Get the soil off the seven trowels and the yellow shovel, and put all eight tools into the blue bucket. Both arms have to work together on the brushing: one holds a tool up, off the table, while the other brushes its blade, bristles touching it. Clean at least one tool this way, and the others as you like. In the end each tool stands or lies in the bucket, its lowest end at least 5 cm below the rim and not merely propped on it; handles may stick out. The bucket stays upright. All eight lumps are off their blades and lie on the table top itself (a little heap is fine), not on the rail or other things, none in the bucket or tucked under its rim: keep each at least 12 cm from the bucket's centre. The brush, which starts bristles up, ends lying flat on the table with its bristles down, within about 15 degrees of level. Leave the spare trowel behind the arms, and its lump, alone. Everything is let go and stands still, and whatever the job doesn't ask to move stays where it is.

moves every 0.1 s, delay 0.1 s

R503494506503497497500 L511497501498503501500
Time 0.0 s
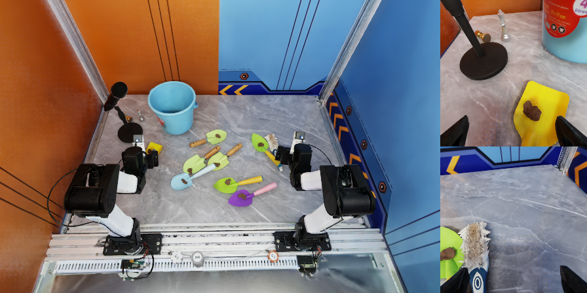C556 R580715395510547588599501488093 L419718390482547586598512514092

R506488513506494493500 L522493502496507502500
R509483517509491490500 L535489502493511504500
R508477521512489488500 L540484504493513505500
R504473521512489489500 L534488502492511505500
R503474521513489488460 L533495497489511507500
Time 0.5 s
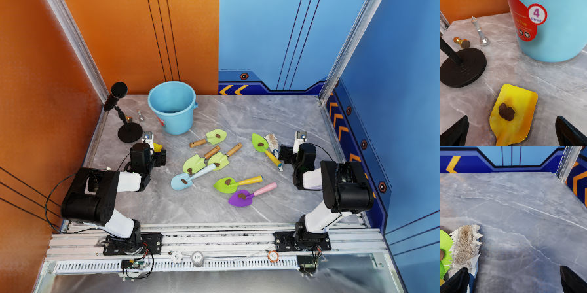C556 R584714398508543590600494494093 L431714391492551586599514501092

R503477518512488486460 L534499493487512508500
R504483515510489487460 L533498493489511508500
R504487512509489486460 L534494492490512508500
R503489510509488485461 L534493492489512508500
R502491509508489486480 L531492492490511507500
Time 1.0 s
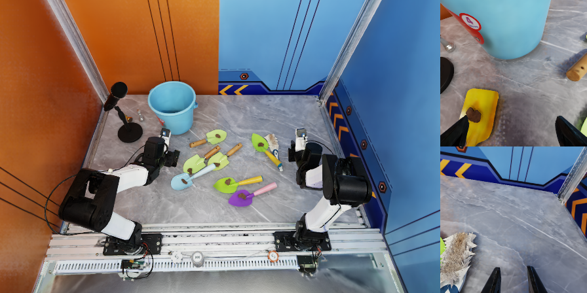C556 R586711402503534594598480504017 L446714390503562578596519481092

R500490508507492490500 L533490492490511508500
R497489507506494494500 L534492489489512508500
R497489506505496496500 L533493489489512508500
R499491505504498498500 L533496489488512509500
R500493504503499499500 L534500487487513510500
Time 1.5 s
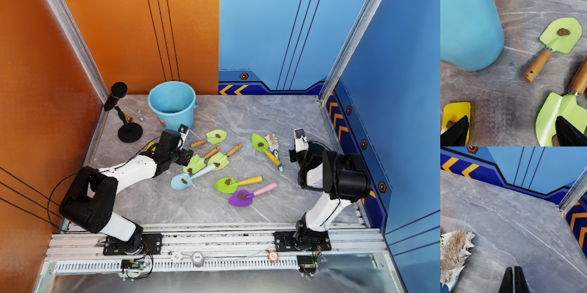C556 R587711403498530595595471511002 L462708388512569571591521463092

R500494504503499499500 L532502486487512509500
R500495504 L533501484487513509460
R501496503 L534501484487513509460
R501497502 L534502484487513509472
L536503483487514509492
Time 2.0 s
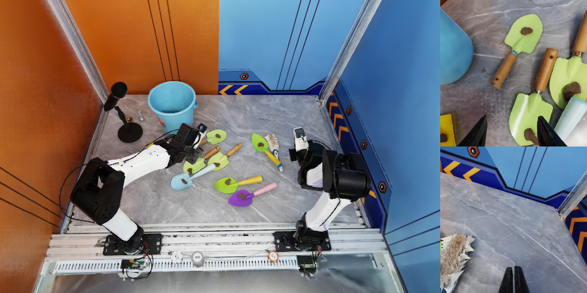C556 R587709404498528596595470511002 L477705385517579559581523446052

L536505481487514509500
L535505481487514509500
L536506480487514508500
L536507479488514509500
L536508479488514509500
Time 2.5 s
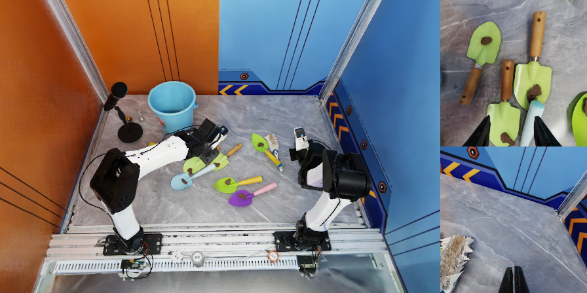C556 R587709404498527596595470511002 L496705381520587545567521429046

L537509478488514509500
L536509478487515509500
L535509477488514509500
L534510476488515509500
L534511474487515510500
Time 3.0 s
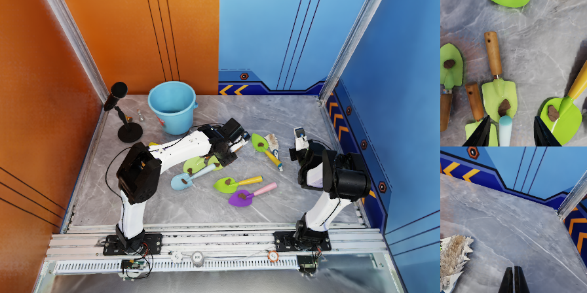C556 R587709404498527596595470511002 L512706376521592533554517417046

L533512474487515510500
L532513473487515510500
L528514471487515511500
L524513471488514510500
L511512477490510509500
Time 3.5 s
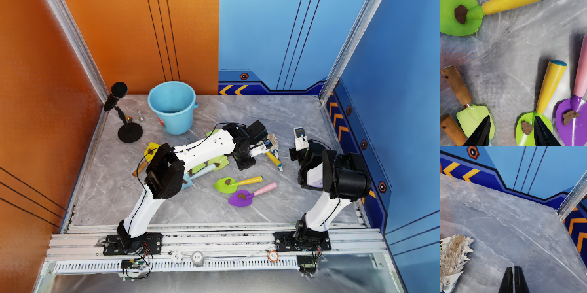C556 R587709404498527596595470511002 L530708371520596520537511408046

L505512478491509509500
L503511481492508508500
L508510483492508507500
L505511484493507506500
L503511483493506506500
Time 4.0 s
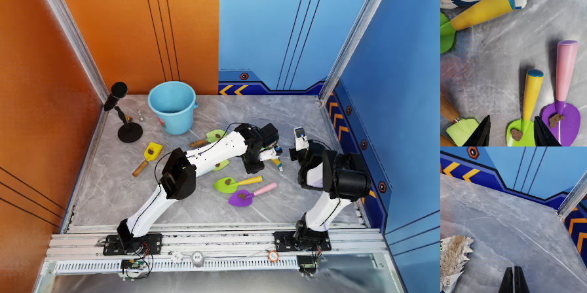C556 R587709404498527596595470511002 L537710367518598512527507404046

L500511483493506506500
L500510485494505506500
L501510486494505505500
L500511486494505505500
L500511485494505505500
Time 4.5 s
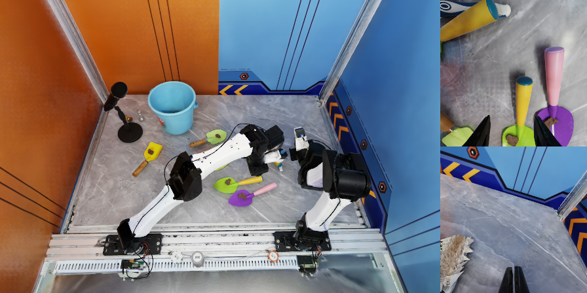C556 R587709404498527596595470511002 L540711364517598509522505403046

L498510487495504505500
L496509489495503505500
L494508490496502505500
L494508492496502504500
L494508492496502504500
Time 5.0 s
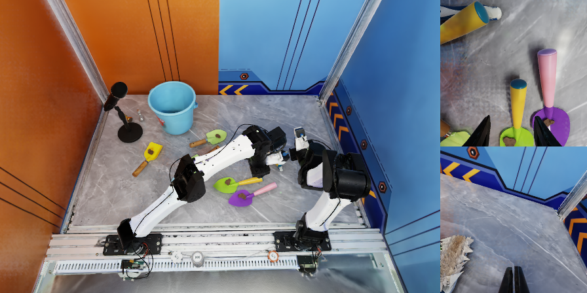C556 R587709404498527596595470511002 L541711363516598507520504402046

L494508492496502504500
L495508493497502504500
L497507495498501503500
L499504497
hold
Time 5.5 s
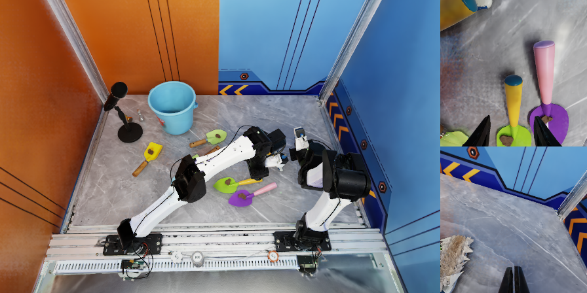C556 R587709404498527596595470511002 L540713361513599504518501402046

L501497501
L501497501
L501497501
L501497502
L501497502
L501497501
L501497501
L501497501
L500497501
L501508501
L503518501
L502517501
L505512502
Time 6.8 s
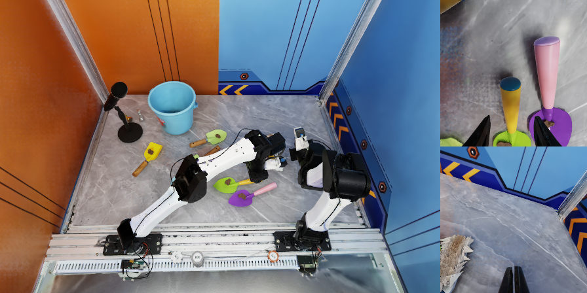C556 R587709404498527596595470511002 L539719360510600502518500402046

L508507503502500495500
L507508503502500496500
L507505502502500496500
L508499503502500495500
L507499502502500496500
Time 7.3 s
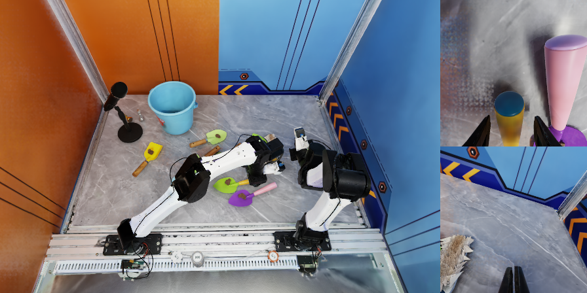C556 R587709404498527596595470511002 L540727360510600502518500402046

L505499501501499497500
L505499500501500497500
L503502500
L502503499
L502500499
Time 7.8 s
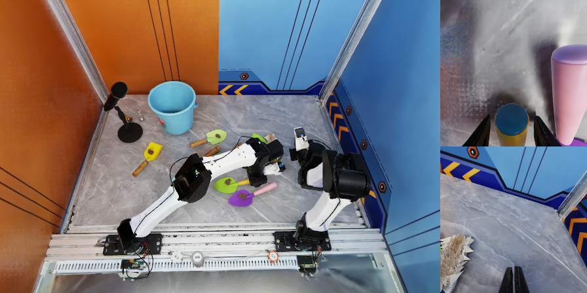C556 R587709404498527596595470511002 L541730361511599502518500402046

L503496499
L502495499
L502495499
L501495498
L501495498
L501495499
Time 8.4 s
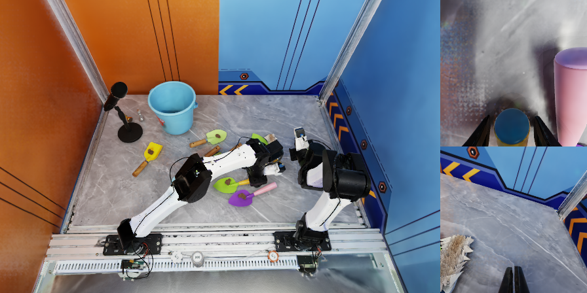C556 R587709404498527596595470511002 L541730361512599503518501402046

L501495499
L501496500
L501496500
L500497501
hold
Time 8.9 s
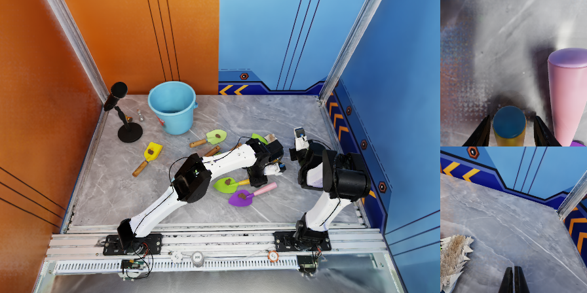C556 R587709404498527596595470511002 L542729361513599503517501402046

hold
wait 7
L500501500500499500490
L500501500500499500490
L500501500500499500494
hold
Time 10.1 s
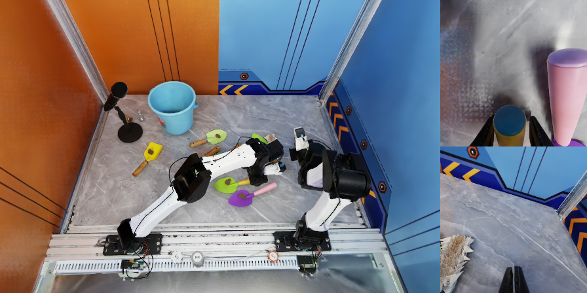C556 R587709404498528596595470511002 L542729361513599503518501402036

hold
hold
L500500500500500500464
L500500500500500500464
L500500500500500500477
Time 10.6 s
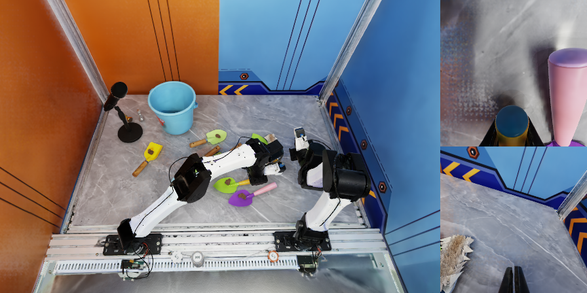C556 R587709404498528596595470511002 L542729361513599503518500402024

L500500500500500500477
L500500500500500500477
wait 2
L500489501
L499479501
L499465505503495499490
L496457508504490498490
L493464508504489500490
L493461514506484499490
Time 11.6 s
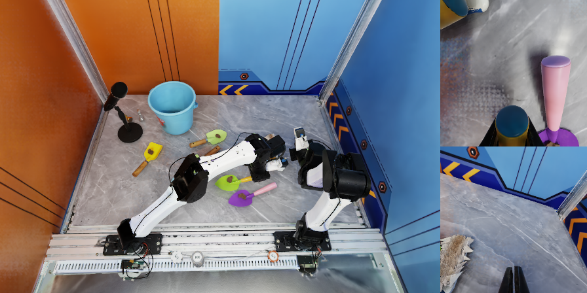C556 R587709404498528596595470511002 L543721362516599505522501403024

L496459520509481497490
L496462525511477495490
L494468529512475495490
L494472532512474495490
L496472536513473493490
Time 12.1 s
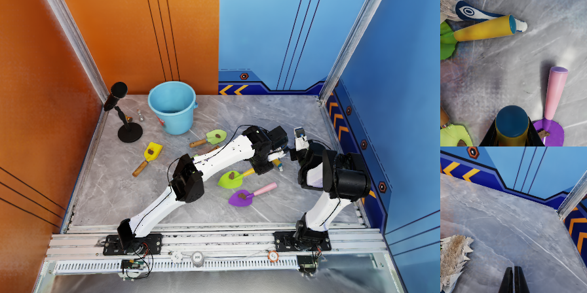C556 R587709404498528596595470511002 L543708367519597517543508410024

R494495497497500508500 L498472538514473491490
R488491494495501516500 L496478538514473491490
R480487492493502523500 L496479537514473491490
R473485491493502527500 L496474538515473489490
R469491490490502529500 L497471538516474487490
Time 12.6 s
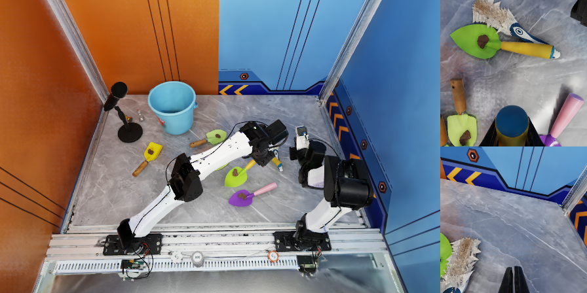C556 R584706402495531595598482511002 L543702376519592534568513428024

R470497489488503530500 L496469538517474487490
R471497488488504530500 L494470537518474486490
R471496488488504530500 L494471538518473485490
R471494487488505530500 L491474536518474485490
R471492488489505530500 L491472537518474484490
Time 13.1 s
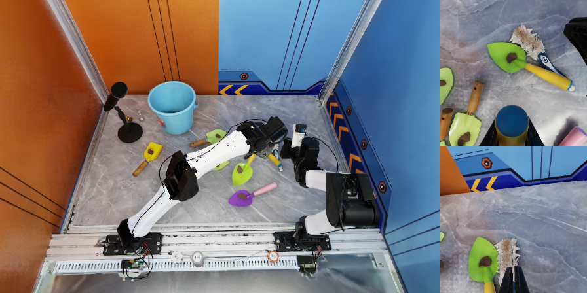C556 R571704398484539591598517510002 L541696384518583552587512452024

R471492488489505530500 L489472536519474484490
R472492489489505530500 L489471536519474483490
R472493490489505530500 L487472535520474482490
R471492491490505530500 L486473534520474482490
R470491491491505530500 L484475533520474482490
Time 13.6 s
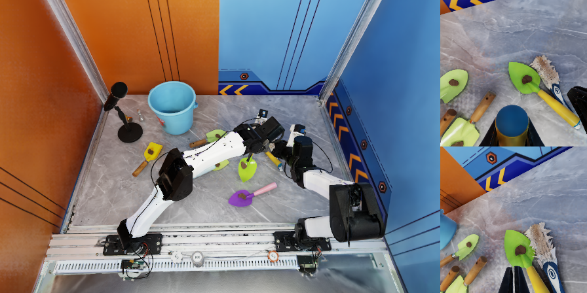C556 R560702394474545585587549500002 L538693392513572568597504478024

R470490492491504530500 L484475532520474482490
R471488493492504530500 L481479530521475482490
R471487493492504530500 L479481528521475481490
R471489492492503530500 L477483526521476481490
R471492490492503531500 L478481526521477481490
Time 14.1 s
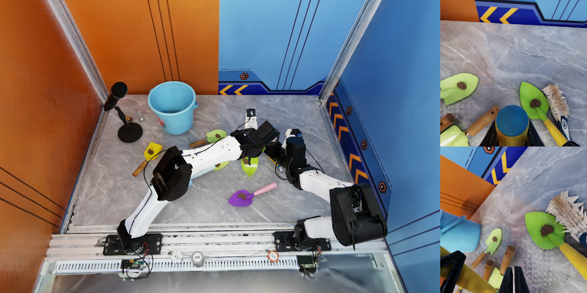C556 R550702390464547581566574487002 L532694399504558581599490502024

R475497490492504528500 L484479521518482485490
R478502490493503524500 L490477517514487489490
R482507491494503520500 L494476513511491492490
R486507493495502516500 L494478510509493495490
R488506495497502513500 L493481509507494497490
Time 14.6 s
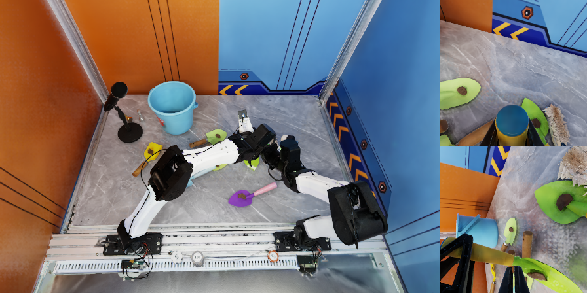C556 R541704387455545577541587474002 L529693403499548588596477513024

R489502497498501510500 L493483508507494498490
R490503497499501508500 L494485507505495498490
R491504497499501507500 L496488505504497498490
R492505497499501507500 L498492504502498499490
R493504497499500506500 L500494502
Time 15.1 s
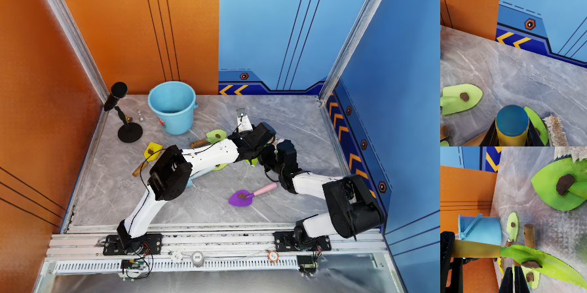C556 R538706386452543576532590470002 L527689404496543590595475517024

R496502497500500504500 L502497501
R497499497501500503500
R497499497 L501503499
R497500496 L500505499
R497501496 L500506498
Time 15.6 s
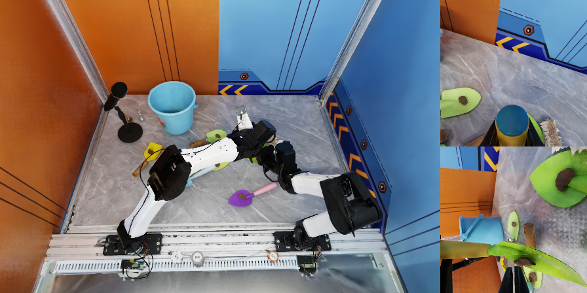C556 R538706387451542576530590469002 L528687405496542591595473517024

R498501497 L500506498
L500505499
L501505499
L501504499
L501504499
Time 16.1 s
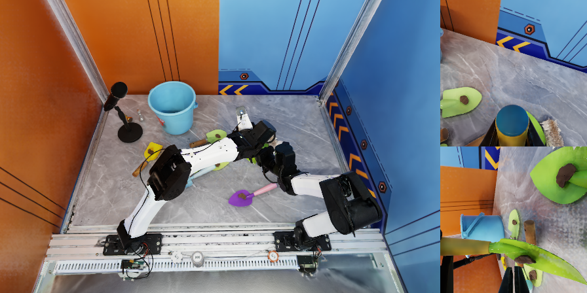C556 R537706386450541576529591470002 L527688405495543590595474517024

L501503500
L501503500
L501503500
L501503499
L501503500
L501503500
L501503500
L501503500
L501503500
L501502500
R501502511502501499500 L501502500
R502504523504502499500 L501502500
R501506528504501499500 L501502500
R500498531507499500500 L500502500
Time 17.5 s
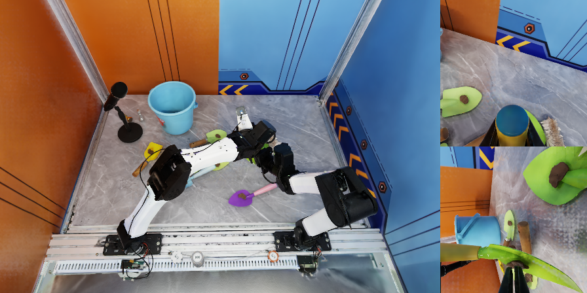C556 R537711387451544575530589467002 L527688405496543590595474517024

R500487525509499501500 L500502500
R502485519508500501500 L502502498
R499492509505501500500 L503502496
R493500503503502500500 L504502496
R490505500 L503502497
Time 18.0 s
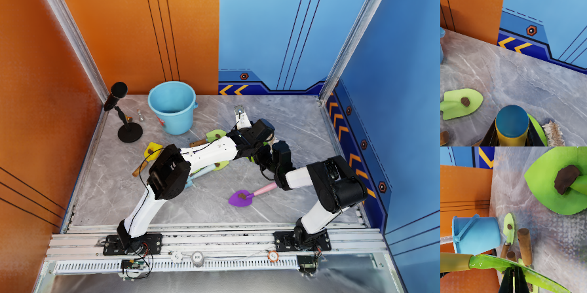C556 R535713391449542576530591470002 L526688406494543590595474518024

R490508498 L503502497
R491510495 L504501498
R491510494 L505498498
R490511492 L505496499501501497490
R490513489 L506495499502501496490
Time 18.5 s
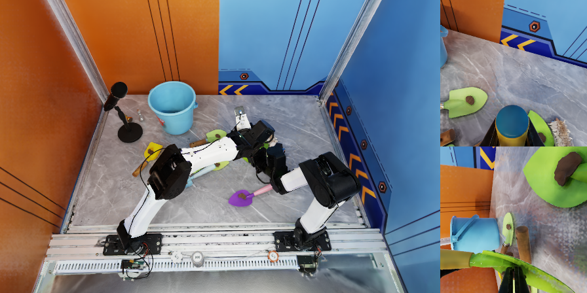C556 R532715390453539579529591472002 L525690405492544589596479519024

R489516487 L506494500502501495490
R488519486497498500500 L506493500502501494490
R490509482496497501500 L505491502503500494490
R493497479497497501500 L503492502502500495490
R496485476 L498495502
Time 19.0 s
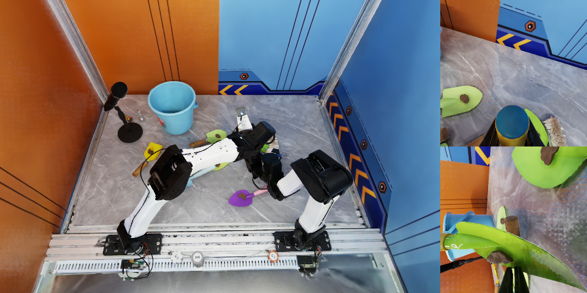C556 R529719385452541578530591471001 L529689405497543590595473516024

R498477476 L488500504499498504490
R500481478 L486501505499497505490
R503490480497502499500 L486501505499497505490
R505500487496503498500 L487501504499498505490
R505506493496503497500 L490500502499498504490
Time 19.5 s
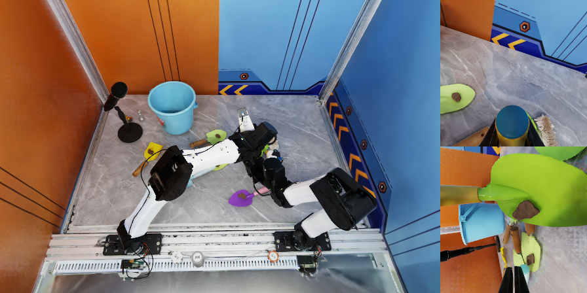C556 R527710376448537577528593475001 L530689404498543590594471515024

R505508498496503497500 L494499500500499503490
R504506499497502498500 L497497499
R503504499 L498496499
R502502500 L499496499
L499496499
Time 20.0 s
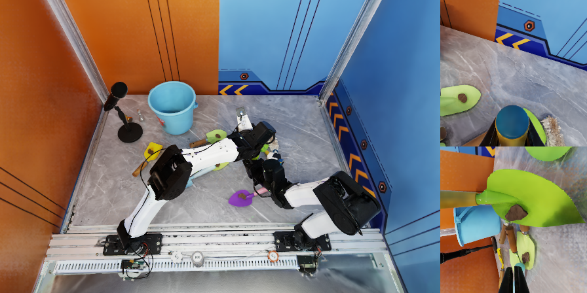C556 R528711375451540577529591471001 L528689405496543590595474517024

hold
hold
R500498501 L501502499
R500497501 L501503499
R500498501 L501502499
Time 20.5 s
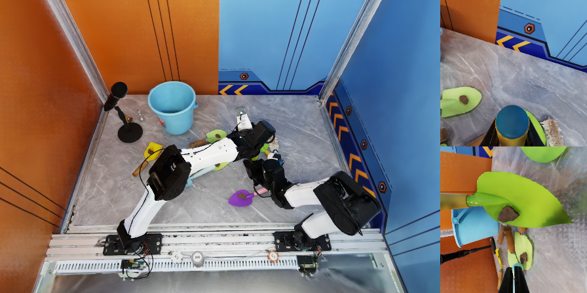C556 R528712375451541577530591470001 L527688405496543590595474517024

R500498501 L501502500
hold
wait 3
R506492511502499500500 L502495500
R511484521504498500500 L501490500
R516482528504497500500 L501490500
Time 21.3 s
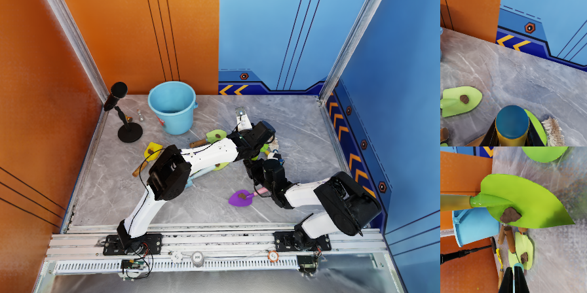C556 R531711377452541578529591470001 L527689405496543590595474517024

R514482528504495500500 L501490501
R511489523503493499500 L501490501
R509496520501493498500 L501491501
R503505522501493498500 L501492500
R498510526502494498500 L501492500
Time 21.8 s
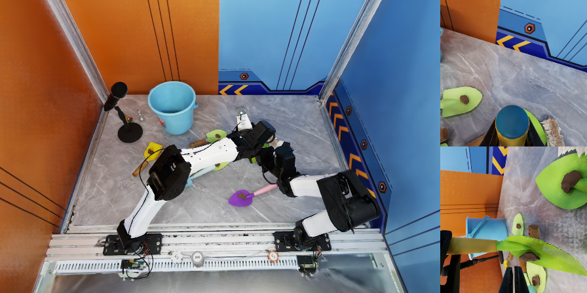C556 R538706388452537580528592474001 L527688405496543590595474517024

R494511525502494499500 L501493500
R494506523504495500500 L500496500
R495497517506496501500
R499496512505498500500 L502499499
R495499506503500500500 L505499497
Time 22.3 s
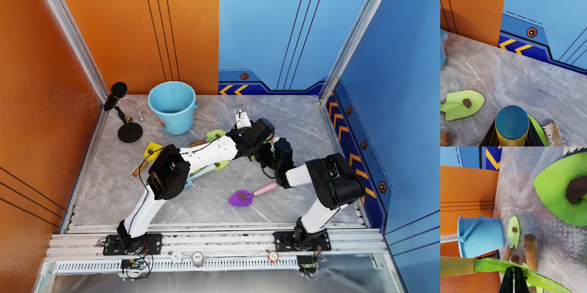C556 R536711394448538576529592474001 L526686406493542590595474519024

R488502504 L505500497
R485507500501501500500 L505500497
R486511497500502499500 L505501497
R488512495 L505499498
R489514493 L506499498
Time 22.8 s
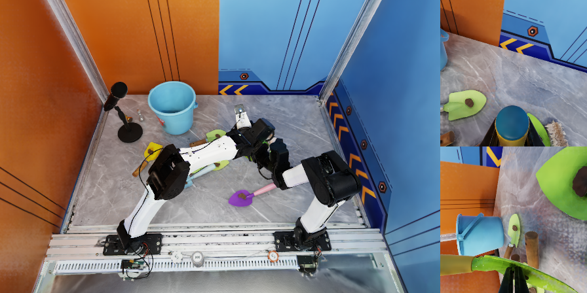C556 R533712393448537577529592475001 L525687406493543590596477519024

R488516490 L506498499500501496490
R487517489 L507497499501501496490
R486520487497498500500 L507496500501501495490
R484522485496497500500 L507495500502501494490
R483525483495496500500 L508495501502501494490
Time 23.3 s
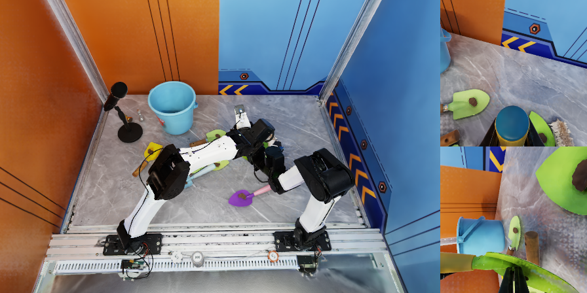C556 R531713393453533582528593478001 L524687405492544589596480519024

R481528480494495499500 L508495501502501494490
R483521474493494499500 L507495501502500494490
R488511470493494499500 L505495500502500495490
R494504477495496499500 L496500501
R498493482 L482506507499496508490
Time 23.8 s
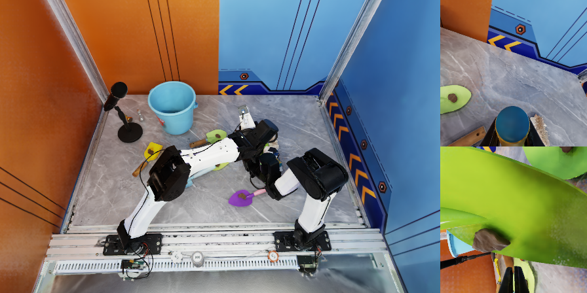C556 R526717386450537578529592475001 L532684403503541591593466513024

R498492484 L477512509498495511490
R499497481497500499500 L478513508497495511490
R500499483497500499500 L483512504498496511490
R501503489497500499500 L489511500498498509490
R502505490497501498500 L496508498499499507490
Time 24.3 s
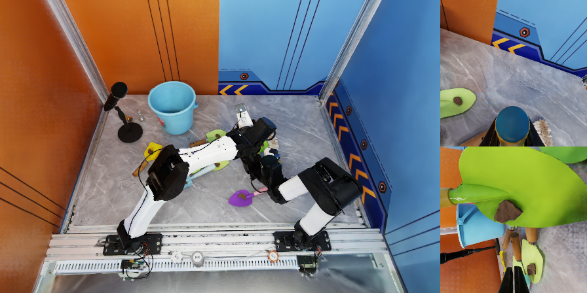C556 R525712381448535578528593477001 L528684405498542591594470516024

R502504490497501498500 L499507498499500504490
R501501488 L500506499
R501499489 L502505499
R501501489 L503504499
R502504491497500499500 L503504499
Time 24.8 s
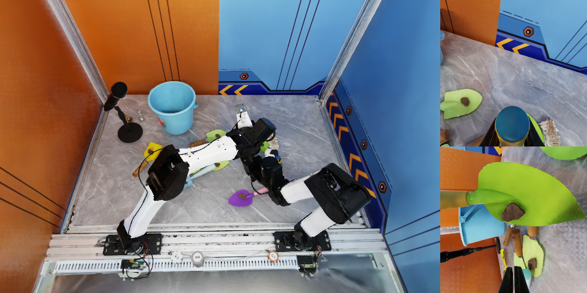C556 R525710378449536578528593476001 L527685405496543590595474517024

R502506493497500499500 L502504500
R502507495 L501504500
R501507495 L501504501
R501506496 L501504500
R501505496 L501504500
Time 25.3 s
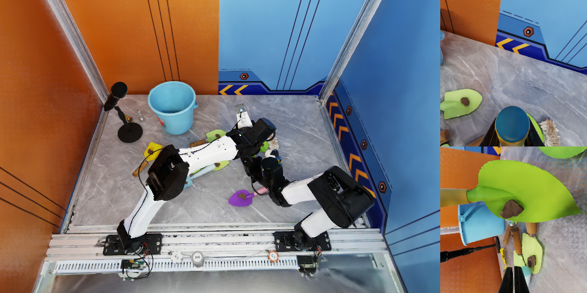C556 R526710377449537578528592475001 L527685405496543590595474517024

R500504497 L501504500
R500502498 L501503500
L501502501
hold
hold
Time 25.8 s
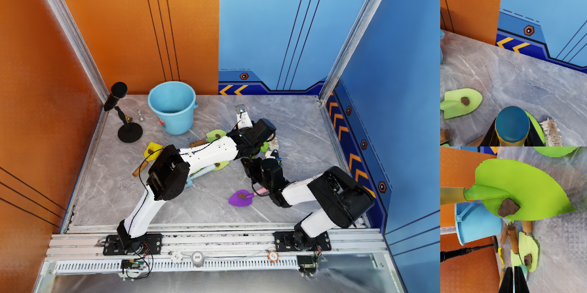C556 R526711376449538577529592474001 L527686405496543590595474517024

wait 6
R505491510503499500500 L501493500
R510483519506498501500 L500487500
R515478525508497501500 L500484500
R515474528509496501500 L498485499
R512475527510494501500 L497491498
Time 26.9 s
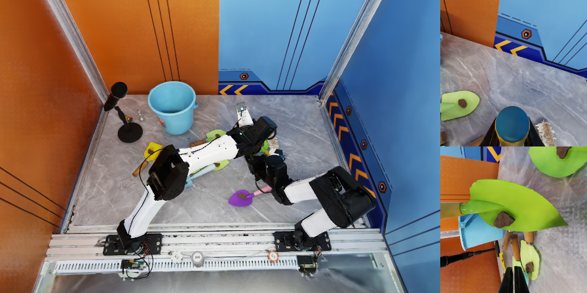C556 R531710381451536579528593475001 L528682406496542591595472517024

R511478526509493501500 L497497497498500502490
R509481525508493501500 L497499497
R507482525508493501500 L497499497
R500490527507493501500 L497499498
R497497530507494500500 L498499498
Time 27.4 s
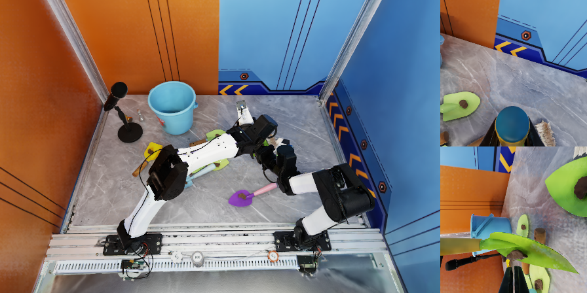C556 R537705390449531580527594481001 L528681405496542591595473517024

R494501529506495500500 L498498499
R495500526506496500500 L499498499
R497493519506497500500 L500498499
R501493515505499500500 L503498498
R497498508503500500500 L505499496
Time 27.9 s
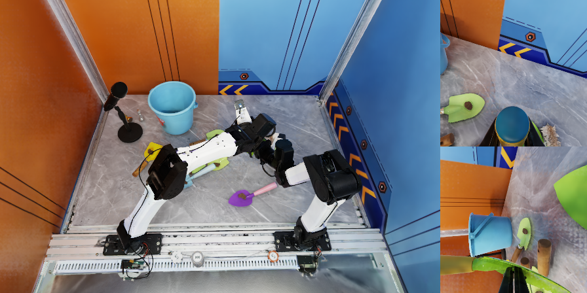C556 R535707397444529577527595483001 L525681406493542590595475519024

R491504504 L505499496
R488508501502501500500 L505499496
R488512499 L506499496
R490513497500502500505 L506498497
R491514495 L506496498501502498490
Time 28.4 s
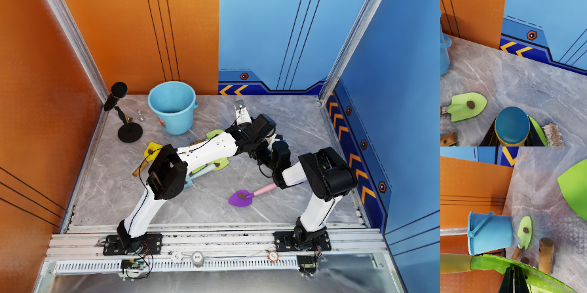C556 R532709396444527578527595486001 L525682406492544590595477519024

R490516493 L507495499502502497490
R489519491 L507495499502501496490
R488523489497498500500 L506495499502501495490
R486526487495497500500 L506495499502500495490
R485529485494496499500 L506494500502500495490
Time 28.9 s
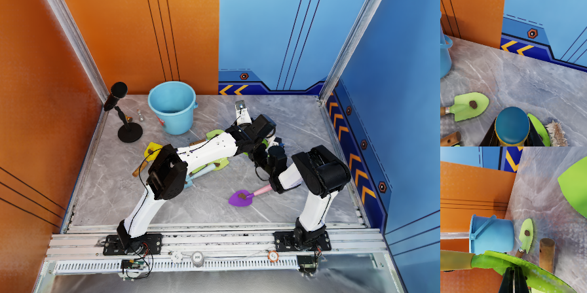C556 R531710395449523583525596488001 L524683405492544589596480518024

R484531483494495499500 L506492501502500494490
R485524476493494498500 L506491501502500494490
R486517470492492498500 L506491501502500494490
R491504471494494499500 L500494502
R497490480498497501500 L484502507499497506490
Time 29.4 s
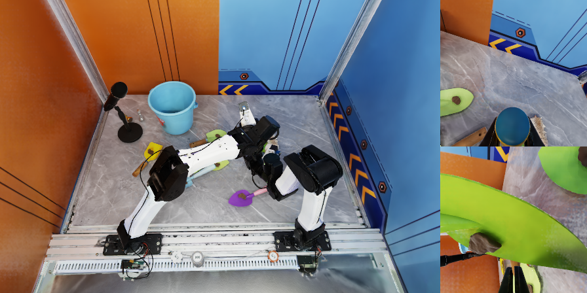C556 R527716388447529580528595484002 L533680403502542591594467513024

R498488485 L474508511498495511490
R499494487 L474509510498495511490
R501500492 L479509505498496511490
R501501494 L487508498498498510490
R501500494 L493507495498499508490
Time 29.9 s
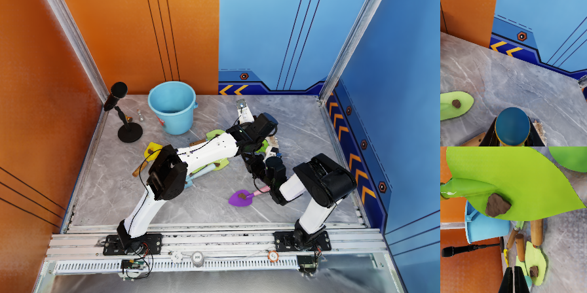C556 R527711382444528578527595485002 L529679406499542591594469516024

R501498492 L496505496499500505490
R500496492 L498503497
R500496493 L499502498
R501499495
R501502498 L501498500
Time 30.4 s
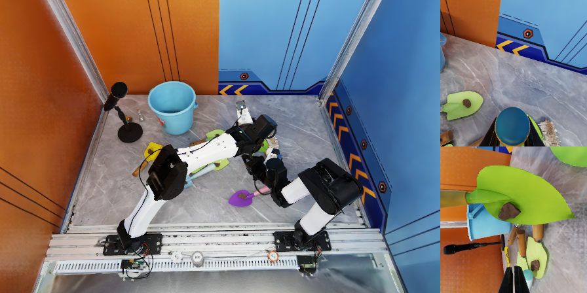C556 R527709379444528578526595485002 L527682405495543590595475517024

R501503499 L501496500
R500502500 L501497500
L502498500
hold
hold
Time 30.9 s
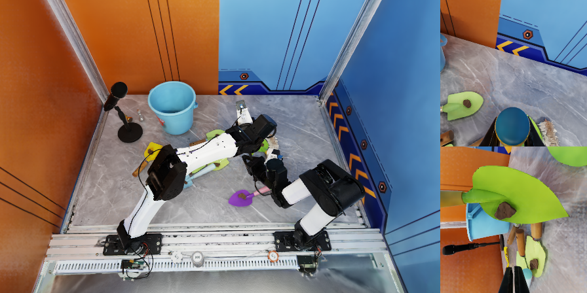C556 R527710379445529578527595484002 L527681405495543590595475517024

hold
hold
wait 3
R505492510503500500500 L500496500
R510484520506499500500 L500490500
R514479526507498500500 L500490500
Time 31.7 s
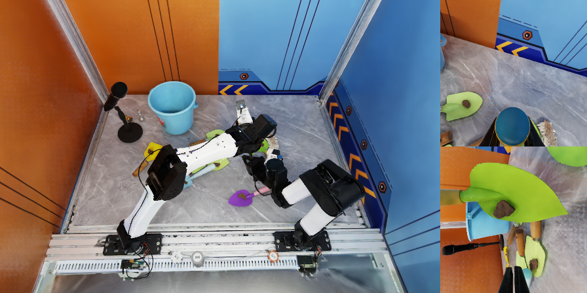C556 R528710379445529578527595484002 L527681405496543590595474517024

R515475529508497500500 L500491500
R512478524507495500500 L500495500
R511480522507494499500 L499498500
R509485522505494499500 L499497500
R507491522504495499500 L500497500
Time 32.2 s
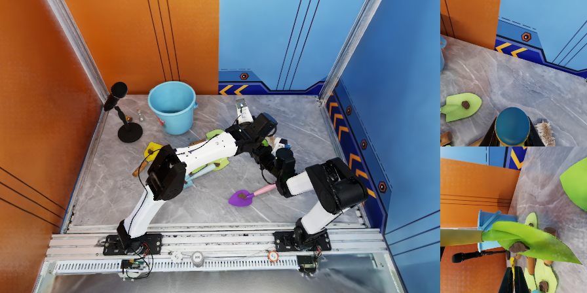C556 R536702391445522581525596491002 L527679405496543590595474517024

R502498525503495499500 L500497500
R498505527503496499500
R497505526503496499500 L500502500
R497500524505497499500 L500503500
R500497517505499499500 L503503499
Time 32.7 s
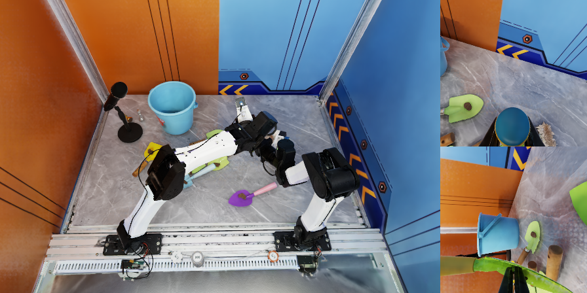C556 R534704399441521578525597492002 L525677406494542591595474519024

R504497513504501499500 L506504497
R499502506503501499500 L507504496
R492506503501502499500 L507504497
R489511499 L507504497
R490515496499502500500 L507503497
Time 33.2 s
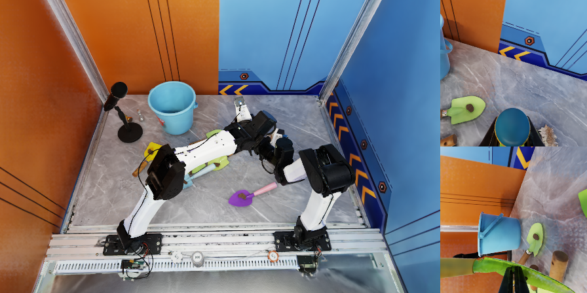C556 R533704400441520578525597494002 L525677406493542591595475519024

R492516495 L506502498
R492518493 L507501498
R490520491 L507500499500501497490
R489523489497500499500 L507499499501501497490
R488525488496499499500 L507498500501501496490
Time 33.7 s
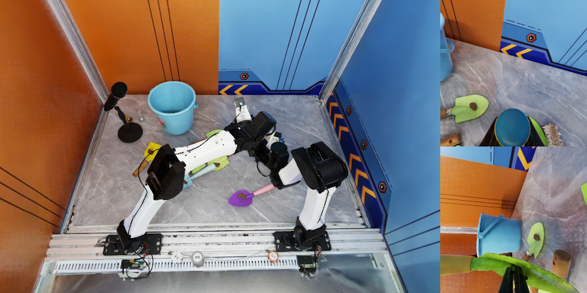C556 R530706400444517581524597496002 L524678405492544590596479519024

R487527486495498498500 L508496500502501495490
R486530485494496498500 L507495501502500494490
R484533483493495498500 L507494501502500494490
R486525476493494498500 L507494501502500494490
R490510473495495499500 L503495502502500496490
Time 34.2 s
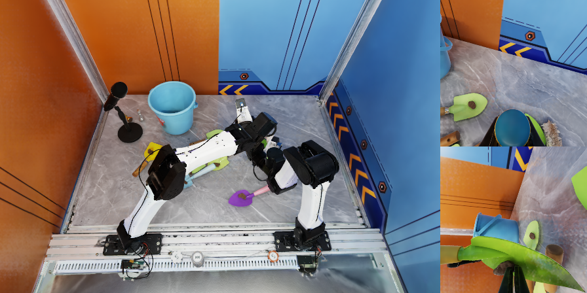C556 R527713396445519581525597494002 L528678405498543590595472516024

R496497481498497500500 L492501503500498503490
R500487486 L479507508499495509490
R500487487 L475509509498494511490
R501493483 L476509508498495511490
R501495485 L481508504498496510490
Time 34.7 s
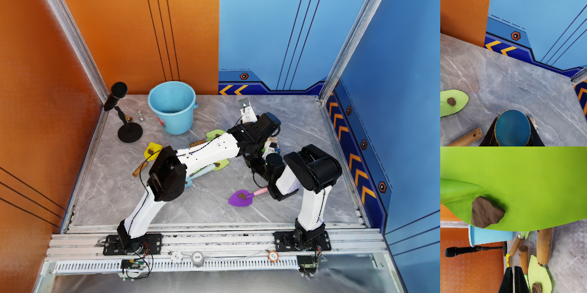C556 R526711388442521579525596493002 L531676405501542591593467514024

R502495489 L488506500499497508490
R502493491 L494504497499499506490
R502494492 L498503498500500503490
R502494491 L501502498
R502495492 L502501498
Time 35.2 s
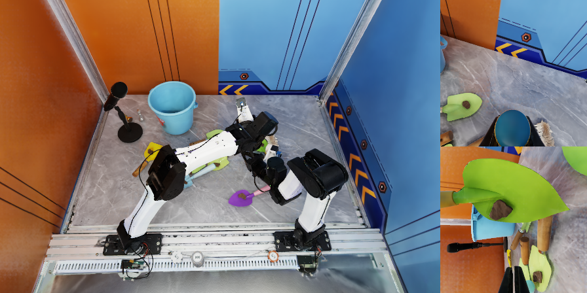C556 R526710384442521579525597493002 L527678405496543590595474517024

R502496494 L502501499
R501498497 L501502499
R501499498
hold
L502496501
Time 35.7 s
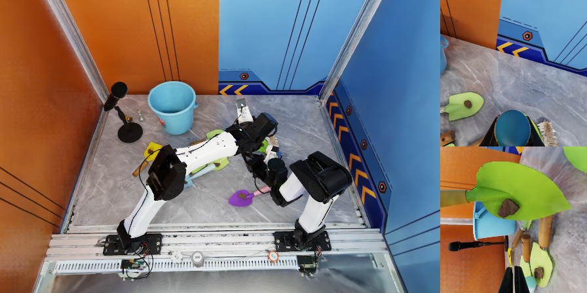C556 R527709382442521579525596493002 L527679405495543590595475517024

L502495501
L501496500
L501496500
L501497500
L500497500
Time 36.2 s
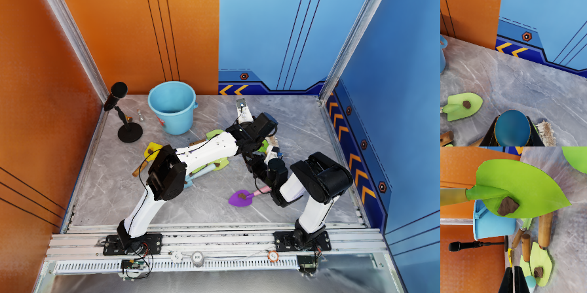C556 R527709382442521579525597493002 L527679405495543590595474517024

L500497500
L500497500
L501497500
L501497500
L500498500
L500497500
L500498500
L501498500
R504497508497503500539 L501498500
R508494515494506500539 L501498500
R512490526491509500521 L500498500
R515490532490511499500
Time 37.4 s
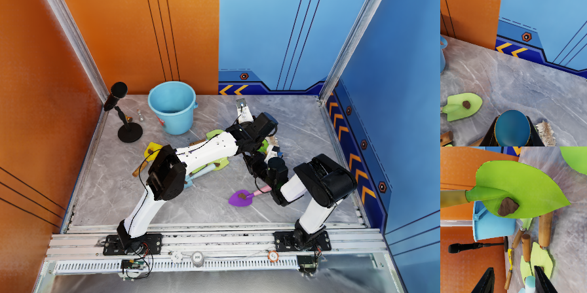C556 R527706384444522580524597490040 L527679405495543590595474517024

R514499526490510498500
R513508522488509498500
R511511520488508498500
R510505521491507499500
R505503521495505499500
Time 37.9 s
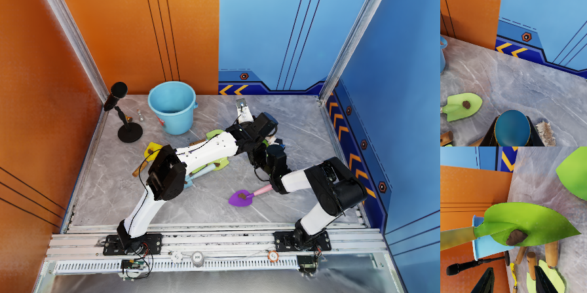C556 R530704392452530582524595479040 L527678405495543590595474517024

R502506517496503499500
R500508516497503499500
R500509515497502499500
R500506514
R499504514
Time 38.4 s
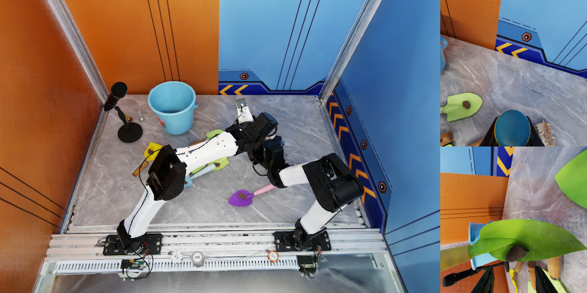C556 R530706397455534582524594475040 L527678405495543590595474517024

R499504514
R499505514
R500504511
R501501510
R501499509
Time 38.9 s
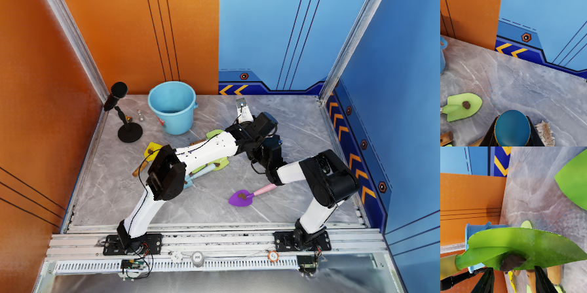C556 R529707398455535582524593474040 L527678405496543590595474517024

R501499509
R502500508
R502500508
R502500507
R502500505
R501500502
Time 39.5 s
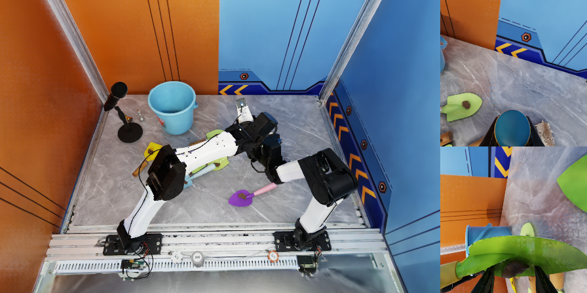C556 R529707400455535582524593474040 L527678405496543590595474517024

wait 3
R502500502
R502500504
R502500503501501500490
R501500501500500500490
R500500500501500500494
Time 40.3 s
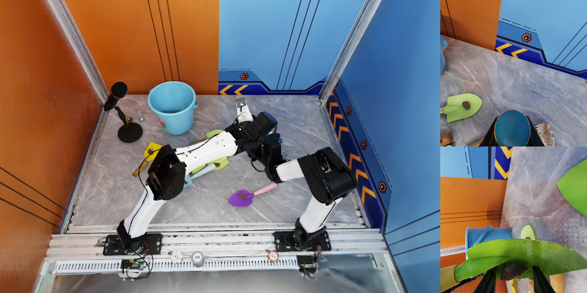C556 R529707401456535583524593473034 L527678405496543590595473517024

R500498500
R499498500
R499498500
R499498499501500500470
R499499499501500500470
R499500499500500500475
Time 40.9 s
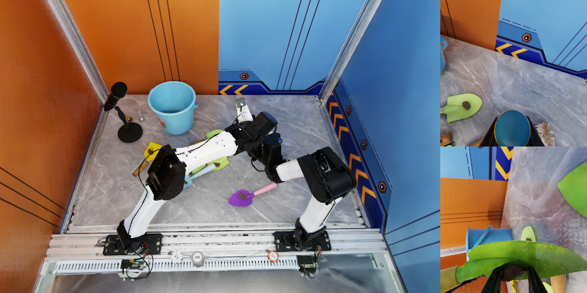C556 R530707402456534583523594474025 L527678405496543590595473517024

R500500499500500500476
R500500499500500500477
R500500499500500500477
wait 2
R503507497502498495490
R505514494504496491490
R507515485506495487490
R507514479505495486490
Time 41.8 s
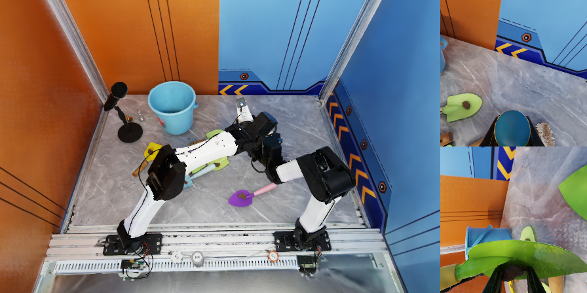C556 R530708401456533584527594478024 L527678405496543590595474517024

R507511477504495487490
R504501484504496490490
R503492488506496493490
R502490490506496494490
R502495488504497495490
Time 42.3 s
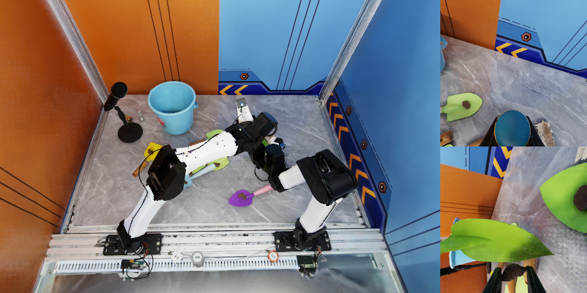C556 R533712395457535583539590482024 L527678405496543590595474517024

R501497488503497495490
R501497488503497495490
R500496488503497495490
R499496489503497496490
R498497492502497497490
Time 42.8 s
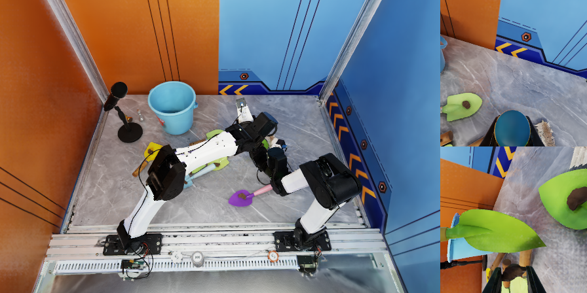C556 R535711391458535584544588485024 L527678405496543590595474517024

R497498494501497498490
R497498496
R497498495
R497498496
R497498496
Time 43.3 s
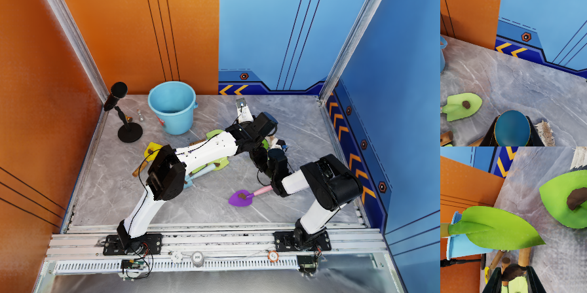C556 R535711391458535584546588487024 L527678405496543590595474517024

R497499496
R497501496
R498503496
R499504497
R500504498
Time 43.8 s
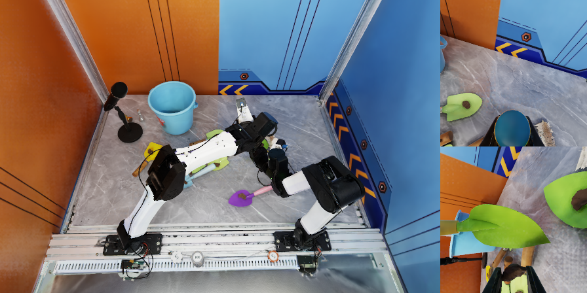C556 R535710390457534584546588489024 L527678405496543590595474517024

R499503499
R500501500
hold
hold
hold
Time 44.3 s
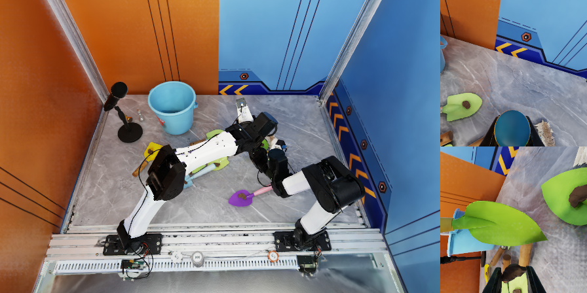C556 R535711389457535583547587488024 L527678405496543590595474517024

hold
L499488501
L497476502500500501490
R499505504499501495490 L489466508500502503490
R498511506497501490490 L482465512499503506490
R496513508496501488490 L476476514497504509490
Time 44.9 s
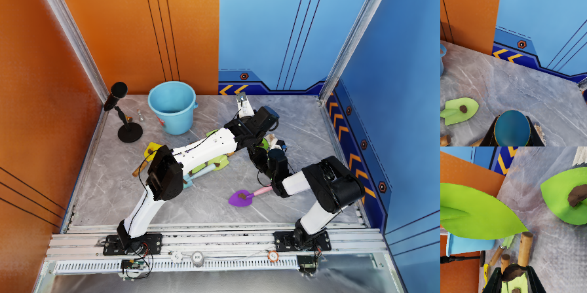C556 R534711389457536583548587487024 L527669406497541591594471516024

R497513509495501486490 L472476517497505511490
R500515508493502484490 L471473516498506510490
R502518507492502482490 L472469516498507510490
R502515505494502486490 L481476510498507507490
R503513503494502486490 L481476510499507507490
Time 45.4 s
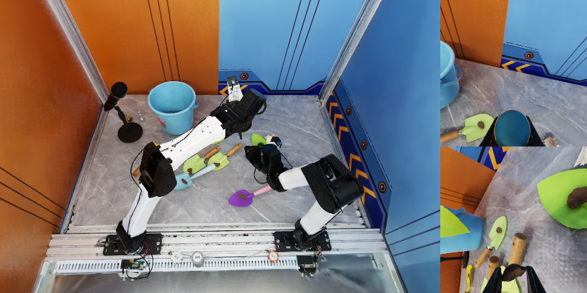C556 R532714392463547580562577484024 L515658414495541591597480514024

R504513501493502485490 L479478510498508509490
R504511502492502483490 L475475513499509510490
R504506502495502487490 L480480511499507507490
R505506501495502487490 L478477510500507507490
R506506499494502486490 L478474509500509507490
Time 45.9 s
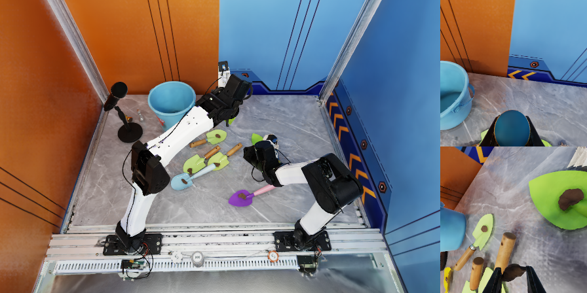C556 R533718391470557576572566479024 L506650418496540592599488510024

R505503500494502484490 L475472511500510508490
R505501500494502483490 L469468512501509509490
R507502498494502482490 L467466512501509509490
R509504497493502482490 L469468510501510509490
R510505496493503482490 L470471509501511510490
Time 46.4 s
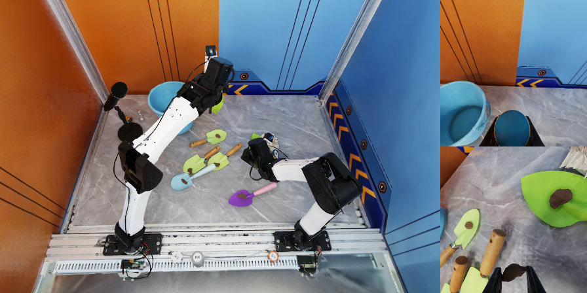C556 R533719390481567572583551475024 L494639423498538592600496504024

R511506496492503481490 L469475508501511510490
R511507495492502481490 L469476508501512510490
R511513495492502481490 L468478509501512510490
R512519494491502481490 L468481511501512511490
R511520495492502483490 L473486510501511510490
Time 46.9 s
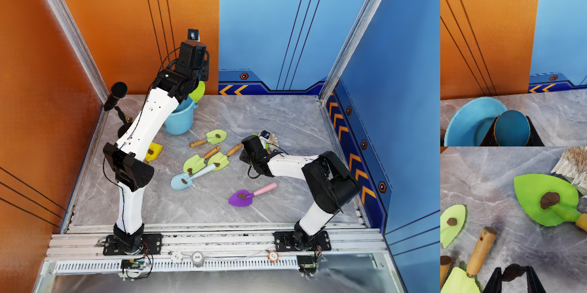C556 R535720389493574567590533473024 L478629427500536593600506497024

R509518497494502487490 L476496514500511510490
R507514500497502491490 L477504517499512509490
R506512501499502494490 L480508518498511508490
R504508502500502496490 L483511518498510507490
R503505503501502497490 L490513517499510506490
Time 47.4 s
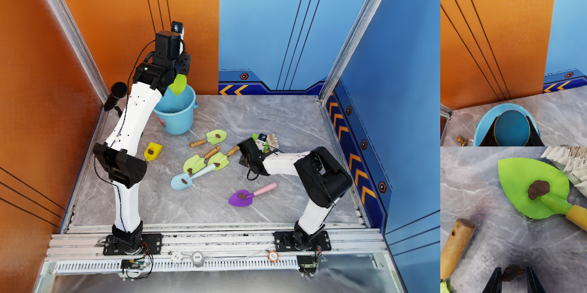C556 R537726387502579562593521471024 L464628433502537593598517492024

R503503503501502497490 L496515517498510505490
R503504503501502497490 L499517517498509505490
R503504502501502497490 L501516516499507503490
R503504502501502497490 L502517516499506503490
R502503502500502497490 L503519517498506502490
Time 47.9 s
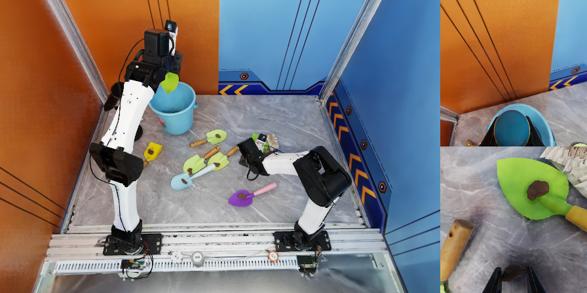C556 R537727388503578562593520470024 L458628435504538593597522487024

R501500502 L502520518498506502490
R500498502 L501522518498505502490
R499497502 L501522519498505502490
L502521518498505502490
L504520516498505502490
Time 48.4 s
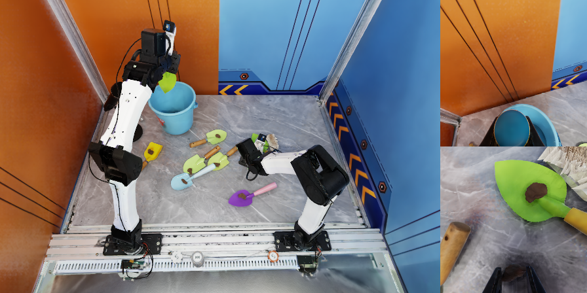C556 R537727388505578563594518470024 L456629436505538592596523485024

R501501498 L505519515498504501490
R501501498 L506518514498504501490
L506517514498504500490
L506517514498504500490
L505515511499503500490
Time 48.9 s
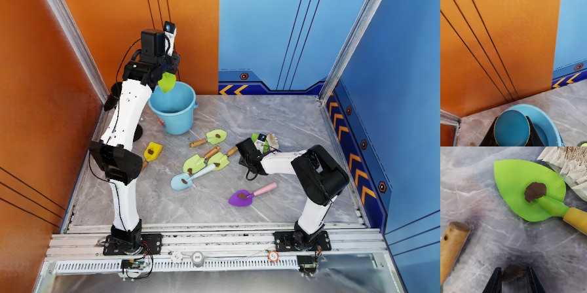C556 R537727388506578562593518469024 L456632438506539592595524483024

L503506506
L502498502
L501495500
L499497499
L499499499
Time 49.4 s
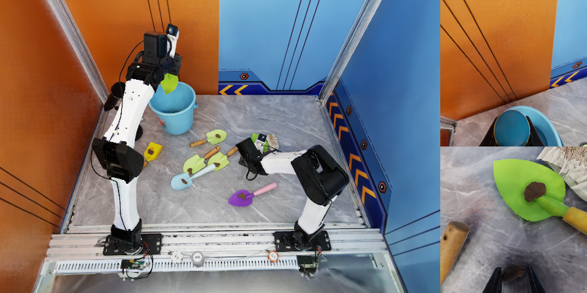C556 R537727388506578562593518469024 L458635441509540591595524480024

hold
hold
L499500498
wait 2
L499498498
L499496498
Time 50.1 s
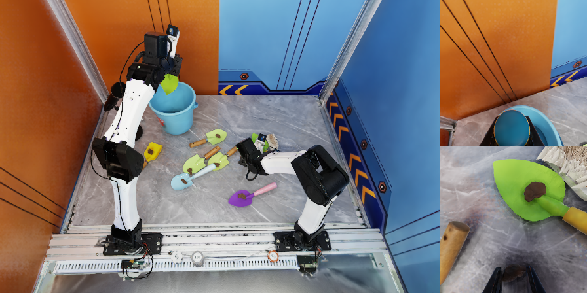C556 R537727388506578562593518469024 L458635441509540591595524480024

L499496498
R500500500501499501520 L497506500496499498490
R500500500500499501520 L494516502492499496490
R500500500500500501517 L491529507487498495490
L491544513483498494490
L496550513483499496490
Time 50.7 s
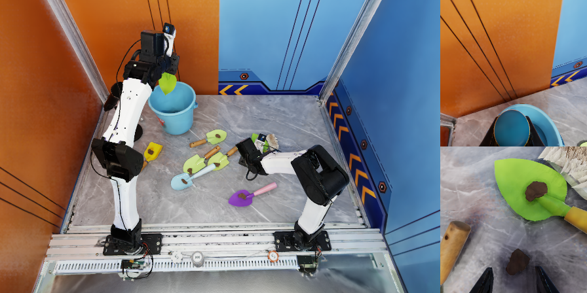C556 R537727388505578562593518469042 L454635442508542590596520482024

L498562511480500497490
L500562509480500497490
L500549508484500496490
R500492498 L500551507486500498490
R500484495 L500555506486499499490
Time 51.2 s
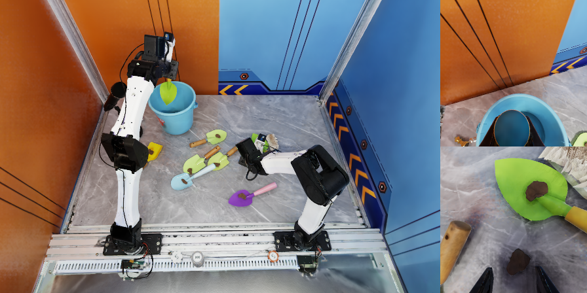C556 R537727388505578562593518469042 L452652446509557582597514480024

R500480494 L502555506487499500490
R500472492 L502554508489499500490
R499468490 L502558509488499500490
R498470491 L502554509489499500490
R503477489500497495500 L502555509490500500490
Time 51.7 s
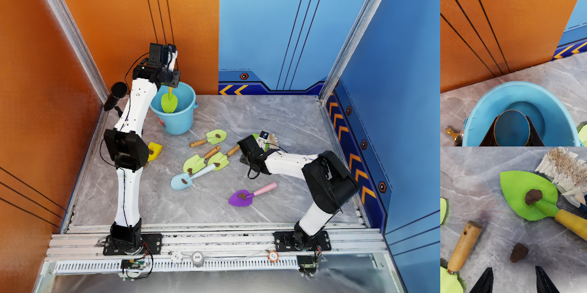C556 R537718386504578563593520470042 L452666447507566575597513479024

R509488485500494491500 L502558508489501501490
R511496485499494490500 L502551507490502501490
R516499481499491486500 L503550508491502501490
R519498479500488484500 L503550507491502501490
R522497476501486482464 L503545506492502501490
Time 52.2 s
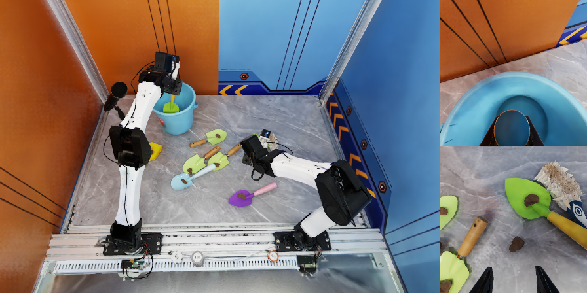C556 R540713381503576565596515478042 L452681449507572569597512477024

R522495477501485481464 L502543506492502501490
R518496481501486482482 L502536504493502501490
R516499484501487483500 L501528502494502501490
R511501489500491487500 L501518501496502500519
R507502493499495490500 L501514501497501500519
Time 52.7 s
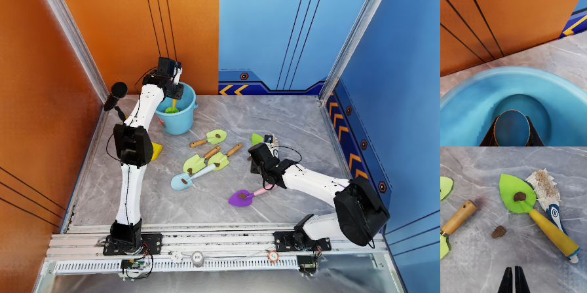C556 R547711374504574568600501494002 L452688451507575565596512475024

R504501497499497493500 L501513501497501500517
R503502498499499494500 L502514500496501500500
R503502498499499495500 L502514500496501500500
R503502499499500496500 L501514498496501501500
R502502499499500496500 L500512496496500501500
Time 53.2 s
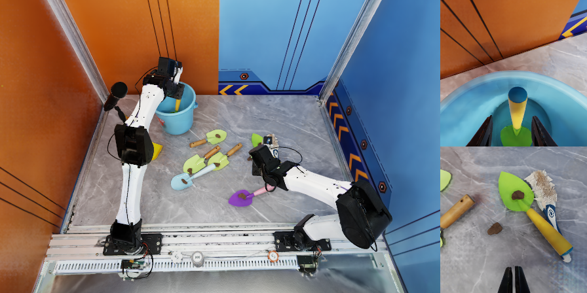C556 R547711373505573568600497496002 L453689452508575566596512475041

R502501499 L499507496
L499495493
L499484489
R499499502 L500472481499501501500
R498499502 L501458476
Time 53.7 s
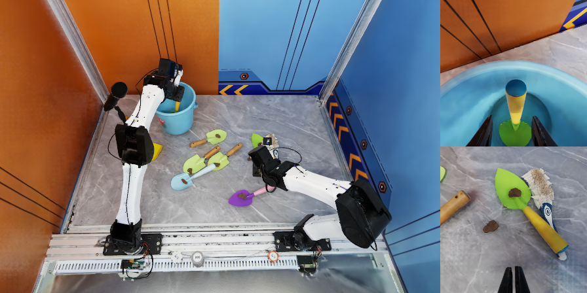C556 R548712373508574567600493496002 L452692449507579561596511474041

R498498502 L503455477
R498497502 L506449469504503501500
R498497502 L509451462504505502500
R499498502 L511458455503506503500
R499499501 L515462454504507504500
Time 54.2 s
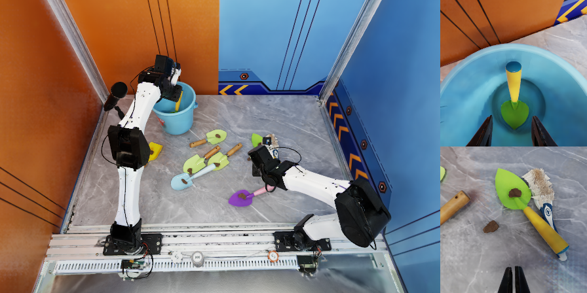C556 R548711373508574567600493496002 L452683440508580559595512472041

L516465454505507504500
L515467457506507504500
L515473459505506506500
L515479460504506507500
L516486460502507508500
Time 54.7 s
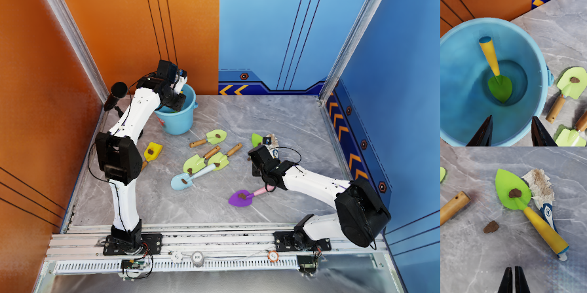C556 R548711373508574567600493496002 L460677420510583555590516460041

L516495460500507508500
L515501461498507509500
L515506460496507510500
L508501471498505508500
L508504472498505508500
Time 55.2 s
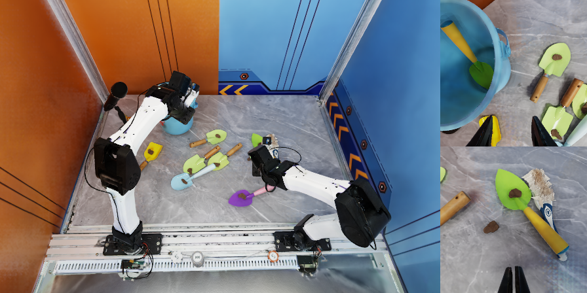C556 R548711373508574567600493496002 L469683407508588548583520449041

L509506471498506509500
L511511466496507510500
L509504473498506508500
L510506473497506508500
L510508473497506508500
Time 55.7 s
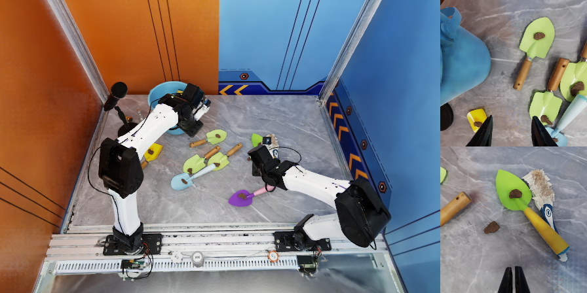C556 R548711373507574567600494496002 L475689398505591540577522440041

L512514469495507510500
L515520466493509512500
L517522466492509513500
L514526470491508513500
L513530470489508514500
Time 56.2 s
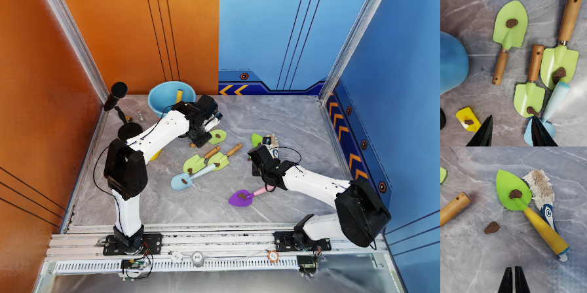C556 R548711373507574567600494496002 L484697387500595531566523428041

L512527471490508514500
L512521474492507513500
L511514478494506511500
L508509483495505509500
L504507487496504508500
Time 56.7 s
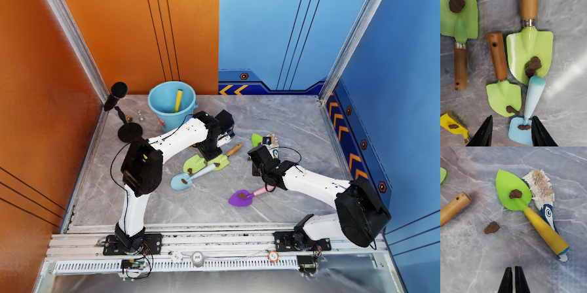C556 R548711373507574567600494496002 L491708378492598519555520419041

L502505489497503507500
L501503490498503506500
L501502491498502506500
L501502492499502506500
L501503492499502506500
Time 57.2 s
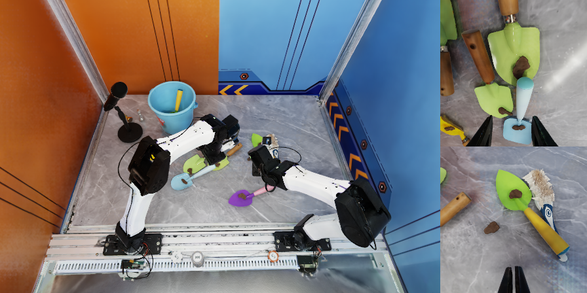C556 R548711373507574567600494496002 L493711376488598515552519417041

L501503491498503506500
L500502492499502506500
L499500494500502505500
L497498495500501504500
L496497496500501504500
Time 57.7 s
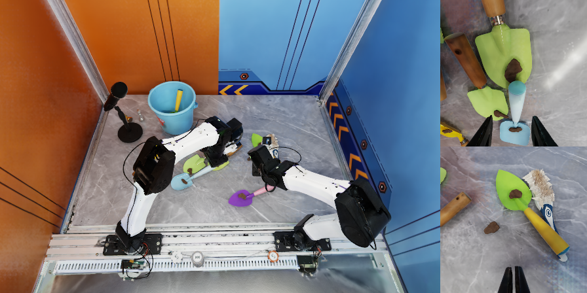C556 R548711373507574567600494496002 L494713374486598513550518415041

L496496497500501504500
L496497497501501504500
L496497497501501504500
L496497497501500503500
L497498497
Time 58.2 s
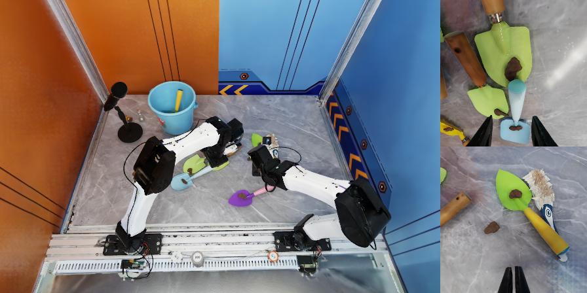C556 R548711373507574567600494496002 L494713374484598513549519415041

L498498499
L499498500
hold
hold
hold
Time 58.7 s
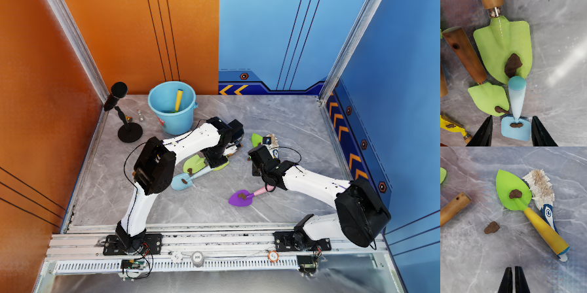C556 R548711373507574567600494496002 L493713373482598513548520415041

hold
hold
L500509500
L499520501
L498532501
L498538503500501500500
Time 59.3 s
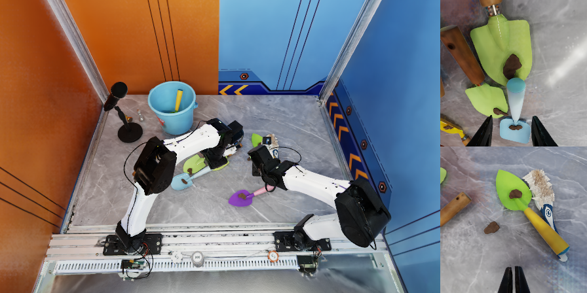C556 R548711373507574567600494496002 L493715373482598513549520415041

L500535505
L501533507
L501525505
L500518504
L500512504
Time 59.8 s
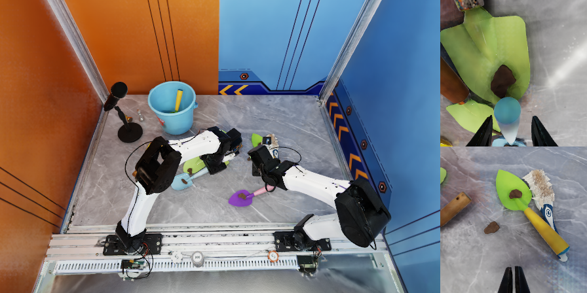C556 R548711373507574567600494496002 L493724373483598513549520415041

L499510502
L498510501
L497510501
L497510500
L497507500499501501494
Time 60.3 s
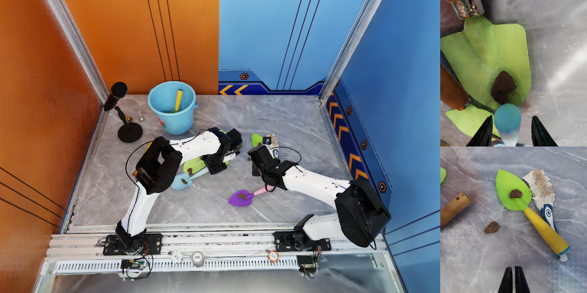C556 R548711373507574567600494496002 L493726373483598514548520415041

L498503501500500500494
L499500502
L499499502
hold
hold
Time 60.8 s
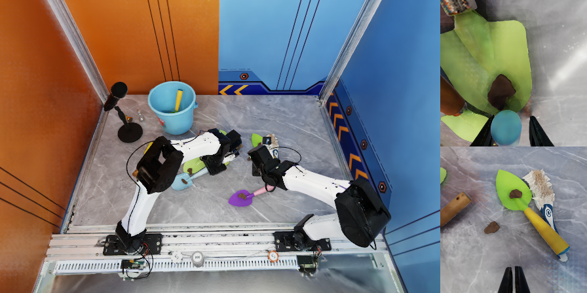C556 R548711373507574567600494496002 L493727374483598514548520414036

L500499499500500500464
L500498500500500500464
L500498500500500500478
L500499499500500500478
L500498499500500500478
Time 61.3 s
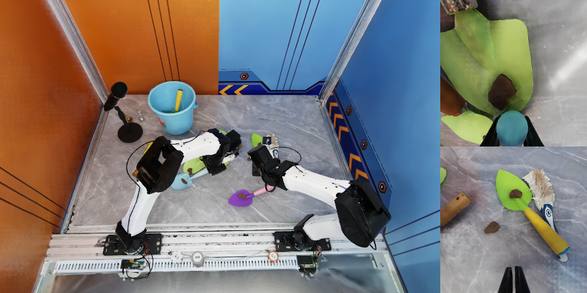C556 R548711373507574567600494496002 L493728374483598514548520414023

R493496492501495496500 L500499499
R486493484502491493500
R480488476503487488500 L500488499
R481484472505486484500 L499478499501499500490
R482483471506486481500 L493467498506494497490
R482484472507487479500 L489456498511490494490
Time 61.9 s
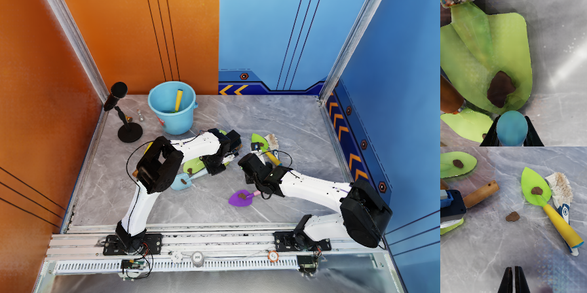C556 R536708364500571570597484516002 L492726373482597513548520415023

R483487474507487478500 L486452501516485492490
R483489476508488478500 L485455506519482491490
R482494479508488477500 L487464513520479492490
R480494481509488477500 L486470516520478492490
R477495485510488477500 L486472519521477492490
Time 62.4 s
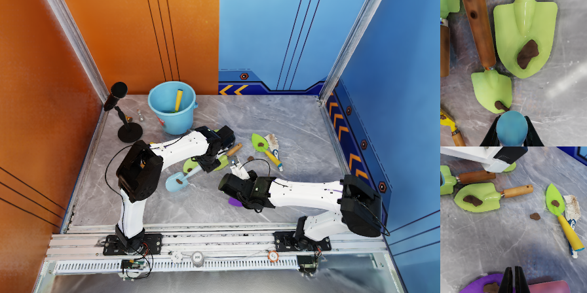C556 R524705354498566575587464534002 L486713372485595526562530427023

R476495487511487478500 L486470520522476491490
R474497489511486478500 L486468521522476490490
R472498491511486478500 L485468522523476490490
R468498495511486479500 L484469521522477490490
R466498498512486480500 L483470519522478490490
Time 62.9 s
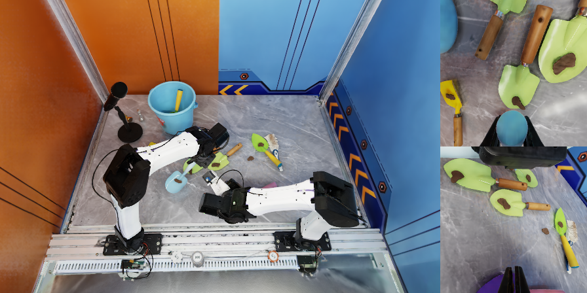C556 R509705346495559581568443546002 L480706376482590541580537453023

R476497501510489484500 L487474516518483492490
R473496503510490486500 L488474515518485492490
R469495505509490486500 L488473514518485492490
R463495506509490486500 L486473513518485492490
R461496507509490486500 L485472513518485492490
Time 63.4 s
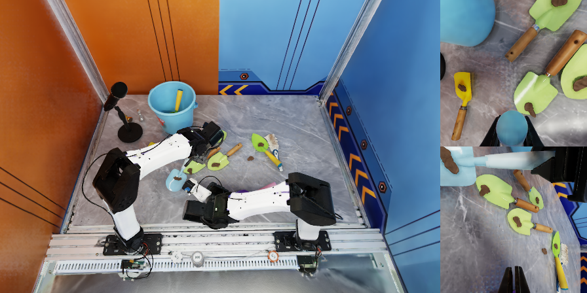C556 R495706346491553584549429550002 L474701379478583551589539475023

R461496509509490486500 L484472512518485492490
R460496510509490486500 L483472511518484492490
R473496508508493489500 L487476510515488493490
R474496509508494490500 L486477509515488493490
R471496510508495489500 L484477507516487493490
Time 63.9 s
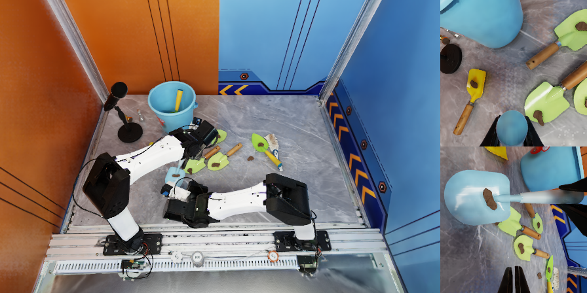C556 R477705348486548586532420550002 L468695381474576559593535495023

R462497512508494489500 L481475506518486493490
R474498510506496491500 L486477506515489494490
R476499511506496490500 L483476505517487493490
R475499513506496490500 L481477503517486493490
R470500514506496490500 L478478500518485493490
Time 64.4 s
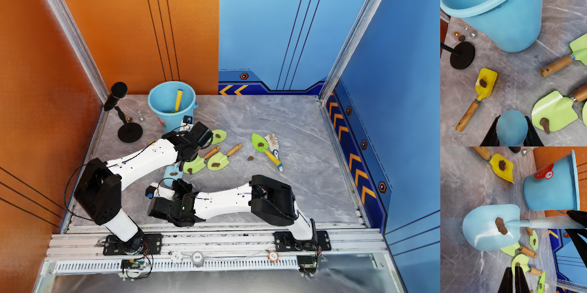C556 R464704349482545587523415548002 L463692381470571564594532509023

R483502511505498491500 L484479502515489494490
R488503512505499491500 L485479500515489494490
R490502513505500492500 L484481498514489494490
R488502513505500493500 L483482495514489495490
R492503513504500493500 L484483496514489495490
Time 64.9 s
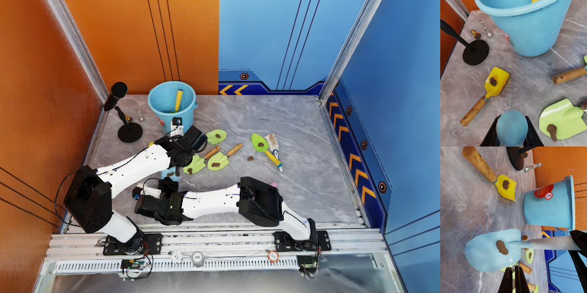C556 R453703351479543588515412546002 L456690378465565568594527523023

R496504511504501494500 L488484498512491496490
R498504511503501495500 L491486498511493496490
R498504510503501495500 L492486498510494496490
R498504510503501495500 L492487497510494497490
R497504510503501496500 L493486497510494497490
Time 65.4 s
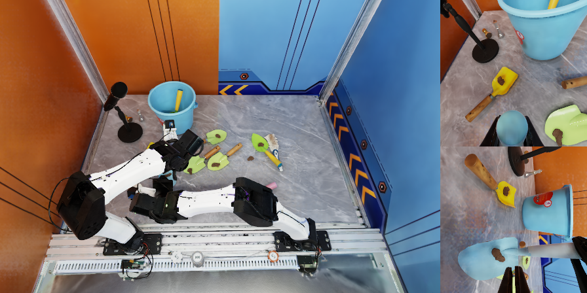C556 R449703352479542588510411545002 L452688376461561569592523532023

R496504510503501496500 L493487496510494497490
R499505510502502496500 L494488498508495497490
R501504509502502497500 L496488499507496498490
R505505509502503497500 L498489500506498499490
R507505508502503497500 L499490500506498499490
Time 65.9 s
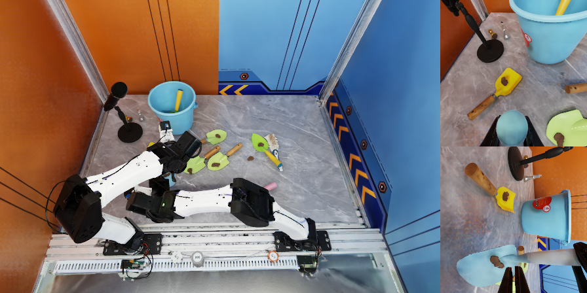C556 R446703353478541588508410544002 L450688375459559570591519538023

R506506508502503497500 L499490500505498499490
R506506508502503497500 L499490501505498499490
R506505507501502497500 L499491501505499499490
R504503504 L500492501504499499490
R503500501 L501495501
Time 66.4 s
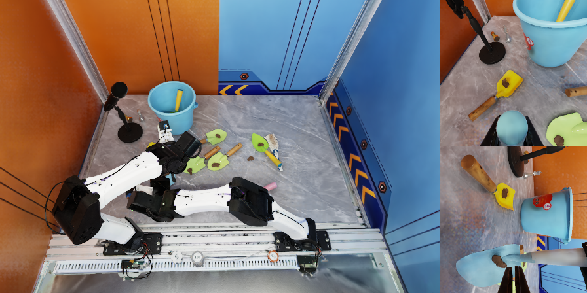C556 R447704355480541589508410543002 L449686374458556571590518539023

L502499501
L502500501
L501500501
L501501501
hold
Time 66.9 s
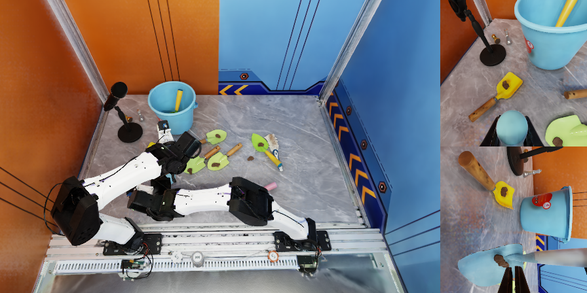C556 R448704355481540589507410542002 L449685374458555572590516540023

hold
hold
hold
R495505506499499501500
R490509514497499501500
R489512519498499502500
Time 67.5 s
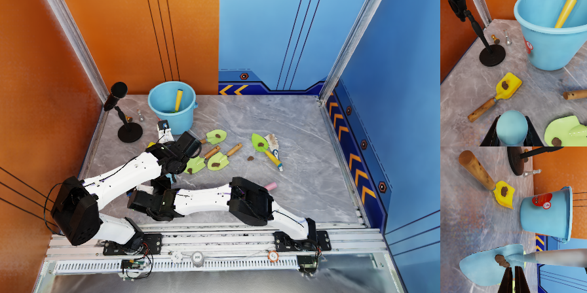C556 R448704355481541589506410542002 L449685375458555572590516540023

R487515522498499502500
R489511515498499503500
R488505507498498504500
R493501501499498505500
R499502500499498505500
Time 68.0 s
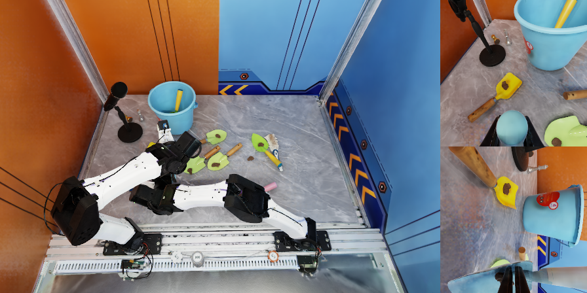C556 R447709361483542589505410543002 L449685375458555572590516540023

R503506500499498505500
R506508499498498504500
R506509498497498503500
R508512497497498502500 L498498499
R509515494497498501500 L498498499
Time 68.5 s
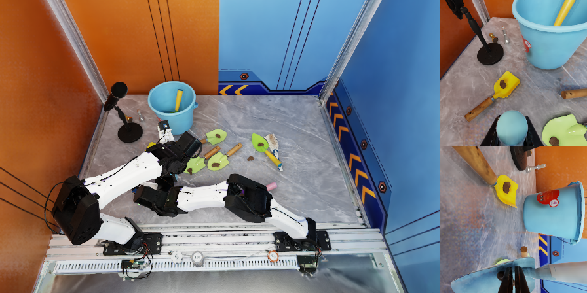C556 R450711361482540590508410542002 L450686375459556572590514540023

R509517492497498502500 L497498499
R503507490498498506500 L498498500
R500502487499498508500 L498498500
R502492484499499506500 L499498499
R504484482499500505500 L499498499
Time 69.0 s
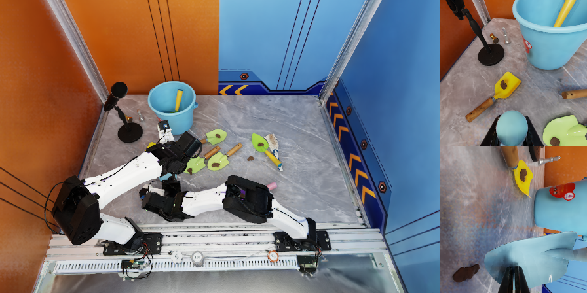C556 R455719358482542589504410543002 L450685375459555572590515540023

R504475480499500505500 L500498500
R504468479500500505500 L500498501
R503467481500501506500 L502497502
R503470483500501505500 L502497502
R503479489500501504500 L502497502
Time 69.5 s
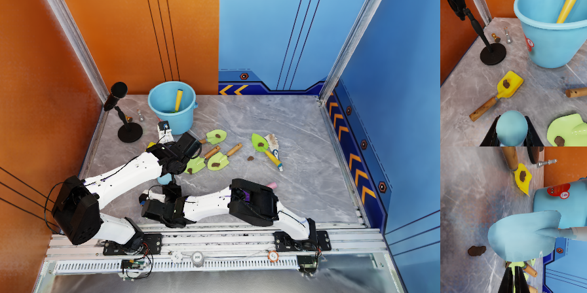C556 R456715351481543588504410544002 L449686374457556571590518540023

R501483494500501504500 L502497502
R500485498500501505500 L502498502
R499484498500501505500 L502498501
R498484498500501505500 L502498501
R498484498500501505500 L501498501
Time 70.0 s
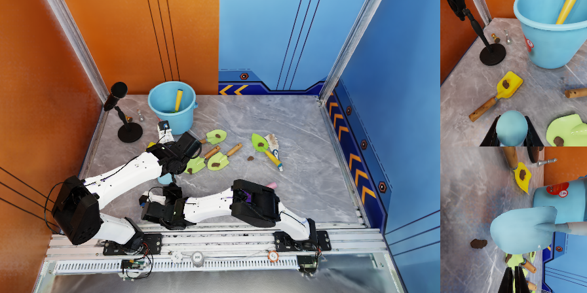C556 R458714350482543588504411545002 L449685374458556572590518540023

R498485499500501505500
R497487499500500504500
R497492499
R497497499
R498500499
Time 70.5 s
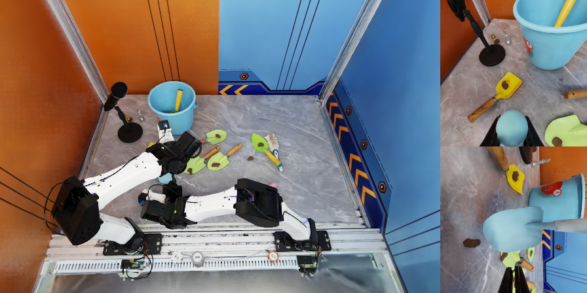C556 R457710350481543588507411545002 L450685375458555572590517540023

R498500500
hold
hold
R499502500
R500503500
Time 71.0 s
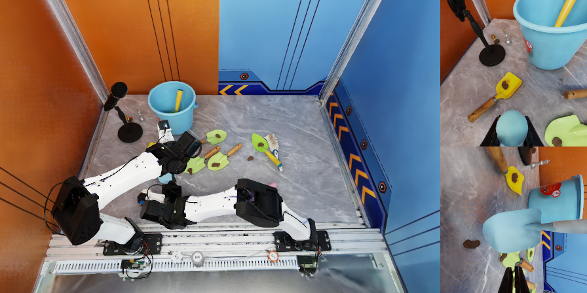C556 R457709349480542588508411545002 L450685375458555572590517540023

R500503500
R500503500
R500503500
R500503500
R509501504 L501488502
R518499508500499500500 L501474503
R528501512499498500500 L501465512501500499490
R532499513499496502500 L500465517501499499490
R529497516499496504500 L498472520499499501490
R529499514498495506500 L499478523497500502490
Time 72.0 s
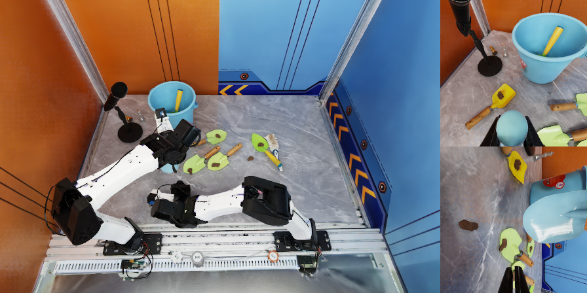C556 R466711351480543588504411545002 L451671379460552576590507543023

R529502511497494506500 L500481526497501502490
R532504509497493506500 L501482527497501501490
R520501507498494506500 L502490520496502501490
R517499506498493506500 L502489521496502501490
R517497506497492507500 L501488523496503501490
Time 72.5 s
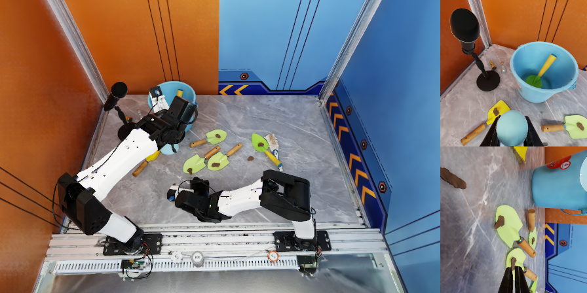C556 R480713356475545586505412548002 L450656389459548577589502546023

R526499506497492506500 L500482529498502500490
R519497506498494505500 L502490522498503501490
R513497504498494506500 L502490523498503501490
R512499503498493505500 L502489525498503501490
R519501503497493504500 L500481532500503499490
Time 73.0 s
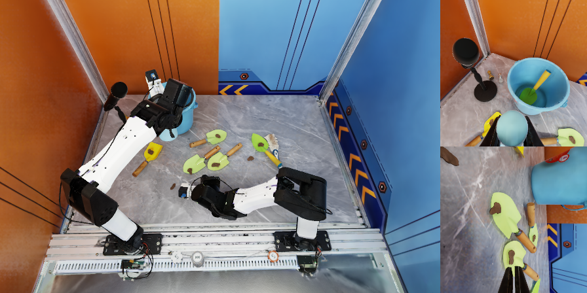C556 R489713358468547582506414551002 L448645398459545579588498547023

R515500504498495504500 L501488525499503500490
R509499502499495504500 L500489525499504500490
R506499501499495504500 L500489527499504500490
R510501501499495503500 L499484533501504500490
R509500502499496503500 L500491527500504500490
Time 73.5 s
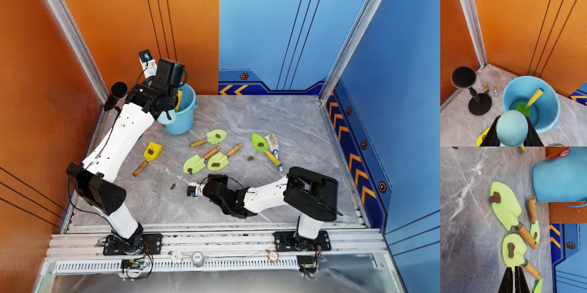C556 R494713359465548581505415553002 L446634406459541582587492548023

R504499501499496503500 L501493530500504500490
R500499500500497502500 L502493535501504500490
R500500499500497502500 L501491540502504499490
L501502545502504499490
L502510548501504499490
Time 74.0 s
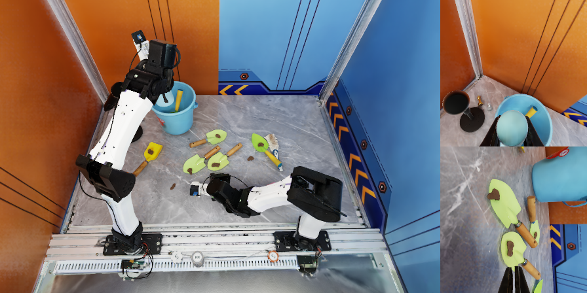C556 R496713360463547580505415553002 L443625416459535584587486548023

L505515546500504499490
L507519544500504499490
L508519538500504499490
L507518533500504499490
L506515530501504499490
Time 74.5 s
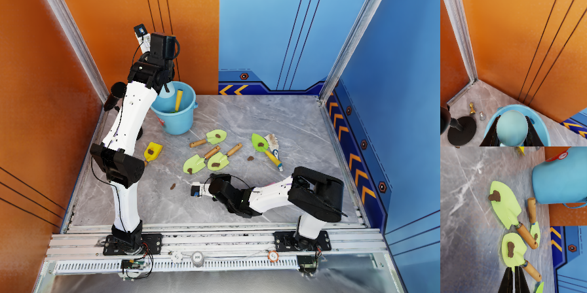C556 R496713359460547579506416553002 L442628429459535584586485549023

L506513525501504499490
L506513522501504499490
L506512521501504499490
L506512522500504499490
L505514523500504500490
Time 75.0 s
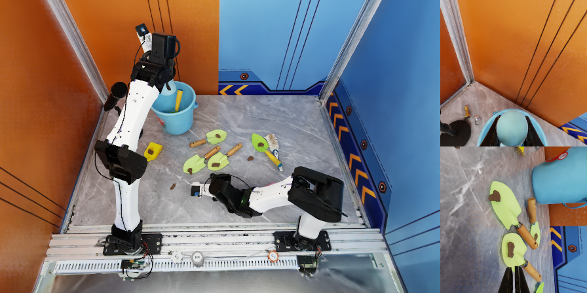C556 R496713359460547579506416553002 L441629434459533585586483548023

L505516523499504500490
L505518520498504500490
L506516518499504500490
L506514516499504500490
L506512514499504500490
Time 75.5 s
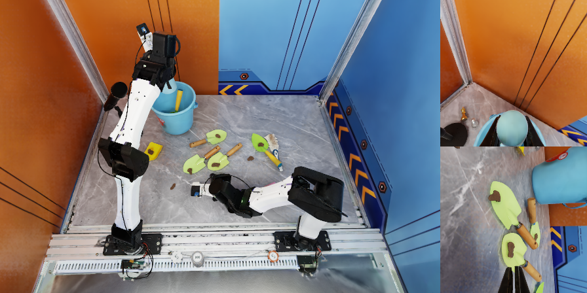C556 R496713359460547579506416553002 L441631437459533585586482548023

L505512513499504500490
L505513513499504500490
L505513513498504500490
L505514512498503501490
L504512509498502501490
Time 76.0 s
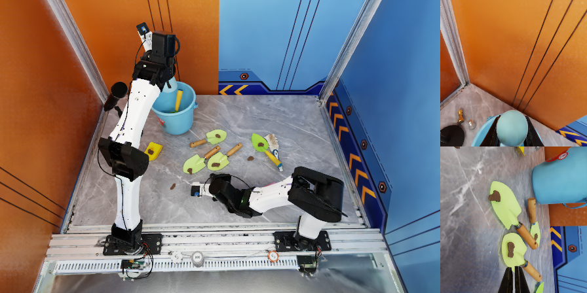C556 R496713359460547579506416553002 L442631438461533586586481547023

L503505505
hold
L500498499
hold
hold
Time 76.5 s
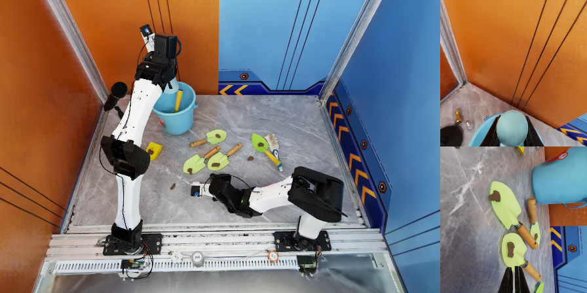C556 R496713359460547579506416553002 L443634441462534586587483545023

L499499498
L499499498
L499499498
L499498498
L499496498
L499495498
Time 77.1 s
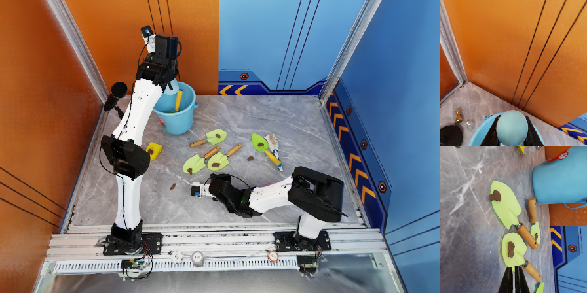C556 R496713359460547579506416553002 L443635441462534586587483545023

L499495498
R511500499499501498500 L497507500497501498490
R523500497499502497500 L495518503494501495490
R535500494498502495500 L494532507490503493490
R541500493498502493500 L493542511486505492490
R535501494498502493500 L497544512486505493490
R532504494498501493500 L501552514485506493490
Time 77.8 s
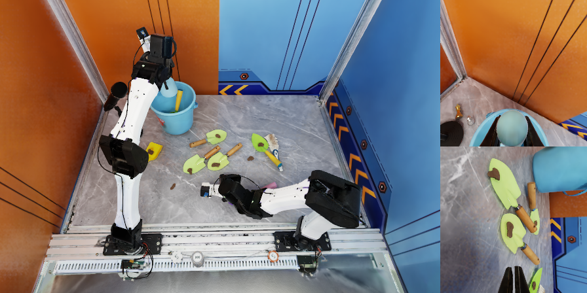C556 R509711358465549580504416554002 L439640443466542584587481545023

R531506493498501492500 L503558513483507493490
R527507494498500492500 L504551511485506493490
R521505495498500493500 L507553509485505496490
R516505496498500494500 L511554505485504498490
R515506496498499494500 L515555503486503500490
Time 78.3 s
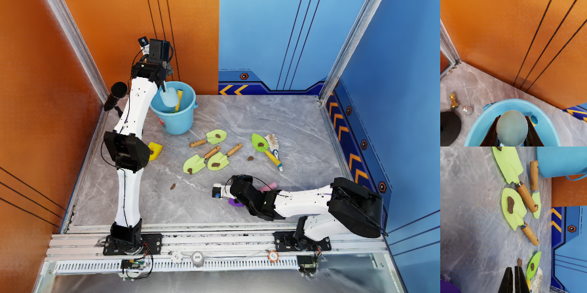C556 R518712357469552580501417555002 L438654446472555579588483543023

R511506497499499495500 L516561503485502502490
R506505498499499496500 L516567504484501504490
R501504498499498497500 L515560503486501504490
R499503498 L513560502487500504490
R499503499 L509554501490498503490
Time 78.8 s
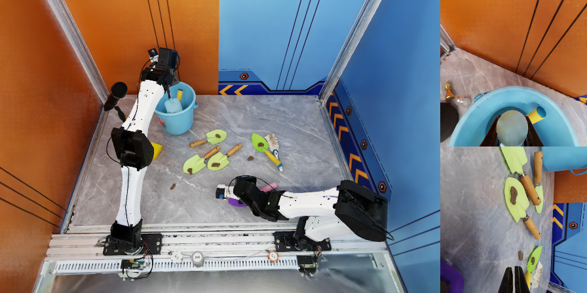C556 R521712356472554580499417556002 L442670448473564572590490543023

R499502499 L505546502492498503490
R499502499 L505544503494497503490
R499502499 L504541502494497503490
R499502499 L505538501495497502490
R499502499 L504534501495498502490
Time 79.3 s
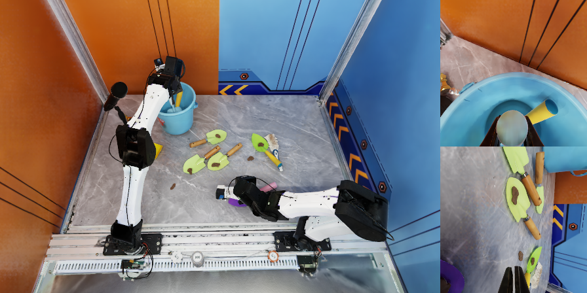C556 R521713356471554579497417556002 L444683448470568567590495544023

L503529501496498502490
L502527501496498502490
L501526501496498502490
L500528501495498502490
L500530501495498502490
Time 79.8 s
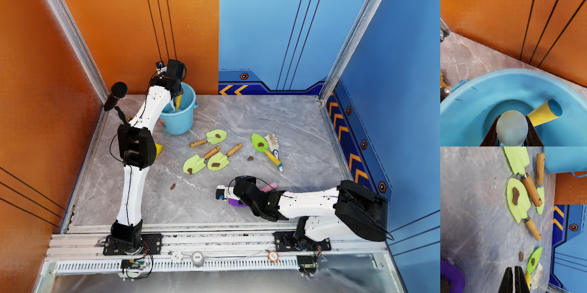C556 R521713356471554579497417556002 L444686449470569566589496545023

L498526501495499502490
L496520502496499501490
L497517501496499501520
L499517501497499501520
L499517501497499501517
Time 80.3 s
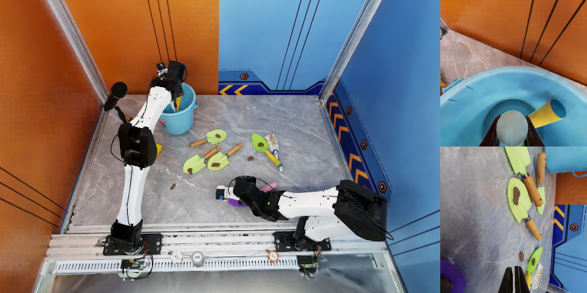C556 R521713356471554579497417556002 L444688449470569566589496545032

L499517500497499501500
L499518499496499501500
L499519498495499502500
L499518498495499502500
L498516498496499502500
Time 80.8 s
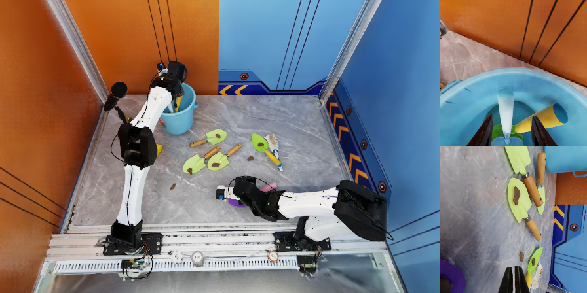C556 R521713356471554579497417556002 L444690450470570565589497545041

L499508497497499501500
L499498498
L499496498
L500495500
L500497500
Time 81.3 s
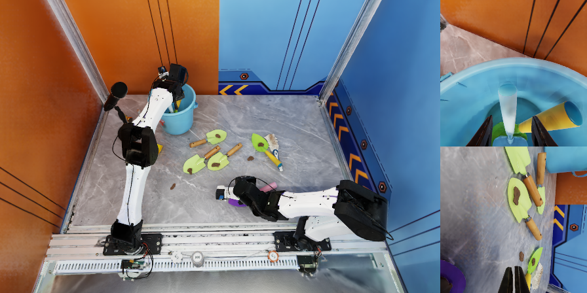C556 R521713356471554579497417556002 L444693449469571563589499545041

L500498501
hold
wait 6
L503490496
L505480491
L512470485500505501500
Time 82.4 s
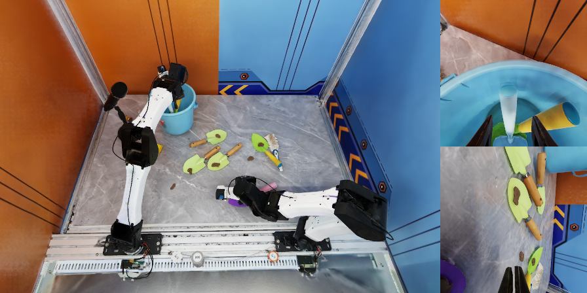C556 R521713356471555579497417556002 L443691449468571563589499546041

L517465481500508503500
L518468481500509504500
L526461478501515505500
L530459477502519507500
L534460476503524509500
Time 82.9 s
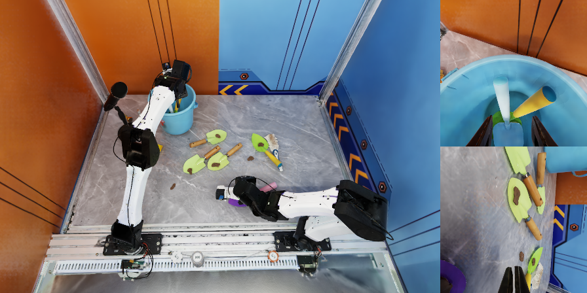C556 R521713356471555579497417556002 L449685445471571564592503538041

L539461478505527509500
L542464480506528508500
L543466482506529508500
L544471483506529507500
L545476483506530508500
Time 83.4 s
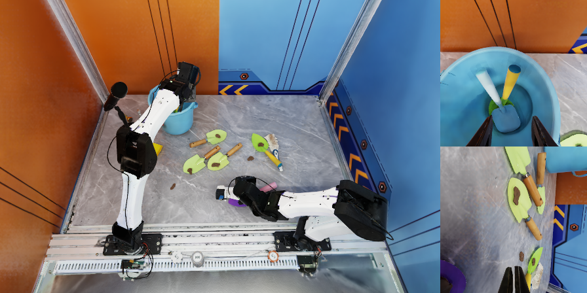C556 R521713356471555579497417556002 L463678437482568571598515510041

L546481482505530508500
L547483482505530508500
L548485482506530508500
L547487481506530507500
L547488481506530507500
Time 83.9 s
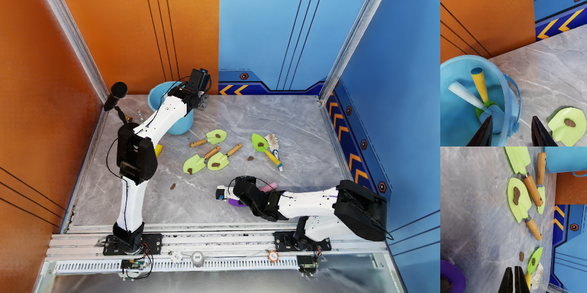C556 R521713356471555579497417556002 L478679431498567574594527478041

L547488481506530507500
L547489480506530507500
L547490479506530507500
L546492478506530507500
L546493477506530506500
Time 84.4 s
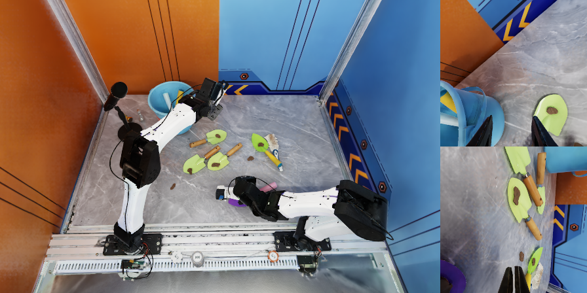C556 R521713356471555579497417556002 L496684425514568572576539448041

L546495476506530506500
L546497476506530506500
L547499476506531507500
L547503475505531507500
L547509475504531508500
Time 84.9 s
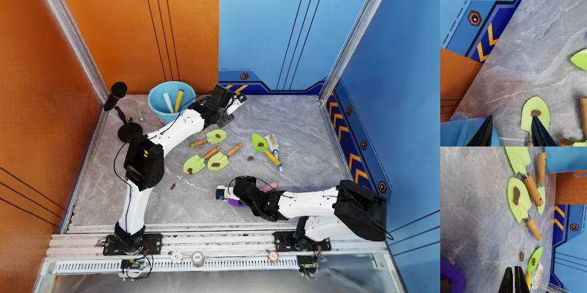C556 R521713356471555579497417556002 L509685418528568568554548431041

L547515475503531508500
L547518475503531508500
L548514475504531508500
L548509475504531507500
L548508474504531506500
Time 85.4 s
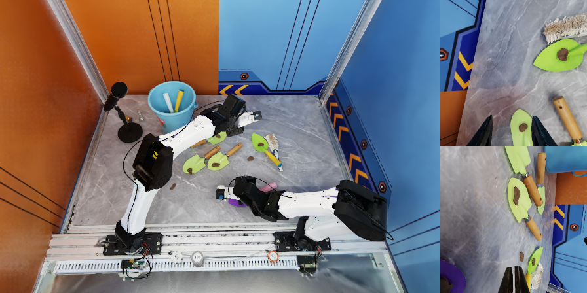C556 R521713356471555579497417556002 L526693410541571557518555419041

L545511471503531507500
L542517468503531508500
L541519467502531509500
L540520466502531509500
L540519465502531508500
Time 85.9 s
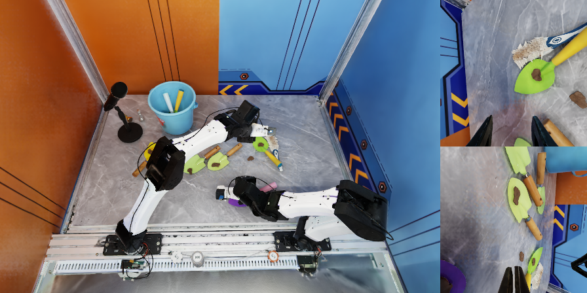C556 R521713356471555579497417556002 L542699402549574546485559421041

L538519463502531508500
L536520463502531508500
L533520464501529507500
L524516469500524506500
L519515472499521505500
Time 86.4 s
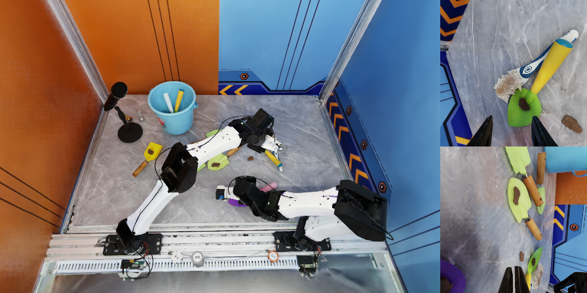C556 R521713356471555579497417556002 L554705394554577535459560431041

L516512474499519504500
L515510476499518503500
L514510476499516503500
L512509478498514502500
L510508479498512501500
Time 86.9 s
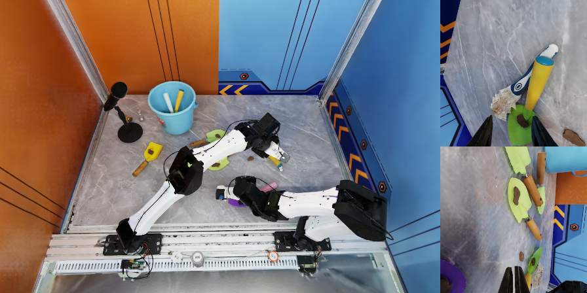C556 R521713356471554579497417556002 L559709389554579528444559442041

L509507480497511501500
L509507481497511501500
L510508481497511501500
L510509480497511501500
L508507481497510500500
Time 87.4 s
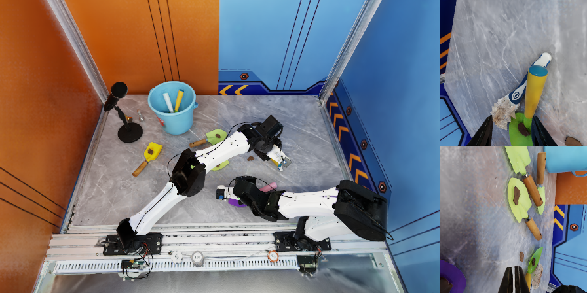C556 R521713356471554579497417556002 L561711388554580526439558446041

L507505483496508500500
L505503486496507499500
L505502487496506499500
L504503487496506499500
L504503487496505499500
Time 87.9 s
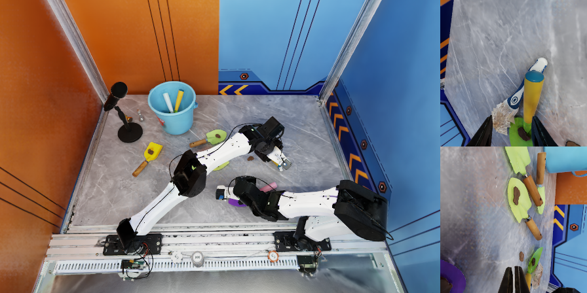C556 R521713356471554579497417556002 L562712386554580524437558448041

L503503489496504499500
L502503491497503500500
L501503494
L499502497
hold
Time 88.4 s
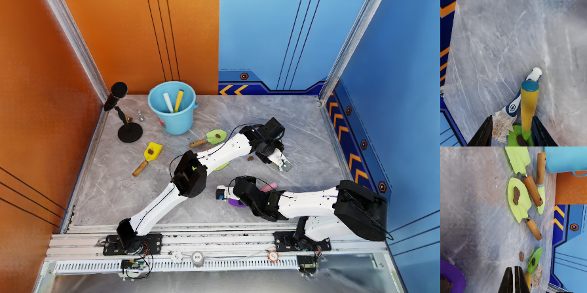C556 R521713356471554579497417556002 L564712383556581519436557449041

L499501501
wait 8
L503509502
L505518502
L505518502
L506521502
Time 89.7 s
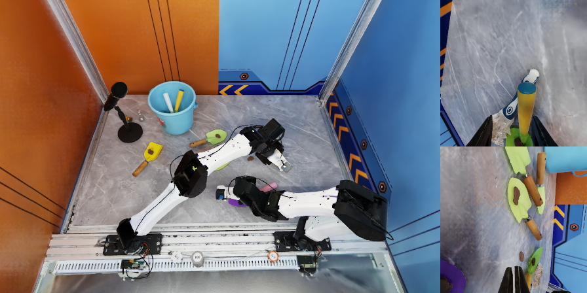C556 R521713356471554579497417556002 L564715383556581518435556449041

L507521502
L508520502
L507518501
L506512501
L506508502
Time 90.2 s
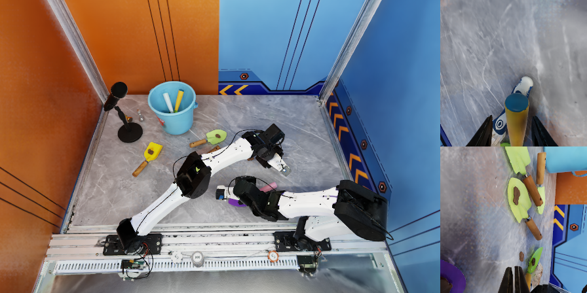C556 R521713356471554579497417556002 L565722383555582518434555449041

L505509502
L505512502
L504514502
L504513501
L503508501
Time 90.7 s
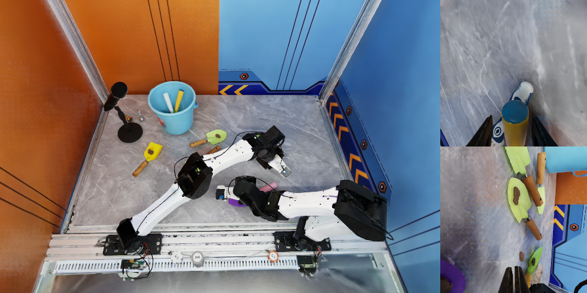C556 R521713356471554579497417556002 L566725383555581518435556449041

L503502502
L503500502
L502501502
L502501502
L501501501
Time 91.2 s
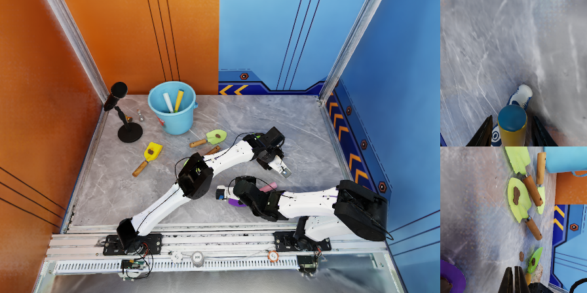C556 R521713356471554579497417556002 L567726384556581518435556449041

hold
L500501500500499501494
L501498500500499500494
L500498500
hold
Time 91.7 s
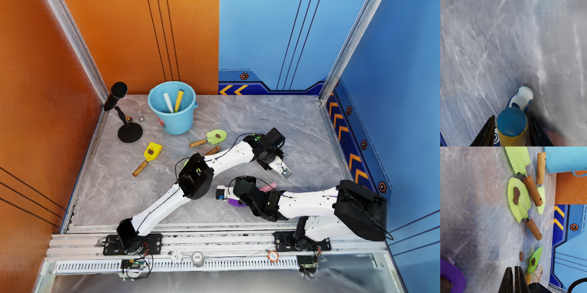C556 R521713356471554579497417556002 L567726384556581519436556449036

hold
hold
L500498501500500500464
L500499501500500500464
L500499501500500500477
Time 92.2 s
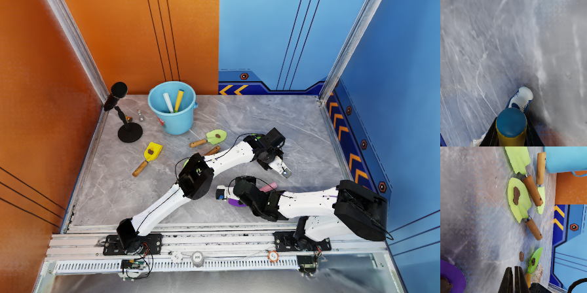C556 R521713356471554579497417556002 L567726383555581519435556448024

L500499501501500500477
L501499501501500500477
hold
hold
hold
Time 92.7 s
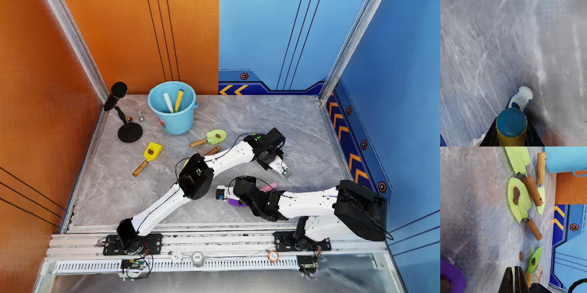C556 R521713356471554579497417556002 L567726384555581519435556448024

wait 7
L499489501
L499479502500499500490
L495467508499493498490
L490461514498486497490
L487475511497486499490
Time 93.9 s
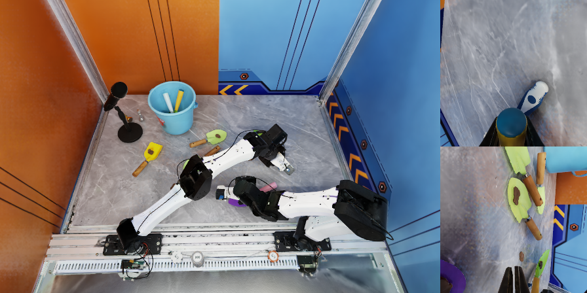C556 R521713356471554579497417556002 L568720385556580522438558447024

L487469513497482497490
L487459518498478495490
R505497497497504507500 L487451519499474492490
R510495493494508513500 L487444520500471490490
R514494490491511519500 L488448517499470489490
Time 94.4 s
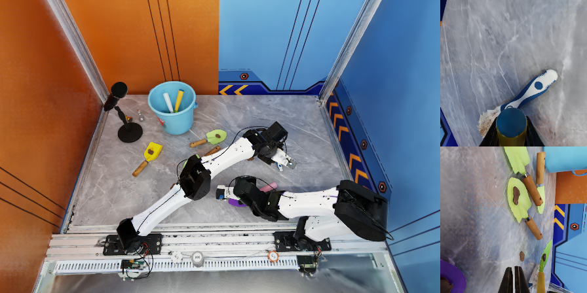C556 R522712356471554579502418557002 L564715388550581531453555431024

R516495488489513521500 L490449515499470487490
R516501487487513521500 L491454511498470487490
R517505487486514520500 L490457509498470487490
R516507487486514520500 L492457506498470485490
R516508488486514520500 L492458503498470485490
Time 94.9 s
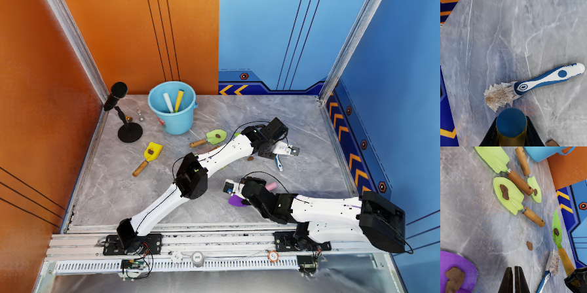C556 R527709353469554578531428562002 L560709392544579543481555419024

R515508489486514521500 L491459504498471484490
R514509490486514522500 L491458506499471483490
R513509491487514522500 L488461507498471482490
R512510491487514522500 L487461509499470482490
R511509493487514522500 L486462509499471481490
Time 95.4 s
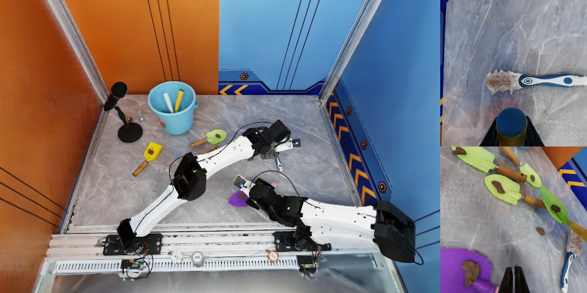C556 R532711350468556576559449563002 L557705391537577552513551415024

R510508494487514522500 L486462509499471481490
R508507495487513522500 L484463508499471480490
R507507495487513522500 L484462509500471480490
R505506497488513523500 L482463510501471480490
R504505498488513523500 L482462511502472480490
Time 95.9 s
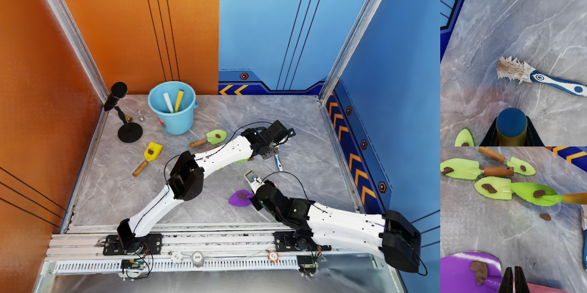C556 R535712349466557575580476555002 L553703392530575560547543423024

R502503500488513523500 L480463512503472480490
R500500502488513524500 L479462512503472479490
R497497505489513524500 L477461513504471479490
R495494507489512525500 L476461514505471479490
R492491509490512525500 L474460514505471479490
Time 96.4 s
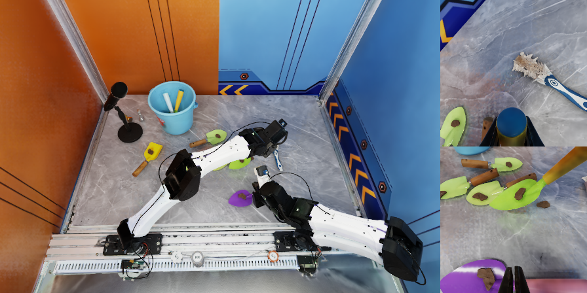C556 R537713350465558574592505540002 L547700394523571567574532441024

R490488512491512526500 L471461513506472479490
R488485514491512526500 L469461513506472479490
R486480517492512528500 L466460514506471479490
R484475520494512529500 L466460515507471478490
R482474522495511529500 L464463515507471479490
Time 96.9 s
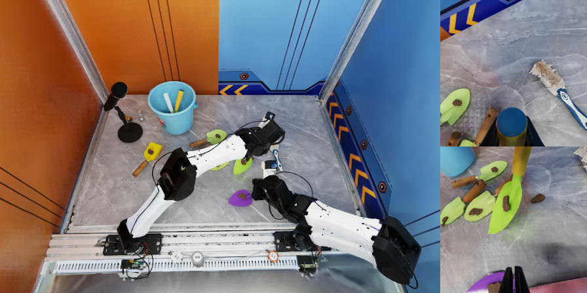C556 R537714354464559572593533519002 L541695396514566574593517467024

R483475522495511529500 L462468513507471479490
R483475523495511529500 L463470512508471479490
R483476524495511530500 L463474510508471480490
R483476525496511530500 L464475510509471480490
R483477526496511529500 L463478509510471480490
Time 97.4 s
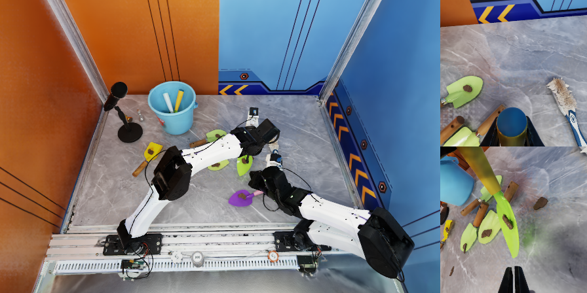C556 R534711362461556573579561495002 L531693398502561579600498499024

R483476527496511529500 L462480509510471480490
R483476529497511530500 L462481508511472480490
R484476529498511530500 L464480508511473481490
R486479522500507523500 L470478507510479485490
R486478521500506521500 L477476506509485489490
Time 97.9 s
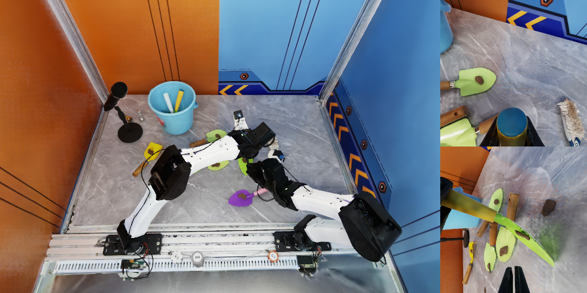C556 R531710370459553574559578477002 L523695399491558581595482524024

R487477521501506519500 L481476505507490494490
R488480521500506518500 L483476504506493496490
R490482517501504515500 L484476504506495497490
R491484515501503513500 L485476503505495498490
R492484514501503512500 L487478503505496498490
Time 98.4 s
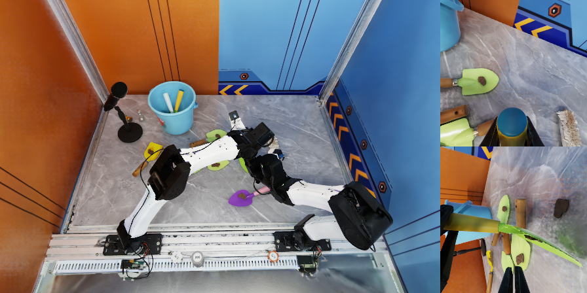C556 R529709375457548576541586469002 L521694400488555582592476530024

R491484515501503512500 L492485503503497498490
R492484515501503512500 L496495501
R492485515501503512500 L499503500
R493486512502502509500 L501506499
R493486509503500506500 L501506499
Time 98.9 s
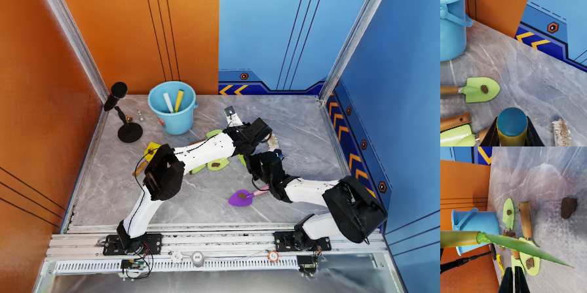C556 R528708378456546577530588464002 L518687401486552584590471532024

R493486507503499504500 L501506499
R494487507503499503500 L501506499
R494488506503499503500 L501506499
R494488506503498502500 L501505499
R495490505503498502500 L501505499
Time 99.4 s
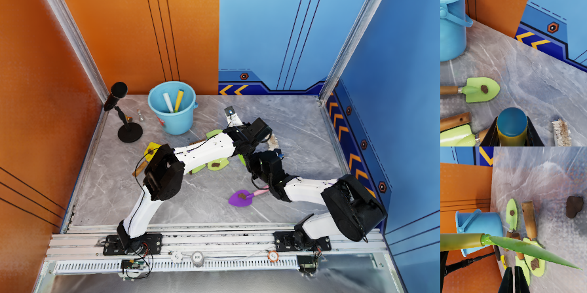C556 R527706379455544578527590465002 L518687401486552584590471532024

R497494503 L501505499
R499498501 L501505499
L501505499
L501505499
L501504500
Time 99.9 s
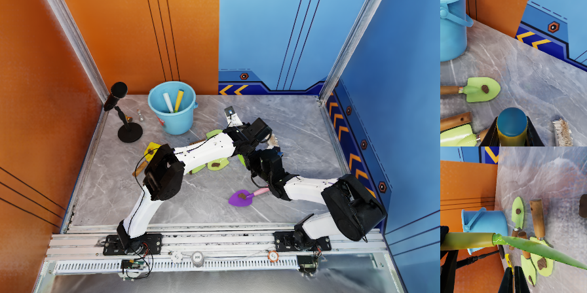C556 R526704380453542578525591466002 L518688401486552584590472533024

L501503500
L502503500
L502503500
L502503500
L502503500
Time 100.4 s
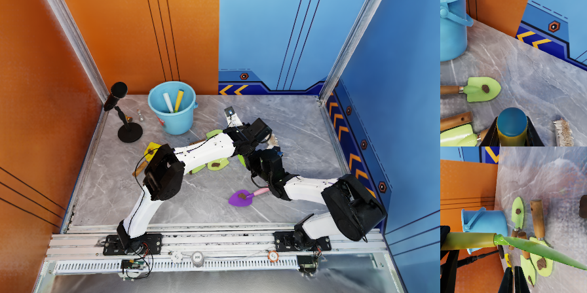C556 R526704380453542578526591467002 L518688401486552584590472533024

L501502500
hold
hold
hold
R503502500505504494500 L500493500
R506504500510506489500 L500488500
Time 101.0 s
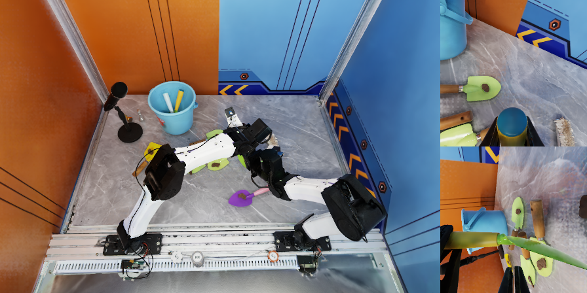C556 R527704381454541578526591467002 L518689401486553584591473533024

R514505508512510487500 L500488500
R521508513511511488500 L501488501
R520505518509508493500 L501491501
R513501519507504497500 L501493500
R508498512505501499500 L501493501
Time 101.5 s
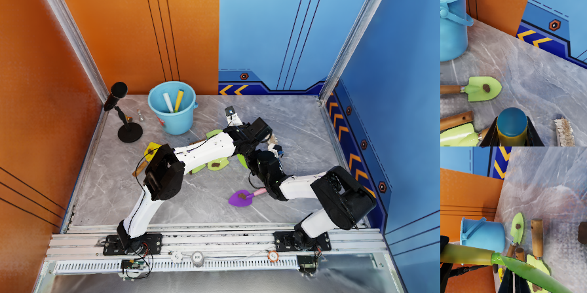C556 R529706385464536586534591476002 L518688401486553583590473533024

R506498507503501499500 L500493500
R504507500501503499500 L499494499
R502518494499503498500 L498496499
R501524492498503498500 L498498498
R504528490496504498500 L499498498
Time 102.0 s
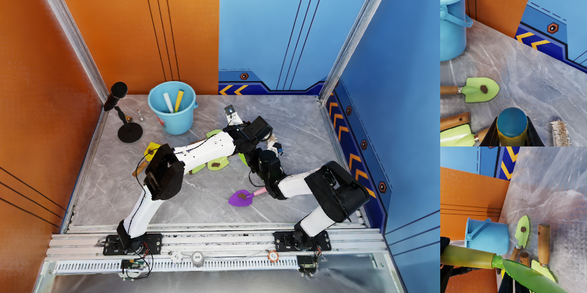C556 R528706387461531587533593481002 L517687401485553583590472533024

R507530489496505498500 L500496500
R508531488495506498500 L501496501
R509533487495506497500 L501496501
R509534485494505496500 L502495501
R510538483492505495500 L502495501
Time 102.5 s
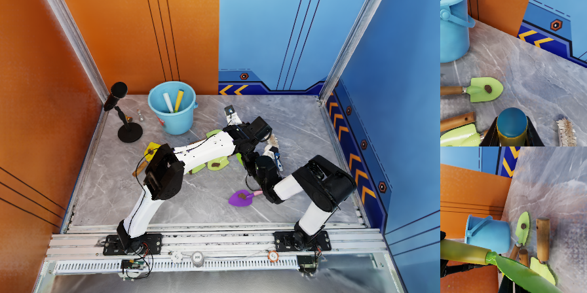C556 R526708386461527588530594484002 L517687401485554583591475533024

R510542480491504494500 L502494502502500497490
R507536475489503494500 L502494502503499497490
R505527472489503494500 L502494502503499498490
R503508480494503497500 L500496500
R500497483497503499500 L499496500
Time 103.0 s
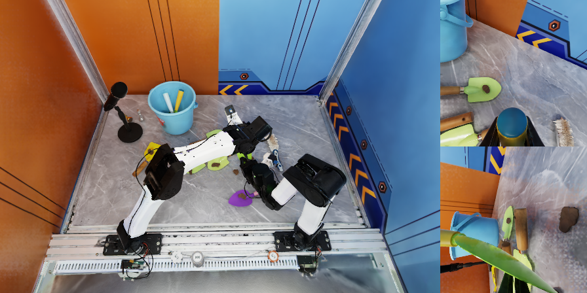C556 R525715380463533587533592479002 L518687401486554583591473533024

R500499484497504499500 L499497500
R499502483496503499500 L498497500
R501503485497503499500 L499498500
R503504487497503498500 L499498500
R503503488497503498500
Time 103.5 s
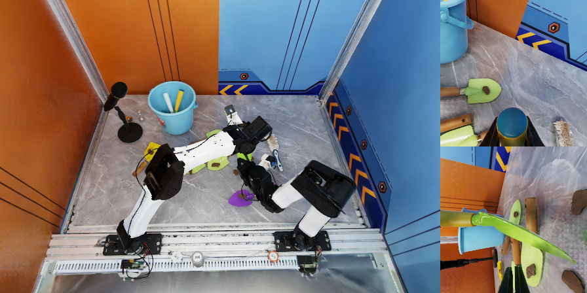C556 R522711376463531588532593480002 L517686401485553584591473533024

R502503488497502499500
R502502489497502499500
R501502490497502499500
R502504492497502499500
R503504494498502499500
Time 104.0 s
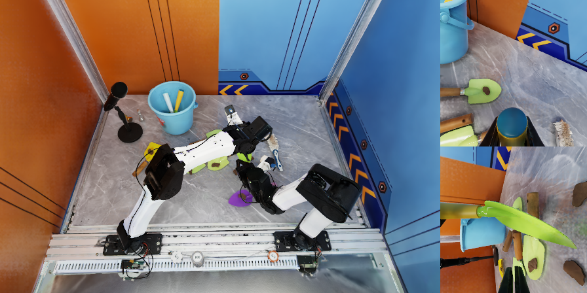C556 R521710374464532588532593480002 L517686401485552584591473533024

R504505495498502499500
R503504495
R503504495
R503504495
R503504496
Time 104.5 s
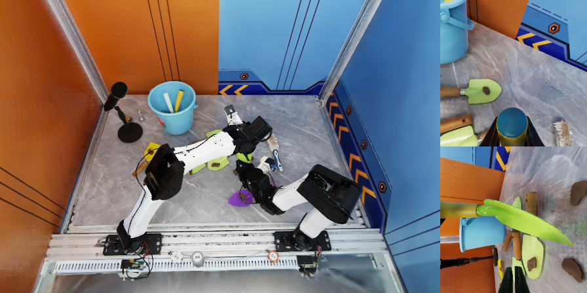C556 R521710373465532588532592479002 L517686401485552584591473533024

R503504497
R503504498
R502503498
R501502499
hold
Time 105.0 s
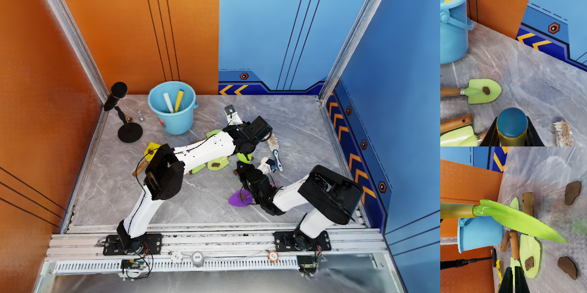C556 R522711373466534588532592477002 L517686401485552584591473533024

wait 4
L499487501
L497474503
L486460514502498502490
L475457523503497505490
L460460529502496510490
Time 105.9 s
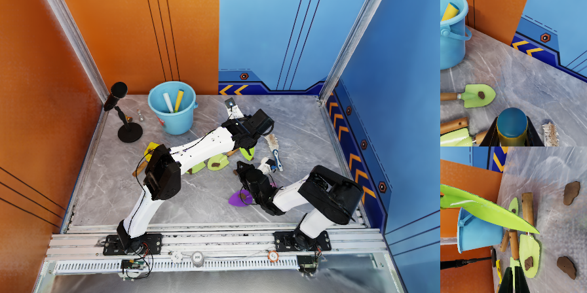C556 R522711373466534588532592477002 L518675403487550586589469532024

L448461535502495513490
L444459534502495515490
L445456531503496515490
L447454528503497515490
L447455527503497515490
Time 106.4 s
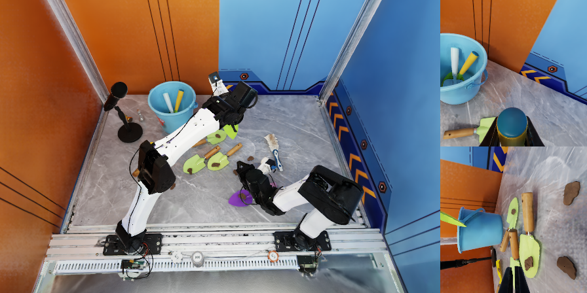C556 R522711373466534588532592477002 L500657416476543587590475537024

L446455528503497515490
L446457528503497515490
L445459528502497515490
L446462528502497516490
L454475527501498515490
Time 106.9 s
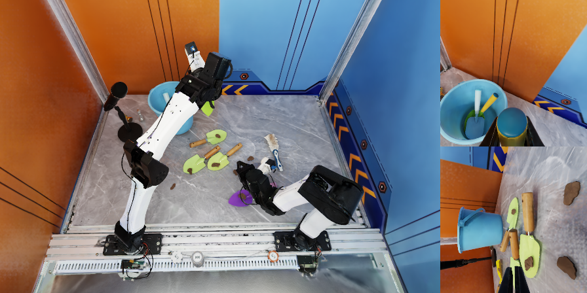C556 R522711373466534588532592477002 L477633425466531589589481540024

L464495530498498516490
L472508532495499515490
L485510528496501511490
L484515533497501509490
L482524538496500510490
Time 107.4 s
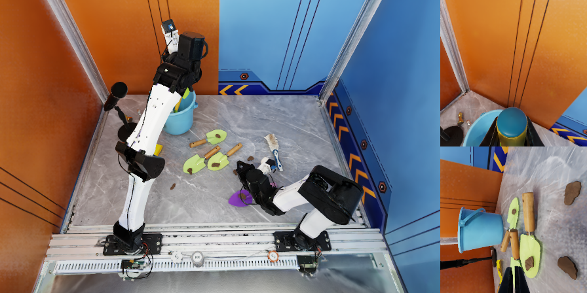C556 R522711373466533588532592478002 L459620430457521588588490546024

L482527543496500509490
L484529544497500508490
L491530542498501507490
L496530538498502506490
L499529534498502504490
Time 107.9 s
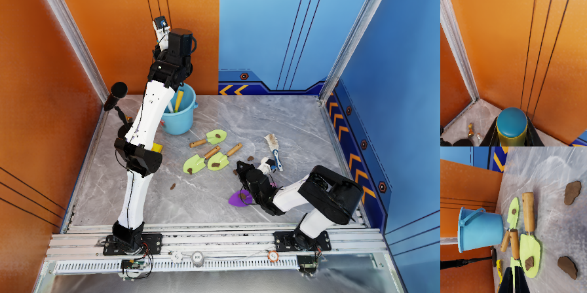C556 R522711373466533588532592478002 L449624439450518585586498551024

L500524529499502503490
L501525528499502503490
L501526527498502503490
L501528527498502503490
L500527526498502502490
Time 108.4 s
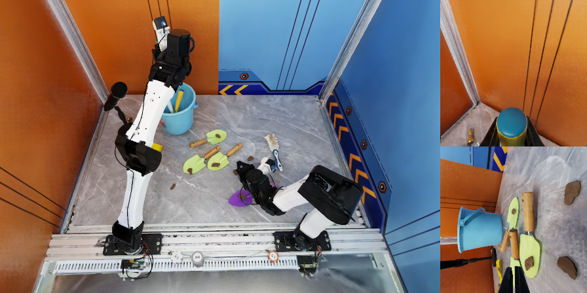C556 R522711373466533588532592478002 L447625442449516585586499552024

L500528526497502502490
L500528526497502502490
L502528524497503502490
L503528521496503502490
L504526519496503502490
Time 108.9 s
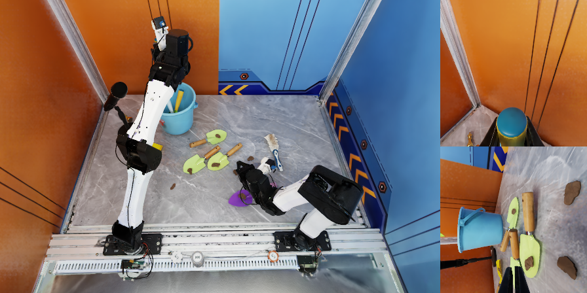C556 R522711373466533588532592478002 L445627445448515584585499553024

L504517515498503501490
L503516515498503501490
L503516515498503501490
L503515514498503501490
L503515512498502501490
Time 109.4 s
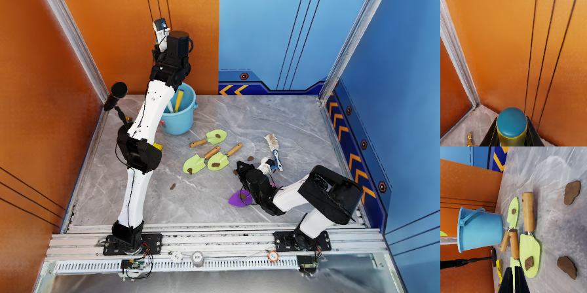C556 R522711373466533588532592478002 L445629448449516584586501552024

L503511508
L503503503
L501498500
L500496498
L500498498
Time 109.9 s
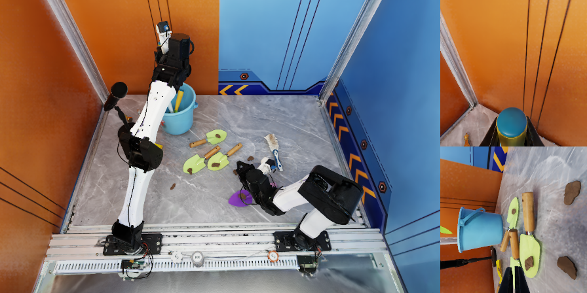C556 R522711373466533588532592478002 L446633450450517585586502550024

L500499498
L500500498
L500500498
L499499498
L499498498
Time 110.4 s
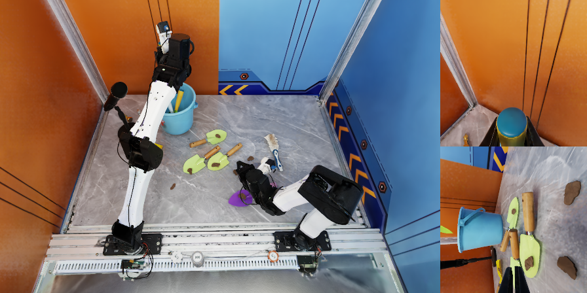C556 R522711373466533588532592478002 L446633450450517585586502550024

L499497497
L499497497
L499497497
L499493497
L499490496
L499490496
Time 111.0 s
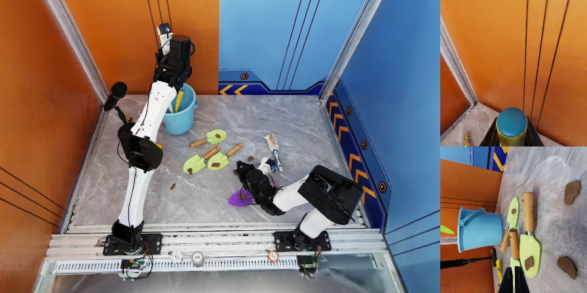C556 R522711373466533588532592478002 L446635451450518585586503550024

L499491496
L499494497
L498495497
L499497498
hold
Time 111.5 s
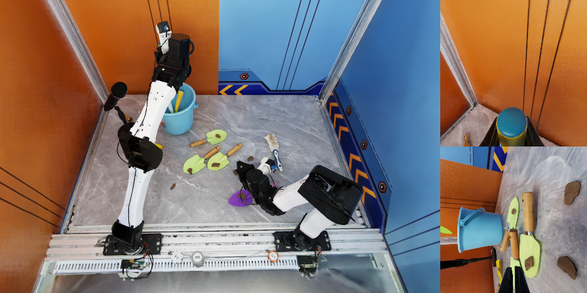C556 R522711373466533588532592478002 L446632450450517585586502550024

hold
L500503501
L500503501
R496490499498504503500 L496512499498497498490
R492481499497507506500 L492522498497494496490
R490475499497509507500 L490537497494492495490
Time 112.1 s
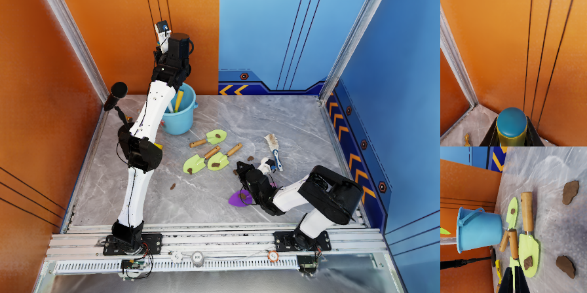C556 R521711372466534588532592476002 L446632449449517584586501552024

R493473500498510508500 L489547497492492495490
R499483499497509505500 L489546498492492496490
R504493499496507502500 L490547501492492497490
R504496500497505501500 L491546503493492498490
R503495501499504501500 L491554505491492499490
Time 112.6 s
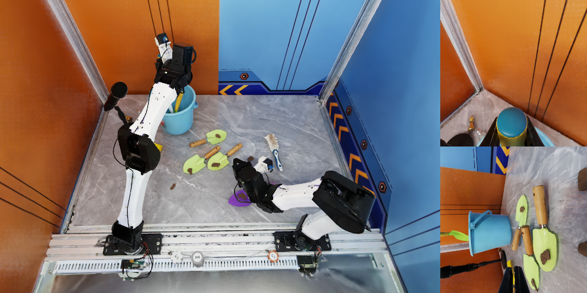C556 R518704372469534589524593472002 L444645448444526579582501558024

R501493501500503502500 L492555507490494500490
R500491502501503502500 L493564510487493501490
R499491502501502502500 L493573512485493502490
R499491502 L494565511487494503490
R499494501 L494567507487495503490
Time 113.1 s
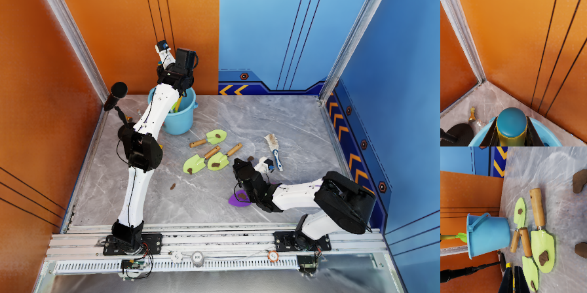C556 R519704372471535589523593471002 L442656449440532573578503562024

R500498500 L494561504490496502490
L494557504492496501490
L495552503494498500490
L496538503
L496532502499499498490
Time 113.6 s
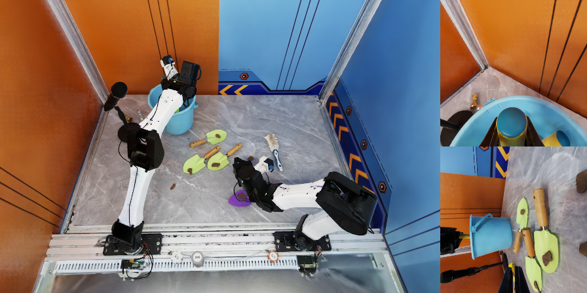C556 R519703372472535590522593471002 L442675449438539568576513563024

L496520502501500497490
L497507502503500497490
L496504502503500497490
L497505502502500497490
L497510501
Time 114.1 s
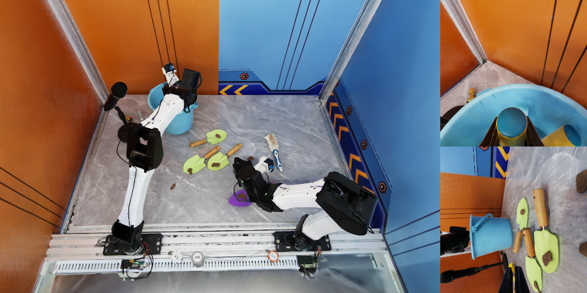C556 R519703372472535590522593471002 L442681449438540567576513563024

L496514501
L496516501499501499490
L496513501
L497509502
L497504502499501499490
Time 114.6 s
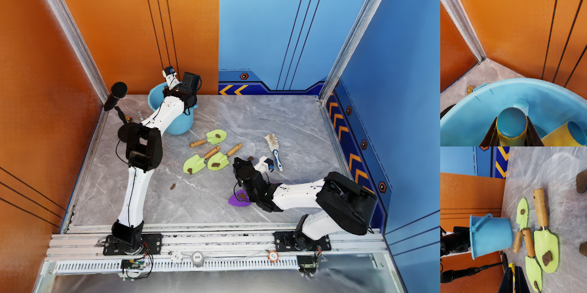C556 R519703372472535590522593471002 L442685448438541567577513563024

L497503502499501499519
L497503502499501499519
L497503502499501500517
L496503501
L497503501
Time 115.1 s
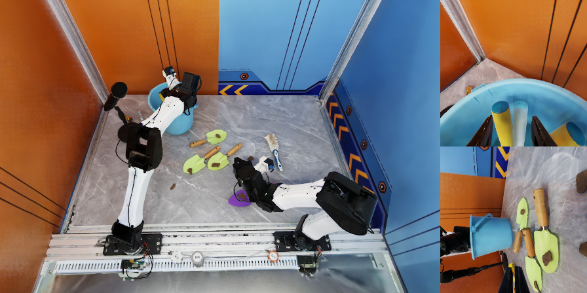C556 R519703372472535590522593471002 L442685449439541568577512563041

L498504500
L500505500
L501507499
L501505499
L500504499
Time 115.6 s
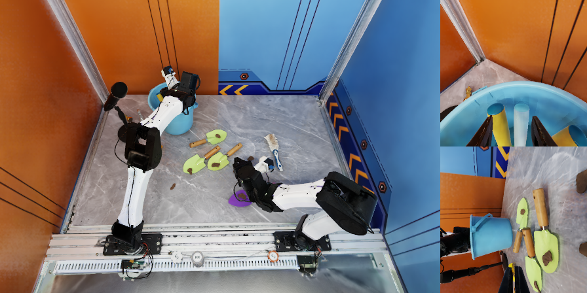C556 R519703372472535590522593471002 L441686449439541568577513562041

hold
hold
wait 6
L505491495
L509482489
L514474478499503500500
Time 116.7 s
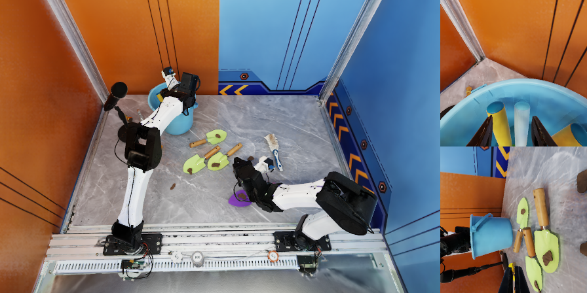C556 R519703372472534589522593471002 L441686448439542567577514562041

L516468468498505499500
L517471467498506499500
L517479465497508499500
L516491463494511500500
L516500459492513501500
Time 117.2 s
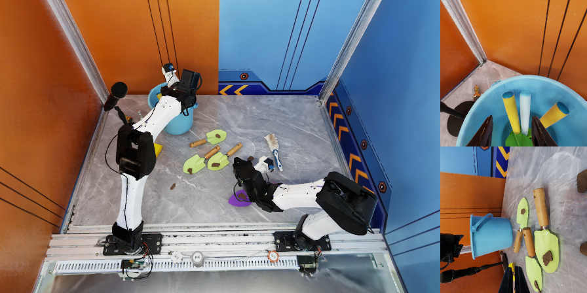C556 R519703372472534589522593471002 L446674437444543571581513557041

L515499472494511500500
L519495473496513500500
L521496472495514500500
L523501464492516501500
L528502464492518501500
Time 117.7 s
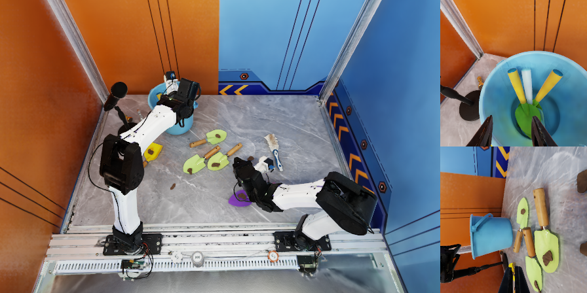C556 R519703372472534589522593471002 L450673423454548575589518543041

L530506464490520501500
L525511470490517502500
L528517472488518502500
L530522471487519503500
L526522475488516503500
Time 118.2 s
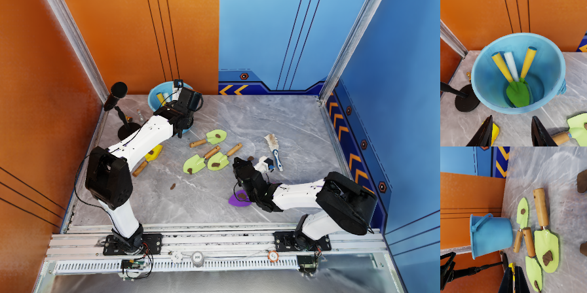C556 R519703372472534589522593471002 L460673410471555578596520521041

L529523475487517504500
L531524476486518504500
L526522480487515503500
L529526479486517504500
L531528479485518504500
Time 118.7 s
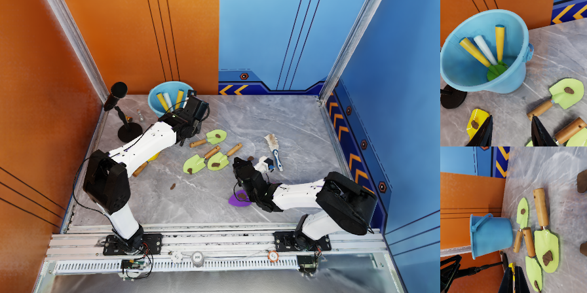C556 R519703372472534589522593471002 L471679402487565575597524497041

L525525483488515504500
L530530484486517504500
L533535486484519505500
L527532489486516505500
L534534492485518505500
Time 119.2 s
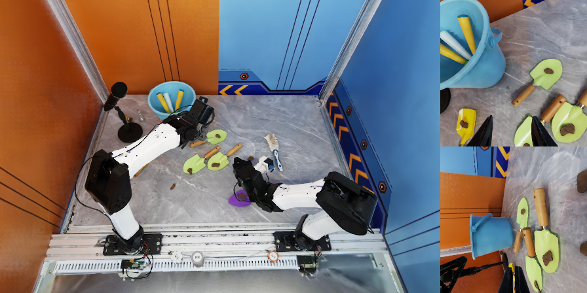C556 R519703372472534589522593471002 L480686397499574567594524474041

L538531494485519504500
L532524497488515503500
L535528498486517503500
L536531498485518504500
L532527500487516503500
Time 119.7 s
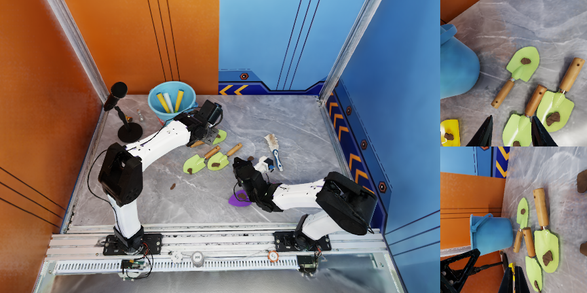C556 R519703372472534589522593471002 L490692397508581557587522456041

L534531499485516504500
L536533498483517505500
L535529500485515505500
L536533497485515505500
L534535493484515506500
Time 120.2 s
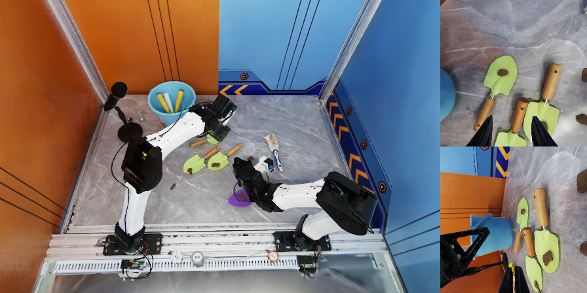C556 R519703372472534589522593471002 L503698401516588545578517440041

L535534495484514506500
L524530492487510505500
L518531488487508506500
L514530486488507506500
L518527490490506505500
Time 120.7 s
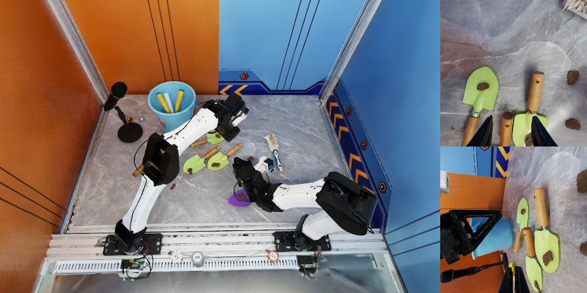C556 R519703372472534589522593471002 L514703404519592534569512429041

L516529488490506505500
L512529487490505505500
L509527487491504505500
L507527488491503505500
L507526488492503505500
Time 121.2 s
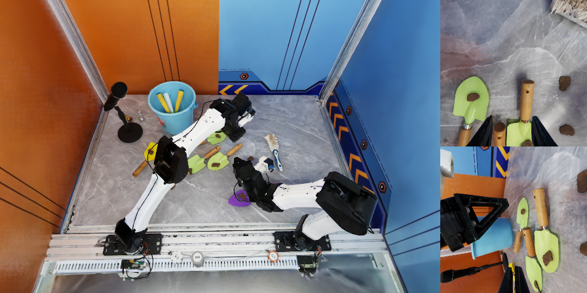C556 R519703372472534589522593471002 L519706403519594530566510425041

L508527488492503504500
L507528486492503505500
L506526487492503504500
L504524488493502504500
L501523489493502504500
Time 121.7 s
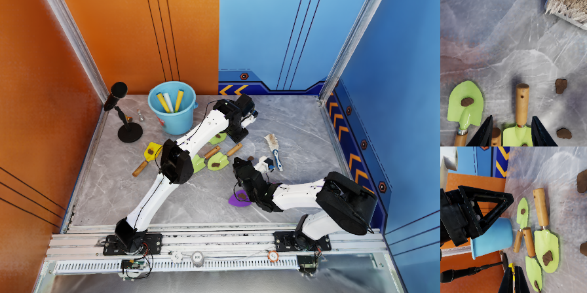C556 R519703372472534589522593471002 L521708403519594528564509424041

L501522490494502504500
L502521491494502503500
L502522491494501503500
L501520491495501503500
L500513493496501502500
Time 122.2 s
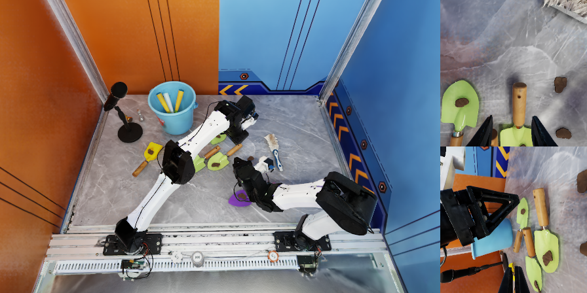C556 R519703372472534589522593471002 L521712401517596524563508423041

L500505496
hold
hold
hold
L500510502
L501520503
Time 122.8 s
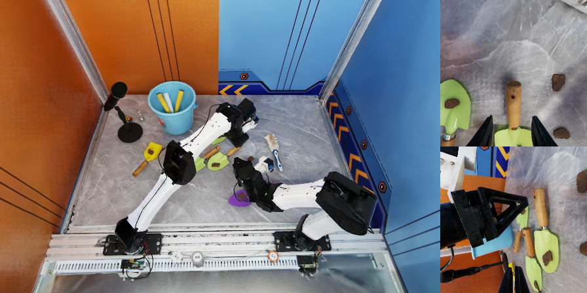C556 R519703372472534589522593471002 L522714400516596521562507422041

L503528504
L508522509504499497500
L512510513507499494500
L513503514508499494500
L511495512507499495500
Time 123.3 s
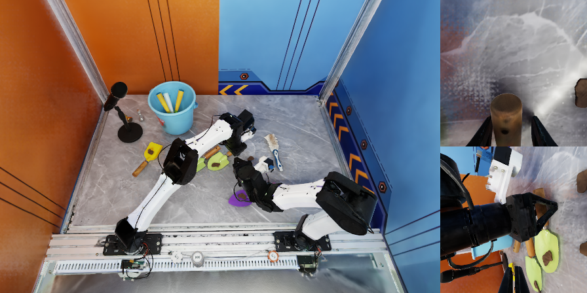C556 R519703372472534589522593471002 L520729398512598516562505422041

L500500500500500500500
L500500500500500500500
L498500498
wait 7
L500488501501500499500
L501477501502500499500
L502463503503499498500
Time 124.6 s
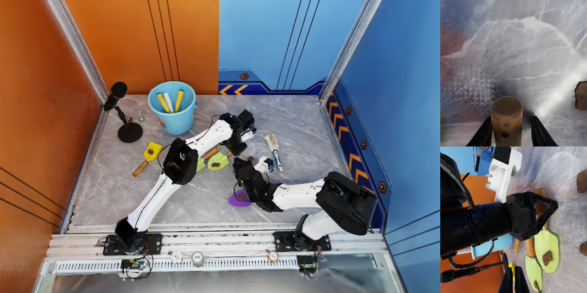C556 R519703372472534589522593471002 L520729398512598516562505422041

L503452505505499496500
L503457505505499496500
L499469501503499499500
L498479499
L498489500
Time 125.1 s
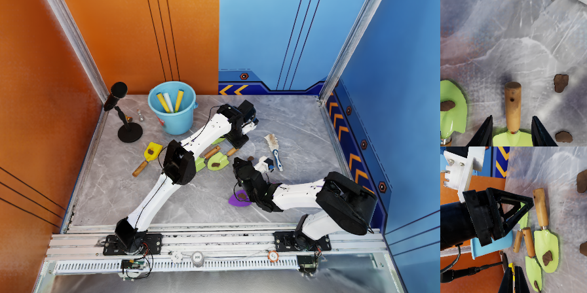C556 R519703372472534589522593471002 L522712400517596522562507422041

L496502498
L497503499
hold
hold
hold
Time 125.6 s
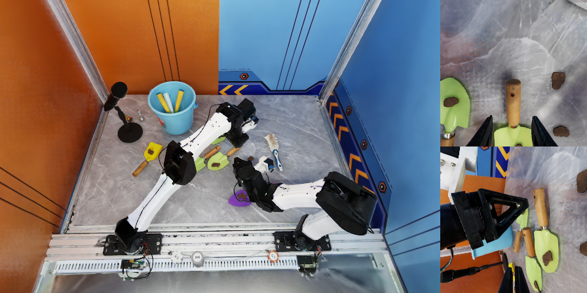C556 R519703372472534589522593471002 L521713399516597521562506422041

L502508503
L503518504
L504525506501500499500
L506524509503500497500
L510510513505500494500
L512499515507500493500
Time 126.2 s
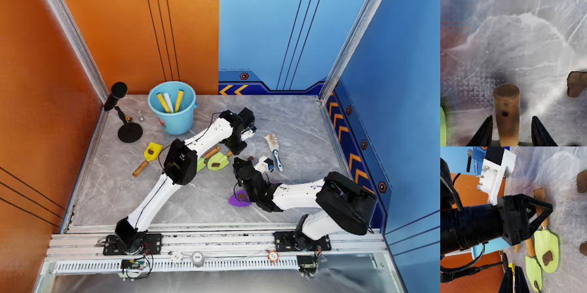C556 R519703372472534589522593471002 L520729397510598515562505422041

L513489515507500492500
L509491512506500494500
L506490509504500495500
L506490508504500496500
L506490507504500496500
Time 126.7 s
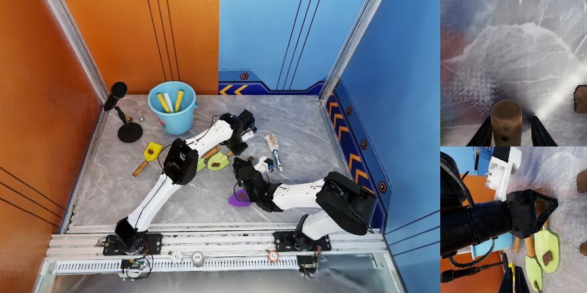C556 R519703372472534589522593471002 L522729400514597518562506422041

L504491506503500497500
L503490505503500497500
L503490505503500497500
L503491505502500497500
L503491504502500497494
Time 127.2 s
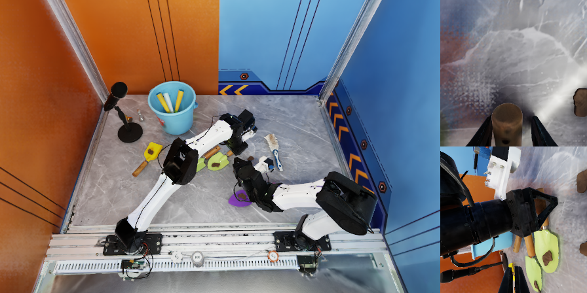C556 R519703372472534589522593471002 L522729400515597520562506422041

L503491503502500498494
L502492501
L501492501
L500494501
L500497500
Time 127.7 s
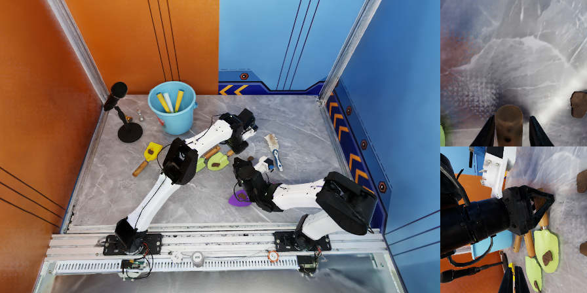C556 R519703372472534589522593471002 L523728401517596521562506422036

L499499500500500500464
L500500499500500500464
L499500500499500500479
L500500499500500500479
L500500500500500500478
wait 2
L500490500
L500480500
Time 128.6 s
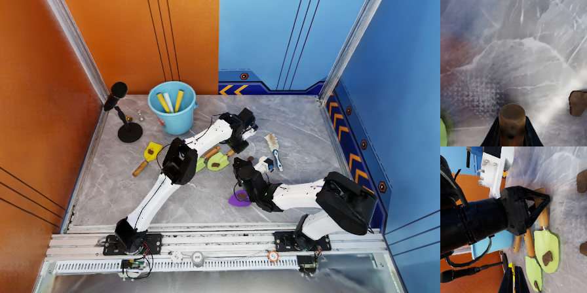C556 R519703372472534589522593471002 L523727401517596521562506422022

L504466506503496497490
L507461511506493495490
L504476509504493496490
L503482510504490495490
L503484514506488494490
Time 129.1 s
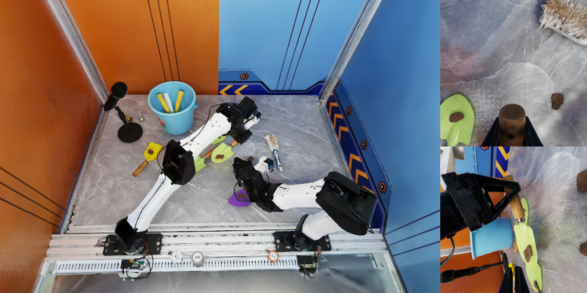C556 R519703372472534589522593471002 L527710405524592531567507426022

L504486513506489494490
L507475517510488490490
L509465520513486486490
L511459523515484483490
L513455527518484480490
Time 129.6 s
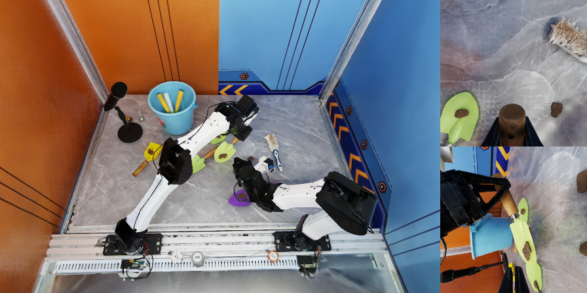C556 R519703372472534589522593471002 L526706408526589539576506435022

L512460526518483478490
L510467524517483478490
L508471523517484477490
L508471524518484475490
R500504510499501500500 L505472521518484474490
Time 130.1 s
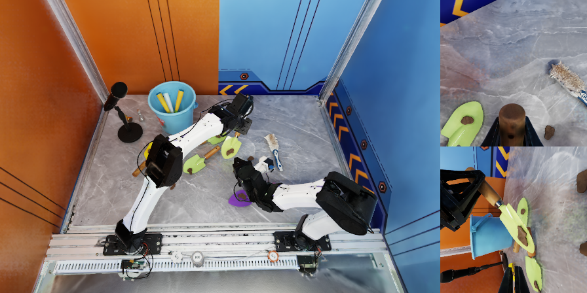C556 R519703372472534589522593471002 L527697413533575557587499451022

R500508520498502500500 L503470520519484473490
R499511532498503500500 L501470518519485473490
R496505539499503501500 L500470517518486474490
R491498536501501503500 L501471515516489477490
R490495531502500503500 L500472513515490478490
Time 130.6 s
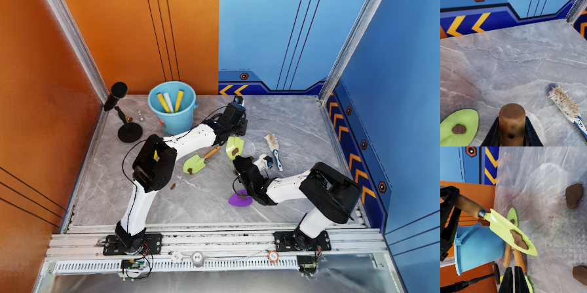C556 R520710382478541589524590464002 L524695415538556574592483465022

R491496525502499503500 L499475510513491480490
R493497522501500503500 L497477509512492482490
R494496520 L498478508511493484490
R494494517 L499480508510494486490
R494493515502499502500 L498481507510494486490
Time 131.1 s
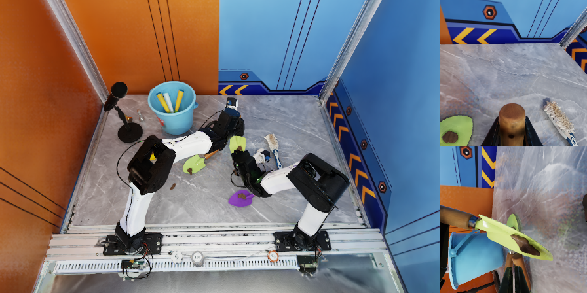C556 R520713388479542588523590463002 L523693415540544581591472470022

R495494514 L497483505510494486490
R495494514 L495485504509494486490
R495495515502500502500 L495485504510494486490
R495494514 L496484504510495486490
R495493511 L497482505509496489490
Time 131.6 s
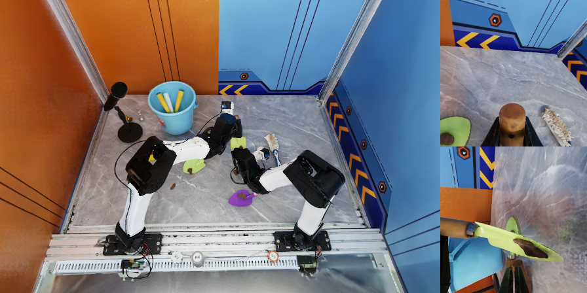C556 R520714391479542588523590462002 L521694415540536584590466472022

R495492509 L500482505507497491490
R495491507 L501481506506497493490
R495492507 L501483505506498494490
R496491507 L500485505505498495490
R496491507 L500486504505498495490
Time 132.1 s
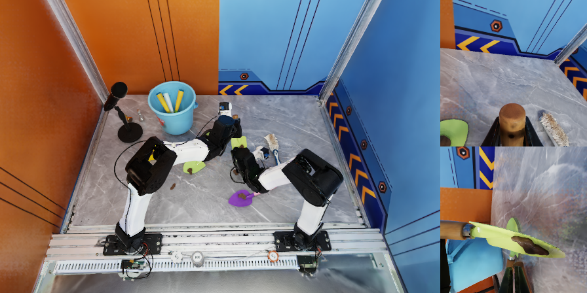C556 R519714392479542588523590462002 L521692415540531586588462473022

R496492506 L500489503504498496490
R497495504 L500492502503499497490
R499499501 L500496501
hold
hold
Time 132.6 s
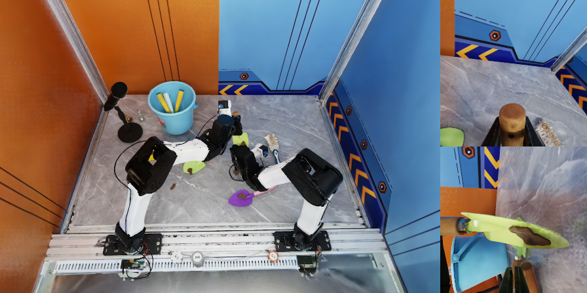C556 R518712394478540589521591464002 L521689416540526588587460472022

L500502500
L499503500
L500502499
L500502499
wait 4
R501503506
R502505512499498499500 L500502500
R504508518 L500502500
R503506521 L501502499
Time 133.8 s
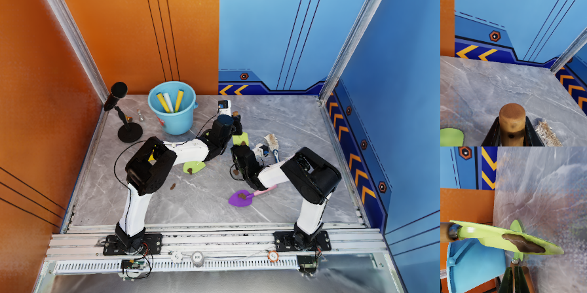C556 R520715396479542588523590463002 L521689416540526588587460472022

R501503518502497501500 L501502499
R500502515502497501500
R501500510
R503499508
R511499503 L503501498
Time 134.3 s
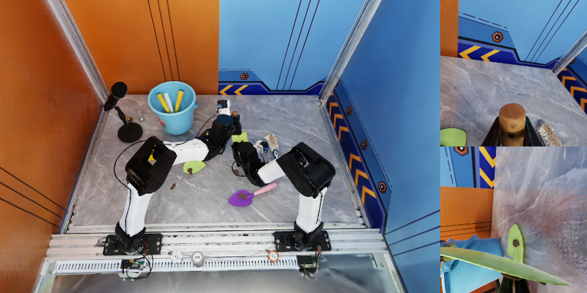C556 R519716400474541588523591464002 L519689417538526589588460474022

R518499499 L503501498
R523499496 L503501498
R527499494500504499500 L503501498
R528499494500504498500
R528499494500504498500 L496501503
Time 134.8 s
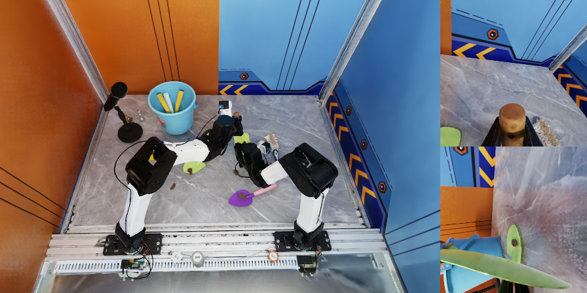C556 R522716399472541587523591465002 L522689415542526587586459471022

R529499493501505498500 L495501504
R530500492500506498500 L493501505501497502490
R531502492500507497500 L492501506501496502490
R532504492500507496500 L492501506501496503490
R533506491499508496500 L492501506501497503490
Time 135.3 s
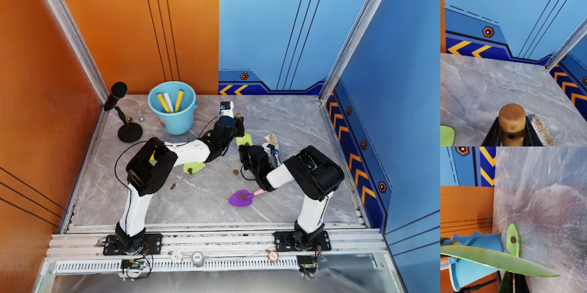C556 R526716395468539586522592467002 L523689414543526586585458470022

R535507490499509496500 L492501505501497503490
R519500485499507497500 L497499503
R501491481500504499500 L505498497
R495486486 L510497495500503497490
R491485484 L509497495500503496490
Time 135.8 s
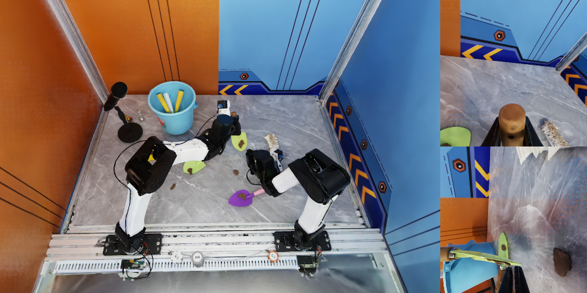C556 R532716391475541588523591464002 L519690417537528589589463474022

R493486482 L507497496500502497490
R492485481499502499500 L507497497500502497490
R493484482 L506497497500502497490
R499493488499503499500 L505497498500502497490
R502499492498503499500 L503497500
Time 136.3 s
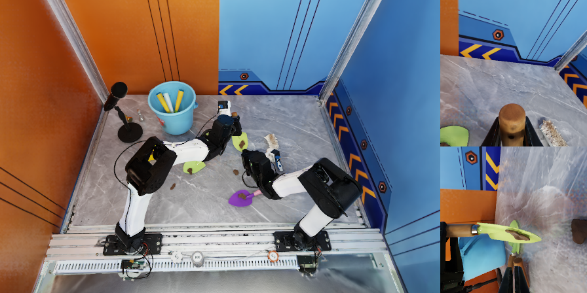C556 R528710387474539588523591466002 L520690416538528588589462474022

R504501495498503499500 L502497500
R503501496 L501498500
R502499496
R501498496
R500497497
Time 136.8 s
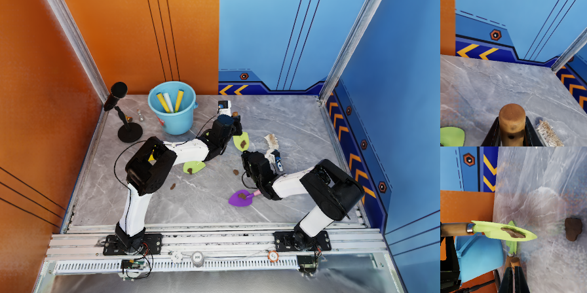C556 R529711386476541588524590464002 L520689416539527588588460473022

R501498498
hold
hold
hold
hold
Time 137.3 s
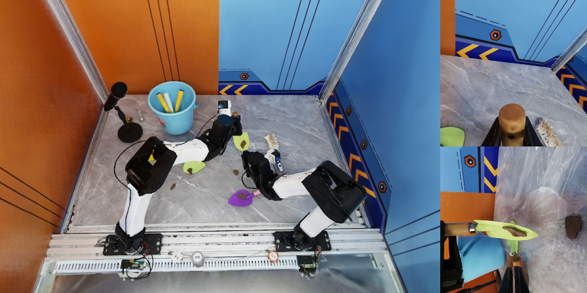C556 R529710385477541588523590464002 L520689416540527588588460473022

hold
R500491511501498496500 L502498504497500505490
R500482522502497491500 L505496508493501509490
R499475531503495486500 L508494511491501513490
R497471535503493483500 L508499511489502516490
R497481530501492481500 L503517505488502516490
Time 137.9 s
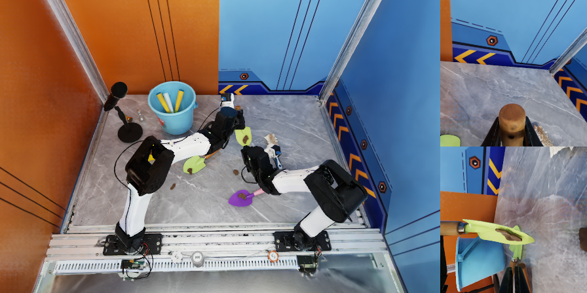C556 R529704392480540589531589467002 L524678420540528587588462472022

R499493526498492480500 L499536501488501515490
R503506526498493485500 L497549498489501514490
R506516528498495489500 L497546498491501512490
R507521525499496493500 L498537499493501509490
R503514523501496497500 L498530500495501507490
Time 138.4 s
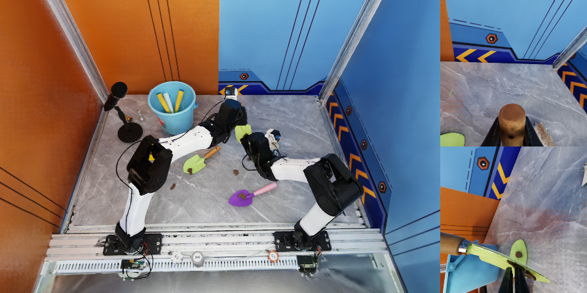C556 R531705401482545588546583468002 L524681420537537585591467474022

R503506519502497499500 L499523498495501505490
R504499517503499499500 L499515498496501504490
R502501510503501499500 L499510497497501503490
R499508505503502499500 L500509497498501503490
R497511504503503500500 L500506498
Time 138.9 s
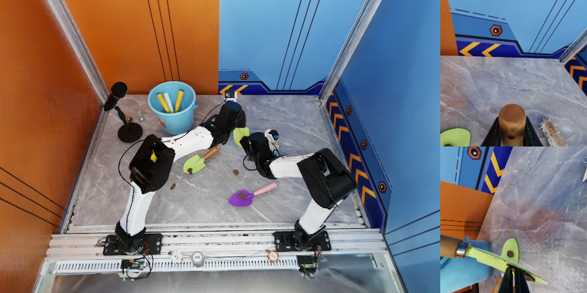C556 R530709402478547586549581468002 L523686420536541584592470475022

R497513502502503500500 L501505499
R500515502502504500500 L502502499
R500516501502504500500 L502499499
R499517500501503500500 L503496499
R498518499 L503494500501500497490
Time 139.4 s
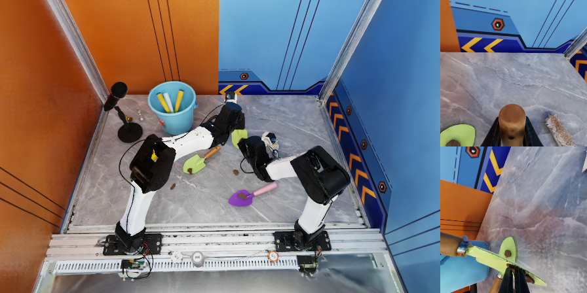C556 R528713401480545587548582469002 L522689420534544583593473476022

R498520497 L503492500501500496490
R497522496 L504491500501500496490
R496526493 L504490500502500496490
R496529492497500499500 L505489500502500496490
R495532490496499498500 L505488500502500495490
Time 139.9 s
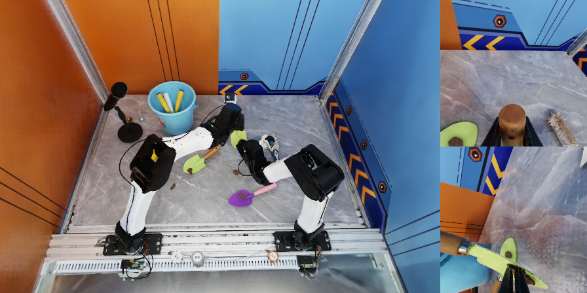C556 R527714401482540590545585471002 L521690420534545583594474476022

R495534488494498498500 L505488501502500495490
R493526482493497497500 L505487501502500495490
R491518477492497497500 L505487501502501495490
R492516480492497497500 L504488501503501497490
R493500485496499499500 L495494504502499502490
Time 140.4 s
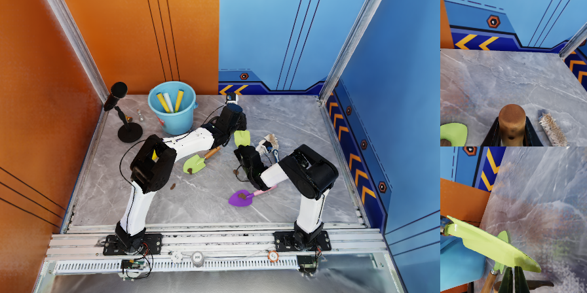C556 R525719396481543588547583470002 L525688418539543582591468474022

R495490489 L488498507502497504490
R495488488 L488499506501497505490
R496491489 L488501506501497505490
R500498493 L489501505501497505490
R501500494 L491501503500497504490
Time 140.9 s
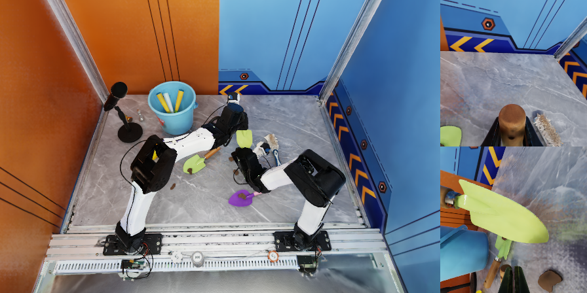C556 R522714391480543588547583469002 L525687419539541582591468473022

R500499494 L494502501500498503490
R498496493 L498500499
R497494493
R498495493
R499497495
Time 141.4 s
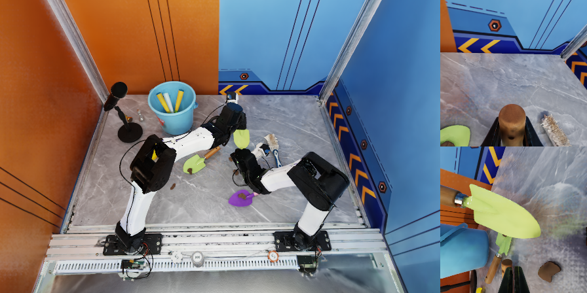C556 R521713389481544588547582469002 L524688420536542583592471475022

R500499497
R501501499
hold
hold
hold
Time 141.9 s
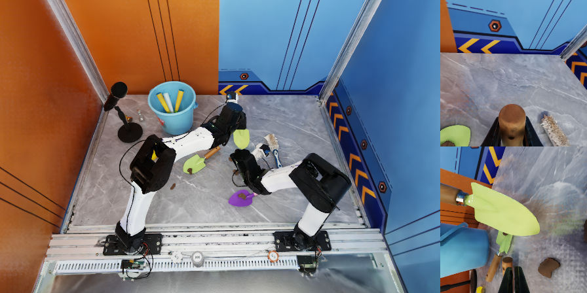C556 R521713388482545588547582468002 L524687420536542583592471475022

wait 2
L499488500
L497476501
L489465506500499501490
L480460510501497502490
L475466512501496504490
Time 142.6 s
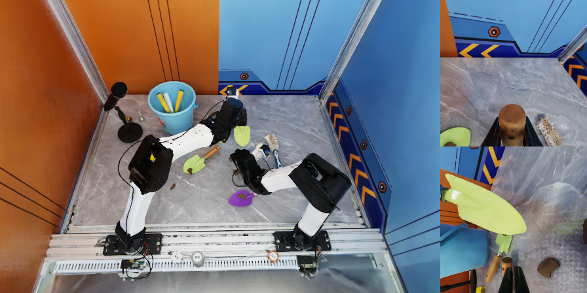C556 R521713388482545588547582468002 L523677420536540584592470475022

R503501504498497496500 L469475513500495506490
R506502509496494492500 L467482513499495508490
R507503513494491488500 L466484513498495508490
R504499512496492491500 L475491510498497507490
R502498511495490490500 L474486510499496506490
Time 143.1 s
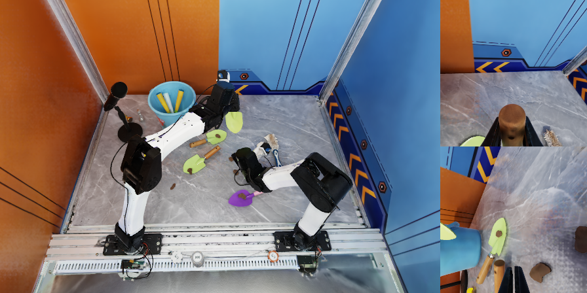C556 R524714390483550585554577466002 L513665425530540587594474480022

R503499509494489489500 L473483510499496507490
R507499512493488487500 L468478511500495507490
R505498510495490491500 L474484509500496506490
R505499507494489490500 L472486509499496506490
R506500506494488489500 L472487509499496507490
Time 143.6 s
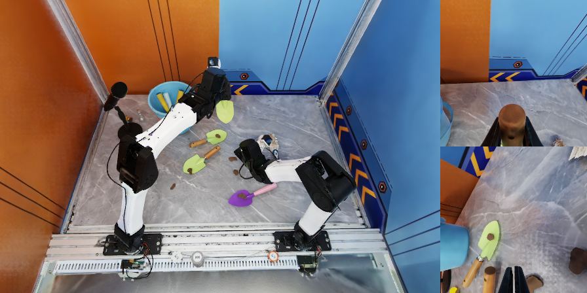C556 R527715393482558579567566467002 L503654429523539589596479484022

R509499509493487488500 L468482512499496507490
R506497508495490491500 L474490510499496506490
R506497506494489491500 L473492511499496506490
R508499504493488490500 L473496510498496507490
R512498505493487489500 L469490512498496508490
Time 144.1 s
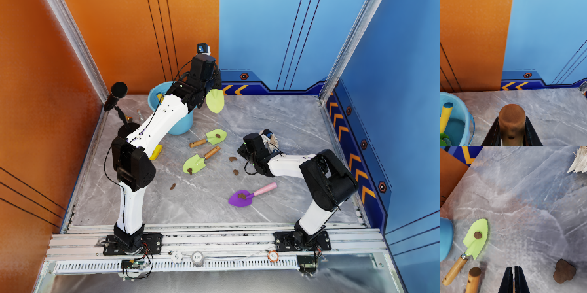C556 R531717395482567572579554469002 L493643432517537591598483489022

R509496505495490492500 L476495511498496506490
R509496502494488492540 L475500514498496507490
R511496501493487491540 L474512516495496509490
R516494501492486490527 L469511519495496510490
R511494502495490493506 L476516518495497508490
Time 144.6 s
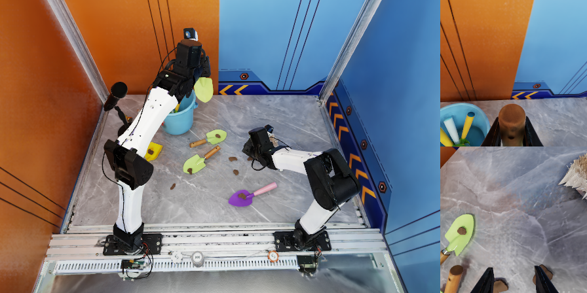C556 R537717396484575564588541474043 L480629433511532594599486493022

R512493497494488492500 L475520519495497508490
R514494494493487491500 L474525521494497509490
R519491494492486490500 L469522523495496509490
R524489494491486490500 L464524529496495509490
R525489491490484489500 L464531532495495510490
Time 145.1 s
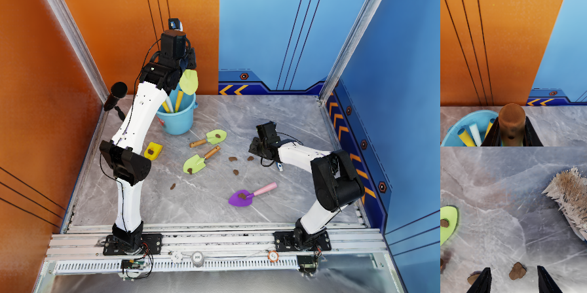C556 R545716394487582555594528481046 L466624437501530595600492501022

R522492489490485490500 L471537532494497509490
R526493487488483489500 L475544535493497509490
R527495488487482489500 L478544534493498508490
R523495491490484491500 L486539530494499506490
R521498492490485492500 L490535527495500505490
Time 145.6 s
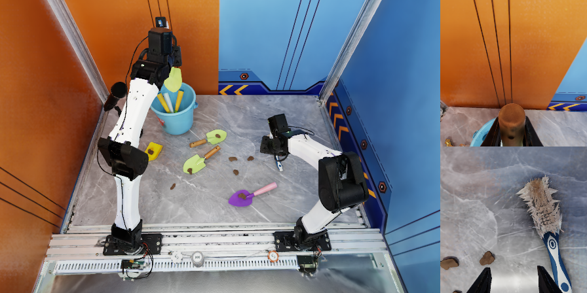C556 R557712392492589544599512494046 L453630444492533594600501508022

R518503492490486493500 L494530523496500504490
R517503495490487494500 L496529521497501503490
R516504498491488495500 L496529520497501503490
R510506497492490496500 L497529519497501502490
R507507498493492497500 L499530518496501502490
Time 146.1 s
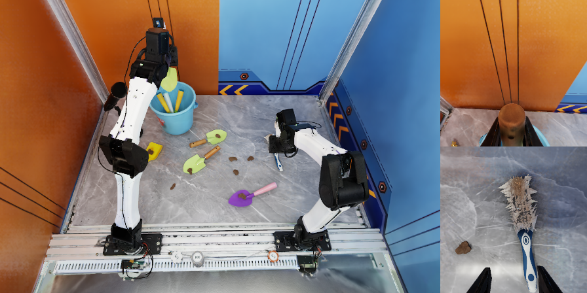C556 R564712391497593536600502505046 L450632447489532594599504510022

R506507499493493498500 L502529516496501502490
R507507502494494498500 L503528516496501501490
R508507503494494499500 L503529516496501501490
R508508503494494499500 L503528515496501501490
R506506503495495499500 L503526514496501501490
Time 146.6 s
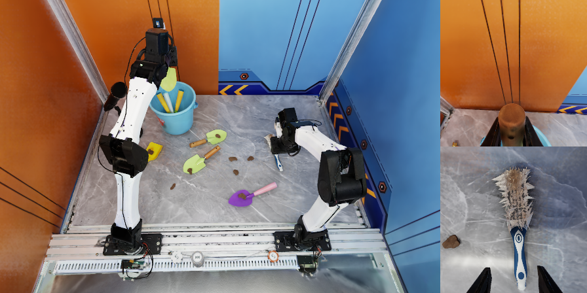C556 R566714390498595531599498512046 L450633448489532594599504510022

R504505502496496500500 L501520509496501501490
R501503501497497501500 L501511505
R500503501497498502500
R500503502498499502500 L500495498
R501503502 L500495497
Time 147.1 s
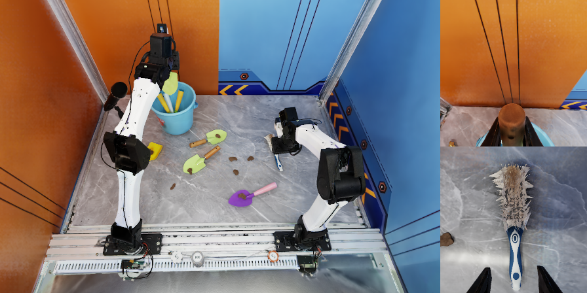C556 R567714391499596529599497515046 L450640452489536593599506509022

R500503501 L500495497
R499502500 L500495498
L499495498
L500495497
L500498498
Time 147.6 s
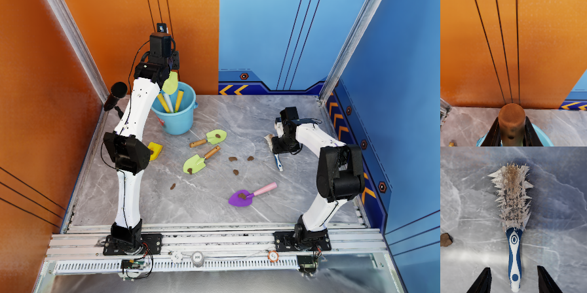C556 R567715391498596528599498515046 L450639451490536593599506509022

L500499498
L500499498
L500499498
L500498498
L500498499
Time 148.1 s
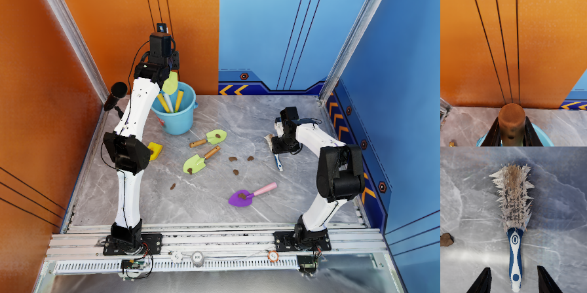C556 R567715391497596528599498516046 L450640451490536593599506509022

L500498499
L500498499
L500497499
L500497499
R501510502 L499506497498500498490
R501521503 L499515495496500496490
R501531504 L497530495492499495490
R501537503 L495538497491499494490
R501530502 L495528500494498494490
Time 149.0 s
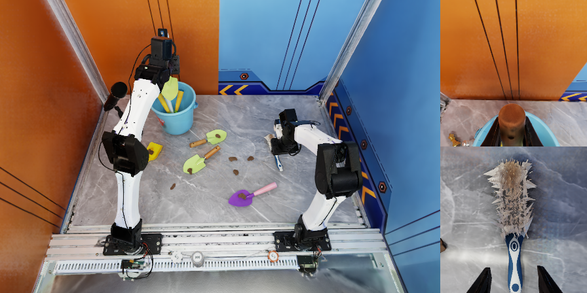C556 R567722391498597526599498515046 L450648450491544589600505508022

R500521504 L495530502494498495490
R500515506 L497530504494498496490
R500515505 L499540505492498497490
R500514501 L499535505494498498490
R500510498 L499545506492498498490
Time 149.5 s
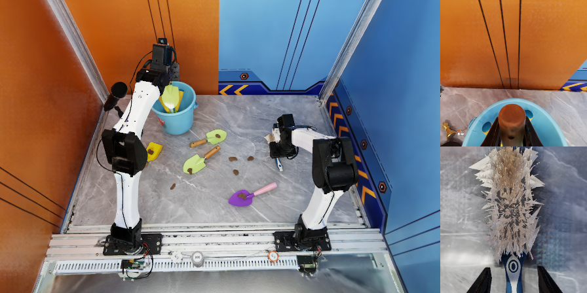C556 R567728393497596527599499515046 L449658449491551585600503509022

R500506498 L499554506490498499490
R500504498 L499550507491498499490
R500505497 L498553506493498499490
R500505496 L498555503494498498490
R500504497 L497546502495498498490
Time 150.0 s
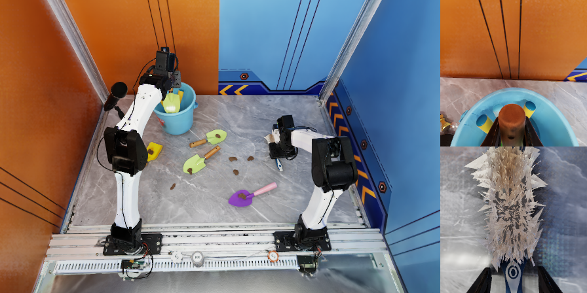C556 R567729393497596528599498515046 L449673449491560580600504509022

R500502498 L498531501499498498490
L498514503504498497490
L498515502504498498490
L498511500503498498490
R500499500500499500490 L498503501505498498490
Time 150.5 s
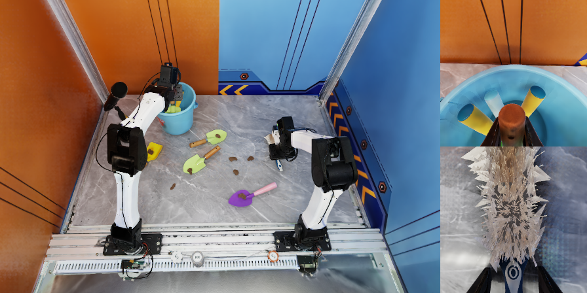C556 R567730393497596527599498515046 L449685448490564577600504509022

R500499500500499500490 L497500501505498498490
R500499500500500500494 L497500500504498499490
L497501501503498499490
L496501500503498499490
R500500500500500500464 L496501501503498500490
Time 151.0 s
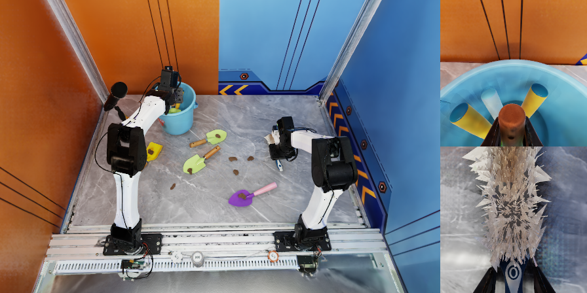C556 R567730393497596528599498516037 L449689448491562578600504509022

R500500500500500500464 L495500502503498501490
R500500500500500500482 L495497502503498501490
R500499500500500500482 L495497502502497501490
R500499500500500500482 L495498501502497501490
L495498501501497501490
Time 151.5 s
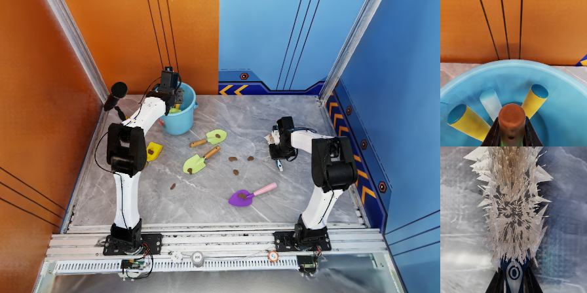C556 R567730393497596528599498516019 L449689448491561578600503509022

L495498501
L495498501
L495498501
L497499501
L498499501
hold
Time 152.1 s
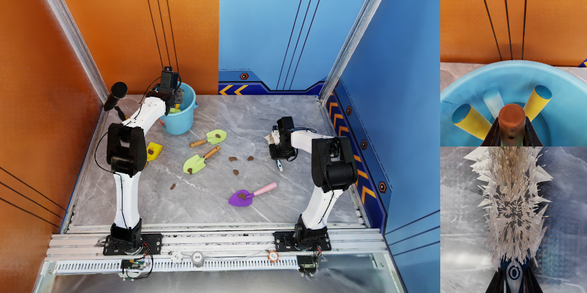C556 R567730393497596528599498516019 L448689448489561578599505511022

hold
hold
L500499501501500499521
L500499501501500499521
L500500500501500499518
hold
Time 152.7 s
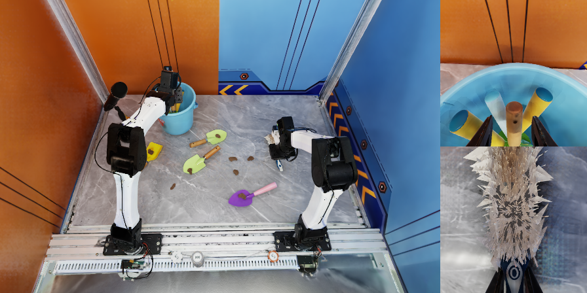C556 R567730393497596527599498516019 L448688449488560579599504512041

L500503498
L500504497
R499488500500500501490 L500504497
R497477500499500502490 L500503497
R486469502499501509490 L501491493
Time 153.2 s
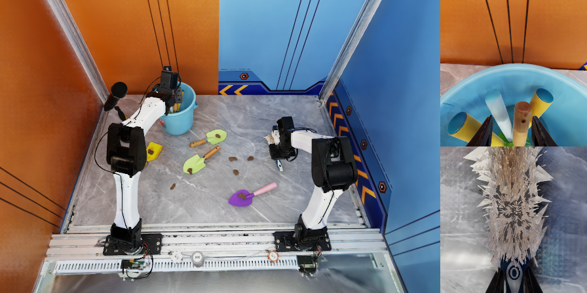C556 R567730392497596526599498516019 L447688449488560579599504512041

R475464504499501517490 L502480488
R465467505498502523490 L509471481499500497500
R459472502496503527490 L516468477499500494500
R457478501495503528490 L529475476498499488500
R457482501494502529490 L540483476497498483500
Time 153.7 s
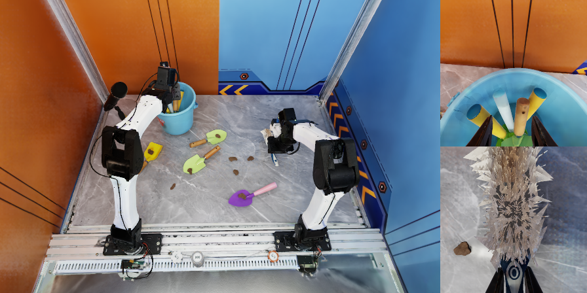C556 R558719393476594523597521514019 L448677444489558581599498514041

R465486502496502523490 L538492482496498484500
R464488503495502523490 L540493482497498481500
R462491504494501524490 L539489481498497479500
R468492505495501521490 L533488483498498482500
R465491506495501523490 L535488480499498480500
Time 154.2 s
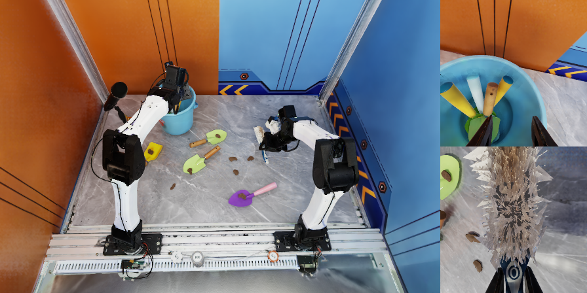C556 R547715393454587518589546508019 L462673438499559581596477518041

R461489507495501525490 L540492477499498478500
R466490509497500522490 L533498480498499482500
R463488510497500524490 L535500478499499480500
R459485511496499526490 L535501476500498478500
R455482512495499529490 L537506469500498475500
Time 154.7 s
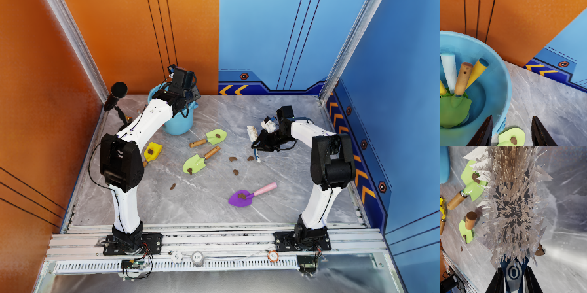C556 R538713393435575513575566501019 L473671429509558581587456522041

R453481512495498531490 L538505466501498472500
R464484509497498524490 L530501477502499478500
R465482510497498524490 L527503479502499478500
R465481510496498526490 L526507478503499477500
R469485508496497522490 L521510479501499481500
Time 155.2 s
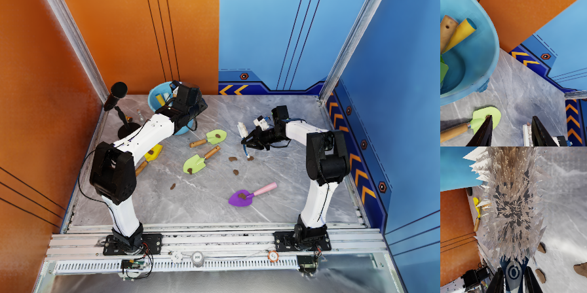C556 R527709395419557510557582496019 L481674419520554582573436524041

R469484508495496523490 L524511476502500480500
R468483507494495525490 L527509476503500477500
R472484507496495521490 L522508479503501480500
R469484506495494521490 L522509477503501479500
R467483506495493522490 L521508475504501477500
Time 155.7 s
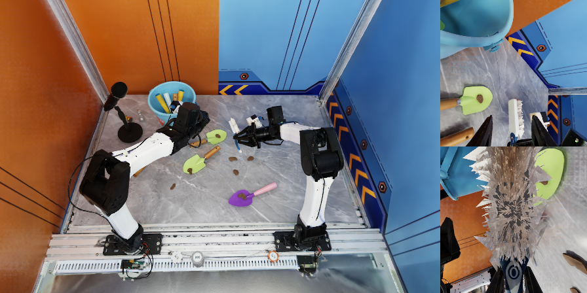C556 R518705398408538505537592488019 L486682408529548583557422526041

R471486505496493519490 L518507477503501480500
R472491502498494514490 L519507475503502479500
R474494499500495510490 L519506474504501476500
R479496498501496507490 L517505477504502480500
R485500497501496505490 L518508474504502478500
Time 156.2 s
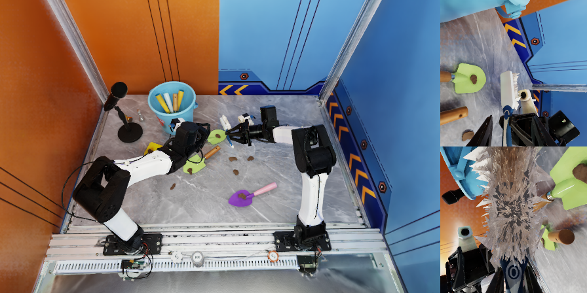C556 R508701400403523501522596485019 L490690395539539584535410525041

R492502497500497503490 L518506474505502476500
R495503497500497503490 L515505478504502480500
R496504497501497503490 L517505479504502479500
R496504496501497503490 L518502483505501478500
R496504496501497502490 L516508483503501481500
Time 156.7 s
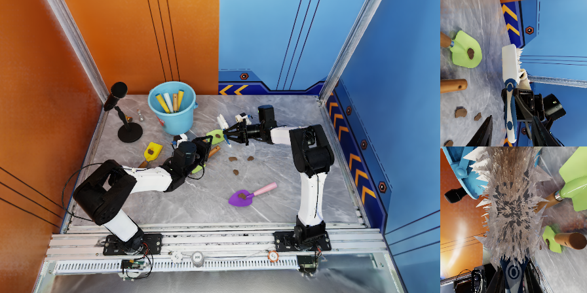C556 R506701400402520500520597484019 L495692386548523585511403520041

R497503496 L518513485502501483500
R497500498 L517507490503500484500
L517505491503500484500
L515506491502501487500
L510504494502501490500
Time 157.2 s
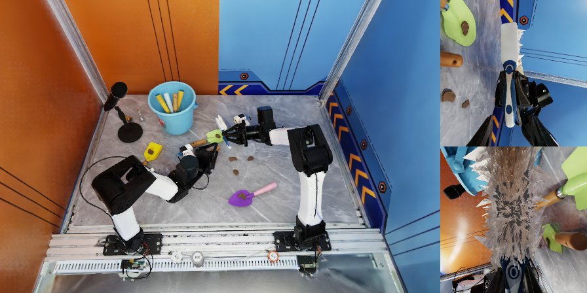C556 R506702399402519498519597485019 L500696381553512584493402518041

L510505496501501493500
L510507497501501494500
L512511496500501495500
L514512496500501495500
L514510496500501495500
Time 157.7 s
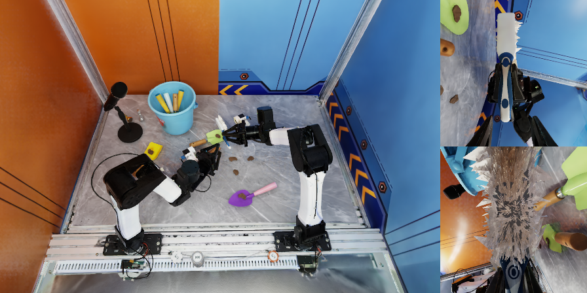C556 R506702399402519498519597485019 L502696381554505584485402516041

L511507498500501496500
L509505500
L508504501
L508506501
L508509500
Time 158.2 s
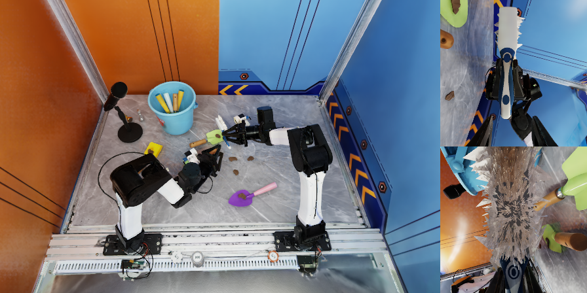C556 R506702399402519498519597486019 L504696380554502584479403515041

L507510500
L506509499
L504505499
L502501500
hold
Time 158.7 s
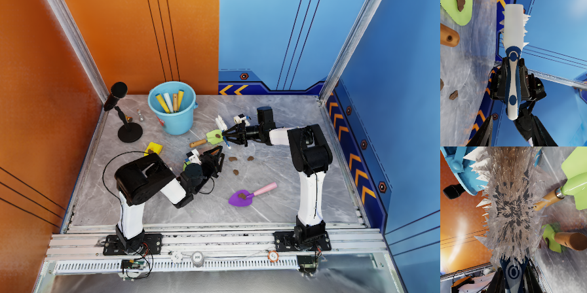C556 R506702399402519497519597485019 L506698380554503584481403516041

hold
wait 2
L507501509500498501500
L512500516500497501500
L512501516500497502500
L510505515499496503500
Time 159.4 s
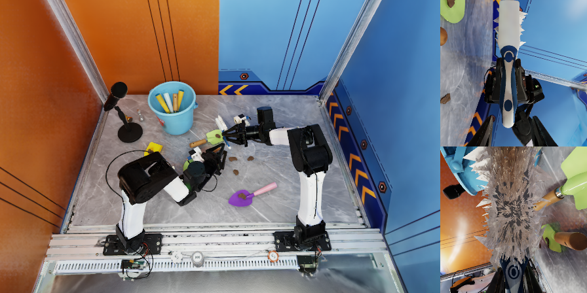C556 R506702399402519497519597485019 L508696383553500585478403514041

L508510513497496505500
L508511513497496505500
L508510511497497505500
L506509509498497504500
L505509508498498504500
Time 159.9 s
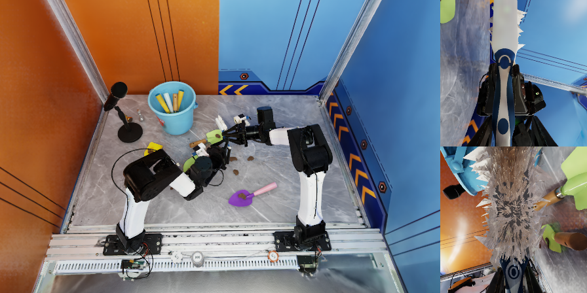C556 R506702399402519498519597485019 L512696389549501587478403513041

L505509507498498504500
L505508507498498505500
L505508507498498504500
L503508505498499504500
L502510502498499505500
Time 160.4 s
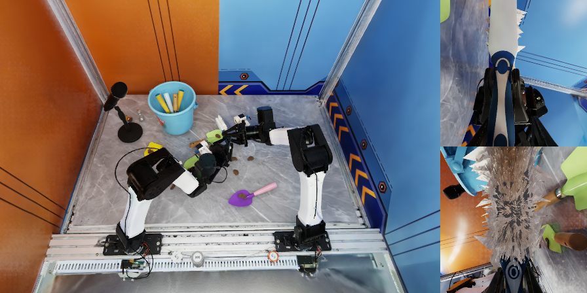C556 R506702399402519498519597485019 L514696392548501588478403513041

L500509501498500504500
L500508500498500504500
L501508500498500504500
L501508500498500504460
L500506500498500503460
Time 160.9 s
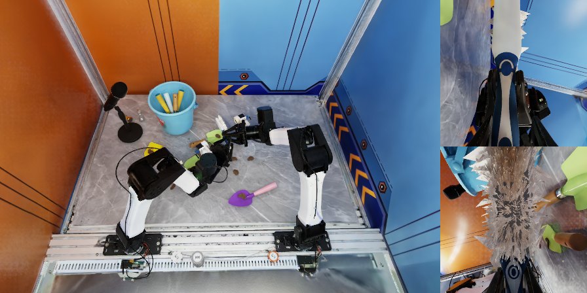C556 R505702399402519497519597485019 L514698392547504588481403515021

L500501501500500501479
L500500501500500501480
L500501500500500501480
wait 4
R501500500500500500528
R501500500500500500528
R501500500500500500523
L500496500
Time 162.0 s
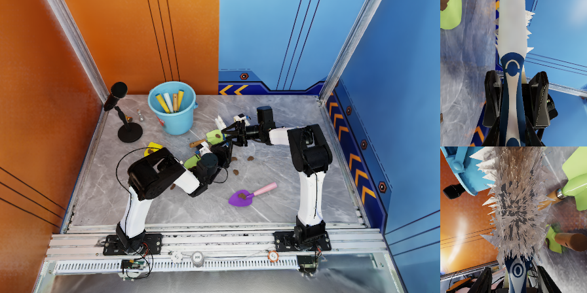C556 R505702399402519497519597486046 L514700392547506588484403516021

L500495500
L500495500
L500495500
L500495500
L500495500
R511498499 L500496500
R521496499 L500496500
R530494499 L500496498503503506490
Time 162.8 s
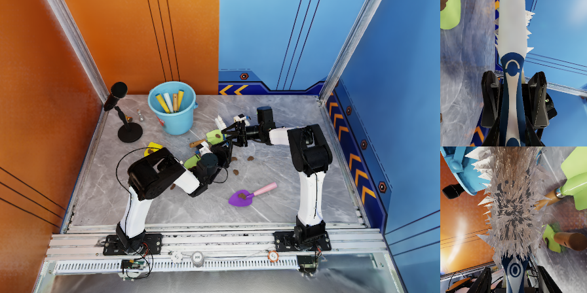C556 R507703399402520497520597485046 L514699392547505588482403515021

R536489498 L499495496505506513490
R530487490498502496500 L499493493508509520490
R521487479495505491500 L498492491509511524490
R516488472492508486500 L496492491510512527490
R515494468489511483500 L496496491510512529490
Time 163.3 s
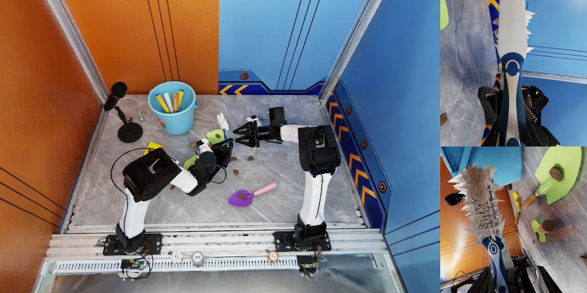C556 R519703399403526502525595479046 L515696391552506585497400509021

R518502470487513480500 L497501490509512530490
R520508470485514479500 L497503489509513530490
R521509470484515479500 L496505488509513530490
R521510469483516479500 L494505488509513531490
R522510468483516479500 L494505488509513531490
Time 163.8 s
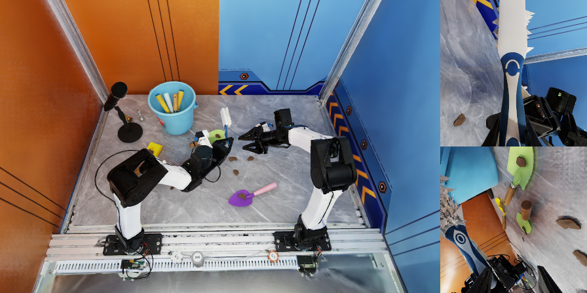C556 R525702389413548512541584464046 L514693388560513579527404495021

R521510468483516479500 L494505487509513530490
R522510467483516479500 L493505488509513530490
R523511465482516479500 L493505488510513530490
R524512464482517478500 L493503489510514529490
R525512463482517478500 L493500490511514528490
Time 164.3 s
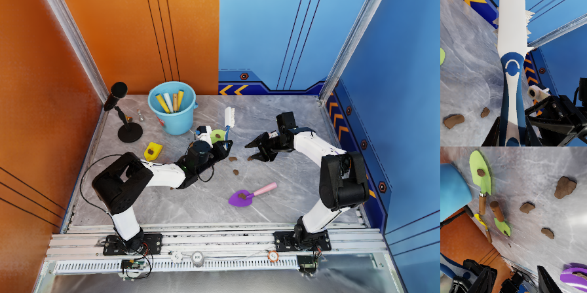C556 R533703379432572516552562442046 L513693384565527571557421478021

R526512462482517478500 L494497490511514528490
R527512461483518478500 L494495490511514527490
R528512461483518478500 L493494490511514527490
R529512459483518478500 L492495490511514527490
R530511461483518477500 L490497490511514527490
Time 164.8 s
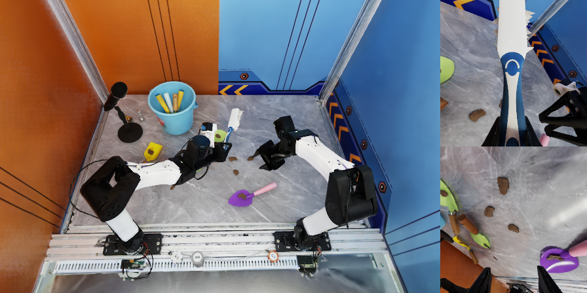C556 R540705369453587514554541426046 L512692382566537566571442461021

R531512460483518477500 L489497490511514527490
R530514462484517478500 L489497490510513526490
R528513467486516480500 L490496491509512523490
R525513471488514482500 L491496492507511520490
R520509477491511487500 L492496493505508514490
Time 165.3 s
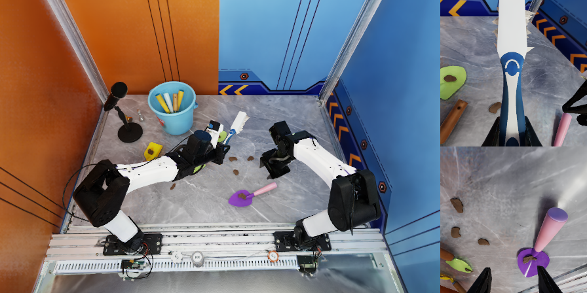C556 R548709359476597506547517413046 L509691379563548561578468445021

R517509480492509489500 L492496493505507513490
R515510482493508490500 L492494493505507512490
R514511482493507490500 L493491494505507512490
R514511482493506491500 L494489495506507511490
R513510484494505492500 L495489495505506509490
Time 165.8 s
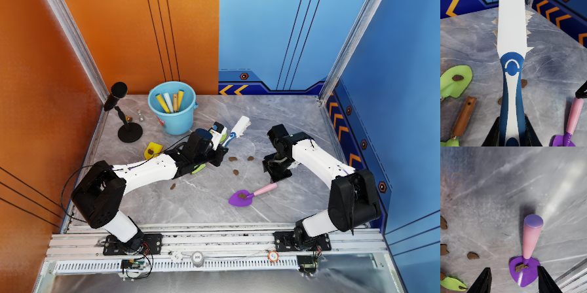C556 R552711356486599503541508409046 L508692377560555558576483438021

R511508486494504493500 L493491493506507512490
R509507487495504494500 L492490492507509516490
R507506488495503495500 L491489493507508515490
R507505488495503495500 L492489495506505511490
R506505488496502496500 L493493495504503507490
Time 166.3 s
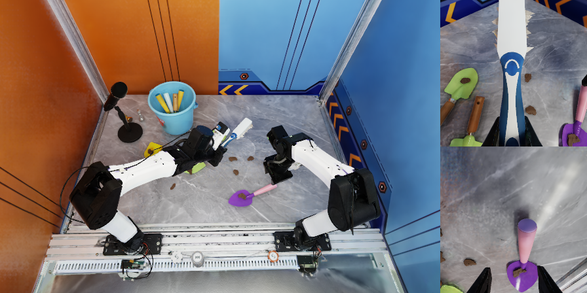C556 R553712355489599501539505408046 L506690377557560557572498431021

R506505489496502496500 L495495496502502505490
R504503492497501498500 L496494497502501503490
R502500497 L497492497
L498491498
L499492499
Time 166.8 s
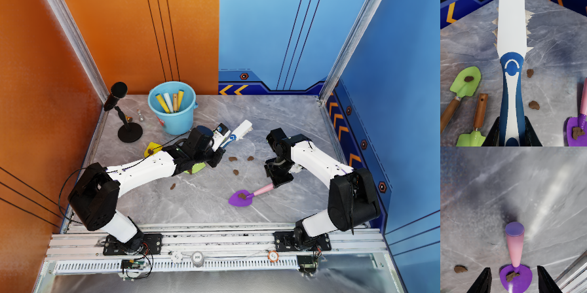C556 R554714353492600498537501407046 L505690375555562556571502429021

L499496500
hold
L500502500
L500502500
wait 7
L498500498502504507490
L495499495505507513490
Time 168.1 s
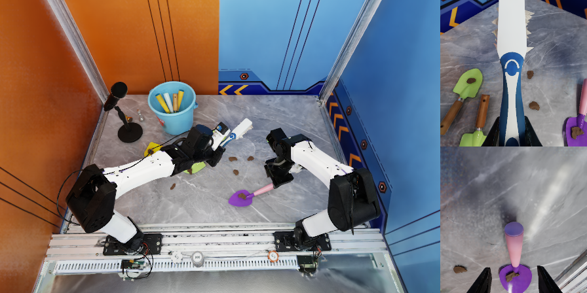C556 R554714352492600497537501407046 L505689375555561557571503429021

L493497493507511519490
L492495492509512522490
L490495492510513524490
L488496492510513525490
L486497492509514526490
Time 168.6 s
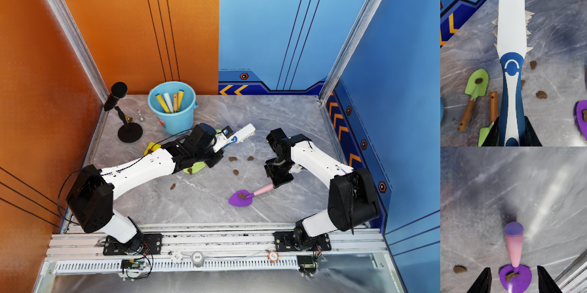C556 R554714352492600497537501407046 L503687373547568556556525421021

L485496492509514526490
L485496492509514527490
L485497491509514527490
L485497491509513527490
L484498492509513527490
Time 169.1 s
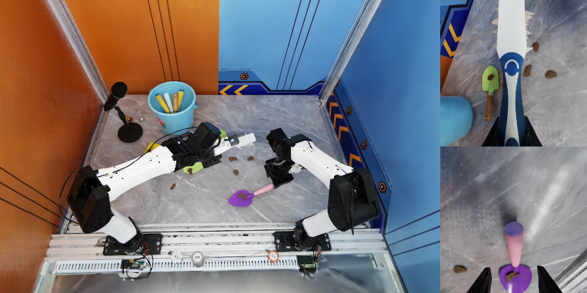C556 R554714352492600497537501407046 L500684370536574557531548418021

L484498493509513527490
L484498493508513527490
L484497494508513527490
L484497494508513527490
L484498494508513528490
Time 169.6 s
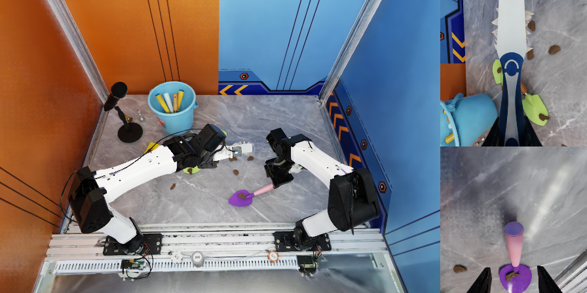C556 R554714352492600497537501407046 L497681368526576560505561421021

L484499494508513528490
L484498494508513528490
L484498495508512529490
L484497495508512529490
L484497495508512529490
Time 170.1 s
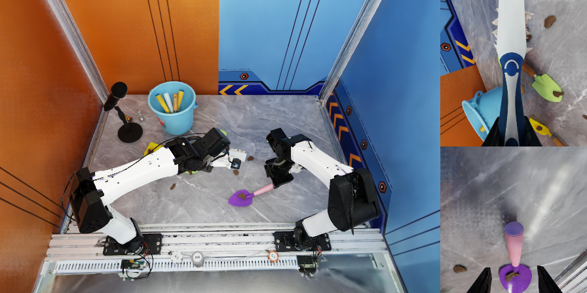C556 R554714352492600497538501407046 L494679365514575564473566429021

L485498496507511528490
L485499497506510527490
L487499498505508523490
L487500498505508522490
L487500497505508523490
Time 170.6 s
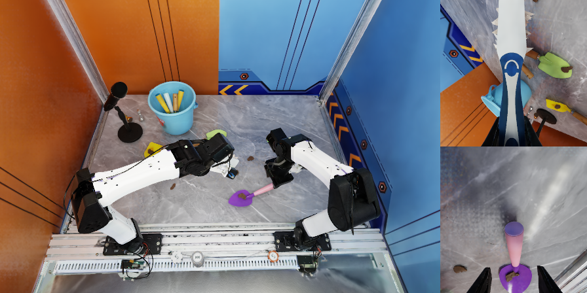C556 R554714352492600497538501407046 L491676363505572570447561441021

L489500497505508521490
L490501498503505517490
L491502500502502512490
L492503501500500508490
L494503501500500507490
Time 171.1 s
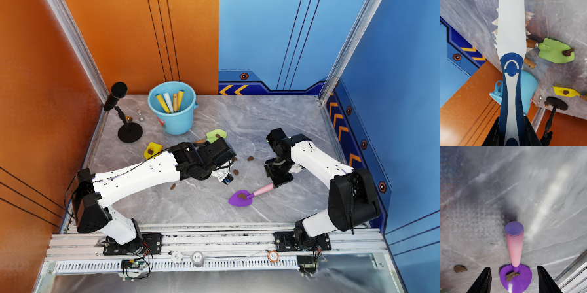C556 R554714353492600497538501407046 L489674362500569573433554449021

L495503500500499506490
L495503500500499505490
L496504500500499504490
L497504500499500503490
L498503500
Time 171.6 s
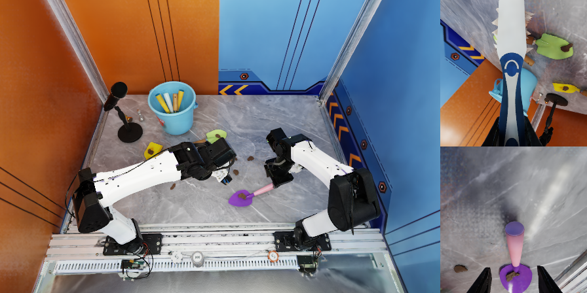C556 R554714353492600498538501407046 L488675363497569573432552448021

L499502500
hold
hold
hold
R500510500 L497499494499495496490
R500521500 L493497488499491492490
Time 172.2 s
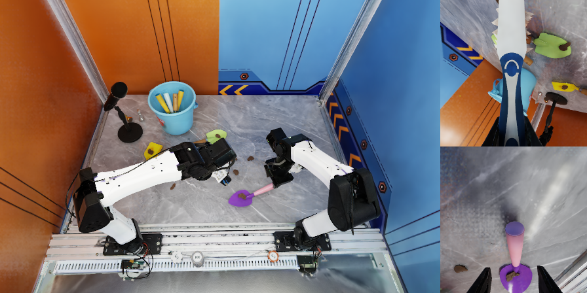C556 R554714353492600498538501407046 L488675362496569572431550448021

R500533499 L490497483498486487490
R501543495 L489495479498484484490
R501541496 L488494478498482482490
R500535499 L488494477499481481490
R500522500 L488494477498480480490
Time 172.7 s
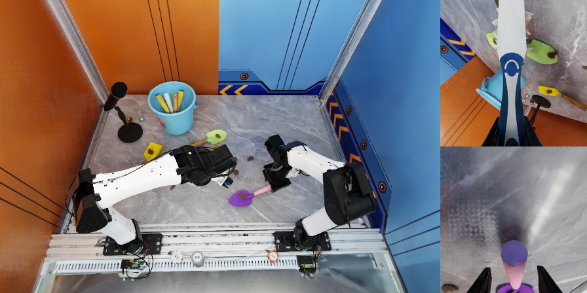C556 R554724353492600498538501407046 L486676356494571570445556438021

R500514499 L488495477498479480490
R501509496 L487495478498480481490
R502509494 L487494479498481482490
R503509492497500498491 L489494485498486486490
R503509491496500498491 L491494491499491490490
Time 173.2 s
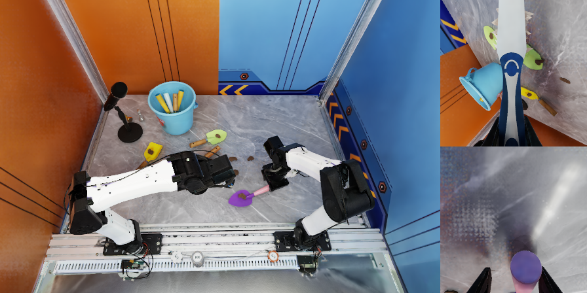C556 R553726355491600501538504407042 L484675348493573568471563428021

R503508491496500498494 L494495495499494493490
R502505494 L496495496499497495490
R501502497 L497496496499498495490
L498496496499498496490
R500500499500500500463 L498496496499499496490
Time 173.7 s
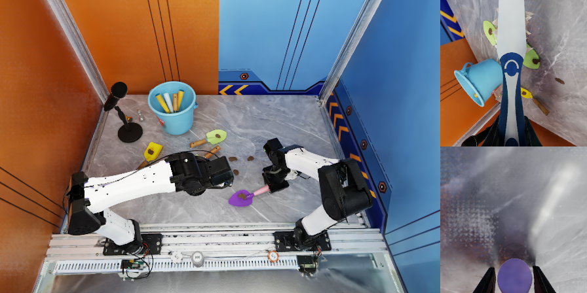C556 R554728353492600498538501407037 L482675347493574567477564427021

R501500499500500500463 L499498497
R501500499500500500478
R501500499500500500478
R501500499500500500478
hold
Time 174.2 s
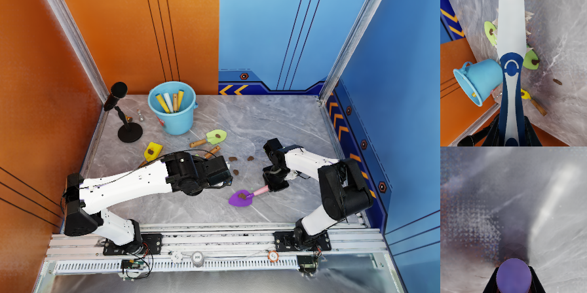C556 R554728353492600498538501407023 L482674347494574567479564426021

hold
R500490500
R499479500501499499490
R495473506504494497490
R489467515509488496490
R484468523513483495490
R484471524514480494490
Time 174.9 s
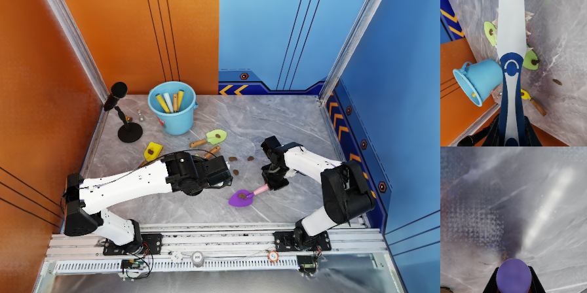C556 R552723354496600502546503411023 L482674347494574567479564426021

R484473524515479493490
R483472526516479493490
R482470528517478493490
R481468530517478493490
R480466531518478493490
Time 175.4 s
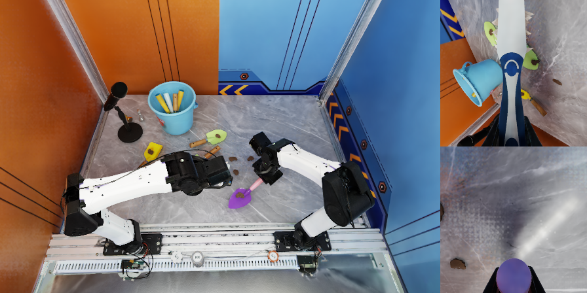C556 R546717359502599514566509426023 L482674347494574567479564426021

R479465532518478493490
R479464531518478493490
R478463532518478493490
R477463532518478492490
R476462531518477492490
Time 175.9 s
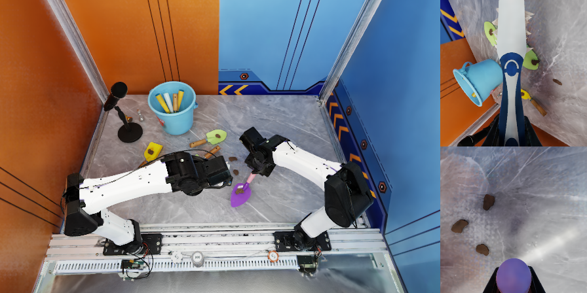C556 R540708366505595531585513449023 L482674347494574567479564426021

R474463532519477492490
R473464532519478492490
R471464533519478492490
R470463534519478492490
R468462534520478492490
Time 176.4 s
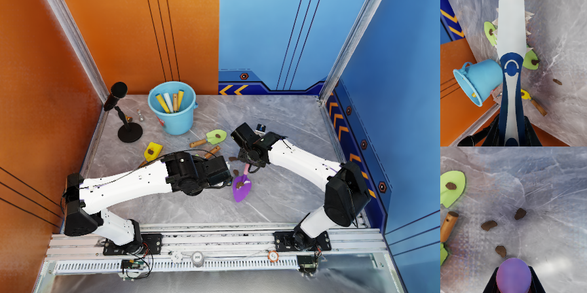C556 R531698374503587549598508480023 L482674347494574567479564426021

R468463532520479492490
R473469526516485495490
R475470523515487496490
R477470521515488497490
R477470519515489498490
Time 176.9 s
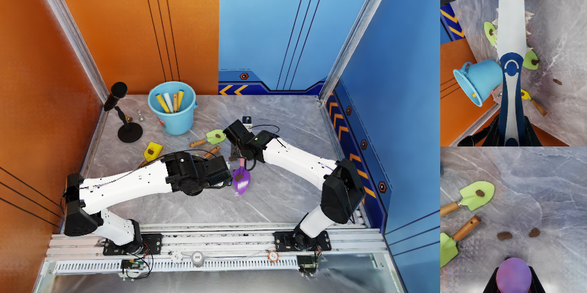C556 R524693379500580560600499501023 L482674347494574567479564426021

R478470518514490499490
R481472517512493501490
R482473516511494502490
R482474516511495503490
R482474515511494502490
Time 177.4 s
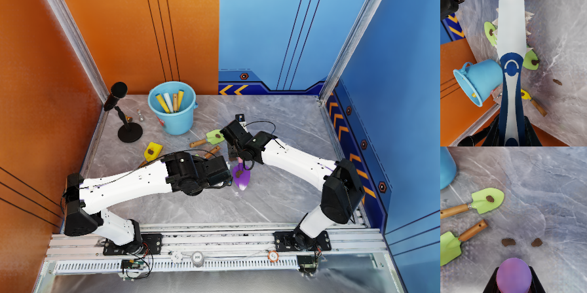C556 R521690380497576564599494511023 L482674347494574567479564426021

R481473515511494503490
R481472515511494503490
R483474514510496504490
R485475513509498504490
R487477513508499505490
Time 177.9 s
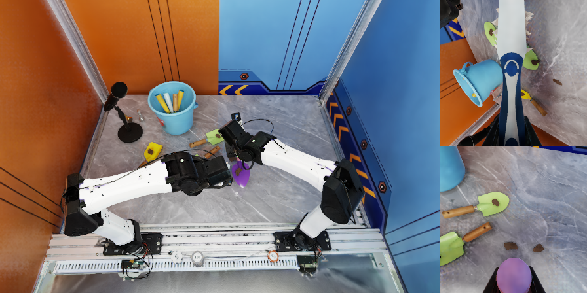C556 R519688381495574567598492517023 L482674347494574567479564426021

R488478512508499505490
R488479512508499505490
R488479512508500505490
R490481510507500505490
R493487507505500503490
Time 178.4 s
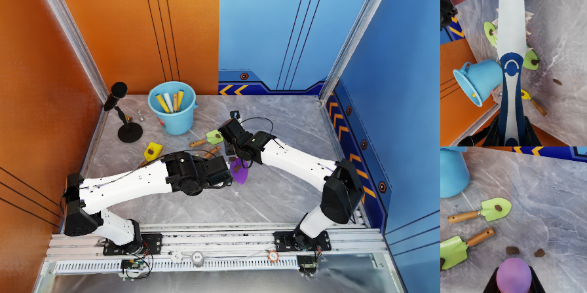C556 R517685383493571570598493517023 L482674347494574567479564426021

R497495503
hold
hold
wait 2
L499509504501496495490
L498518508501493491490
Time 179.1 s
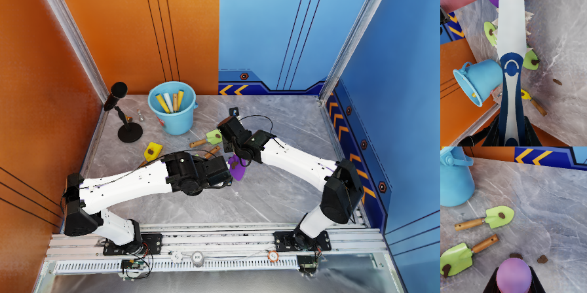C556 R516683384492569572598495517023 L482674347494574567479564426021

L500523512502493489490
L504518516502494487490
L509512517502496488490
L512511517501497491490
L517505511501499492490
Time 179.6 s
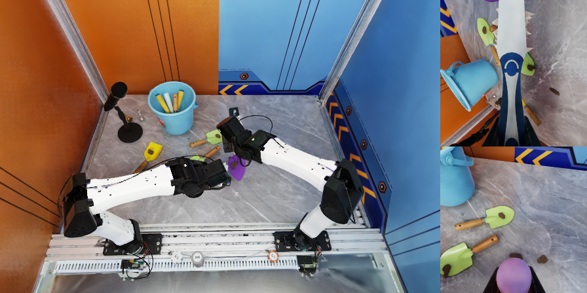C556 R516683384492568572598494517023 L481685350493574567486566426021

L521501507501500493490
R498501498 L522499504501500493490
R496500498498499504490 L522498504501500493490
R497499499499499504490 L521496504502499492490
R498498500 L520494503502499492490
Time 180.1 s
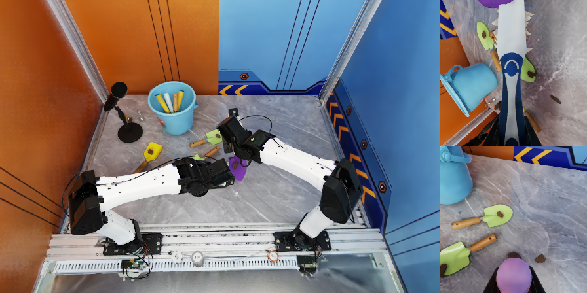C556 R516684384493569572598493517023 L484689352493574567486566426021

R500497501 L518491503502499491490
R501497501 L520490503503499491490
R501496502 L521490503503499491490
R501496502 L523491503503499491490
R501496501 L521490503503499491490
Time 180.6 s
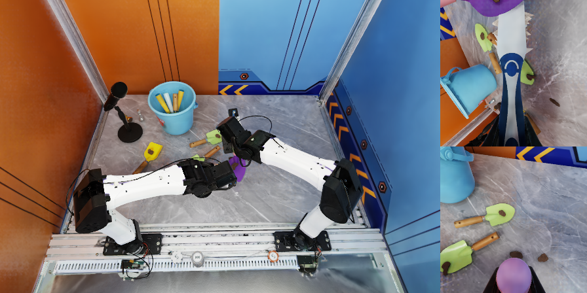C556 R515684384491570571598494518023 L486691352492574567485566426021

R500497501 L518488503503499490490
R500497501 L517486503503500490490
R500498501 L516486503502500490490
L516486503502500490490
L515487503502500491490
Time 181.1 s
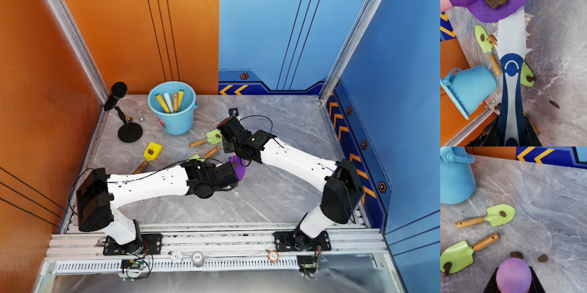C556 R515683384491569571598495518023 L487691352492574567485566426021

L515487503502500491490
L513489502502500492490
R499503501 L512492502502500493490
R498504500 L510494501501500493490
R498504500 L509495501501500494490
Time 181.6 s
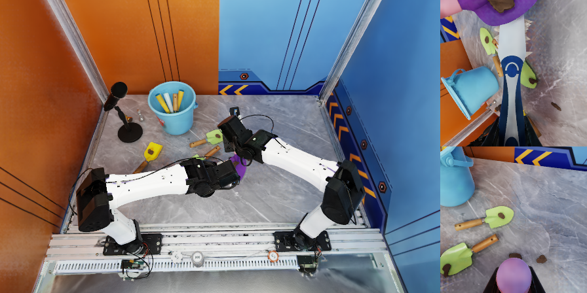C556 R516682384491568572598495517023 L489689353494573568488567427021

R498504500 L507496500501500495490
R497504499 L506497500501500496490
R498504499 L504498500
R498504500 L503498500
R498504500 L502498500
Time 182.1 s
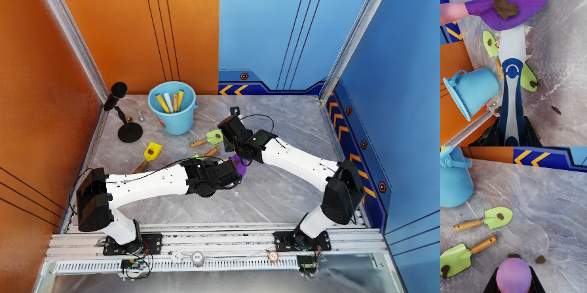C556 R516682385492568573598494516023 L491689353496572569490568428021

R498504499
R498504500
R498503500 L504501498
R498503499 L507504496
R498502499 L510506493499500501490
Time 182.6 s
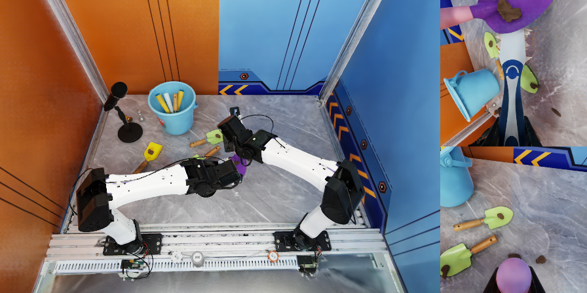C556 R516682385492568572598494517023 L492688353498572569492569428021

R499502500 L512508492
L512511491499500503490
L510513491498500505490
R499498499 L508514490498500505490
R499497500 L506516490498500507490
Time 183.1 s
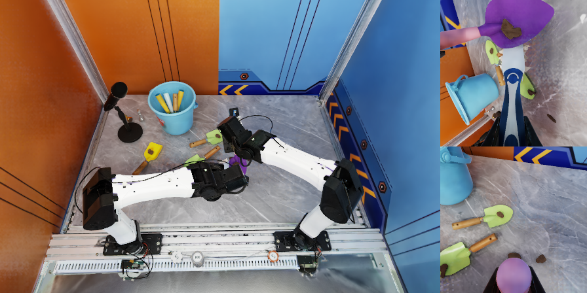C556 R516683384492569572598493517023 L498688351501572570494570429021

R499497500 L505519492498500507490
R500497500 L505521495498500507490
R500497500 L504523500498500508490
R500497500 L503524504498501509490
R500497500 L503524506498501509490
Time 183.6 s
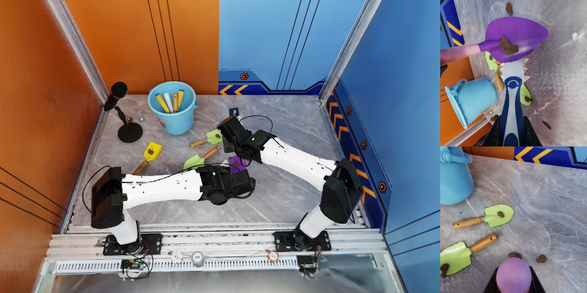C556 R516684384492569572598494517023 L503690349502571570496570429021

R500497500 L502524508498501509490
R500497500 L495507495498501508490
R500498500 L488491483499501507490
R500498499 L479482478499501507490
R500498499 L473478477499501507490
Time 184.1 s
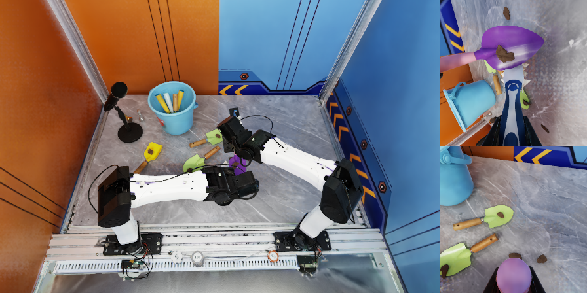C556 R516683385492569572598494517023 L506691348502572570496570428021

R500498499 L458482491498500509490
R501498499 L445489504497498512490
R502499499 L444499509497498515490
R504500498 L438505511497499519490
R507501498499501496490 L433510510497500522490
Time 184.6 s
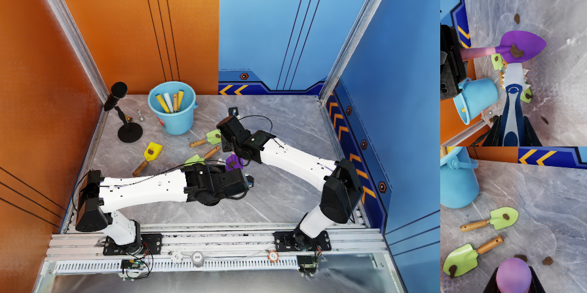C556 R513683385488568572598499518023 L500678344511571570503570429021

R509502499499501495490 L439516507496500524490
R509502499499501495490 L446518509497500522490
R509501499499501495490 L454522510496501522490
R508500500500501496490 L461539515495500524490
R506499501500501497490 L470549519495500524490
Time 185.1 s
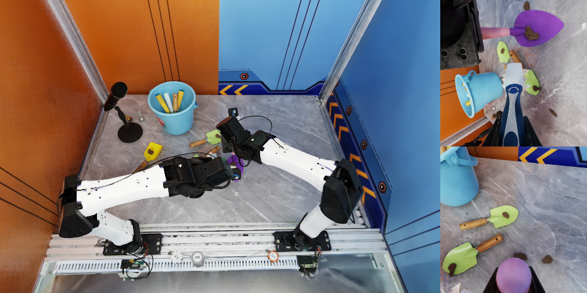C556 R514683384489569571598497518023 L491674349511570571503571430021

R504498501 L485547513496501521490
R502498501 L497542506496501519490
R500497501 L501538500497501518490
R499497501 L498536498497500518490
R499497501 L496533493497499518490
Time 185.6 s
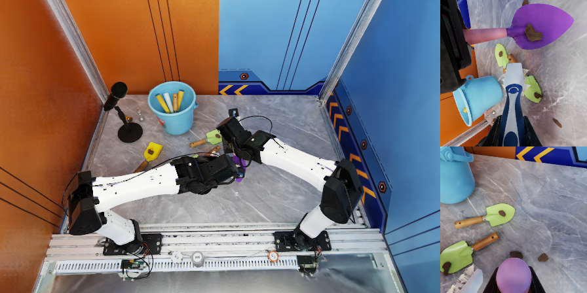C556 R515684384491570571598494517023 L496682353510570571501571430021

R499498501 L492531492497497519490
L490531489498497520490
L486532489498496521490
L485533493499496520490
R498499501 L489532498499496518490
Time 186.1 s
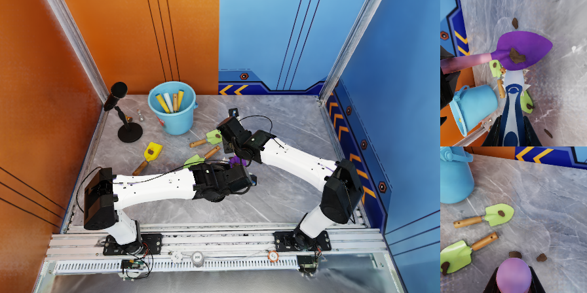C556 R516683384492570571598493518023 L505686349511571570499570429021

R497498501 L487527491499497517490
R496498501 L485521485498498517490
R495498501500500504490 L482516480498499517490
R494498501501500504490 L480515484498498516490
R494498501501500504490 L480515488498498516490
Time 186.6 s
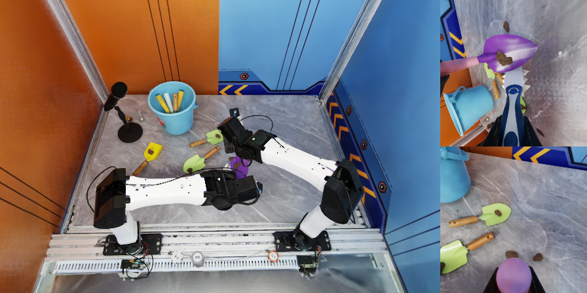C556 R517683384494570571598492517023 L509689343509572569498569428021

R494498501501500503490 L480515491499498516490
R495499501 L481515492499498516490
R496499501 L481515493499499515490
R496499501 L482514494500499515490
R497500500 L482514494500499515490
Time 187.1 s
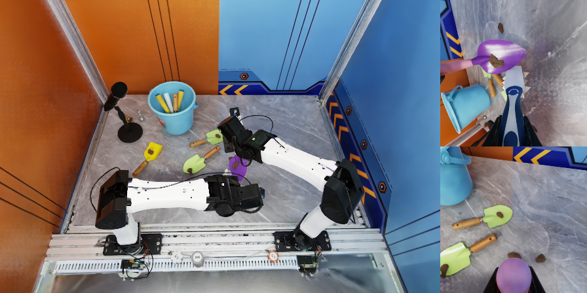C556 R516683384492569572599494516023 L510689339508573568499568427021

R499502499 L482513495500499515490
R500503498 L480514499500499515490
R500503498 L478514503501499516490
R500503498 L477515505501498516490
R500503498 L477515505501499516490
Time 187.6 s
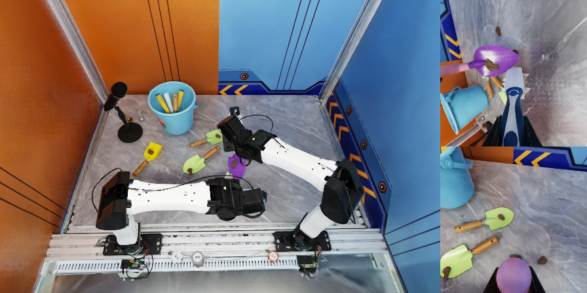C556 R516682385492568573599495516023 L511689336509574567499567426021

R501503498 L477515505501499516490
R501503499 L477515505501499517490
R501503499 L478514505501499516490
R502503499 L478511505502499515490
R504503501 L479506503502500513490
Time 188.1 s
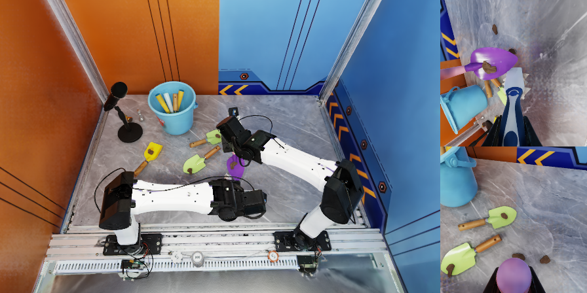C556 R514682384490568572598496517023 L511691336506574567497567426021

R506503501 L480503503502500511490
R506502501 L483503502501500509490
R506502501 L487504501500500507490
R505502501 L490504501500500505490
R505502501 L494502501
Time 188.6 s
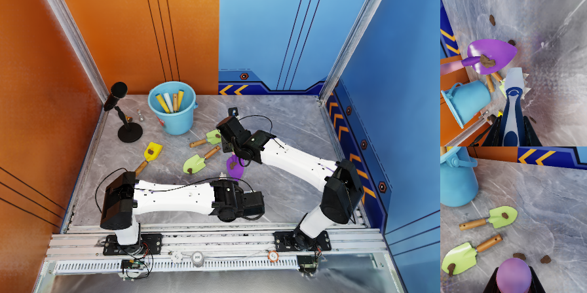C556 R514682384489569572598497518023 L507692336500574568491567427021

R504502501 L497501501
R503502501
R502502500
hold
hold
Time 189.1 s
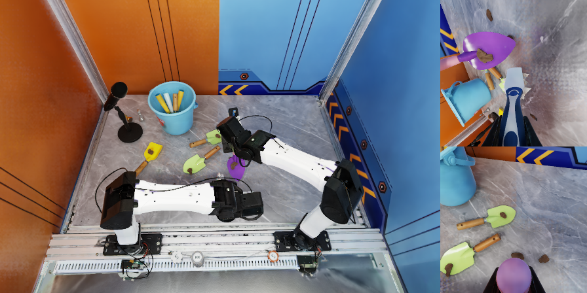C556 R515683384491569572598495517023 L506692337499574568490567427021

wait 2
L502499500
L501499500
L501499500
hold
L497490496499504495490
L494481492499508491490
L491473489498513486490
L492468488498516482490
L496473489497519481490
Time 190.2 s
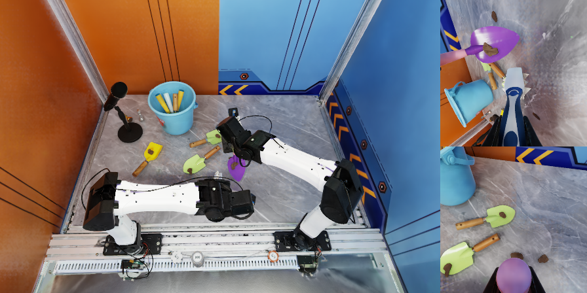C556 R515683384491569572598495517023 L500686335511572568491569428021

L498478491496521481490
L501484496496522482490
L502485499496522481490
L505487502497524480490
L507487503497525479490
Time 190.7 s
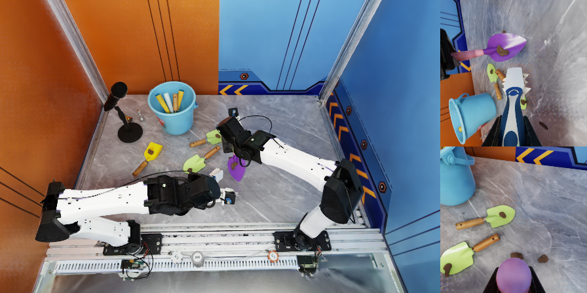C556 R515683384491569572598495517023 L493681336535569563491570429021

L509490507498527478490
L512489508499528477490
L518488502500524481490
L522487498501524482490
L523486498502524483490
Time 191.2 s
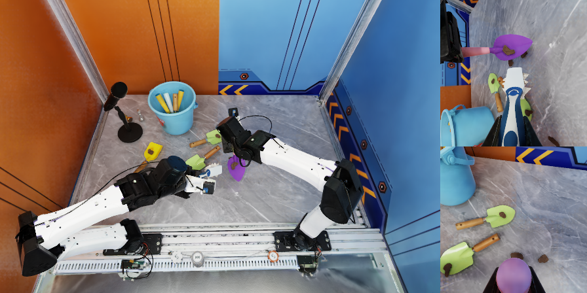C556 R515683384491569572598495517023 L486682343556563554492569428021

L517488501501521484490
L515487501502519485490
L518484496502518486490
L518485495503516487490
L516486497502515488490
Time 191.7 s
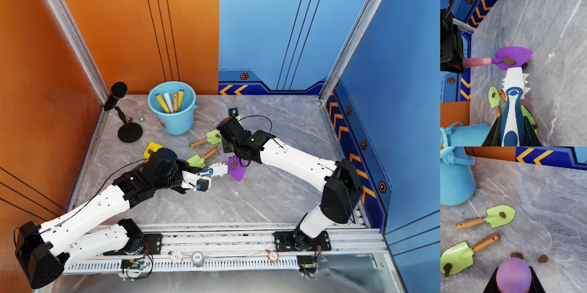C556 R515683384491569572598495517023 L486684347568557546490569428021

L514489499502513489490
L513490500502513489490
L513491498502513490490
L514490496502511491490
L514488494502510492490
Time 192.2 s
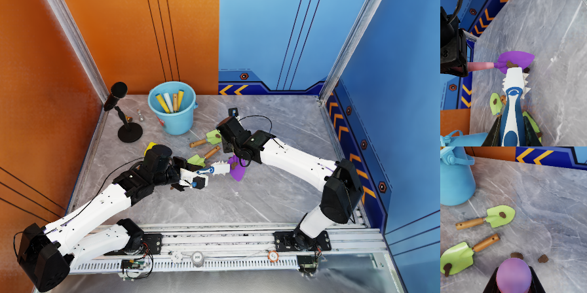C556 R515683384491569572598495517023 L486684349574552541490570429021

L514488493502509493490
L513489494501508494490
L512490494501508494490
L510491495501507495490
L507492496501505496490
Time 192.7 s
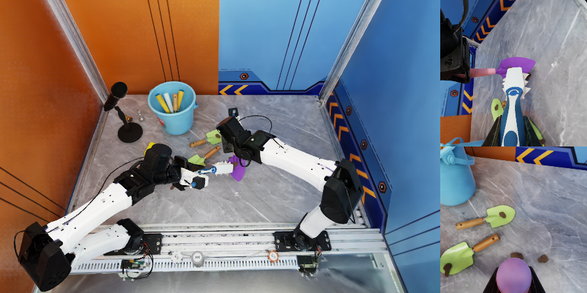C556 R515683384491569572598495517023 L488683348578549539490571430021

L504494497501503498490
L502497499
hold
hold
hold
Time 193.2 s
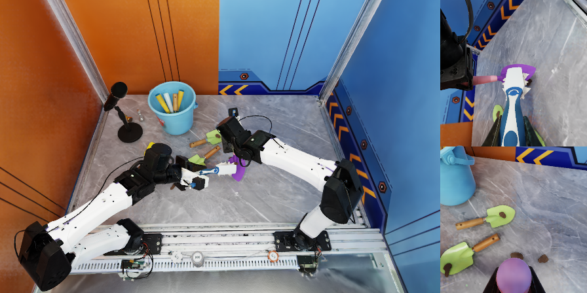C556 R515683384491569572598495517023 L490681347581547536489572431021

L498503505501501500490
L497507509503503499490
L496512513503504499490
L496517514503505499490
L498518511502504500490
L500515508501503500490
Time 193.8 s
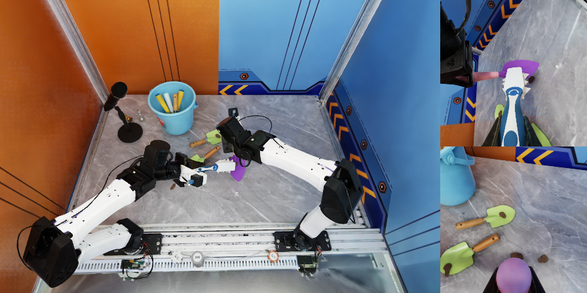C556 R515683384491569572598495517023 L489685353582546534487573433021

L500509504
L498508503
L503510501
L508512500
L512514500
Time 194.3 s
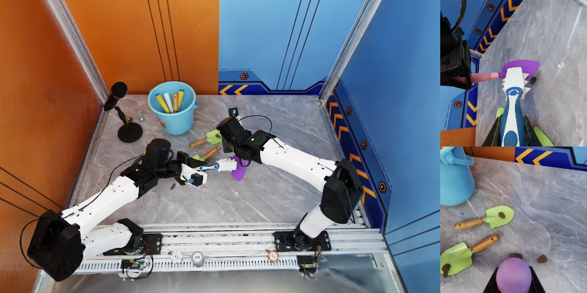C556 R515683384492569572598494517023 L490685354584544533486575435021

L512516500497497502490
L510515501497496501490
L509513501498495501490
L509512500498495501490
L509511499498495501490
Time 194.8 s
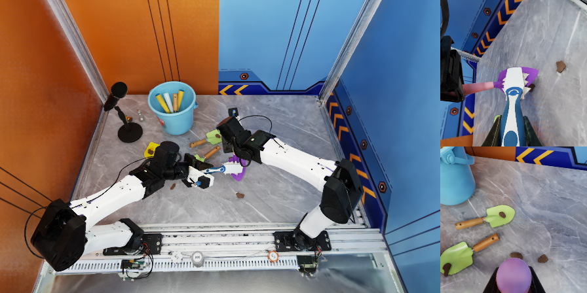C556 R515683384491569572598494517023 L497689353584544531485575435021

L509511498498495501490
L508511497498495501490
L508511497498495501490
L507512497498494501490
L509510500498494501490
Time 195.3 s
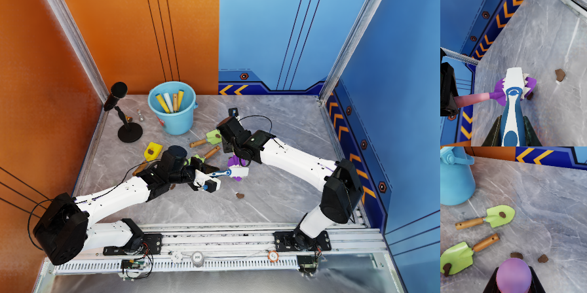C556 R515683384491569572598494517023 L502690350584544531485575435021

L510508502499494500490
L505492494499494500490
L500476485500495499490
L490470486501495499490
L482470494501495499490
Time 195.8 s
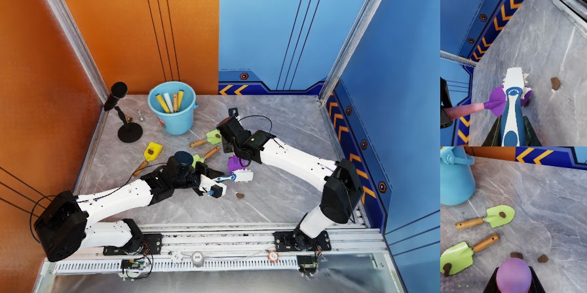C556 R515683384491569572598494517023 L505688345585544530485575435021

L470482506499495501490
L460494514498495504490
L467499511498497504490
L475502507498501504490
L481504506498503503490
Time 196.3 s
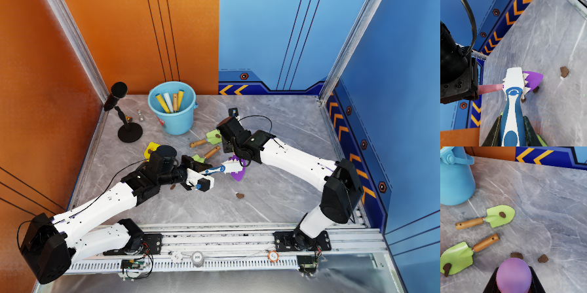C556 R515683384491569572598494517023 L494681348583542537490576436021

L485516513497502503490
L491527518497502502490
L498526512497503502490
L508520505
L515514499499500501490
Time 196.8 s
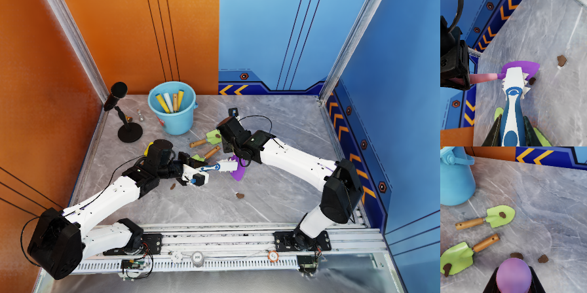C556 R515683384491569572598495517023 L491687354583544533487574434021

L519514497
L519515497498497501490
L516513498499495501490
L515512497499494500490
L515511496499494500490
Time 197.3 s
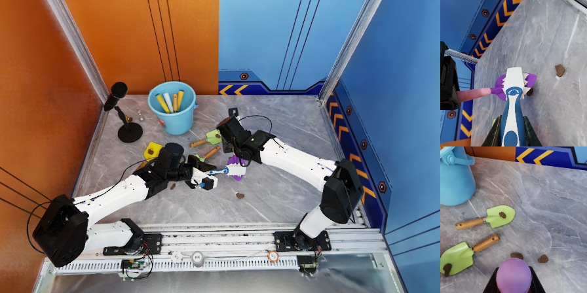C556 R515683384491569572598495517023 L499690351584545530484574435021

L515512497499494500490
L508506492499493501490
L502500487499493501490
L497498489499494501490
L495497490499494501490
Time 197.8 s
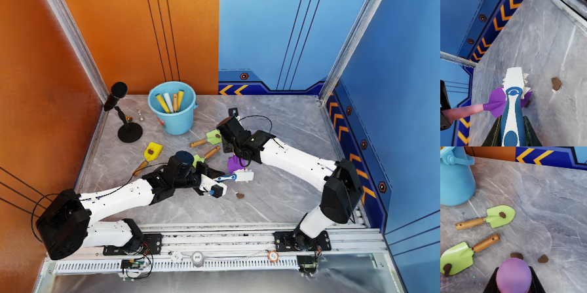C556 R515683384491569572598495517023 L506689345585543530485575436021

L494502491498494502490
L495506488497495503490
L494507490497495503490
L493508495497494503490
L493508496497494503490
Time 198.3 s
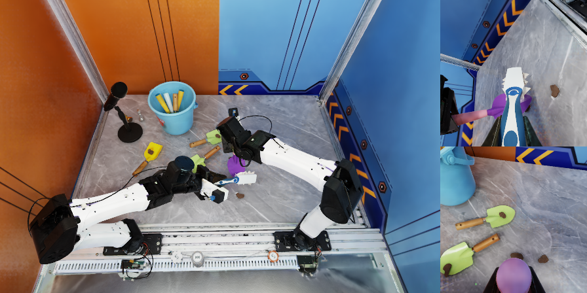C556 R515683384491569572598495517023 L507687341585542531485576436021

L493508496497495503490
L494507494498495503490
L494506493498495503490
L494506495498495502490
L493507499498495502490
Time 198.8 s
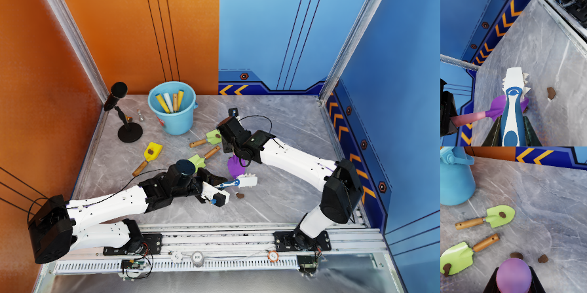C556 R515683384491569572598494517023 L508686338585543531485575436021

L492508502498495502490
L493509502498496503490
L493508502498496503490
L493508502498496502490
L494507501499496502490
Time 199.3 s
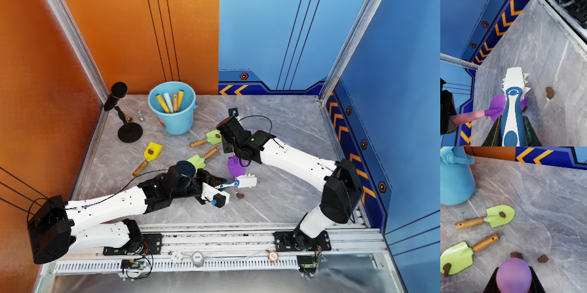C556 R515683384491569572598494517023 L507687338584544532486575435021

L496505501499497501490
L498501501
hold
hold
hold
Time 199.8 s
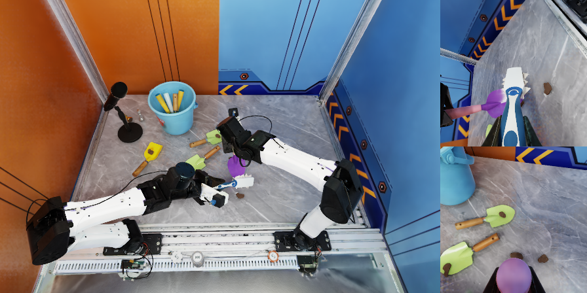C556 R515683384491569572598494517023 L506688338582545534487574434021

hold
R498486502
R496473503501499501490
R484457513506496503490
R472452521510493504490
R462453528512491504490
R456454533514489504490
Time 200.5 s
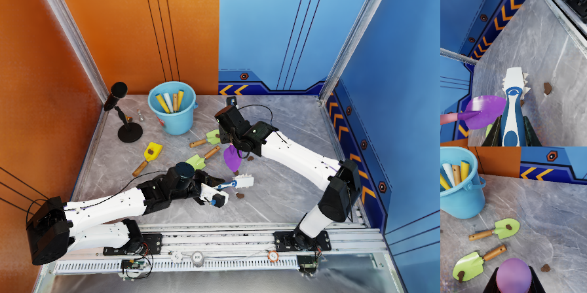C556 R510669388487563576598498519023 L506688338582545534487574434021

R453450536517488505490
R450445536519487507490
R449441536521487508490
R448439537521486508490
R447438536522486509490
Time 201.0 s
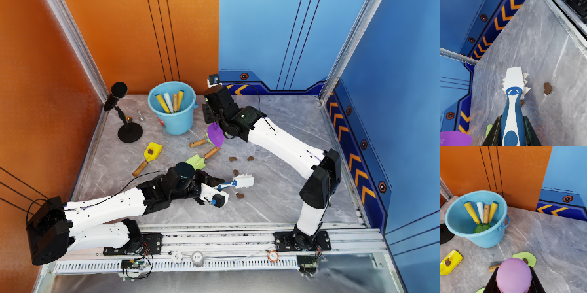C556 R493652401473547584595499531023 L506688338582545534487574434021

R447438536523485509490
R447439534525485509490
R449440534526485509490
R452451532525486509490
R457462529523486508490
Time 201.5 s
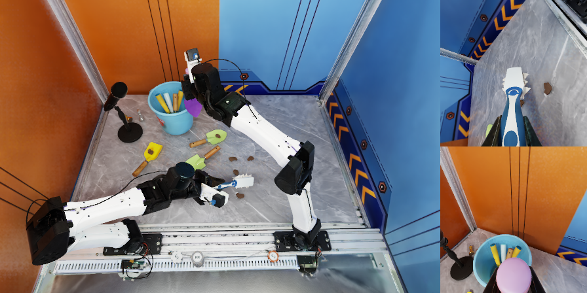C556 R471631416454518587588499547023 L506688338582545534487574434021

R467474521518489506490
R472486517515490505490
R476493512513492504490
R479495511512493505490
R481495510511494505490
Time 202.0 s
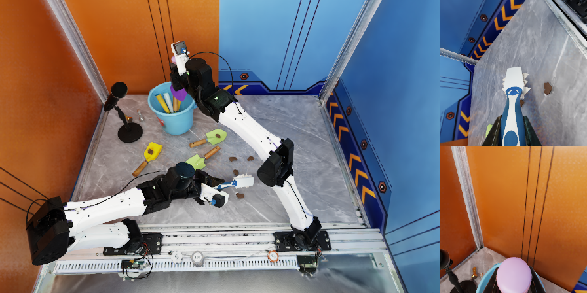C556 R462630423447506584584496554023 L506688338582545534487574434021

R486492508509495505490
R490490506508495505490
R493489504508496504490
R493490504508496504490
R492494504507497504490
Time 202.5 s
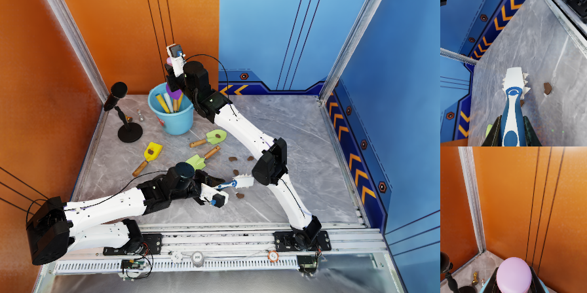C556 R457632425443501582582495557023 L506688338582545534487574434021

R491497505507497503490
R491499505506497503490
R493496504506497503490
R495492502506497503490
R497489501506497504490
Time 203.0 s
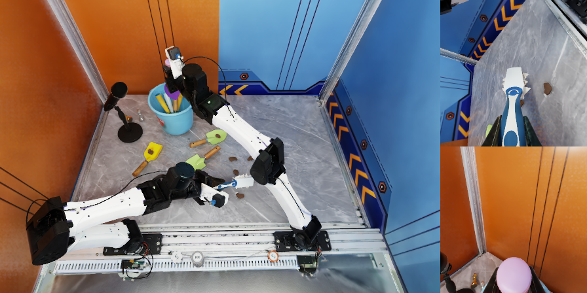C556 R455635427442500582582494558023 L506688338582545534487574434021

R498488501506498504490
R498489501505498503490
R498491501504498503490
R498493501504498502490
R499496501503499501490
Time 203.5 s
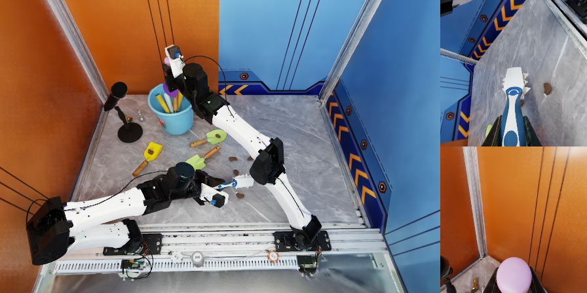C556 R455632427441495581581494559023 L506688338582545534487574434021

hold
hold
R499503500
R499504500
R499503500
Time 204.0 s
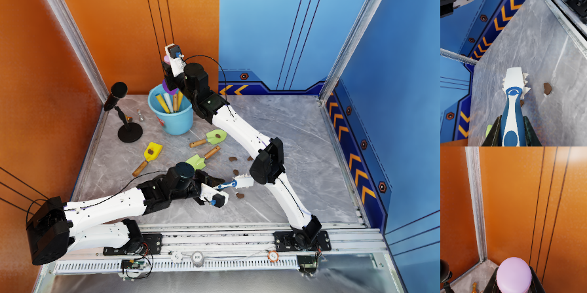C556 R455631427441493580580494559023 L506688338582545534487574434021

R499503500
R499503500
R500502500
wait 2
R499515503495499499490
R499528507490499497490
R498543511487498495490
R498555515484498494490
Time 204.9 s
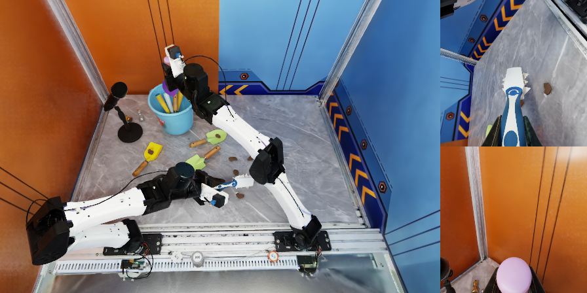C556 R454635428440497580580495560023 L506688338582545534487574434021

R499552515485498494490
R499550512486498495490
R498545508489498496490
R498542505490498497490
R498547505490499497490
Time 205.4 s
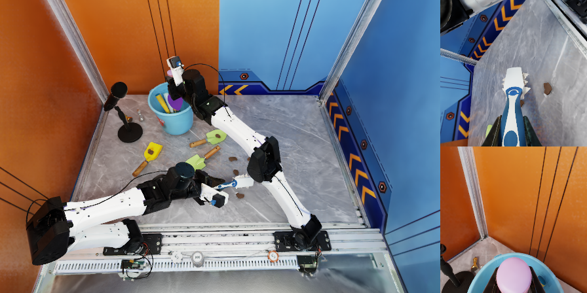C556 R454654432439514578579497562023 L506688338582545534487574434021

R498550506490499497490
R499548507490499497490
R498546508491500497490
R497544509491500497490
R497538507492500497490
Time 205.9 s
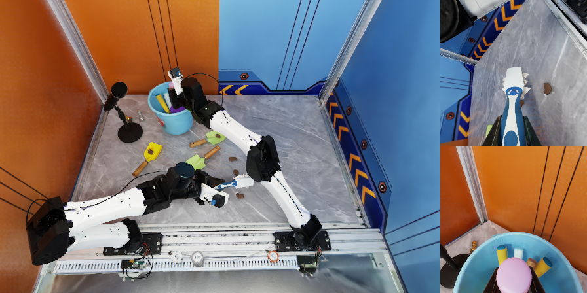C556 R453670434440525576578498562023 L506688338582545534487574434021

R498530506494500497490
R500514503497500498490
R501500502
R502493502500500501520
R502492502500500501520
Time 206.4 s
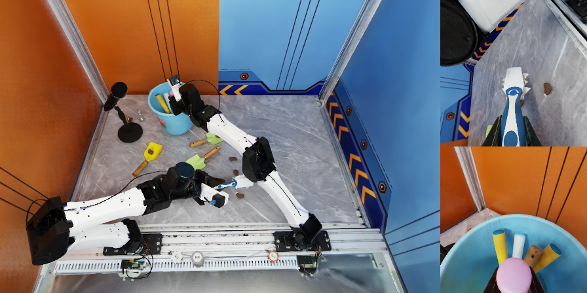C556 R451680436441531574578498563024 L506688338582545534487574434021

R502496501500500501518
R502503501
R502507501
R502507501
R502506501
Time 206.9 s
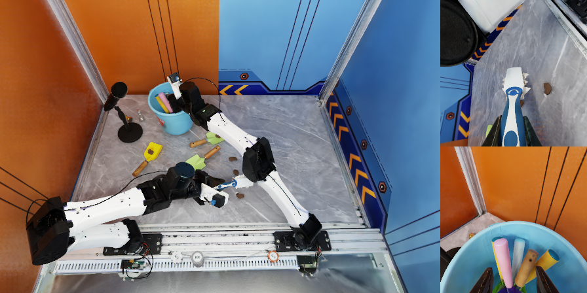C556 R451677436440529575578499563042 L506688338583545534487574434021

R502506500
R501505500
R505494493
R509478487
R520471478497502502500
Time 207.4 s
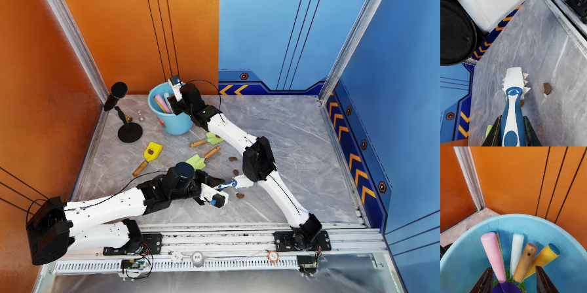C556 R453684435442535573578499563042 L506688338583545534487574434021

R528454472496505506500
R522454478498505507500
R524457480496508510500
R528468479492511510500
R527482480491511508500
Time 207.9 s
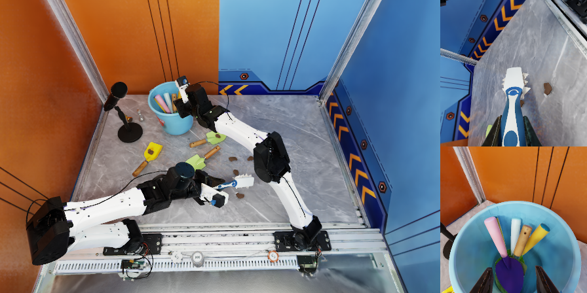C556 R462679426444541572581507558042 L506688338583545534487574434021

R529487480488513508500
R532490479486515509500
R535499476482516508500
R535502476480518508500
R533505478480519508500
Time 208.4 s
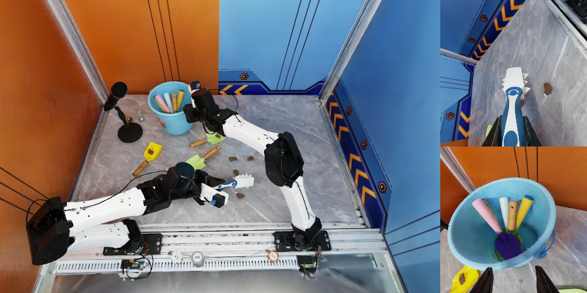C556 R473682418452553570588523542042 L506688338583545534487574434021

R533510479479520508500
R533513479478520507500
R532514479478520506500
R531512478479521505500
R530512477479521505500
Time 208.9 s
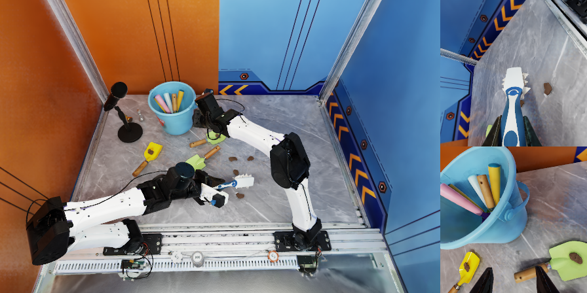C556 R482691412463569563592537514042 L506688338583545534487574434021

R529511476479521504500
R528512477479521504500
R526512478479521503500
R523511478479521503500
R520511479479521502500
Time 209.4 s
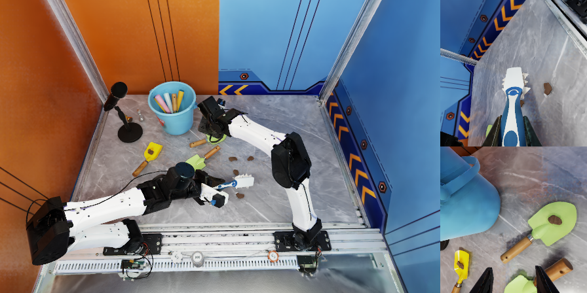C556 R490700405474583550590539482042 L506688338583545534487574434021

R517512481479521502500
R515518482478521501500
R515525481476521499500
R515527481475520497500
R514523481476519497500
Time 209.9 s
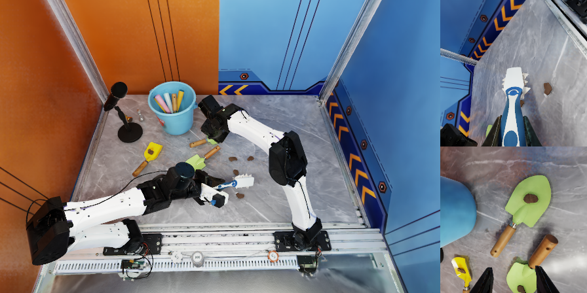C556 R494705401482592535581534452042 L506688338583545534487574434021

R513516483481515497500
R512512483482514496500
R510510484484512496500
R508510486484512496500
R510510486486509495500
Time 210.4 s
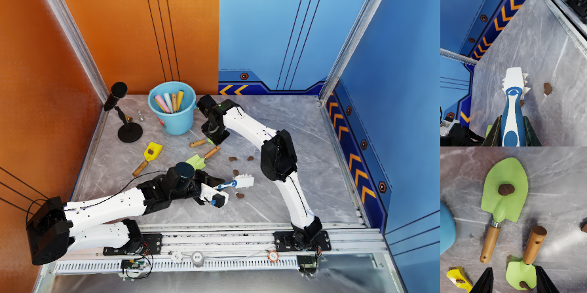C556 R494709399485596522572526435042 L506688338583545534487574434021

R510511486485510495500
R510511487484511494500
R509511487482512494500
R510509486485509494500
R514507482487506493500
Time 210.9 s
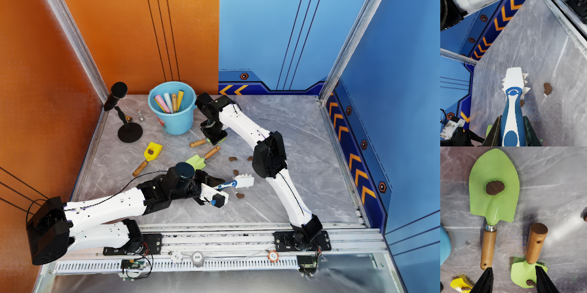C556 R492713401487599511563516424042 L506688338583545534487574434021

R516504480490503493500
R512500485493502495500
R510500488495501495500
R510500489495501495500
R509500490496500496500
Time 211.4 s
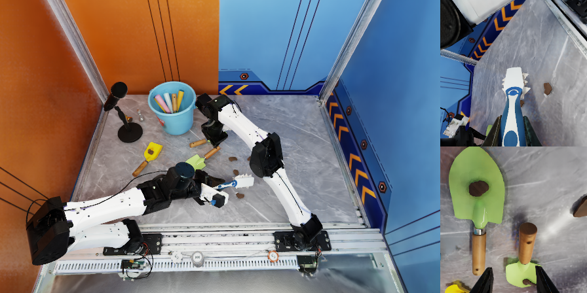C556 R495713397491599504561509421042 L506688338583545534487574434021

R506500494498500497500
R504501496
R503501498
R502500499
R501498500
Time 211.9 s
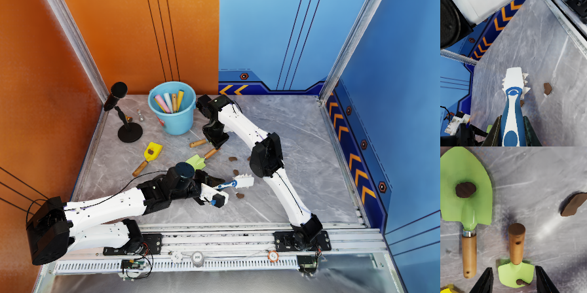C556 R496714396493600502561506421042 L506688338583545534487574434021

R501498501
R500498500
R499497501
R498496501
R498495502
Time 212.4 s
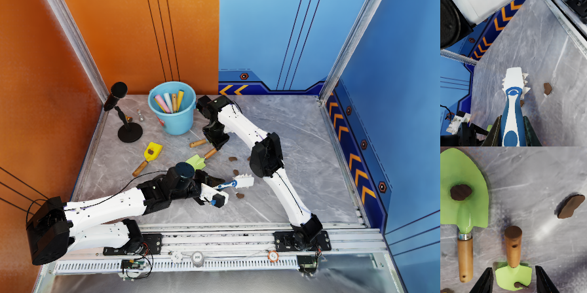C556 R497715395495600501561504421042 L506688338583545534487574434021

R498495502
R498504503
R498514503
R498523503
R496527506502500502500
R494522509503501504500
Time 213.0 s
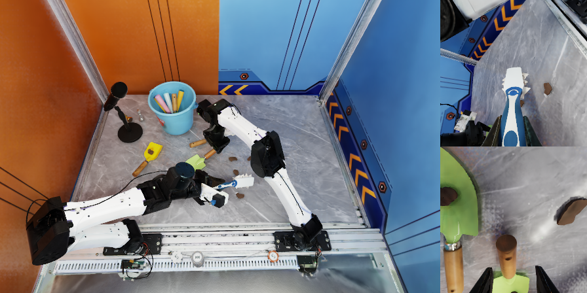C556 R498721394496600499561502421042 L506688338583545534487574434021

R493516509504500504500
R493510508504500504500
R494505507503500504500
R495499507503500503500
R496496505502500503500
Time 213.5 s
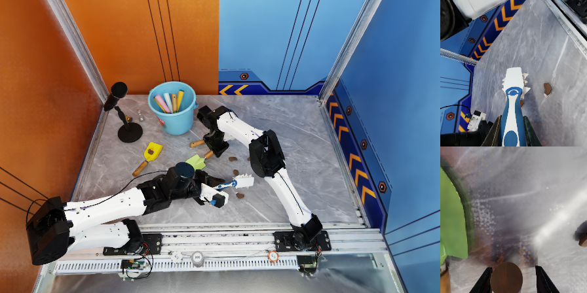C556 R497728395495600501561503421042 L506688338583545534487574434021

R497496503
R498496503
R498496502
R498496502
R499496502
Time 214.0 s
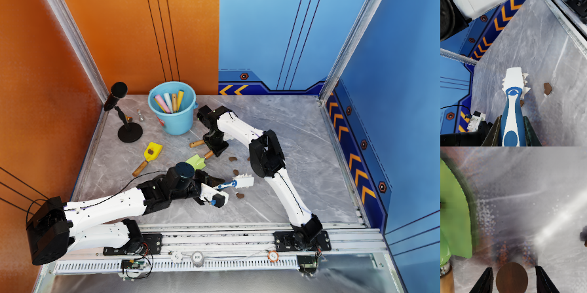C556 R497728396494600501561505421042 L506688338583545534487574434021

R499496501501501501494
R499497501500500501494
hold
hold
hold
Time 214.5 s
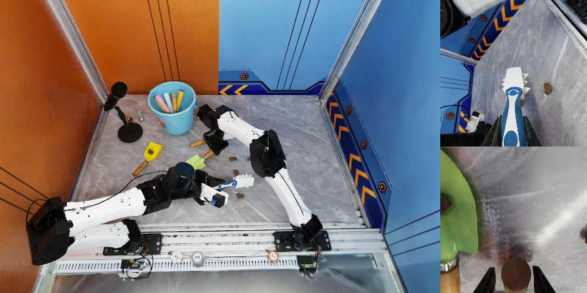C556 R496727396493600502561506421037 L506688338583545534487574434021

hold
R500501499500500500464
R500501500500500500464
R500501500500500500480
R500501500500500500480
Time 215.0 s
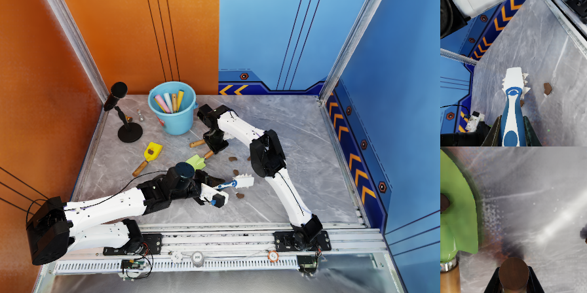C556 R496727396493600502561506421022 L506688338583545534487574434021

R500501500500500500480
L494498506501501502490
L488496513501501504490
R500492500 L479492521501502507490
R501483500 L473489526501502510490
R501481500501499500490 L477494517500504510490
R502477502504495499490 L475499512499506511490
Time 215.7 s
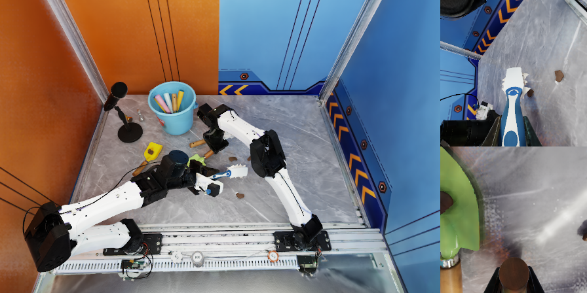C556 R496725397492600503561507421022 L500683347580547538486576436021

R505476502506491497490 L472504512498507513490
R506471503508488496490 L468503516497506513490
R506465506512485496490 L468501518497506513490
R505463507514483496490 L469503515496507514490
R505470506513485496490 L475507508495507512490
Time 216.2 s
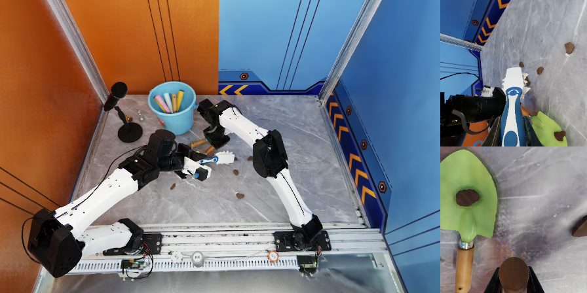C556 R498717398494599510570512429022 L487677359574554539476576439021

R505473507514483495490 L476508505495508511490
R504475509515481494490 L476508504494508510490
R503474510517478493490 L477507505494506509490
R502472512519477493490 L481506503494506508490
R500472512521476493490 L489509496494506505490
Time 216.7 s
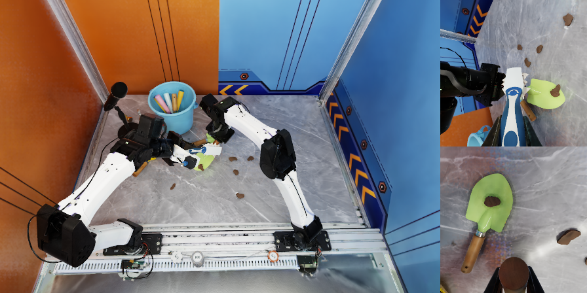C556 R502708400496597523583516447022 L478675366569561538467574441021

R498473513521476493490 L494510492493505504490
R495473513522476493490 L498511490493504502490
R492473513522476493490 L499510491493503501490
R489472511522476493490 L499508492493502501490
R487470510523477493490 L499508493493502501490
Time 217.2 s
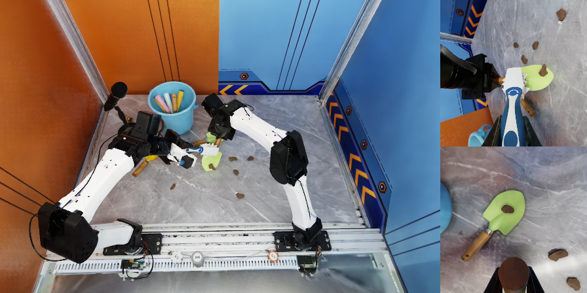C556 R503701401494591540595517475022 L476676366569564535463572442021

R485469509523477493490 L499507494494501501490
R485468508523478493490 L499504496496500500490
R486474508518484495490 L500502497
R487476508517485496490
R488478507516487496490
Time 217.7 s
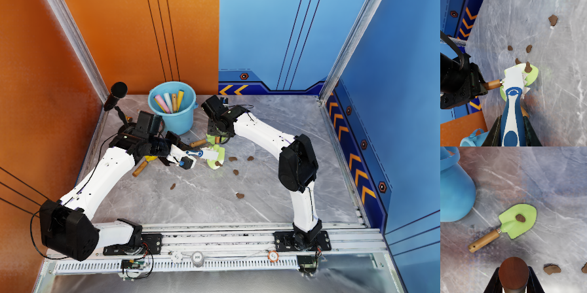C556 R500693402488583554599513502022 L476677364569566531462569438021

R489479505516487496490
R489480505514490497490
R488479505514491498490
R489479505513491499490
R489480504513491499490
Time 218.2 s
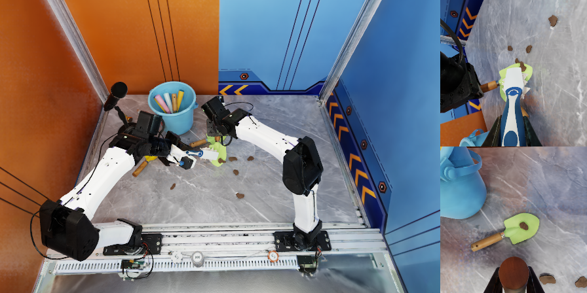C556 R499691402486579560599507514022 L476677364569566531462569438021

R489479504513490499490
R489479504512492499490
R490482504510494500490
R491485505508497501490
R492488504507498502490
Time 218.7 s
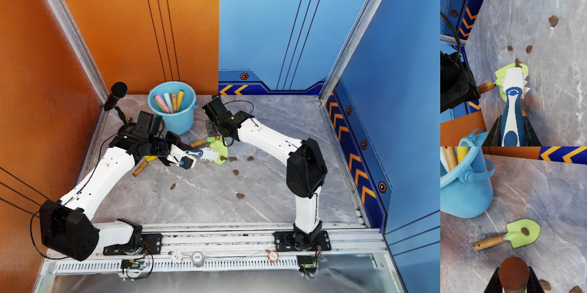C556 R498688402482575564597503524022 L476677364569566531463569438021

R493489504506499502490
R493489503506499502490
R494489503505499502490
R495492502504500502490
R498495502
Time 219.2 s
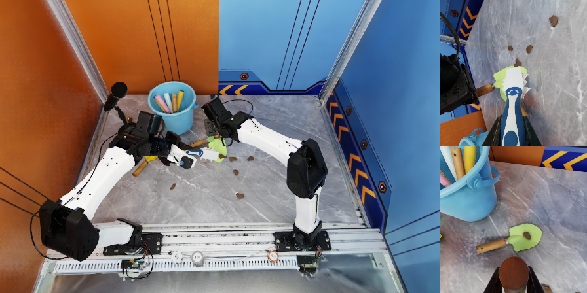C556 R497686402480572567597503525022 L476677364569565531463569438021

hold
hold
R500503499
R500502499
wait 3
L499508505501500501490
L498515510
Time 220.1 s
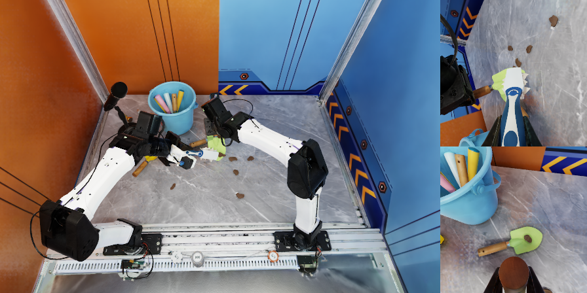C556 R496685403480570568597503525022 L476678364569565531463569438021

L499520515502499501490
L500523520
L501521520
L502518519
L507513513
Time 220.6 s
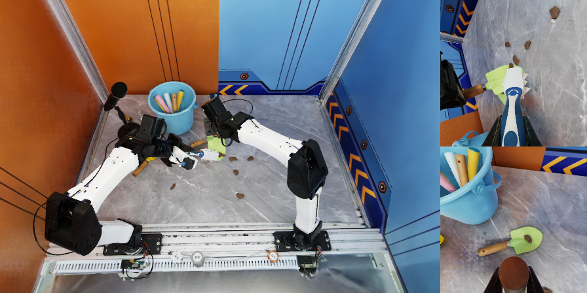C556 R496685403480570568597503525022 L477685368568566532463569438021

L512512508501500501490
L514513506
L514515507500498502490
L512514506499497502490
L511514506499496502490
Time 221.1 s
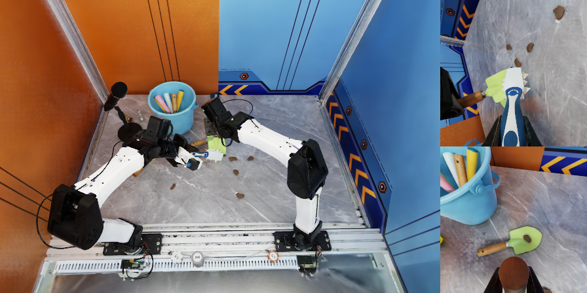C556 R497685403481570568597502524022 L481687369570564531463570440021

R497500500 L512514505499496502490
R496499501 L513515504499497503490
R493498501500498503490 L512517504499497503490
R491497500501498504490 L512519504499497503490
R489497500501498505490 L512522505499498503490
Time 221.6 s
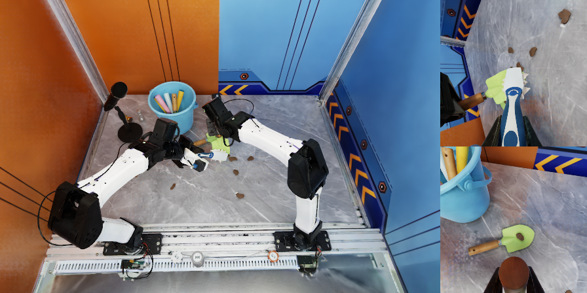C556 R500686403486572568597497523022 L486688369570564533464571440021

R488497499500498506490 L512524506498498503490
R487495499501499507490 L513526508498499503490
R486493499501499507490 L514526507498499502490
R486492499501498507490 L509506496
R485491498501498508490 L503487486499500501490
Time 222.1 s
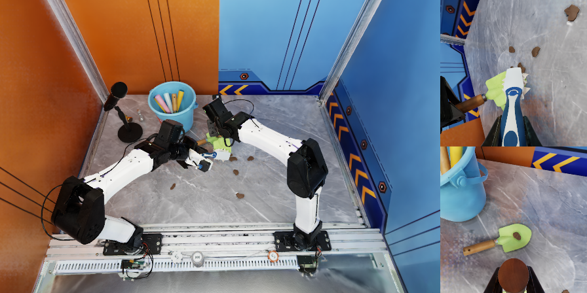C556 R498687403483572568597500524022 L490692370569564534464571440021

R504496502 L489471486
R521501508501504492490 L480463488502498500490
R525502508501505490490 L471466496
R523502507501504491490 L463474501
R518504503501503491490 L470485502
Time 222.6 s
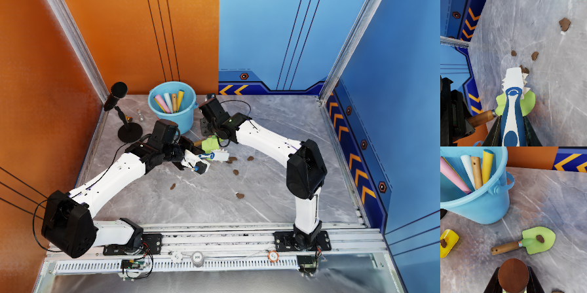C556 R493684402475570567596509527022 L483682366569563537466572440021

R511504500501501493490 L478494501498503502490
R506503498500501496490 L484499501497505502490
R502502498 L491511509498505501490
R501501498 L498522517499504501490
L512525512499504501490
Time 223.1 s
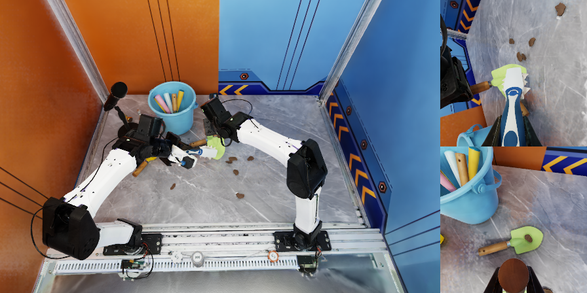C556 R496685402480571568597503525022 L476682368567565535465570438021

L520521507499502501490
L523514503
L522511503
L518512504
L517513503500497501490
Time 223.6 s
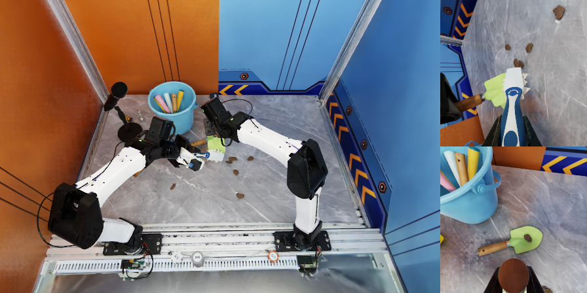C556 R496685402480571568597503525022 L483688369569565532462570439021

R499502499 L516515504500497501490
R499502499 L515516506500497501490
R499502500 L512510500500497501490
L510503495501497500490
L508497490502497500490
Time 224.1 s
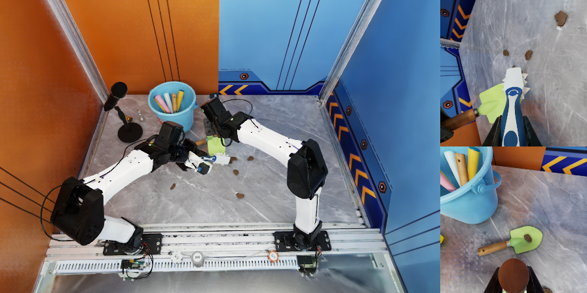C556 R496685402480571568597503525022 L490693367569566531462569438021

L505493492502497500490
L504492494502497500490
L503495496502497500490
L503499496501497501490
L502499495
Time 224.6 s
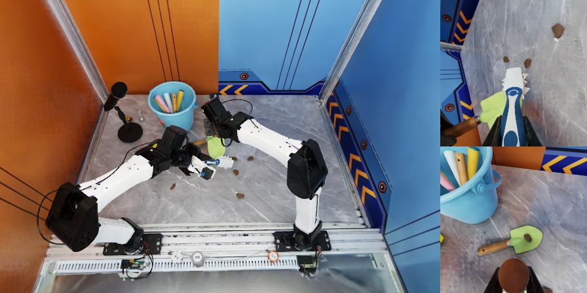C556 R496685402480571568597503525022 L492691362569565531462570439021

L502498496
L502498496
L501499498
hold
L499500503
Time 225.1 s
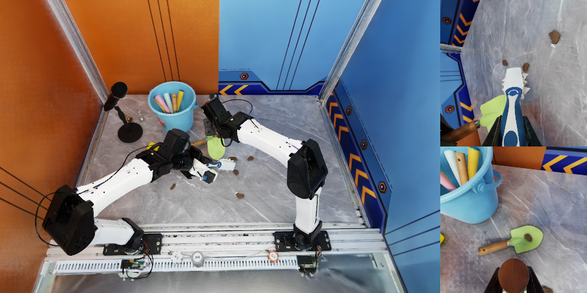C556 R496685402480571568597503525022 L493691360569565532463570439021

L499500503
L499500503
L499499502
L500499502
hold
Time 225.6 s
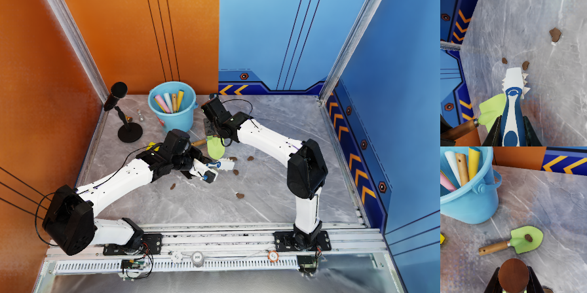C556 R496685402480571568597503525022 L493691360568565533463570438021

hold
hold
R499488500501499500490 L499498496492502499490
R498474501 L497497492485503498490
R492461504505496501490 L497496488480503497490
R486450509509493503490 L497497487478504496490
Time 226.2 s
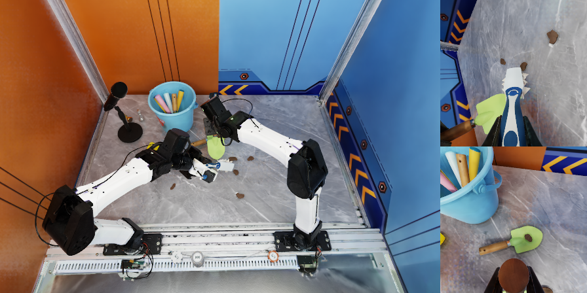C556 R496682403479570568597504525022 L493690359568566530463567435021

R483455510510491503490 L498502484477504496490
R482458509510490502490 L498505482477504496490
R479455510512489503490 L498505482477504496490
R476453513514489503490 L498503483478504495490
R481467511511491502490 L499501487482504496490
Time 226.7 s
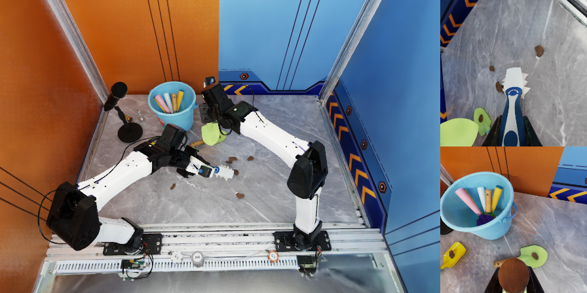C556 R490663406468558575593506536022 L491691356572568513465552422021

R479468512511491502490 L500502486482504495490
R477470512512491502490 L500503485481503494490
R474463514514490503490 L499504484479503493490
R472457514516489504490 L499507483478503492490
R471453514517488505490 L498510481476503491490
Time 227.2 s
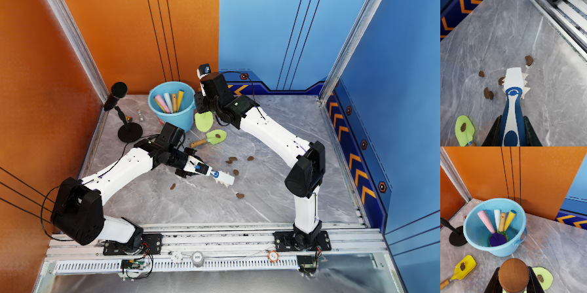C556 R484651409459547578590505544022 L490692353575566503466542416021

R472456513517488504490 L498512480476503491490
R471459514517488504490 L498515478475503491490
R469461516518488504490 L498516478475503490490
R471467516516489504490 L499514480477502490490
R467475520516489504490 L499516480476502488490
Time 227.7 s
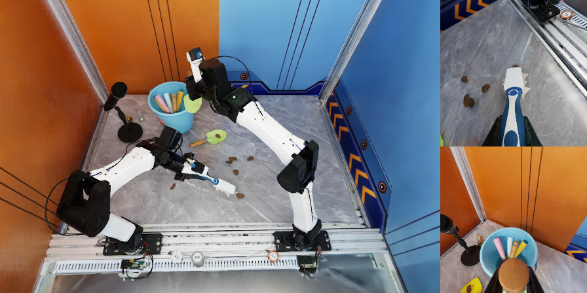C556 R473634414445527579582501557022 L489698348581558488469524408021

R464482524517489504490 L500518481475502486490
R472489521513491503490 L500513485479501487490
R472503522511492502490 L501516486480501487490
R472510522511492501490 L502518487481501485490
R472511521511492501490 L501523489483501487490
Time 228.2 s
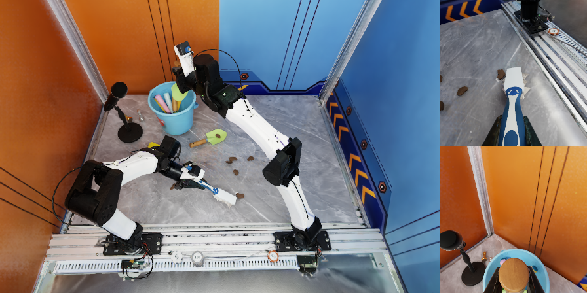C556 R463632420437516576576497565022 L489706344586546478471510405021

R475516518509493500490 L500525491487501490490
R484510512506495500490 L498515496493500492490
R492500506505497501490 L495514499495500495490
R497491503505498502490 L491517500495500497490
R499489502505499502490 L490519499495500499490
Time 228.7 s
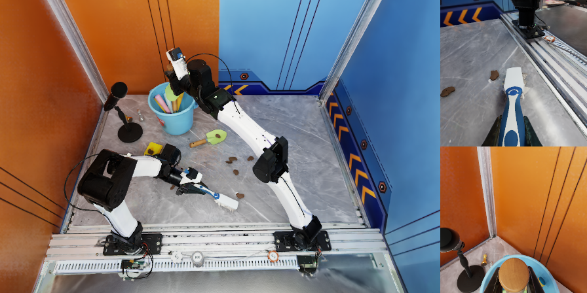C556 R456639425432513572572494569022 L489714342590534474471504404021

R500490503504499502490 L491517499496500501490
R500491503504499502490 L491518498497500503490
R500493503504499501490 L490520498497500504490
R499500503 L490522499496499505490
R498505502 L490522498496499506490
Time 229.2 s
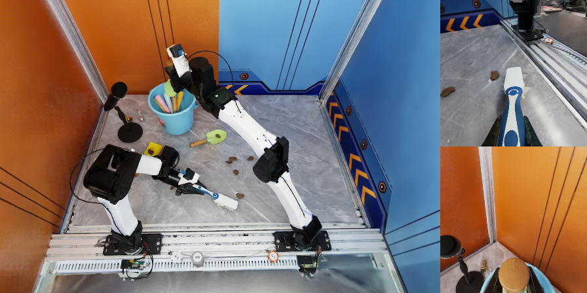C556 R456635425431508572572492569022 L488716343592529473470506405021

R497506501 L490522498496499507490
R498505501 L490524499496499508490
R499503500 L490526499496499508490
L490524499496499509490
L491522498497499509490
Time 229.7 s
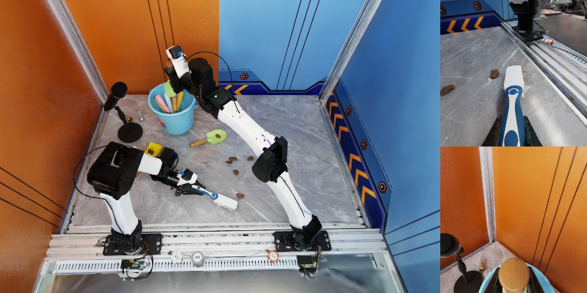C556 R456637426431508572571491570022 L487718343592527473471505405021

L492519497497499509490
L492519497497499509490
L492519497497499509490
L492519497497499509490
L493517497497499509490
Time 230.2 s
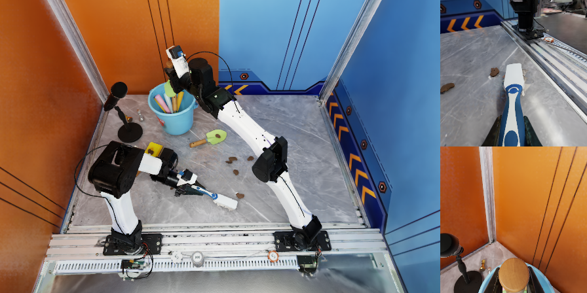C556 R456637426431508572571491570022 L487719343592528473471506405021

L494515497497500508490
L496511496497500506490
L497507496497500505490
L499503497498500502490
L500499498
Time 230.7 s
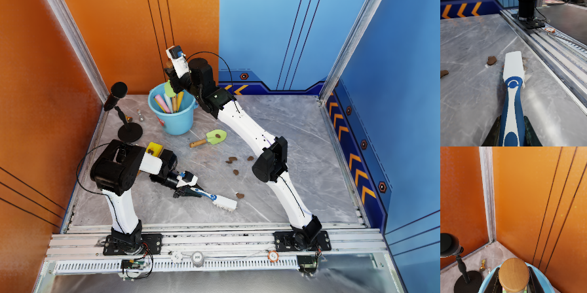C556 R456637426431509572571491570022 L485723343590535473471501404021

R501498499 L501497498
R501497499 L502495499499500497490
R501497499 L502495499499500497490
R501496499 L502495499499500497490
R501497499 L502495499499500497490
R501497500 L502495499500500497490
R501497500 L502495500500500497490
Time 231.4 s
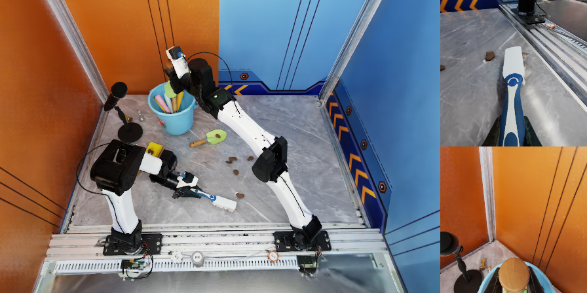C556 R456638426431509572571491570022 L485724343589536473471500404021

R501497499 L502495501500500497490
R501497499 L502494502501500497490
R501497499 L502495502501500497490
R502506499496504502490 L502495502501500497522
R503514499492507502490 L502495502501500497522
R503528502489509501490 L502495502501500497519
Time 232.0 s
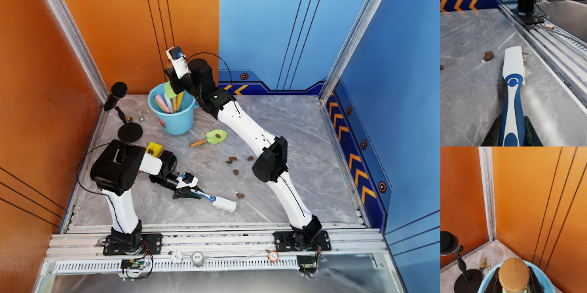C556 R456639426432511572572492569022 L485724342589536473471500404031

R501534503489509501490 L502495502
R498540502488509499490 L502496502
R498532500490507500490 L501497501
R497532502491506499490 L495489503
R495544506491505496490 L488481505
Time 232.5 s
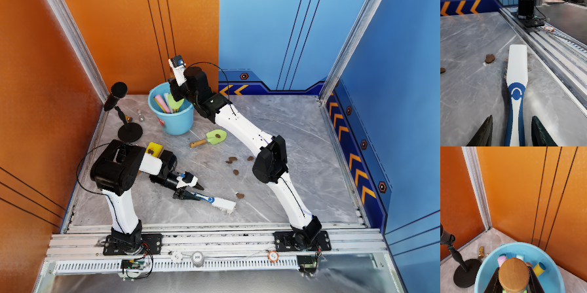C556 R457650427439521576578500563022 L485723342590534473471500404041

R495543506492504495490 L489482505
R493554508491503494490 L484475502504500502500
R491562509490502493490 L480471495505500504500
R491559509491501493490 L479471494505500505500
R493561509490501493490 L483472498511499509500
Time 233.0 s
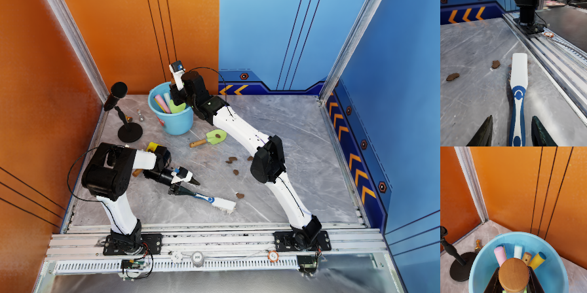C556 R456660429442529577580500560022 L481714344591534477473505404041

R496561509490501493490 L487476498514499513500
R498553510492501495490 L496478506518499516500
R499546511494500496490 L503482514519499518500
R498533509496500497490 L513491523519498519500
R500524509498500498490 L519495531521496519500
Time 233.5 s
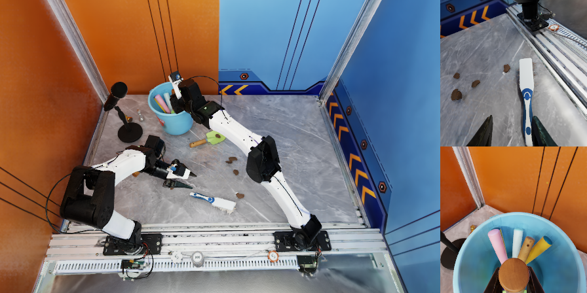C556 R455675430445538574580499560022 L480701346587547486472524407041

R500518508499500499521 L522498534523494517464
R500517507499500499521 L523498537526492515464
R499517506499500499518 L526499539528490512483
R499518505 L528499540530489509500
R503509499 L529501542532488506500
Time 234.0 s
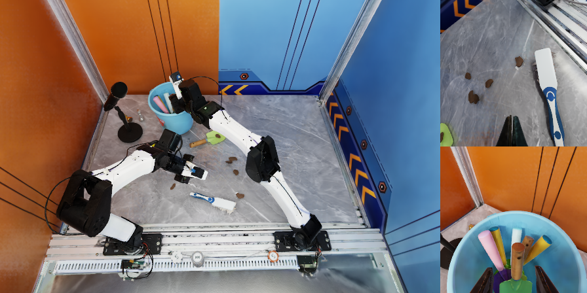C556 R455675431445538574580500560041 L490701352578562498466540415001

R507501493 L529504541533487504500
R514496482498497495500 L528510539532486503500
R520479474501495494500 L529514539532485501500
R524470467504490491500 L529517538531484499500
R525472464506486489500 L528517536531484498500
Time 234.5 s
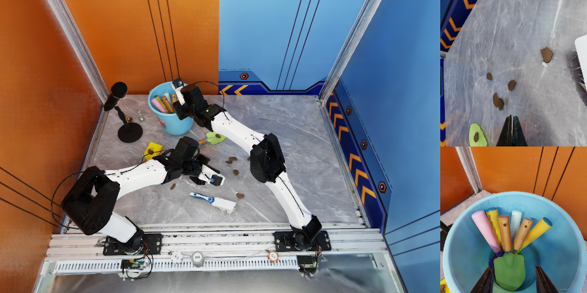C556 R460680426447546571579496562041 L503706359574563522467564430001

R522489467506483485500 L522511532528485496500
R520508470505482482500 L517504529526486494500
R516523475504481479500 L509494527520488494500
R515531476503481478500 L505489524515489494500
R513530477502481478500 L502486521511491495500
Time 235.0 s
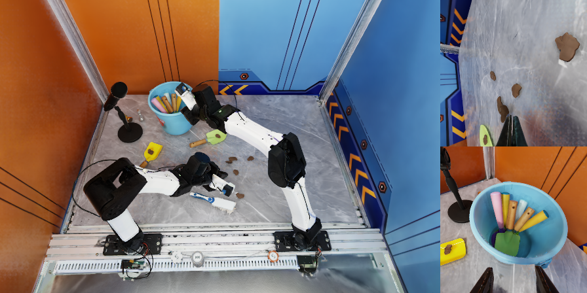C556 R469678414442553562561477576041 L510715363572555542472578444001

R515530476502481477500 L500489516508493497500
R514529477502480477505 L499495512506494499500
R515530478501480477505 L498497511505494499500
R514532480500480477500 L498498509504495499500
R513534481500481476500 L498500506502496500500
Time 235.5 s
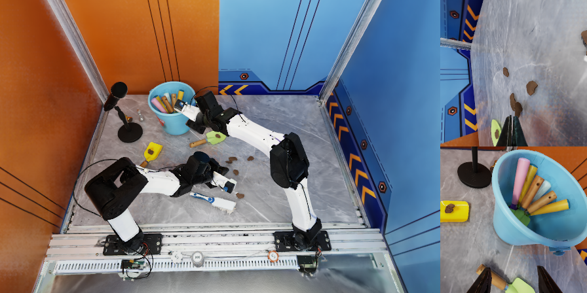C556 R472686409444563553538462585046 L510712366572551548476582448001

R512537482499481475500 L499500503
R510540484498481475500
R506542486497480475500
R505547488496481474500
R505550488494481473500
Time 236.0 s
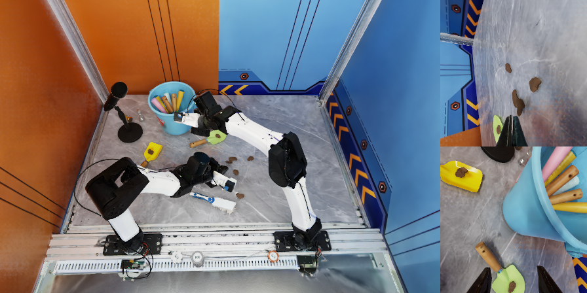C556 R475693406450574546509452587046 L510712367570550551478583449001

R506550489494482472500
R507540489494486478500
R507538487493487479500
R507536486493488480500
R505534489494488480500
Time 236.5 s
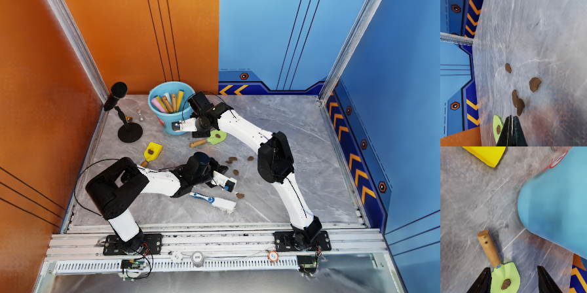C556 R474701407460583538483453586046 L510712367570550551478583449001

R506535486493491483500
R508535485492492483500
R509534485492492484500
R507532488493492484500
R508533486493492484500
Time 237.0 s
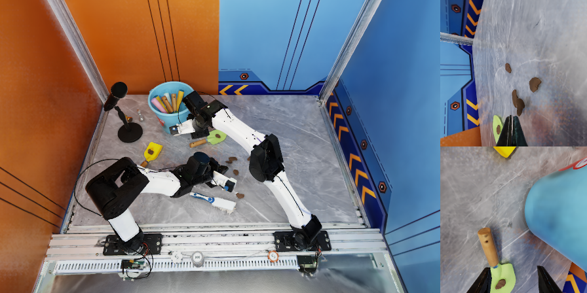C556 R474705408467588535468455584046 L510712367570550551478583449001

R508533485493493485500
R510531483492494487500
R510527484493496489500
R508524486493498491500
R507522488494498492500
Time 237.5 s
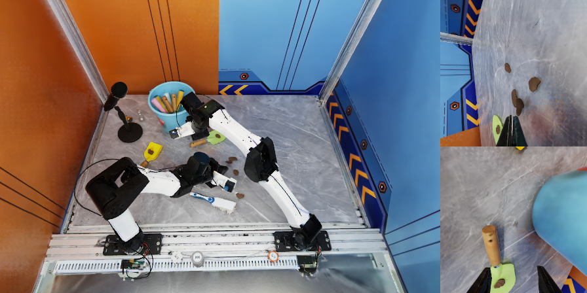C556 R474707407472590532461458582046 L510713367570550551478583448001

R506522488494499493500
R506521489494499493500
R504516491495499495500
R503511495497500497500
R502502498
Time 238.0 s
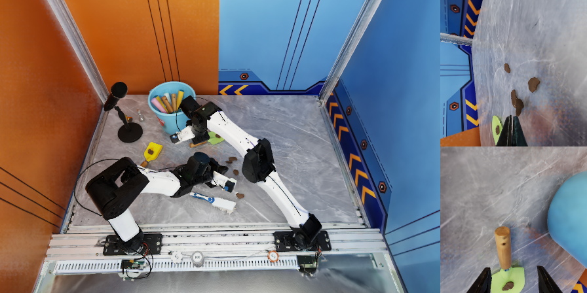C556 R475713405477594527458465584046 L510713367570551550478583448001

R500496501
R499492502
R498490503502500502500
R498491503
R498491503
R498491502
R498492502
R498492502
R499493502
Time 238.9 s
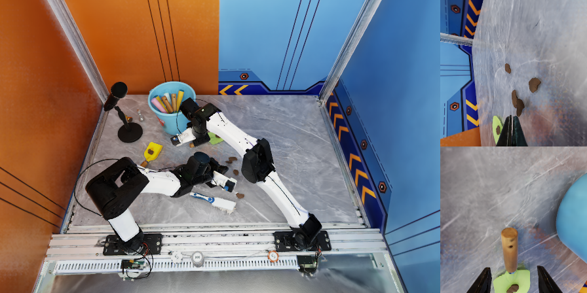C556 R476715404479594526457467584046 L510712367570550550478583448001

R499494502
R499494501
R500495501
R500496500
hold
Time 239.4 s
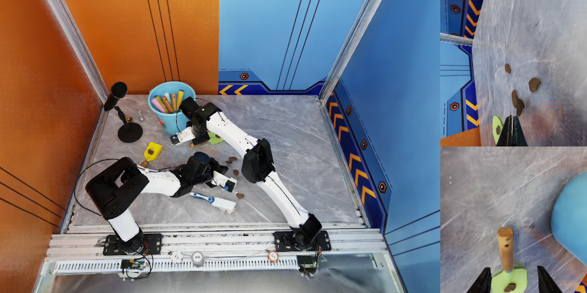C556 R475713405478594527457466584046 L510712367570550550478583448001

hold
R501502499
R501504499
R501504499
R501504499
R501504499
R501504499
R501503499
R501503500
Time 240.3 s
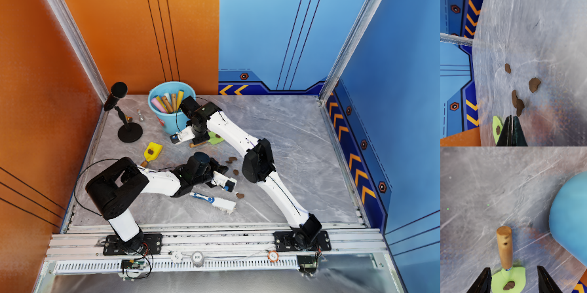C556 R475712404477593527457465584046 L510712367570550550478583448001

R501502500
hold
hold
hold
hold
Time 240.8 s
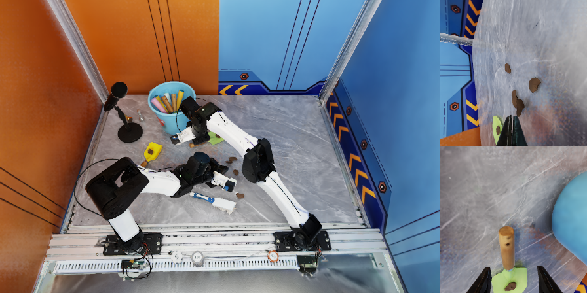C556 R476713404478594527457466584046 L510712367570550550478583448001

hold
R498509502
R496518503
R497517503
R495515504
R494513505
R494516505
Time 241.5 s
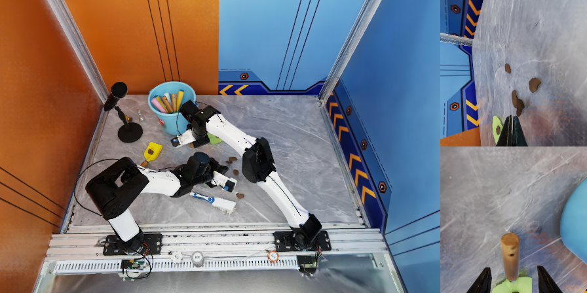C556 R475719405479594526457467584046 L510712367570550550478583448001

R495515504
R496514504
R497517502500501499500
R498521501
R499521500
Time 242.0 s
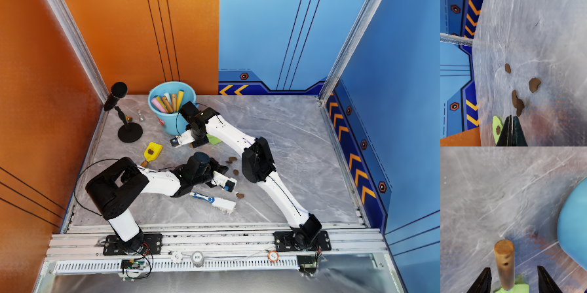C556 R474720406477593528458464583046 L510712367570550550478583448001

R499524500
R500527498498500497500
R500526498498500497500
R500525497498500497500
R499520498
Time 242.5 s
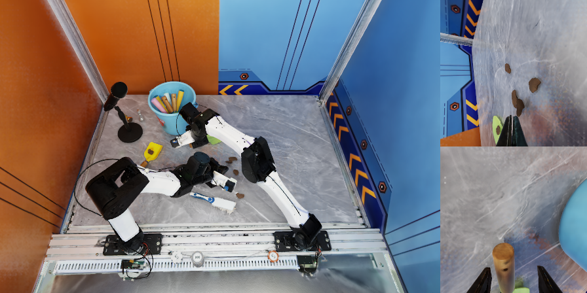C556 R474722407477593529458463583046 L510712367570550550478583448001

R499518498
R500517498
R500517497498500498500
R500517497498500498500
R500516497498500498500
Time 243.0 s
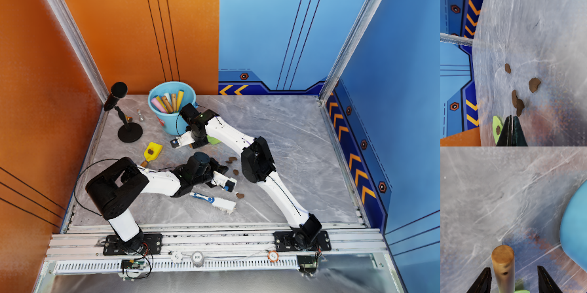C556 R474723407477593529458463583046 L510712367570550550478583448001

R500513498
R501508498
R501502500
R500498501
R500496501
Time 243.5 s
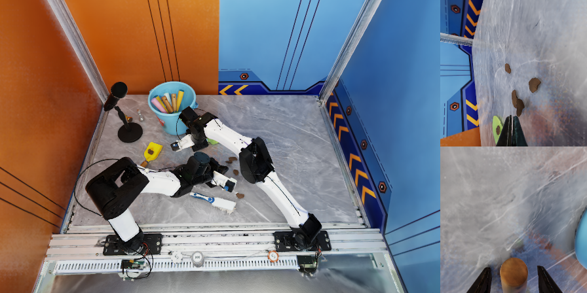C556 R474727406479594527457466583046 L510712367570550550478583448001

R500496501
R500497501
R500497501
R500497501
R500497501
R500497501
R499497501
R499497501
R499497501
R500498500
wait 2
R501500500500500500490
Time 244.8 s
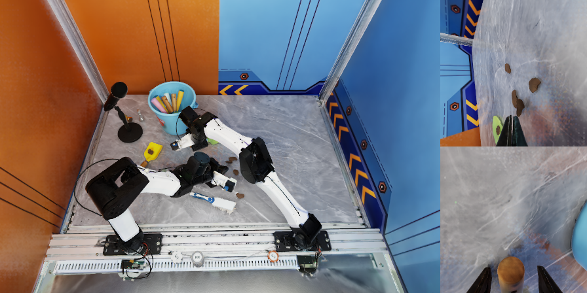C556 R473727406478593528457465583046 L510712367570550550478583448001

R501500500500500500490
R501500500500500500494
hold
hold
hold
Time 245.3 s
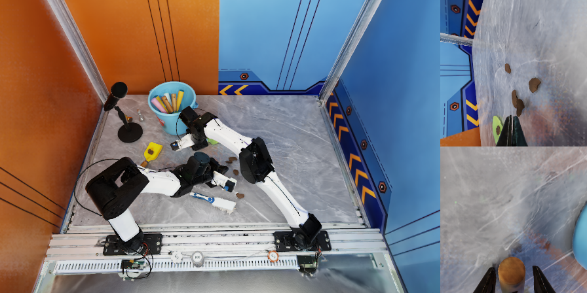C556 R474727406478594528457465583037 L510712367570550550478583448001

R499498500500500500464
R499496501500500500464
R499496501500500500480
R499497501500500500480
R500501500500500500480
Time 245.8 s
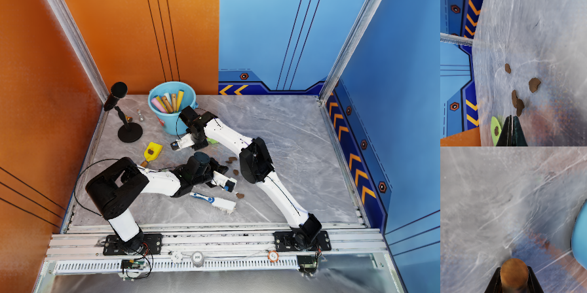C556 R474726406478593528457465583021 L510712367570550550478583448001

R501505499
R501505499
R504496494
R507487490
R511472488500506502490
R510450490502512507490
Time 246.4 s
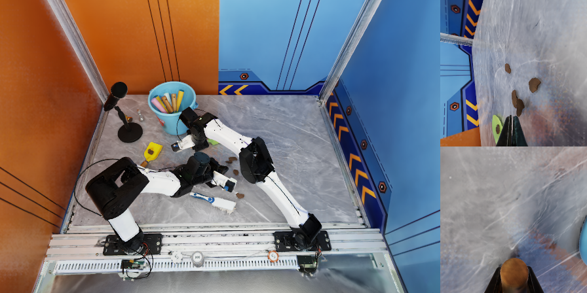C556 R476728404481595526457469585021 L510712367570550550478583448001

R506449495503511508490
R502441503506515511490
R502442506506519512490
R506445505505523512490
R509444505505525512490
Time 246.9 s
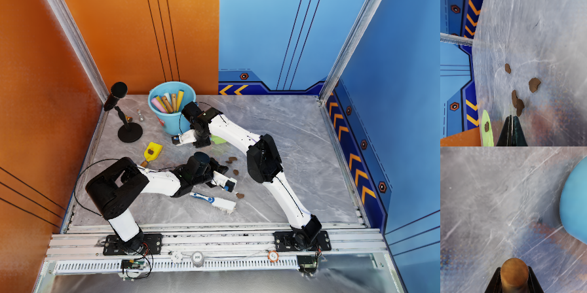C556 R478715402478593530474465590021 L510712367570550550478583448001

R511447504505527513490
R512450503505527513490
R513456504506527513490
R511460508507528513490
R511464512509528514490
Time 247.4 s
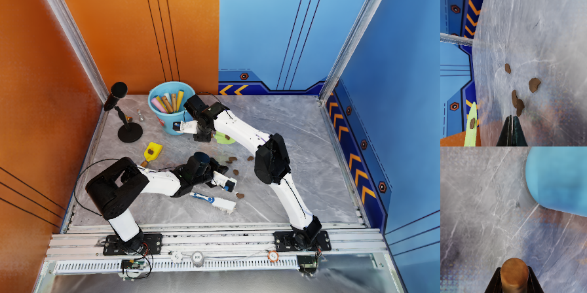C556 R482702403479590539510462592021 L510712367570550550478583448001

R511466516510528515490
R512468518510528515490
R511466521511527516490
R511466521512527516490
R514467521512527516490
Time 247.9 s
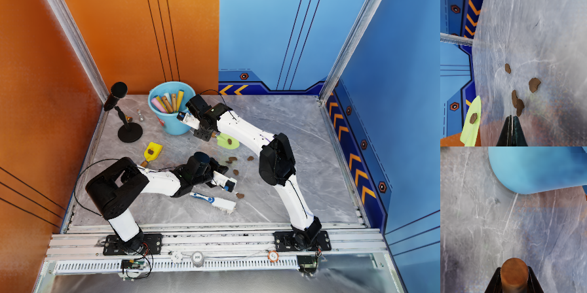C556 R486699406483585549541461582021 L510712367570550550478583448001

R517467521513528517490 L500498508501493501500
R517467521513528517490 L499495517502487503500
R518467520514528517490 L498494525503480504500
R517466521515528518490 L495494530504475505500
R519468519515527518490 L491498530503472506500
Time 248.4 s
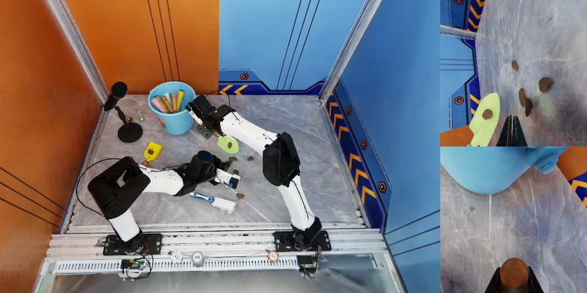C556 R491698410489581558567462564021 L512710371565549558481584449001

R520468519515527518490 L488501530503471507500
R521468519516527518490 L485501530503470507500
R522467518517527518490 L484500530504470506500
R523468517517527518490 L483499529504470506500
R524468516517527519490 L483499528504470506500
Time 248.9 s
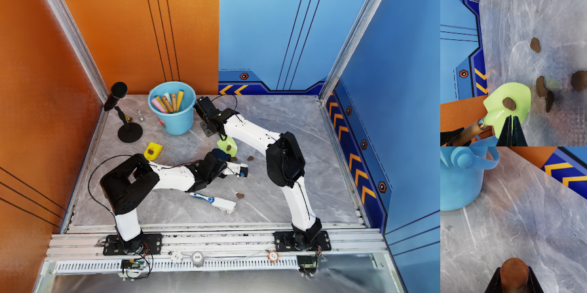C556 R497698414497574567587469538021 L512708381542549576491586449001

R524468516518527519490 L482499527505470506500
R525469515518527519490 L481499525505470506500
R519469513516520515490 L481501517504477506500
R517470512515518514490 L481501515504479505500
R516470510514517513490 L482500513504480505500
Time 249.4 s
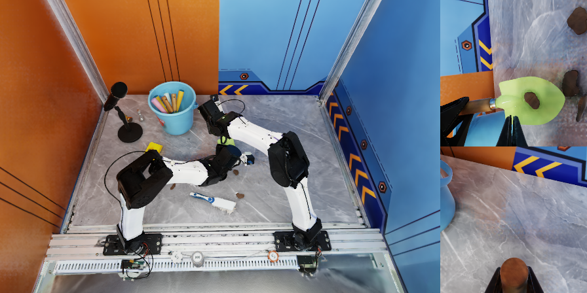C556 R504698417507567574598481508021 L510707390515546587502588453001

R517470509514516512490 L485500514504481505500
R515471508513513510490 L486499510503484504500
R512471507511510508490 L485500508503486504500
R508471506510507506490 L485500508503486504500
R506472505509505505490 L487500509504486504500
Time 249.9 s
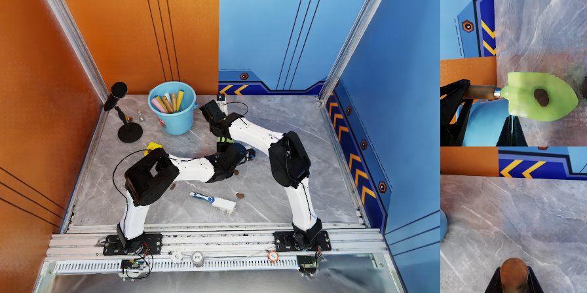C556 R507697418511564576599488496021 L508706394500543590506590457001

R506472505509504504490 L487500510504485504500
R505472505509503504490 L487500507503488504500
R505475504508503503490 L488500503502491504500
R504483503505502502490 L488500501502493503500
R502495502 L490500501502494503500
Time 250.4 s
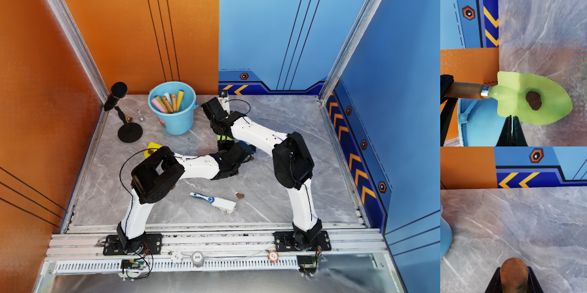C556 R508691419511559580599492493021 L507706397492541591508591459001

R501504501 L491500501502495502500
R500506500 L492500501501495503500
R499506500 L493500500501496502500
R499506500 L495500500
R499506500 L497500500
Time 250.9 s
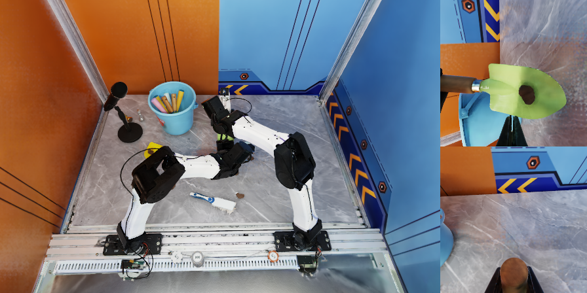C556 R509689420511558581599493491021 L505706397488540591508592461001

R499506500
R499506500
R499506499
R499506499
R499505499
R499505500 L498500503502508498500
R499505500 L495499507505516495500
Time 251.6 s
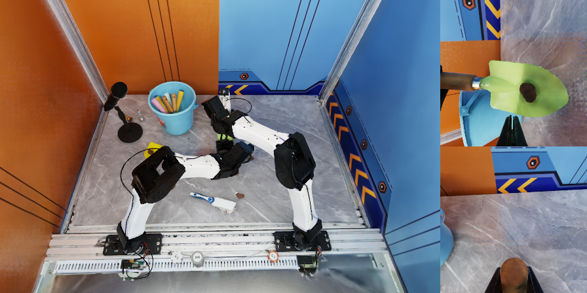C556 R509689420511558581599493491021 L505706397487539591508592462001

R499505500 L495507510505521495500
R499503499 L498502517506521493500
L510485524509517489500
L517479524509513489500
R498499499 L518481517507510491500
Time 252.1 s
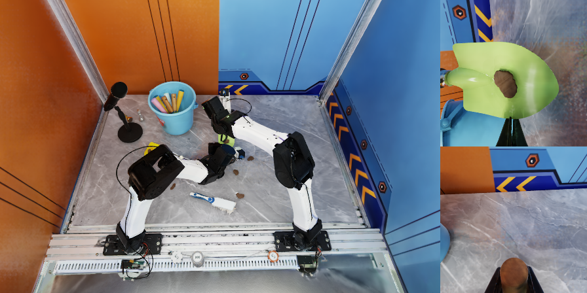C556 R510690420513558580599491491021 L499714400500539592503592461001

R497499499 L516487510505508494500
R496499498 L521491503504507494500
R495499499 L527492499504506494500
R495499499 L529495499503506494500
R495498499 L529497499503505494500
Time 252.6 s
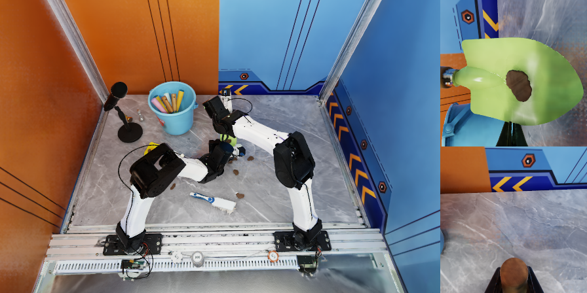C556 R512690420515558580599489490021 L501714403502536593504593464001

R492498499501498503490 L530499498502506494500
R490498499501498504490 L531501496501507494500
R490497499501498505490 L533502494500508494500
R489497499502498505490 L535504493500509493500
R489496500502498505490 L537506491499510493500
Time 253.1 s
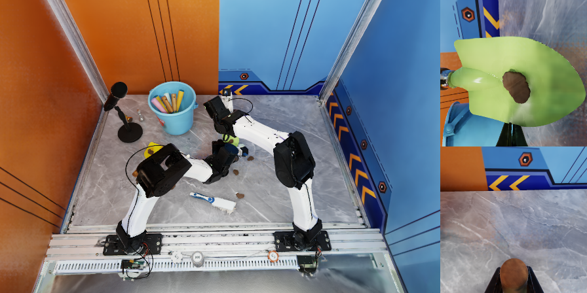C556 R513691420517559579598486489021 L503715404497533594505594467001

R489496500502498505490 L539506488499511493500
R489493501503498506490 L541505487499512493500
R489492502503498506490 L543507485499513493500
R489492502503499506490 L542500478498515493500
R489491502503499506490 L540490472497515493500
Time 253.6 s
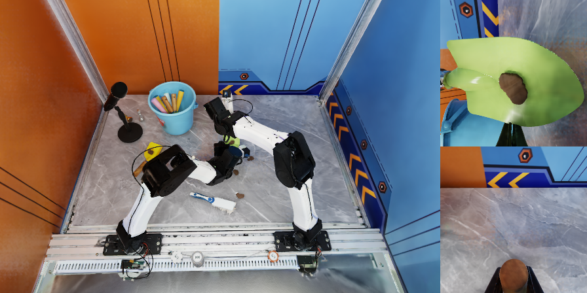C556 R513692420517559579598485490021 L504718403492532595504595469001

R489490502503499506490 L541481468497516492500
R490491503503499506490 L542473465497516491500
R492490503503499505490 L543467468498516490500
R502492503 L537464473499513490500
R529498506500506490490 L516473488500506493500
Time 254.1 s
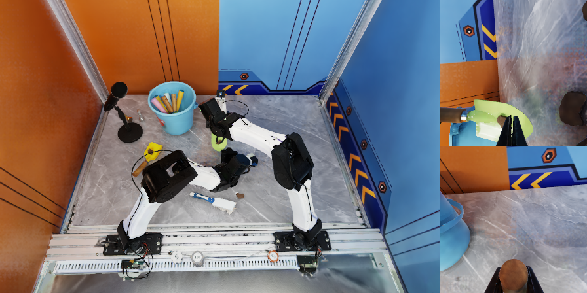C556 R498690417498558581600504499021 L516714391506534594503594465001

R541503507498509486490 L504481499500502495500
R538504505498508486490 L503485501500501496500
R528503499498506487490 L503484501500502495500
R516502496499503489490 L503483502501502495500
R510501496499502492490 L504483502501502495500
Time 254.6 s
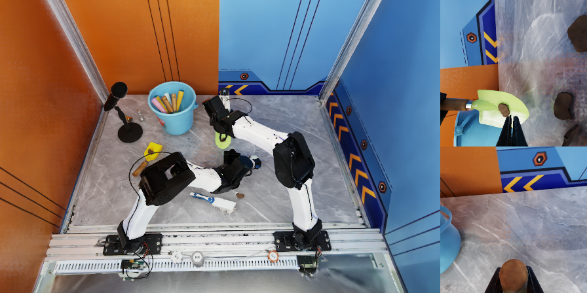C556 R507690421507559580600497493021 L516714390506535593503593464001

R506500497500502495490 L503484502501501495500
R502500498 L502488502501501496500
L501494501
R498499499
R497499499
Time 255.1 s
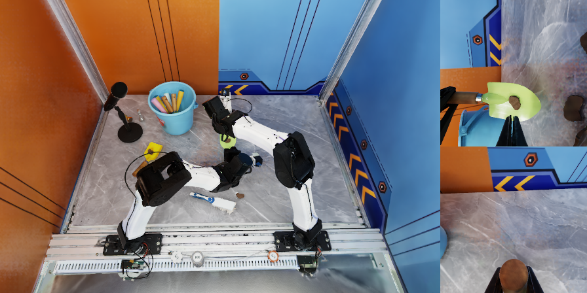C556 R510691420513559580599491490021 L517709391509534594506594465001

R496499499
R497499499
R498499500
hold
hold
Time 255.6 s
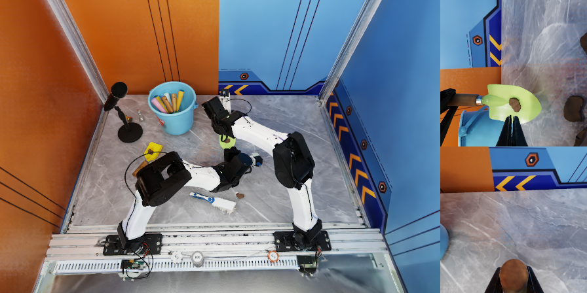C556 R510691420513558580599491491021 L517709391509534594507594465001

hold
hold
hold
L495503505495496497535
L491505511491492492535
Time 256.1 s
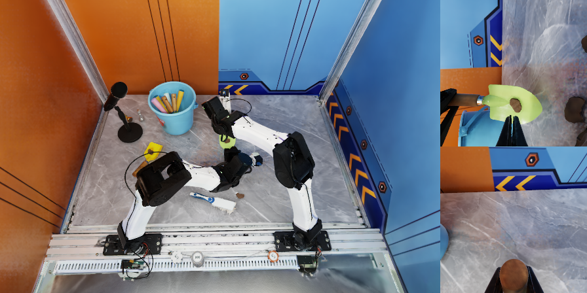C556 R510691420513558580599491491021 L517709391509534594508593465017

L487506516487489489519
L486506517485487486500
L486510515484488487500
L488514512484489489500
L491514507487493493500
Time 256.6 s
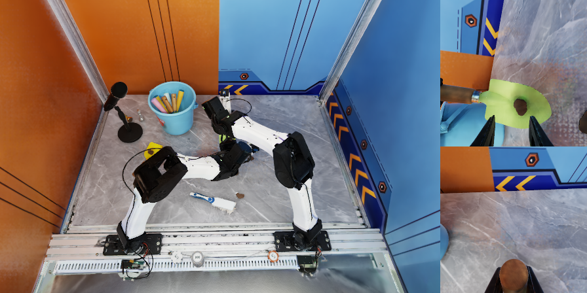C556 R510691420513558580599491491021 L513709398502544590529586457036

L495517505490496497500
L497521504492498501500
L499521504494500502500
L500521506495500503500
L499522505496500504500
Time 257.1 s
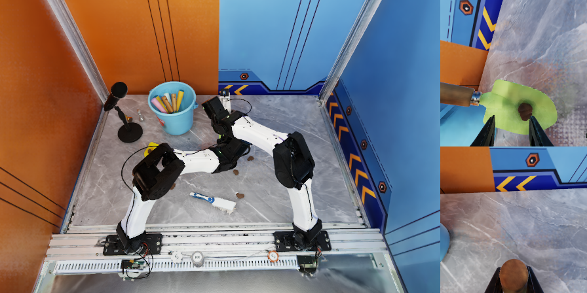C556 R509690420512558580599491491021 L511709401501550587538580454036

L500522506496500504500
L500521506497501504500
L501519506497501503500
L501517505497501503500
L502515503498501503500
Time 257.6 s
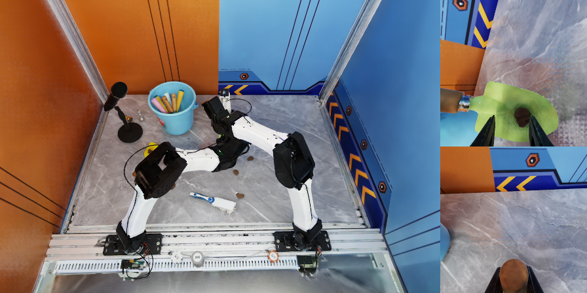C556 R509690420512558580599491491021 L510712403501551586538579453036

L503513502498501503500
L502513501498501504500
L502513501498501504500
L502514501498501504500
L501513500498501504500
L500509499498501503500
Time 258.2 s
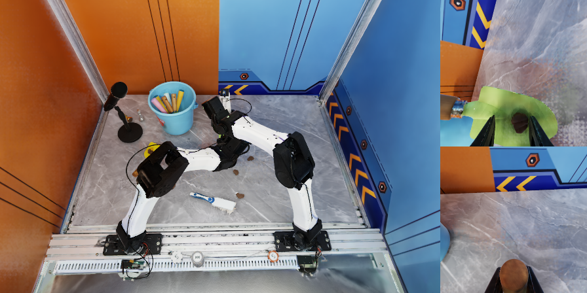C556 R509690420512558580599491491021 L511714404500552586538579452036

L500503499
hold
L499502499
L499502499
hold
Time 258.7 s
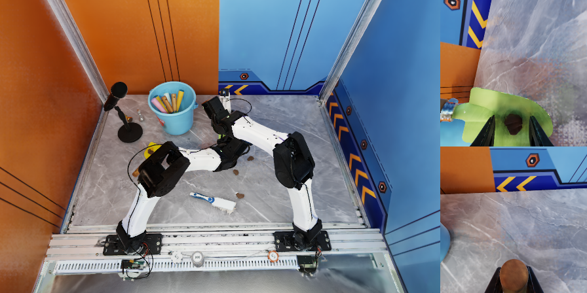C556 R509690420512558580599492491021 L511715404500553585536579451036

hold
hold
hold
L498501501500500500495
L497502502500500500495
L497502501500500500489
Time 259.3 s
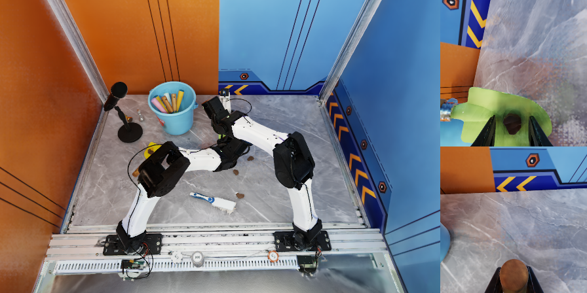C556 R509690420512558580599492491021 L511715404500553585535579450033

L497502501500500500492
L497502501500499500495
L497502501
L497502501
L497502501
L498502501501499500476
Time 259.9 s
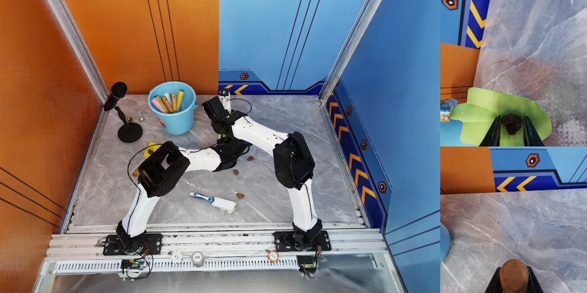C556 R509690420512558580599492491021 L511715404500553585535579450024

L497501501501499500476
L498502501500500500482
L498501501500500500483
L498502500500500500484
L498502500
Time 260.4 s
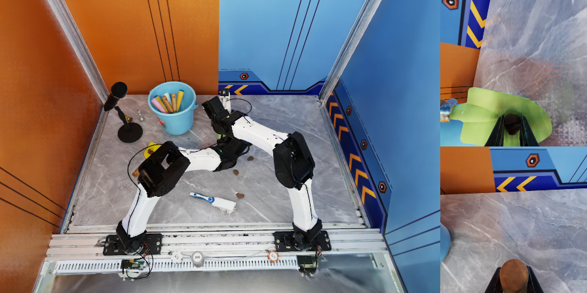C556 R509690420512558580599492491021 L511715404500553585535579450017

L498502500
L499507495500497496490
L499512490499494491490
L500509482499492488490
L501506475498492489490
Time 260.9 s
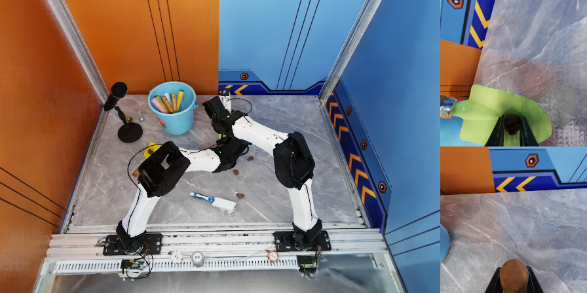C556 R510690420512559580599492491021 L511715404501550587544578455017

L502504472496493491490
R499498501 L500503474495495493490
R499497502 L501497477496496494490
R499497502 L505486481499497493490
R499498501 L507480484501497492490
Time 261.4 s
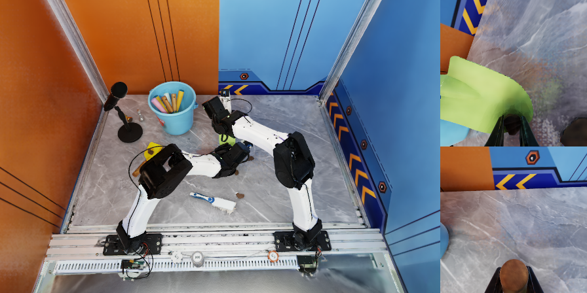C556 R510691420512559580599491491021 L510721398498554584551573454017

R499498501 L507476484502497492490
L506474485503497492490
L506473486503497493490
L505474488503497494490
L504475491503497495490
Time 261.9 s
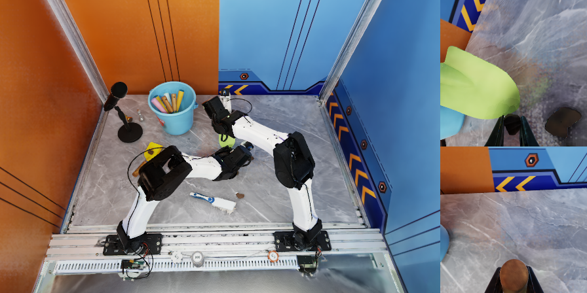C556 R510690420512558580599492491021 L511721394499555583557569455017

L503477493503498496490
L503477494503499496490
L504476495503499497490
L504476495503499497490
L505478496503499497490
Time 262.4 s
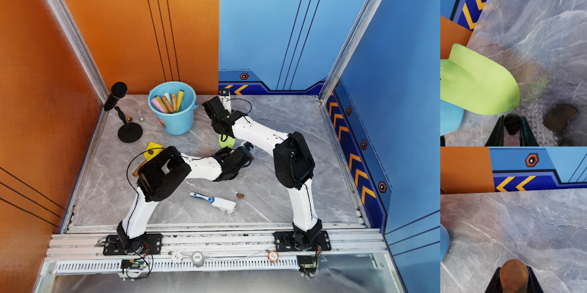C556 R510690420512558580599492491021 L511719393498555584558568456017

L504486498502500498490
L502494500
L501499501
L501499501
L502499502
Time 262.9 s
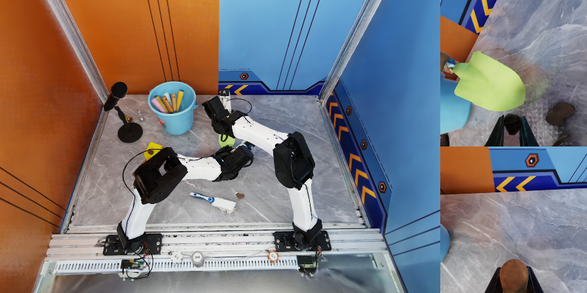C556 R510690420512558580599492491021 L511715392499553585560568458017

L502499502
L502499502
hold
hold
hold
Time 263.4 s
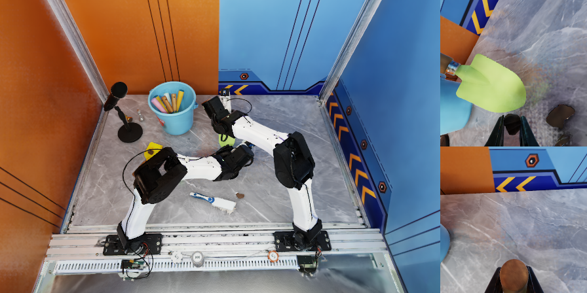C556 R510690420512558580599492491021 L512714392499553585560568458017

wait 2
R499489501500499500490
R498477501
R491466505504496501490 L501505502496500496490
R485464506506493502490 L502508503491500491490
R484473505505492500490 L504510503488500489490
R479469504506490501490 L502513504486500488490
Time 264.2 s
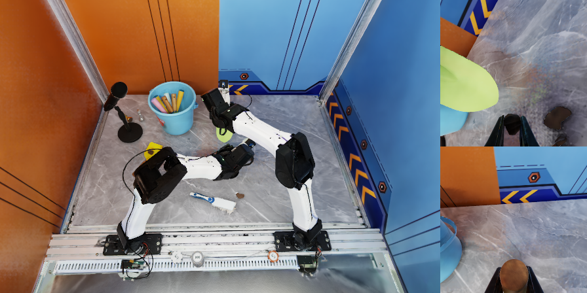C556 R507680422509554584600495493021 L513714393502555584563565456017

R475462504508489503490 L501515503484500488490
R473460503509488504490 L502517501483501487490
R472459502510487504490 L503517500482501487490
R472457501510487504490 L503518499482501487490
R472454501510487505490 L504518498482500487490
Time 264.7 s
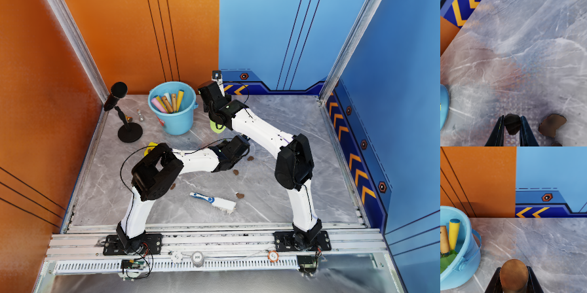C556 R499667424498546589600497504021 L513716396510566575572547449017

R471450500511487506490 L504521498482500487490
R471451500511487506490 L504524497483500488490
R471456500511487505490 L503528497483501489490
R469459500511486504490 L501531495486501493490
R468462501511486504490 L501531495489501496490
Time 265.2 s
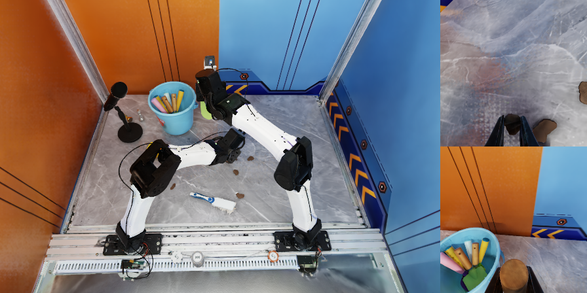C556 R489646423482531593598503518021 L515719397522574564578526444016

R466466502510486503490 L501528495492501497490
R461473505510486503490 L501523495494501498490
R457482508510485502490 L500518497495500498490
R458493509509486501490 L499516497496500499490
R454502512509486501490 L498516497496500499490
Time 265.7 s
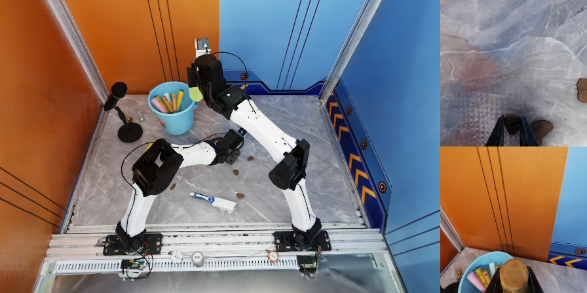C556 R479627423468514594595507531021 L515722396523576561578522442016

R453506514510486502490 L497516498496500500490
R459509512508488502490 L497516498496500500490
R463517510506490501490 L497515497497500500490
R468519509504491500490 L497510498
R470518509505492501490 L498505498
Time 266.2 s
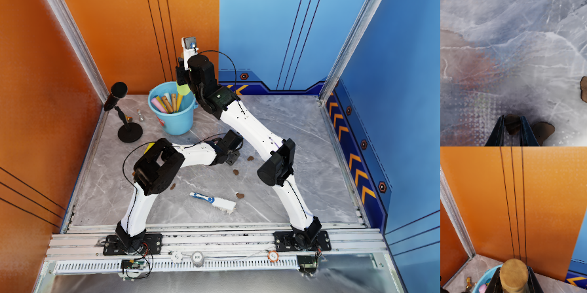C556 R469627426459506591591506540021 L515725396524577559579520442016

R473518508504492501490
R477518507503494500490
R479518506502494500490
R481518506502495500490
R481520505502495500490
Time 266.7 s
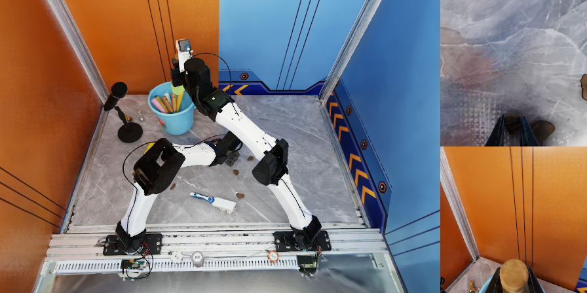C556 R464629427455502590589506544021 L515726396524577558579520441016

R481521506502495500490
R480525507501495499490
R480530507500495498490
R481531507499495497490
R484527506499495497490
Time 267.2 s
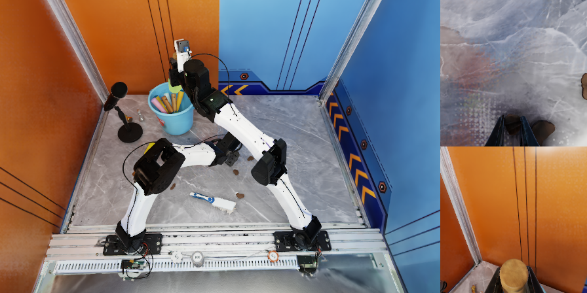C556 R462629428454499589589507546021 L515726396524577558579520441016

R485525505499496498490
R486525506499496498490
R486525506498496497490
R487525506498497497490
R491520504498498497490
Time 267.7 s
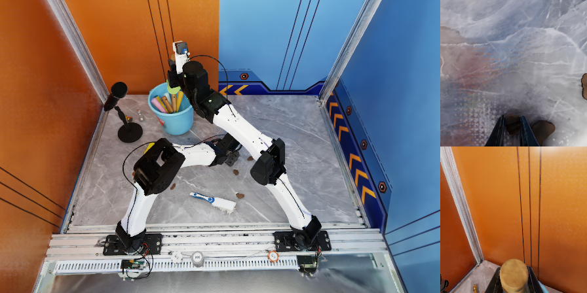C556 R459634429451500587587506548021 L515726396524577558579520441016

R497505501
R502493498
R503490497
R503490498
R503491498
R503491498
R503491498
R503491498
R503492498
R503491498
R503491498 L500500500500500501520
R502492498 L500500500500500501520
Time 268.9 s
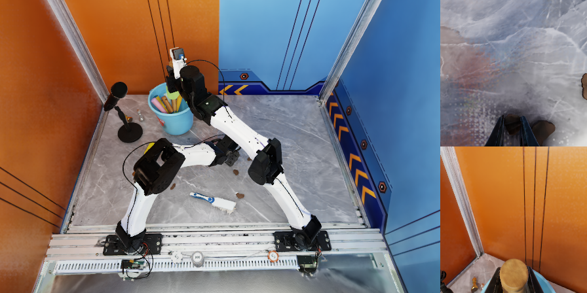C556 R457638429450502587587505549021 L515726396524577558579520441018

R502492498 L500500500500500501517
R502492498
R502494498
R501496499
hold
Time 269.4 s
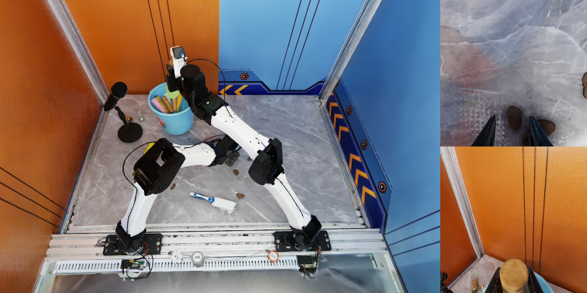C556 R458636429450501587587505550021 L515727395524578558579520441035

R499503501
R499504501 L502499500
R499504501 L502499500
R499504501 L501492497
R499504501 L499485494
R497519503497501496490 L497477491
R496534505495502493490 L495470488
R496538505494502492490 L495469489
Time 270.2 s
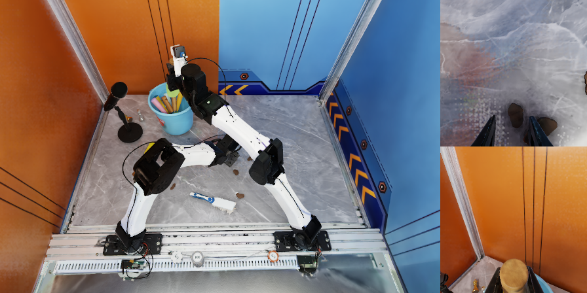C556 R458635428450500587587505550021 L514726395522579558578521442035

R494551507492503489490 L492473484505497499500
R492556507492503488490 L487481477508495500500
R493553508492503489490 L486488477507495501500
R496562514490503490490 L482485477511493500500
R499571520488503491490 L478480479515490498500
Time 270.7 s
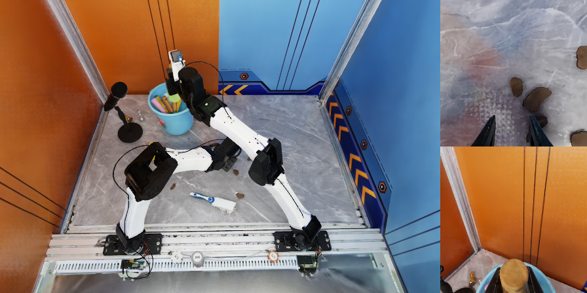C556 R457641428452506587588502548021 L509723387517578561578527444035

R502573524487503492490 L473479476516489498500
R502578523486503492490 L472475477516489497500
R503580522486503492490 L471473480516489496500
R503581521486503492490 L466473481516488497500
R502570516488503493490 L476477488513491496500
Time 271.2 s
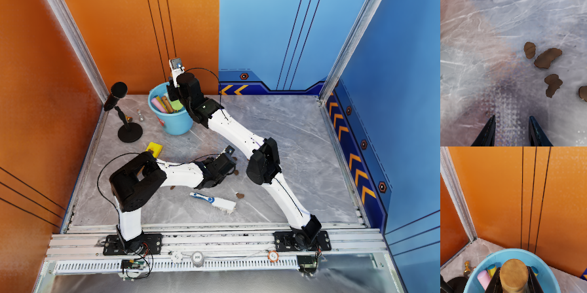C556 R457653432454515587588501547021 L498721376507570571581538455035

R501562513489502494490 L486481494510493496500
R502559512490503494490 L481482493509493496500
R502559512491503495490 L471483485508493497500
R503563514491504495490 L461482478508493498500
R503562514491504495490 L471483484507494498500
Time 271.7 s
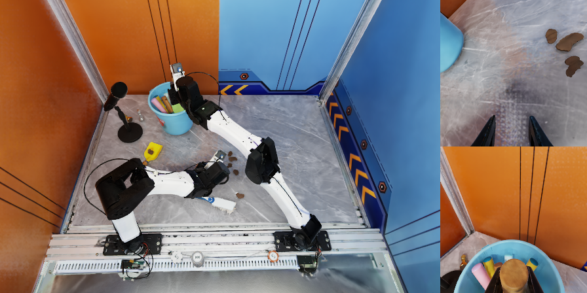C556 R457661433455520587589501546021 L489718370500563578583543465035

R501557512493503495490 L469486485504494500500
R500552510494503495490 L464490483500494502500
R499548508494502496490 L455492478497494504500
R499544508495502496490 L463494482497495503500
R497540506495501496490 L462496480493496504500
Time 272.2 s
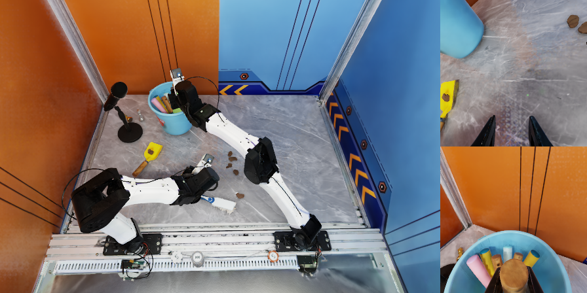C556 R456668434456524586589500545021 L476712363496561579585544470035

R495537504496500497490 L458500477487497505500
R495534503496500497490 L456501475485497505500
R497533505497500497523 L459502473479498504510
R497534505496500497523 L463505469474499504510
R497534504496500497519 L465500470470500503506
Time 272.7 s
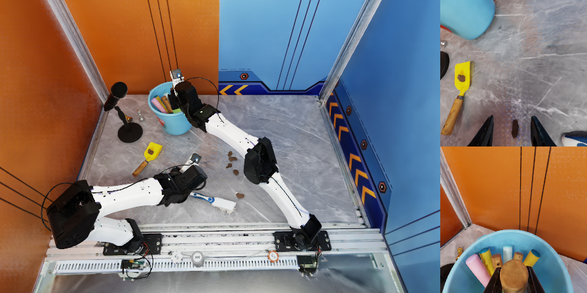C556 R456668434456524587589501545032 L465710358490571570584544468042

R498537504495501496500 L471491474470501500500
R500532499495501495500 L469484478472502498500
R502527494495500495500 L465482478473503498500
R504520491495500495500 L465484478475504498500
R506503483497500498500 L464486481477504497500
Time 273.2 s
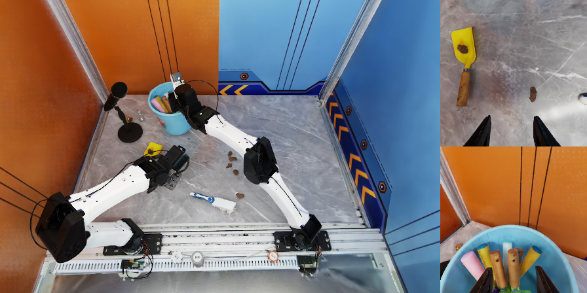C556 R456678434457530585589498546042 L449703354487589543587531462045

R508480478 L464489484478505496500
R509469474502500503500 L461490487479504495500
R506469482503501504500 L476493487484506495500
R507482479502500504500 L480500494485506495500
R510499474 L480506500485505494500
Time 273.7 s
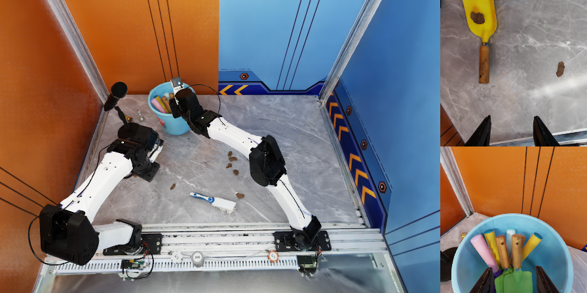C556 R458672426455529584588498547042 L434699353488596525590521461045

R512511467498500501500 L472508509484501493500
R507503476 L482504507490502494500
R506494479501500504500 L489507511491503494500
R508491481502500505500 L491510514491501494500
R511496479501501503500 L489514520490499494500
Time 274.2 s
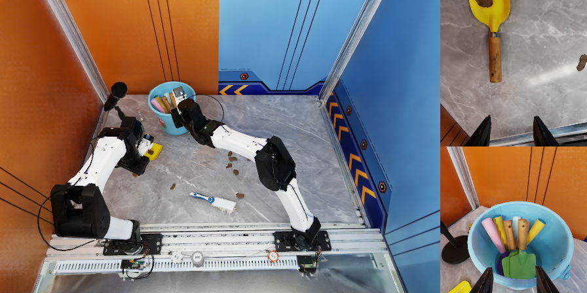C556 R460676416453531583587499550042 L424703358491599510591512460045

R508495485501501503500 L492510514493499495500
R505495488501501503500 L498508511495499496500
R506497490 L501506510497499496500
R508500490 L500508512496498496500
R507500491 L499509509496498496500
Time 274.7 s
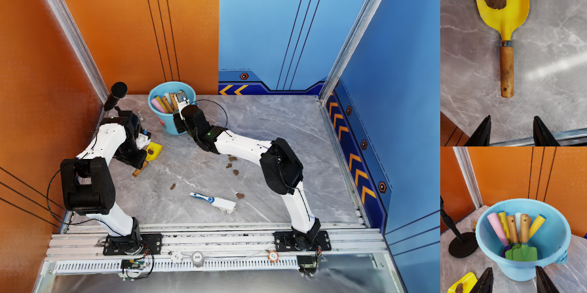C556 R462676410452530582586500551042 L419708365492600500592507462045

R506498492 L500505507497498496500
R505497495 L502503505498498496500
R505497497 L503503504499499496500
R505498498 L503504503498498496500
R505499498 L503505503498498496500
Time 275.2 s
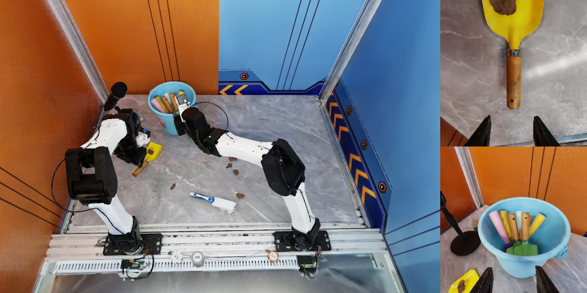C556 R463676408451529582586500551042 L417712369492600495593506464045

R505499498 L502504504498498496500
R504499498 L503502502498498496500
R503499499 L504500500499498496500
L505499498499499496500
L505498497499499496500
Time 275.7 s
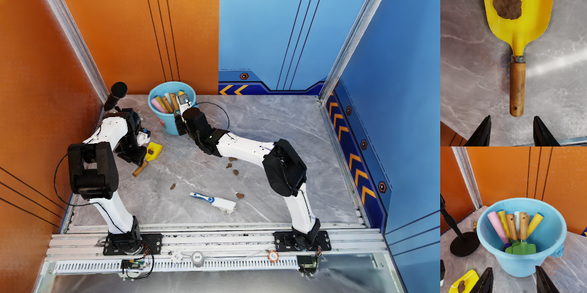C556 R464675408452529583587501549042 L417713371492600494593505464045

L505498497499499496500
L505498497499499496500
L504499496499499497500
L503499495
L502499496
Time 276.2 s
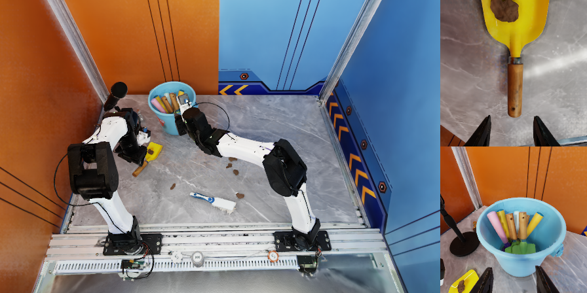C556 R464675408453529583587501549042 L418713371495600494594502465045

L501499497
L500499498
hold
hold
hold
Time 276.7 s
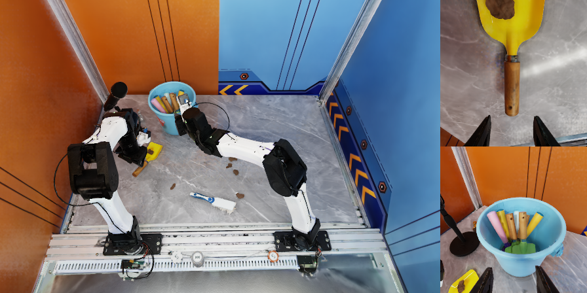C556 R464675408453529583587501549042 L418713370496600493594501465045

hold
L499510499
L498520499
L498532498501500500500
L497539500
L497537504503501500500
L498534506503502500500
L499523508503502500500
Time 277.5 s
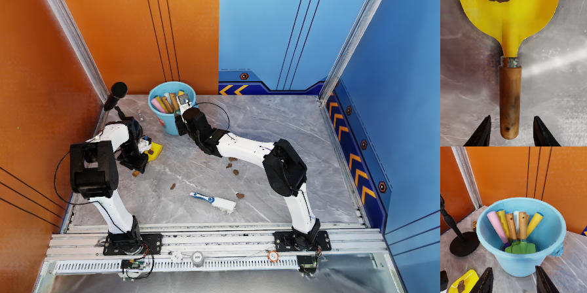C556 R464675408453529583587501549042 L417723368496600492594501466045

L499515507503502500500
L499509506502502500500
L500508502
L500508500
L500508500
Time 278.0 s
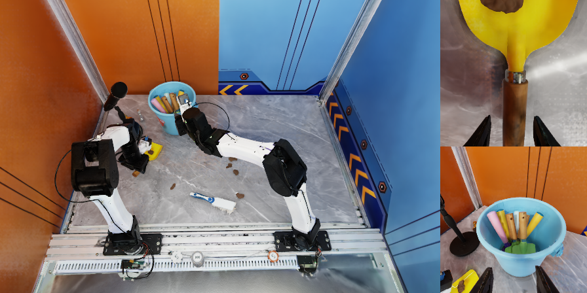C556 R464675408453529583587501549042 L417726370496600495594502467045

L500507499
L500505499499502500491
L500502500500501500491
L500500500500500500494
hold
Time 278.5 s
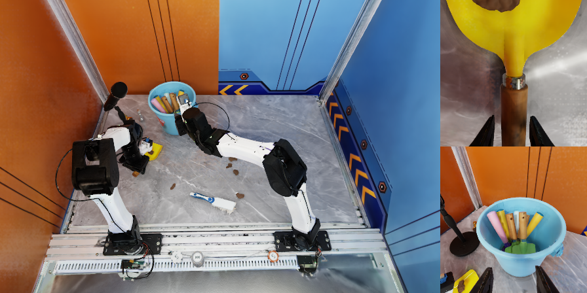C556 R464675408453529583587501549042 L417728370496600495594502465037

hold
hold
L500500499500500500463
L500500499500500500463
L500500499500500500478
L500500499500500500478
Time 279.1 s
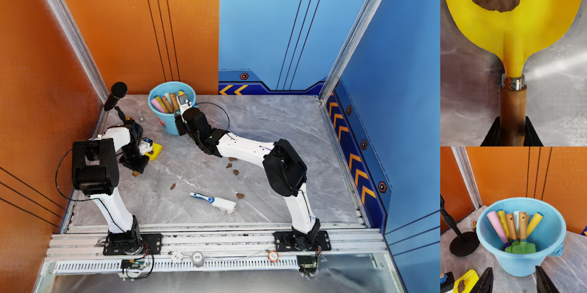C556 R464675408453529583587501549042 L417728369496600495594502465022

L500500499500500500478
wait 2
L500488500500501500490
L501476500500503500490
L502473502500511500490
L503470507502518500490
L504472512504523500490
L505474513505526501490
L506477513505528501490
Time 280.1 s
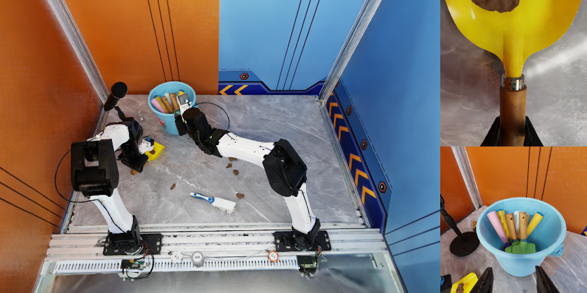C556 R464675408453529583587501549042 L417724369496600493588500452022

L507478514505529501490
L507480514505529501490
L507481515505529501490
L507484514504529502490
L508487514504529502490
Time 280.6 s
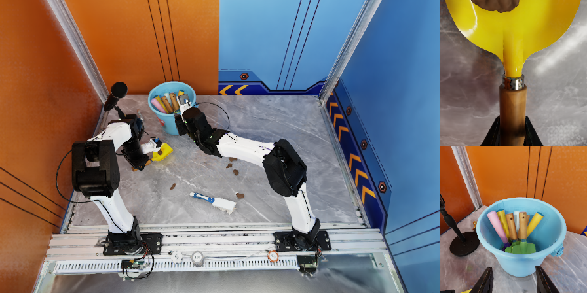C556 R464675408453529583587501549042 L420721371496600495566499425022

L508491514503529502490
L508494514503529502490
L508497516503529502490
L508499517503529502490
L506505516503525502490
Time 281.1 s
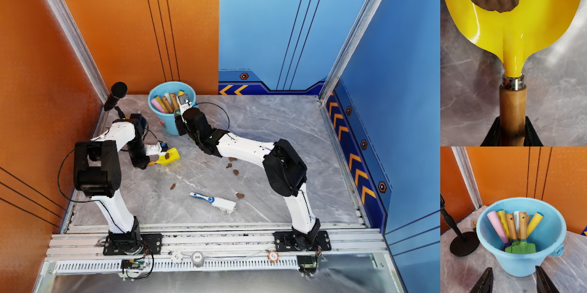C556 R464675408453529583587501549042 L422721373495600496540499409022

L505507515503520502490
L504508513503515502490
L504508509502511502490
L503509506501508501490
L502509506501505501490
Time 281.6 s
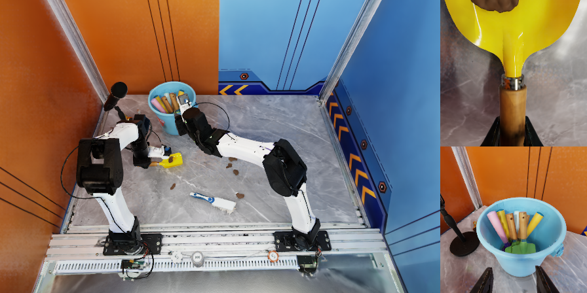C556 R464675408453529583587501549042 L423725375493600499521500402022

L502508506502504501490
L502508505502503501490
L502505505502502501490
L502502506
L502500506
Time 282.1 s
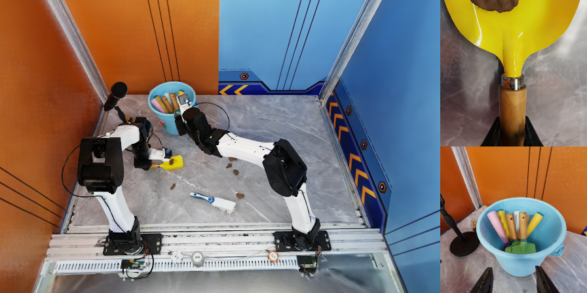C556 R464675408453529583587501549042 L423728375493600499519501402022

L502500505
L502500505
L502500505
L502500505
L501500504
L501500504
L500500503
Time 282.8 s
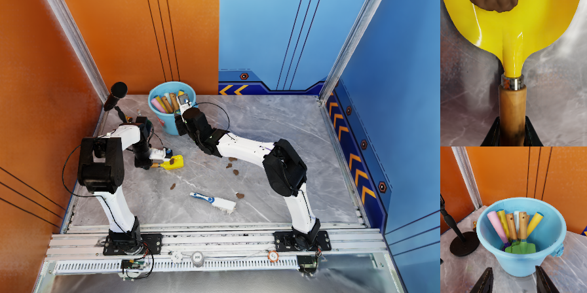C556 R464675408453529583587501549042 L424728376493600500518502402022

L500500502
hold
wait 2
L499500500500500500520
L499500500500500500520
L500500500500500500518
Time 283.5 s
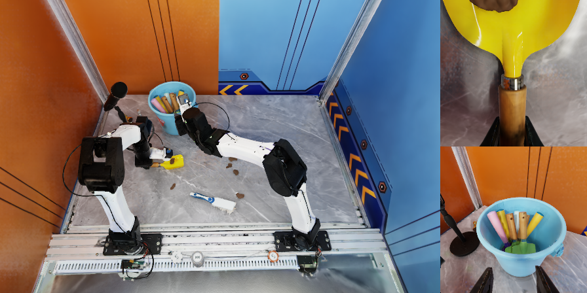C556 R464676408453529583587501549042 L424728377492600501518502402040

L500498500
L500497499
L500497499
L500497499
L500497499
L500497499
L500497499
L500497499
L500497499
L500497500
L500497500
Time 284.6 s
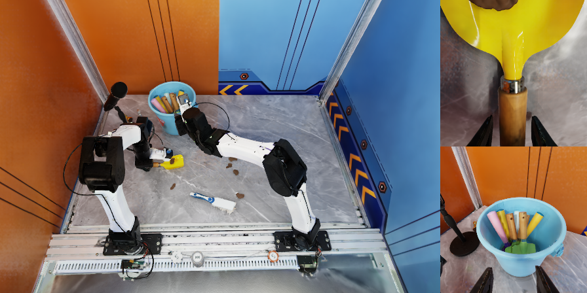C556 R464676408453529583587501549042 L424729376492600500518501402040

L500497501
L500498501
hold
hold
hold
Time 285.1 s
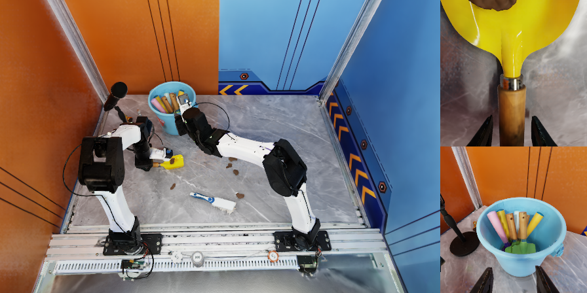C556 R464676408453529583587501549042 L424728376492600500517502402040

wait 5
L501488501
L502476501
L502463500500495500500
L501457497500490500500
L500470492499483499500
L500484488497477499500
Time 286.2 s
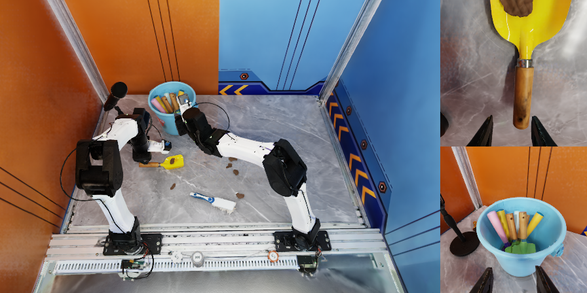C556 R464676408453529583587501549042 L424716379492600505521506402040

L499495487496472498500
L499497490497469498500
L499496494500468498500
L500495496501468498500
L499494497501467498500
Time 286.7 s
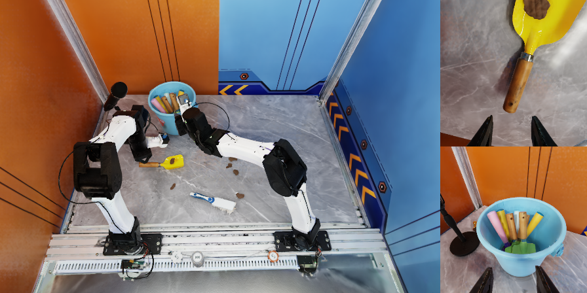C556 R464676408453529583587501549042 L424712377492600501549505413040

L499493497501467497500
L498493498502467497500
L497494497502466497500
L497494497502466498500
L498494498502466498500
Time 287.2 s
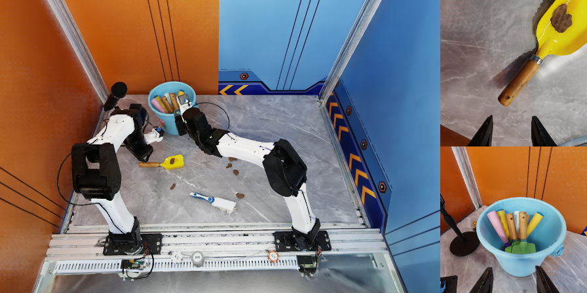C556 R464676408453529583587501549042 L423710376494600501579506439040

L498495498502467498500
L498496498502467498500
L498497498501466498500
L498498499501466498500
L499499499501466498505
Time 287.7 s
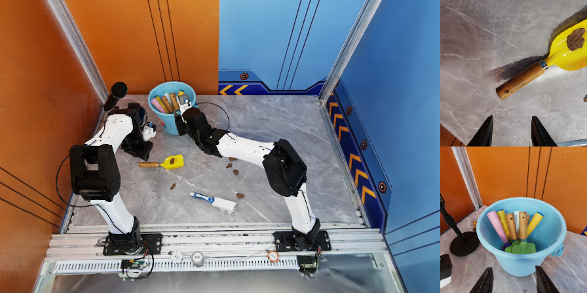C556 R464676408453529583587501549042 L424709375495600501595505470040

L499499499501466498505
L499500499501466498500
L498500499501466498500
L498501499501466499500
L498501499501466499500
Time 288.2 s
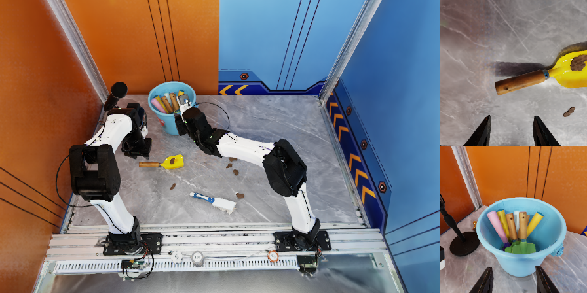C556 R464676408453529583587501549042 L424708375496600500600504507045

L498501499501466499500
L498501499501466499500
L498501498501466499500
L497502498500466499500
L497502498500466499500
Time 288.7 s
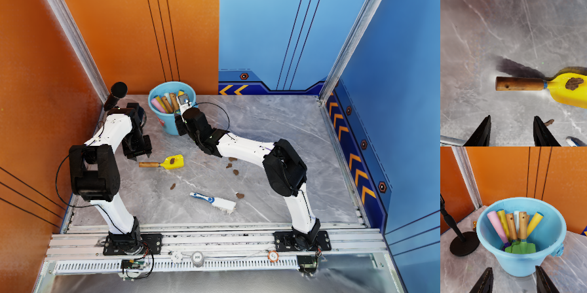C556 R464676408453529583587501549042 L425708375498600501591502542045

L496503498500466499500
L497504498500466499500
L497504498500466499500
L497505498500466499500
L496506498500466499500
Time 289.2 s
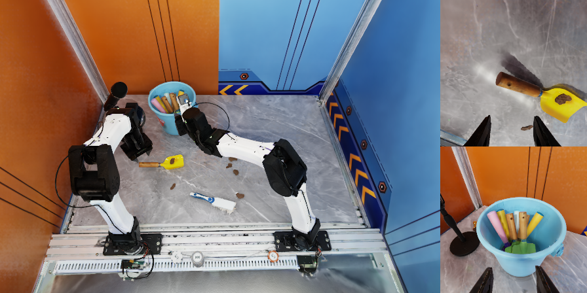C556 R464676408453529583587501549042 L425708375500600500570500572045

L496506498500466499500
L496507498500467499500
L496508498499467499500
L496509499499467499500
L496510500499466499500
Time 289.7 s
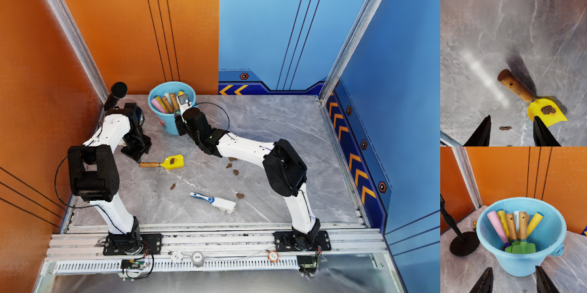C556 R464676408453529583587501549042 L425708375501600501543499590045

L497511500499466499500
L497512499498466499500
L496513499498466499500
L496514499497466499500
L496515499497466499500
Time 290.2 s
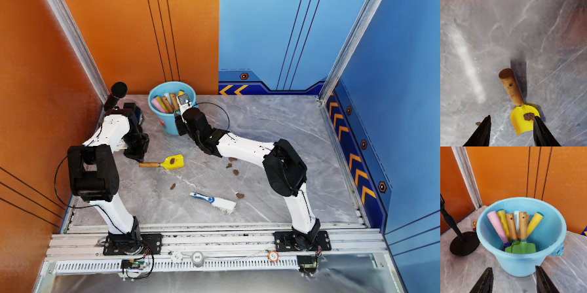C556 R464676408453529583587501549042 L425709377502600503508497600045

L496514498497475499500
L496514496496483500500
L496514495496490500500
L497513495496493500500
L497513495496495500500
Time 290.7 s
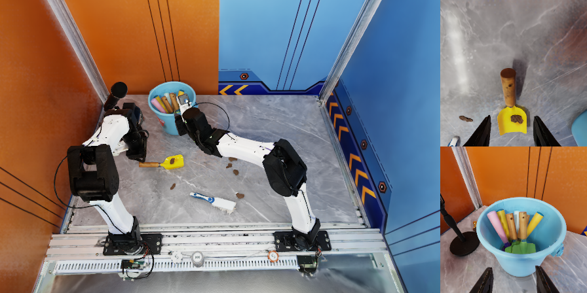C556 R464676408453529583587501549042 L424709378503600505486496599045

L496513495496496500500
L497512496496497501500
L498509497497498501500
L499505499
hold
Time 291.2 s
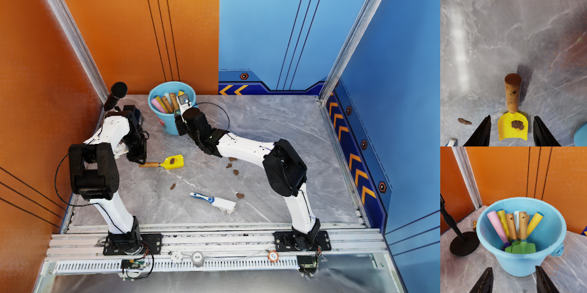C556 R464676408453529583587501549042 L424712377503600501482499598045

hold
hold
R505505497504496494500 L499510500
R510512494508493488500 L498521500
R515515490512490483500 L498532500
R516504489515488483500 L498537502
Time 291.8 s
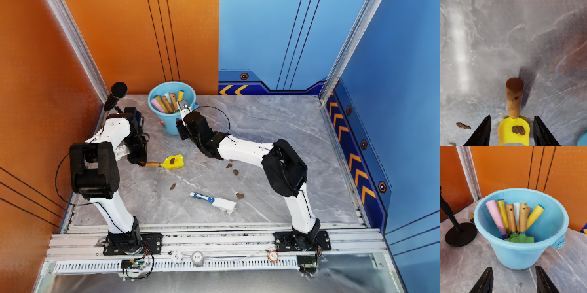C556 R466686405452535581583489554042 L424718375503600499481501598045

R516489491519487485500 L497531505
R516481493521487486500 L497525507
R515482493522486486500 L497513509503500501500
R515488492521486485500 L497505508503500501500
R515492492521486484500 L497501506
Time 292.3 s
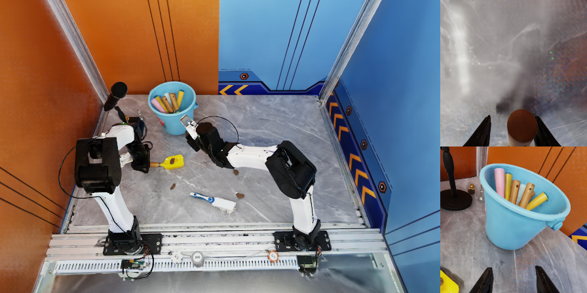C556 R474692401448534578570464562042 L424728375503600499481502598045

R515493491521486484500 L497498504
R515492491521486484464 L497498503501500501490
R515491491521486484464 L497498502501501501490
R515491491521486484482 L498498502501501500460
R515493491521486484500 L499498501501501500464
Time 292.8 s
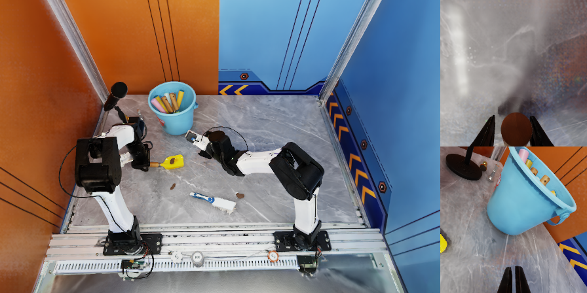C556 R482699397444535575546438564003 L423728376503600500481501598029

R515495490521486484500 L500498501501501500479
R515496490521485484500 L500498501501501500479
R515496490521485484500 L501488502501501500479
R515496490521485484500 L501478502
R514496489521485484500 L509467508502506505490
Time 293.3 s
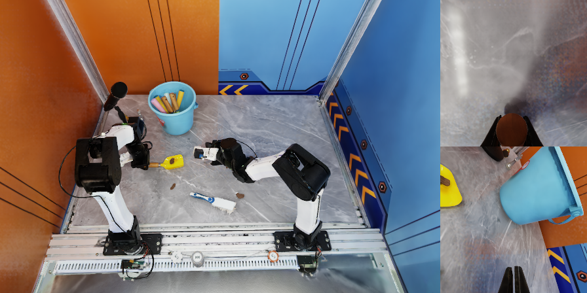C556 R490707392440537571517419556002 L423728376502600500481501598022

R514497489521485483500 L516458514504510509490
R508492493517489489500 L515465510504509508490
R508492494517489489500 L520467510505511510490
R510494493517489489500 L520468509504512512490
R510494494514491491500 L515472508504510511490
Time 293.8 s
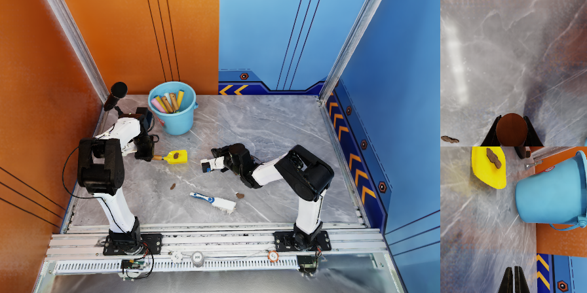C556 R496711388437538568492410543002 L428718382493600504492495600022

R510496494514491491500 L520469513506512512490
R508495494515490491500 L520470512506513515490
R506492496512492494500 L514475509504510512490
R503489499509495497500 L518475510505511514490
R499485502507497501500 L519477509505512516490
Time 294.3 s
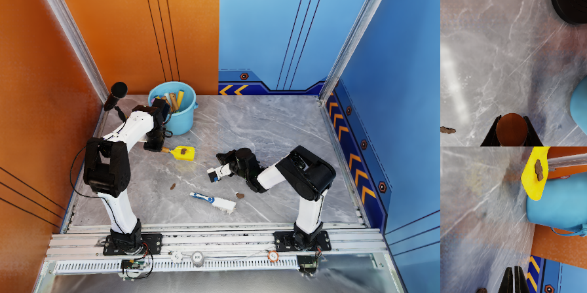C556 R501716385436540566475408531002 L437708388480597515509487599022

R498484502506498502500 L523474509507514519490
R498486502505498503500 L528473510508516520490
R499487502504499502500 L527473508509515521490
R499489501503499502500 L524474508510514521490
R500493501 L523475507511514522490
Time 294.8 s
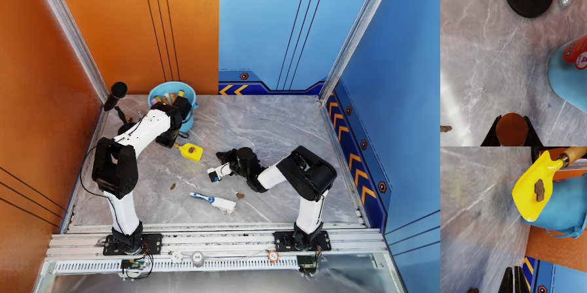C556 R500713385434537566475407527002 L448699391466589529531481593022

R500498500 L523474507512513522490
L524474510514513522490
R500502499 L524474513515513521490
R500502500 L528476519516514519490
R500502500 L533477525516515516490
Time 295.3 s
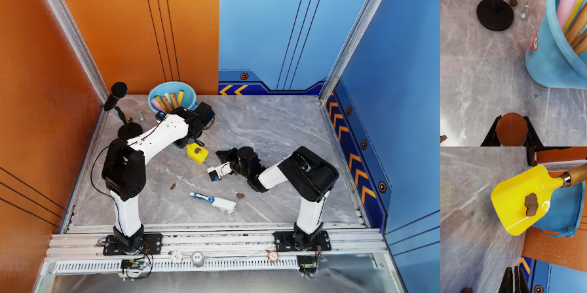C556 R500711385434535566476406525002 L460691393453573549555481581022

L529480525514512511490
R500502500 L533484524513512507490
L536487523511512504490
L539490522510512503490
L532491517509509501490
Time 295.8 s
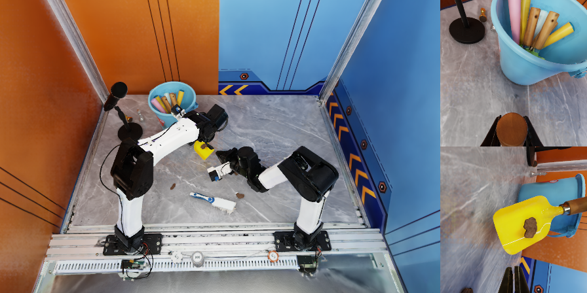C556 R500711385434535566476406525002 L470689400455564562568479570022

L528494512507507500490
L525495508506506500490
L525497507506506500490
L525498505506506500490
L521497505505505500490
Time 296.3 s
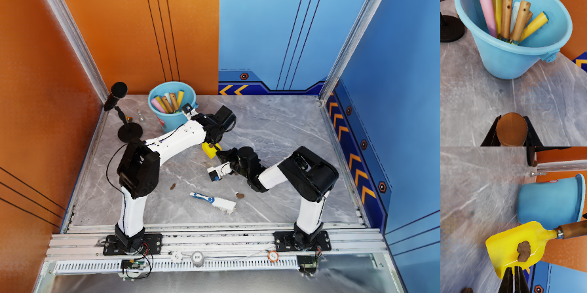C556 R500711385434535566476406525002 L479690402461562568574477563022

L516498504505504500490
L514500502504503500490
L514501501504503500490
L514503499503503500490
L514505499502504501490
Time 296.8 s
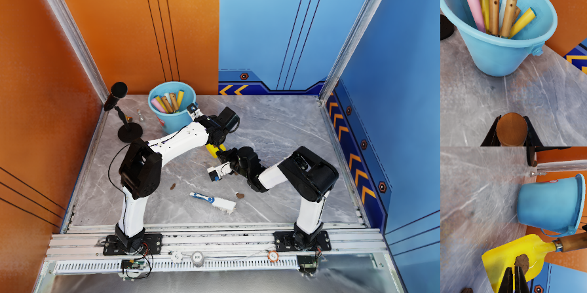C556 R500711385434535566476406525002 L483689403465560572577475559022

L511505500502503501490
L509504500
L507504500
L506503500
L506503500
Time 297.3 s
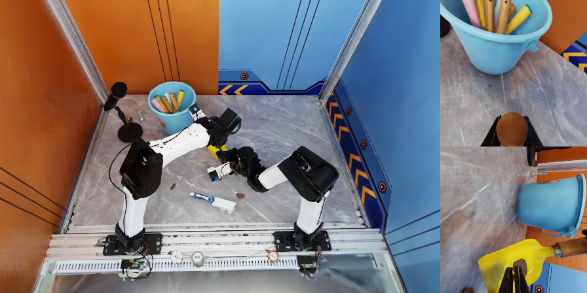C556 R500712385434535566476406525002 L485690403466560573578475557022

L506503500
L505502500
L502501501
hold
L499498501
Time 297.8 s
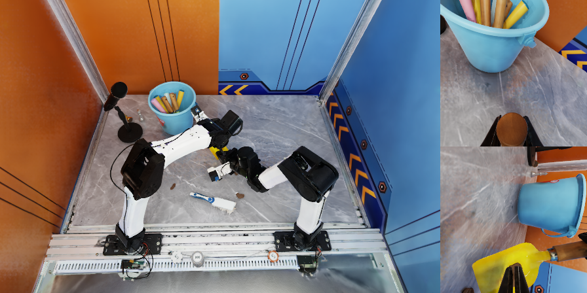C556 R500712385434535566475406525002 L486691403467559574579475556022

hold
hold
hold
hold
hold
R503496507492499501539
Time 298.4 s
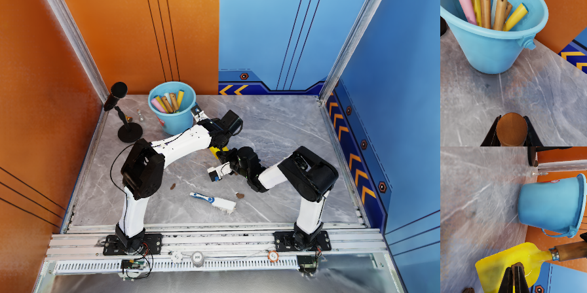C556 R500712385434535566475406525002 L486691403466558574579475556022

R506493515484497502539
R508491519480496503521
R509489516479495503500
R501502509482494501500
R496515507486494499500
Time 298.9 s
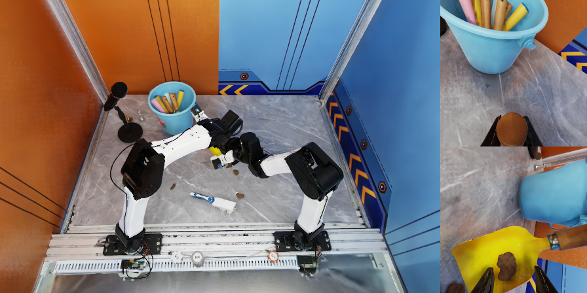C556 R503710395433544560477411540040 L486691403466558574579475556022

R493518505491495499500
R494518505494496499500 L501501499
R499514503496498498500 L505500498499501497490
R503511501497500498500 L507498498500502496490
R503510501497501498500 L507497498500502496490
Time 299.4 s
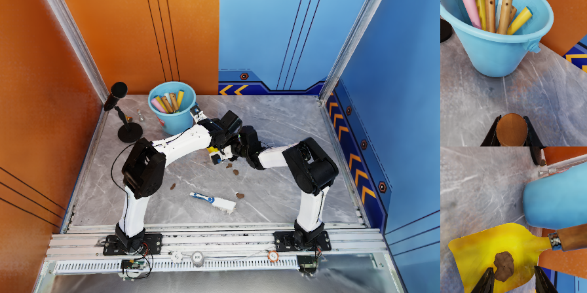C556 R500712397429548552476414545040 L484691403463557573579477558022

R502510501498501498500 L507497498500502496490
R502510501498501498488 L507497498500502496490
R502509500498501498488 L507497498500501496490
R502506501498501498493 L506497499500501497490
R501503501 L505496499
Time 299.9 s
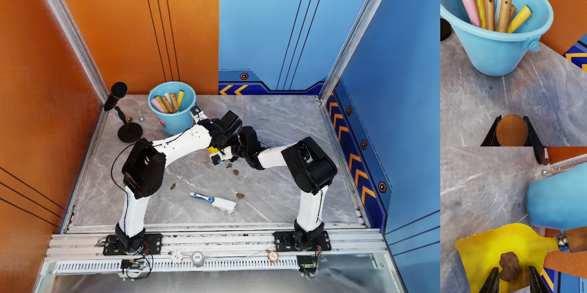C556 R501714397430549551475415547029 L485692403464558573579477557022

R501502501 L503496500
L502495500
R500499501501500500472 L501495501
R499499501501500500472 L500495501
R499496502502500501488 L499495501
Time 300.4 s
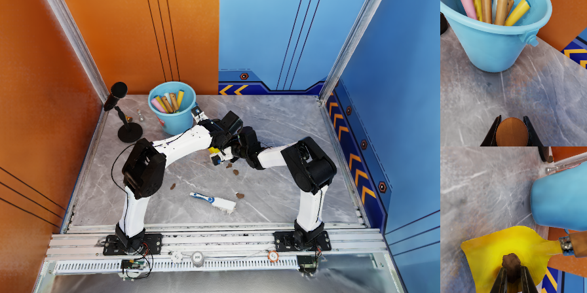C556 R501714398431550552475416547000 L487693402467560573579476556022

L496493503503498500490
R500501498 L496493504503498500490
R500501498 L496493504
R500501498 L496494503
R501502498 L496494503
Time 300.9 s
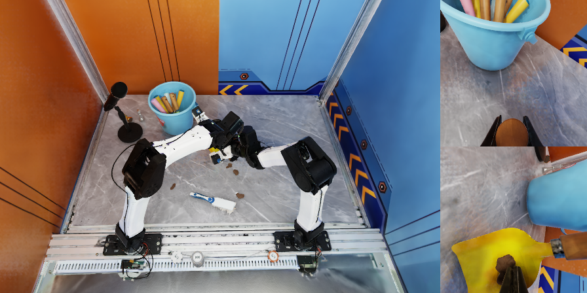C556 R501714398431550552475415547000 L487692402467560573579476556022

R506509494495502502500 L496495503
R510517489491504504500 L497497503
R513514483488506506500 L497498502
R515507480487507508500 L498498502
R512493482491506509500 L496503500499500503490
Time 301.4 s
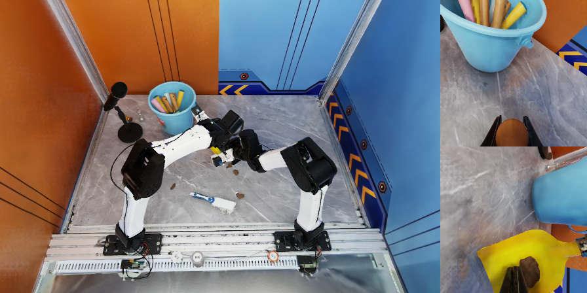C556 R503718395432552551478418554000 L488690403468559575578472556022

R509479486495506509500 L496508499497500505490
R506473489498504509500 L496510498497500505490
R504475491498504508500 L496510498497500505490
R503483493498502506500 L497510498497500505490
R503487493498502505500 L497510498497501504490
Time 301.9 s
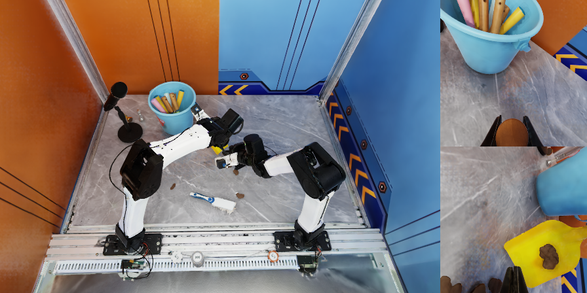C556 R507717389432552551487422561000 L487688403468558575578471556022

R504487492499502505500 L498510499497501503490
R504486491499502505500 L499509499498501503490
R504484492499502505500 L499509499498500502490
R503482494500501505500 L499509499
R502485495500501504500 L499507499
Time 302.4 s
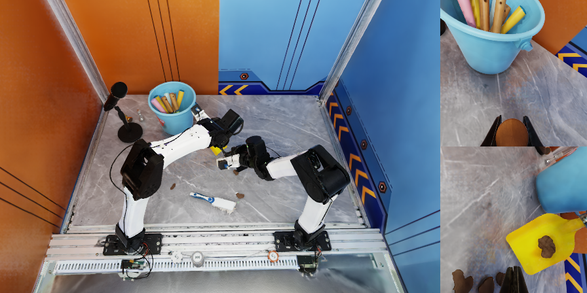C556 R509716387432552551490424564000 L487689403467558574579473556022

R501488496500500503500 L499504499
R501491497
R501491497
R501491497
R501491497
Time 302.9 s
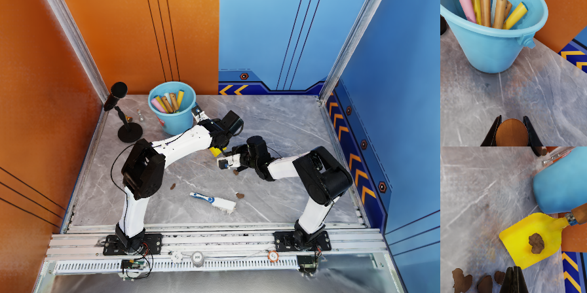C556 R509715386431551552491424564000 L487691402467559574579475556022

R500492498
R500496499
hold
hold
hold
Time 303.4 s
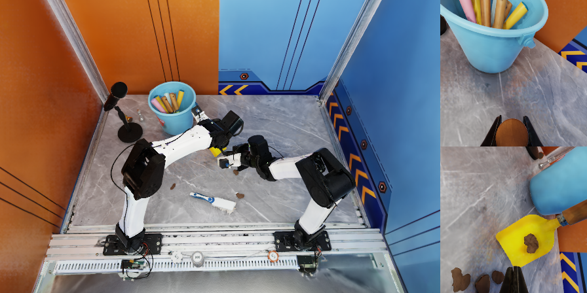C556 R509712386430550552493424564000 L487691402466559574579475556022

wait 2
R497500504506499496533
R494500508512498491533
R492499512517497486522
R490499517520497483500
R488498520522496482500
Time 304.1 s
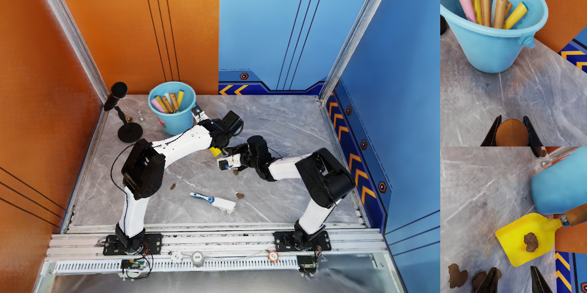C556 R509713386433551554486420558032 L487691402466559574579475556022

R488498522523496482500
R489498522524496482500
R488496522524496482500
R487496522521497485500
R486497522517498489500
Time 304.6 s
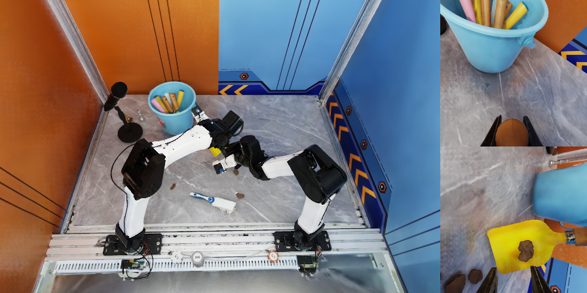C556 R506714392440550562465414536032 L487691402466559574579475556022

R487498520513499493500
R489499516509500495500
R489498514507500497500
R488498513506500498500
R488500513506500499500
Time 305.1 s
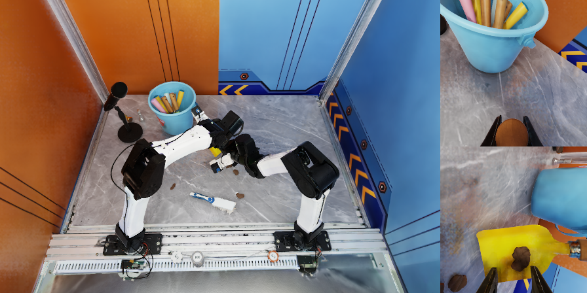C556 R503714396442549565460413529032 L487691402466559574579475556022

R489501512505500499500
R489500511505500499500
R490498510505500500500
R490496508505499500500
R492497507504499500500
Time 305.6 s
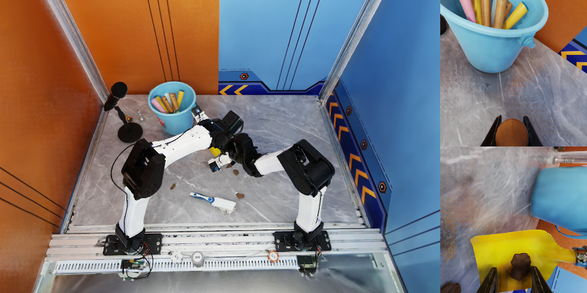C556 R502716397442549565459413529032 L487691402466559574579475556022

R492497506504500499500
R492497506504500499500
R492497506504500499500
R494498505503500500500
R497499504
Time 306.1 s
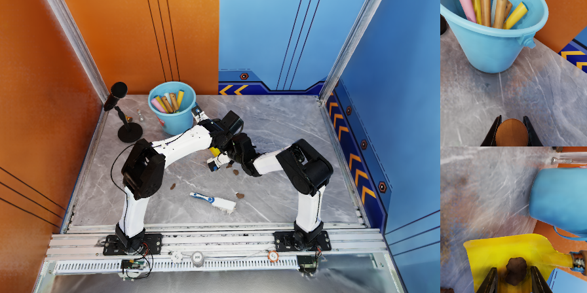C556 R500715398442547566459413526032 L487691402466559574579475556022

R499499502
hold
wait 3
R499500502
R498501504
R498502504
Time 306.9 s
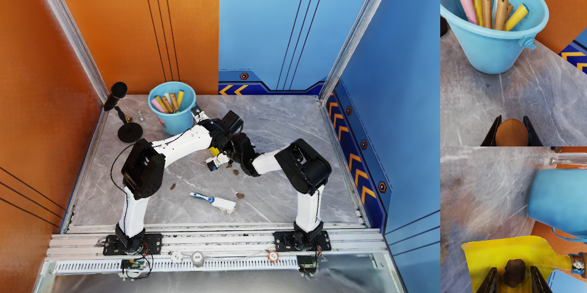C556 R500715399442547566459412526032 L486691403466558574579475556022

R499502504 L502500499
R500503503500500499496 L503501499
R501503502 L503501498
R501504502500500499494 L504501498
R501503502 L504502498
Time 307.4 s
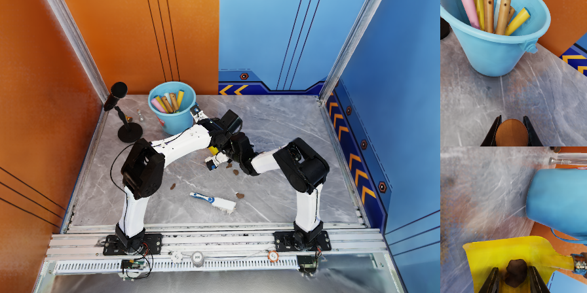C556 R499715400441546567459412525028 L485690403464557574578475557022

R501502502499500500492 L504502498
R501502502499500500494 L504502498
R501503501499500500477 L503501498
R502503501499500499478 L503501498
R502503501499500499479 L503501499
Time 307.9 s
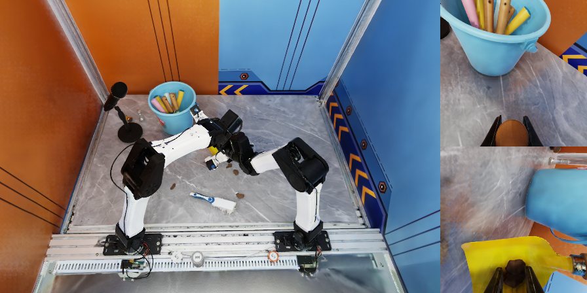C556 R498715400441546567459412524021 L485690403465558574578475557022

R502503500499500500480 L503500499
R501503500499500500480 L502500499
R500502499 L502500499
R500502499 L502500499
L502499500
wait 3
R500502499497502504490
R500503499494504509490
R499504498492506513490
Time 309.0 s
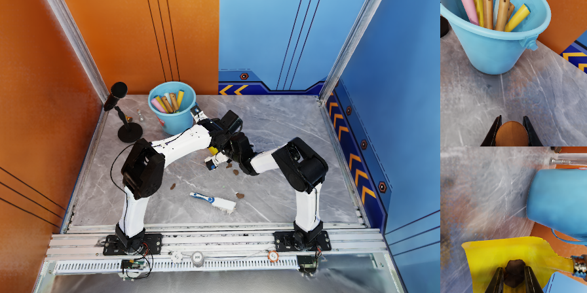C556 R498716400441546566461412527020 L486691403466559573579475557022

R499504498491507516490 L500498501
R501504494491508517490 L500498502
R503504490491508518490 L500498502
R507502483491507516490 L500498502
R510500481492506514490 L499497503
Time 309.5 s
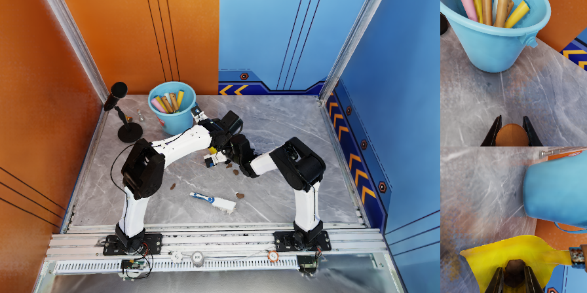C556 R499717400440543568478410537020 L487691402467560573579475556022

R510495481494505512490 L497497504
R507487484497504511490 L493497504502498502490
R504478487500503511490 L491498504501498502490
R502474490502503511490 L492499503501498503490
R502476490503502510490 L493499502501498503490
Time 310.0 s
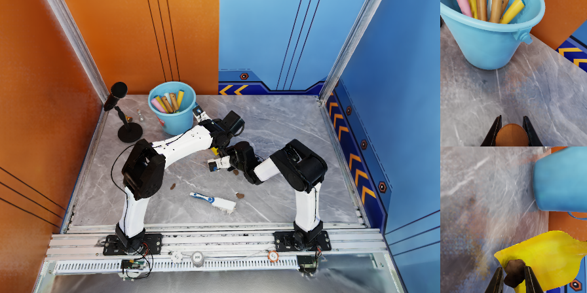C556 R503721394440545567489413548020 L489691402469560574579473555022

R502479489502502509490 L493499502501498503490
R503481488502502508490 L493499502501498503490
R502480490502502507490 L494500501
R500480493503501506490 L496500500
R499481495503501505490 L497501500
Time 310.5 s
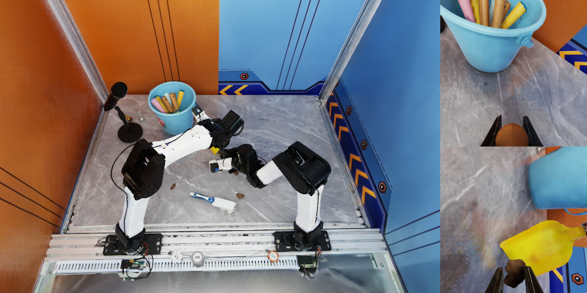C556 R504720391440543567494414550020 L487690403467558574579474556022

R499483496503500504490 L499502499
R500484496503500504490 L499502499
R500484496503500504490 L500502499
R500484496503501504490 L500502499
R500486497503500503490
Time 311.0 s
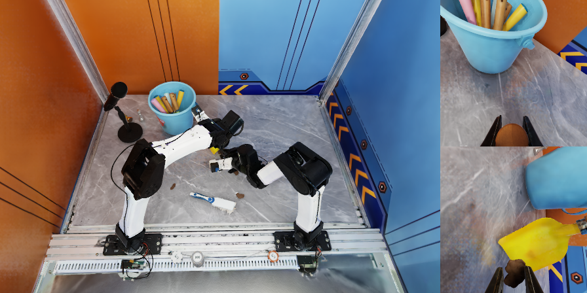C556 R504718390439541568496413549020 L487690402466558574579475556022

R499491499503500502490
R500497499
hold
R500502499
hold
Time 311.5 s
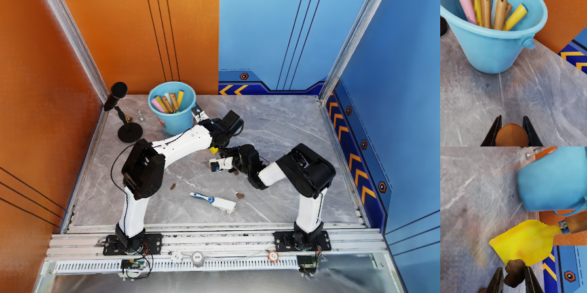C556 R504715390438538568498412547020 L487690402466558574579475556022

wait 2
L500488501
L499474503
R498503504495500500490 L495461509500502502490
R495504508490499500490 L491456514500504503490
R493504512486499500490 L486458516499505506490
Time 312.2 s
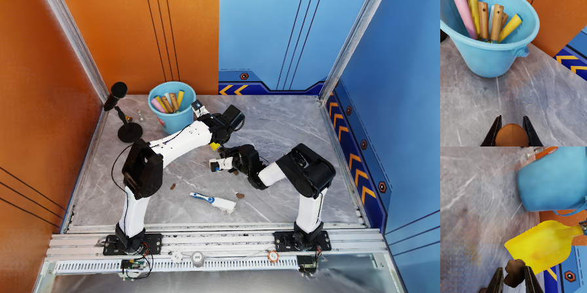C556 R504715390438539568498412548020 L487683404466557575579474555022

R493503512484498500490 L485459514498506507490
R496507508481498500490 L487457511498508506490
R499512504479498500490 L489457510498509506490
R500511501483498500490 L493469505497508504490
R501510499483499500490 L493466505498509503490
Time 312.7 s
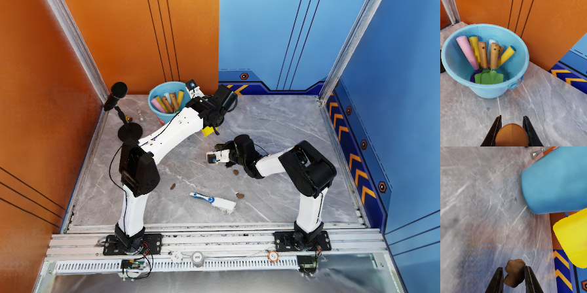C556 R500715394437549560498421562020 L480665411465554577584481551022

R502510498482499500490 L492465506498510503490
R502507499481499500490 L489459508499511503490
R502505499484499500490 L492464506499509502490
R502506497483499500490 L491464505500510502490
R503508494482499499490 L491465505499511503490
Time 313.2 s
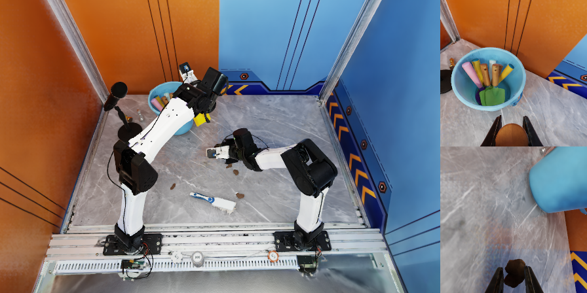C556 R500716394437558551497432573020 L475652414468552580588485545022

R504508495481499499490 L488462507500512503490
R504507496484499499490 L490467506500510502490
R505509494482499499490 L489470507501511503490
R505512491480500499490 L488473508500513504490
R505513491478500499490 L485471510500515504490
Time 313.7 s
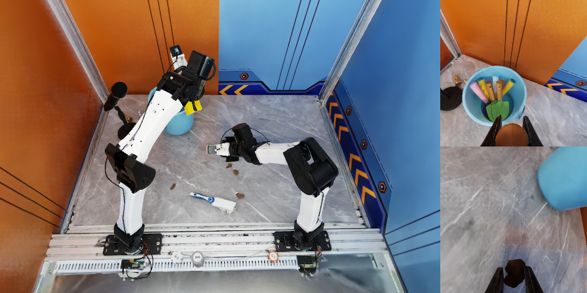C556 R501716394437565542497444583020 L468640417472550582592491537022

R506516489476500498490 L479470517502515503490
R508519487473500498490 L478475521503515504490
R508519486476500498490 L486484520502514503490
R508521485478500498490 L493489520503514502490
R507522485480500498490 L499492519503513501490
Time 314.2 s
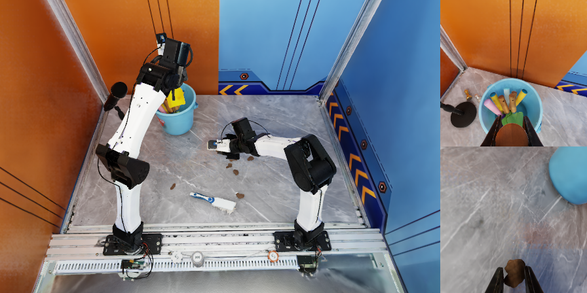C556 R502718392438573530497460592020 L455636423475550583595499530022

R506521487482500498490 L502495519504512500490
R505518490485500499490 L502497518504510499490
R505514492487500499490 L504498516503509498490
R504512494490500500490 L505494513504508498490
R503512496491500500490 L506493513505507497490
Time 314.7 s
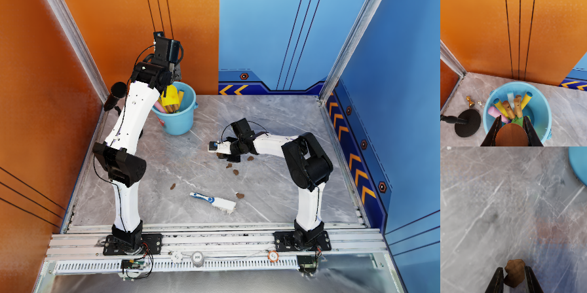C556 R503723389440577521497471596020 L451638428478551583597504523022

R503512496492500500490 L506494513505507497490
R503513496493500500490 L506496513504507497490
R503512497493500500490 L505498513503506497490
R503512497494500501490 L506498513504506497490
R503511497494499501490 L507496511504506497490
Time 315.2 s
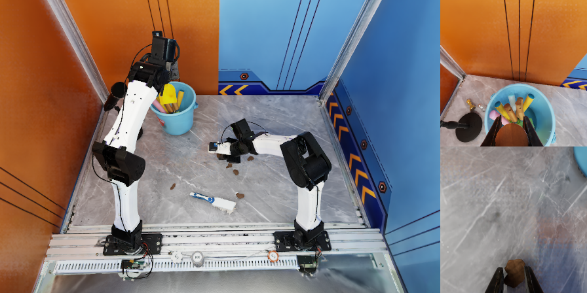C556 R503724389441578519497474596020 L449639430480551584598505521022

R503510497494499501490 L508493509505506496490
R503509497494499501490 L509491507505505496490
R502509497494499500490 L509492507505505496490
R502509497495499500490 L509492506505504496490
R502508497495500500490 L509492506505504496490
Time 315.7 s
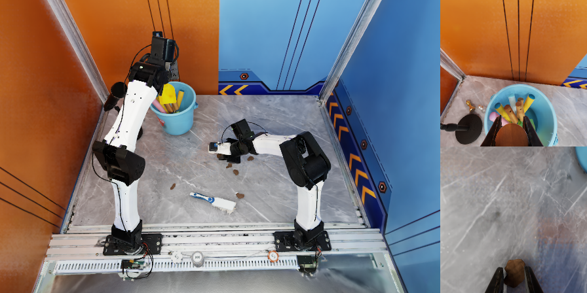C556 R503725389440578519497475597020 L449640431481551584598505519022

R502506497496500500490 L507491504504504496490
R502502498497500500490 L505491503504503497490
L503492501503502498490
L500494500
L499495498
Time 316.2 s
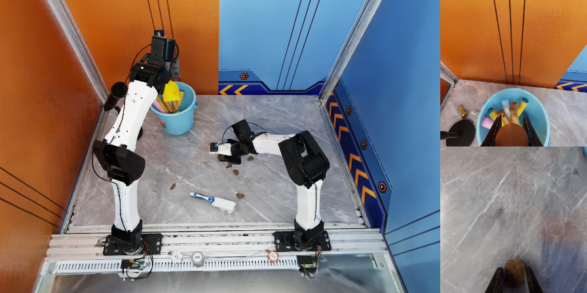C556 R504727388440579516497478598020 L452639433486548586599501516022

L498496497
L498497497
L498497497
L498495497
L498494497
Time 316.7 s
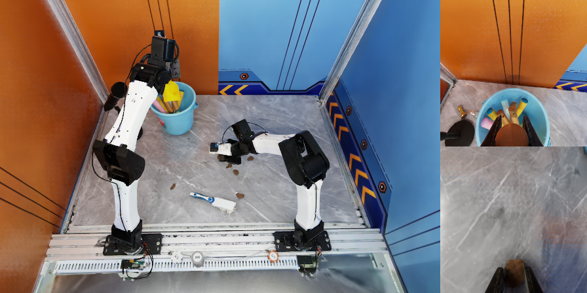C556 R504727388440579515497479598020 L452639433486549586599501515022

L499495497
L499496498
L499498498
hold
hold
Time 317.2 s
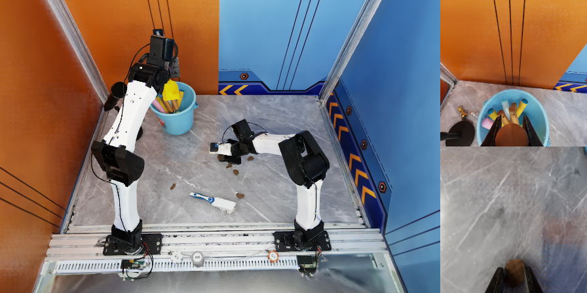C556 R504727388440579515497479598020 L451638433486548587599501516022

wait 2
R500501500500500500521 L499507499500498500490
R500501500500500500521 L497512498502496500490
R500501500500500500518 L499524500502495500490
L502530504504495499490
L504523508505496498490
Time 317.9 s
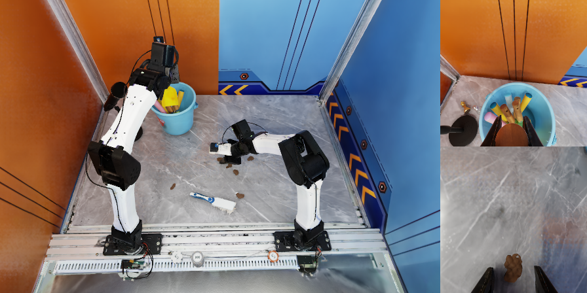C556 R504727388440579515497479598040 L450645431483550585598504518022

L504525509506496497490
L504524508508497496490
L504522505508497496490
R502491500 L504523505508498496490
R504482499 L504522507508498495490
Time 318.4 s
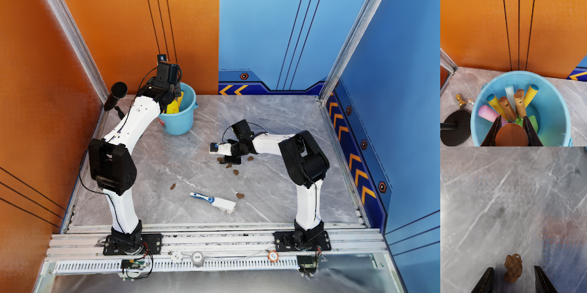C556 R504727388440579515497479598040 L449662431481551584598504520022

R505479499 L504519506508498495490
R506466499 L504522507506498496490
R507454499 L504526508505499496490
R506452500503499502500 L503523508504499496490
R514456499503498502500 L504523507503499497490
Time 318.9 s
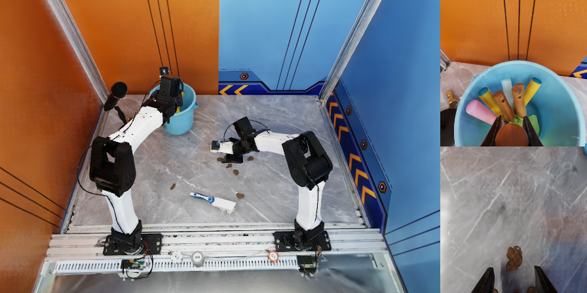C556 R506722388442580514498481598040 L449674432481550585598502521022

R522464497 L505523507502500497490
R532468495500497499500 L505519507
R536465494501497499500 L505516506
R534462494502496500500 L505513506500501499490
R535461492502495500507 L505514505499501499521
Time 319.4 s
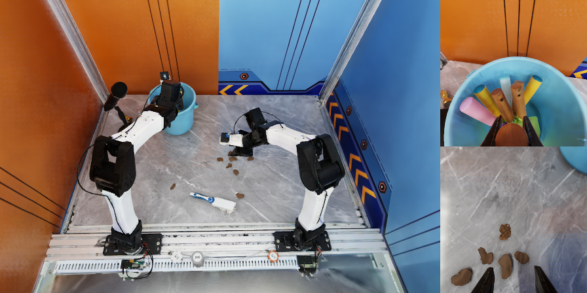C556 R518711390442580516500480598040 L449677432482547586598500521022

R535461491502494500507 L504515504499501499521
R534463489502494500500 L504515504498500499518
R534464487501494500500 L504517503
R534464486501495500500 L503516502497501500500
R529468486501495501500 L504502494
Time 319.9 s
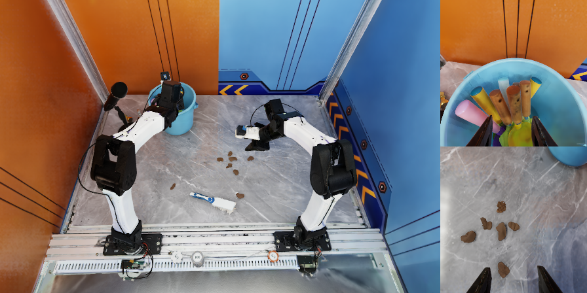C556 R531702391443581516499479598046 L450679433482547587598499521041

R523471486501495501500 L504486487
R512478485501495501500 L504477476
R503483487501495501500 L501470465
R499486489501496501500 L500472454502502500500
R499486491501496502500 L498478452503502500500
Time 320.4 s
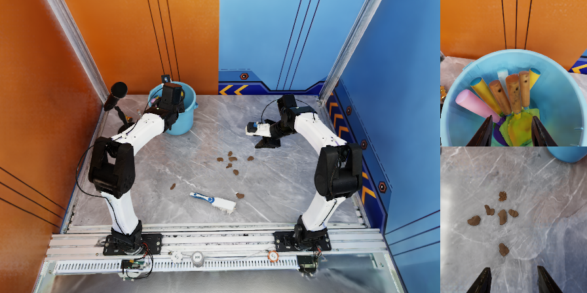C556 R539697390443581515497479598046 L451678428483549586598499519041

R498486493502497502500 L495487455503502500500
R498486493502497502500 L497489473503501500500
R499488495 L498488479504501500500
R499491496 L499486481505501499500
R500496499 L499487478505501499500
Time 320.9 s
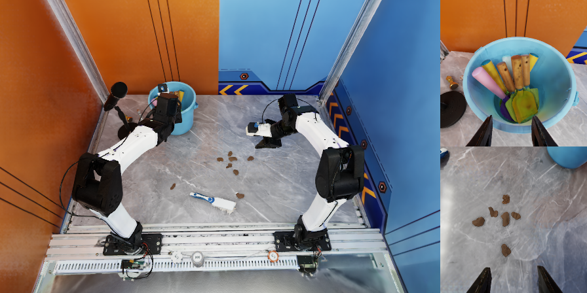C556 R539694388442580515494478597046 L450678415486549586599499516041

L499484480505501499500
L500483485506501499500
L500485487505501500500
L500487488504501500500
L499487488504501500500
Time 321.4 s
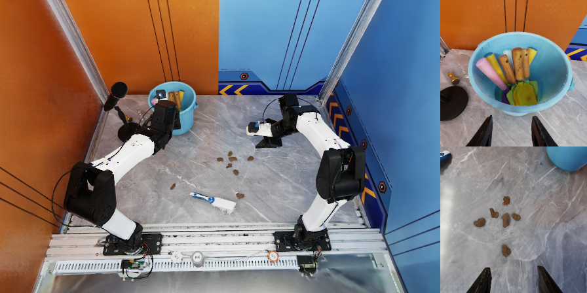C556 R539693388441580515494478597046 L450678409488548587599498515041

L499486488504501500500
L499487488504501500500
L500487491504501500500
L500487493504500500500
L500487495504500500500
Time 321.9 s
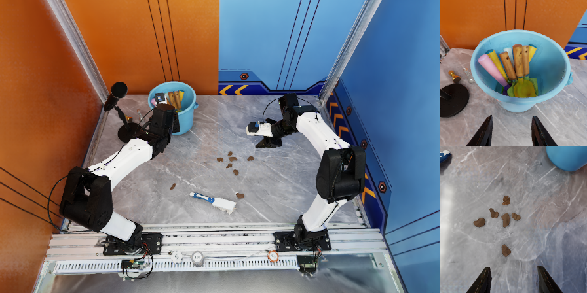C556 R539693388441580515494478597046 L450678406489547588599498514041

L500487496503500500500
L500486496503500500500
L499486496503500500500
L499488496
L499493498
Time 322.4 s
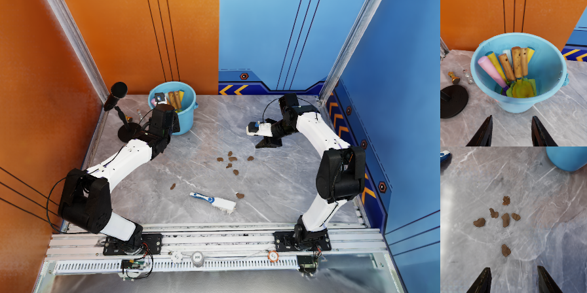C556 R539693388441580515494478597046 L451675405490545589599496513041

L499498499
hold
L499502500
L499502500
hold
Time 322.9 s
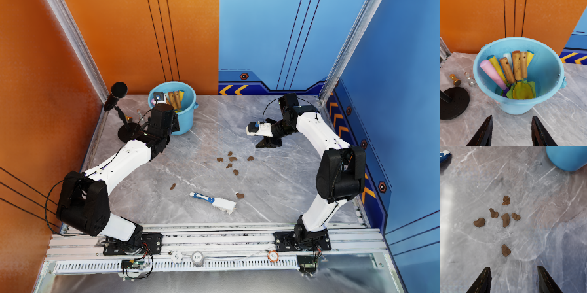C556 R539693388441580515494478597046 L450674405489544589599497514041

hold
hold
hold
hold
hold
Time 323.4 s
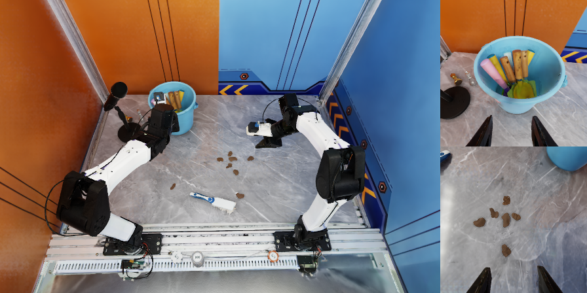C556 R539693388441580514494478597046 L450675404489544589599497514041

hold
hold
hold
hold
hold
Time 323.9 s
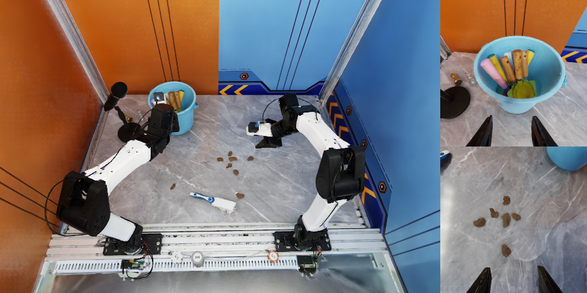C556 R539693388441580514494478597046 L450675404489544589599497514041

hold
hold
hold
hold
hold
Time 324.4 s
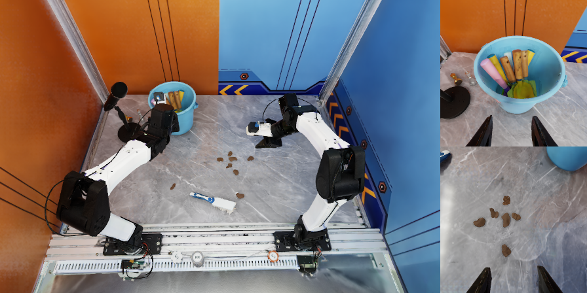C556 R539693388441580514494478597046 L450675404489544589599497514041

done
